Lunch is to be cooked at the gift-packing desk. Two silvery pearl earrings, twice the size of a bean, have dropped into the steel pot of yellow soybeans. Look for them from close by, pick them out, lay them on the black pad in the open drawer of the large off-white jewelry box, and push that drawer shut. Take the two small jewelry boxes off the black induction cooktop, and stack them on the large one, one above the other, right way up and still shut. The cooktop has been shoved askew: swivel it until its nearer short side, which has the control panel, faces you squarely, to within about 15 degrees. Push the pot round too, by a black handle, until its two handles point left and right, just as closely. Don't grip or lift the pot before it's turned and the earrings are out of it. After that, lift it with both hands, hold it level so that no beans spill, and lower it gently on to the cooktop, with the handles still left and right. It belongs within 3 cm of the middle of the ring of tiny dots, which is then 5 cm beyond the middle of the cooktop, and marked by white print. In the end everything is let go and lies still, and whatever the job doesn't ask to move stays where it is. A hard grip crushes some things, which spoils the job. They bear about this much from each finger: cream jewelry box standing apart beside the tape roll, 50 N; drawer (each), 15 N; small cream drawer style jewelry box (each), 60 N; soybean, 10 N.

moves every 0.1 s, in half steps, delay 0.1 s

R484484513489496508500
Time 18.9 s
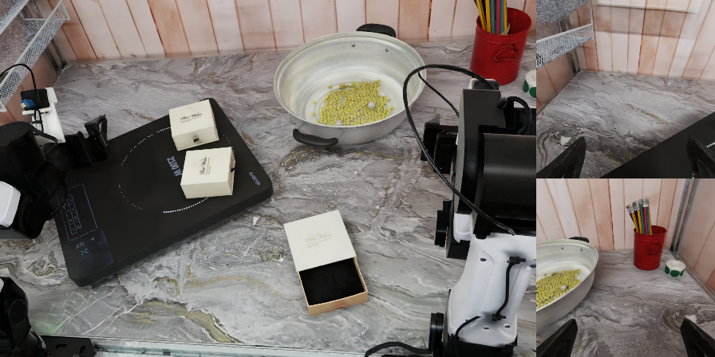C548 R558648400522516596597503477092 L393646426507518598600495494093

R466468526476492516500
R448452543467490523500
R439462548458490527500
R459518523453496524500
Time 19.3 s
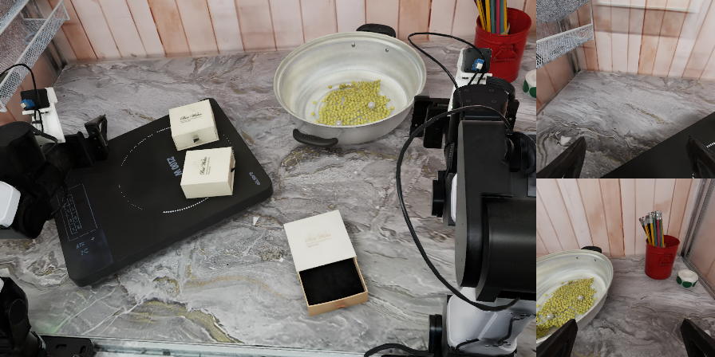C548 R552636406515520597598507483092 L393646426507518598600495494093

R458550515443498523493
R452546516443500523493
R459518521458500517500
R456508527460500516489
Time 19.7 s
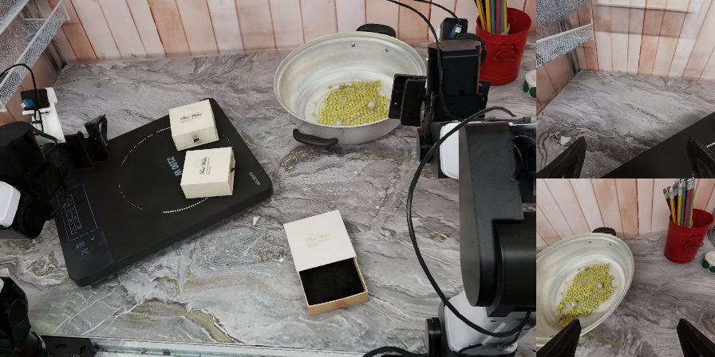C548 R543637411507542590598515485086 L393646426507518598600495494093

R454518527454502517489
R463518524462502514495
R453516525462500514489
R449522524456502515489
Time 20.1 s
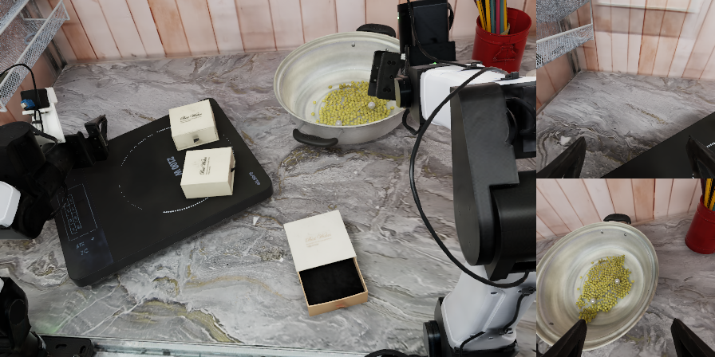C548 R536637418501557582597520485073 L393646426507518598600495494093

R457518523463502512494
R449522526461500510489
R449532522455502511489
R459524523463502508494
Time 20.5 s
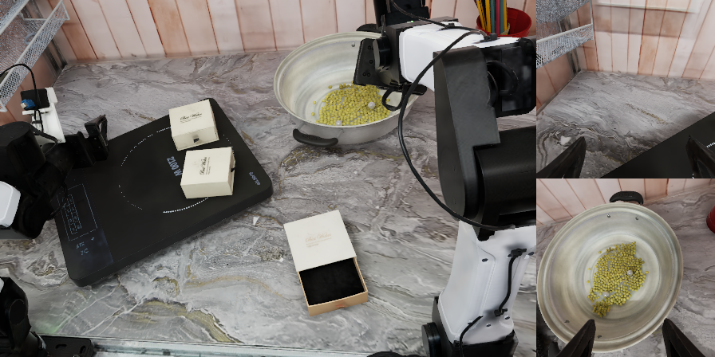C548 R528639423497571570596522482057 L393646426507518598600495494093

R450534520461502508488
R448542514455502509489
R456534517463502508494
R453548513459500506488
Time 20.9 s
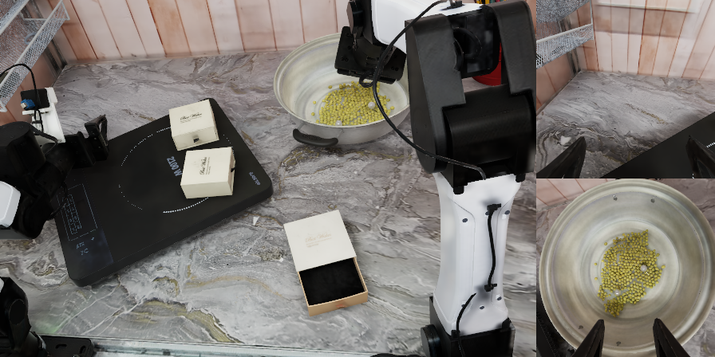C548 R520642430494582557595523477044 L393646426507518598600495494093

R454560505452500505489
R462548506460502504494
R467562497458500503493
R475564484458502503493
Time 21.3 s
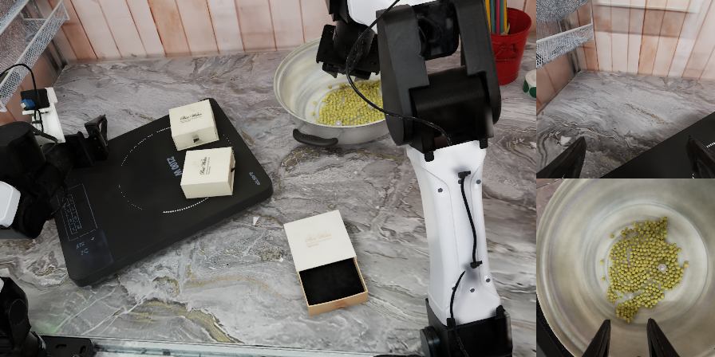C548 R514649435492590542594521474032 L393646426507518598600495494093

R478558491460502502500
R484550486468502501500
R486544478472500500500
R490536477478500499500
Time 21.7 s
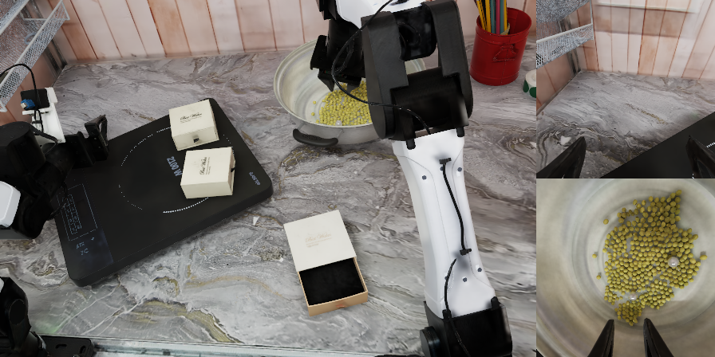C548 R511657437492595529594517470027 L393646426507518598600495494093

R492532485482500501500
R492532489486500500500
R492532489486500500500
R493530491488498500500
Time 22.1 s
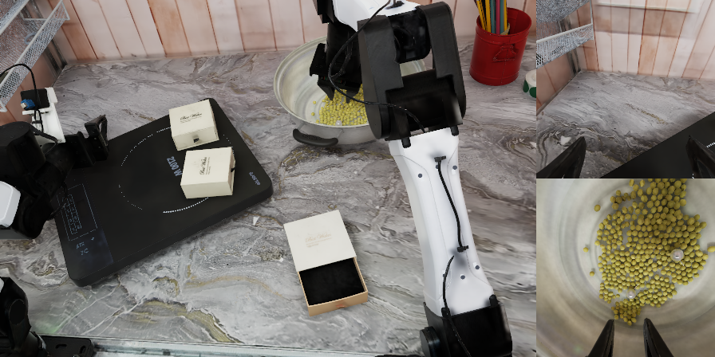C548 R511660435492597523594515468027 L393646426507518598600495494093

R493528493488498500500
R493528491488498500500
R495522491490500500500
R495516491492500499500
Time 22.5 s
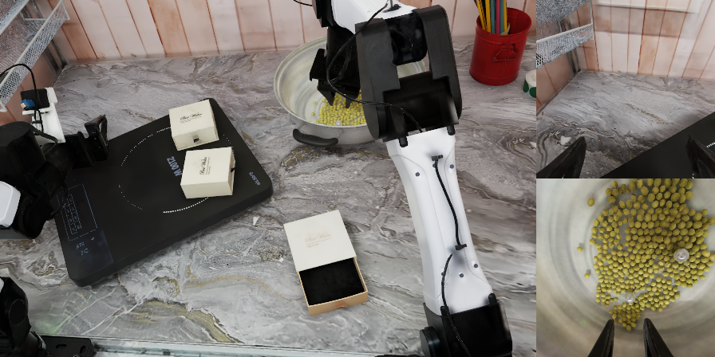C548 R511663435492598520594514468027 L393646426507518598600495494093

R495512491492500499500
R495510493492498499500
R495512493494498499500
R495512491494498499500
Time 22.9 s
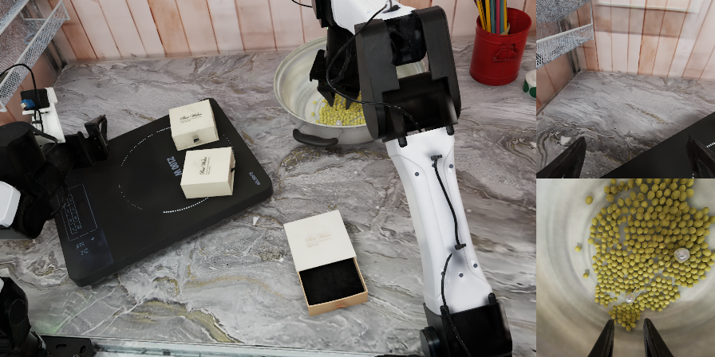C548 R511664435492598519594514468027 L393646426507518598600495494093

R495512491494500499500
R497510492
R499508494
hold
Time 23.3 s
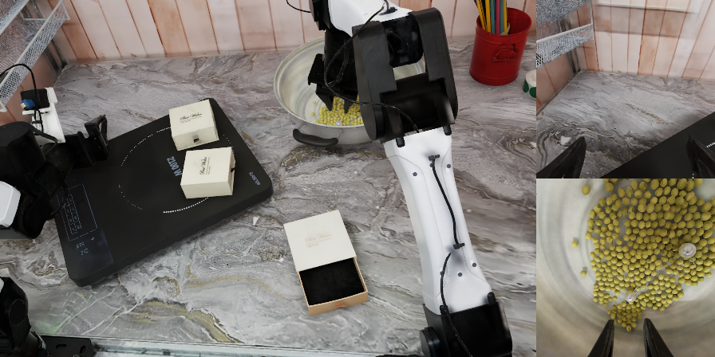C548 R510665434492598516594513468027 L393646426507518598600495494093

R500496502
R500496502
R500496502
R500496502
R500496502
R500496502
R500496502
R500496502
R500496502
R499510506
R498522510
R498524510
R499534508
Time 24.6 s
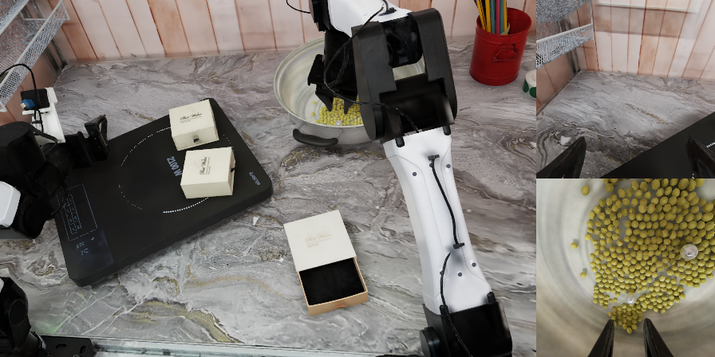C548 R510666435492598517594513468027 L393646426507518598600495494093

R499542506
R501544504
R502544500
R502544498
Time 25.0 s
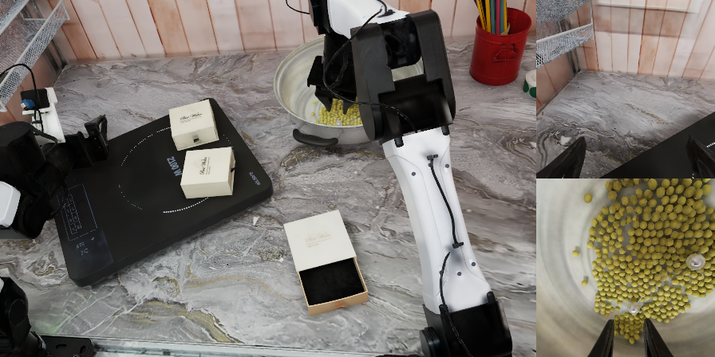C548 R509668437492598519594514468027 L393646426507518598600495494093

R501538496
R501542496
R503544493494500501500
R503542493494500499500
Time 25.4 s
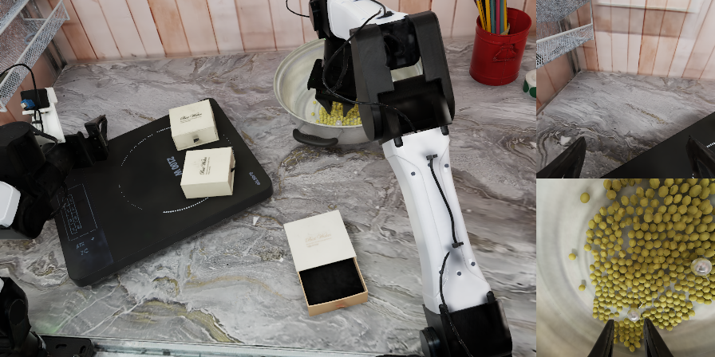C548 R509670437492598519594514468027 L393646426507518598600495494093

R503536493494500499500
R503530495
R503526493494500499495
R503526493496500499495
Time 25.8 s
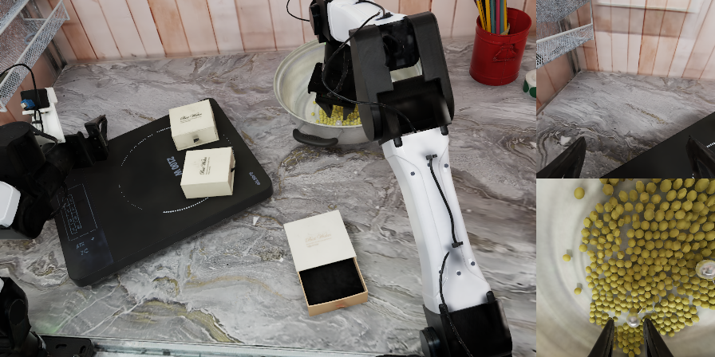C548 R509672437492598518594514468026 L393646426507518598600495494093

R503524493496500499495
R503516495496500501495
R502506500498500500495
R500500502500500500495
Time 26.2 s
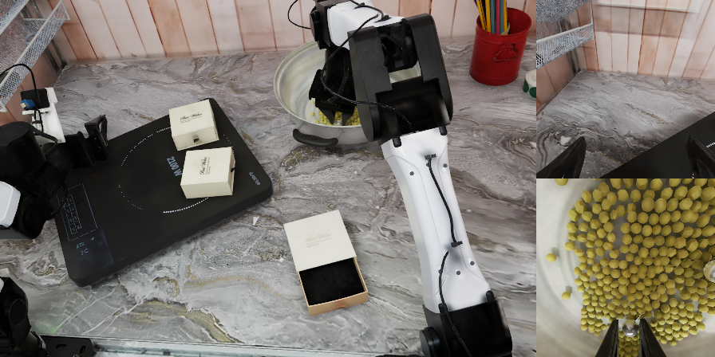C548 R509675436492598516594513468019 L393646426507518598600495494093

R498494502502500502495
R498492502502500502495
R500494502
R498494500
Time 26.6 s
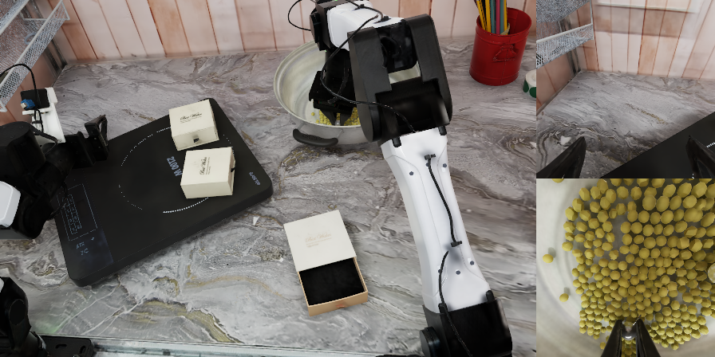C548 R509676436492598516594513468013 L393646426507518598600495494093

R500494500
R500494500
R500494500
R500494500
R500494500
R500494500
R500494500
R500494500
R500494500
R500494500
R500494500
R500494500
R500494500
R500494500
R500494500
R500494500
R500496500
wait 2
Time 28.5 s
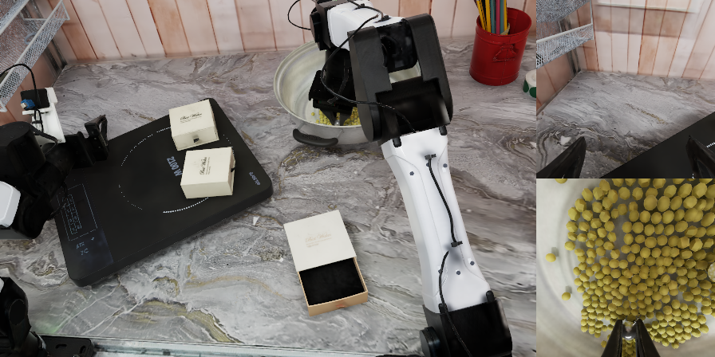C548 R509675436492598516594513468013 L393646426507518598600495494093

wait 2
R500468500504498499500
R500438500508498501500
R498396486508492499500
R496368474504486497500
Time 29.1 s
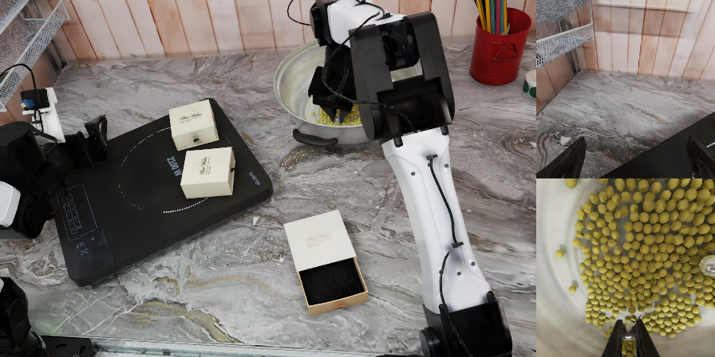C548 R509671435491598518594514468013 L393646426507518598600495494093

R492368447501480494500
R486380421497478492500
R484420397493478491500
R484454395491480491500
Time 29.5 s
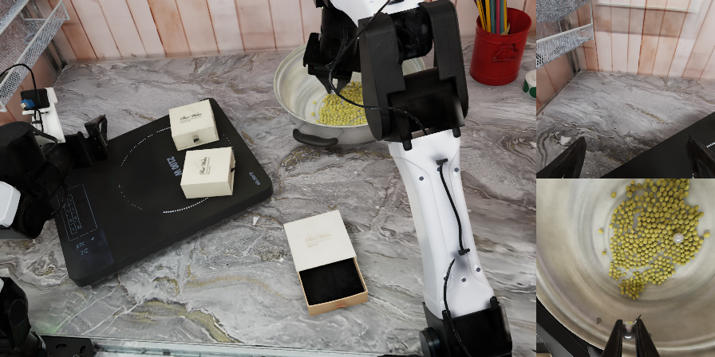C548 R508649429490597521596515476013 L393646426507518598600495494093

R491482402490482489500
R496498438493488491500
R495502442496488490500
R492500438499488492500
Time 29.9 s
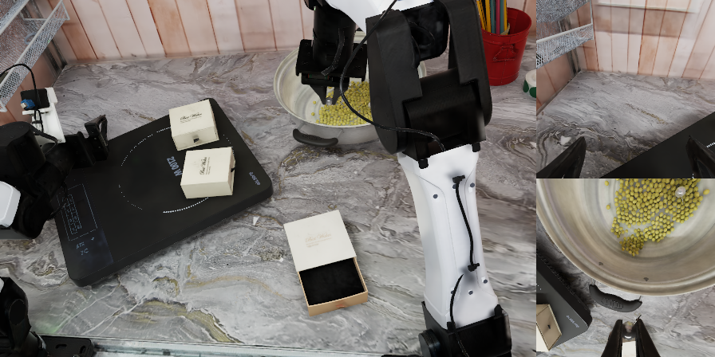C548 R505643414490598517598513483013 L393646426507518598600495494093

R490498421499486492500
R490492449503488493500
R491494453505488493500
R490506449505488493500
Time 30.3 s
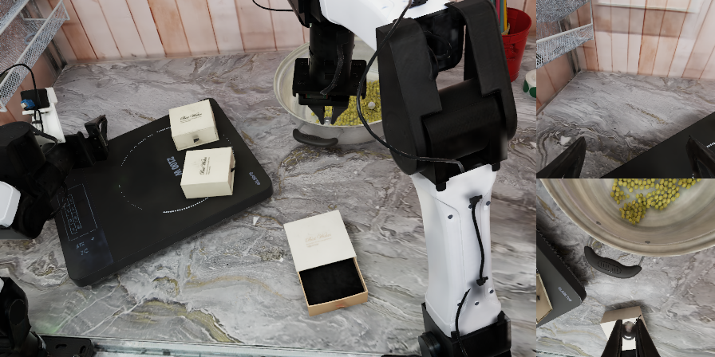C548 R504641401491598515599511488013 L393646426507518598600495494093

R489514427501486492500
R490508449503490493500
R491506455505490493495
R490514451505490493495
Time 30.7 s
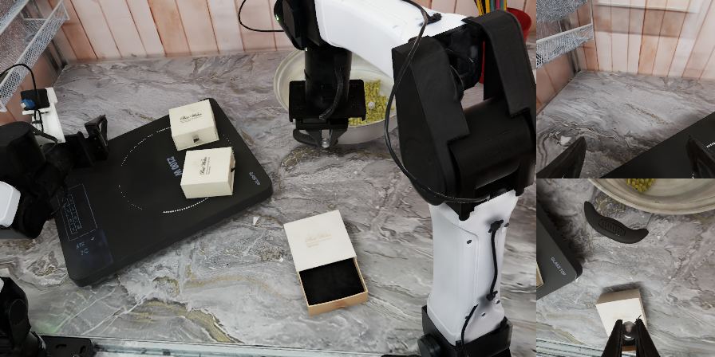C548 R502641390492599514599509495013 L393646426507518598600495494093

R489522431503490491500
R490516451503492493508
R491514455503494493500
R490520451505494493500
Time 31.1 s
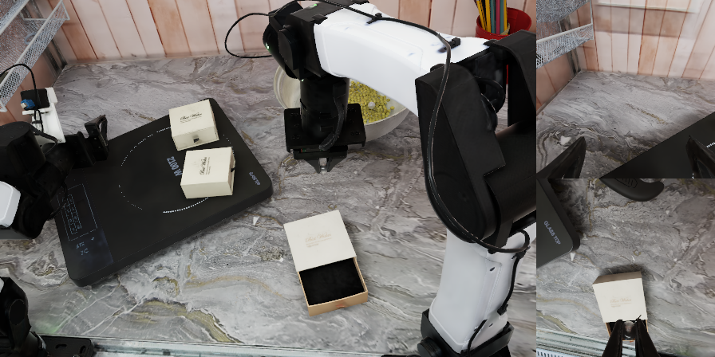C548 R500643378492599514600508502012 L393646426507518598600495494093

R490530433503492491500
R492522451503494493500
R491522457503496493500
R491528453505496493500
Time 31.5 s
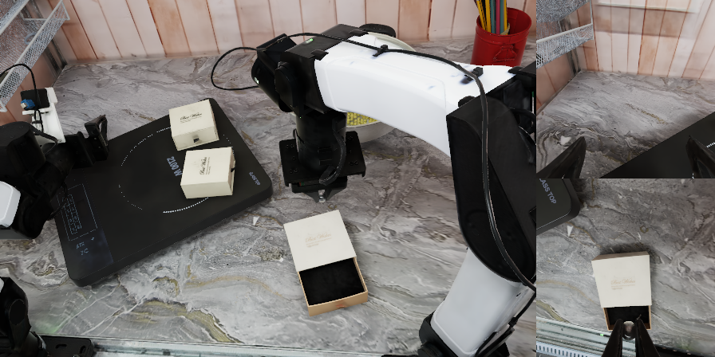C548 R498646367493599514600506508012 L393646426507518598600495494093

R488538435503492491500
R493526455503496493500
R492530463505496493500
R492540461505496493500
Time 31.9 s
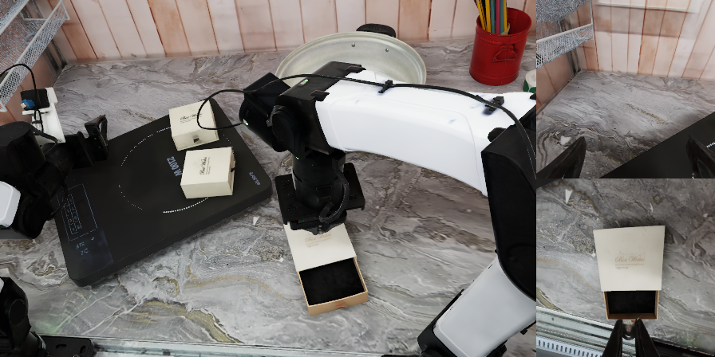C548 R497650357494599514599504514012 L393646426507518598600495494093

R492552447505494491500
R494538462503496493500
R494538485505500495500
R494540499506502497500
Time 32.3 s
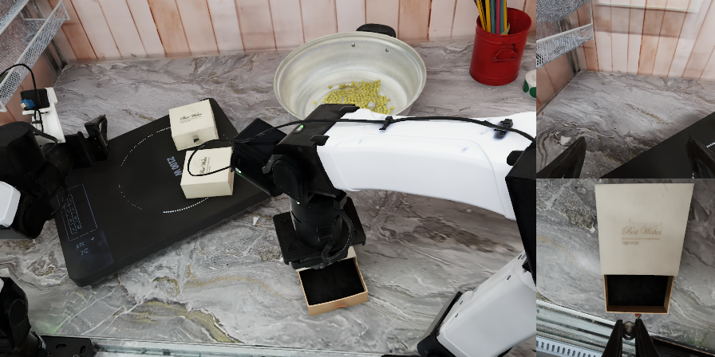C548 R496656347495599513598502520012 L393646426507518598600495494093

R498546500505502495500
R496540501505500495500
R495528507506500497500
R495524509506500497500
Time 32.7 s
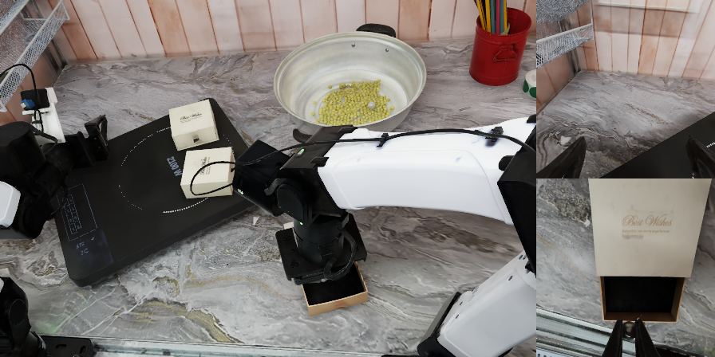C548 R496662345495599514598502520012 L393646426507518598600495494093

R498526510505502495500
R500526510503502495500
R499524508503502493500
R501524508501500494500
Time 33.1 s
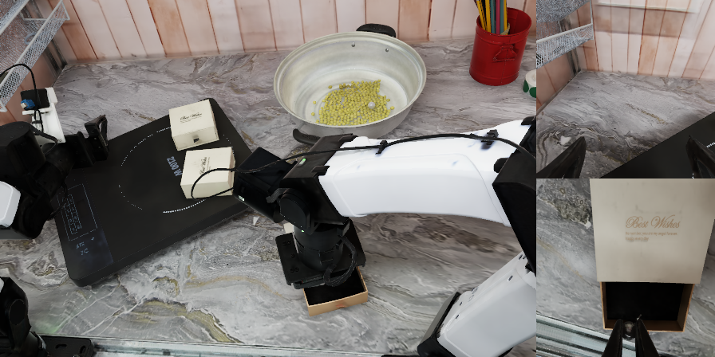C548 R495664346494599516598503520012 L393646426507518598600495494093

R501526508501500494500
R503528506501500492500
R503524506501502492500
R503518508501502492500
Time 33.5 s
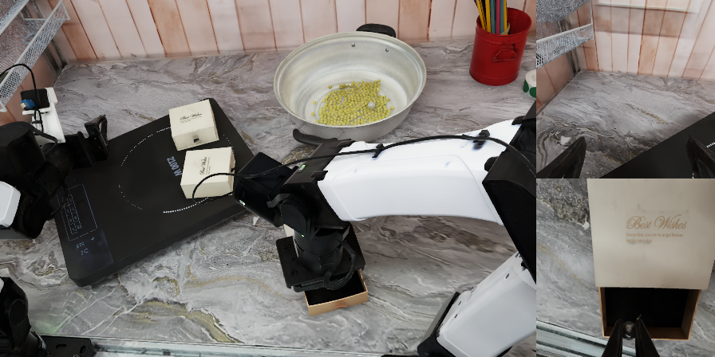C548 R495666346494599516598503520012 L393646426507518598600495494093

R503514506501500494500
R505514505501500492500
R505514505501500492500
R507512505501500492500
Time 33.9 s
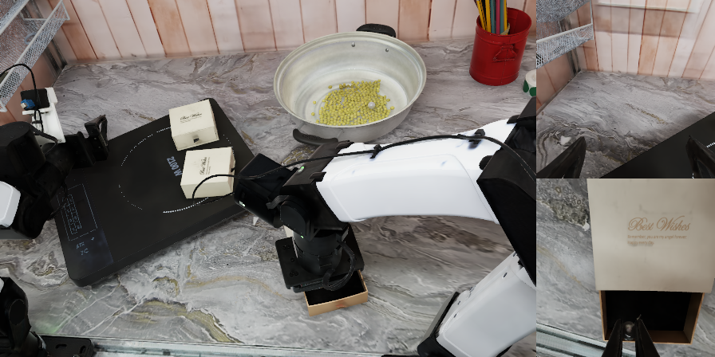C548 R494667346494599516598503519012 L393646426507518598600495494093

R505510503501500494500
R503506504
R502504502
hold
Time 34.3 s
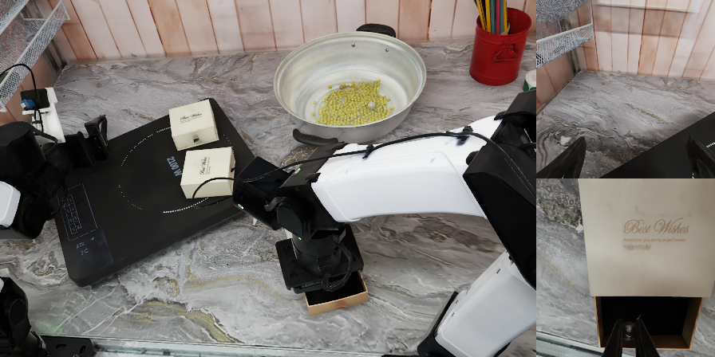C548 R495668347497599516598500519012 L393646426507518598600495494093

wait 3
R498504502
R497508505
R495510507
R497508507
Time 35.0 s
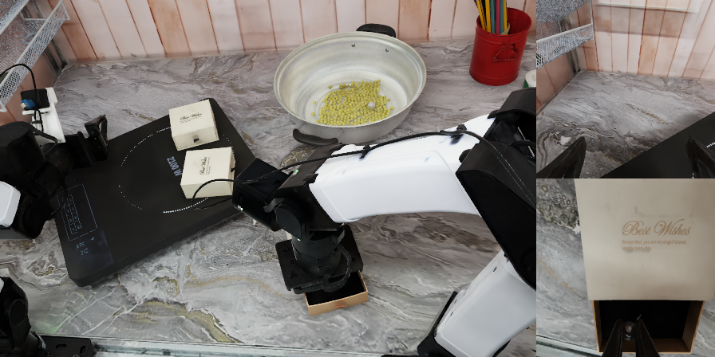C548 R495669347498599516598499519012 L393646426507518598600495494093

R497504507
R499500504
hold
hold
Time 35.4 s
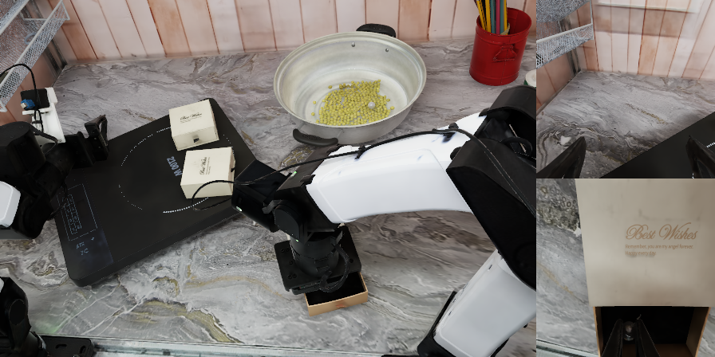C548 R494670347497599516598499519012 L393646426507518598600495494093

hold
R500500502500500500514
R500500502500500500512
R500500502500500500506
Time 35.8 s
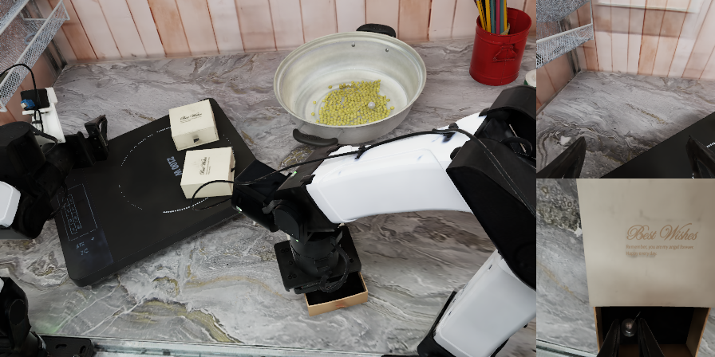C548 R494670347497599516598499520021 L393646426507518598600495494093

hold
hold
hold
R498474500510500513500
R498450500518500524500
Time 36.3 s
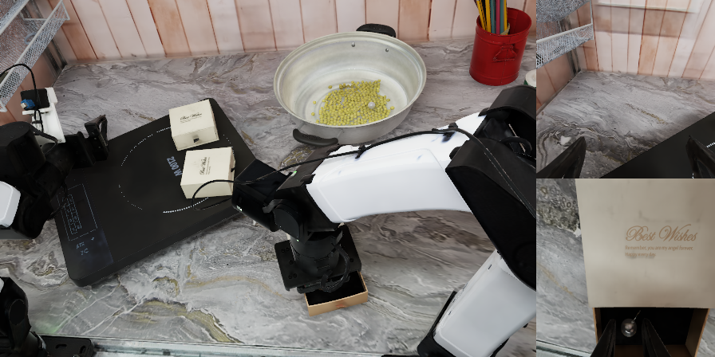C548 R494670348497599517598500520024 L393646426507518598600495494093

R506424525522506525500
R512412553519512519500
R521430570509514507500
R518442578506512501500
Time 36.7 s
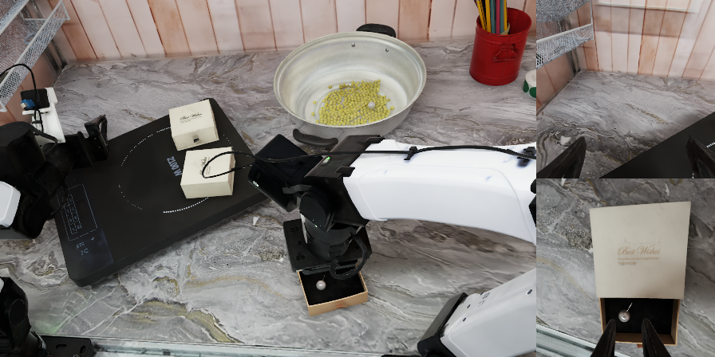C548 R496660353488595527599509514024 L393646426507518598600495494093

R518454576504508499500
R509470547
R510470549502502500500
R509468557502504502500
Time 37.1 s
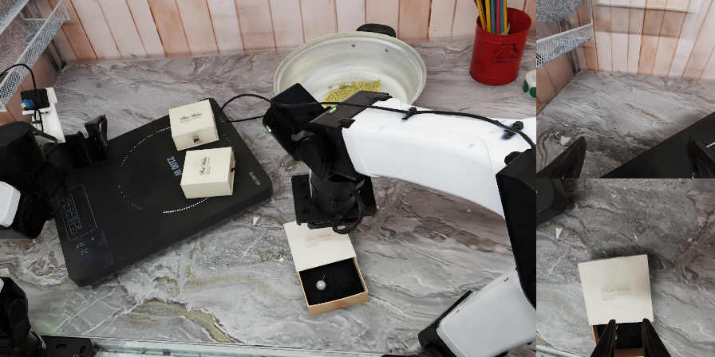C548 R500655364491595530600507507024 L393646426507518598600495494093

R514462577504510501500
R507468558505506503500
R505470556505504503500
R510470561505506503500
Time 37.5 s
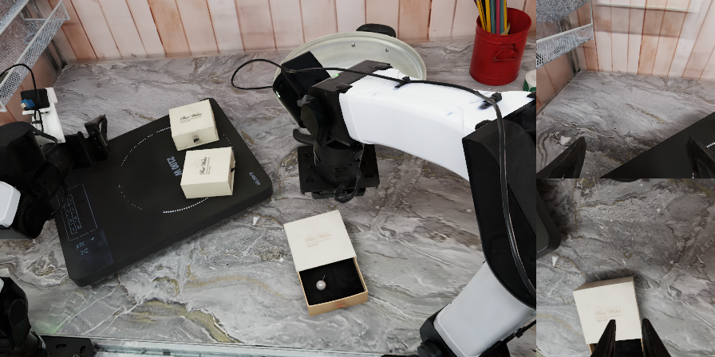C548 R504652374494595532600506501024 L393646426507518598600495494093

R515466581505510503500
R505472560505506503500
R505474560505506503500
R508474564504506501500
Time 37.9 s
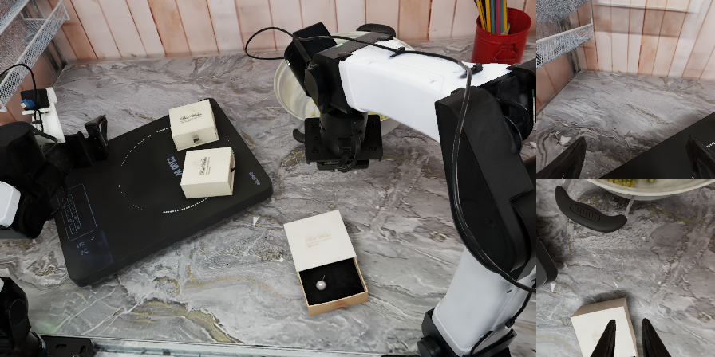C548 R507649384497594533600505495024 L393646426507518598600495494093

R515472585504512501500
R510476563504508501500
R511478559504508501500
R514478563504508499500
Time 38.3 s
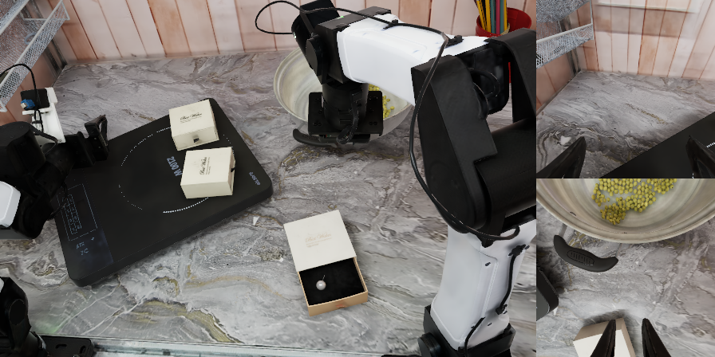C548 R510647395499594534599505489024 L393646426507518598600495494093

R521476584506512499500
R514482565506510499500
R515486560504510499500
R518486566504510499500
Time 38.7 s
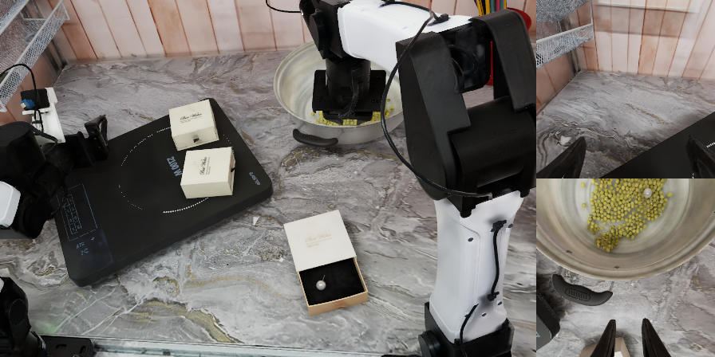C548 R513646406502594535599504483024 L393646426507518598600495494093

R524482587506514499500
R518486564506510497500
R517492560504510497500
R518496562504512497500
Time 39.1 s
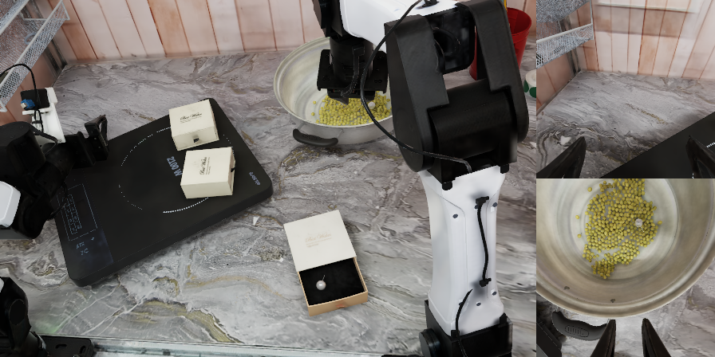C548 R516646417505593536597503478024 L393646426507518598600495494093

R523496583504516497500
R522498561504514497500
R521506557502514498500
R521512557502514498500
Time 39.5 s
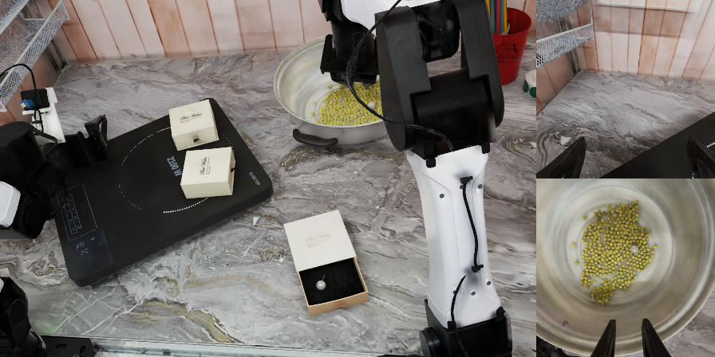C548 R519647428508593537596502473024 L393646426507518598600495494093

R522516579504518497500
R526536575504520497500
R521548559501520496500
R517546544502518498500
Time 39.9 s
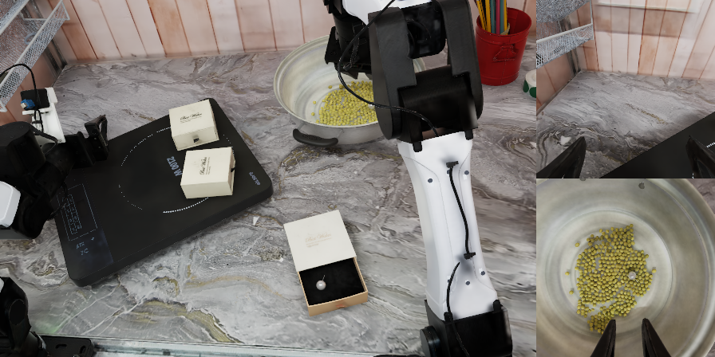C548 R523652439513592536594501466024 L393646426507518598600495494093

R512534541506516497500
R507524533508512499500
R507516529510510498500
R504514526510508500500
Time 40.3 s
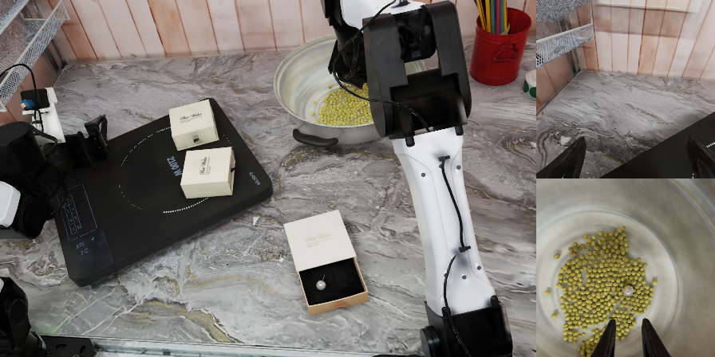C548 R525660442516593534592498461024 L393646426507518598600495494093

R501516522508508501500
R502522516506508501500
R502528510502508500500
R503532508502506500500
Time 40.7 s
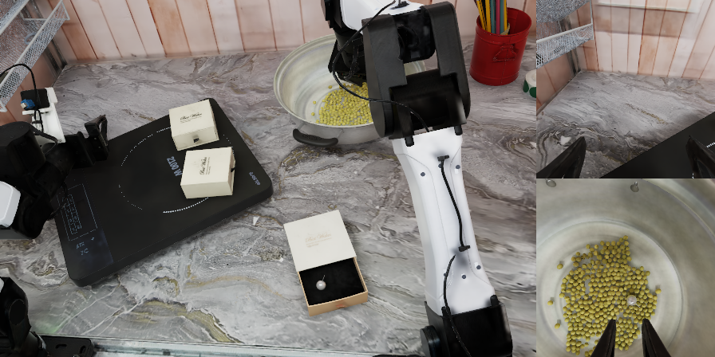C548 R525661444517592537591500459024 L393646426507518598600495494093

R503530508502506500500
R501524508502506500500
R502516510502506500500
R501512508
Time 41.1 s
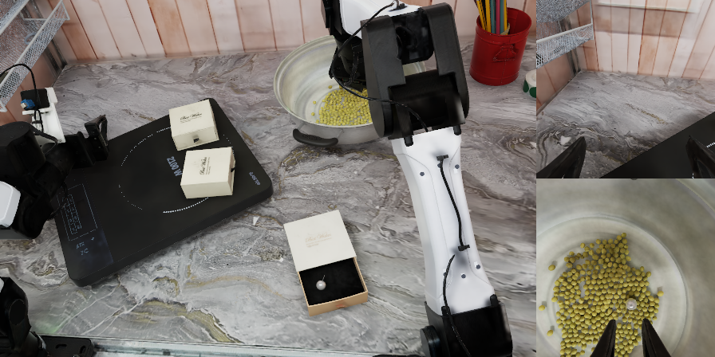C548 R525664444517592536591499458024 L393646426507518598600495494093

R501508508
R501504508
R501504508
R499504508
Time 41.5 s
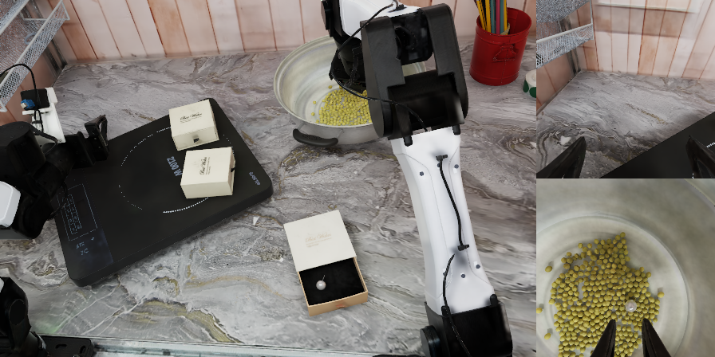C548 R525665444518592536591499458024 L393646426507518598600495494093

R499502506
R499498504
R499494504
R499492504
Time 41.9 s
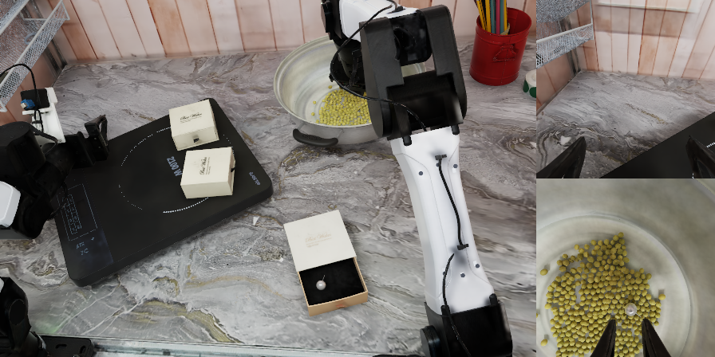C548 R525666445518592535590499456024 L393646426507518598600495494093

R499492504
R498492502
R498494502
hold
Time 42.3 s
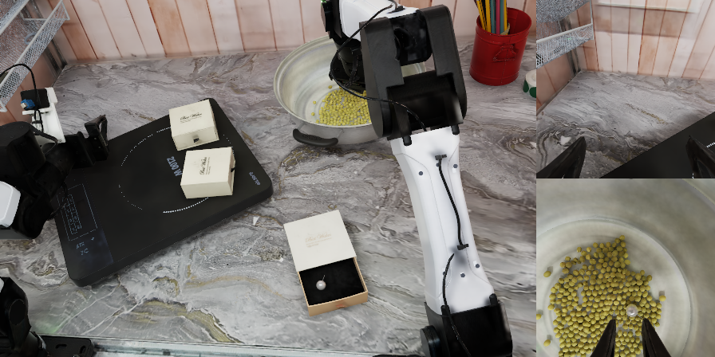C548 R525666445518591536590499456024 L393646426507518598600495494093

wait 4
R502514498
R504524497
R506534497
R507536493
R507536493
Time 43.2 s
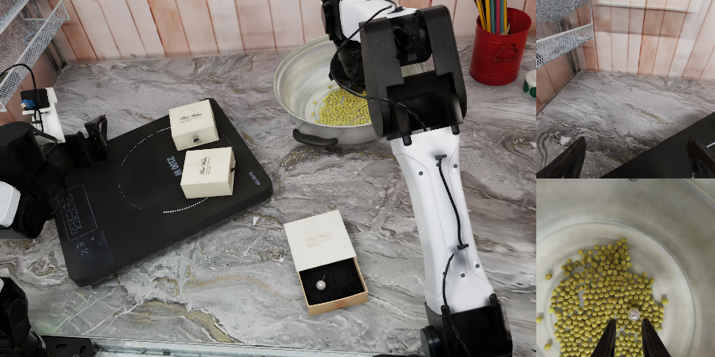C548 R525667446518591537590500456024 L393646426507518598600495494093

R507534495
R507536495
R507540493
R507542491
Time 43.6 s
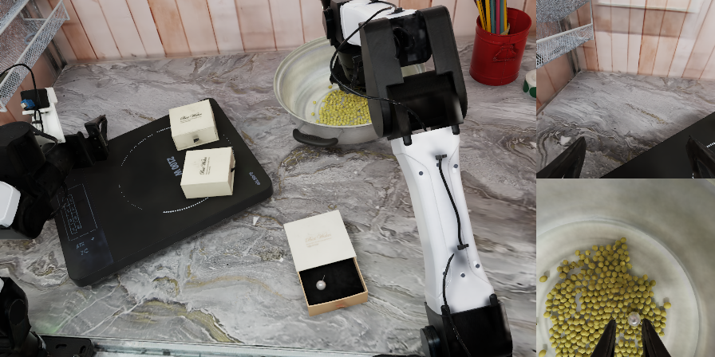C548 R526669446518591538590501456024 L393646426507518598600495494093

R507544491
R506540489
R506534489
R504530489496498499495
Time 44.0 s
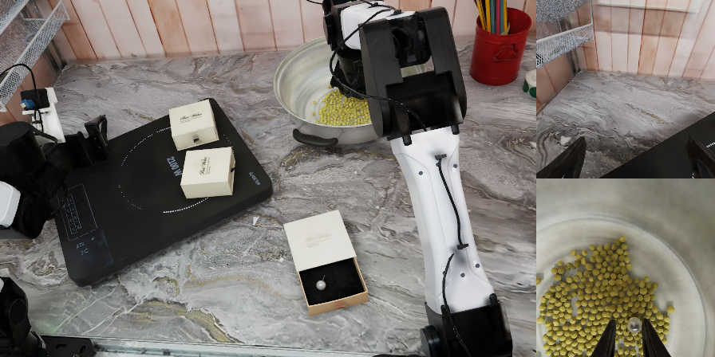C548 R526671446518590538590501456024 L393646426507518598600495494093

R504528489496498499495
R504526489494498499495
R505522491494498499495
R505518491496500499495
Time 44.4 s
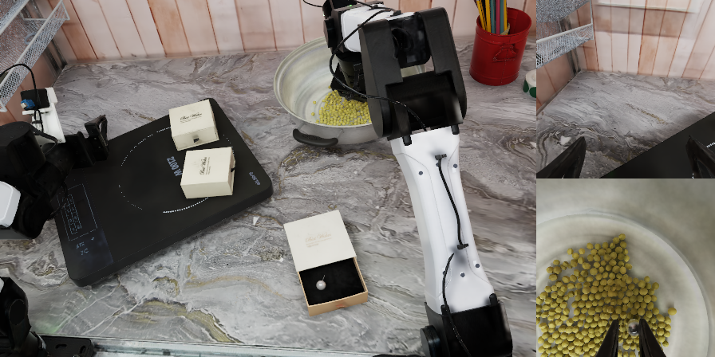C548 R526672446518591538590501456018 L393646426507518598600495494093

R503518491496500501495
R501516492496500501495
R499508496
R499506496
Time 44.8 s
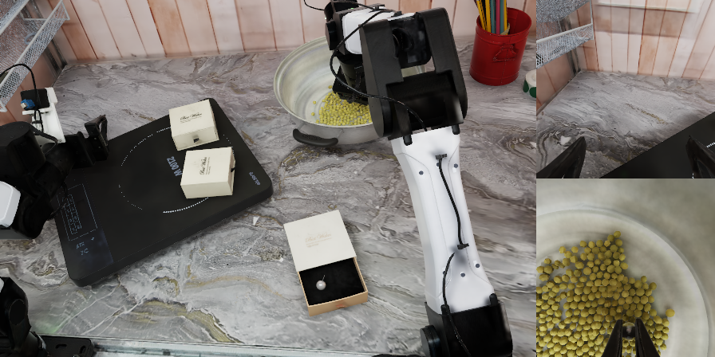C548 R526673445519591538590500456012 L393646426507518598600495494093

R497506496
R499506496
R499506496
R499506496
R499506496
R499506496
R499506496
R499506496
R499504496
R499504496
R499504496
R499504496
R500504498
R500504498
R500504498
R499472496502498500500
R499438496506498501500
R495394481502490502500
R491352465499482504500
R490356475505484503500
R482332464513480504500
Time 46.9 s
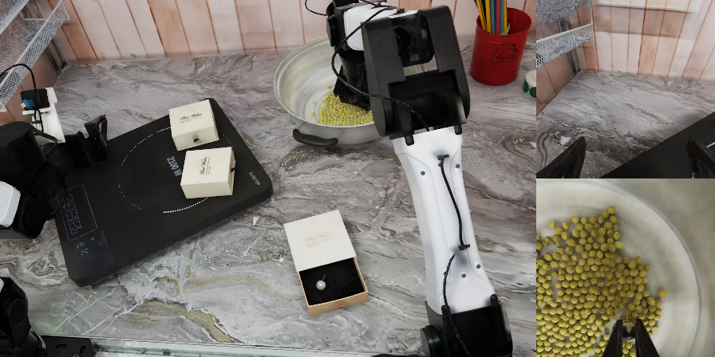C548 R526671440516594530592497460012 L393646426507518598600495494093

R487356480519486503500
R480356450512482502500
R474378439510482502500
R472396421508480501500
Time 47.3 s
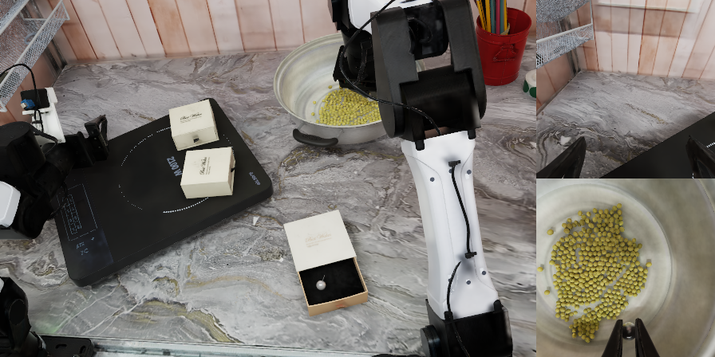C548 R525658433512595530594499467012 L393646426507518598600495494093

R465404420510480502500
R468412450514484502500
R469418454514484502500
R472428448514484502500
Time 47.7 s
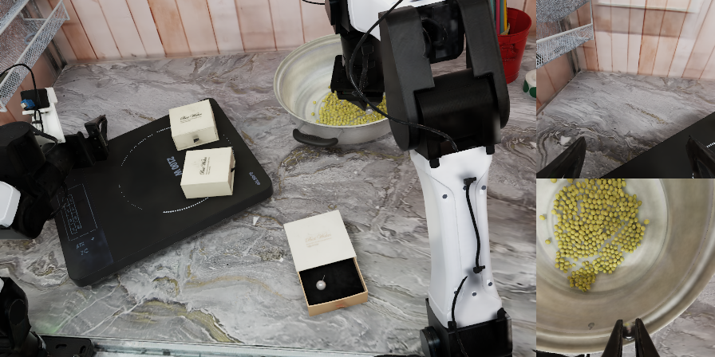C548 R522653419508596527597499474012 L393646426507518598600495494093

R469434430512482502500
R472430450515486504500
R471430454517486503500
R472438450517484503500
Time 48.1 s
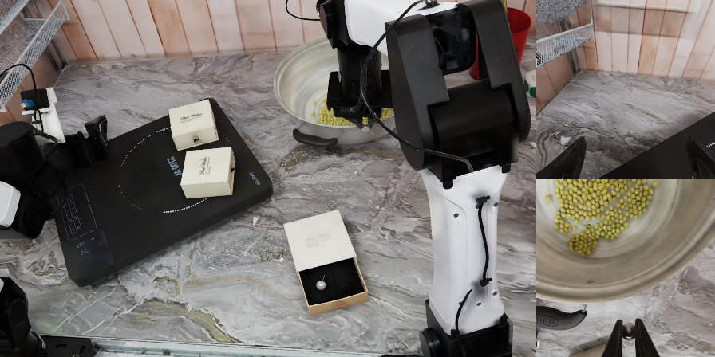C548 R519651408506597524598498481012 L393646426507518598600495494093

R469450430512482502500
R472446452517486503500
R471448456517486505500
R472454450515486504500
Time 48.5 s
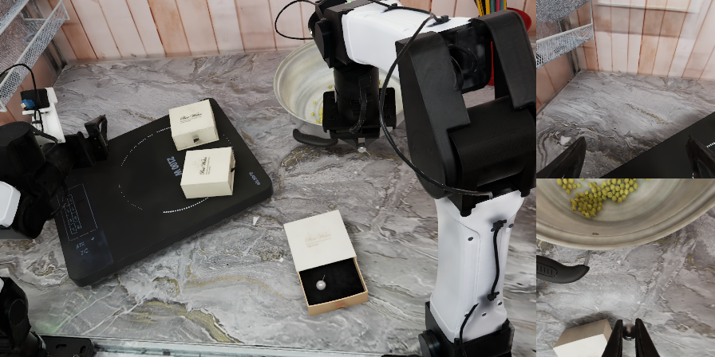C548 R516651396504598521599498488012 L393646426507518598600495494093

R470462436513484504500
R473458454515486504500
R475462455515486506495
R474468449513486506508
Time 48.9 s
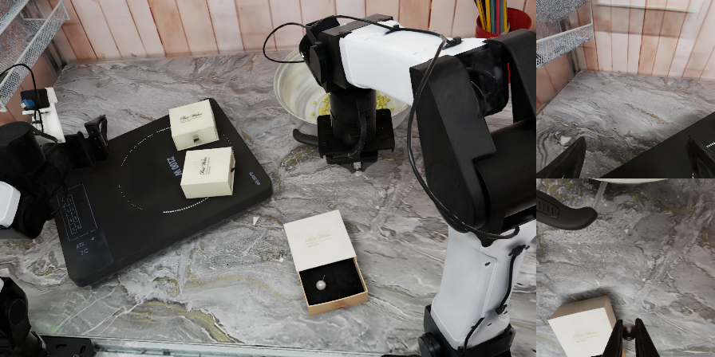C548 R513652384503598519600498495012 L393646426507518598600495494093

R470476436511484504500
R473470456515488506500
R473474456515490506500
R474480449513490506500
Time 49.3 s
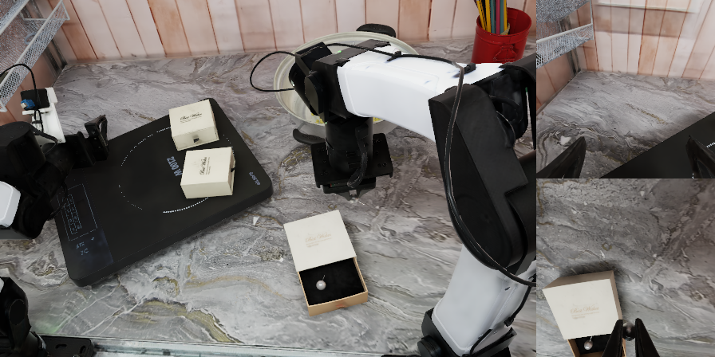C548 R510654373501599516600498504012 L393646426507518598600495494093

R470486438511488506500
R475480459513492506500
R476484461513494506500
R475492455511492506500
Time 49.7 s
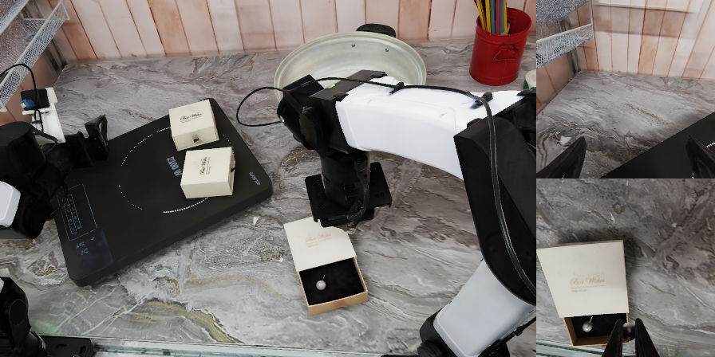C548 R507658362501599514599498511012 L393646426507518598600495494093

R473502443509490507500
R476492463511494508500
R477498481514496510500
R475502496516498512500
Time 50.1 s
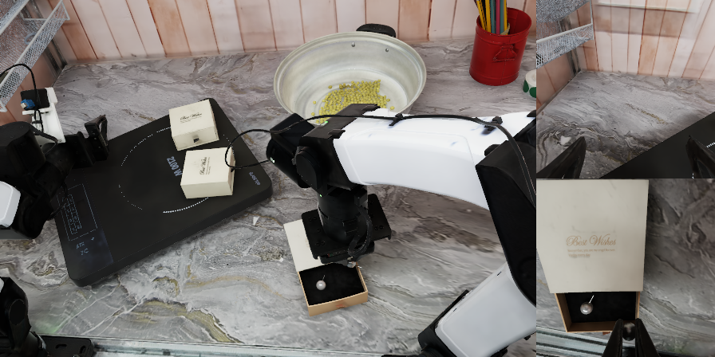C548 R506662351502599510598496518012 L393646426507518598600495494093

R475508498516498512500
R474502504516498512500
R474488514516500514500
R475486520518500513500
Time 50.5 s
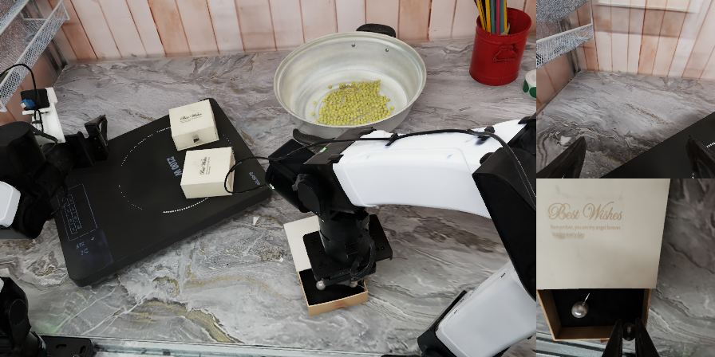C548 R505668347502600509598496520012 L393646426507518598600495494093

R475488522516500514500
R479492520516500512500
R477486522516500512500
R479488521516500510500
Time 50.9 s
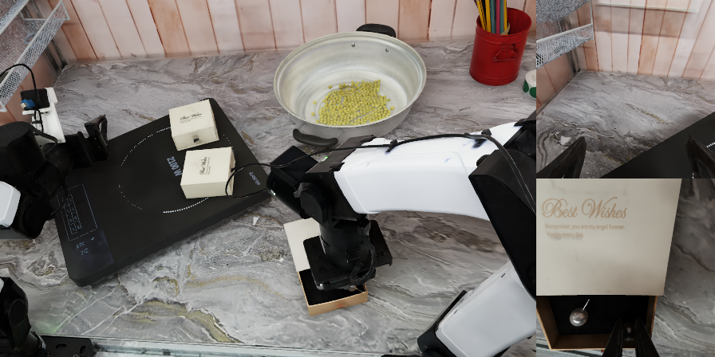C548 R505670347501600510598497520012 L393646426507518598600495494093

R479490521514500510500
R479494521513500508500
R481490519513500508500
R481488519513500508500
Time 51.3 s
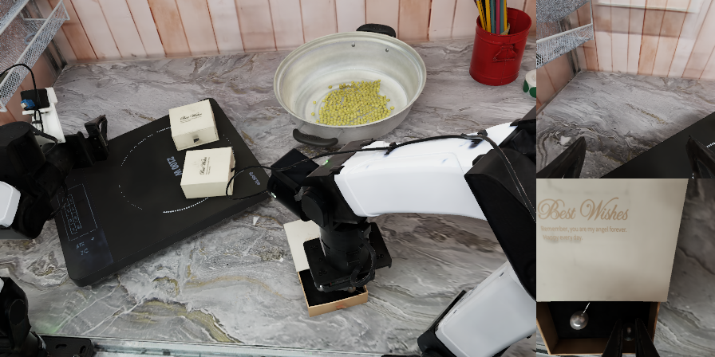C548 R505671347501599510598497520012 L393646426507518598600495494093

R481486519514500510500
R481486519514500510500
R481486519514500510500
R481486519513500508500
R481486519513500508500
R481486519513500508500
R481486519513500508500
R481486519513500508500
R481486519514500510500
R481486519513500508500
R481486519513500508500
R481486519514500510514 L524488488490510504500
R481486519513500508510 L551476474481520507500
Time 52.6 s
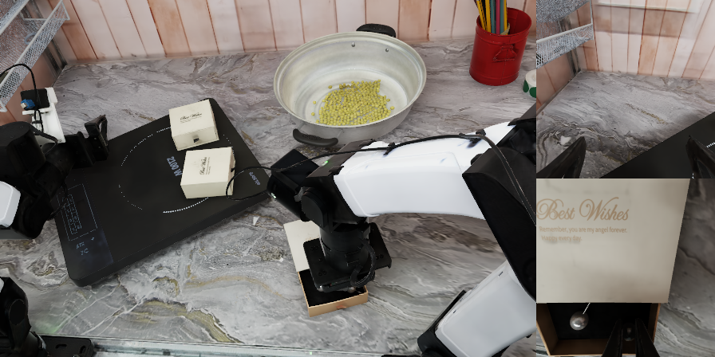C548 R505672347501599510598497520015 L393646426507518598600495494093

R481484519513500508500 L547476476483518507500
R483482519513500508500 L557486475477522510500
R485482519511502506500 L562518468462524514500
R490484516509502505500 L560524466462524514500
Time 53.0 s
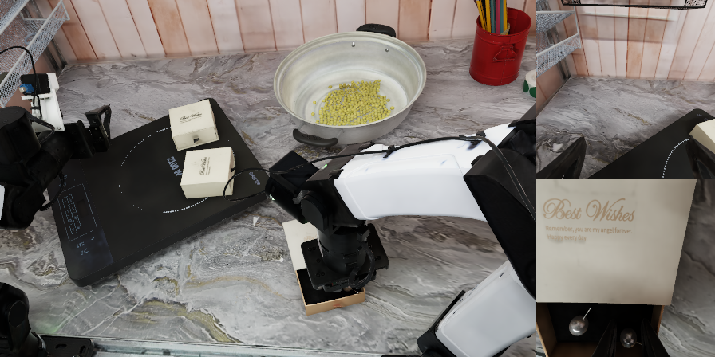C548 R503672348498599513598499520023 L400638423515522596599496485093

R496470511516502510500 L565510462466526515500
R497452509523500519500 L568516457464528516500
R499452506523500519500 L563520460466526515500
R506466497516492510500 L562514458466526517492
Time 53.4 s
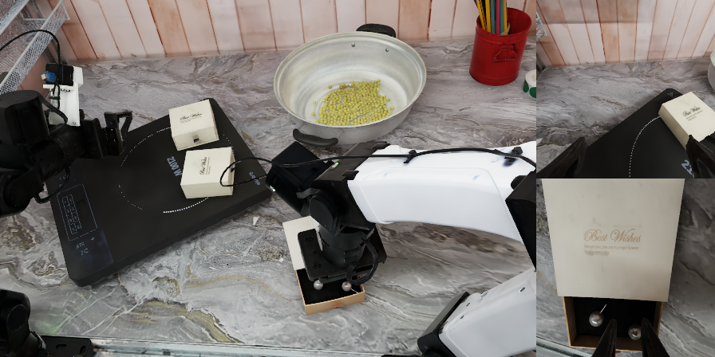C548 R501666350489597523598506520023 L412637418527536590596499472093

R511484492508484499500 L564514456466528517492
R514494488503482493500 L558510459470526517495
R514494484502472488500 L560508456472526516489
R513496480499464482500 L563512452470528517489
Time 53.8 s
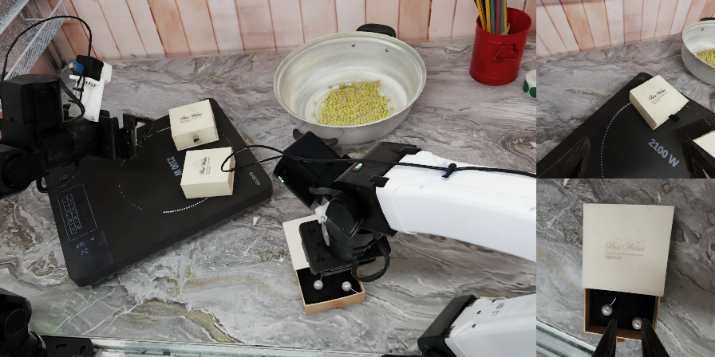C548 R500660351483594530596509525023 L422637413536549579591500459083

R511500482497466482500 L558512457474524516494
R509496482499464482500 L560516456472526516489
R505490483501460482500 L562520454471528519489
R504488485502464486500 L554516459473526518494
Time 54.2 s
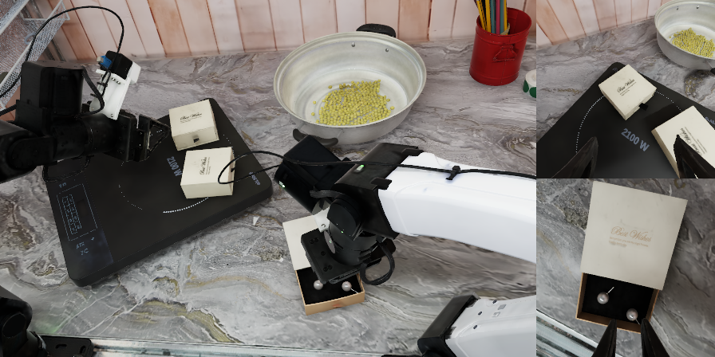C548 R502661348485595528592503540023 L433637407542560568585500447068

R504488487502462486500 L560514456473528518489
R504490485501460484500 L561516452473528518489
R502490486502464486500 L556516457474526518494
R501490484502462486495 L557520453474528518489
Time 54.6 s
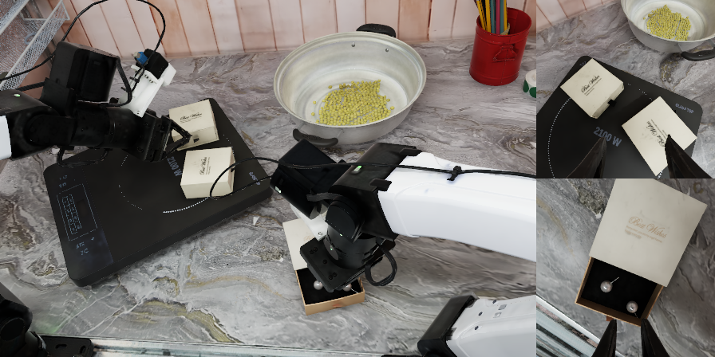C548 R501660346486596526583497555023 L444638402546570554576500435055

R503492483501460484495 L559520452473528520489
R504492485502464486500 L554518455476526518494
R504494485502462486495 L557518453474528518489
R504494485502460486495 L557522449473530520489
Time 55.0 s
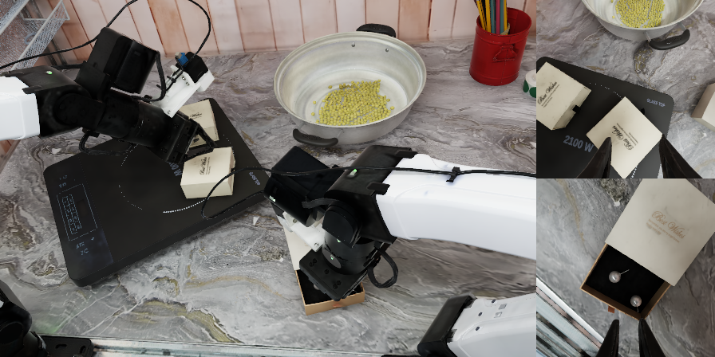C548 R501660344487596524572492569017 L455639397547579540567498426042

R504494485502464486500 L551520454476528518494
R504496485502462486500 L555524449475528520489
R504496485502460486500 L552528445473530522489
R504496487502464488500 L549524452475528520493
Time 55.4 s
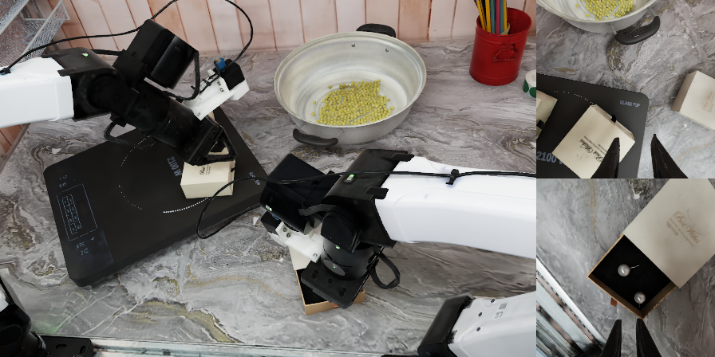C548 R501660342489597523559487580014 L465641391545585525557494418027

R506498485500462486495 L551530448475528520488
R505500483500460484495 L548534444473530522489
R505502483500464486500 L545530449475528522494
R505504483500462484500 L546536446473530524493
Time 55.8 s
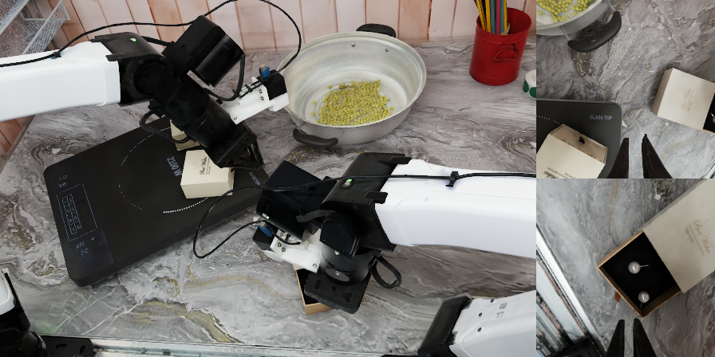C548 R500660340489597523543484589009 L476645386541590511545490411014

R507506483500460484500 L544540445472530527493
R510508484500464484500 L537538450475528524500
R511510482499462482500 L532552444474530526496
R513514482499460482500 L528560443472530529500
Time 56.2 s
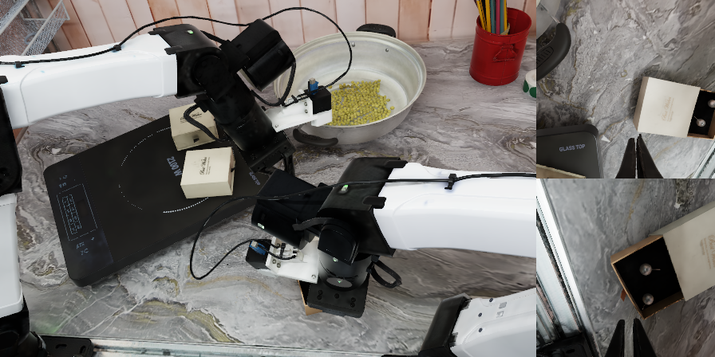C548 R499660338489597523526481595009 L487649382534594498534485407002

R513516482497464482500 L525554450474528526500
R515520481497462480495 L509568456476524526500
R515524481497460478495 L492570461477522524500
R515524481497464480500 L485560470481516519500
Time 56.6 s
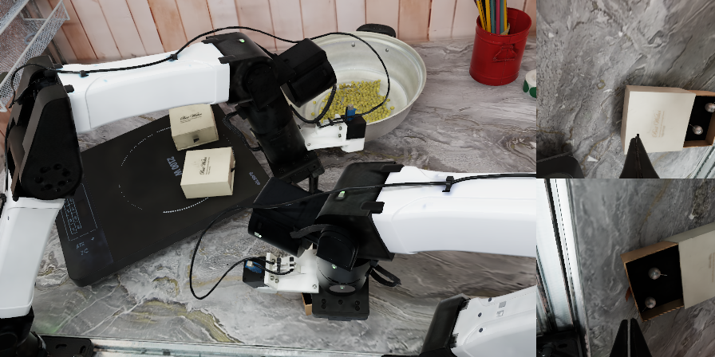C548 R499661337490597522509479597002 L494658377525596486524480405000

R516526485497460480500 L484550474484512515500
R514526488497454480500 L486538478487508510500
R513534490497464482500 L489530481491506507500
R511538492496476486500 L487530482491504507500
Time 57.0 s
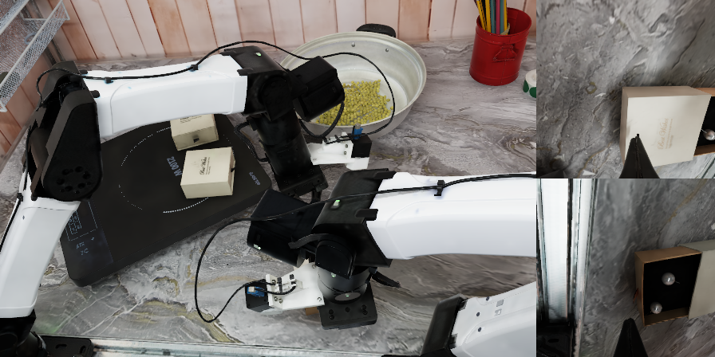C548 R500663335493598521490479597000 L494664376520596482520478405000

R509538493496486490500 L485534480489504510500
R507532495497490494500 L485534480489504510500
R505528495497494496500 L485532480489504510500
R505522495497494496500 L485532480491504509500
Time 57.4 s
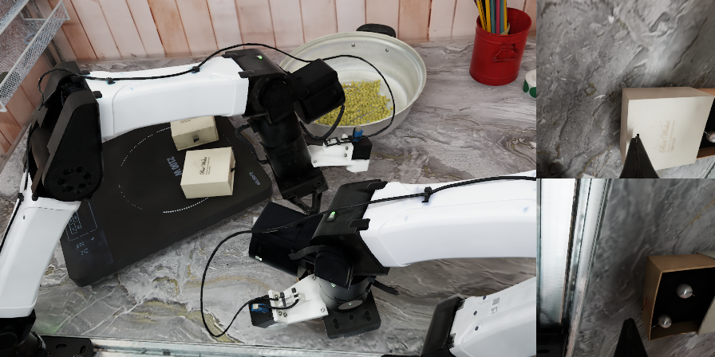C548 R500668335495598520483479596000 L494665376520596482520478405000

R507522495497496494500 L483530480491502509500
R507524495497496494500 L483528480489502510500
R509526495497496494500 L485524482491502509500
R511522492497496494500 L485520482491502509500
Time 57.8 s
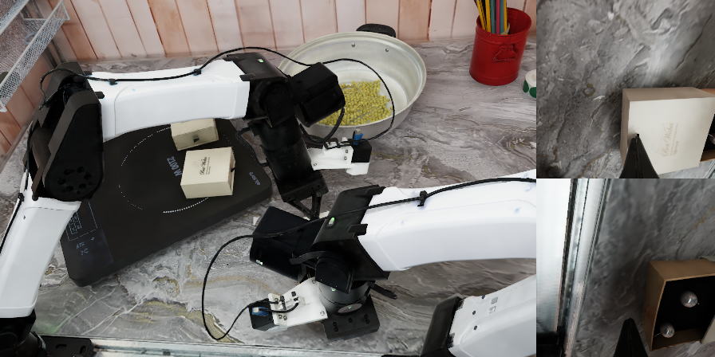C548 R500670335494598521483479596000 L494666376520596481520477405000

R509514493497496494500 L485520482491502509500
R509510495495496495500 L485518482491502507500
R511510492495496495500 L487518484491502507500
R511510492495498495500 L488518486493502507500
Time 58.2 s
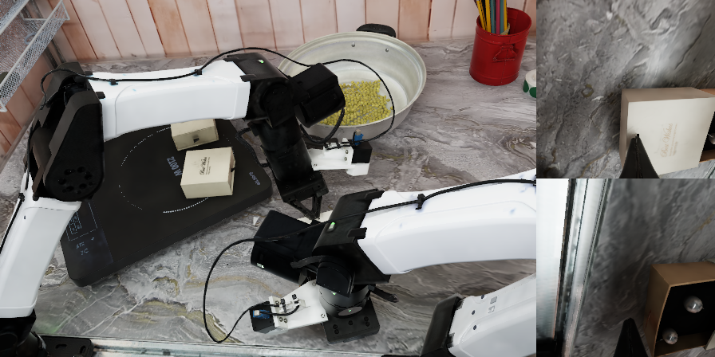C548 R499671335494598521482478596000 L494667376520596481520477405000

R511510492495498495500 L488516490495502507500
R511510492495498495500 L488516490495502507500
R509506493495498495500 L488516490495502507500
R505504495 L489516492495500509500
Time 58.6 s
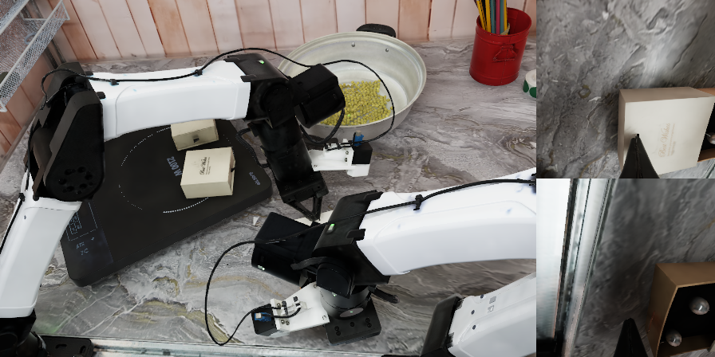C548 R500672335495598520481479596000 L494667375520596479519476405000

R504502497 L489516494497500509500
R504500497 L489516494497500509500
L489516494497500509500
L489516494497500509500
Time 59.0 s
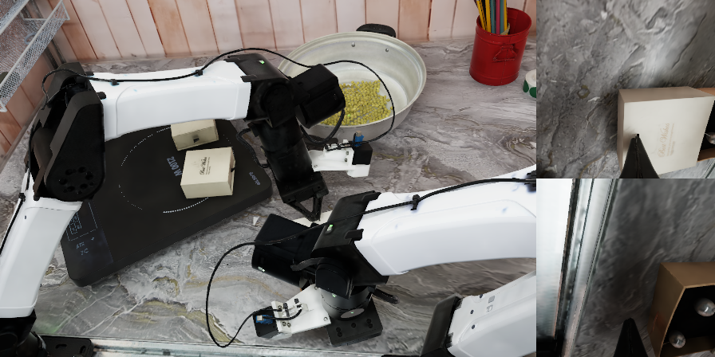C548 R501673334496598520480480596000 L494667375520596479519475405000

L489516494497500507500
L489516494497500507500
L489516494497500507500
L489514494497500507500
L489516494497500509500
L489516494497500509500
L489516494497500507500
R495498517511500504500 L489516494497500507500
R491498532519500505500 L489516494497500507500
R489498546525500506500 L489516494497500509500
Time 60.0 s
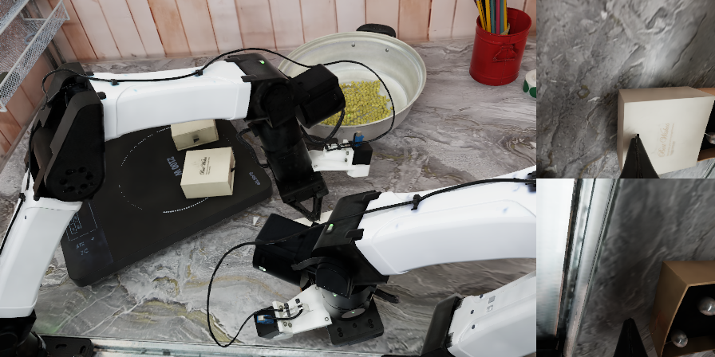C548 R501672335496598520480480596000 L494667375520596479519475405000

R490500554529500506500 L489516494497500509500
R489500558533500505500 L489516494497500507500
R487500561535500507500 L489516494497500507500
R485498561539500506500 L489516494497500507500
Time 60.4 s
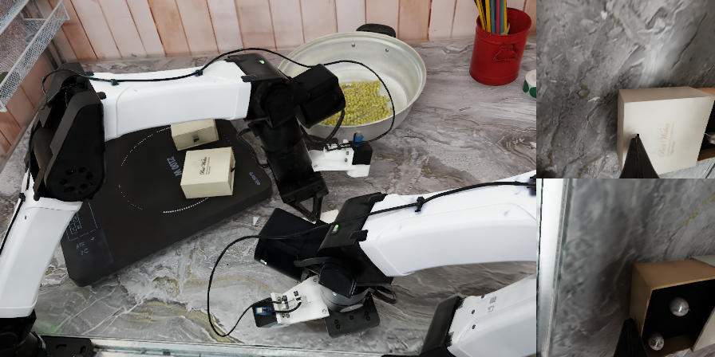C548 R500673340493595530481470593000 L494667375520596479519475405000

R483494561540500508500 L489516494497500509500
R483490557538500508500 L489516494497500509500
R482488551534502509500 L489516494497500507500
R483488547530502508500 L489516494497500507500
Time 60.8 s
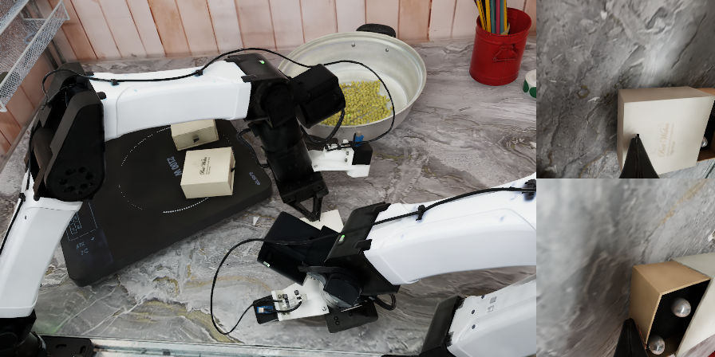C548 R499674346491591541480458588000 L494667375520596479519475405000

R485488545528502508500 L489516494497500509500
R486490543525502506500 L489516494497500509500
R488490540523502506500 L489516494497500507500
R488490538521502505500 L489516494497500507500
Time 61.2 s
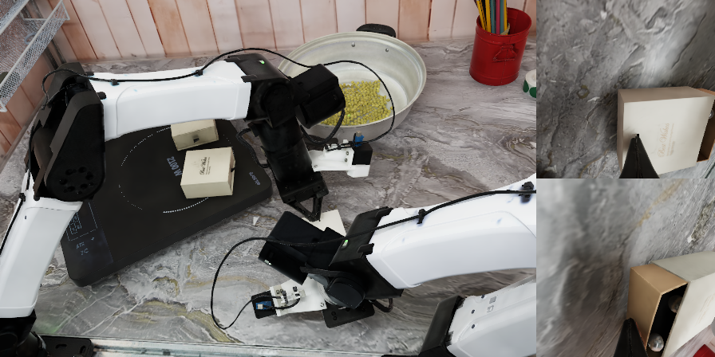C548 R498673349489587548481451585000 L494667375520596479519475405000

R489490534519502505500 L489516494497500507500
R490490528517502503500 L489516494497500509500
R493492521515504504500 L489516494497500509500
R495492519513504504500 L489516494497500507500
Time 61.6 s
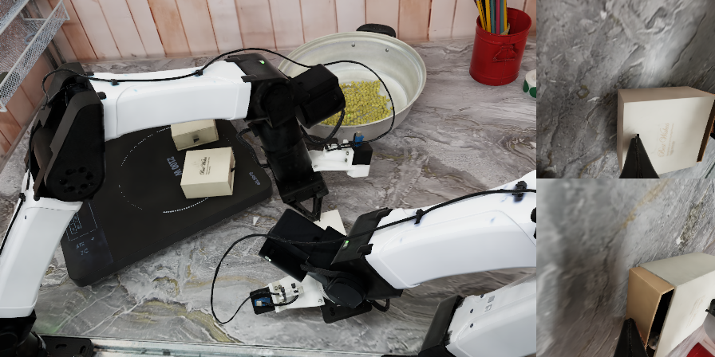C548 R497673352488585552481447583000 L494667375520596479519475405000

R495494517511504504500 L489516494497500509500
R495494517510504502500 L489516494497500507500
R496494515509502503500 L489516494497500509500
R498494510507502503500 L489516494497500509500
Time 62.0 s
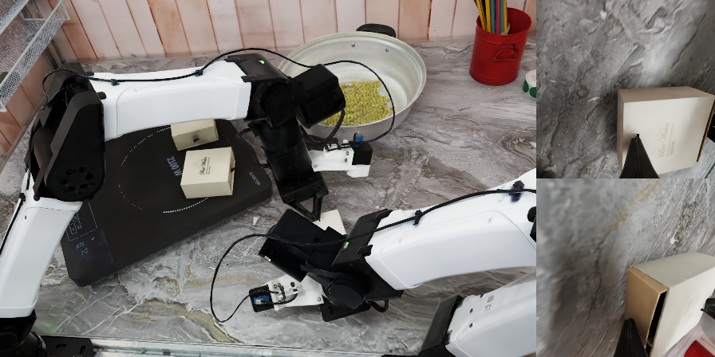C548 R497673353488583554482445581000 L494667375520596479519475405000

R497496507 L489516494497500509500
R498496502 L489516494497500509500
R498496500 L489516494497500507500
L489516494497500507500
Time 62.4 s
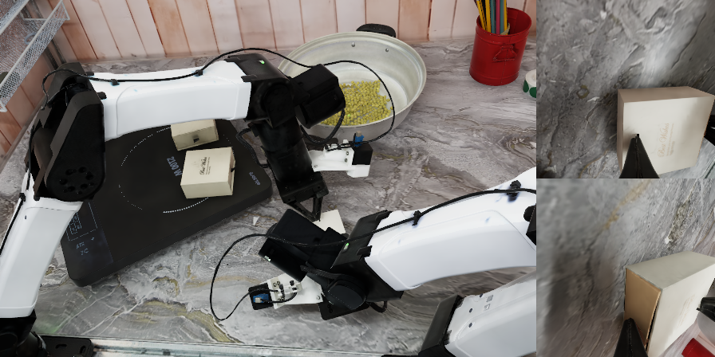C548 R497673354488582556483443580000 L494667375520596479519475405000

L489516494497500509500
L489516494497500509500
L489516494497500507500
L489516494497500507500
L489516494497500509500
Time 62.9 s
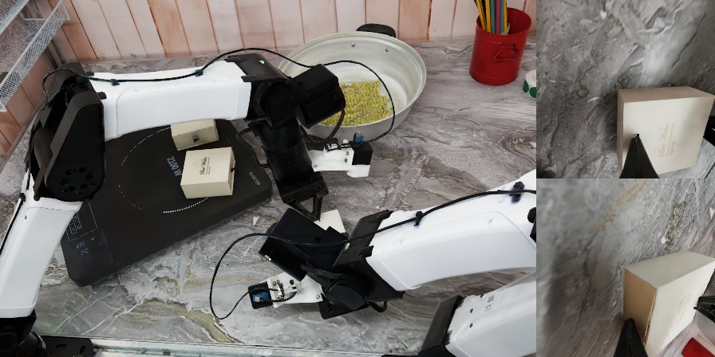C548 R497672354488582556483442580000 L494667375520596479519475405000

L489516494497500507500
L489516494497500507500
L489516494497500507500
L489516494497500509500
L489516494497500509500
L489486494500500502500
L489456496503500495500
L472434488507502495500
L453414483509502493500
L453400487513502490500
L451396496518502485514
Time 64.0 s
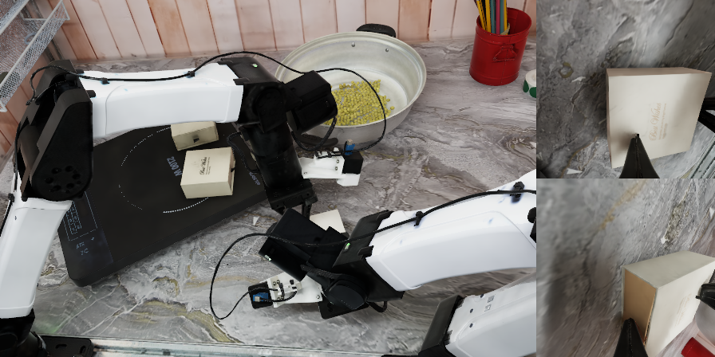C548 R497672354488582557483442580000 L487666370516596475519473406000

L449400500521502480507
L439414497522504482500
R502492488 L439424501523504480512
R504486475 L442432505523504480516
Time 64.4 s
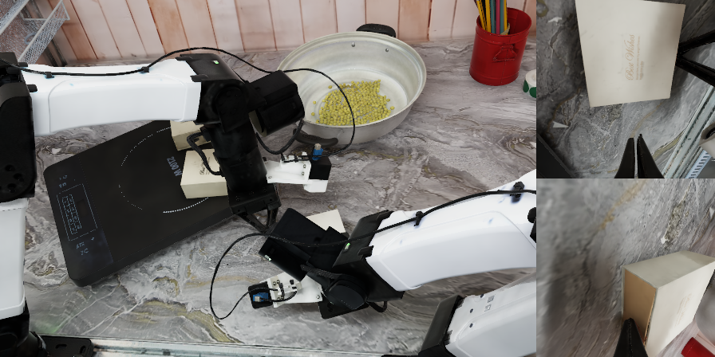C548 R497672354488582557483442580000 L475659364513596475516473405008

R508482470 L453438509523502480510
R509476478503500508500 L453440511523502480519
R508470489509502517500 L449442512525502480518
R507472493511502521500 L451446512523500480510
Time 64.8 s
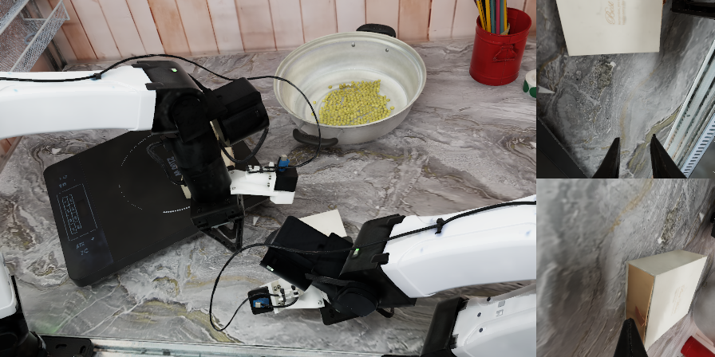C548 R496668351483580558485440578000 L463656359512596477513475404033

R509478491510500523500 L449446510523502480519
R513484490509500521500 L447450510523502480518
R511486490507500519500 L449454510524502482510
R497472507499508516500 L445456509524502482518
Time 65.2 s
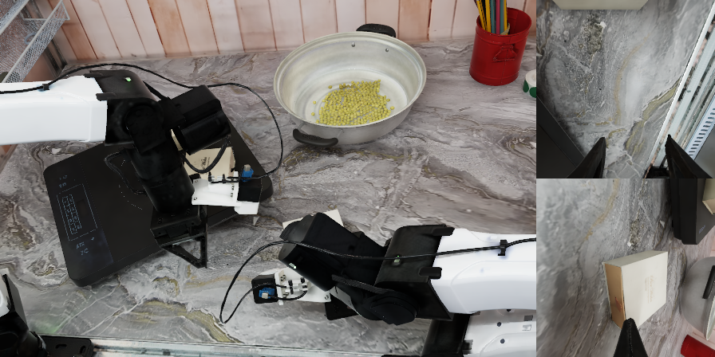C548 R496661351471570565497432573000 L451654356513597479511478403056

R485460523490518514500 L440456505522502484518
R480458527485520510500 L442460505520500487510
R464448540485524519500 L438460502520502487517
R455454548485524523500 L433464498521502489517
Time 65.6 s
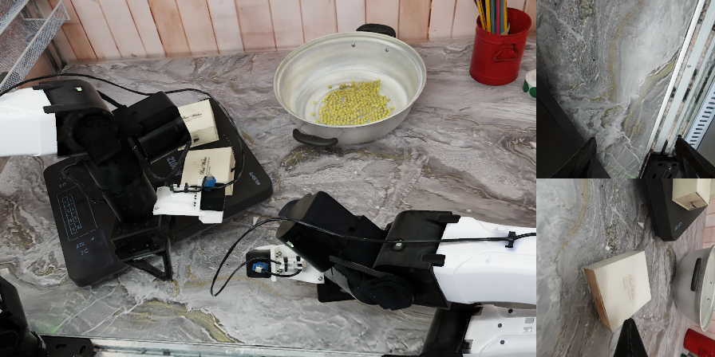C548 R495654355472569566508433574000 L441652352514597482508481402077

R457466547483524521500 L433466498519502491509
R449468552483524523509 L437466498519502491500
R442466558486524526509 L441468499519502491500
R442464558490524528506 L445472500517502491500
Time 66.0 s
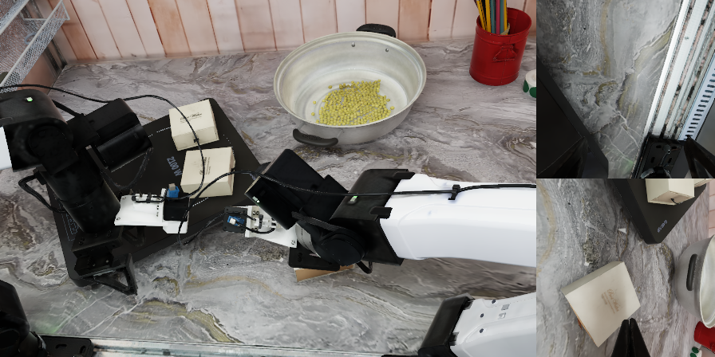C548 R490650363478574564523440577005 L430650349514598484506483402089

R441466560490526530514 L467472507517500491500
R441470564488526530514 L486476514515500492500
R445474561488526528507 L499480518515498492500
R441476564488526528514 L501482520515498492500
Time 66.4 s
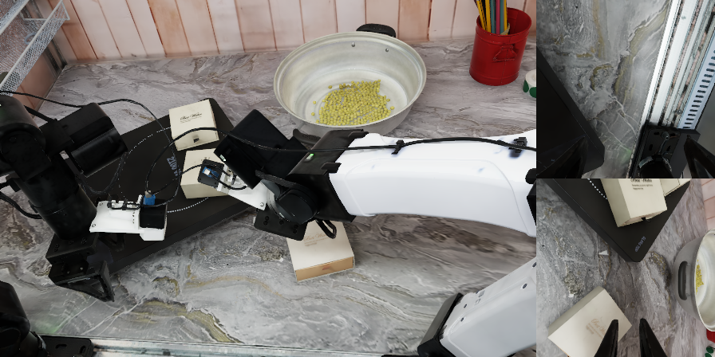C548 R482645372480575563540447575020 L424649347514598485504484401089

R439478564488528528514 L503480520515496490500
R446482559488526524507 L503480520515496490500
R449486561488528524513 L505482517513498490500
R451492560485528523513 L504486516509498493500
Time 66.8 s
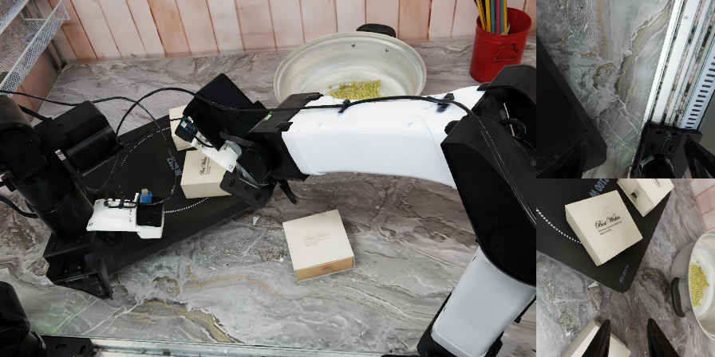C548 R474641383480575563556456570036 L423648348515598488505487401089

R454496556485526521507 L506492511505500495500
R452500558485528521514 L507494509
R453502560483530521514 L509494505
R456502555485528519507 L507494505
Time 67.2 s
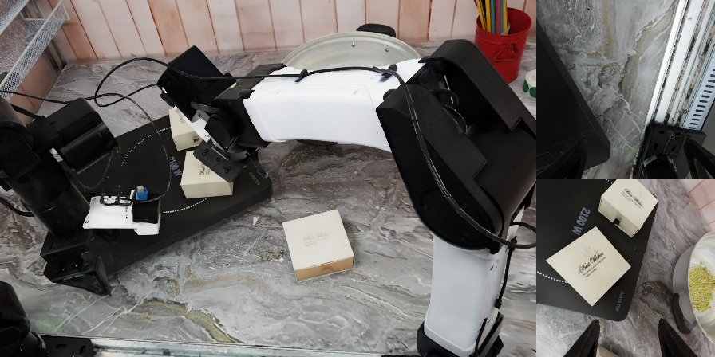C548 R466639393482576562570465563056 L423648349516598490505489401089

R456508557483528519513 L507494503
R456512557483530519513 L504496501
R458512553485528519507
R458518555483530519514
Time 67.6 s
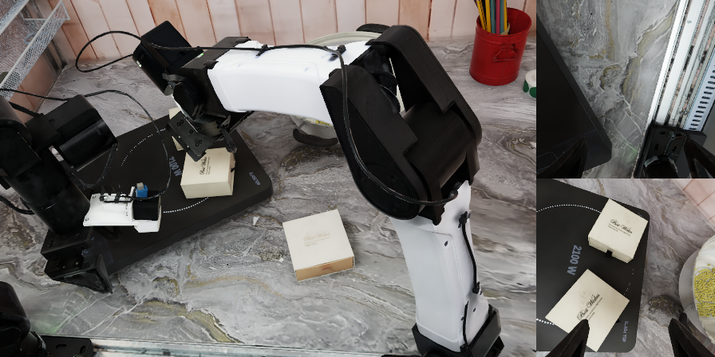C548 R458637404484577562581475552071 L423647349517598490505489401089

R458522555483530519514
R460522555482528517507
R464532552482528517507
R469538545482528513507
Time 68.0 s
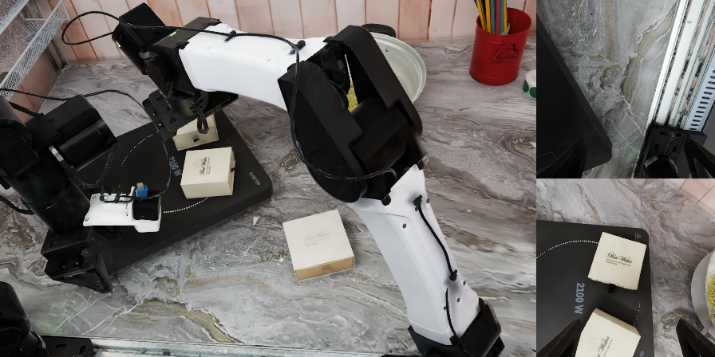C548 R451637414485578561590486540086 L424647349517598490505489401089

R470540541484526513500
R478540530485520510500
R489546518485516506500
R494546513486512504500
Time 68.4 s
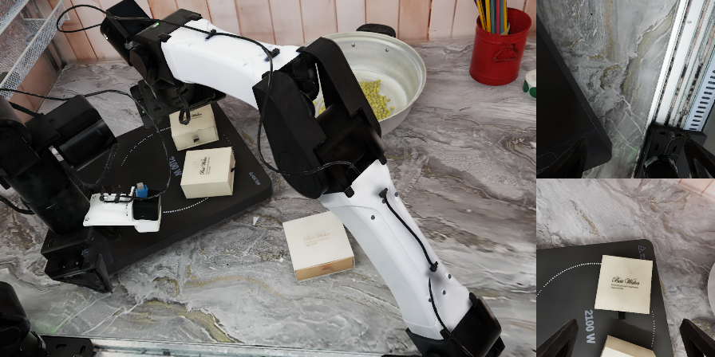C548 R445640421487580559595494529091 L424647349517598490505489401089

R492544513488510504500
R494544511490508504500
R494542511492506503500
R494540511492506503500
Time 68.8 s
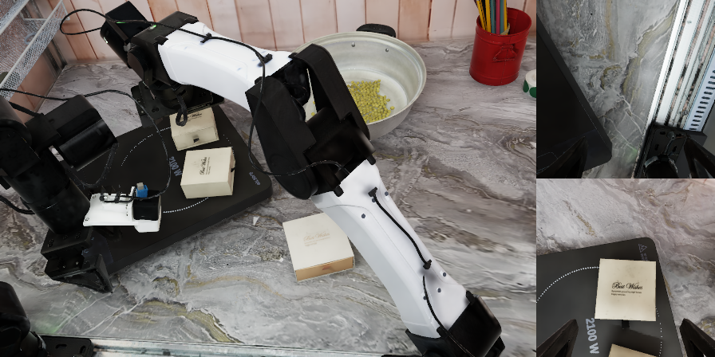C548 R444643423489581557597497524091 L424647349517598490505489401089

R492536513492506503500
R492536515494506503500
R495534509494504501500
R499532504494502501500
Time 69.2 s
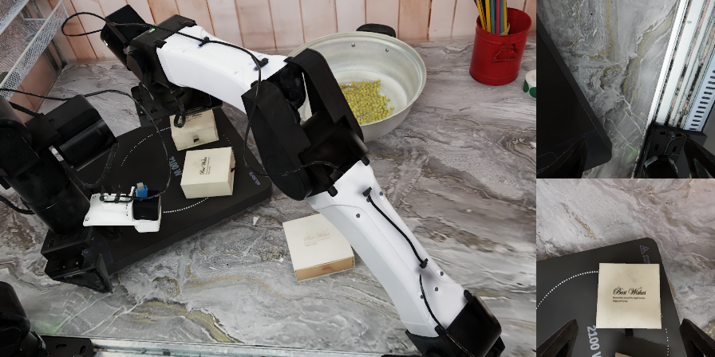C548 R443645424489581557598499521091 L424647349517598490505489401089

R499526504
R499526504
R499526504
R499526504
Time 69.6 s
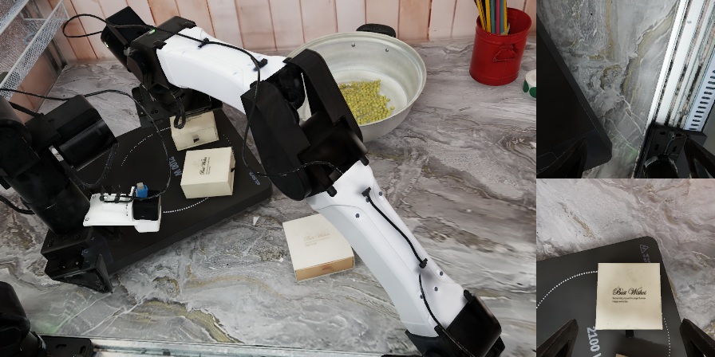C548 R443646424489582557598499520091 L424647349517598490505489401089

R499524504
R498518502
R496506503
R496496501
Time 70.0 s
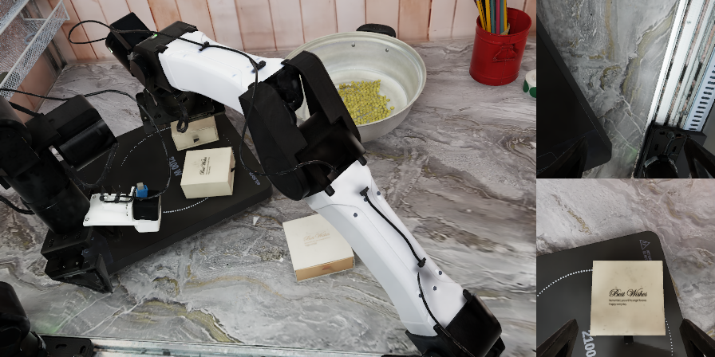C548 R444649425490583555598499520091 L424647349517598490505489401089

R496494503
R498494502
R498494502
R498496502
R498496500
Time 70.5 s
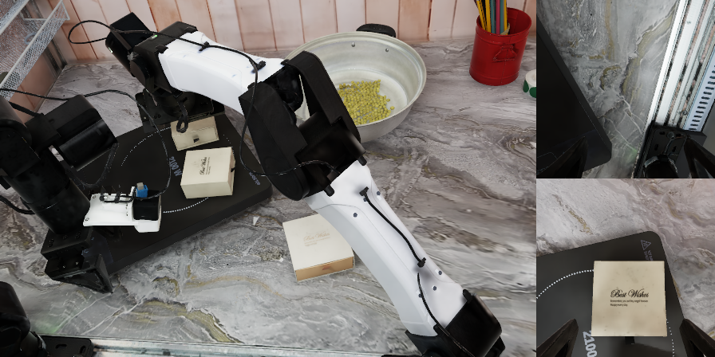C548 R443649425489583555598499520091 L424647349517598490505489401089

hold
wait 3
R499510508
R499518516500498500500
R497532523
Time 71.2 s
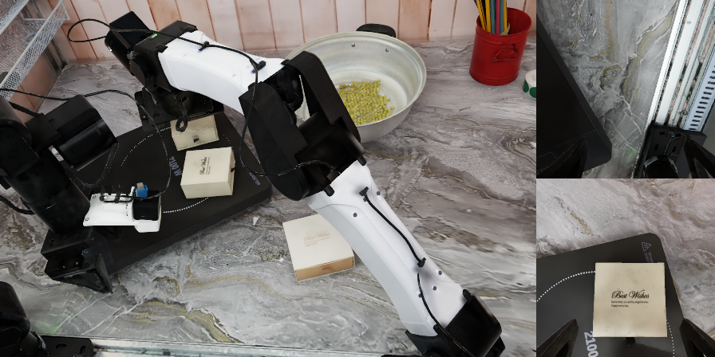C548 R443649425489582555598500520091 L424647349518598490505489401089

R500542524
R499538520
R497530517
R496522513
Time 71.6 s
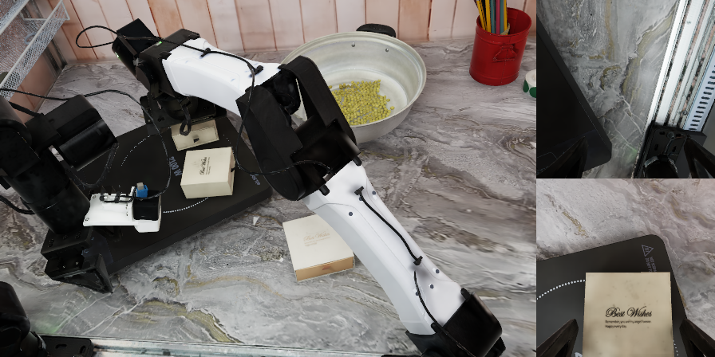C548 R443655429489583555598500520091 L424647349518598490505489401089

R496518513
R498518512
R500518510
R501520508
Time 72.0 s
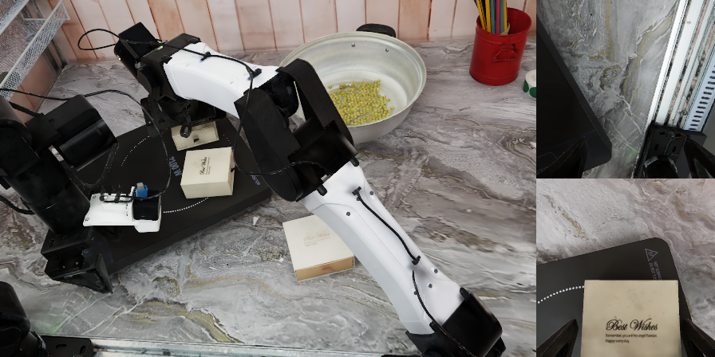C548 R442657430489583555598500520091 L424647349518598490505489401089

R499520508
R499518508
R501516506
R501512504
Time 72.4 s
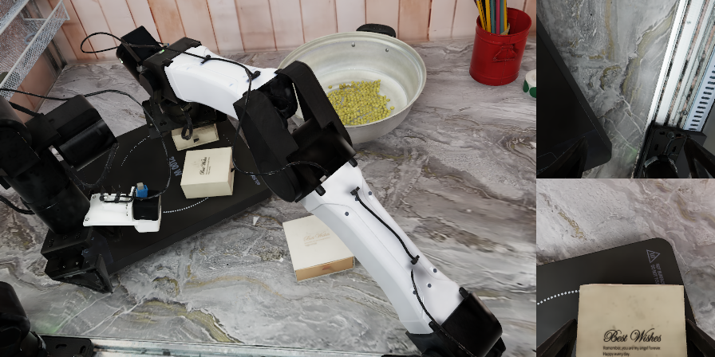C548 R442659431489583555598500520091 L424647349518598490505489401089

R501508504500498498495
R502508502500498498495
R502508502498498498492
R504508499498498498492
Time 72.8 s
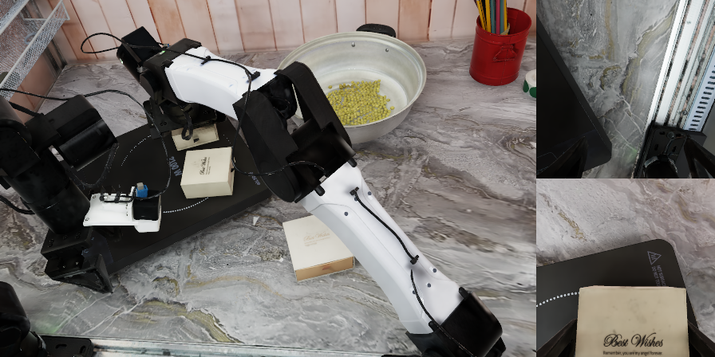C548 R442659431488582556598500520086 L424647349518598490505489401089

R502508500498498498492
R502506500498498498492
R500506498500500498492
R499506496498500498493
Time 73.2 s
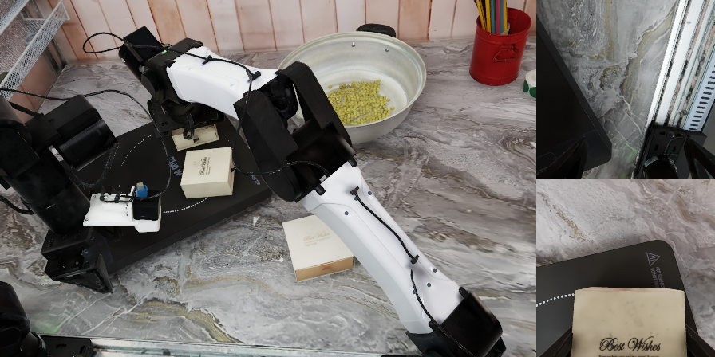C548 R442659432488582555598500521077 L424647349518598490505489401089

R501504496498500498495
R501504496498500498495
R501504496500500498506
R501504496
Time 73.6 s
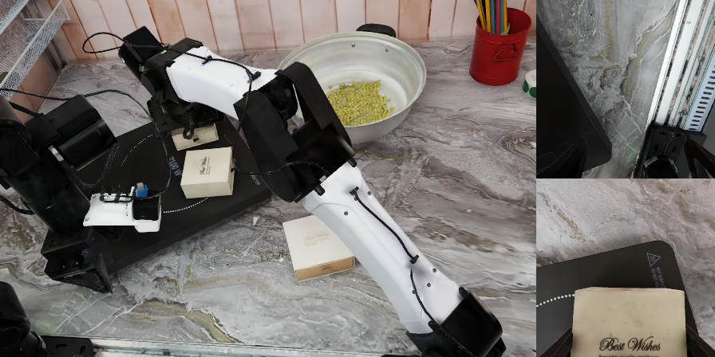C548 R442659432488582555598500521077 L424647349518598490505489401089

R501504496
R502504498
R502504498
R504504497
R504504497
R504504497
R504504497
R504504499
R504504499
R504504499
R502504498
R506476489
R509448478
R511446480
R523424466
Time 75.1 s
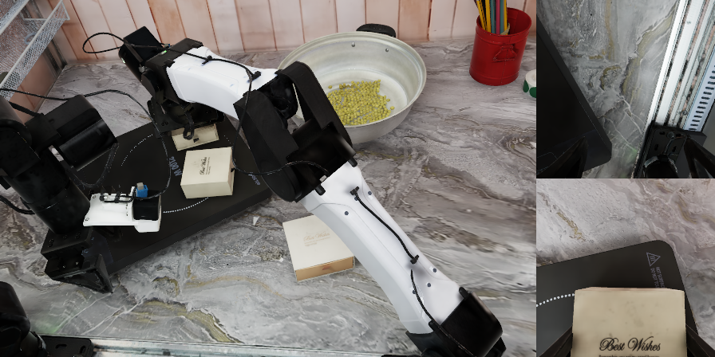C548 R442659432489583555598500521077 L424647349518598490505489401089

R531402455
R536382446
R519386465507500507500
R519386467512500512500
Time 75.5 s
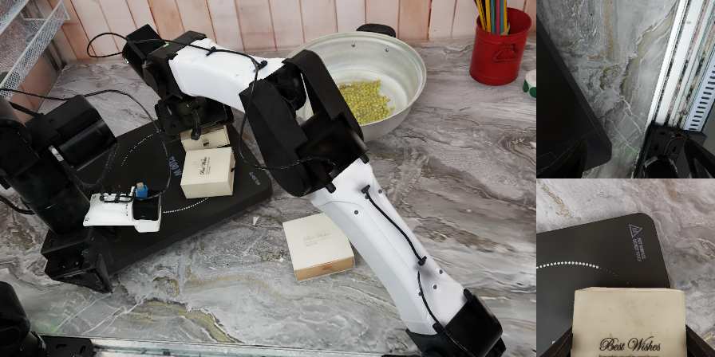C548 R449655424493586550598495521077 L424647349518598490505489401089

R526400458512502512500
R539410441510502513500
R518406463515502516500
R515406467519502517500
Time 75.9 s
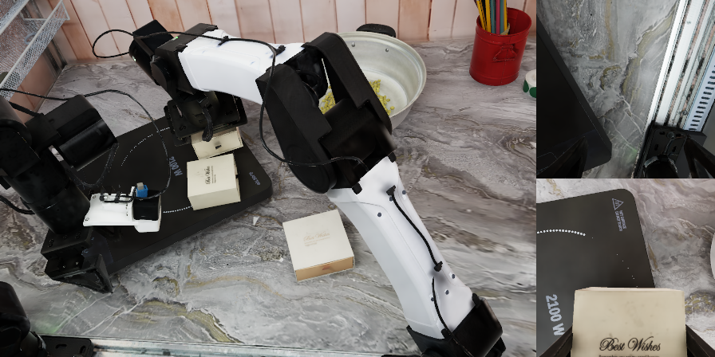C548 R456651415496588548597493521077 L424647349518598490505489401089

R517414463519502519500
R530426449517502516500
R519424467517502518500
R516422471519502519500
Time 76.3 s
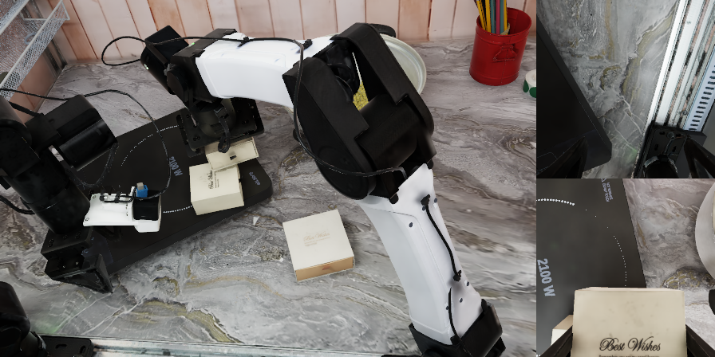C548 R464648405496588547597493522077 L424647349518598490505489401089

R519430467519504519500
R531440451517504516500
R517438467517502518500
R515440469517502518500 L509498517502500500500
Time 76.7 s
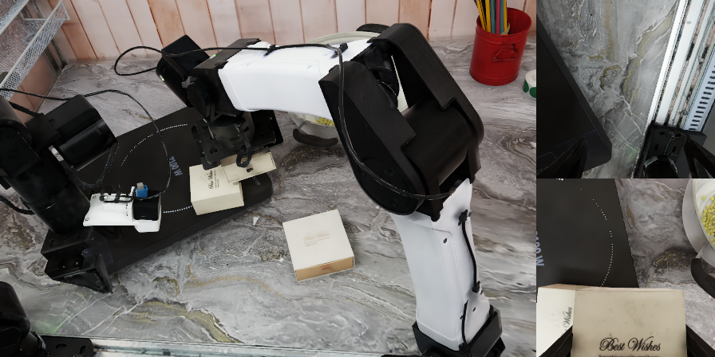C548 R471647396495588548597493522077 L424647349518598490505489401089

R519448467517504518500 L517496534
R531458451515504516500 L526494551504502499500
R519452467515504516500 L521496541
R517452469517504518500 L526494549506506499500
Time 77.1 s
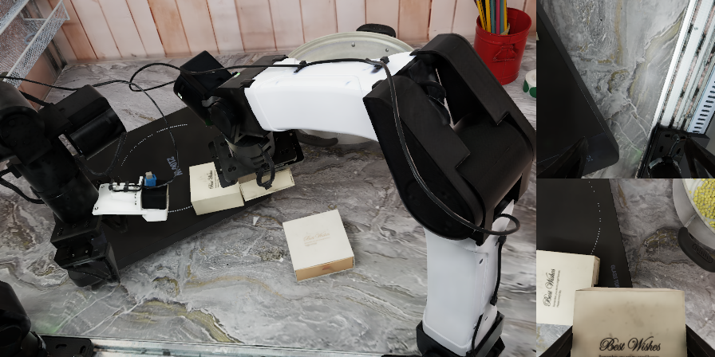C548 R478647387495587549597494522077 L426646354517598490506489401089

R521460466517504518500 L530490560506506499500
R533472450514502514500 L536488575506506501500
R519464467514502514500 L525492559506506501500
R516466473515504516500 L523492557508508501500
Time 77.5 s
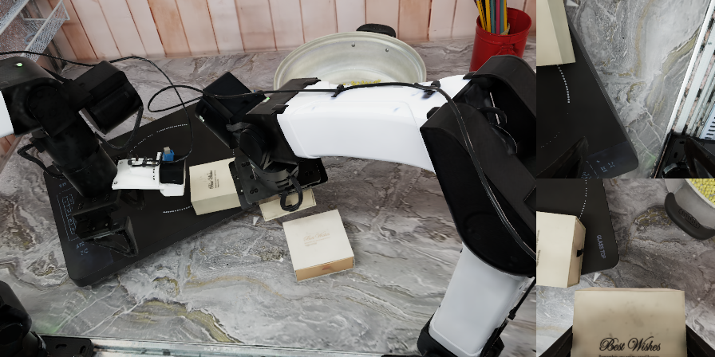C548 R485649377494587549597494522077 L432645363518598492505491401089

R519476469515504516500 L524490561508508501500
R531488453512504514500 L530490574507506503500
R519478469512504514500 L519496558505506505500
R512480476515504516500 L519498558505506505500
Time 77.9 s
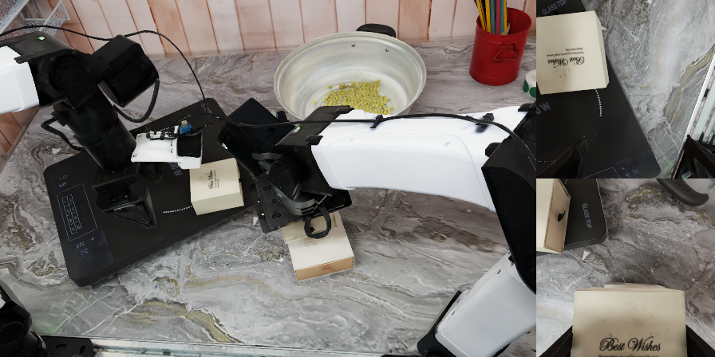C548 R491651369493586550597495522077 L438643373519598494502494400089

R515492477512504514500 L522496561505506505500
R523508464510504513500 L528494577505506505500
R509492482512504514500 L515500554503506506500
R492486501513504516500 L512506551503506508500
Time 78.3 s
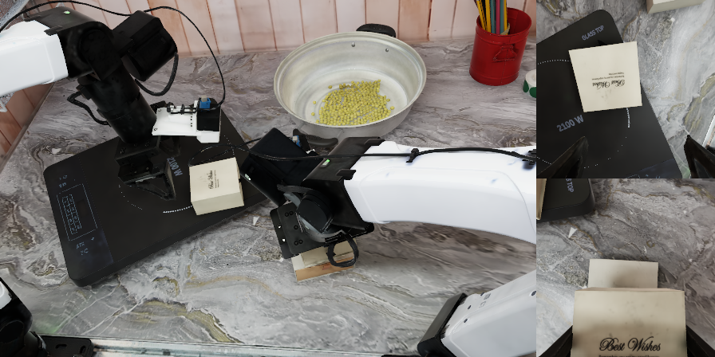C548 R497657361494586550597494522077 L444641384520598497500497400089

R482486517515506516500 L515508554503506508500
R482492517512504514500 L525508569503506508500
R482488517512504514500 L515512554501504508500
R477486524512502514500 L506526536501504508500
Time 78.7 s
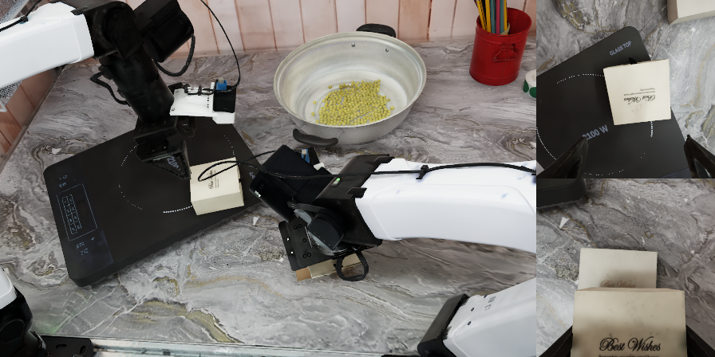C548 R499660360494586551598495521077 L449641394519598499498499400089

R474486530512504514500 L497534521499504508500
R474488530510502513500 L499538520501504506500
R476484530510502513500 L499540522501502506500
R478486530510502513500 L499530518
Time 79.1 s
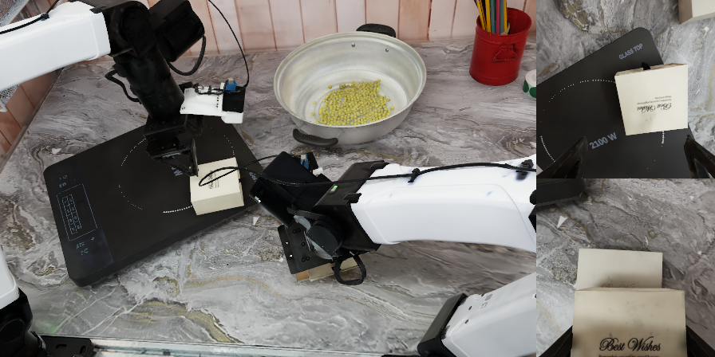C548 R498663361493585552598495521077 L450645397517599498496499400089

R482490525510502511500 L496522511
R481494523508500511500 L493516507
R485494519505500509500 L491516505
R489498518503500508500 L490516504
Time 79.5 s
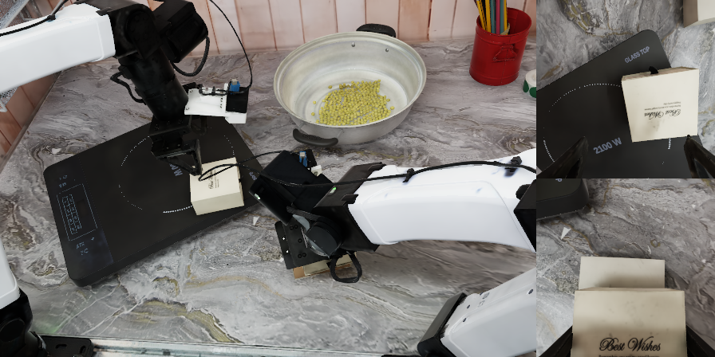C548 R496663364491583555598498520077 L451646398517598499496500400089

R490502514 L490516504
R490506512 L490514502
R493506507 L492512499
R495504505 L494508499
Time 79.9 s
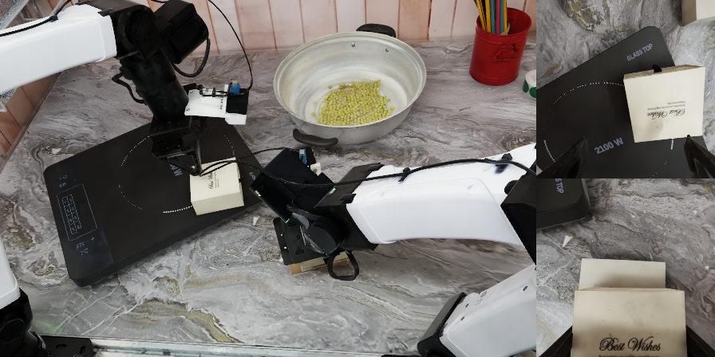C548 R495664366490582556598499519077 L450647399516599499496500400089

R496504501 L498506498
R496504501 L498504498
R498506500
R498504500
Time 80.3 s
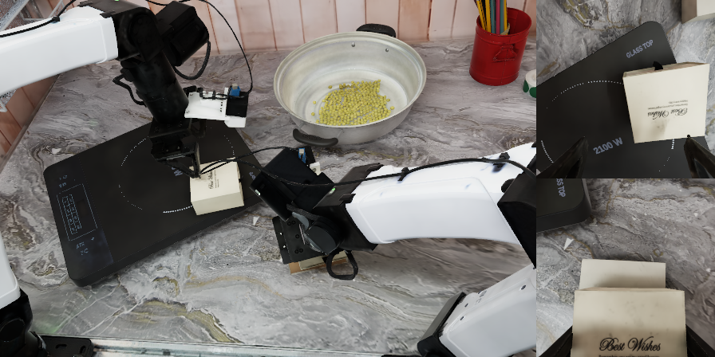C548 R495664366489582557598500519077 L450648399515599499496499400089

R498504498
R498506498
R498506498
R498504498
R498504498
R498504498
R498504498
R498504498496498501515 L510498484500490500500
R498504498496498501515 L517498467500482500500
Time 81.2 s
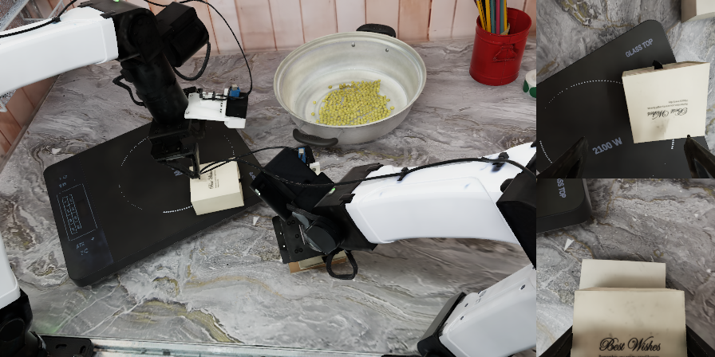C548 R495664366489582557598499519080 L450648399515599499496499400089

R496500499498498500509 L523496454500472500500
R489484506503500506500 L530486447504468497500
R490460498513496518500 L525474468507474495500
R490438487523494531500 L514472488507480493500
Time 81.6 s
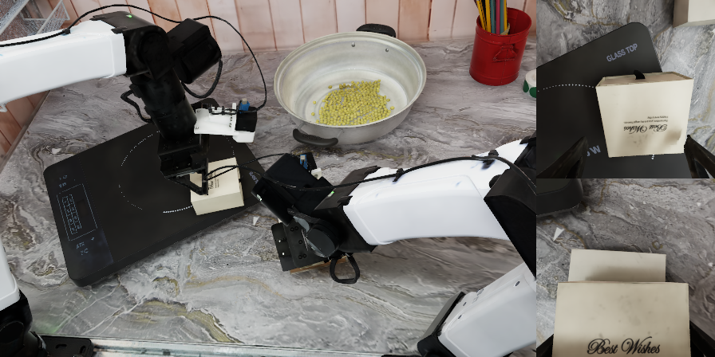C548 R496666365491583555598498520091 L452651392512599497506497400089

R494420477532490539500 L506476501507488493500
R496420472534490539500 L503480504505492495500
R496428474529488528500 L500480502506494497500
R499434478521488517500 L502478502505496495500
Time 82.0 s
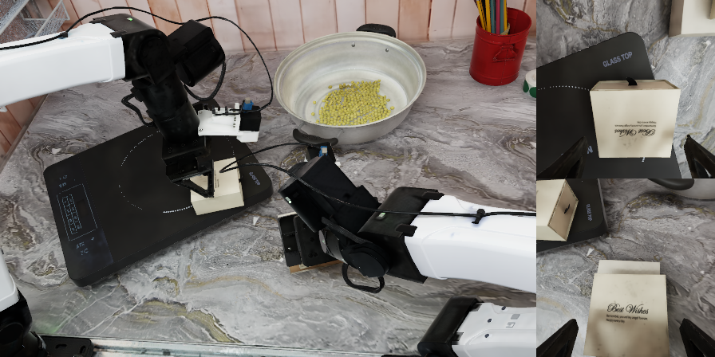C548 R496654362473569567596514525091 L453651390513599499511497401089

R515448492509488491500 L502480502505496495500
R526462500497486470500 L502486502
R536462511490482459500 L502494500
R543464516487480457500
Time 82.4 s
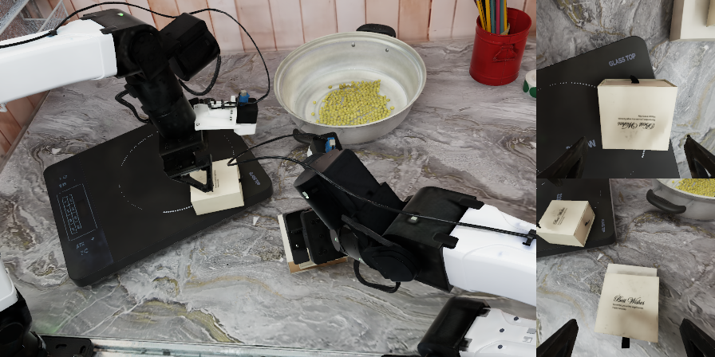C548 R499647360471567568595510531091 L453648391515599502513500401089

R550476510481474456495 L502504500
R552484506477468457495
R552486506473464460492
R552486506472460464492
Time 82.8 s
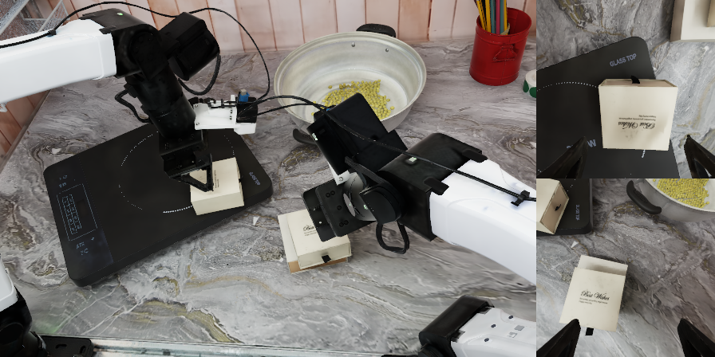C548 R509643364483579559593492536086 L454648391515599502513500401089

R552486508469456470492
R556486509468454477492
R556488511465450485492
R558488509464446491492
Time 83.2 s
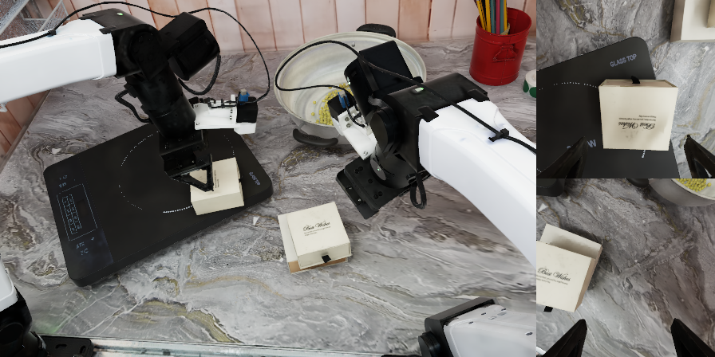C548 R521643368491591541586486550074 L454648391515599502513500401089

R558486511468444503492
R558486511469442511492
R531488503480452513492
R523488503487454518492
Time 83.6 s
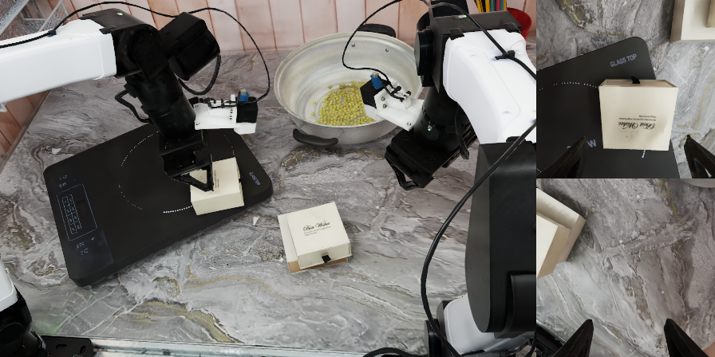C548 R534642373487597522576495565062 L454648391515599502513500401089

R518486499489460522492
R528484508492466524492
R517486505493474519492
R506486501497476521492
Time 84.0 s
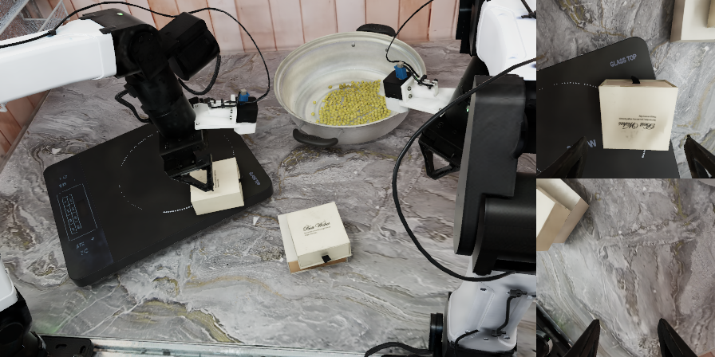C548 R541642375477596513565505576050 L454648391515599502513500401089

R502484498499480520492
R506484501501484520492
R503486504501486518492
R500486502501488518492
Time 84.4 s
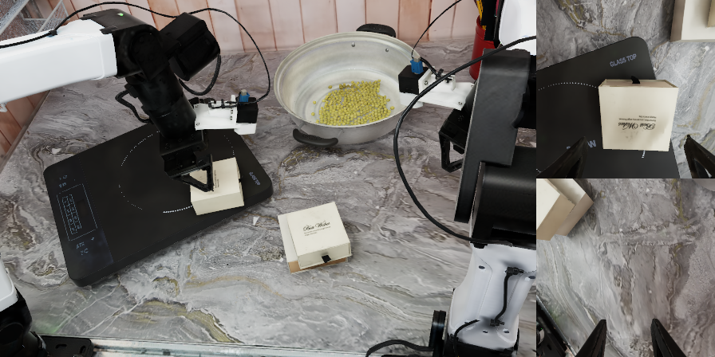C548 R545642376470595511559509581039 L454648391515599502513500401089

R498484502499490518492
R500484502499490518492
R501486504499490516492
R494488499500492514492
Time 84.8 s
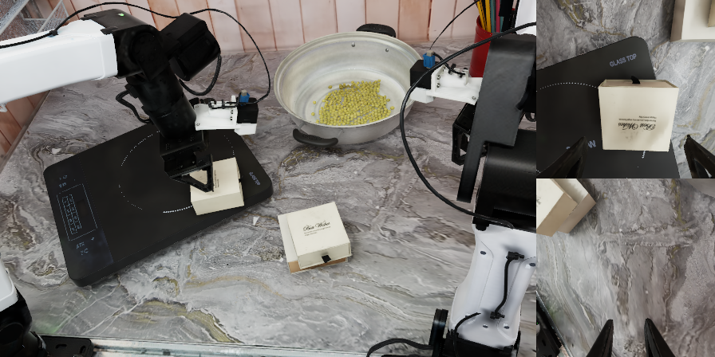C548 R547641377465593510555512583027 L454648391515599502513500401089

R490488498500496512492
R485488496500498510492
R485488496498498510492
R487488496497500509492
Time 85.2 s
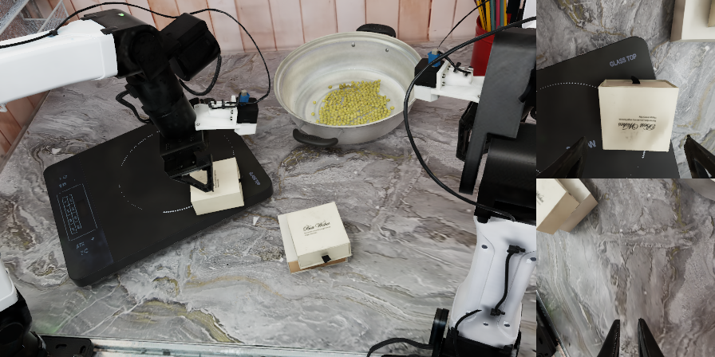C548 R548641377463593510552512584016 L454648391515599502513500401089

R487488496497500509494
R490490498499500506495
R492494499499500506495
R496498499499500504495
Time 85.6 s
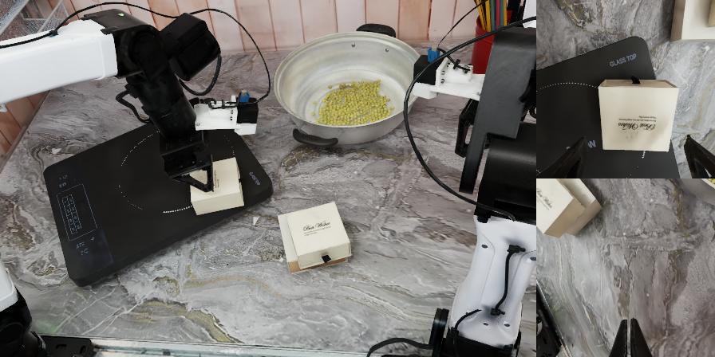C548 R547640377461592509552514584002 L454648391515599502513500401089

hold
hold
hold
R502500502500500498506
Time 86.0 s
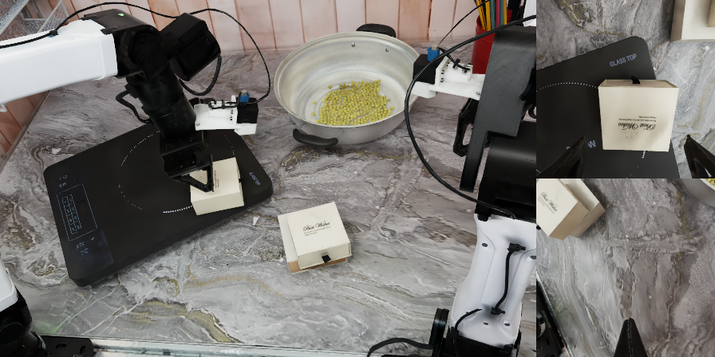C548 R546640377459591508552515584000 L454648391515599502513500401089

L502514500
L506530497
L506542497
L506542499
L509534503
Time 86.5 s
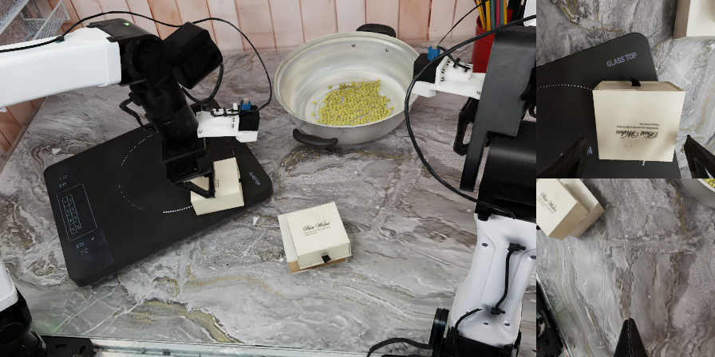C548 R546640377459591509552515584000 L453652391514599501513499401089

L510524502
L510520502
L508518501
L508520499
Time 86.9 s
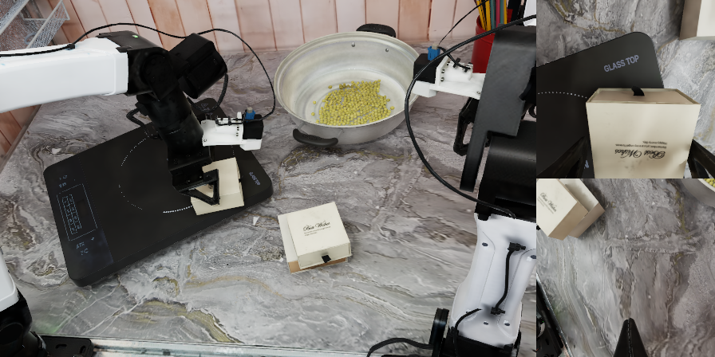C548 R546640377459591509552515584000 L454657391515599501513499401089

L506520499
L506516497
L504510497
L504506497
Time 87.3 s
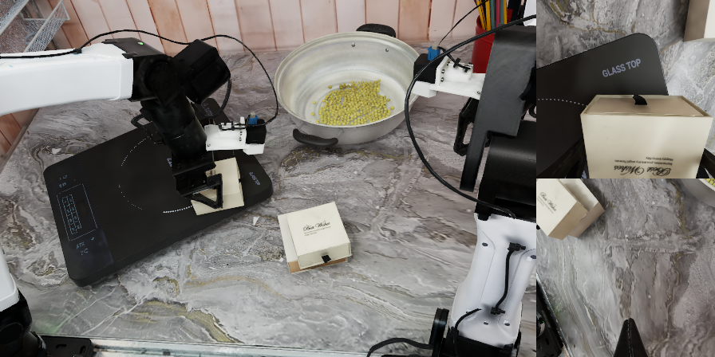C548 R546640377459591508552515584000 L455659391515599502513500401089

L502504498500500500495
L501504496500500502495
L499504496498500502492
L499502496498500502492
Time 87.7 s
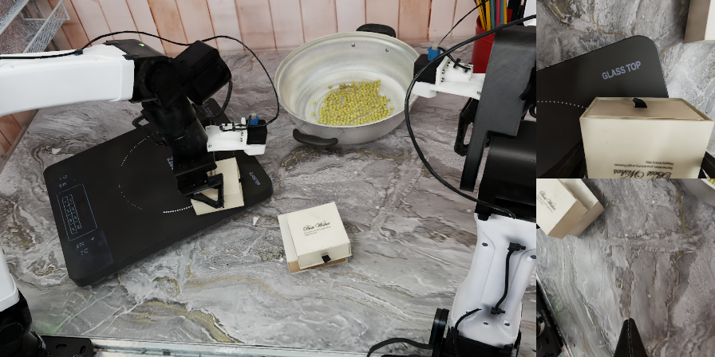C548 R547640377460591508552515584000 L455659391515599502513500401084

L498502498500500502492
L498498500500500500492
L498498500500500500493
L498498500500500500495
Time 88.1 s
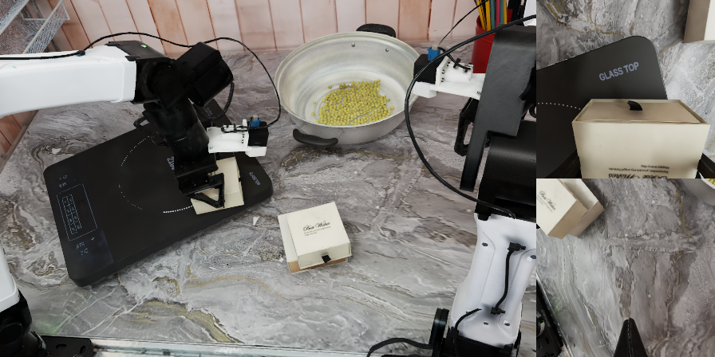C548 R547640377460591508552515584000 L455660391515599502513500401078

L498498500500500500495
L498498500500500500506
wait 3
L501466496
L505434491
L538408472502498500500
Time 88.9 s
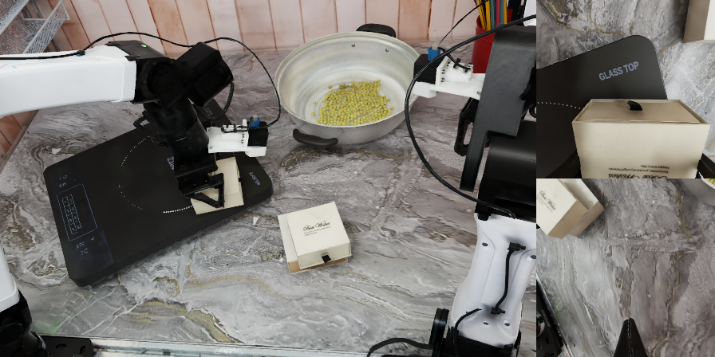C548 R547640377460591508552515584000 L455659391514599501513499401078

L574392452504496497500
L585412438
L577444437498492500500
L558476446493488507500
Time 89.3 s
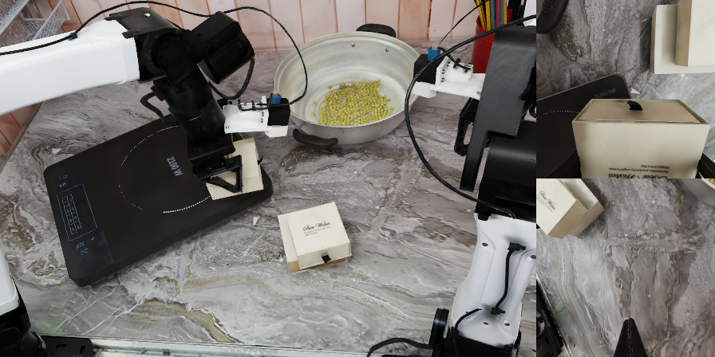C548 R547640377460591508552515584000 L468644384518598504510502401078

L539490464495486507500
L545488465497488505500
L555482461500490500500
L574480454502492498500
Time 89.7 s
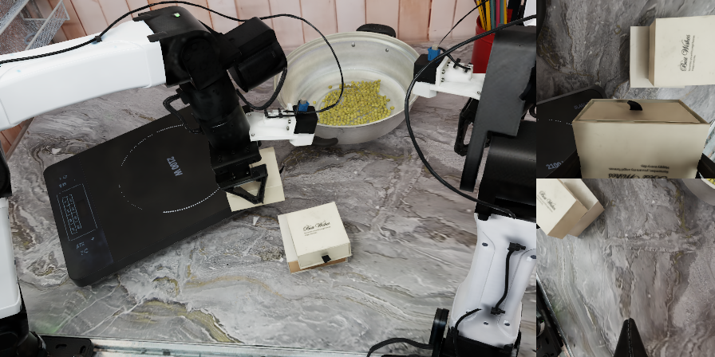C548 R547640377460591508552515584000 L475643376514599502514500401078

L561486462502492498500
L557496463500490500500
L557502463500490500500
L569506459500490500500
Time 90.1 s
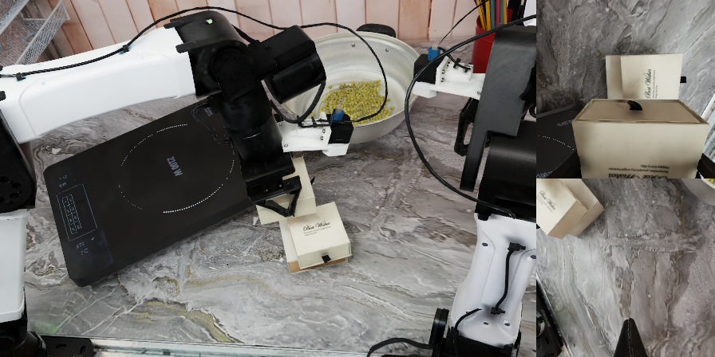C548 R547640377460591508552515584000 L485642369514599502515499401078

L554504467502492498500
L541514475502494498500
L528524487502492498500
L524522496502494498500
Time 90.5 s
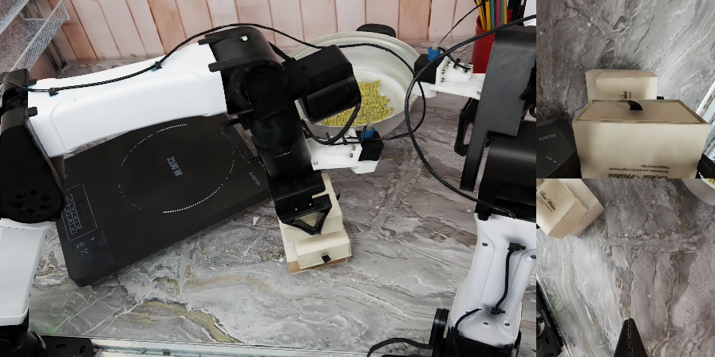C548 R547640377460591508552515584000 L493644362513599501517499401078

L519530507502496498500
L512532514
L508530515
L508526515
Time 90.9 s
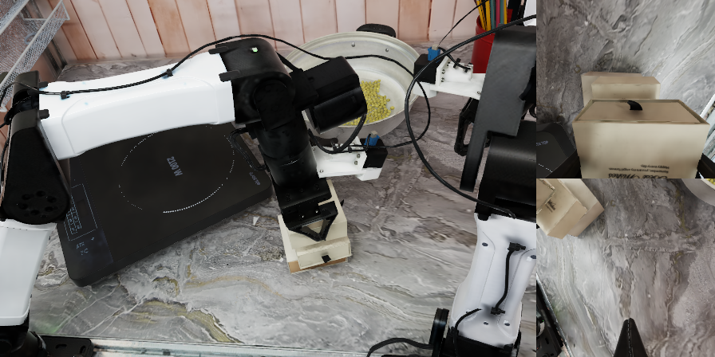C548 R547640377460591508552515584000 L494649362512599501519499402078

L510522515503498493500
L511518519503498493500
L511510517503498493500
L513502518505500491500
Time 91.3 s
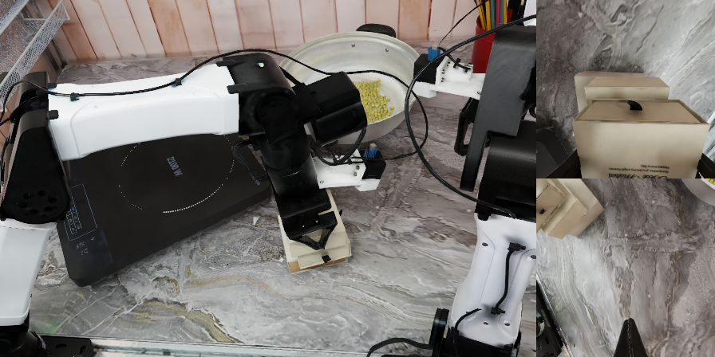C548 R547640377460591508552515584000 L493653362511599501519499402078

L511506517503500493500
L507510517503500493500
L509502517503500493500
L506502515503500493500
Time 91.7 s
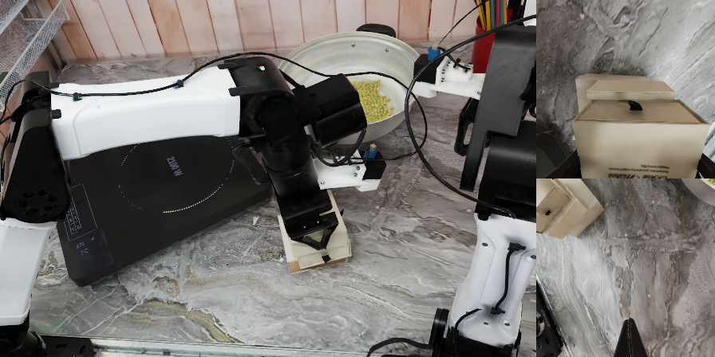C548 R547640377460591508552515584000 L494655363512599501519499402078

L504502516
L504500514
L504500514
L504500514
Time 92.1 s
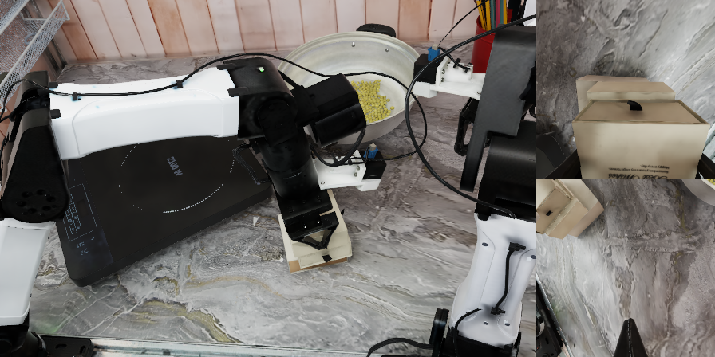C548 R547640377460591508552515584000 L494655363513599502519499402078

L504500514
L504500510
L501500506
hold
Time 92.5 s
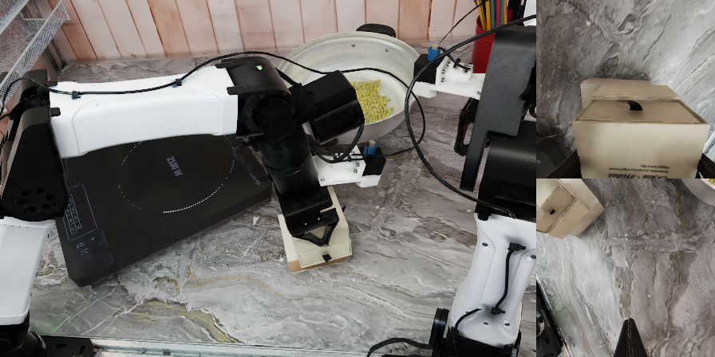C548 R547640377460591508552515584000 L494655365515599502519499402078

hold
hold
L500498500500500502515
L500500500500500502515
L500498500500500502510
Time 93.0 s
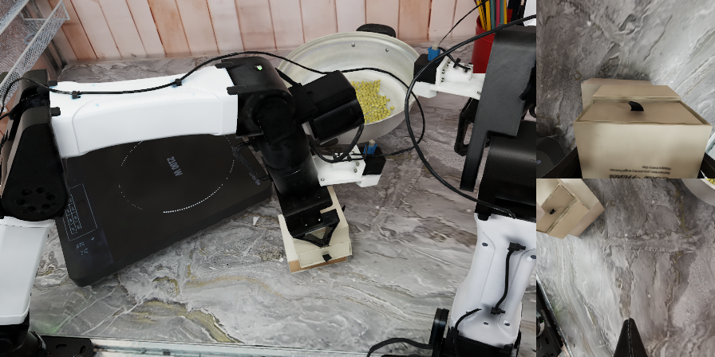C548 R547640377460591508552515584000 L494655365515599503520500402086

L501498496
L503498493
L503498493
L503498493
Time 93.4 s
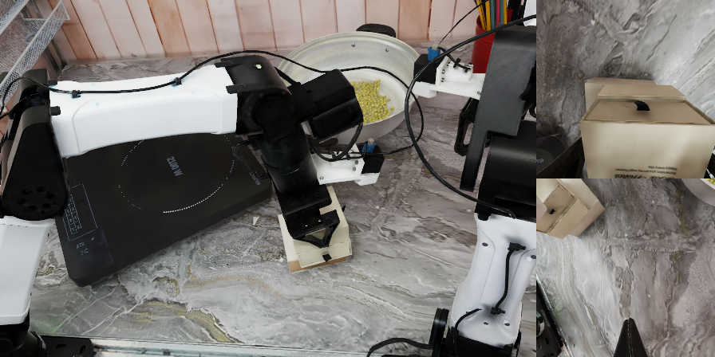C548 R547640377460591508552515584000 L494655366514599503520500402091

L501500496
L495472497501500494500
L491442495504500487500
L492402503507496479500
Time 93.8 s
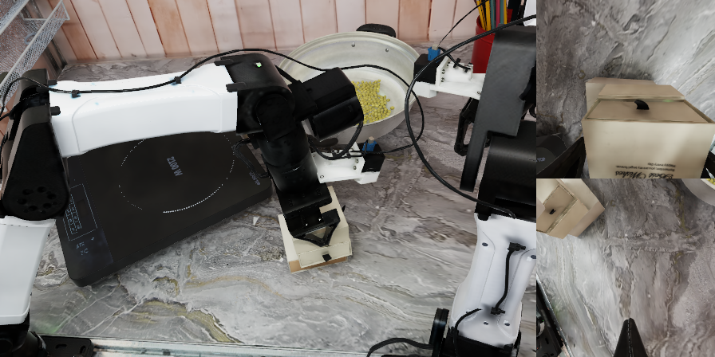C548 R547640377460591508552515584000 L494654366515599503520500402091

L494364511508490470500
L508380537508480470495
L524414561506470473495
L528456575503466479500
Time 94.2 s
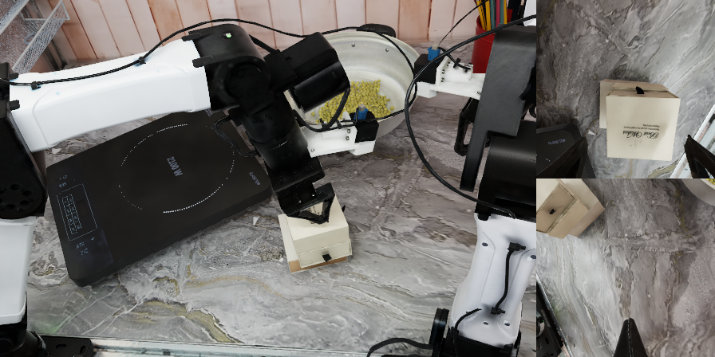C548 R547640377460591508552515584000 L495640368525596507523501403088

L528494577498464486492
L532520574496466490495
L536530573496466490492
L538526575498466486492
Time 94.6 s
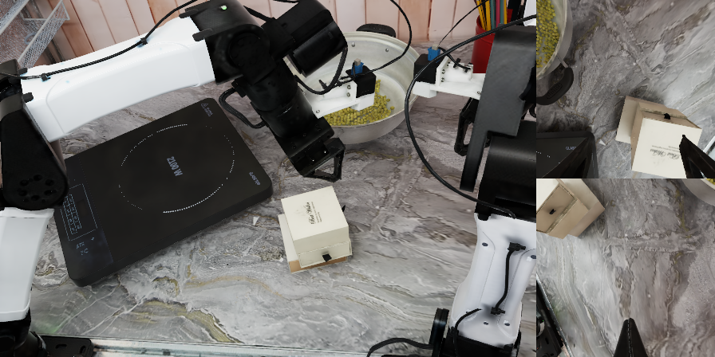C548 R547640377460591508552515584000 L500639380530595512539499408080

L542522576501464482492
L544520576501464480492
L546528576503464479492
L546534574503464479492
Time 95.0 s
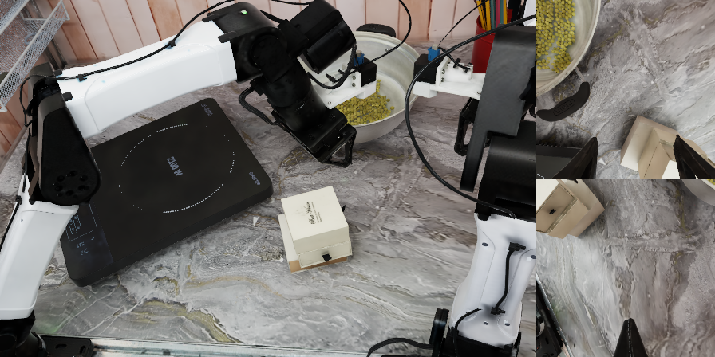C548 R547640377460591508552515584000 L504645390532594515553496415069

L539544567503464479492
L535546557503466479492
L532542548503470479492
L524534537503476483492
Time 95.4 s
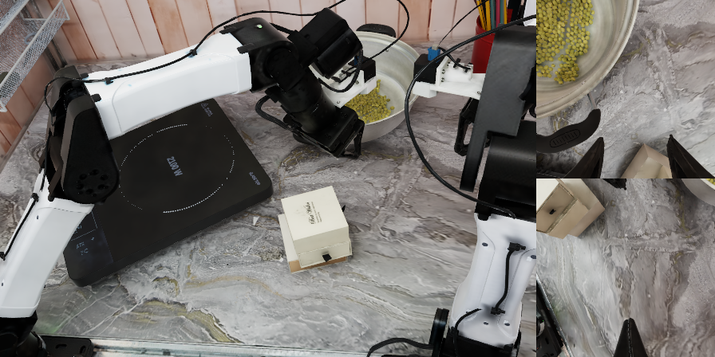C548 R547640377460591508552515584000 L508653398535592520565492425057

L521534531502482488492
L516532528502488490492
L514532526503490491492
L510530523503492493492
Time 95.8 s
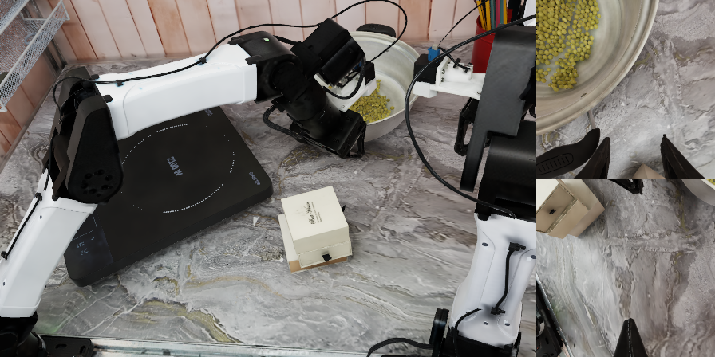C548 R547640377460591508552515584000 L510657401537590522570489429046

L509528521503494495492
L507526519503494495492
L507526519503494495492
L505528519501494496492
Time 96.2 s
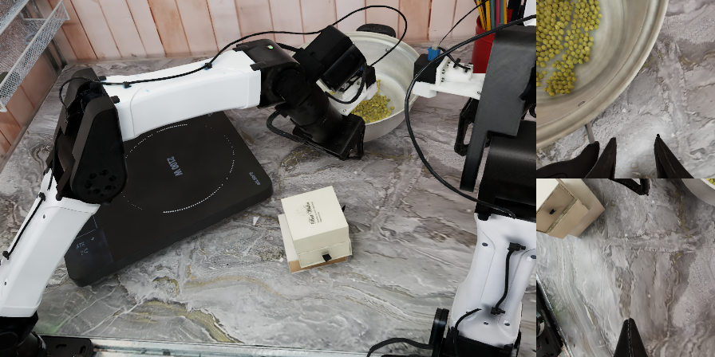C548 R547640377460591508552515584000 L511660402538590523570489430035

L505524517501494496492
L502520516502496498492
L502514512502496498492
L504510510502496498492
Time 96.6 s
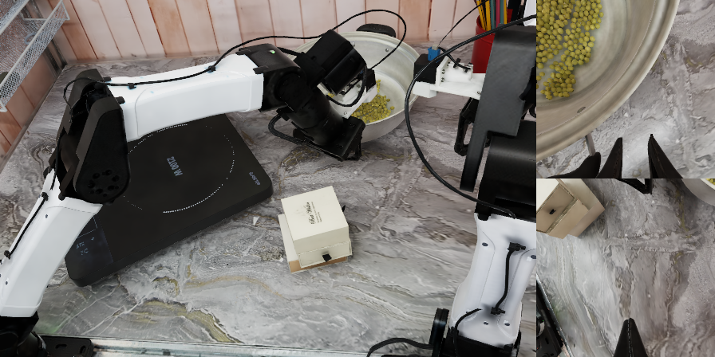C548 R547640377460591508552515584000 L511662403538590523571489430023

L504508510501496496492
L504508510501496496492
L502508510502496498493
L501504508502498498494
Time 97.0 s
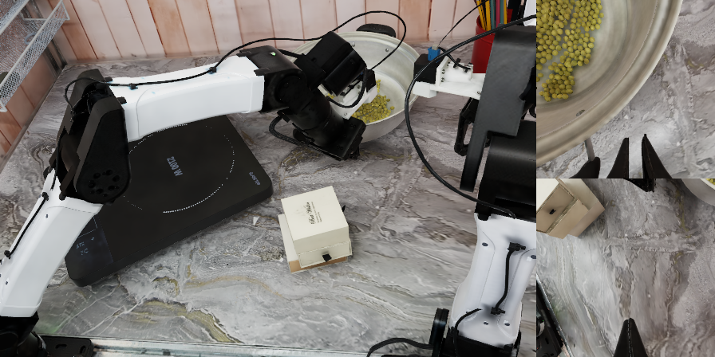C548 R547640377460591508552515584000 L512663404538589524571488431012

L501502504502498500495
L500502502500500500495
hold
hold
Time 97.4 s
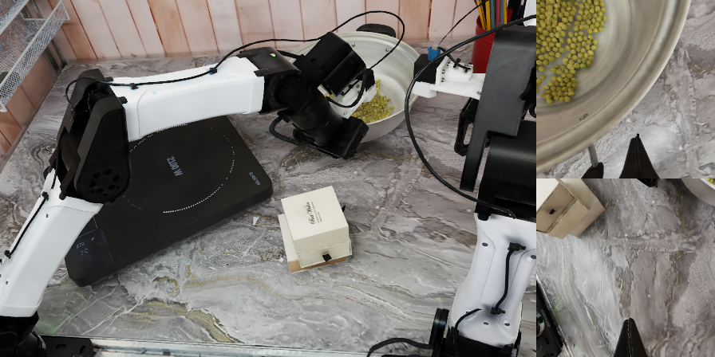C548 R547640377460591508552515584000 L512663405539589525572488431000

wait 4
L483498511501504504500
L467498521502510510500
L443498527508522515500
L427496526515534518500
L419492523519542519500
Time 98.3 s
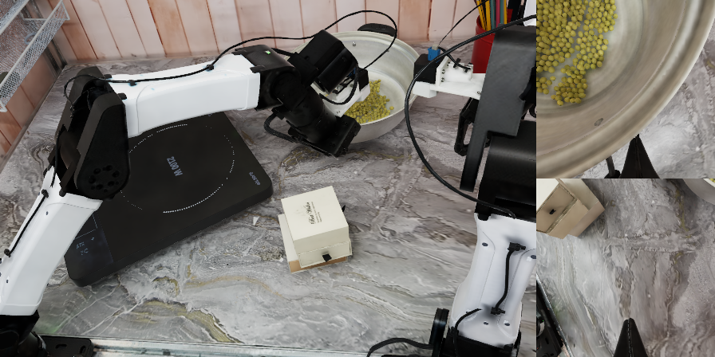C548 R547640377460591508552515584000 L507666408535590524569492428000

L424466530526546514500
L439442540531550507500
L446436545533552507500
L449438548533554507500
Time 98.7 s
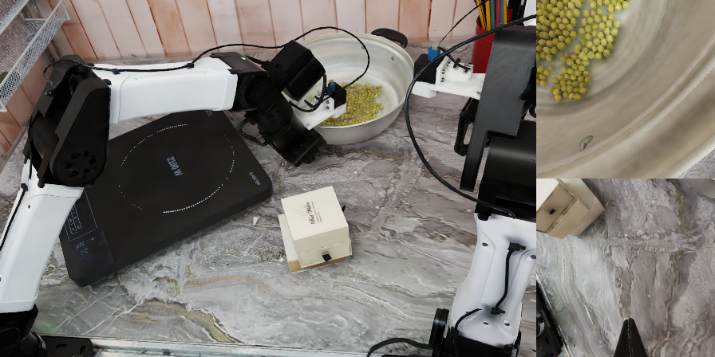C548 R547640377460591508552515584000 L493671412529593524554505416000

L449446550534554509500
L448450555532552511500
L450452558532552513500
L453452564533552515500
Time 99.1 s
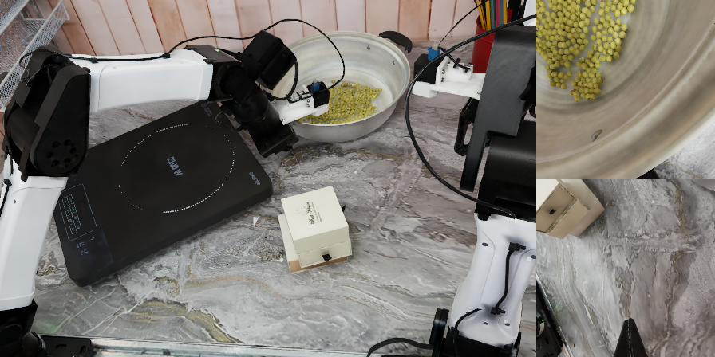C548 R547640377460591508552515584000 L483669420528592527532518407000

L453452564533552515500
L456450570531552515500
L459450575531552517500
L466450582531554517500
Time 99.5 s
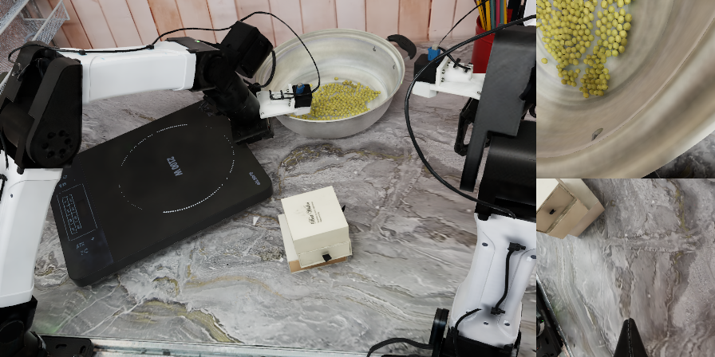C548 R547640377460591508552515584000 L474669429525592530507529405000

L474460581527552518500
L487476557521542515500
L490490542515536516500
L493494531510532515500
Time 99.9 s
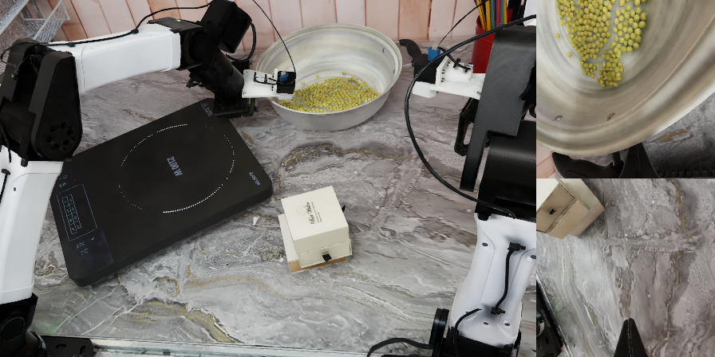C548 R547640377460591508552515584000 L469664442525590537486541410000

L497490533510528513500
L495486533509524509500
L494486527507520507500
L497486521507518507500
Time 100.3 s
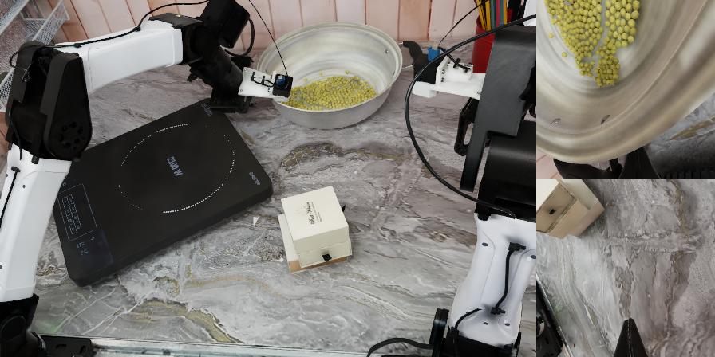C548 R547640377460591508552515584000 L468665447524590537473543414000

L501486518505516505500
L501488518505514505500
L501488518505512503500
L499488518505512503500
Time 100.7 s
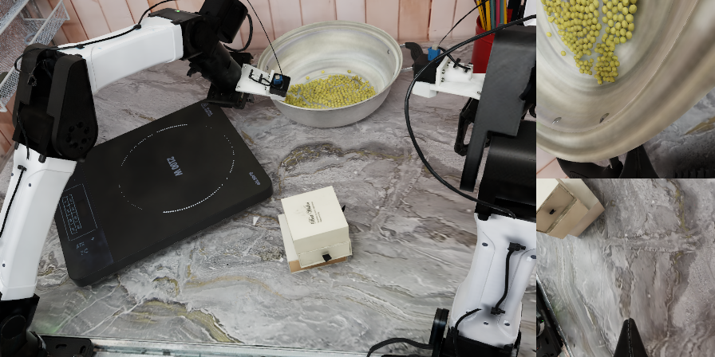C548 R547640377460591508552515584000 L467665451523590538466544417000

L502488512504510501500
L503488508502508500500
L504488501
L504486501
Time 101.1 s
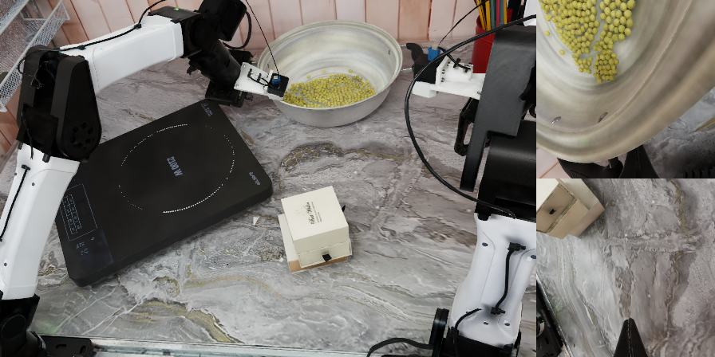C548 R547640377460591508552515584000 L467665452523590538462544419000

L504486501
L504488501
L504488501
L506492501
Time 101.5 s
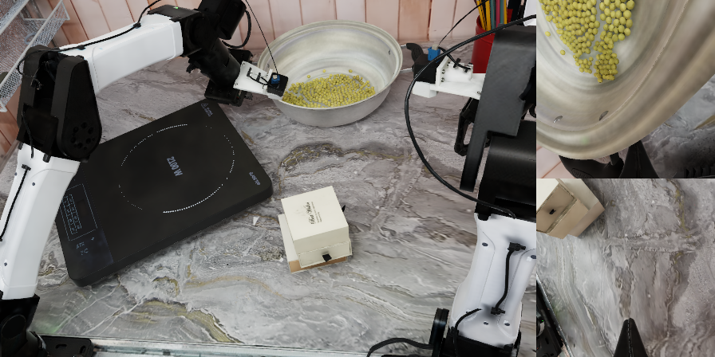C548 R547640377460591508552515584000 L467664452523590538461544419000

L504494501
L504496499
hold
hold
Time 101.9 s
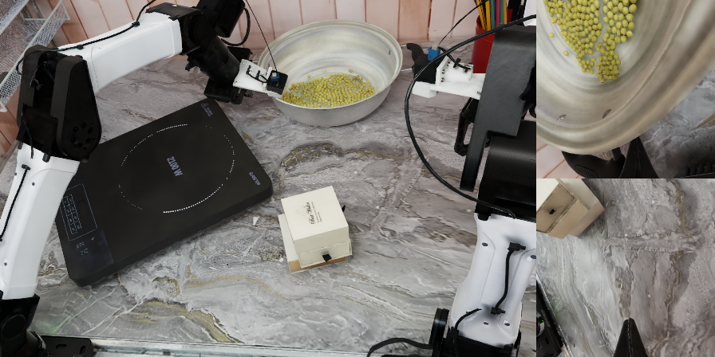C548 R547640377460591508552515584000 L467663453524590538461544419000

hold
L496472486502500500500
L490444473506500497500
L469430456498496498500
L455410446494492499500
L456406450493490497500
L440428439486486500500
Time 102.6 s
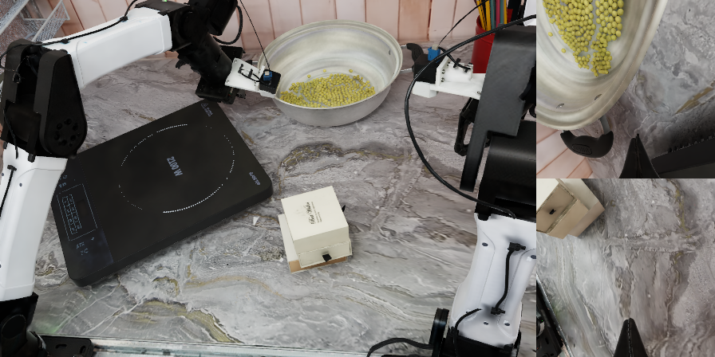C548 R547640377460591508552515584000 L464658448524590536461543418000

L426458429478484501500
L423476423474484502500
L423478421474484500500
L425472421475484498500
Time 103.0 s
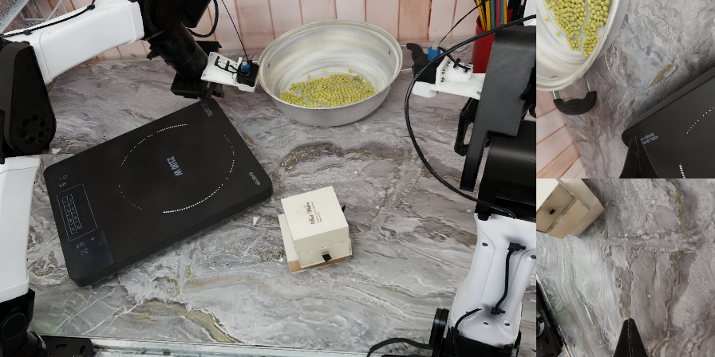C548 R547640377460591508552515584000 L454652440521593530466536413000

L431470424477484495500
L431470422479484493500
L431474420477484494500
L433480419477484494500
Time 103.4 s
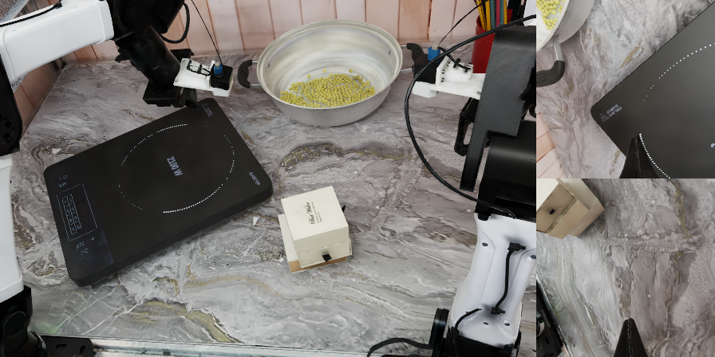C548 R547640377460591508552515584000 L443650431521595522474527407000

L433480419478484491500
L432484417478482489500
L434484417478484489500
L437484419478482487500
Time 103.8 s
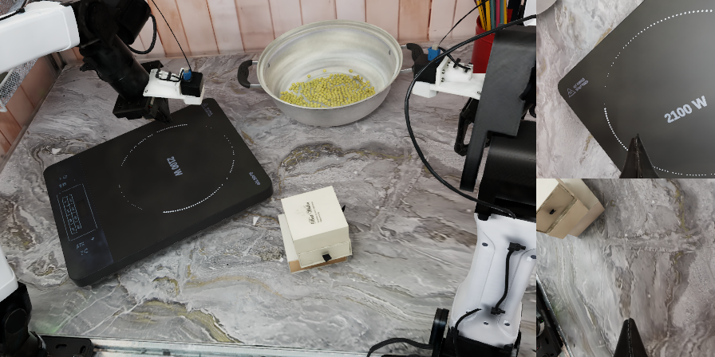C548 R547640377460591508552515584000 L432649422523596514483518403000

L436488417477484485500
L438490416479484485500
L438492415479484483500
L442492414481484483500
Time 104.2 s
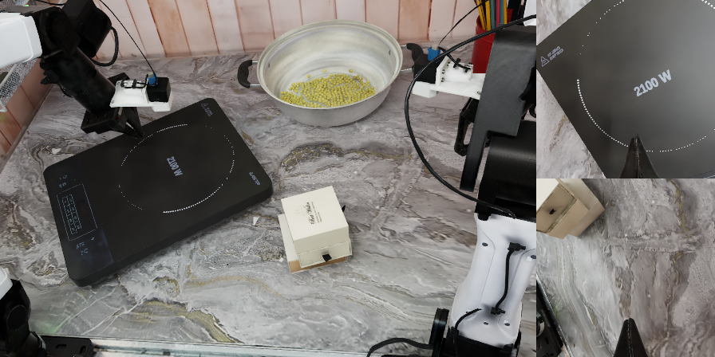C548 R547640377460591508552515584000 L422648413529595509494512401000

L444494416481486483500
L444498416483486480500
L446500413482486478500
L448502413483488480500
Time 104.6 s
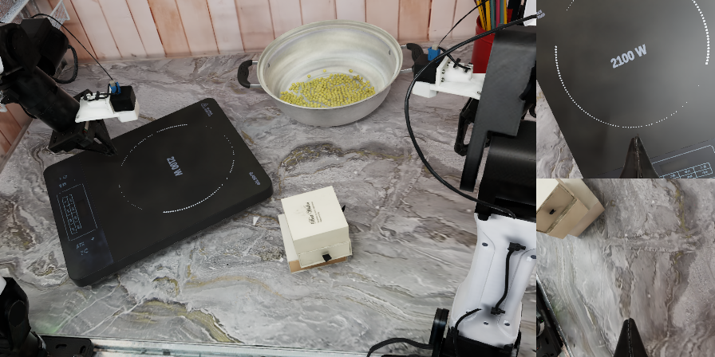C548 R547640377460591508552515584000 L411648404536593507505505400000

L450502413484488478500
L452504412486488476500
L454506412486488476500
L458508411488488476500
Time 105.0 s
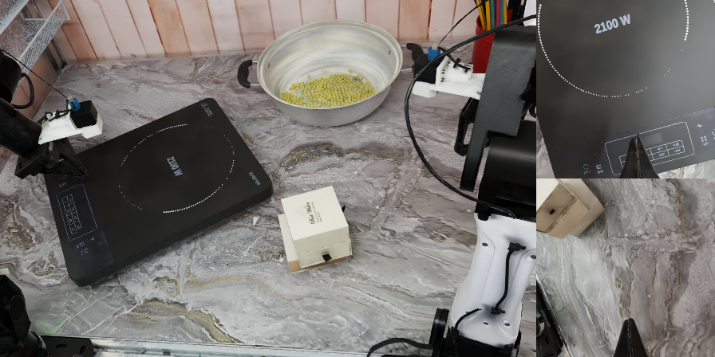C548 R547640377460591508552515584000 L399649395544590507517499401000

L460512411490488473500
L464514412490488473500
L467520416491488471500
L471526417493488471500
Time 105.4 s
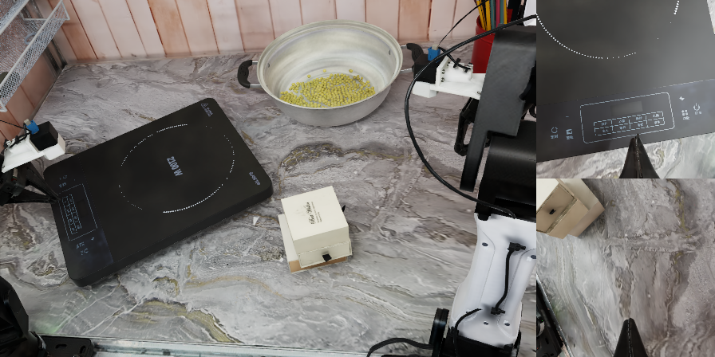C548 R547640377460591508552515584000 L388653386552585510529494404000

L478528421495488470500
L489542431495488470500
L503550443497490470500
L511550456498492474500
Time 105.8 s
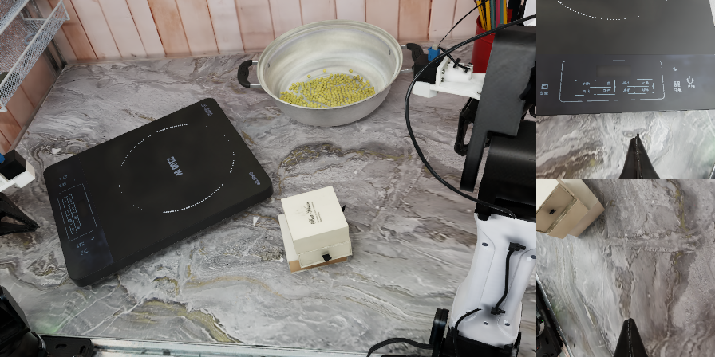C548 R547640377460591508552515584000 L380659377559579516539489409000

L522542472501498482500
L530532485502502490500
L535526489501502492500
L535522489499500492500
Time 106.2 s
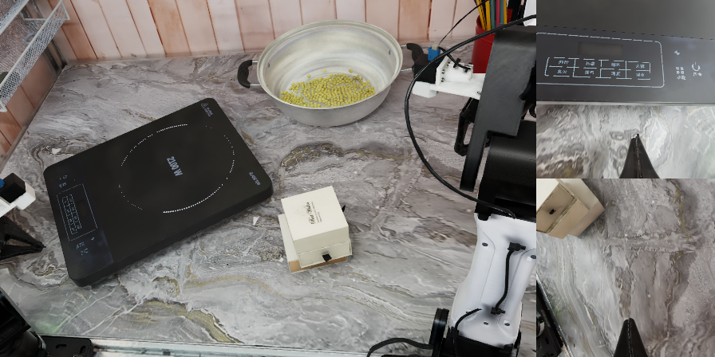C548 R547640377460591508552515584000 L380667374563575519541488410000

L535518489496500490500
L530512487495498491500
L530510485493498491500
L532510483492498489500
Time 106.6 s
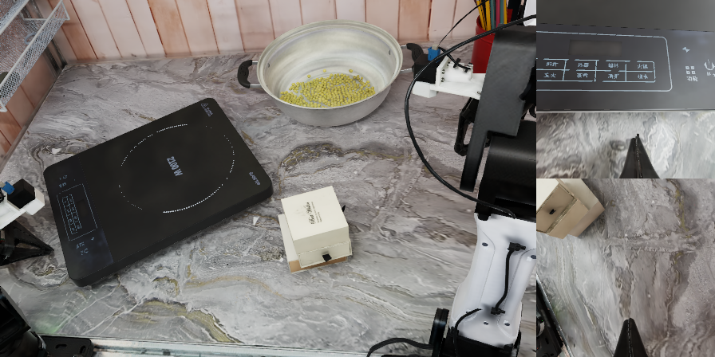C548 R547640377460591508552515584000 L381670375563575520541491409000

L533512481492498489500
L533512481492498489500
L529506481490498489500
L527502482490500489500
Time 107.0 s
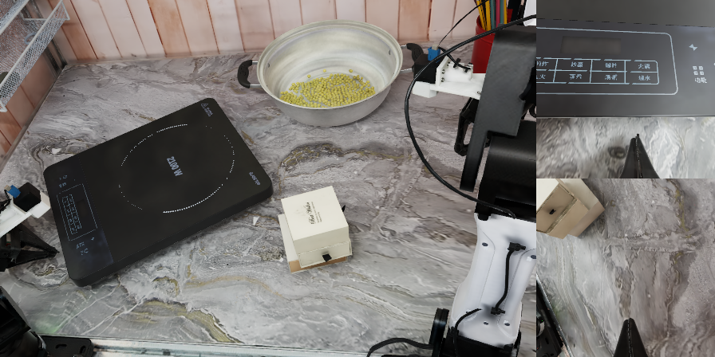C548 R547640377460591508552515584000 L383672375563575521541491409000

L525498480490500489500
L525496480490500489500
L525496480490498489500
L525496480490498489500
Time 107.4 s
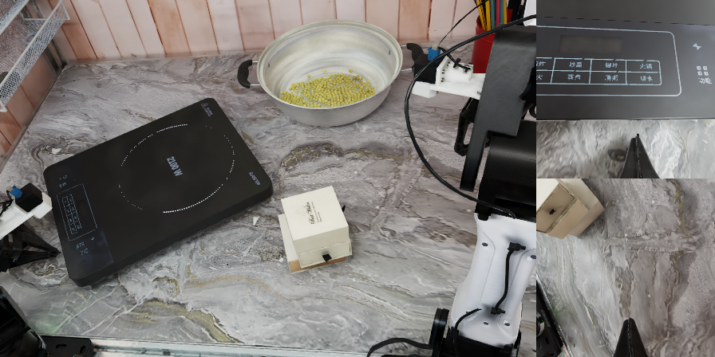C548 R547640377460591508552515584000 L383673375563575520541491409000

L523496480492500489500
L518494483493500493500
L510494488495500495500
L507496491
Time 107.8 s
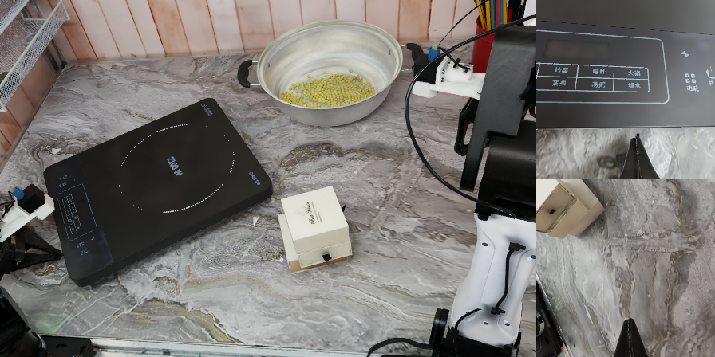C548 R547640377460591508552515584000 L385673373565573518541487410000

L503496495
hold
hold
hold
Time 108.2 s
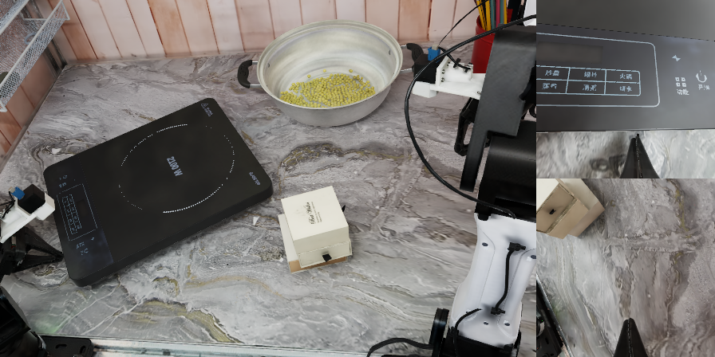C548 R547640377460591508552515584000 L386672372566573517540484410000

hold
hold
hold
L509502505
L518502511
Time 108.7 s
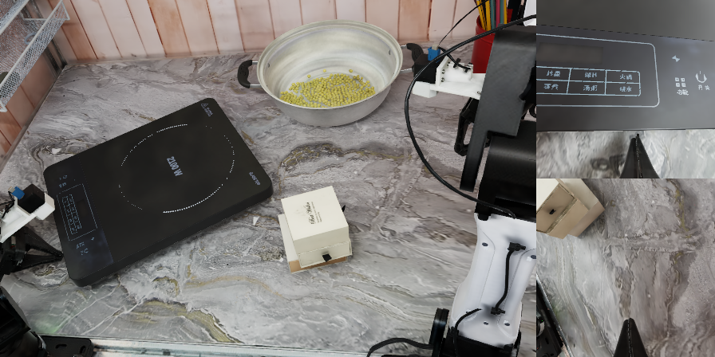C548 R547640377460591508552515584000 L386672372566573517540485410000

L530494512503498493500
L533486515504496487500
L534476513505494479500
L545464513505494469500
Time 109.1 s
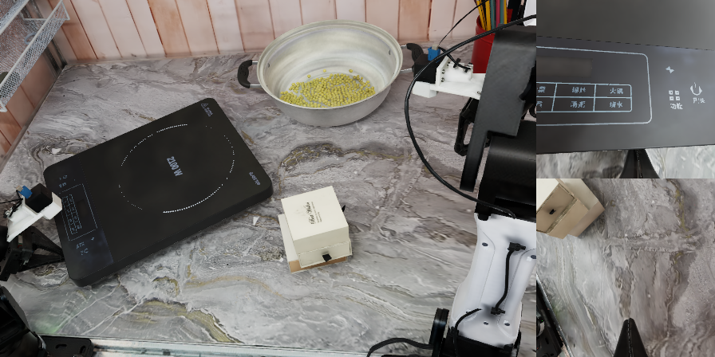C548 R547640377460591508552515584000 L389672372566573516540484410000

L557458505509498464500
L570454497512502460500
L580454492514506457500
L581452487513506455500
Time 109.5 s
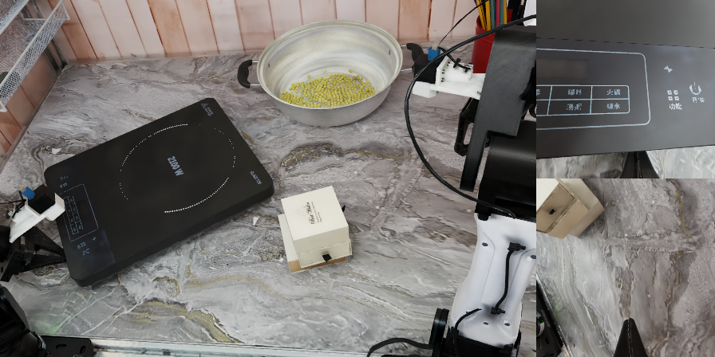C548 R547640377460591508552515584000 L391673371566573515537485409000

L579452490513508455500
L580450492514508457500
L580450494516510457500
L578450494516508457500
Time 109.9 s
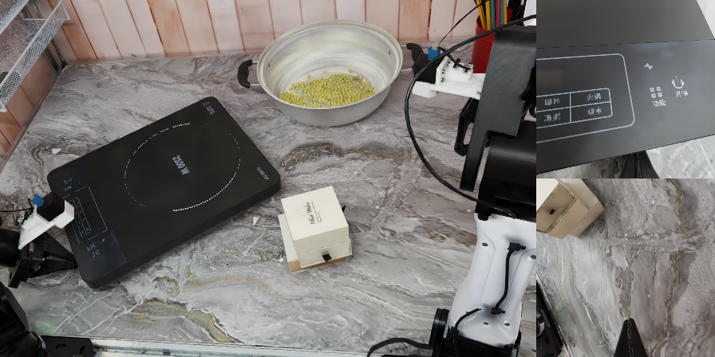C548 R547640377460591508552515584000 L396673368570571511529485406000

L577450498516508457500
L573450503518508459500
L572450509520506458500
L571450513520506458500
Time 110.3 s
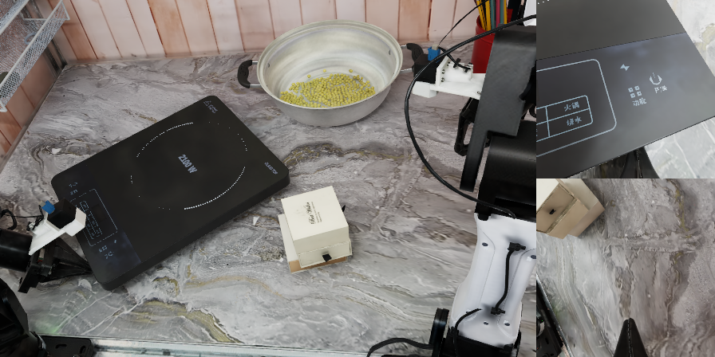C548 R547640377460591508552515584000 L402673364573569505520486403000

L547468505510502472500
L523484494500500484500
R484504504503494504500 L510482496493492495500
R471510509505488505500 L503478493489488506500
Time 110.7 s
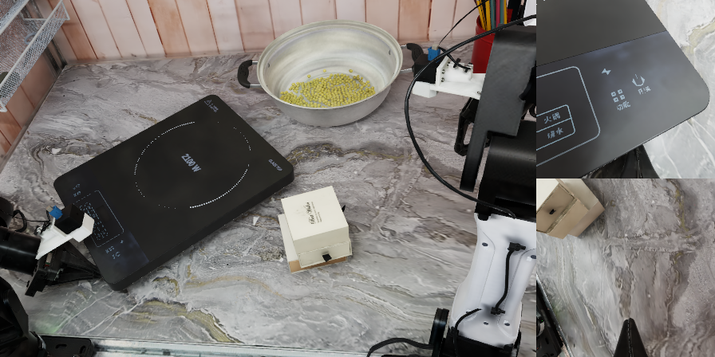C548 R547640377460591508552515584000 L406673362574567502514487402000

R459514512505484509500 L498476490484486515500
R449518512506482511500 L494480487479486521500
R434524516507476517500 L491466495480488515500
R420530521509470519500 L484454504483492511500
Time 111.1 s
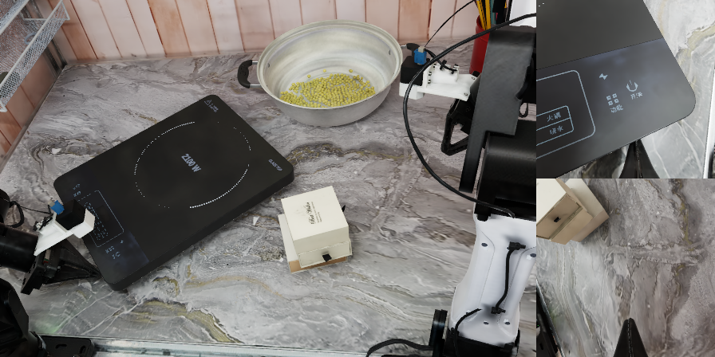C548 R541641379457590508546514588000 L406669360569573502520484403000

R422528522509470519500 L482450513491494507500
R423528524511470521500 L479444521491498507500
R423526526512470522500 L476436528491498509500
R423526524512470522500 L471432535494498511500
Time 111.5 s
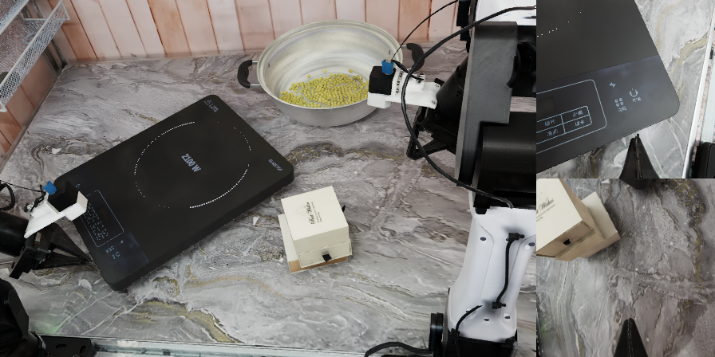C548 R530645382450586503531514594000 L404661363567574501522481404000

R421528522510470523500 L467448546492498511500
R418528521510470523500 L462466555488498512500
R418526521510470523500 L458478565488498512500
R416526521510470525500 L453486574492498513500
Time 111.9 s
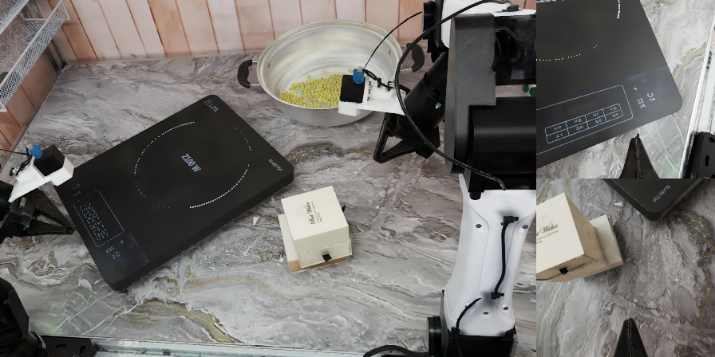C548 R518649386442582498514513598000 L400652371565576499523480405000

R417524523512470524500 L451492578494498515500
R419520527512472524500 L451498578494500515500
R418516531514470526500 L452506580494500515500
R416512535514470526500 L450512583496500515500
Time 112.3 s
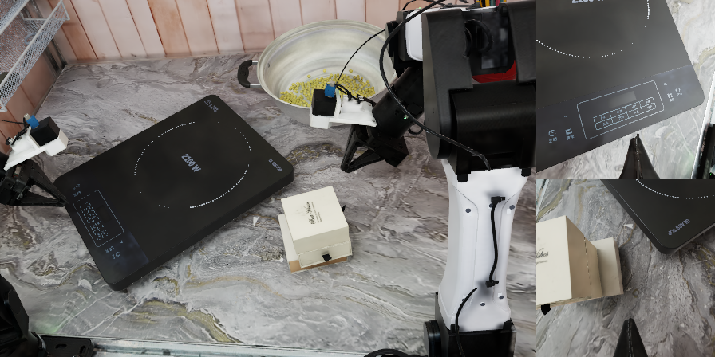C548 R506654388436576490498512599000 L395649384562578497524478405000

R418512531512470526500 L450516581496498515500
R423512526510474525500 L450524579496498515500
R432510521510476523500 L453528572496498515500
R442506517507480521500 L457532563496498515500
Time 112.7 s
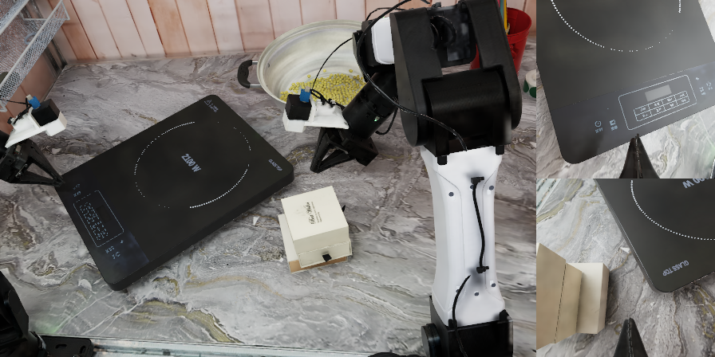C548 R494658392431570483483507598000 L389651396559581496525477406000

R452504516507484519500 L462530556496498515500
R467500509504490516500 L468522541500498512500
R480498503504494512500 L471522537502500512500
R486494502501496508500 L475524532502500512500
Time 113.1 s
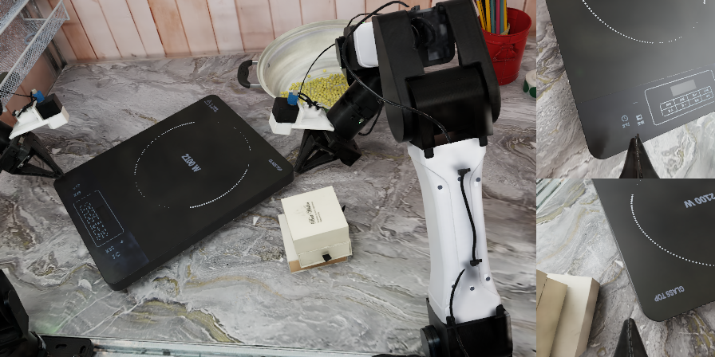C548 R488660394428566479475503597000 L386654403557582494526475407000

R488494502501496508500 L473528537502500512500
R490496500501498506500 L473528535502500510500
R491498495499498506500 L475526534502500510500
R493500495 L477524534504500510500
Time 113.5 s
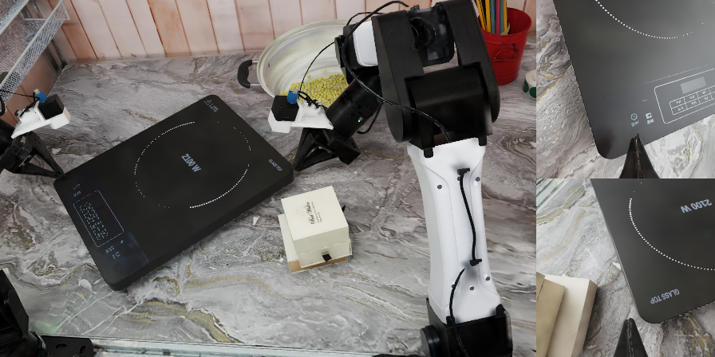C548 R488659395427565480475501597000 L385656405556583493526475407000

R495502497 L477524534504500510500
R497502496 L477526532504500510500
L478522528504500510500
L479518523504500510500
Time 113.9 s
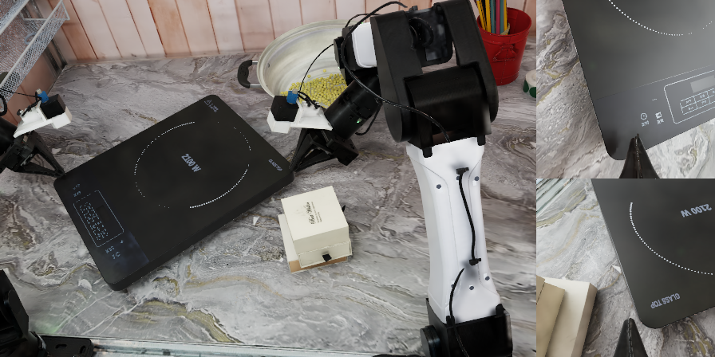C548 R487659395426564479474501597000 L384658407555583493527474407000

L481514521504500510500
L481514521504500510500
L483514521504500510500
L483514519503500508500
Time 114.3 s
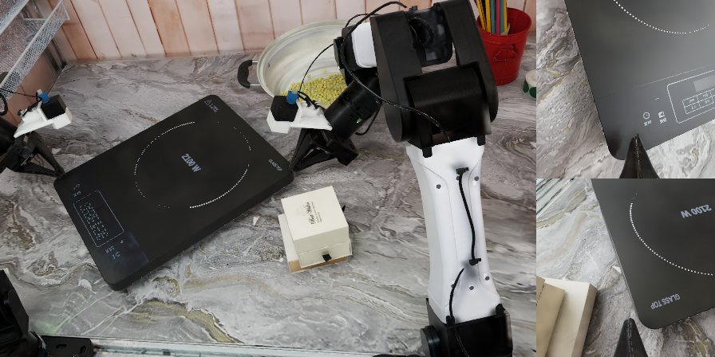C548 R487659395426563479474501597000 L383658407554584493527475407000

L486512516503500508500
L491510509
L495504505
L496502503
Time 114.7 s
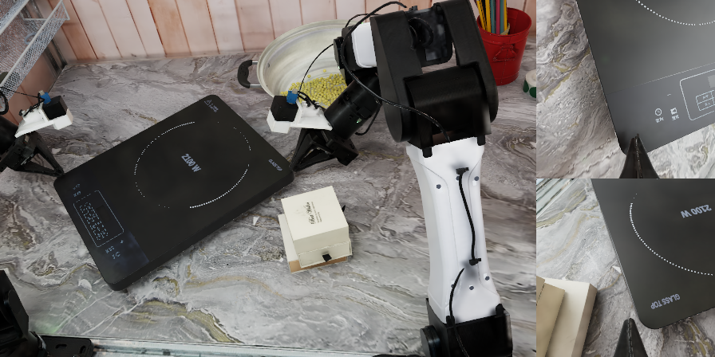C548 R487659395426563479474501597000 L382660409552585494528477407000

hold
hold
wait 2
R490514487496492486500 L500498514507490491500
R478526475492486475500 L499500531514480484500
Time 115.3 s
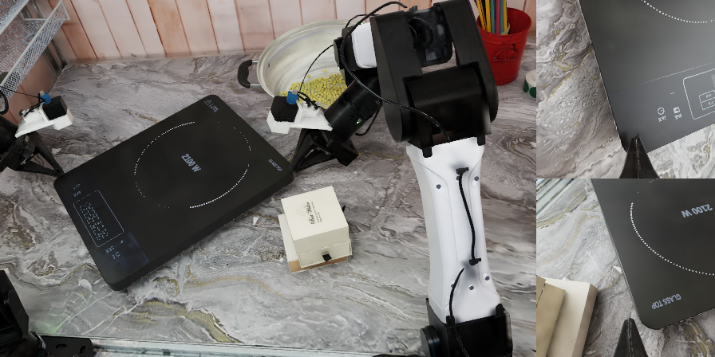C548 R487659395426563479474502596000 L381660410551586495528478407000

R476542473491484469500 L501500542521470477500
R481552483493488471500 L505500546524466472500
R498554500499496478500 L510508539520470471500
R506554513501500484500 L512508539518472471500
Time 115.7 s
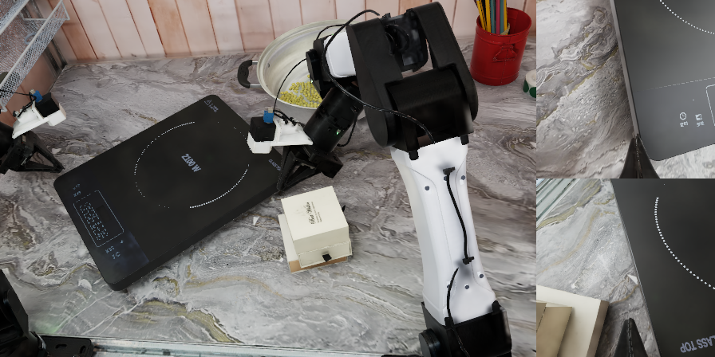C548 R481664388435569468465509593000 L380662415557582508539481410000

R509548521504502489500 L514516528508482476500
R507542519503502491500 L516528514499490480500
R507532517503502493500 L515530504494496485500
R508522515503502493500 L516530496492498487500
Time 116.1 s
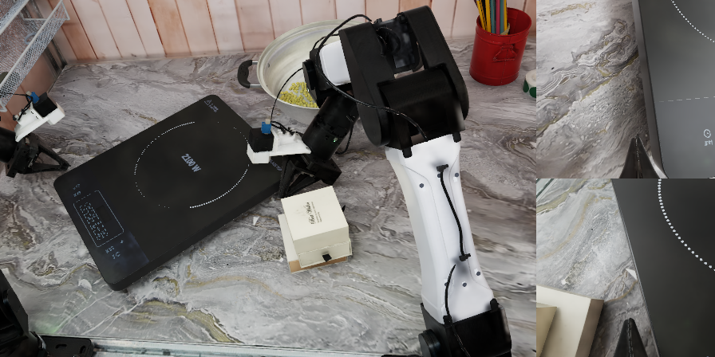C548 R481669389437571468465511593000 L380665418563576515545480413000

R508516515505502493500 L514520496494498489500
R508514513505502493500 L514516496496498490500
R508512513503502495500 L514516496496498490500
R508512511503502495500 L514512496496500490500
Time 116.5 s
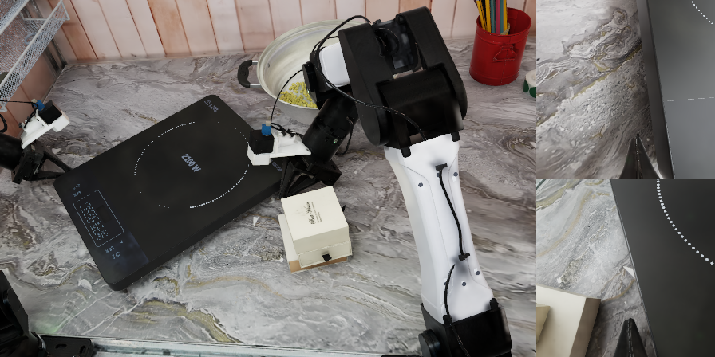C548 R481670390437571468465511593000 L380670418564576512545476414000

R507512509503502495500 L515512494495500491500
R507510507 L515514492495500491500
R505510505 L515510494496500490500
R504506501 L513506494497500492500
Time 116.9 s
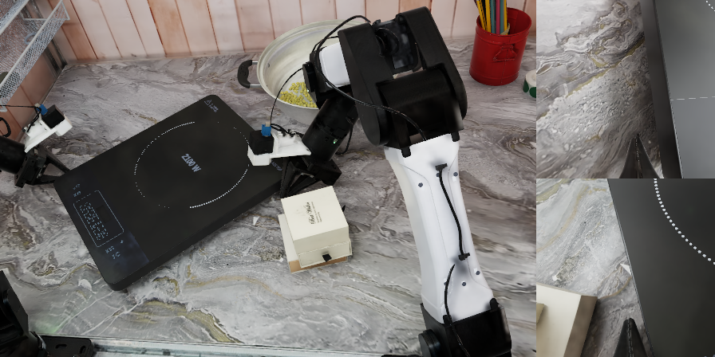C548 R481671391438573470465510593000 L381672417565575510545473415000

R502504500 L514502496499500492500
L514498498501500492500
L512498496501500492500
L514498498501500494500
L512498496499500494500
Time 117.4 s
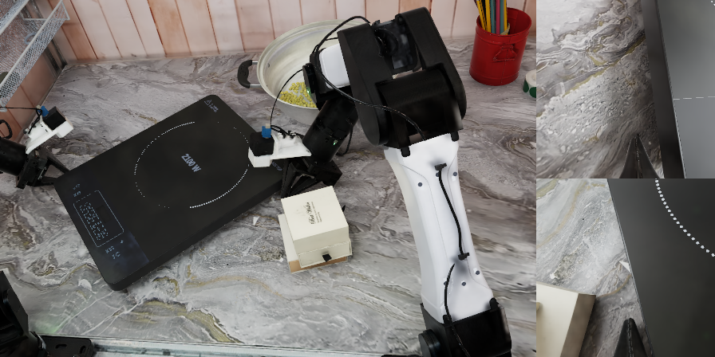C548 R481672391439573470466510593000 L381673417566575510545472415000

L512498496
L507500495
L507500495
L503502495
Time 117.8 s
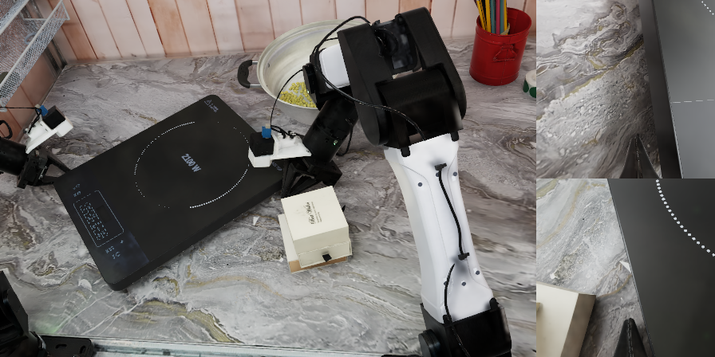C548 R481672391439573470466510593000 L382673417567573510545471415000

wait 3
R499498504 L505500493500510500500
R495498509 L508500487500520500500
R493498519504500501500 L519498465489518496500
R488496530509502503500 L525492450481516493500
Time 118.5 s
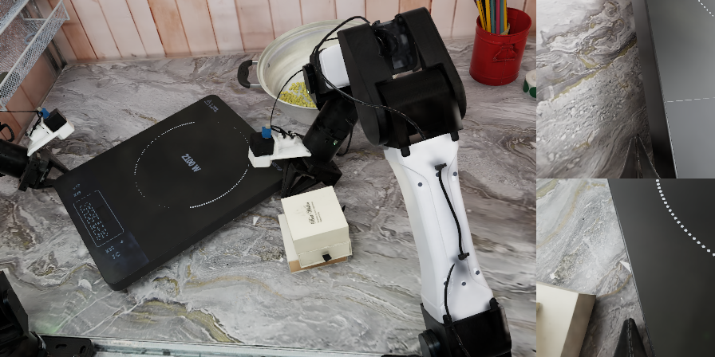C548 R481672391439573469466510593000 L383673416569572507542469414000

R490492538513502506500 L526486435472510490500
R489488548519502507500 L534482418457510486500
R490486554524504512500 L537476399455516483500
R493484558529506516500 L538468379450522479500
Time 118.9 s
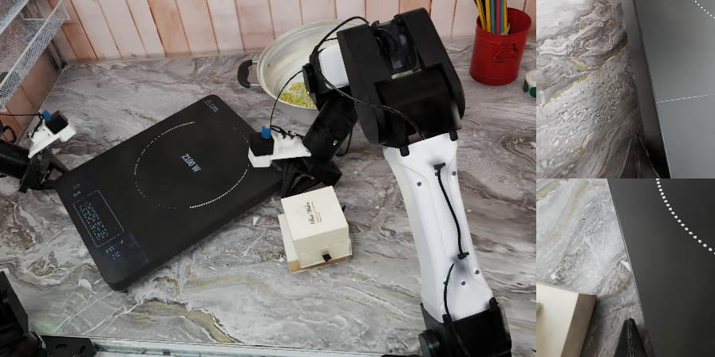C548 R482672391439573469466512593000 L383674415569572506538471412000

R490480564534508521500 L538464367452528477500
R488478569538508524500 L540458354454534475500
R486474567538506520500 L541460362452528475500
R484468567538508520500 L542458364452526477500
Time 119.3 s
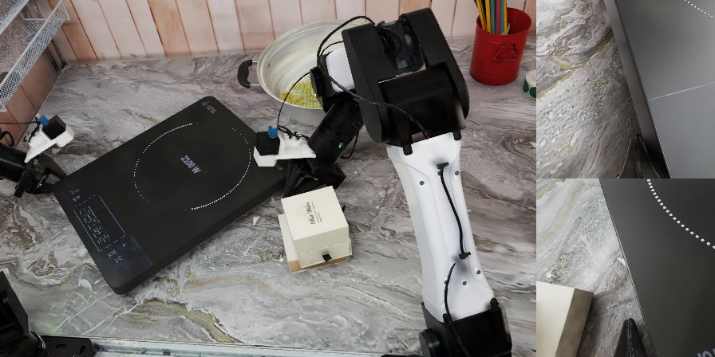C548 R483673392435571471468509594000 L383673411570571501530473408000

R482464568538510520500 L540456366454526477500
R482462568536512523500 L542456364454524477500
R482458568534514523500 L543454362452524477500
R482456568532516523500 L545452361452522479500
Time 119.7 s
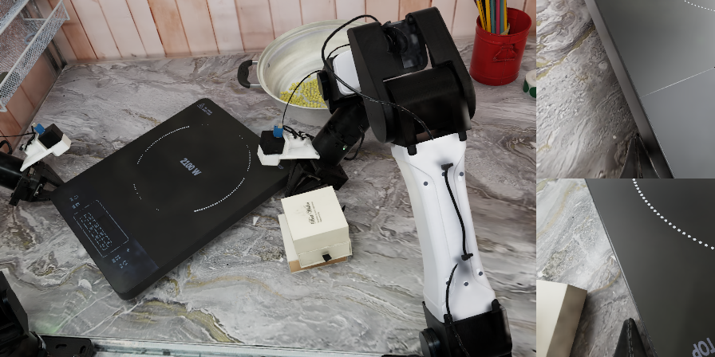C548 R483674393432569476472505596000 L383674407572570498523474406000

R482452570530516524500 L546448363453522481500
R482452566530512522500 L545448372451520481500
R478448564530510524500 L545446374453518481500
R476444565532510525500 L547446375453518481500
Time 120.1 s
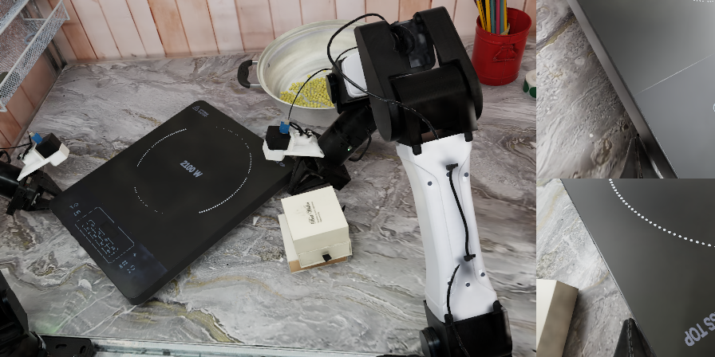C548 R484674395428567481478504598000 L383674402572569495519474405000

R474440569535512527500 L549444371454516481500
R473436571535512529500 L549444371454516481500
R469434572535512531500 L549444375457514482500
R465430574535514531500 L546444381459512482500
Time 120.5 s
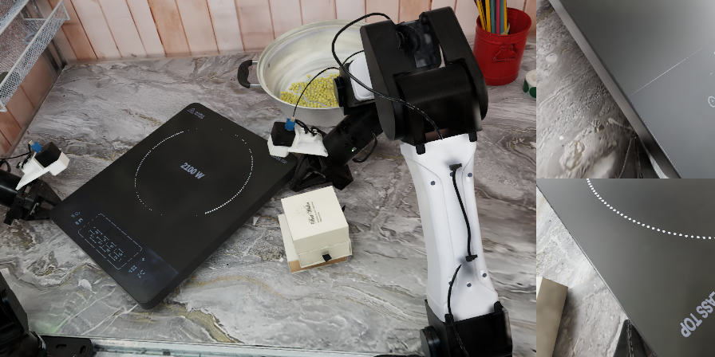C548 R485674398425565487486503599000 L384675395573568492516472405000

R463428573535514531500 L545444388461510482500
R459426575535514531500 L545446396463508482500
R455424574537514531500 L543446402465506483500
R455422572539514530500 L542448406467504483500
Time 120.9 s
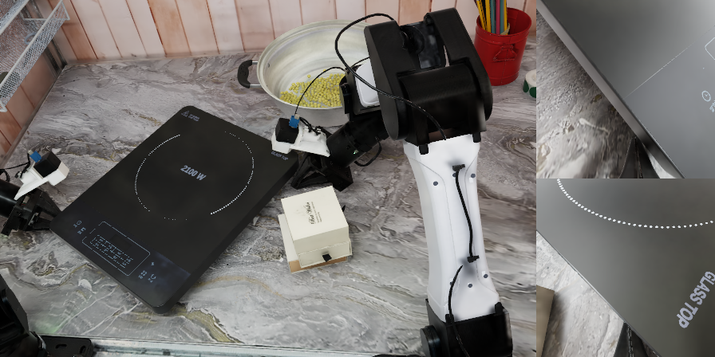C548 R486675400422563494496504600000 L386674389573568490515470406000

R452418570541514530500 L541448411467504483500
R450416569543512530500 L541450415467504483500
R448416569543510528500 L542450417469502483500
R448416567542508526500 L542450419469502483500
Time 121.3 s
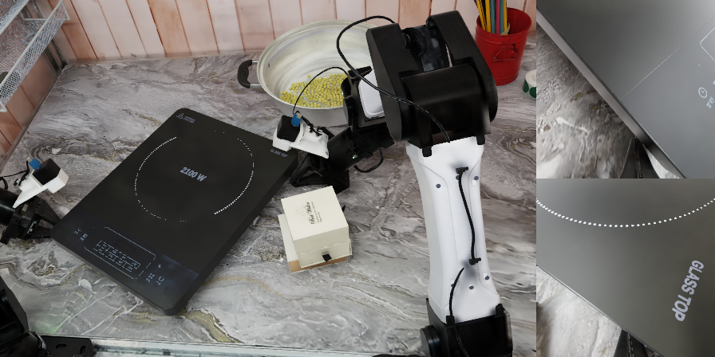C548 R485676402420560503507504600000 L386674385573568491517470406000

R446416567544508523500 L541450423471502484500
R445416563544508523500 L541452425471500482500
R443416562544506522500 L541452427471500482500
R441416560544506522500 L542454429471498482500
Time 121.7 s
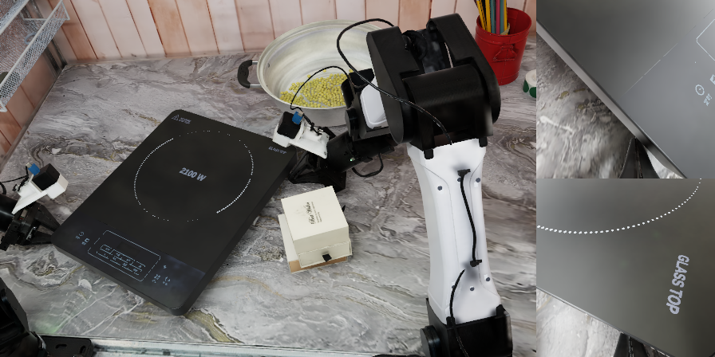C548 R484676405419558512517504598000 L387674382572569492518470406000

R441416560544506520500 L542454429471498482500
R440416556544506520500 L540454431471498482500
R438416554543506518500 L540454433473496482500
R435418551543506518500 L539456435473496482500
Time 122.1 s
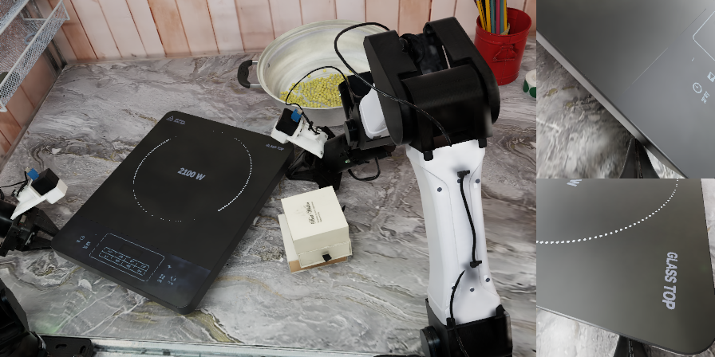C548 R483676407419555520526504596000 L387674379572569493520470407000

R433418549541508516500 L539456435473496482500
R432418547541508516500 L539458437473496482500
R430420545539508514500 L539458437475496484500
R428422542537506515500 L537458440475494484500
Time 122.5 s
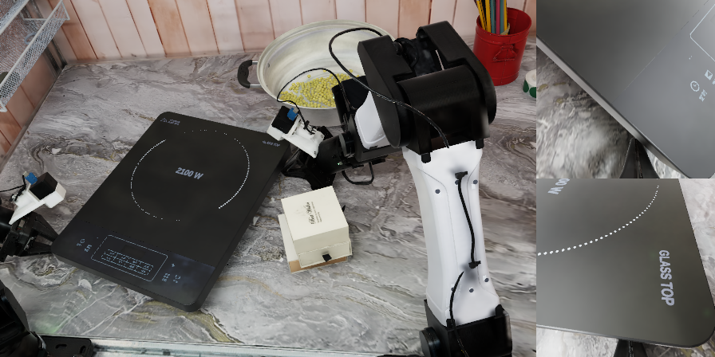C548 R481676410421554529536503593000 L388674377572570495522470407000

R425424540537508515500 L537458440475494484500
R423428538535508515500 L539460439475494482500
R420428535535506517500 L539460439477494481500
R416428533533506517500 L541460439477492481500
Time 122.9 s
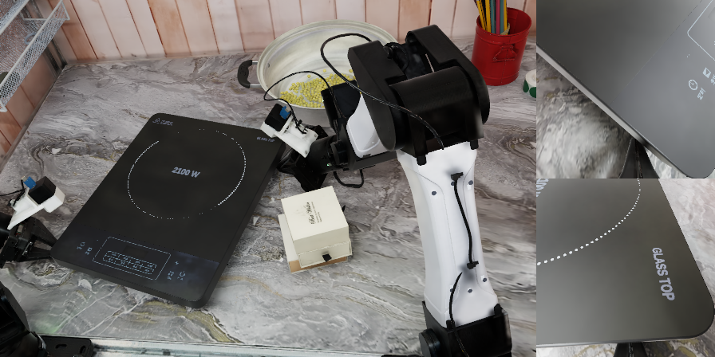C548 R479676413425554538545500589000 L388674374571570497525471408000

R412428530531504519500 L541460439477492481500
R405428529531502519500 L541460441479492481500
R401428526531498519500 L542460443479492479500
R398428522529496520500 L544460445479492479500
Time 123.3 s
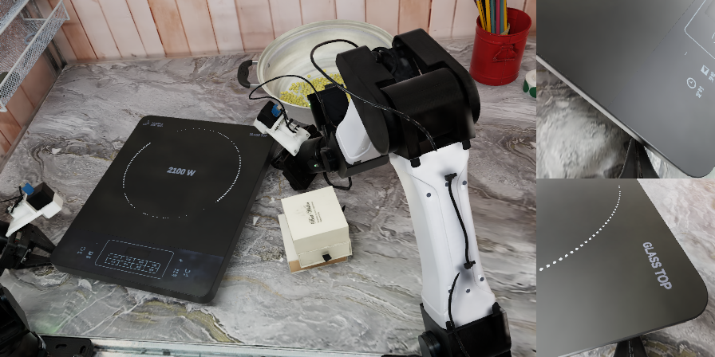C548 R476676416430554547555499584000 L388674371570571500529471409000

R393428517529492520500 L544458447479492479500
R387428514530488522500 L544458447479494479500
R392428509528482522500 L545458452480494477500
R399428504527478520500 L544458457480496477500
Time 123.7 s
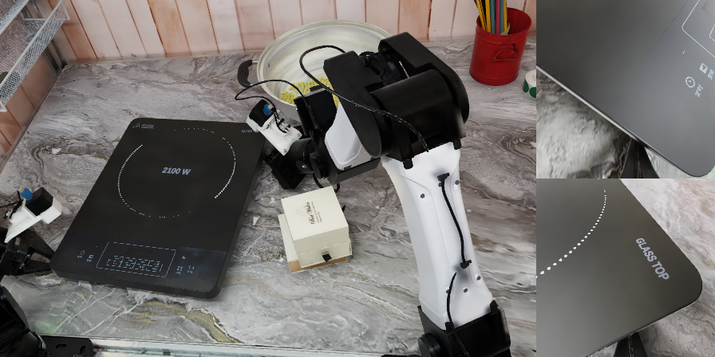C548 R473676418434553553561497579000 L388674369569572501532471410000

R432442507523484515500 L532466471485498482500
R462454514520492509500 L519474481490500487500
R470458517517496507500 L514478486492500489500
R499466518515500504500 L495482493495500495500
R521472519512504502500 L478486499497502496500
R527476518512506500500 L476488502
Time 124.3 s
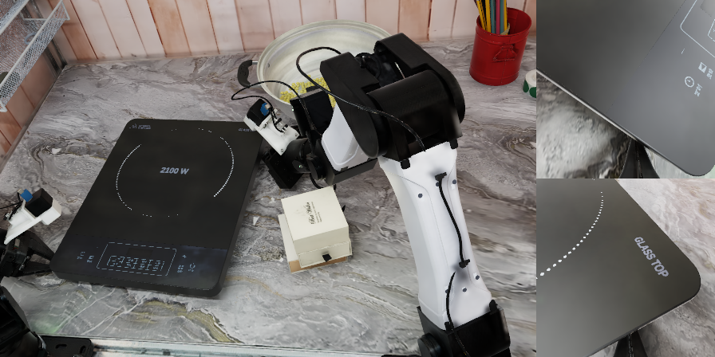C548 R473676419435553554562497578000 L388674368570572501532470410000

R528460510514506502500 L476486504505502505500
R527448502516506501500 L483480497508502511500
R524440498516506501500 L487478494510500513500
R517432503521504503500 L489478492508500513500
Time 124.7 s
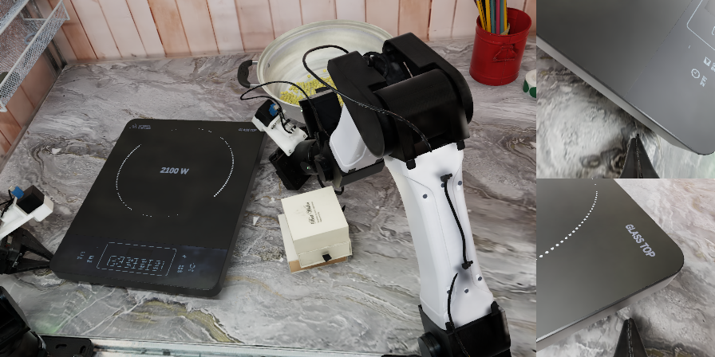C548 R477676417436553555564498577000 L385673370569572505534474410000

R512428512523504503500 L492484487504502510500
R508430515523504503500 L494486487503502508500
R508434515523504503500 L494488487501502508500
R508438515521504503500 L494488487501502508500
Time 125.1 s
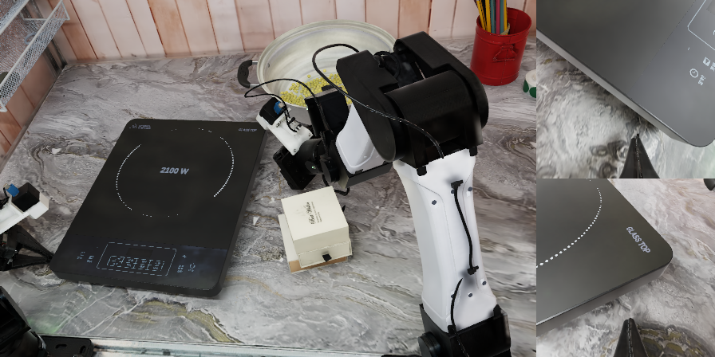C548 R479672415436552556565497576000 L384671371566574509536479409000

R508438515521504503500 L494488487501502508500
R509438517521504503500 L494488487501502508500
R505442517521504503500 L496490486501502508500
R503446520521502503500 L498492486499502506500
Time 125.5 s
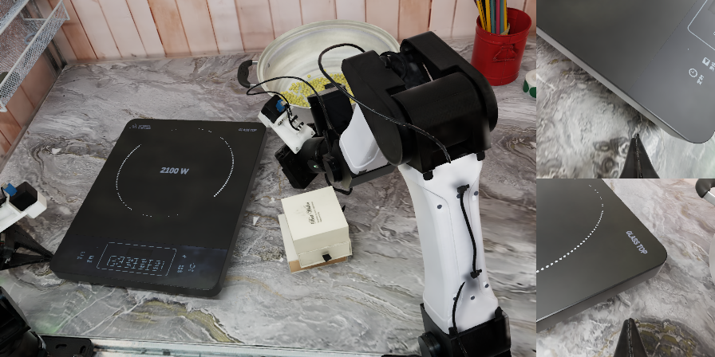C548 R480670414436552557565496576000 L383670371565575512538483409000

R503452520518502501500 L498494486497504505500
R501452520518502501500 L498494486497502505500
R501452520518502501500 L496494486497502505500
R499450520521502503500 L496496488
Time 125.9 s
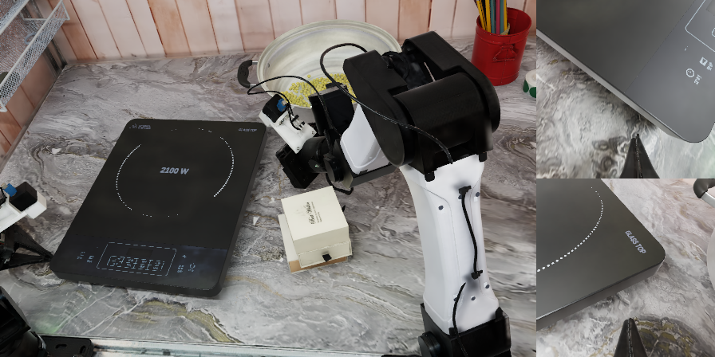C548 R480669414437552558565496576000 L383669370564576512538483409000

R499454520519502503500 L499498492
R500468516514502502500 L501500496
R500482510508502501500
R501492506
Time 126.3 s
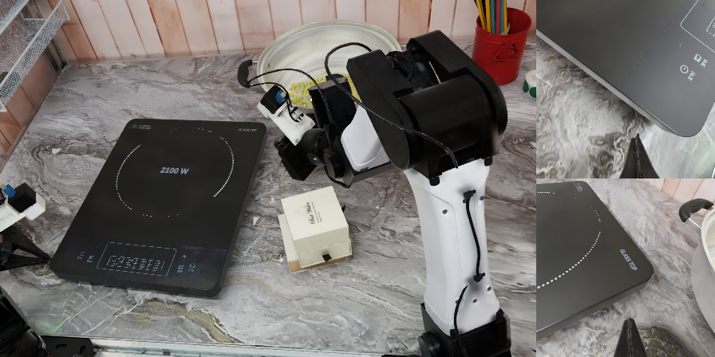C548 R480664416437547561566491575000 L383669369563577511537482409000

R501496504
R498496502
hold
hold
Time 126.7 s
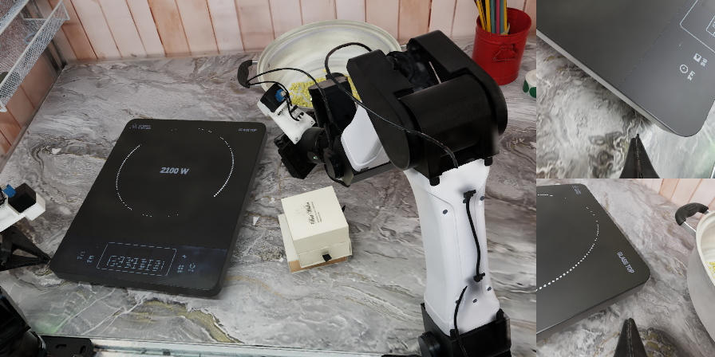C548 R480664417437546562566490574000 L383669369563577511537483409000

hold
R498468500507498503500 L496488503512500510500
R498438500513500506500 L494476503525498520500
R498440500513500506500 L494476503523498521500
R502438490497504505500 L493476505525498520500
R505446477476508504500 L493478505523498521500
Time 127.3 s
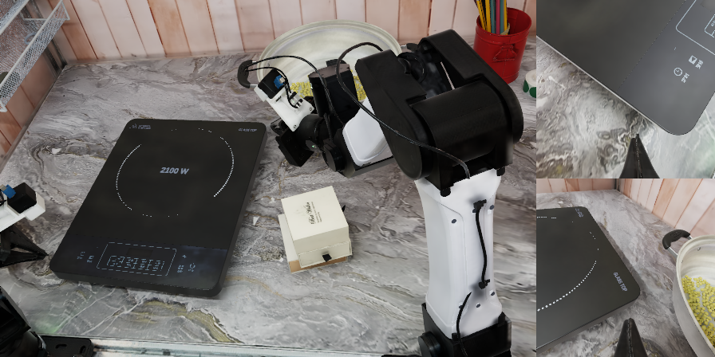C548 R480654418436539566567486573000 L382665369555581520538497408000

R506462475470508501500 L494482503521498517500
R508452458462514502500 L497464505521502517500
R513458439449518500500 L501450506519504515500
R516476421445520496514 L526442508511510506500
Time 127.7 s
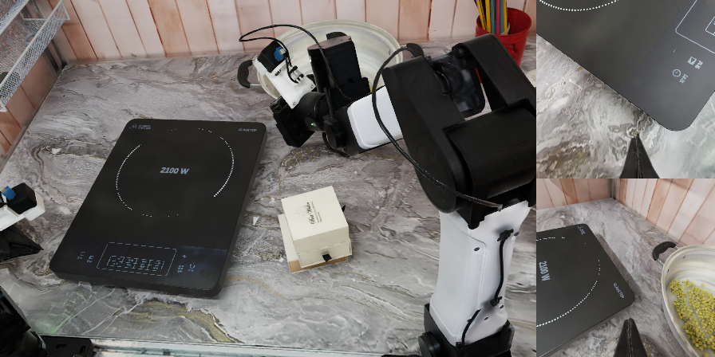C548 R482641415438543566571493570000 L382661369547583530538512408000

R515482417449520496507 L545434515504516499500
R519500416448520494500 L562436519496518490500
R516522437456516493500 L543454516494508489500
R516520437460516492505 L549462519494504489500
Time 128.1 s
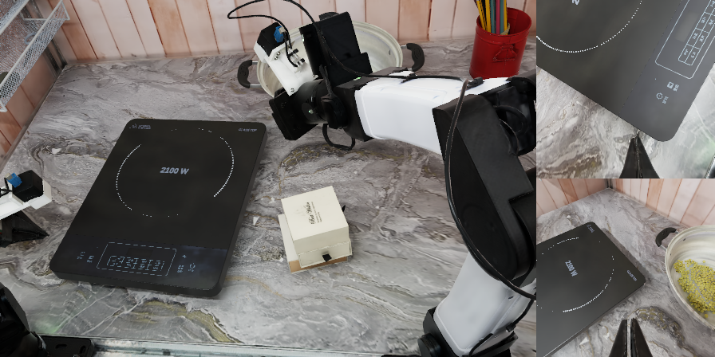C548 R484633404444554563576504564005 L390652370549583526525515404000

R516514433464516491505 L562464523494506489500
R518500422466518491500 L582460530494512487500
R515496439475516494500 L558464533498504488500
R517498439475518494507 L557470542498500488500
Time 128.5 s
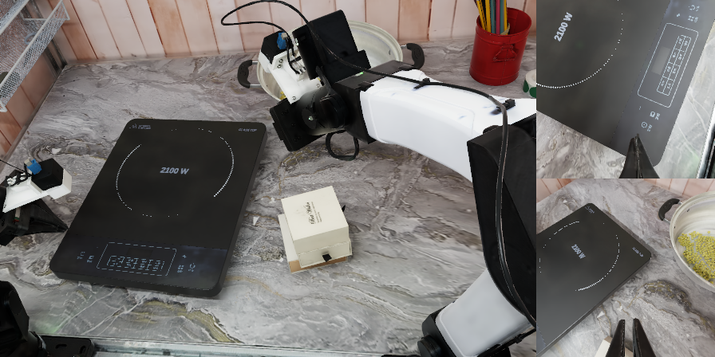C548 R487632394450563559581510558008 L401649369554583515515508401000

R518508434474518490507 L566474544498502488500
R521508424472520488500 L586472547498510488500
R519504438478516491500 L566472546502504490500
R523508440480518491507 L569474550502502488500
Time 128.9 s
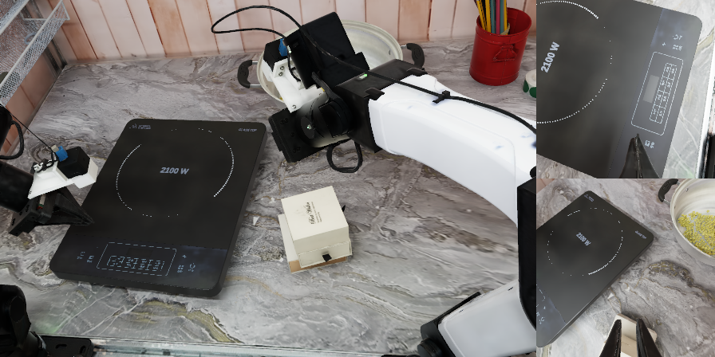C548 R488631384455569557585512552015 L411648370557582504507501400000

R524514435482520489507 L577476551502504488500
R524516423482522487500 L595476552500512486500
R523520438482518487500 L576476549502508486500
R531534439483522484506 L579478550502506486500
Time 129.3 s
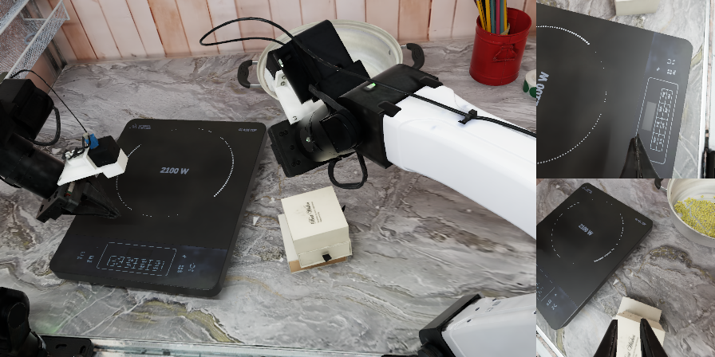C548 R490628375460572557588512546021 L422647372558581495499494400000

R534544434483524482507 L586478547502510486500
R534546422485524482500 L602480545498514486500
R533538440487520484500 L584482544502510486500
R538546447489524483506 L584484544500510486500
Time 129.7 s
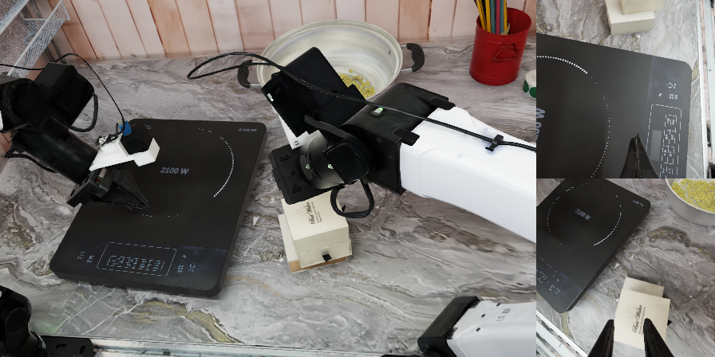C548 R491630365466575557591510540027 L433647375558580486491489401000

R538556445491524481506 L589484541498512486500
R536564434493524481500 L606486542496516486500
R535550450495522483500 L586488533496512486500
R539552464500524484506 L586490533496512486500
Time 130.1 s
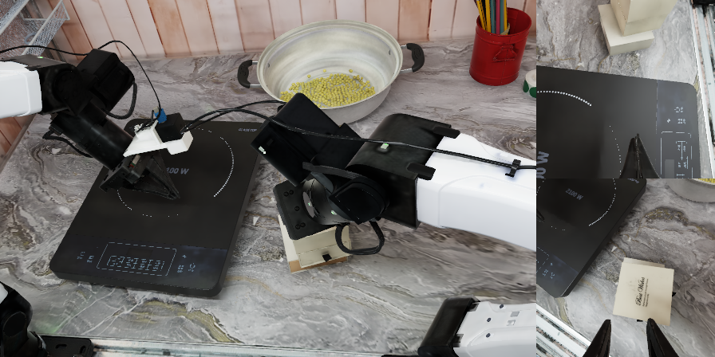C548 R493635355472577557593507535032 L444648378558578477483485403000

R537562468503526483506 L590492533494514487500
R539574462505524481500 L605496534492518489500
R534558472505522483500 L584498521493514491500
R533552491508524487500 L580500518491514491500
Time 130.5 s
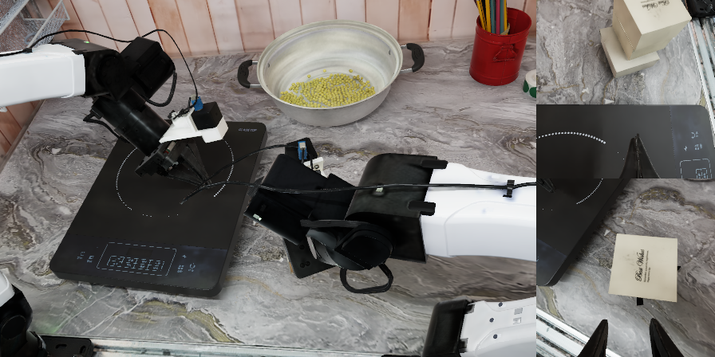C548 R495643348479578559595503530038 L457648382557576470474482405000

R529556502510522488500 L584502517489516494500
R525568502512518488500 L599506523487520494500
R516552501511514490500 L581510516489516494500
R512542510509510493500 L572516509487516496500
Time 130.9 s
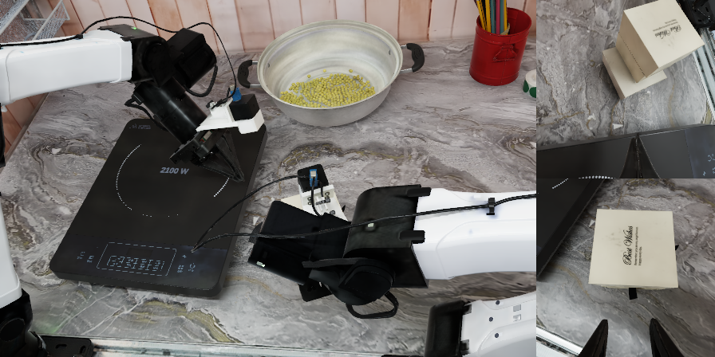C548 R498652347486577563597499522038 L469650385554575461466477409000

R507538517510508496500 L574518509485518496500
R509548519507506495500 L592522516485522496500
R509538517505506493500 L572524507487518496500
R506530515505504491500 L552538496486518498500
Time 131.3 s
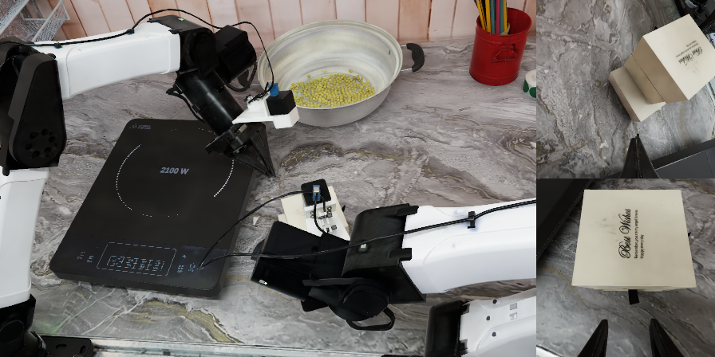C548 R498658348487575565598500519038 L481653388549573453458472414000

R506522511505502491500 L537542492486516500500
R509524509503500491500 L542546499488514498500
R515522506502500490500 L532540497490510498500
R515518504502500488500 L519538491491506497500
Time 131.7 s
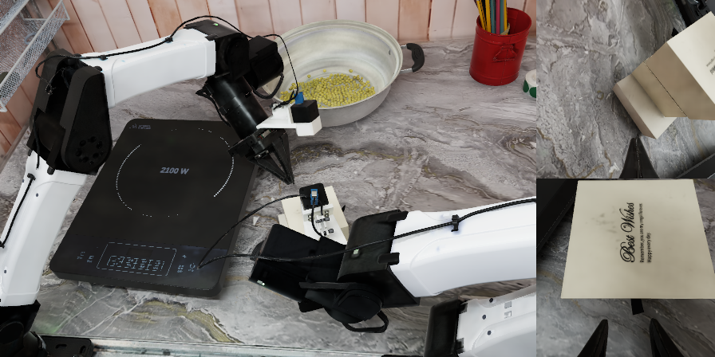C548 R497661349487575565598501519038 L486660388544572446453467418000

R514514502500500488500 L515530492495504495500
R516512501500500488500 L516530496497502492500
R518512499500502488500 L516536496497502492500
R518514499500502488500 L518538497499502492500
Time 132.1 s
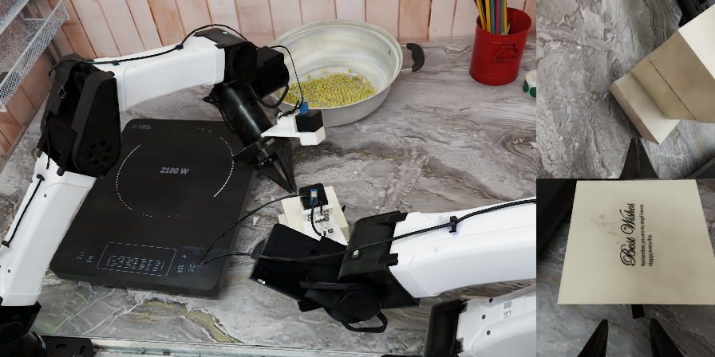C548 R497661350487574566598501519038 L486663387541571443452464420000

R516512500500502488500 L520532499501500492500
R514508500500502490500 L520532501501500492500
R510504500501500494500 L520532501501500492500
R508502499 L521528503501500492500
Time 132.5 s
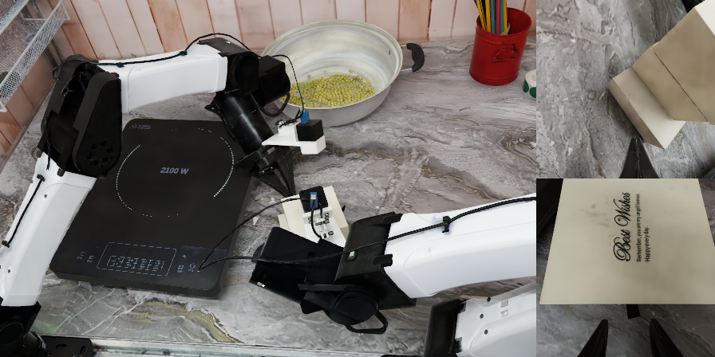C548 R498663350490575566598497519038 L486666386541571443452463420000

R504500499 L519526503499500492500
L518520501499500492500
L518520501499500492500
L516520501497500494500
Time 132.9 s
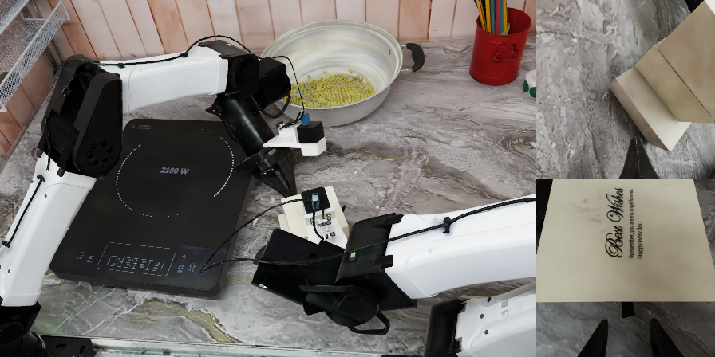C548 R499663350491575566598495518038 L486667386541571443451465420000

L516518501497500494500
L516518501497500494500
L516514501499500494500
L514506502501500494500
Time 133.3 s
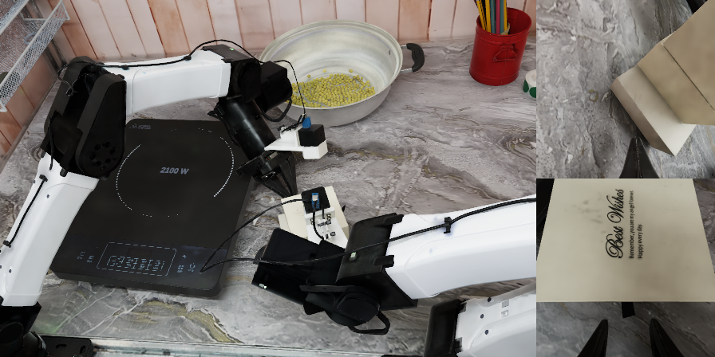C548 R499663350491575566598495519038 L487669386542570442451464421000

L511498504
L505496503
L501496504
hold
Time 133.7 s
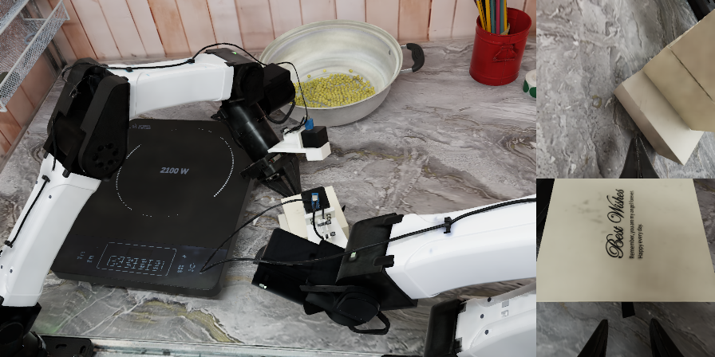C548 R499663350491575566598495519038 L488670386543569442450465421000

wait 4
R497500509
R496500515
R493498521 L501500492
R490500524 L501500484
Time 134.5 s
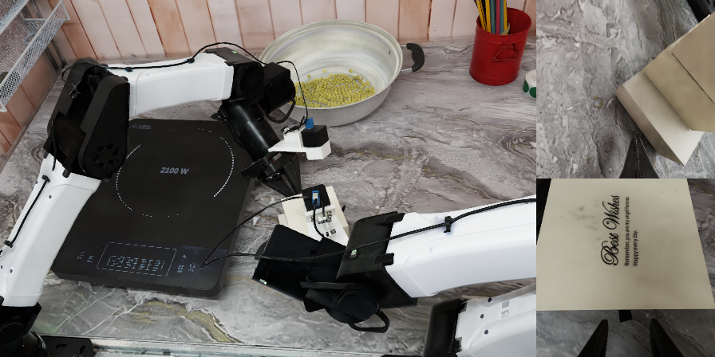C548 R500663351492574567598494518038 L489670386544569443450466421000

R486502514 L501500478
R483500507497496505500 L502498473
R484500500497496505500 L506488475
R486500500497498505500 L513476482505500495500
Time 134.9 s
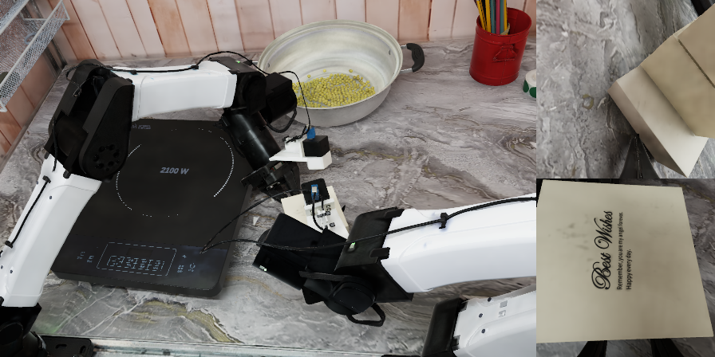C548 R500663354493574567598493518038 L488673383542569441451462421000

R486500500 L514468484507500493500
R486500500497498505500 L514468484507500493500
R488498500 L511472478505500495500
R490494502 L511474478503500495500
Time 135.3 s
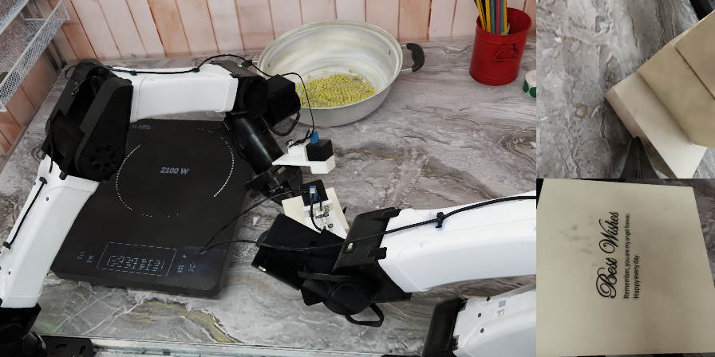C548 R499664353493575566598493518038 L489673381542569442452463421000

R492494503 L510476476503502495500
R494492503 L510476474503502495500
R494494503 L509476478503502495500
R498496502 L507476483
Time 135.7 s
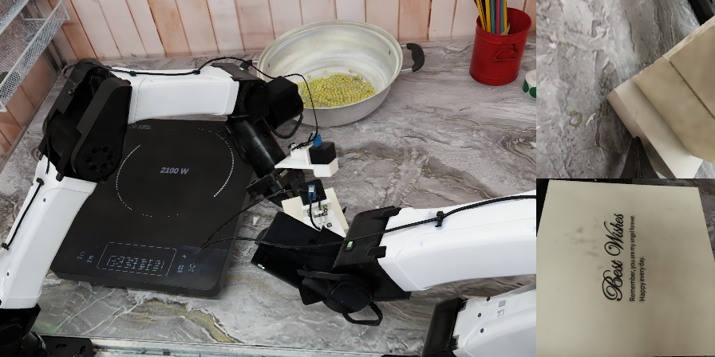C548 R498663353491575565598495519038 L490673379542569442452463421000

L504476487
L502476490
L502476490
L502476490
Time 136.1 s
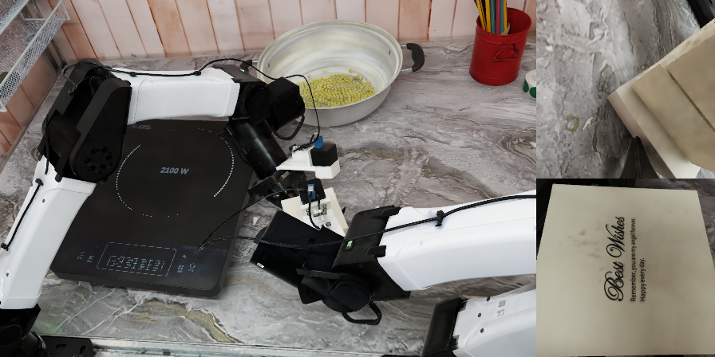C548 R498663353491575565598495519038 L491673378543569442452463420000

L503476491
L503484493
L502492498
hold
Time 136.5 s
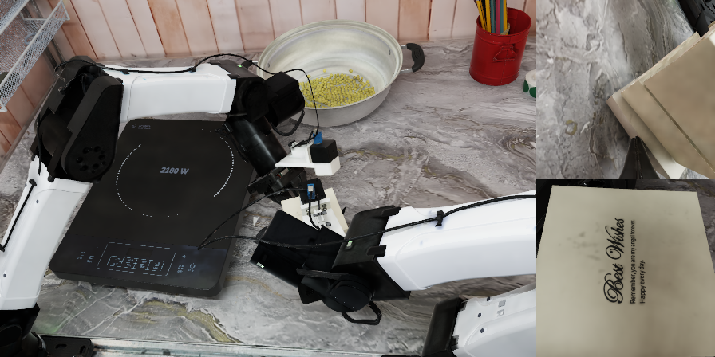C548 R498663354491575566598495519038 L491669377544570443450466420000

L498504500
L498504500
L498504498
L498504498
L498504500
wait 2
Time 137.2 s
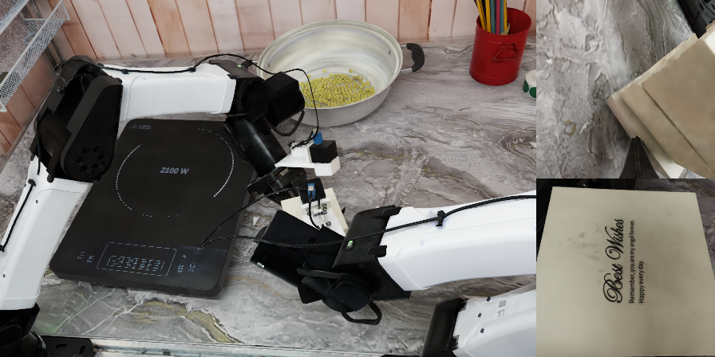C548 R498663354491575566598495519038 L491669377544570443450466420000

R504496485 L497496519502496498500
R506490473 L496490537503492495500
R509466466 L493460548509490491500
R513444468498504500500 L494430556514488486500
R520420483494502499500 L494406564519480491500
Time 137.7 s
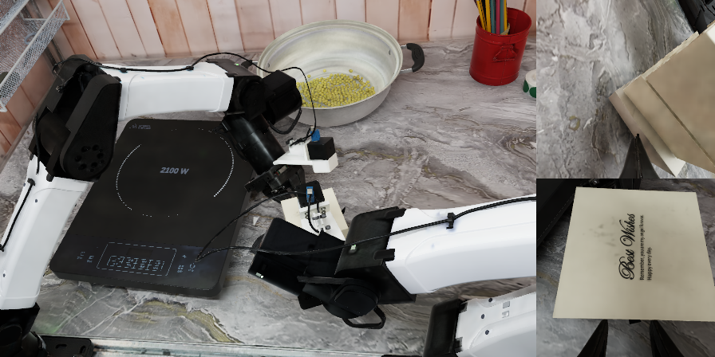C548 R497659350488575565598498521038 L490668379545569444452466419000

R527410492490498498500 L494390566522472501500
R536422509487498492500 L492408568520468511500
R540438520484496488500 L487434573519464519500
R535462519483494484500 L480464568516464524500
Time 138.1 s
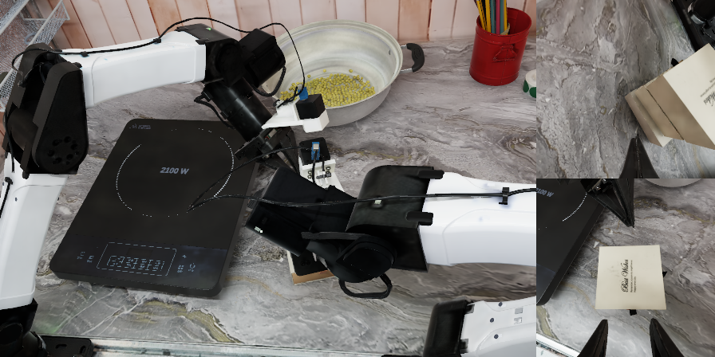C548 R498641353484573566598505517038 L491653387553572455460474412000

R531478528483490484500 L472480569512462526500
R529490540484490486500 L471480573514462526500
R528496548486492488500 L476472577518462522500
R521496555487488494500 L476474581517462520506
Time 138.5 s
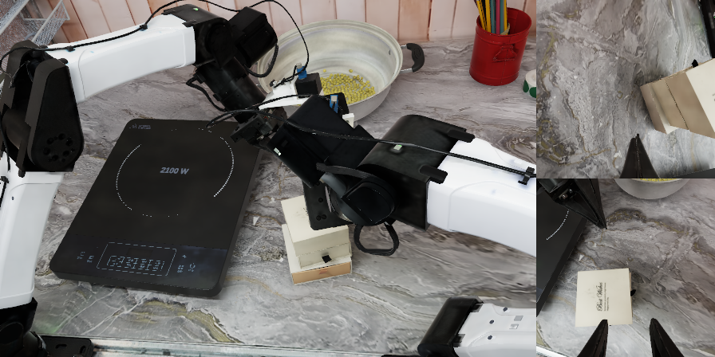C548 R506635360491577564599501512038 L488650394551578465478472406000

R512494563492486499500 L474478579517460520506
R508492566494488501500 L476478579517460518506
R505492570496486503500 L474480579517458518507
R505492574497488505500 L474478583519458517507
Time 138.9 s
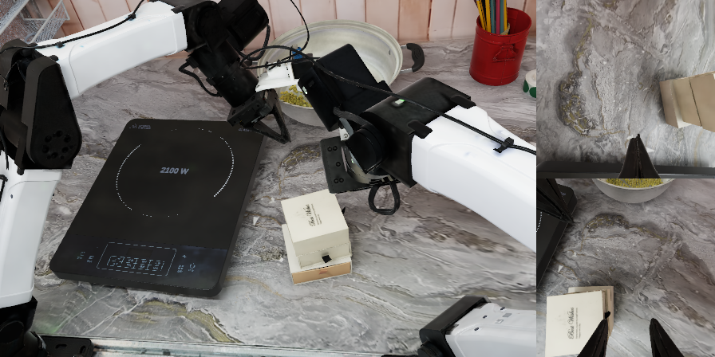C548 R513634371496580559600498509038 L485648402549584476496474403002

R507492574499490506500 L476480581519460515505
R506492578499490506500 L477480585520458513505
R506494580499490506500 L474488583518456513505
R508496580501492506500 L474490583518456513500
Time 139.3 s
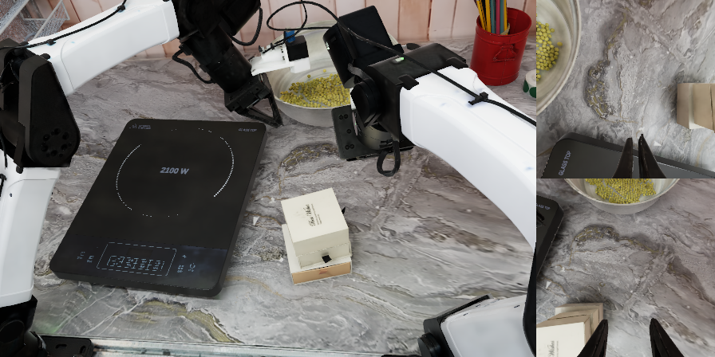C548 R518634383497582557600498508038 L482645409547588487514478403009

R510498579501494506500 L477486589520456511500
R513498581501494506500 L480484592522456509500
R513498581501494508500 L480490590520456509500
R515502581503496508500 L478500591520454509508
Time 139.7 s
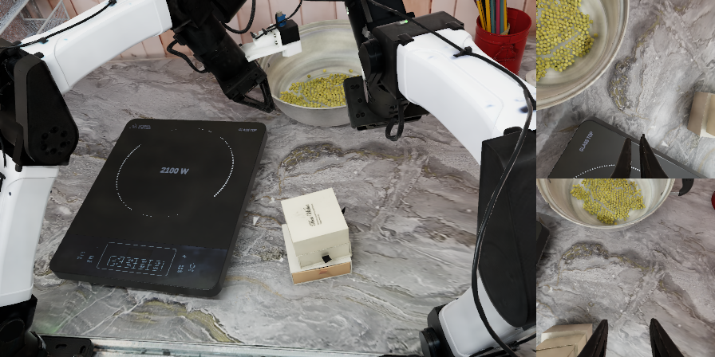C548 R523634395498583556600498506038 L480642417544590499532483407010

R513504581503496506500 L478506592519454507508
R512504579503496506500 L478512591519456507500
R515506585503496506500 L478510594519454505500
R517508584503496506500 L481508598521452505500
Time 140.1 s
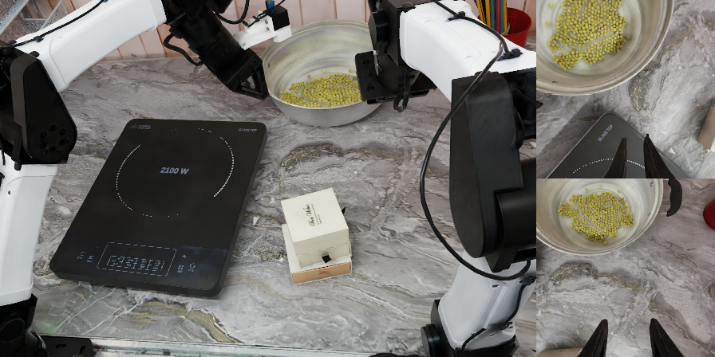C548 R528634408499582557600498503038 L477641424541591511549488414017

R517508580503496506500 L483508596521454505500
R517512582501496506500 L481508598523454503507
R517514582501498508500 L479508598523452503507
R517514580501498506500 L479508596523454503500
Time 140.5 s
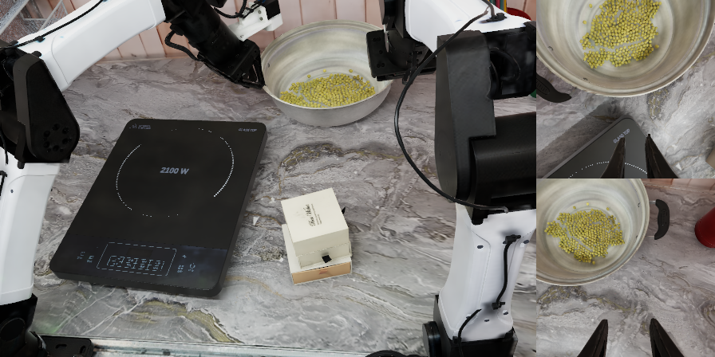C548 R534635421500582557600499501038 L475640431537590522564492424022

R516520578501498506500 L479510598522452501500
R517522580501498506500 L479510598522452499500
R516524576501498506500 L477506597522452499500
R520528576501498506500 L477504597524452498508
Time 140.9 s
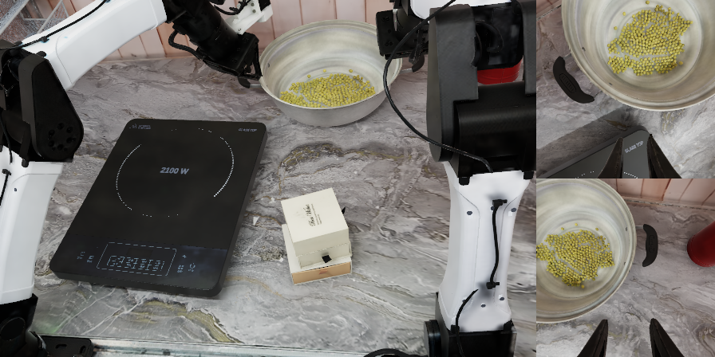C548 R539636434502581559600499499038 L473641439532589531577494437023

R520532576501498506500 L475504597526452498508
R518532574501498506500 L476506593526454496500
R518542574501498506500 L476508595526452496500
R515550573499498504500 L475512597525450494500
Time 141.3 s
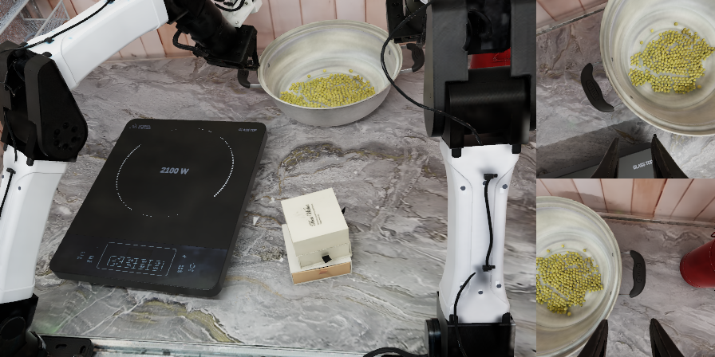C548 R545638446503579561600499496038 L470641446528587542587496451030

R515552569499498504500 L474516595526452496500
R511558557 L472516593525452494500
R506562541497498505500 L473510589527456494500
R503560532497498505500 L475506585527458494500
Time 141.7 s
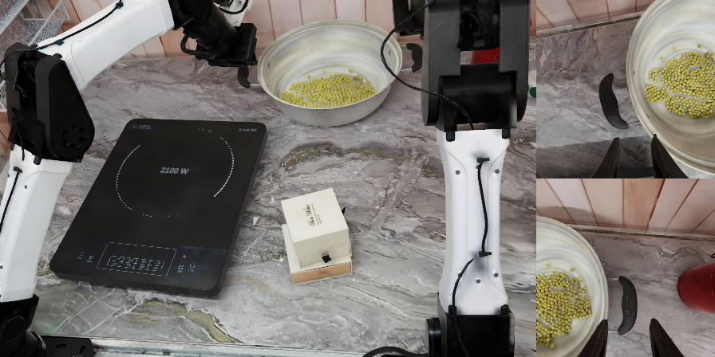C548 R550643457505578562600498494038 L468644453522584550594495467030

R498554529 L477506576526462496500
R496538525 L480510564522470499500
R493526519503496504500 L481516558520472499500
R492518513503496506500 L480518554520474499500
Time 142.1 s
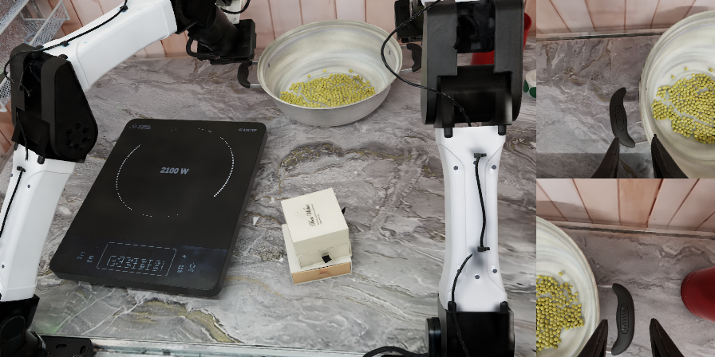C548 R551648460505579561600498494038 L467645458518581556597493478030

R492518511501496506500 L480524552518474499500
R491520507499496504500 L479528548518474501500
R489522506499496504500 L479522548518476501500
R489520506 L481524547518476501500
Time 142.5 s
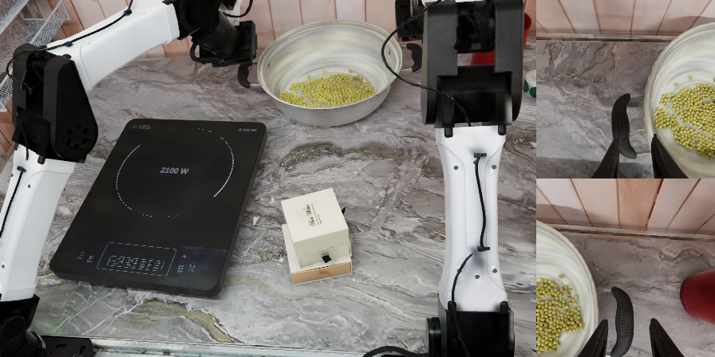C548 R551648461505578562600499494038 L467647460516579560598492485030

R490518504 L482520543518478501500
R492512501 L482518541516480501500
R496506501 L483516537515484504500
L485510535515486504500
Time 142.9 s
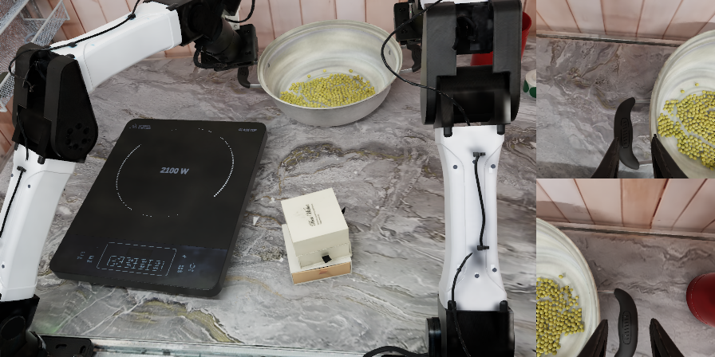C548 R550650461503579562600500495038 L466649462514577562599490489030

L485510535513486504500
L485510533513488504500
L486510528511490504500
L487504522509492505500
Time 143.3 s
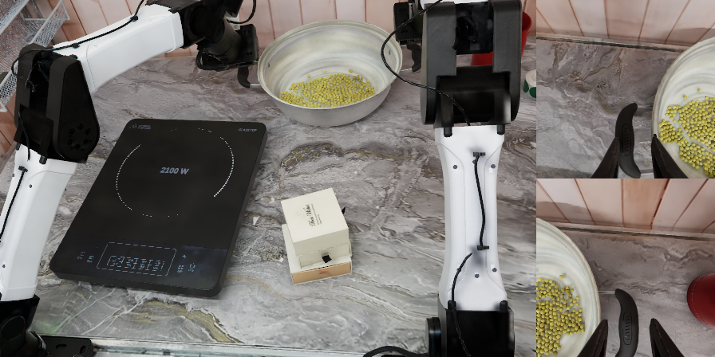C548 R550650461503579562600500495038 L466650464512576564599491492030

L488500514507494503500
L491498507
L496498503
hold
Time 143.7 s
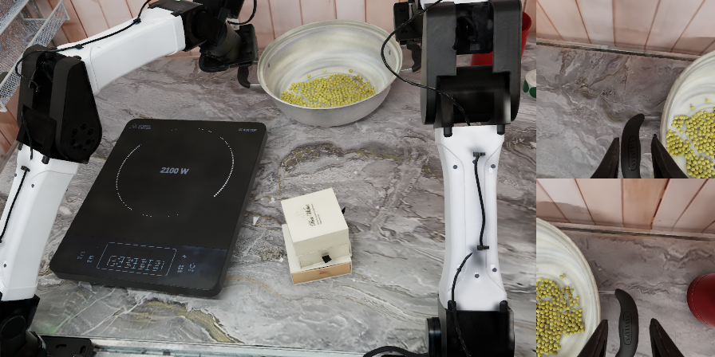C548 R550650461503579562600500495038 L465650466509573568600493495030

hold
L501502496
hold
hold
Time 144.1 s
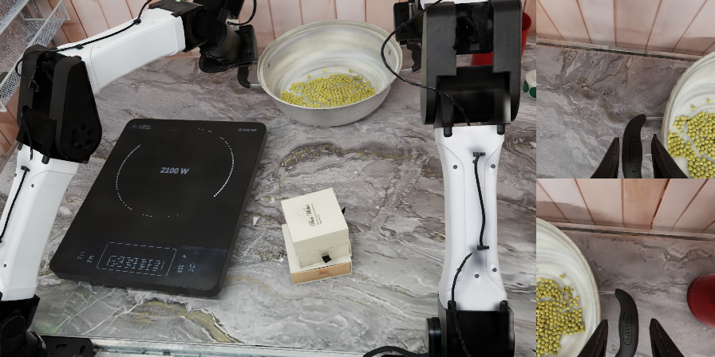C548 R550650461503579562600500495038 L464650466509573568600493495030

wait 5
R500516500500500500495 L502514498498502500507
R502530500500500500495 L502526498498502500507
R502532500 L502526500
R502530502 L505520503
R501522506 L507512507
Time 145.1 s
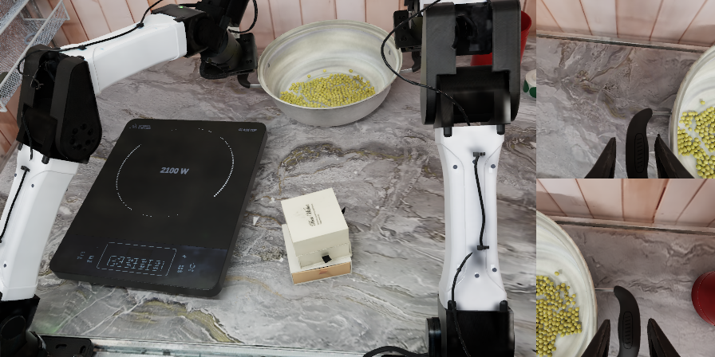C548 R550655461503579561600500495034 L464655465508575566600494495037

R501518506 L507516507
R501520504 L507516505
R501516504 L507508507
R501516504 L507508507
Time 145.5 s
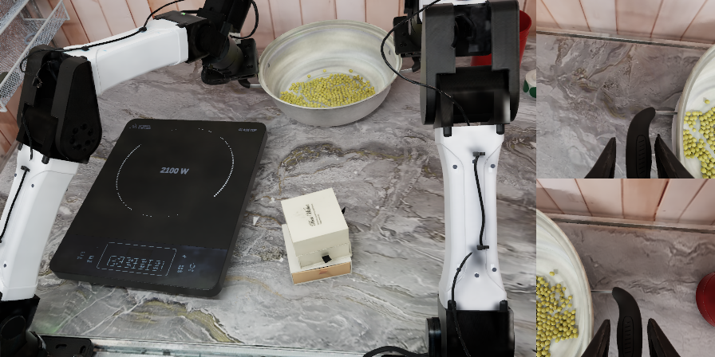C548 R550657461503579561600500495034 L464657465508575566600494495037

R501516504 L507510507
R500520502 L505516505
R500516500 L505514505
R500512500 L505508505
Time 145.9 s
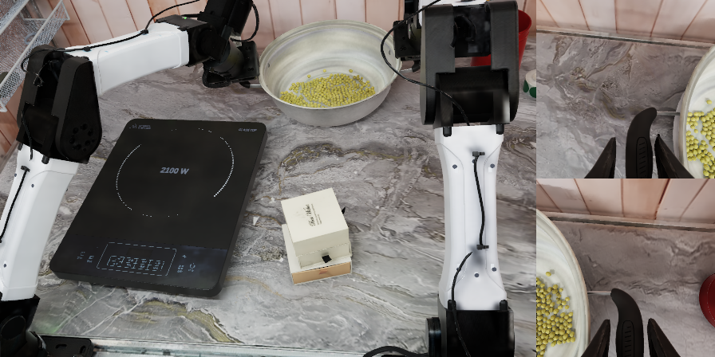C548 R550660461503579562600500495034 L464659465508574566600494495037

R500506502 L507502505
L505504505
R500504500500500502476 L505504503502502498473
R500504500500500500476 L505504503502502498473
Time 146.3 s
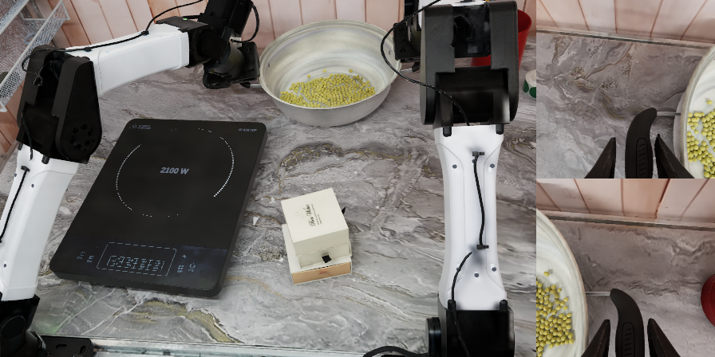C548 R550660461503579562600500495028 L464659465509574567600493495031

R502504498500500500487 L503504504500502498485
R500504498498500500488 L500504502500500500488
R502504498498500502488 L500504502500500500488
R500504498 L500504502500500500488
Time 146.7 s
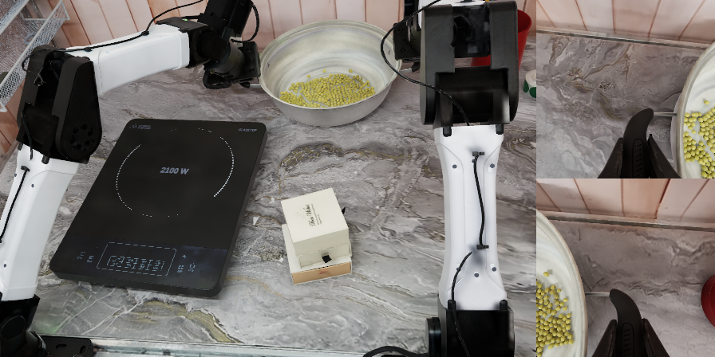C548 R550660461503578562600500495023 L464659466509574567600493494023

L500504502
L500504502
L500504502
L500504502
hold
L500504502
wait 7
R497476496 L498474500
R495448495500502500490 L496448501
R488416490 L489416496500502500490
R481386483 L482384491
R473354482 L474354488
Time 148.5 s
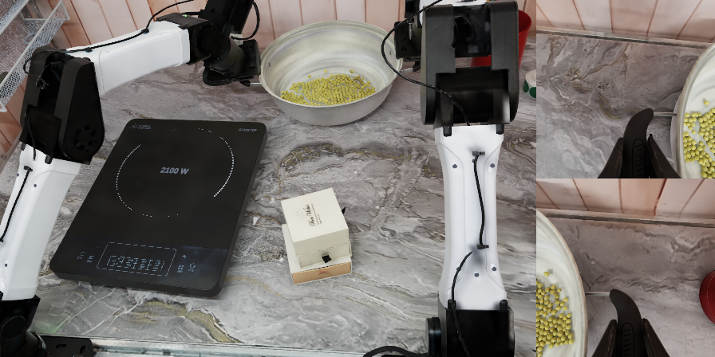C548 R550660460503581559600501494023 L465658465510576564599493493023

R478360491512502498490 L475360494510500498490
R476336492516502496490 L471340496514500498490
R479354493517502495490 L473354498516500498490
R482358499520502497490 L478358499518500497490
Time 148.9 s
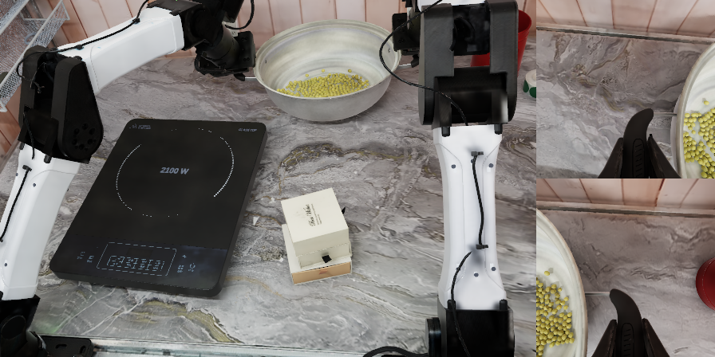C548 R549655457503584553600501493023 L463653463510579560599493492023

R463350485524502496490 L460352488520500499490
R467356485524502496490 L461358486520500497490
R472358490526502496490 L464358489522498497490
R459342482527502494490 L455344483524500496490
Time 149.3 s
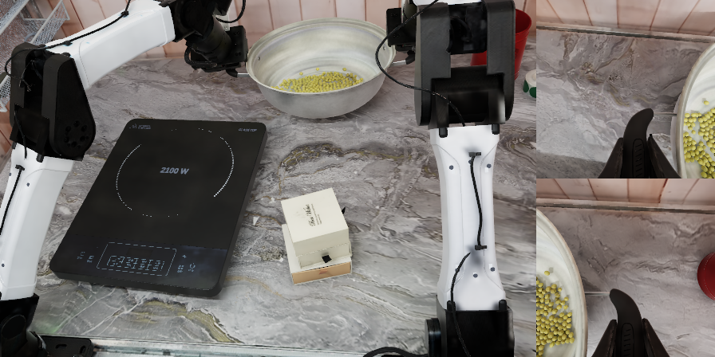C548 R546651455502586552600502492023 L460649462510580558599493492023

R469356485525502494490 L463362485522500497490
R451370469523502494490 L445374470522500497490
R439380459525502494490 L434382464522500497490
R434388454525504494490 L429392458522500497490
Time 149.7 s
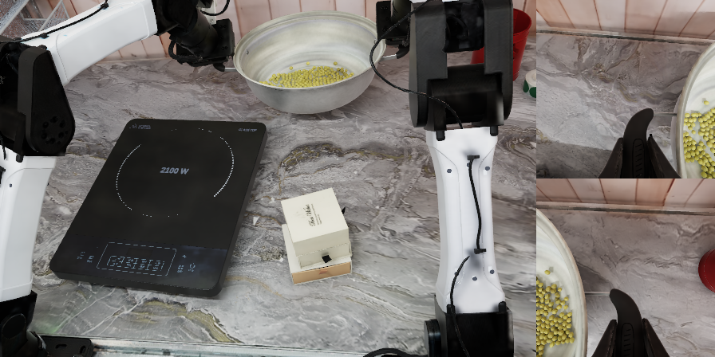C548 R540647451503586552600502492023 L455645458511581558599493491023

R431384458529504493490 L426386465526502496490
R432380466533504493490 L427386473530502495490
R437382469533504493490 L431388474532500495490
R436386467533504493490 L431390472530500495490
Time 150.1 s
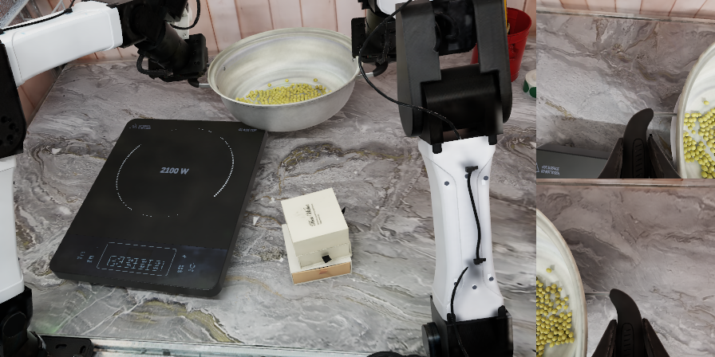C548 R529646441503587549600502491023 L443645449511582556599493490023

R436390465533504493490 L431394470530500495490
R438394465531504493490 L435400472529502493490
R436396463531504493490 L433402470527502494490
R436398463531504493490 L431402470529502493490
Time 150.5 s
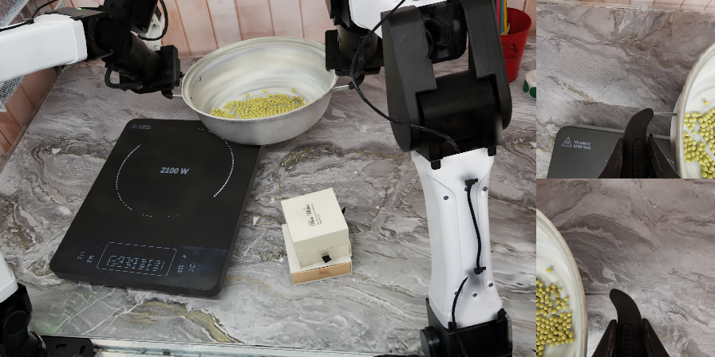C548 R518645433503587550600502490023 L432643442511582557599493490023

R440402465531504493490 L437404471527502494490
R440404463531504493490 L436408467527502494490
R439404461531504493490 L436410467527502494490
R445408462529504491490 L440414467527502494490
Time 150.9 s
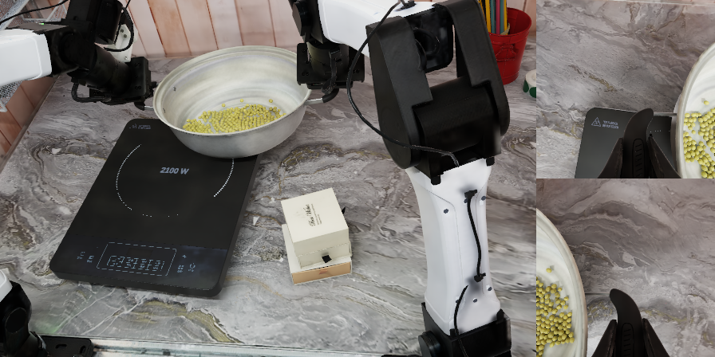C548 R507644426504586551599502489023 L421642435512581557599493489023

R443410458529504491490 L438414465525502494490
R445414456529504491490 L440418465525502494490
R449416455527506492490 L444422464523504494490
R448420451527506492490 L444426462523504492490
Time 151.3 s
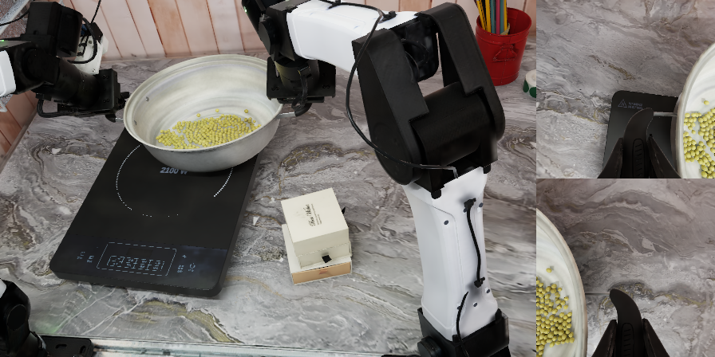C548 R495643418504585552599502489023 L410641428512580558599494488023

R448422449525506490490 L443428460523504492490
R452424451525506490490 L447432460521504493490
R454432449525504490490 L449438457521504493490
R456438450525506490490 L451444459521504493490
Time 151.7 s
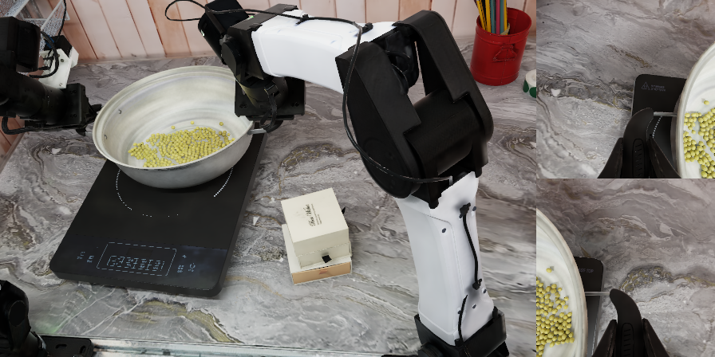C548 R484642411505585553599502488023 L399640422513580559599494487023

R470440460523504490490 L463448467521502493490
R488456474523504490490 L481462481519502493490
R502472488521504491490 L495476493519502495490
R510480496521502491490 L502482500519500495490
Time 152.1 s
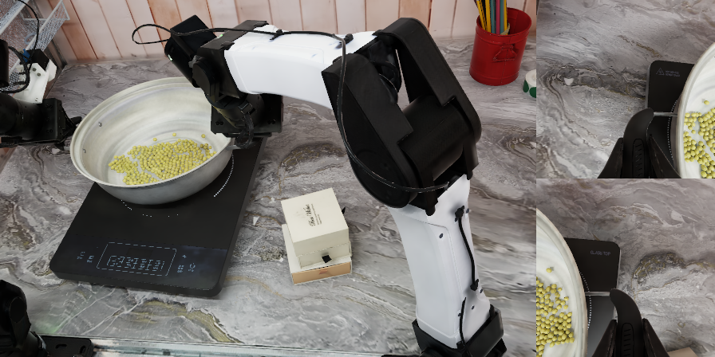C548 R477643404506584553599502487023 L392642416514580559599493486023

R511476504523502492490 L503478506521500495490
R511478506521502493490 L503476506519500495490
R512482502517502493490 L504482501516500496490
R512484498513500494490 L506486497512500496490
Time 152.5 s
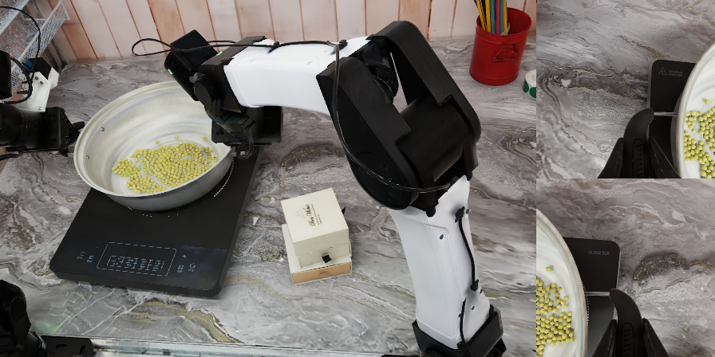C548 R476646405507582557599501486023 L391645417515577562599493485023

R514488496511500494490 L505490493510500496490
R513490492509500493490 L505492491508500497490
R511496490507500495490 L504496489
R509502491507500493490 L504502489
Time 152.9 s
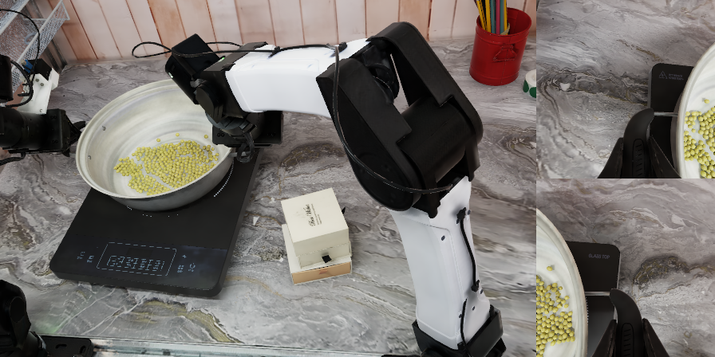C548 R476646405507580560599502486023 L392646418516575565599492485023

R511506490505500493490 L504506487
R509506491503500493490 L502506486
R511506490503500491490 L501506484
R508504489503498491490 L501506482
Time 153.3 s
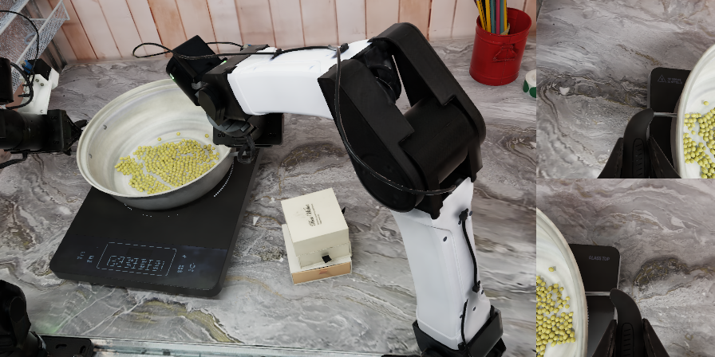C548 R477646405507579561599503485023 L392646419516572567598492484023

R508506487501498492490 L501506480
R508506489501498492490 L501506480
R508506489501498492490 L501506480
R508504489501498492490 L501506480
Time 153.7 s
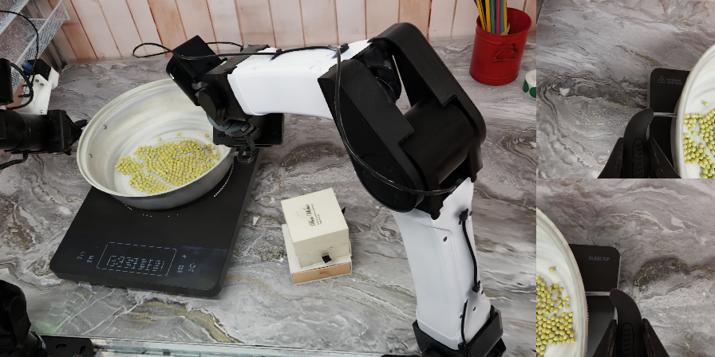C548 R477646405507579561599503486023 L392646419516572568598492484023

R508506487501498492490 L501506482494498501490
R510506486501500492490 L503506483494500499490
R512506488501502492490 L502506486494500499490
R512506488499502492490 L500506488494500499490
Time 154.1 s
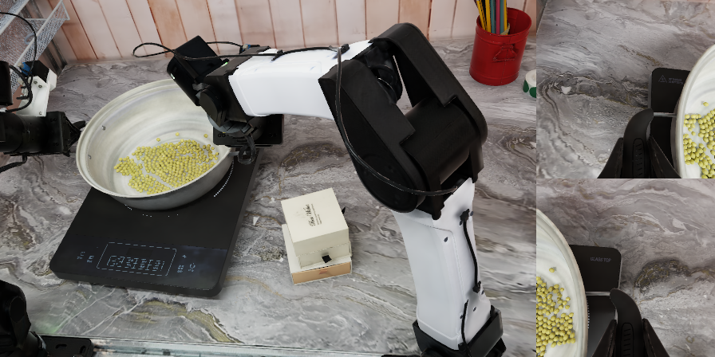C548 R476646406506578562599503487023 L391646418516571568599492486023

R512506486499502492490 L502506490494500501490
R512506486499502492490 L502504490494502501490
R514506488499502492490 L501502492
R514506486499502492490 L501504494
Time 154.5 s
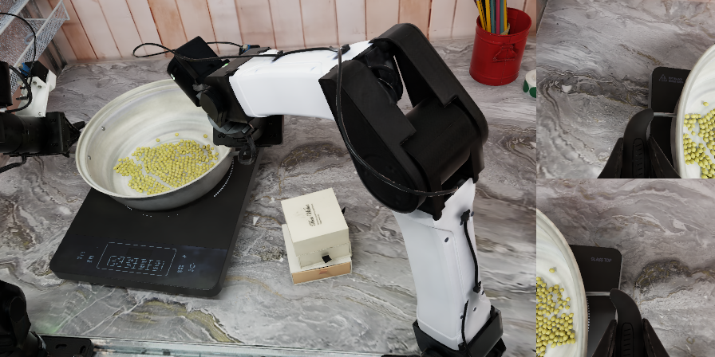C548 R476646406506578563599503487023 L391646417515572568599492486023

R514506488499502492490 L501502496
R514506488497504492490
R514506486496504490490
R514506486496504490490
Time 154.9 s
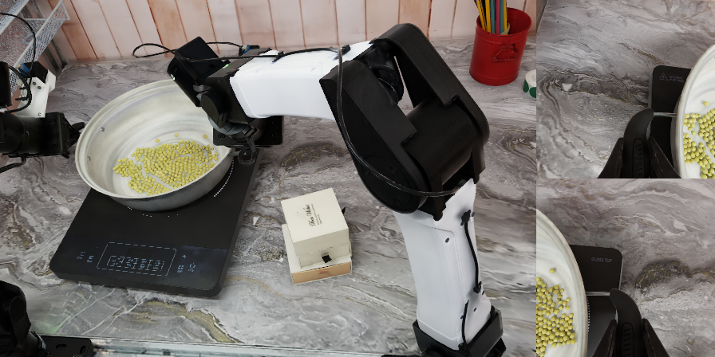C548 R476646406505578563599503488023 L391646417515572568599492487023

R514506488497504492490
R514506488497504492490
R514506488497504492490
R514504488497504492490
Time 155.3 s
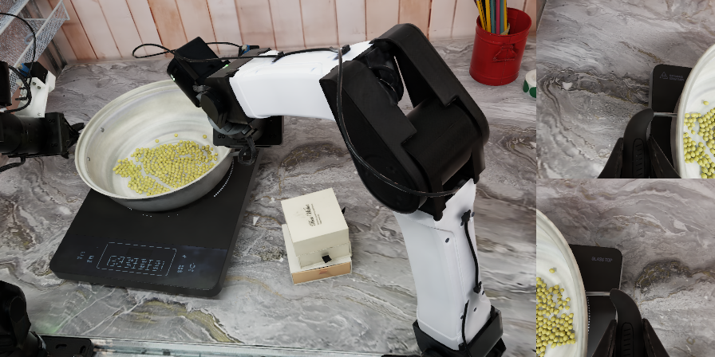C548 R476646406505578563599503488023 L391646417515573567599492487023

R513504490499504492490
R513504492499504492490
R513504492499502492490 L502502502
R513504494499502494490 L502502502
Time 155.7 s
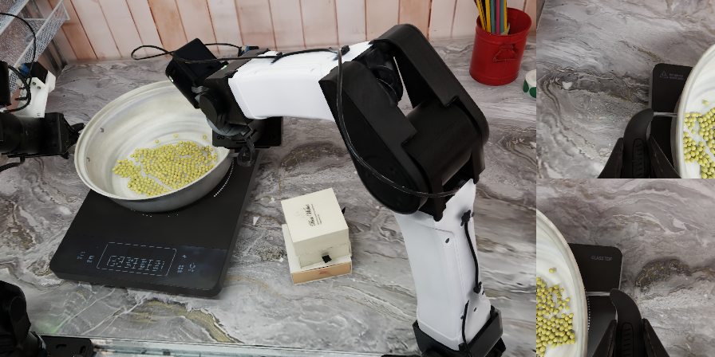C548 R476646405506578563599503487023 L391646417515573567599492486023

R512504496499502494490
R512504496499502494490
R512504496499502494490
R512504496499500494490
R512504496499500494490
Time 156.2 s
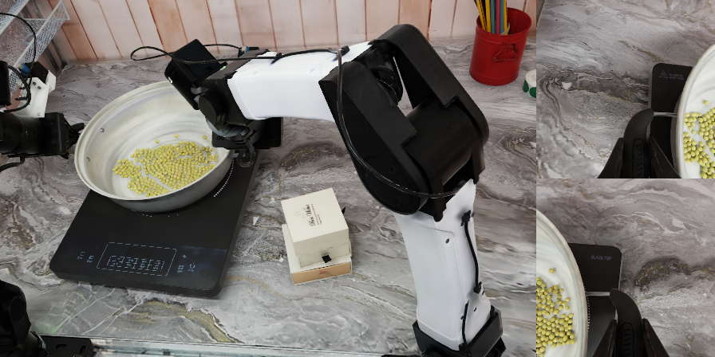C548 R476646405506578563599503486023 L391646417515573567599492486023

R512504498499500494490
R512504498497500494490
R510504498497500494490
R510504498497500494490
R508504497
R508504497 L502504498
R508504497 L502504500
R508504497 L500504498
R506504497497500494514 L500504500500498500516
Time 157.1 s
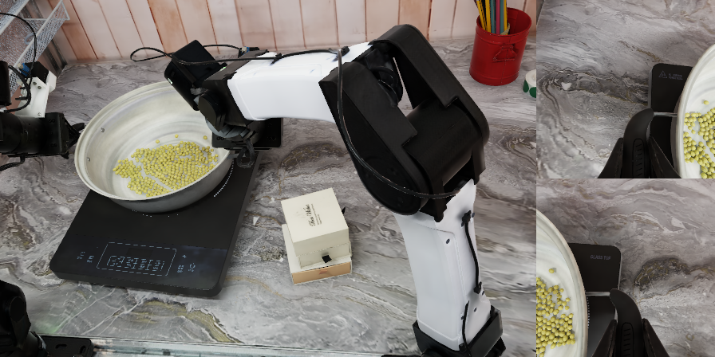C548 R476646405507577563599503486023 L391646417515573567599492486023

R504504499497500494513 L500504500500498500516
R500502502499500496510 L498500502500498500512
R487488510505498507500 L494484511506496499500
R483488511505498507500 L490482514506494499500
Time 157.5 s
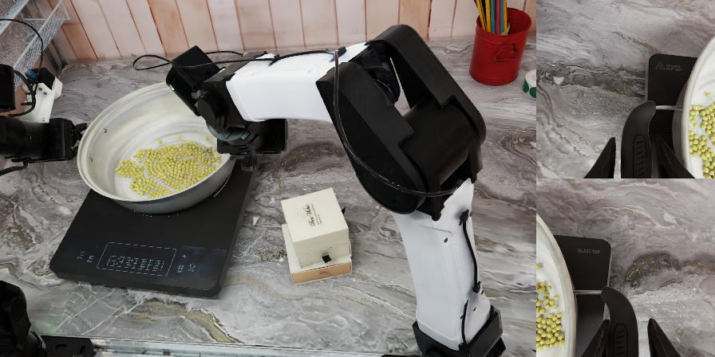C548 R479648403512579560599496485035 L393648415517575563598491484037

R483488511505498509500 L490482514508494501500
R484472513508498511500 L492466513512494500500
R483456511512498514500 L494450515518496499500
R484440513515496518500 L496432515524496498500
R484424513518496522500 L496418515528496500500
R482396513524498527500 L497396517536496498500
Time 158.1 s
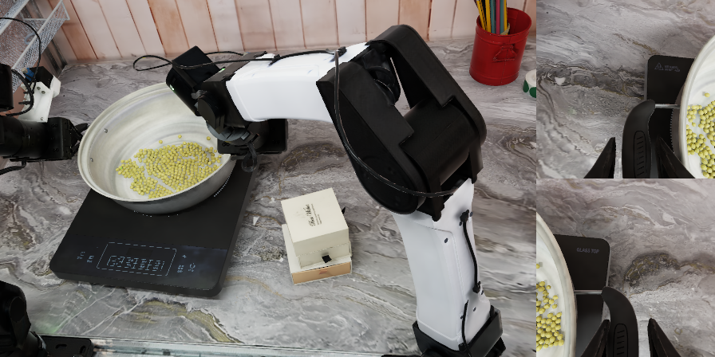C548 R479648402513579560599495486035 L393646414517574565598492484037

R476370518532498534500 L497384519540496498500
R481348511538498539500 L485372510544494497500
R486334502543498544500 L474364502548490499500
R490356498539498541500 L469384497542488499500
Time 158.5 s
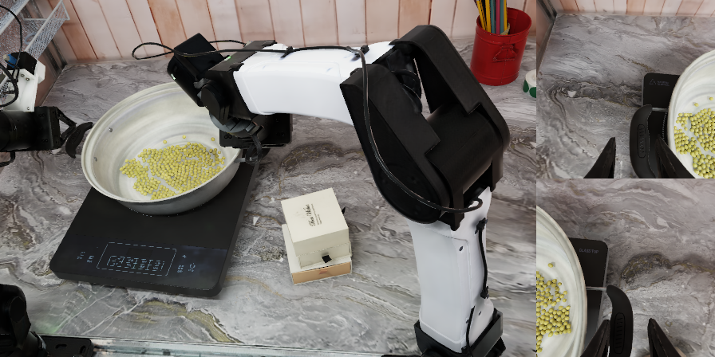C548 R481640400510578562599498487035 L392635414516565574598494484037

R488388500534498533500 L471412496534488499500
R483420505527498528500 L478442499524490498500
R479434505524498527500 L480460499518492499500
R477430506524496527500 L479466497516492500500
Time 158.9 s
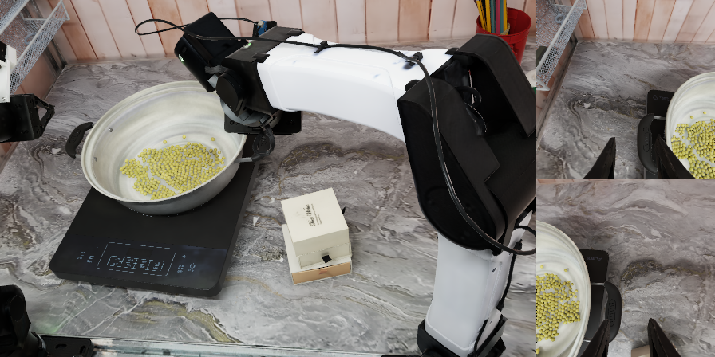C548 R485632397506574567599504486035 L388626412513555582599496487037

R475420506527496530500 L479464495518492499500
R475414508527496530500 L481462495518492499500
R473418510527498530500 L486464498518494499500
R470424515527498528500 L490466502516496500500
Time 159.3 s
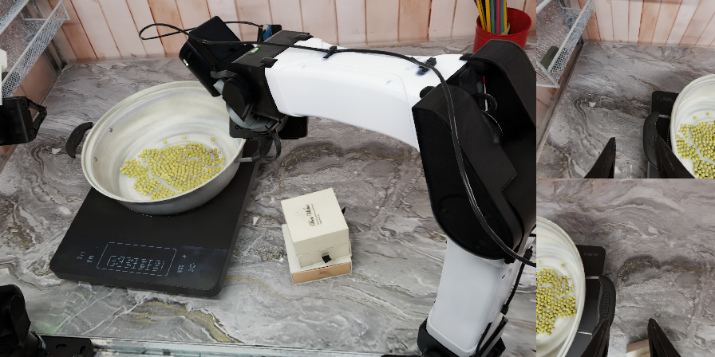C548 R486631394506574567599504487035 L386625410511553584599496490037

R468430517525498529500 L493470505514496500500
R469432519525498529500 L493470507514496498500
R469428521525498529500 L493470507514496500500
R469428521525498529500 L493470507514498500500
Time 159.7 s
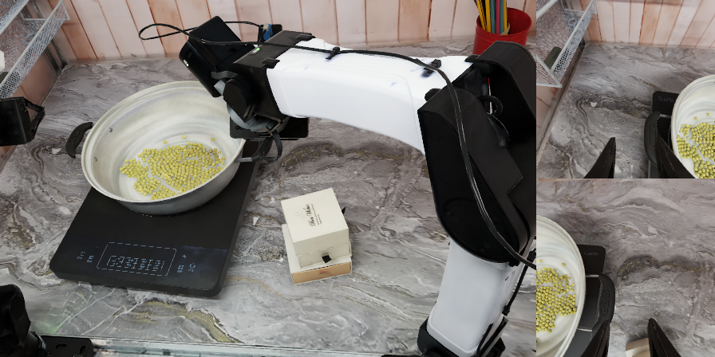C548 R486630394505574567599504487035 L386624410510553584599496491037

R467432521525498529500 L495472507512498500500
R469446523520498525500 L497476507510498498500
R471462523515498520500 L499484506508500499500
R476476518510498515500 L501488504
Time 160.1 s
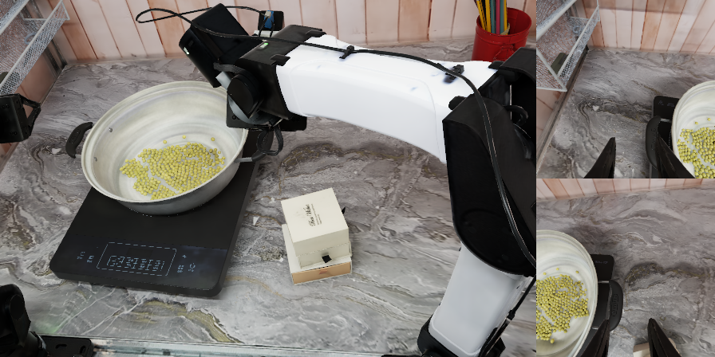C548 R485625394500569572599512488035 L385622410509549586600496492037

R482482515508500511500 L500492502
R487486510505500507500
R491492507
R496498503
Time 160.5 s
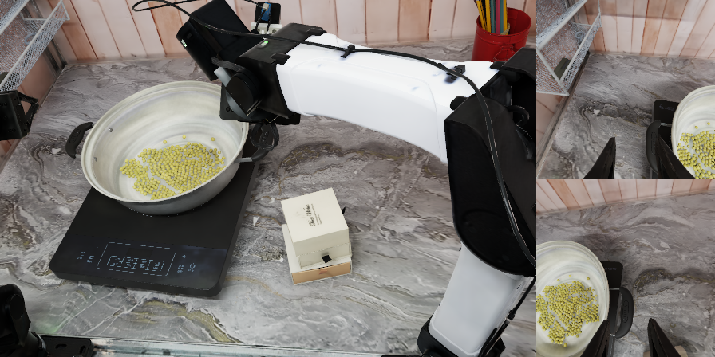C548 R483622396496566575598517489035 L385621411509547588600496492037

R498504500
R500508498
R500508498
R500508500
R502508500
R502506500
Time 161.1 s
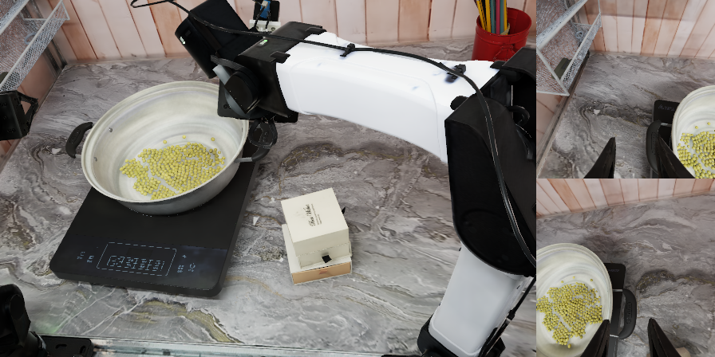C548 R482621397496566575598518489035 L385621411509547588600496492037

R502504500
hold
hold
hold
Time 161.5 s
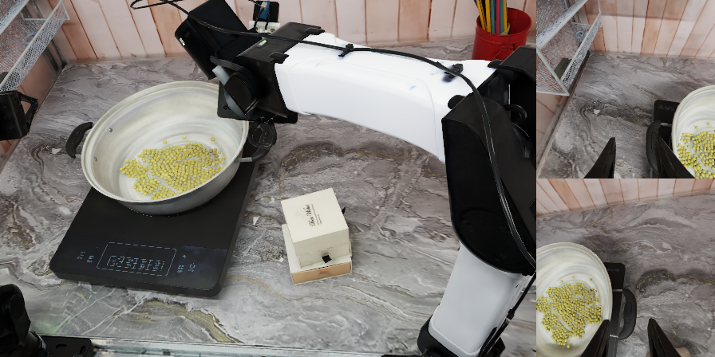C548 R482622397496566575598518489035 L384621411509547588600496492037

hold
hold
hold
hold
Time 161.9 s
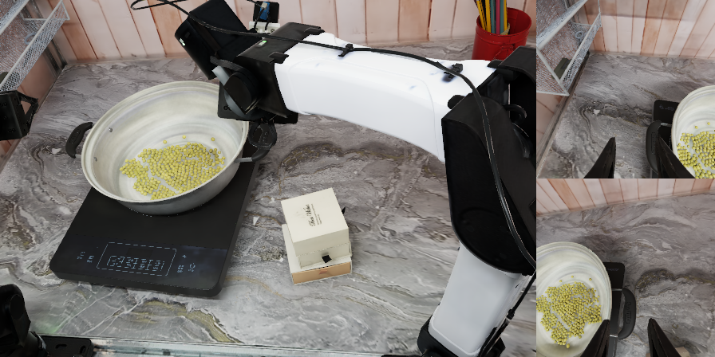C548 R482622397496566575598518489035 L385621411509547588600496492037

hold
hold
hold
hold
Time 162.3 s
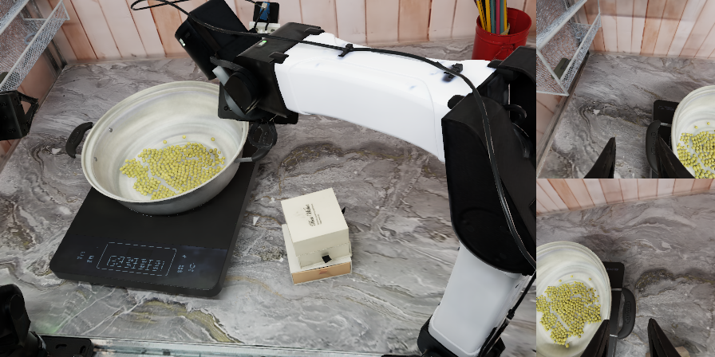C548 R482622396496566575598518489035 L385621411509547588600496492037

done
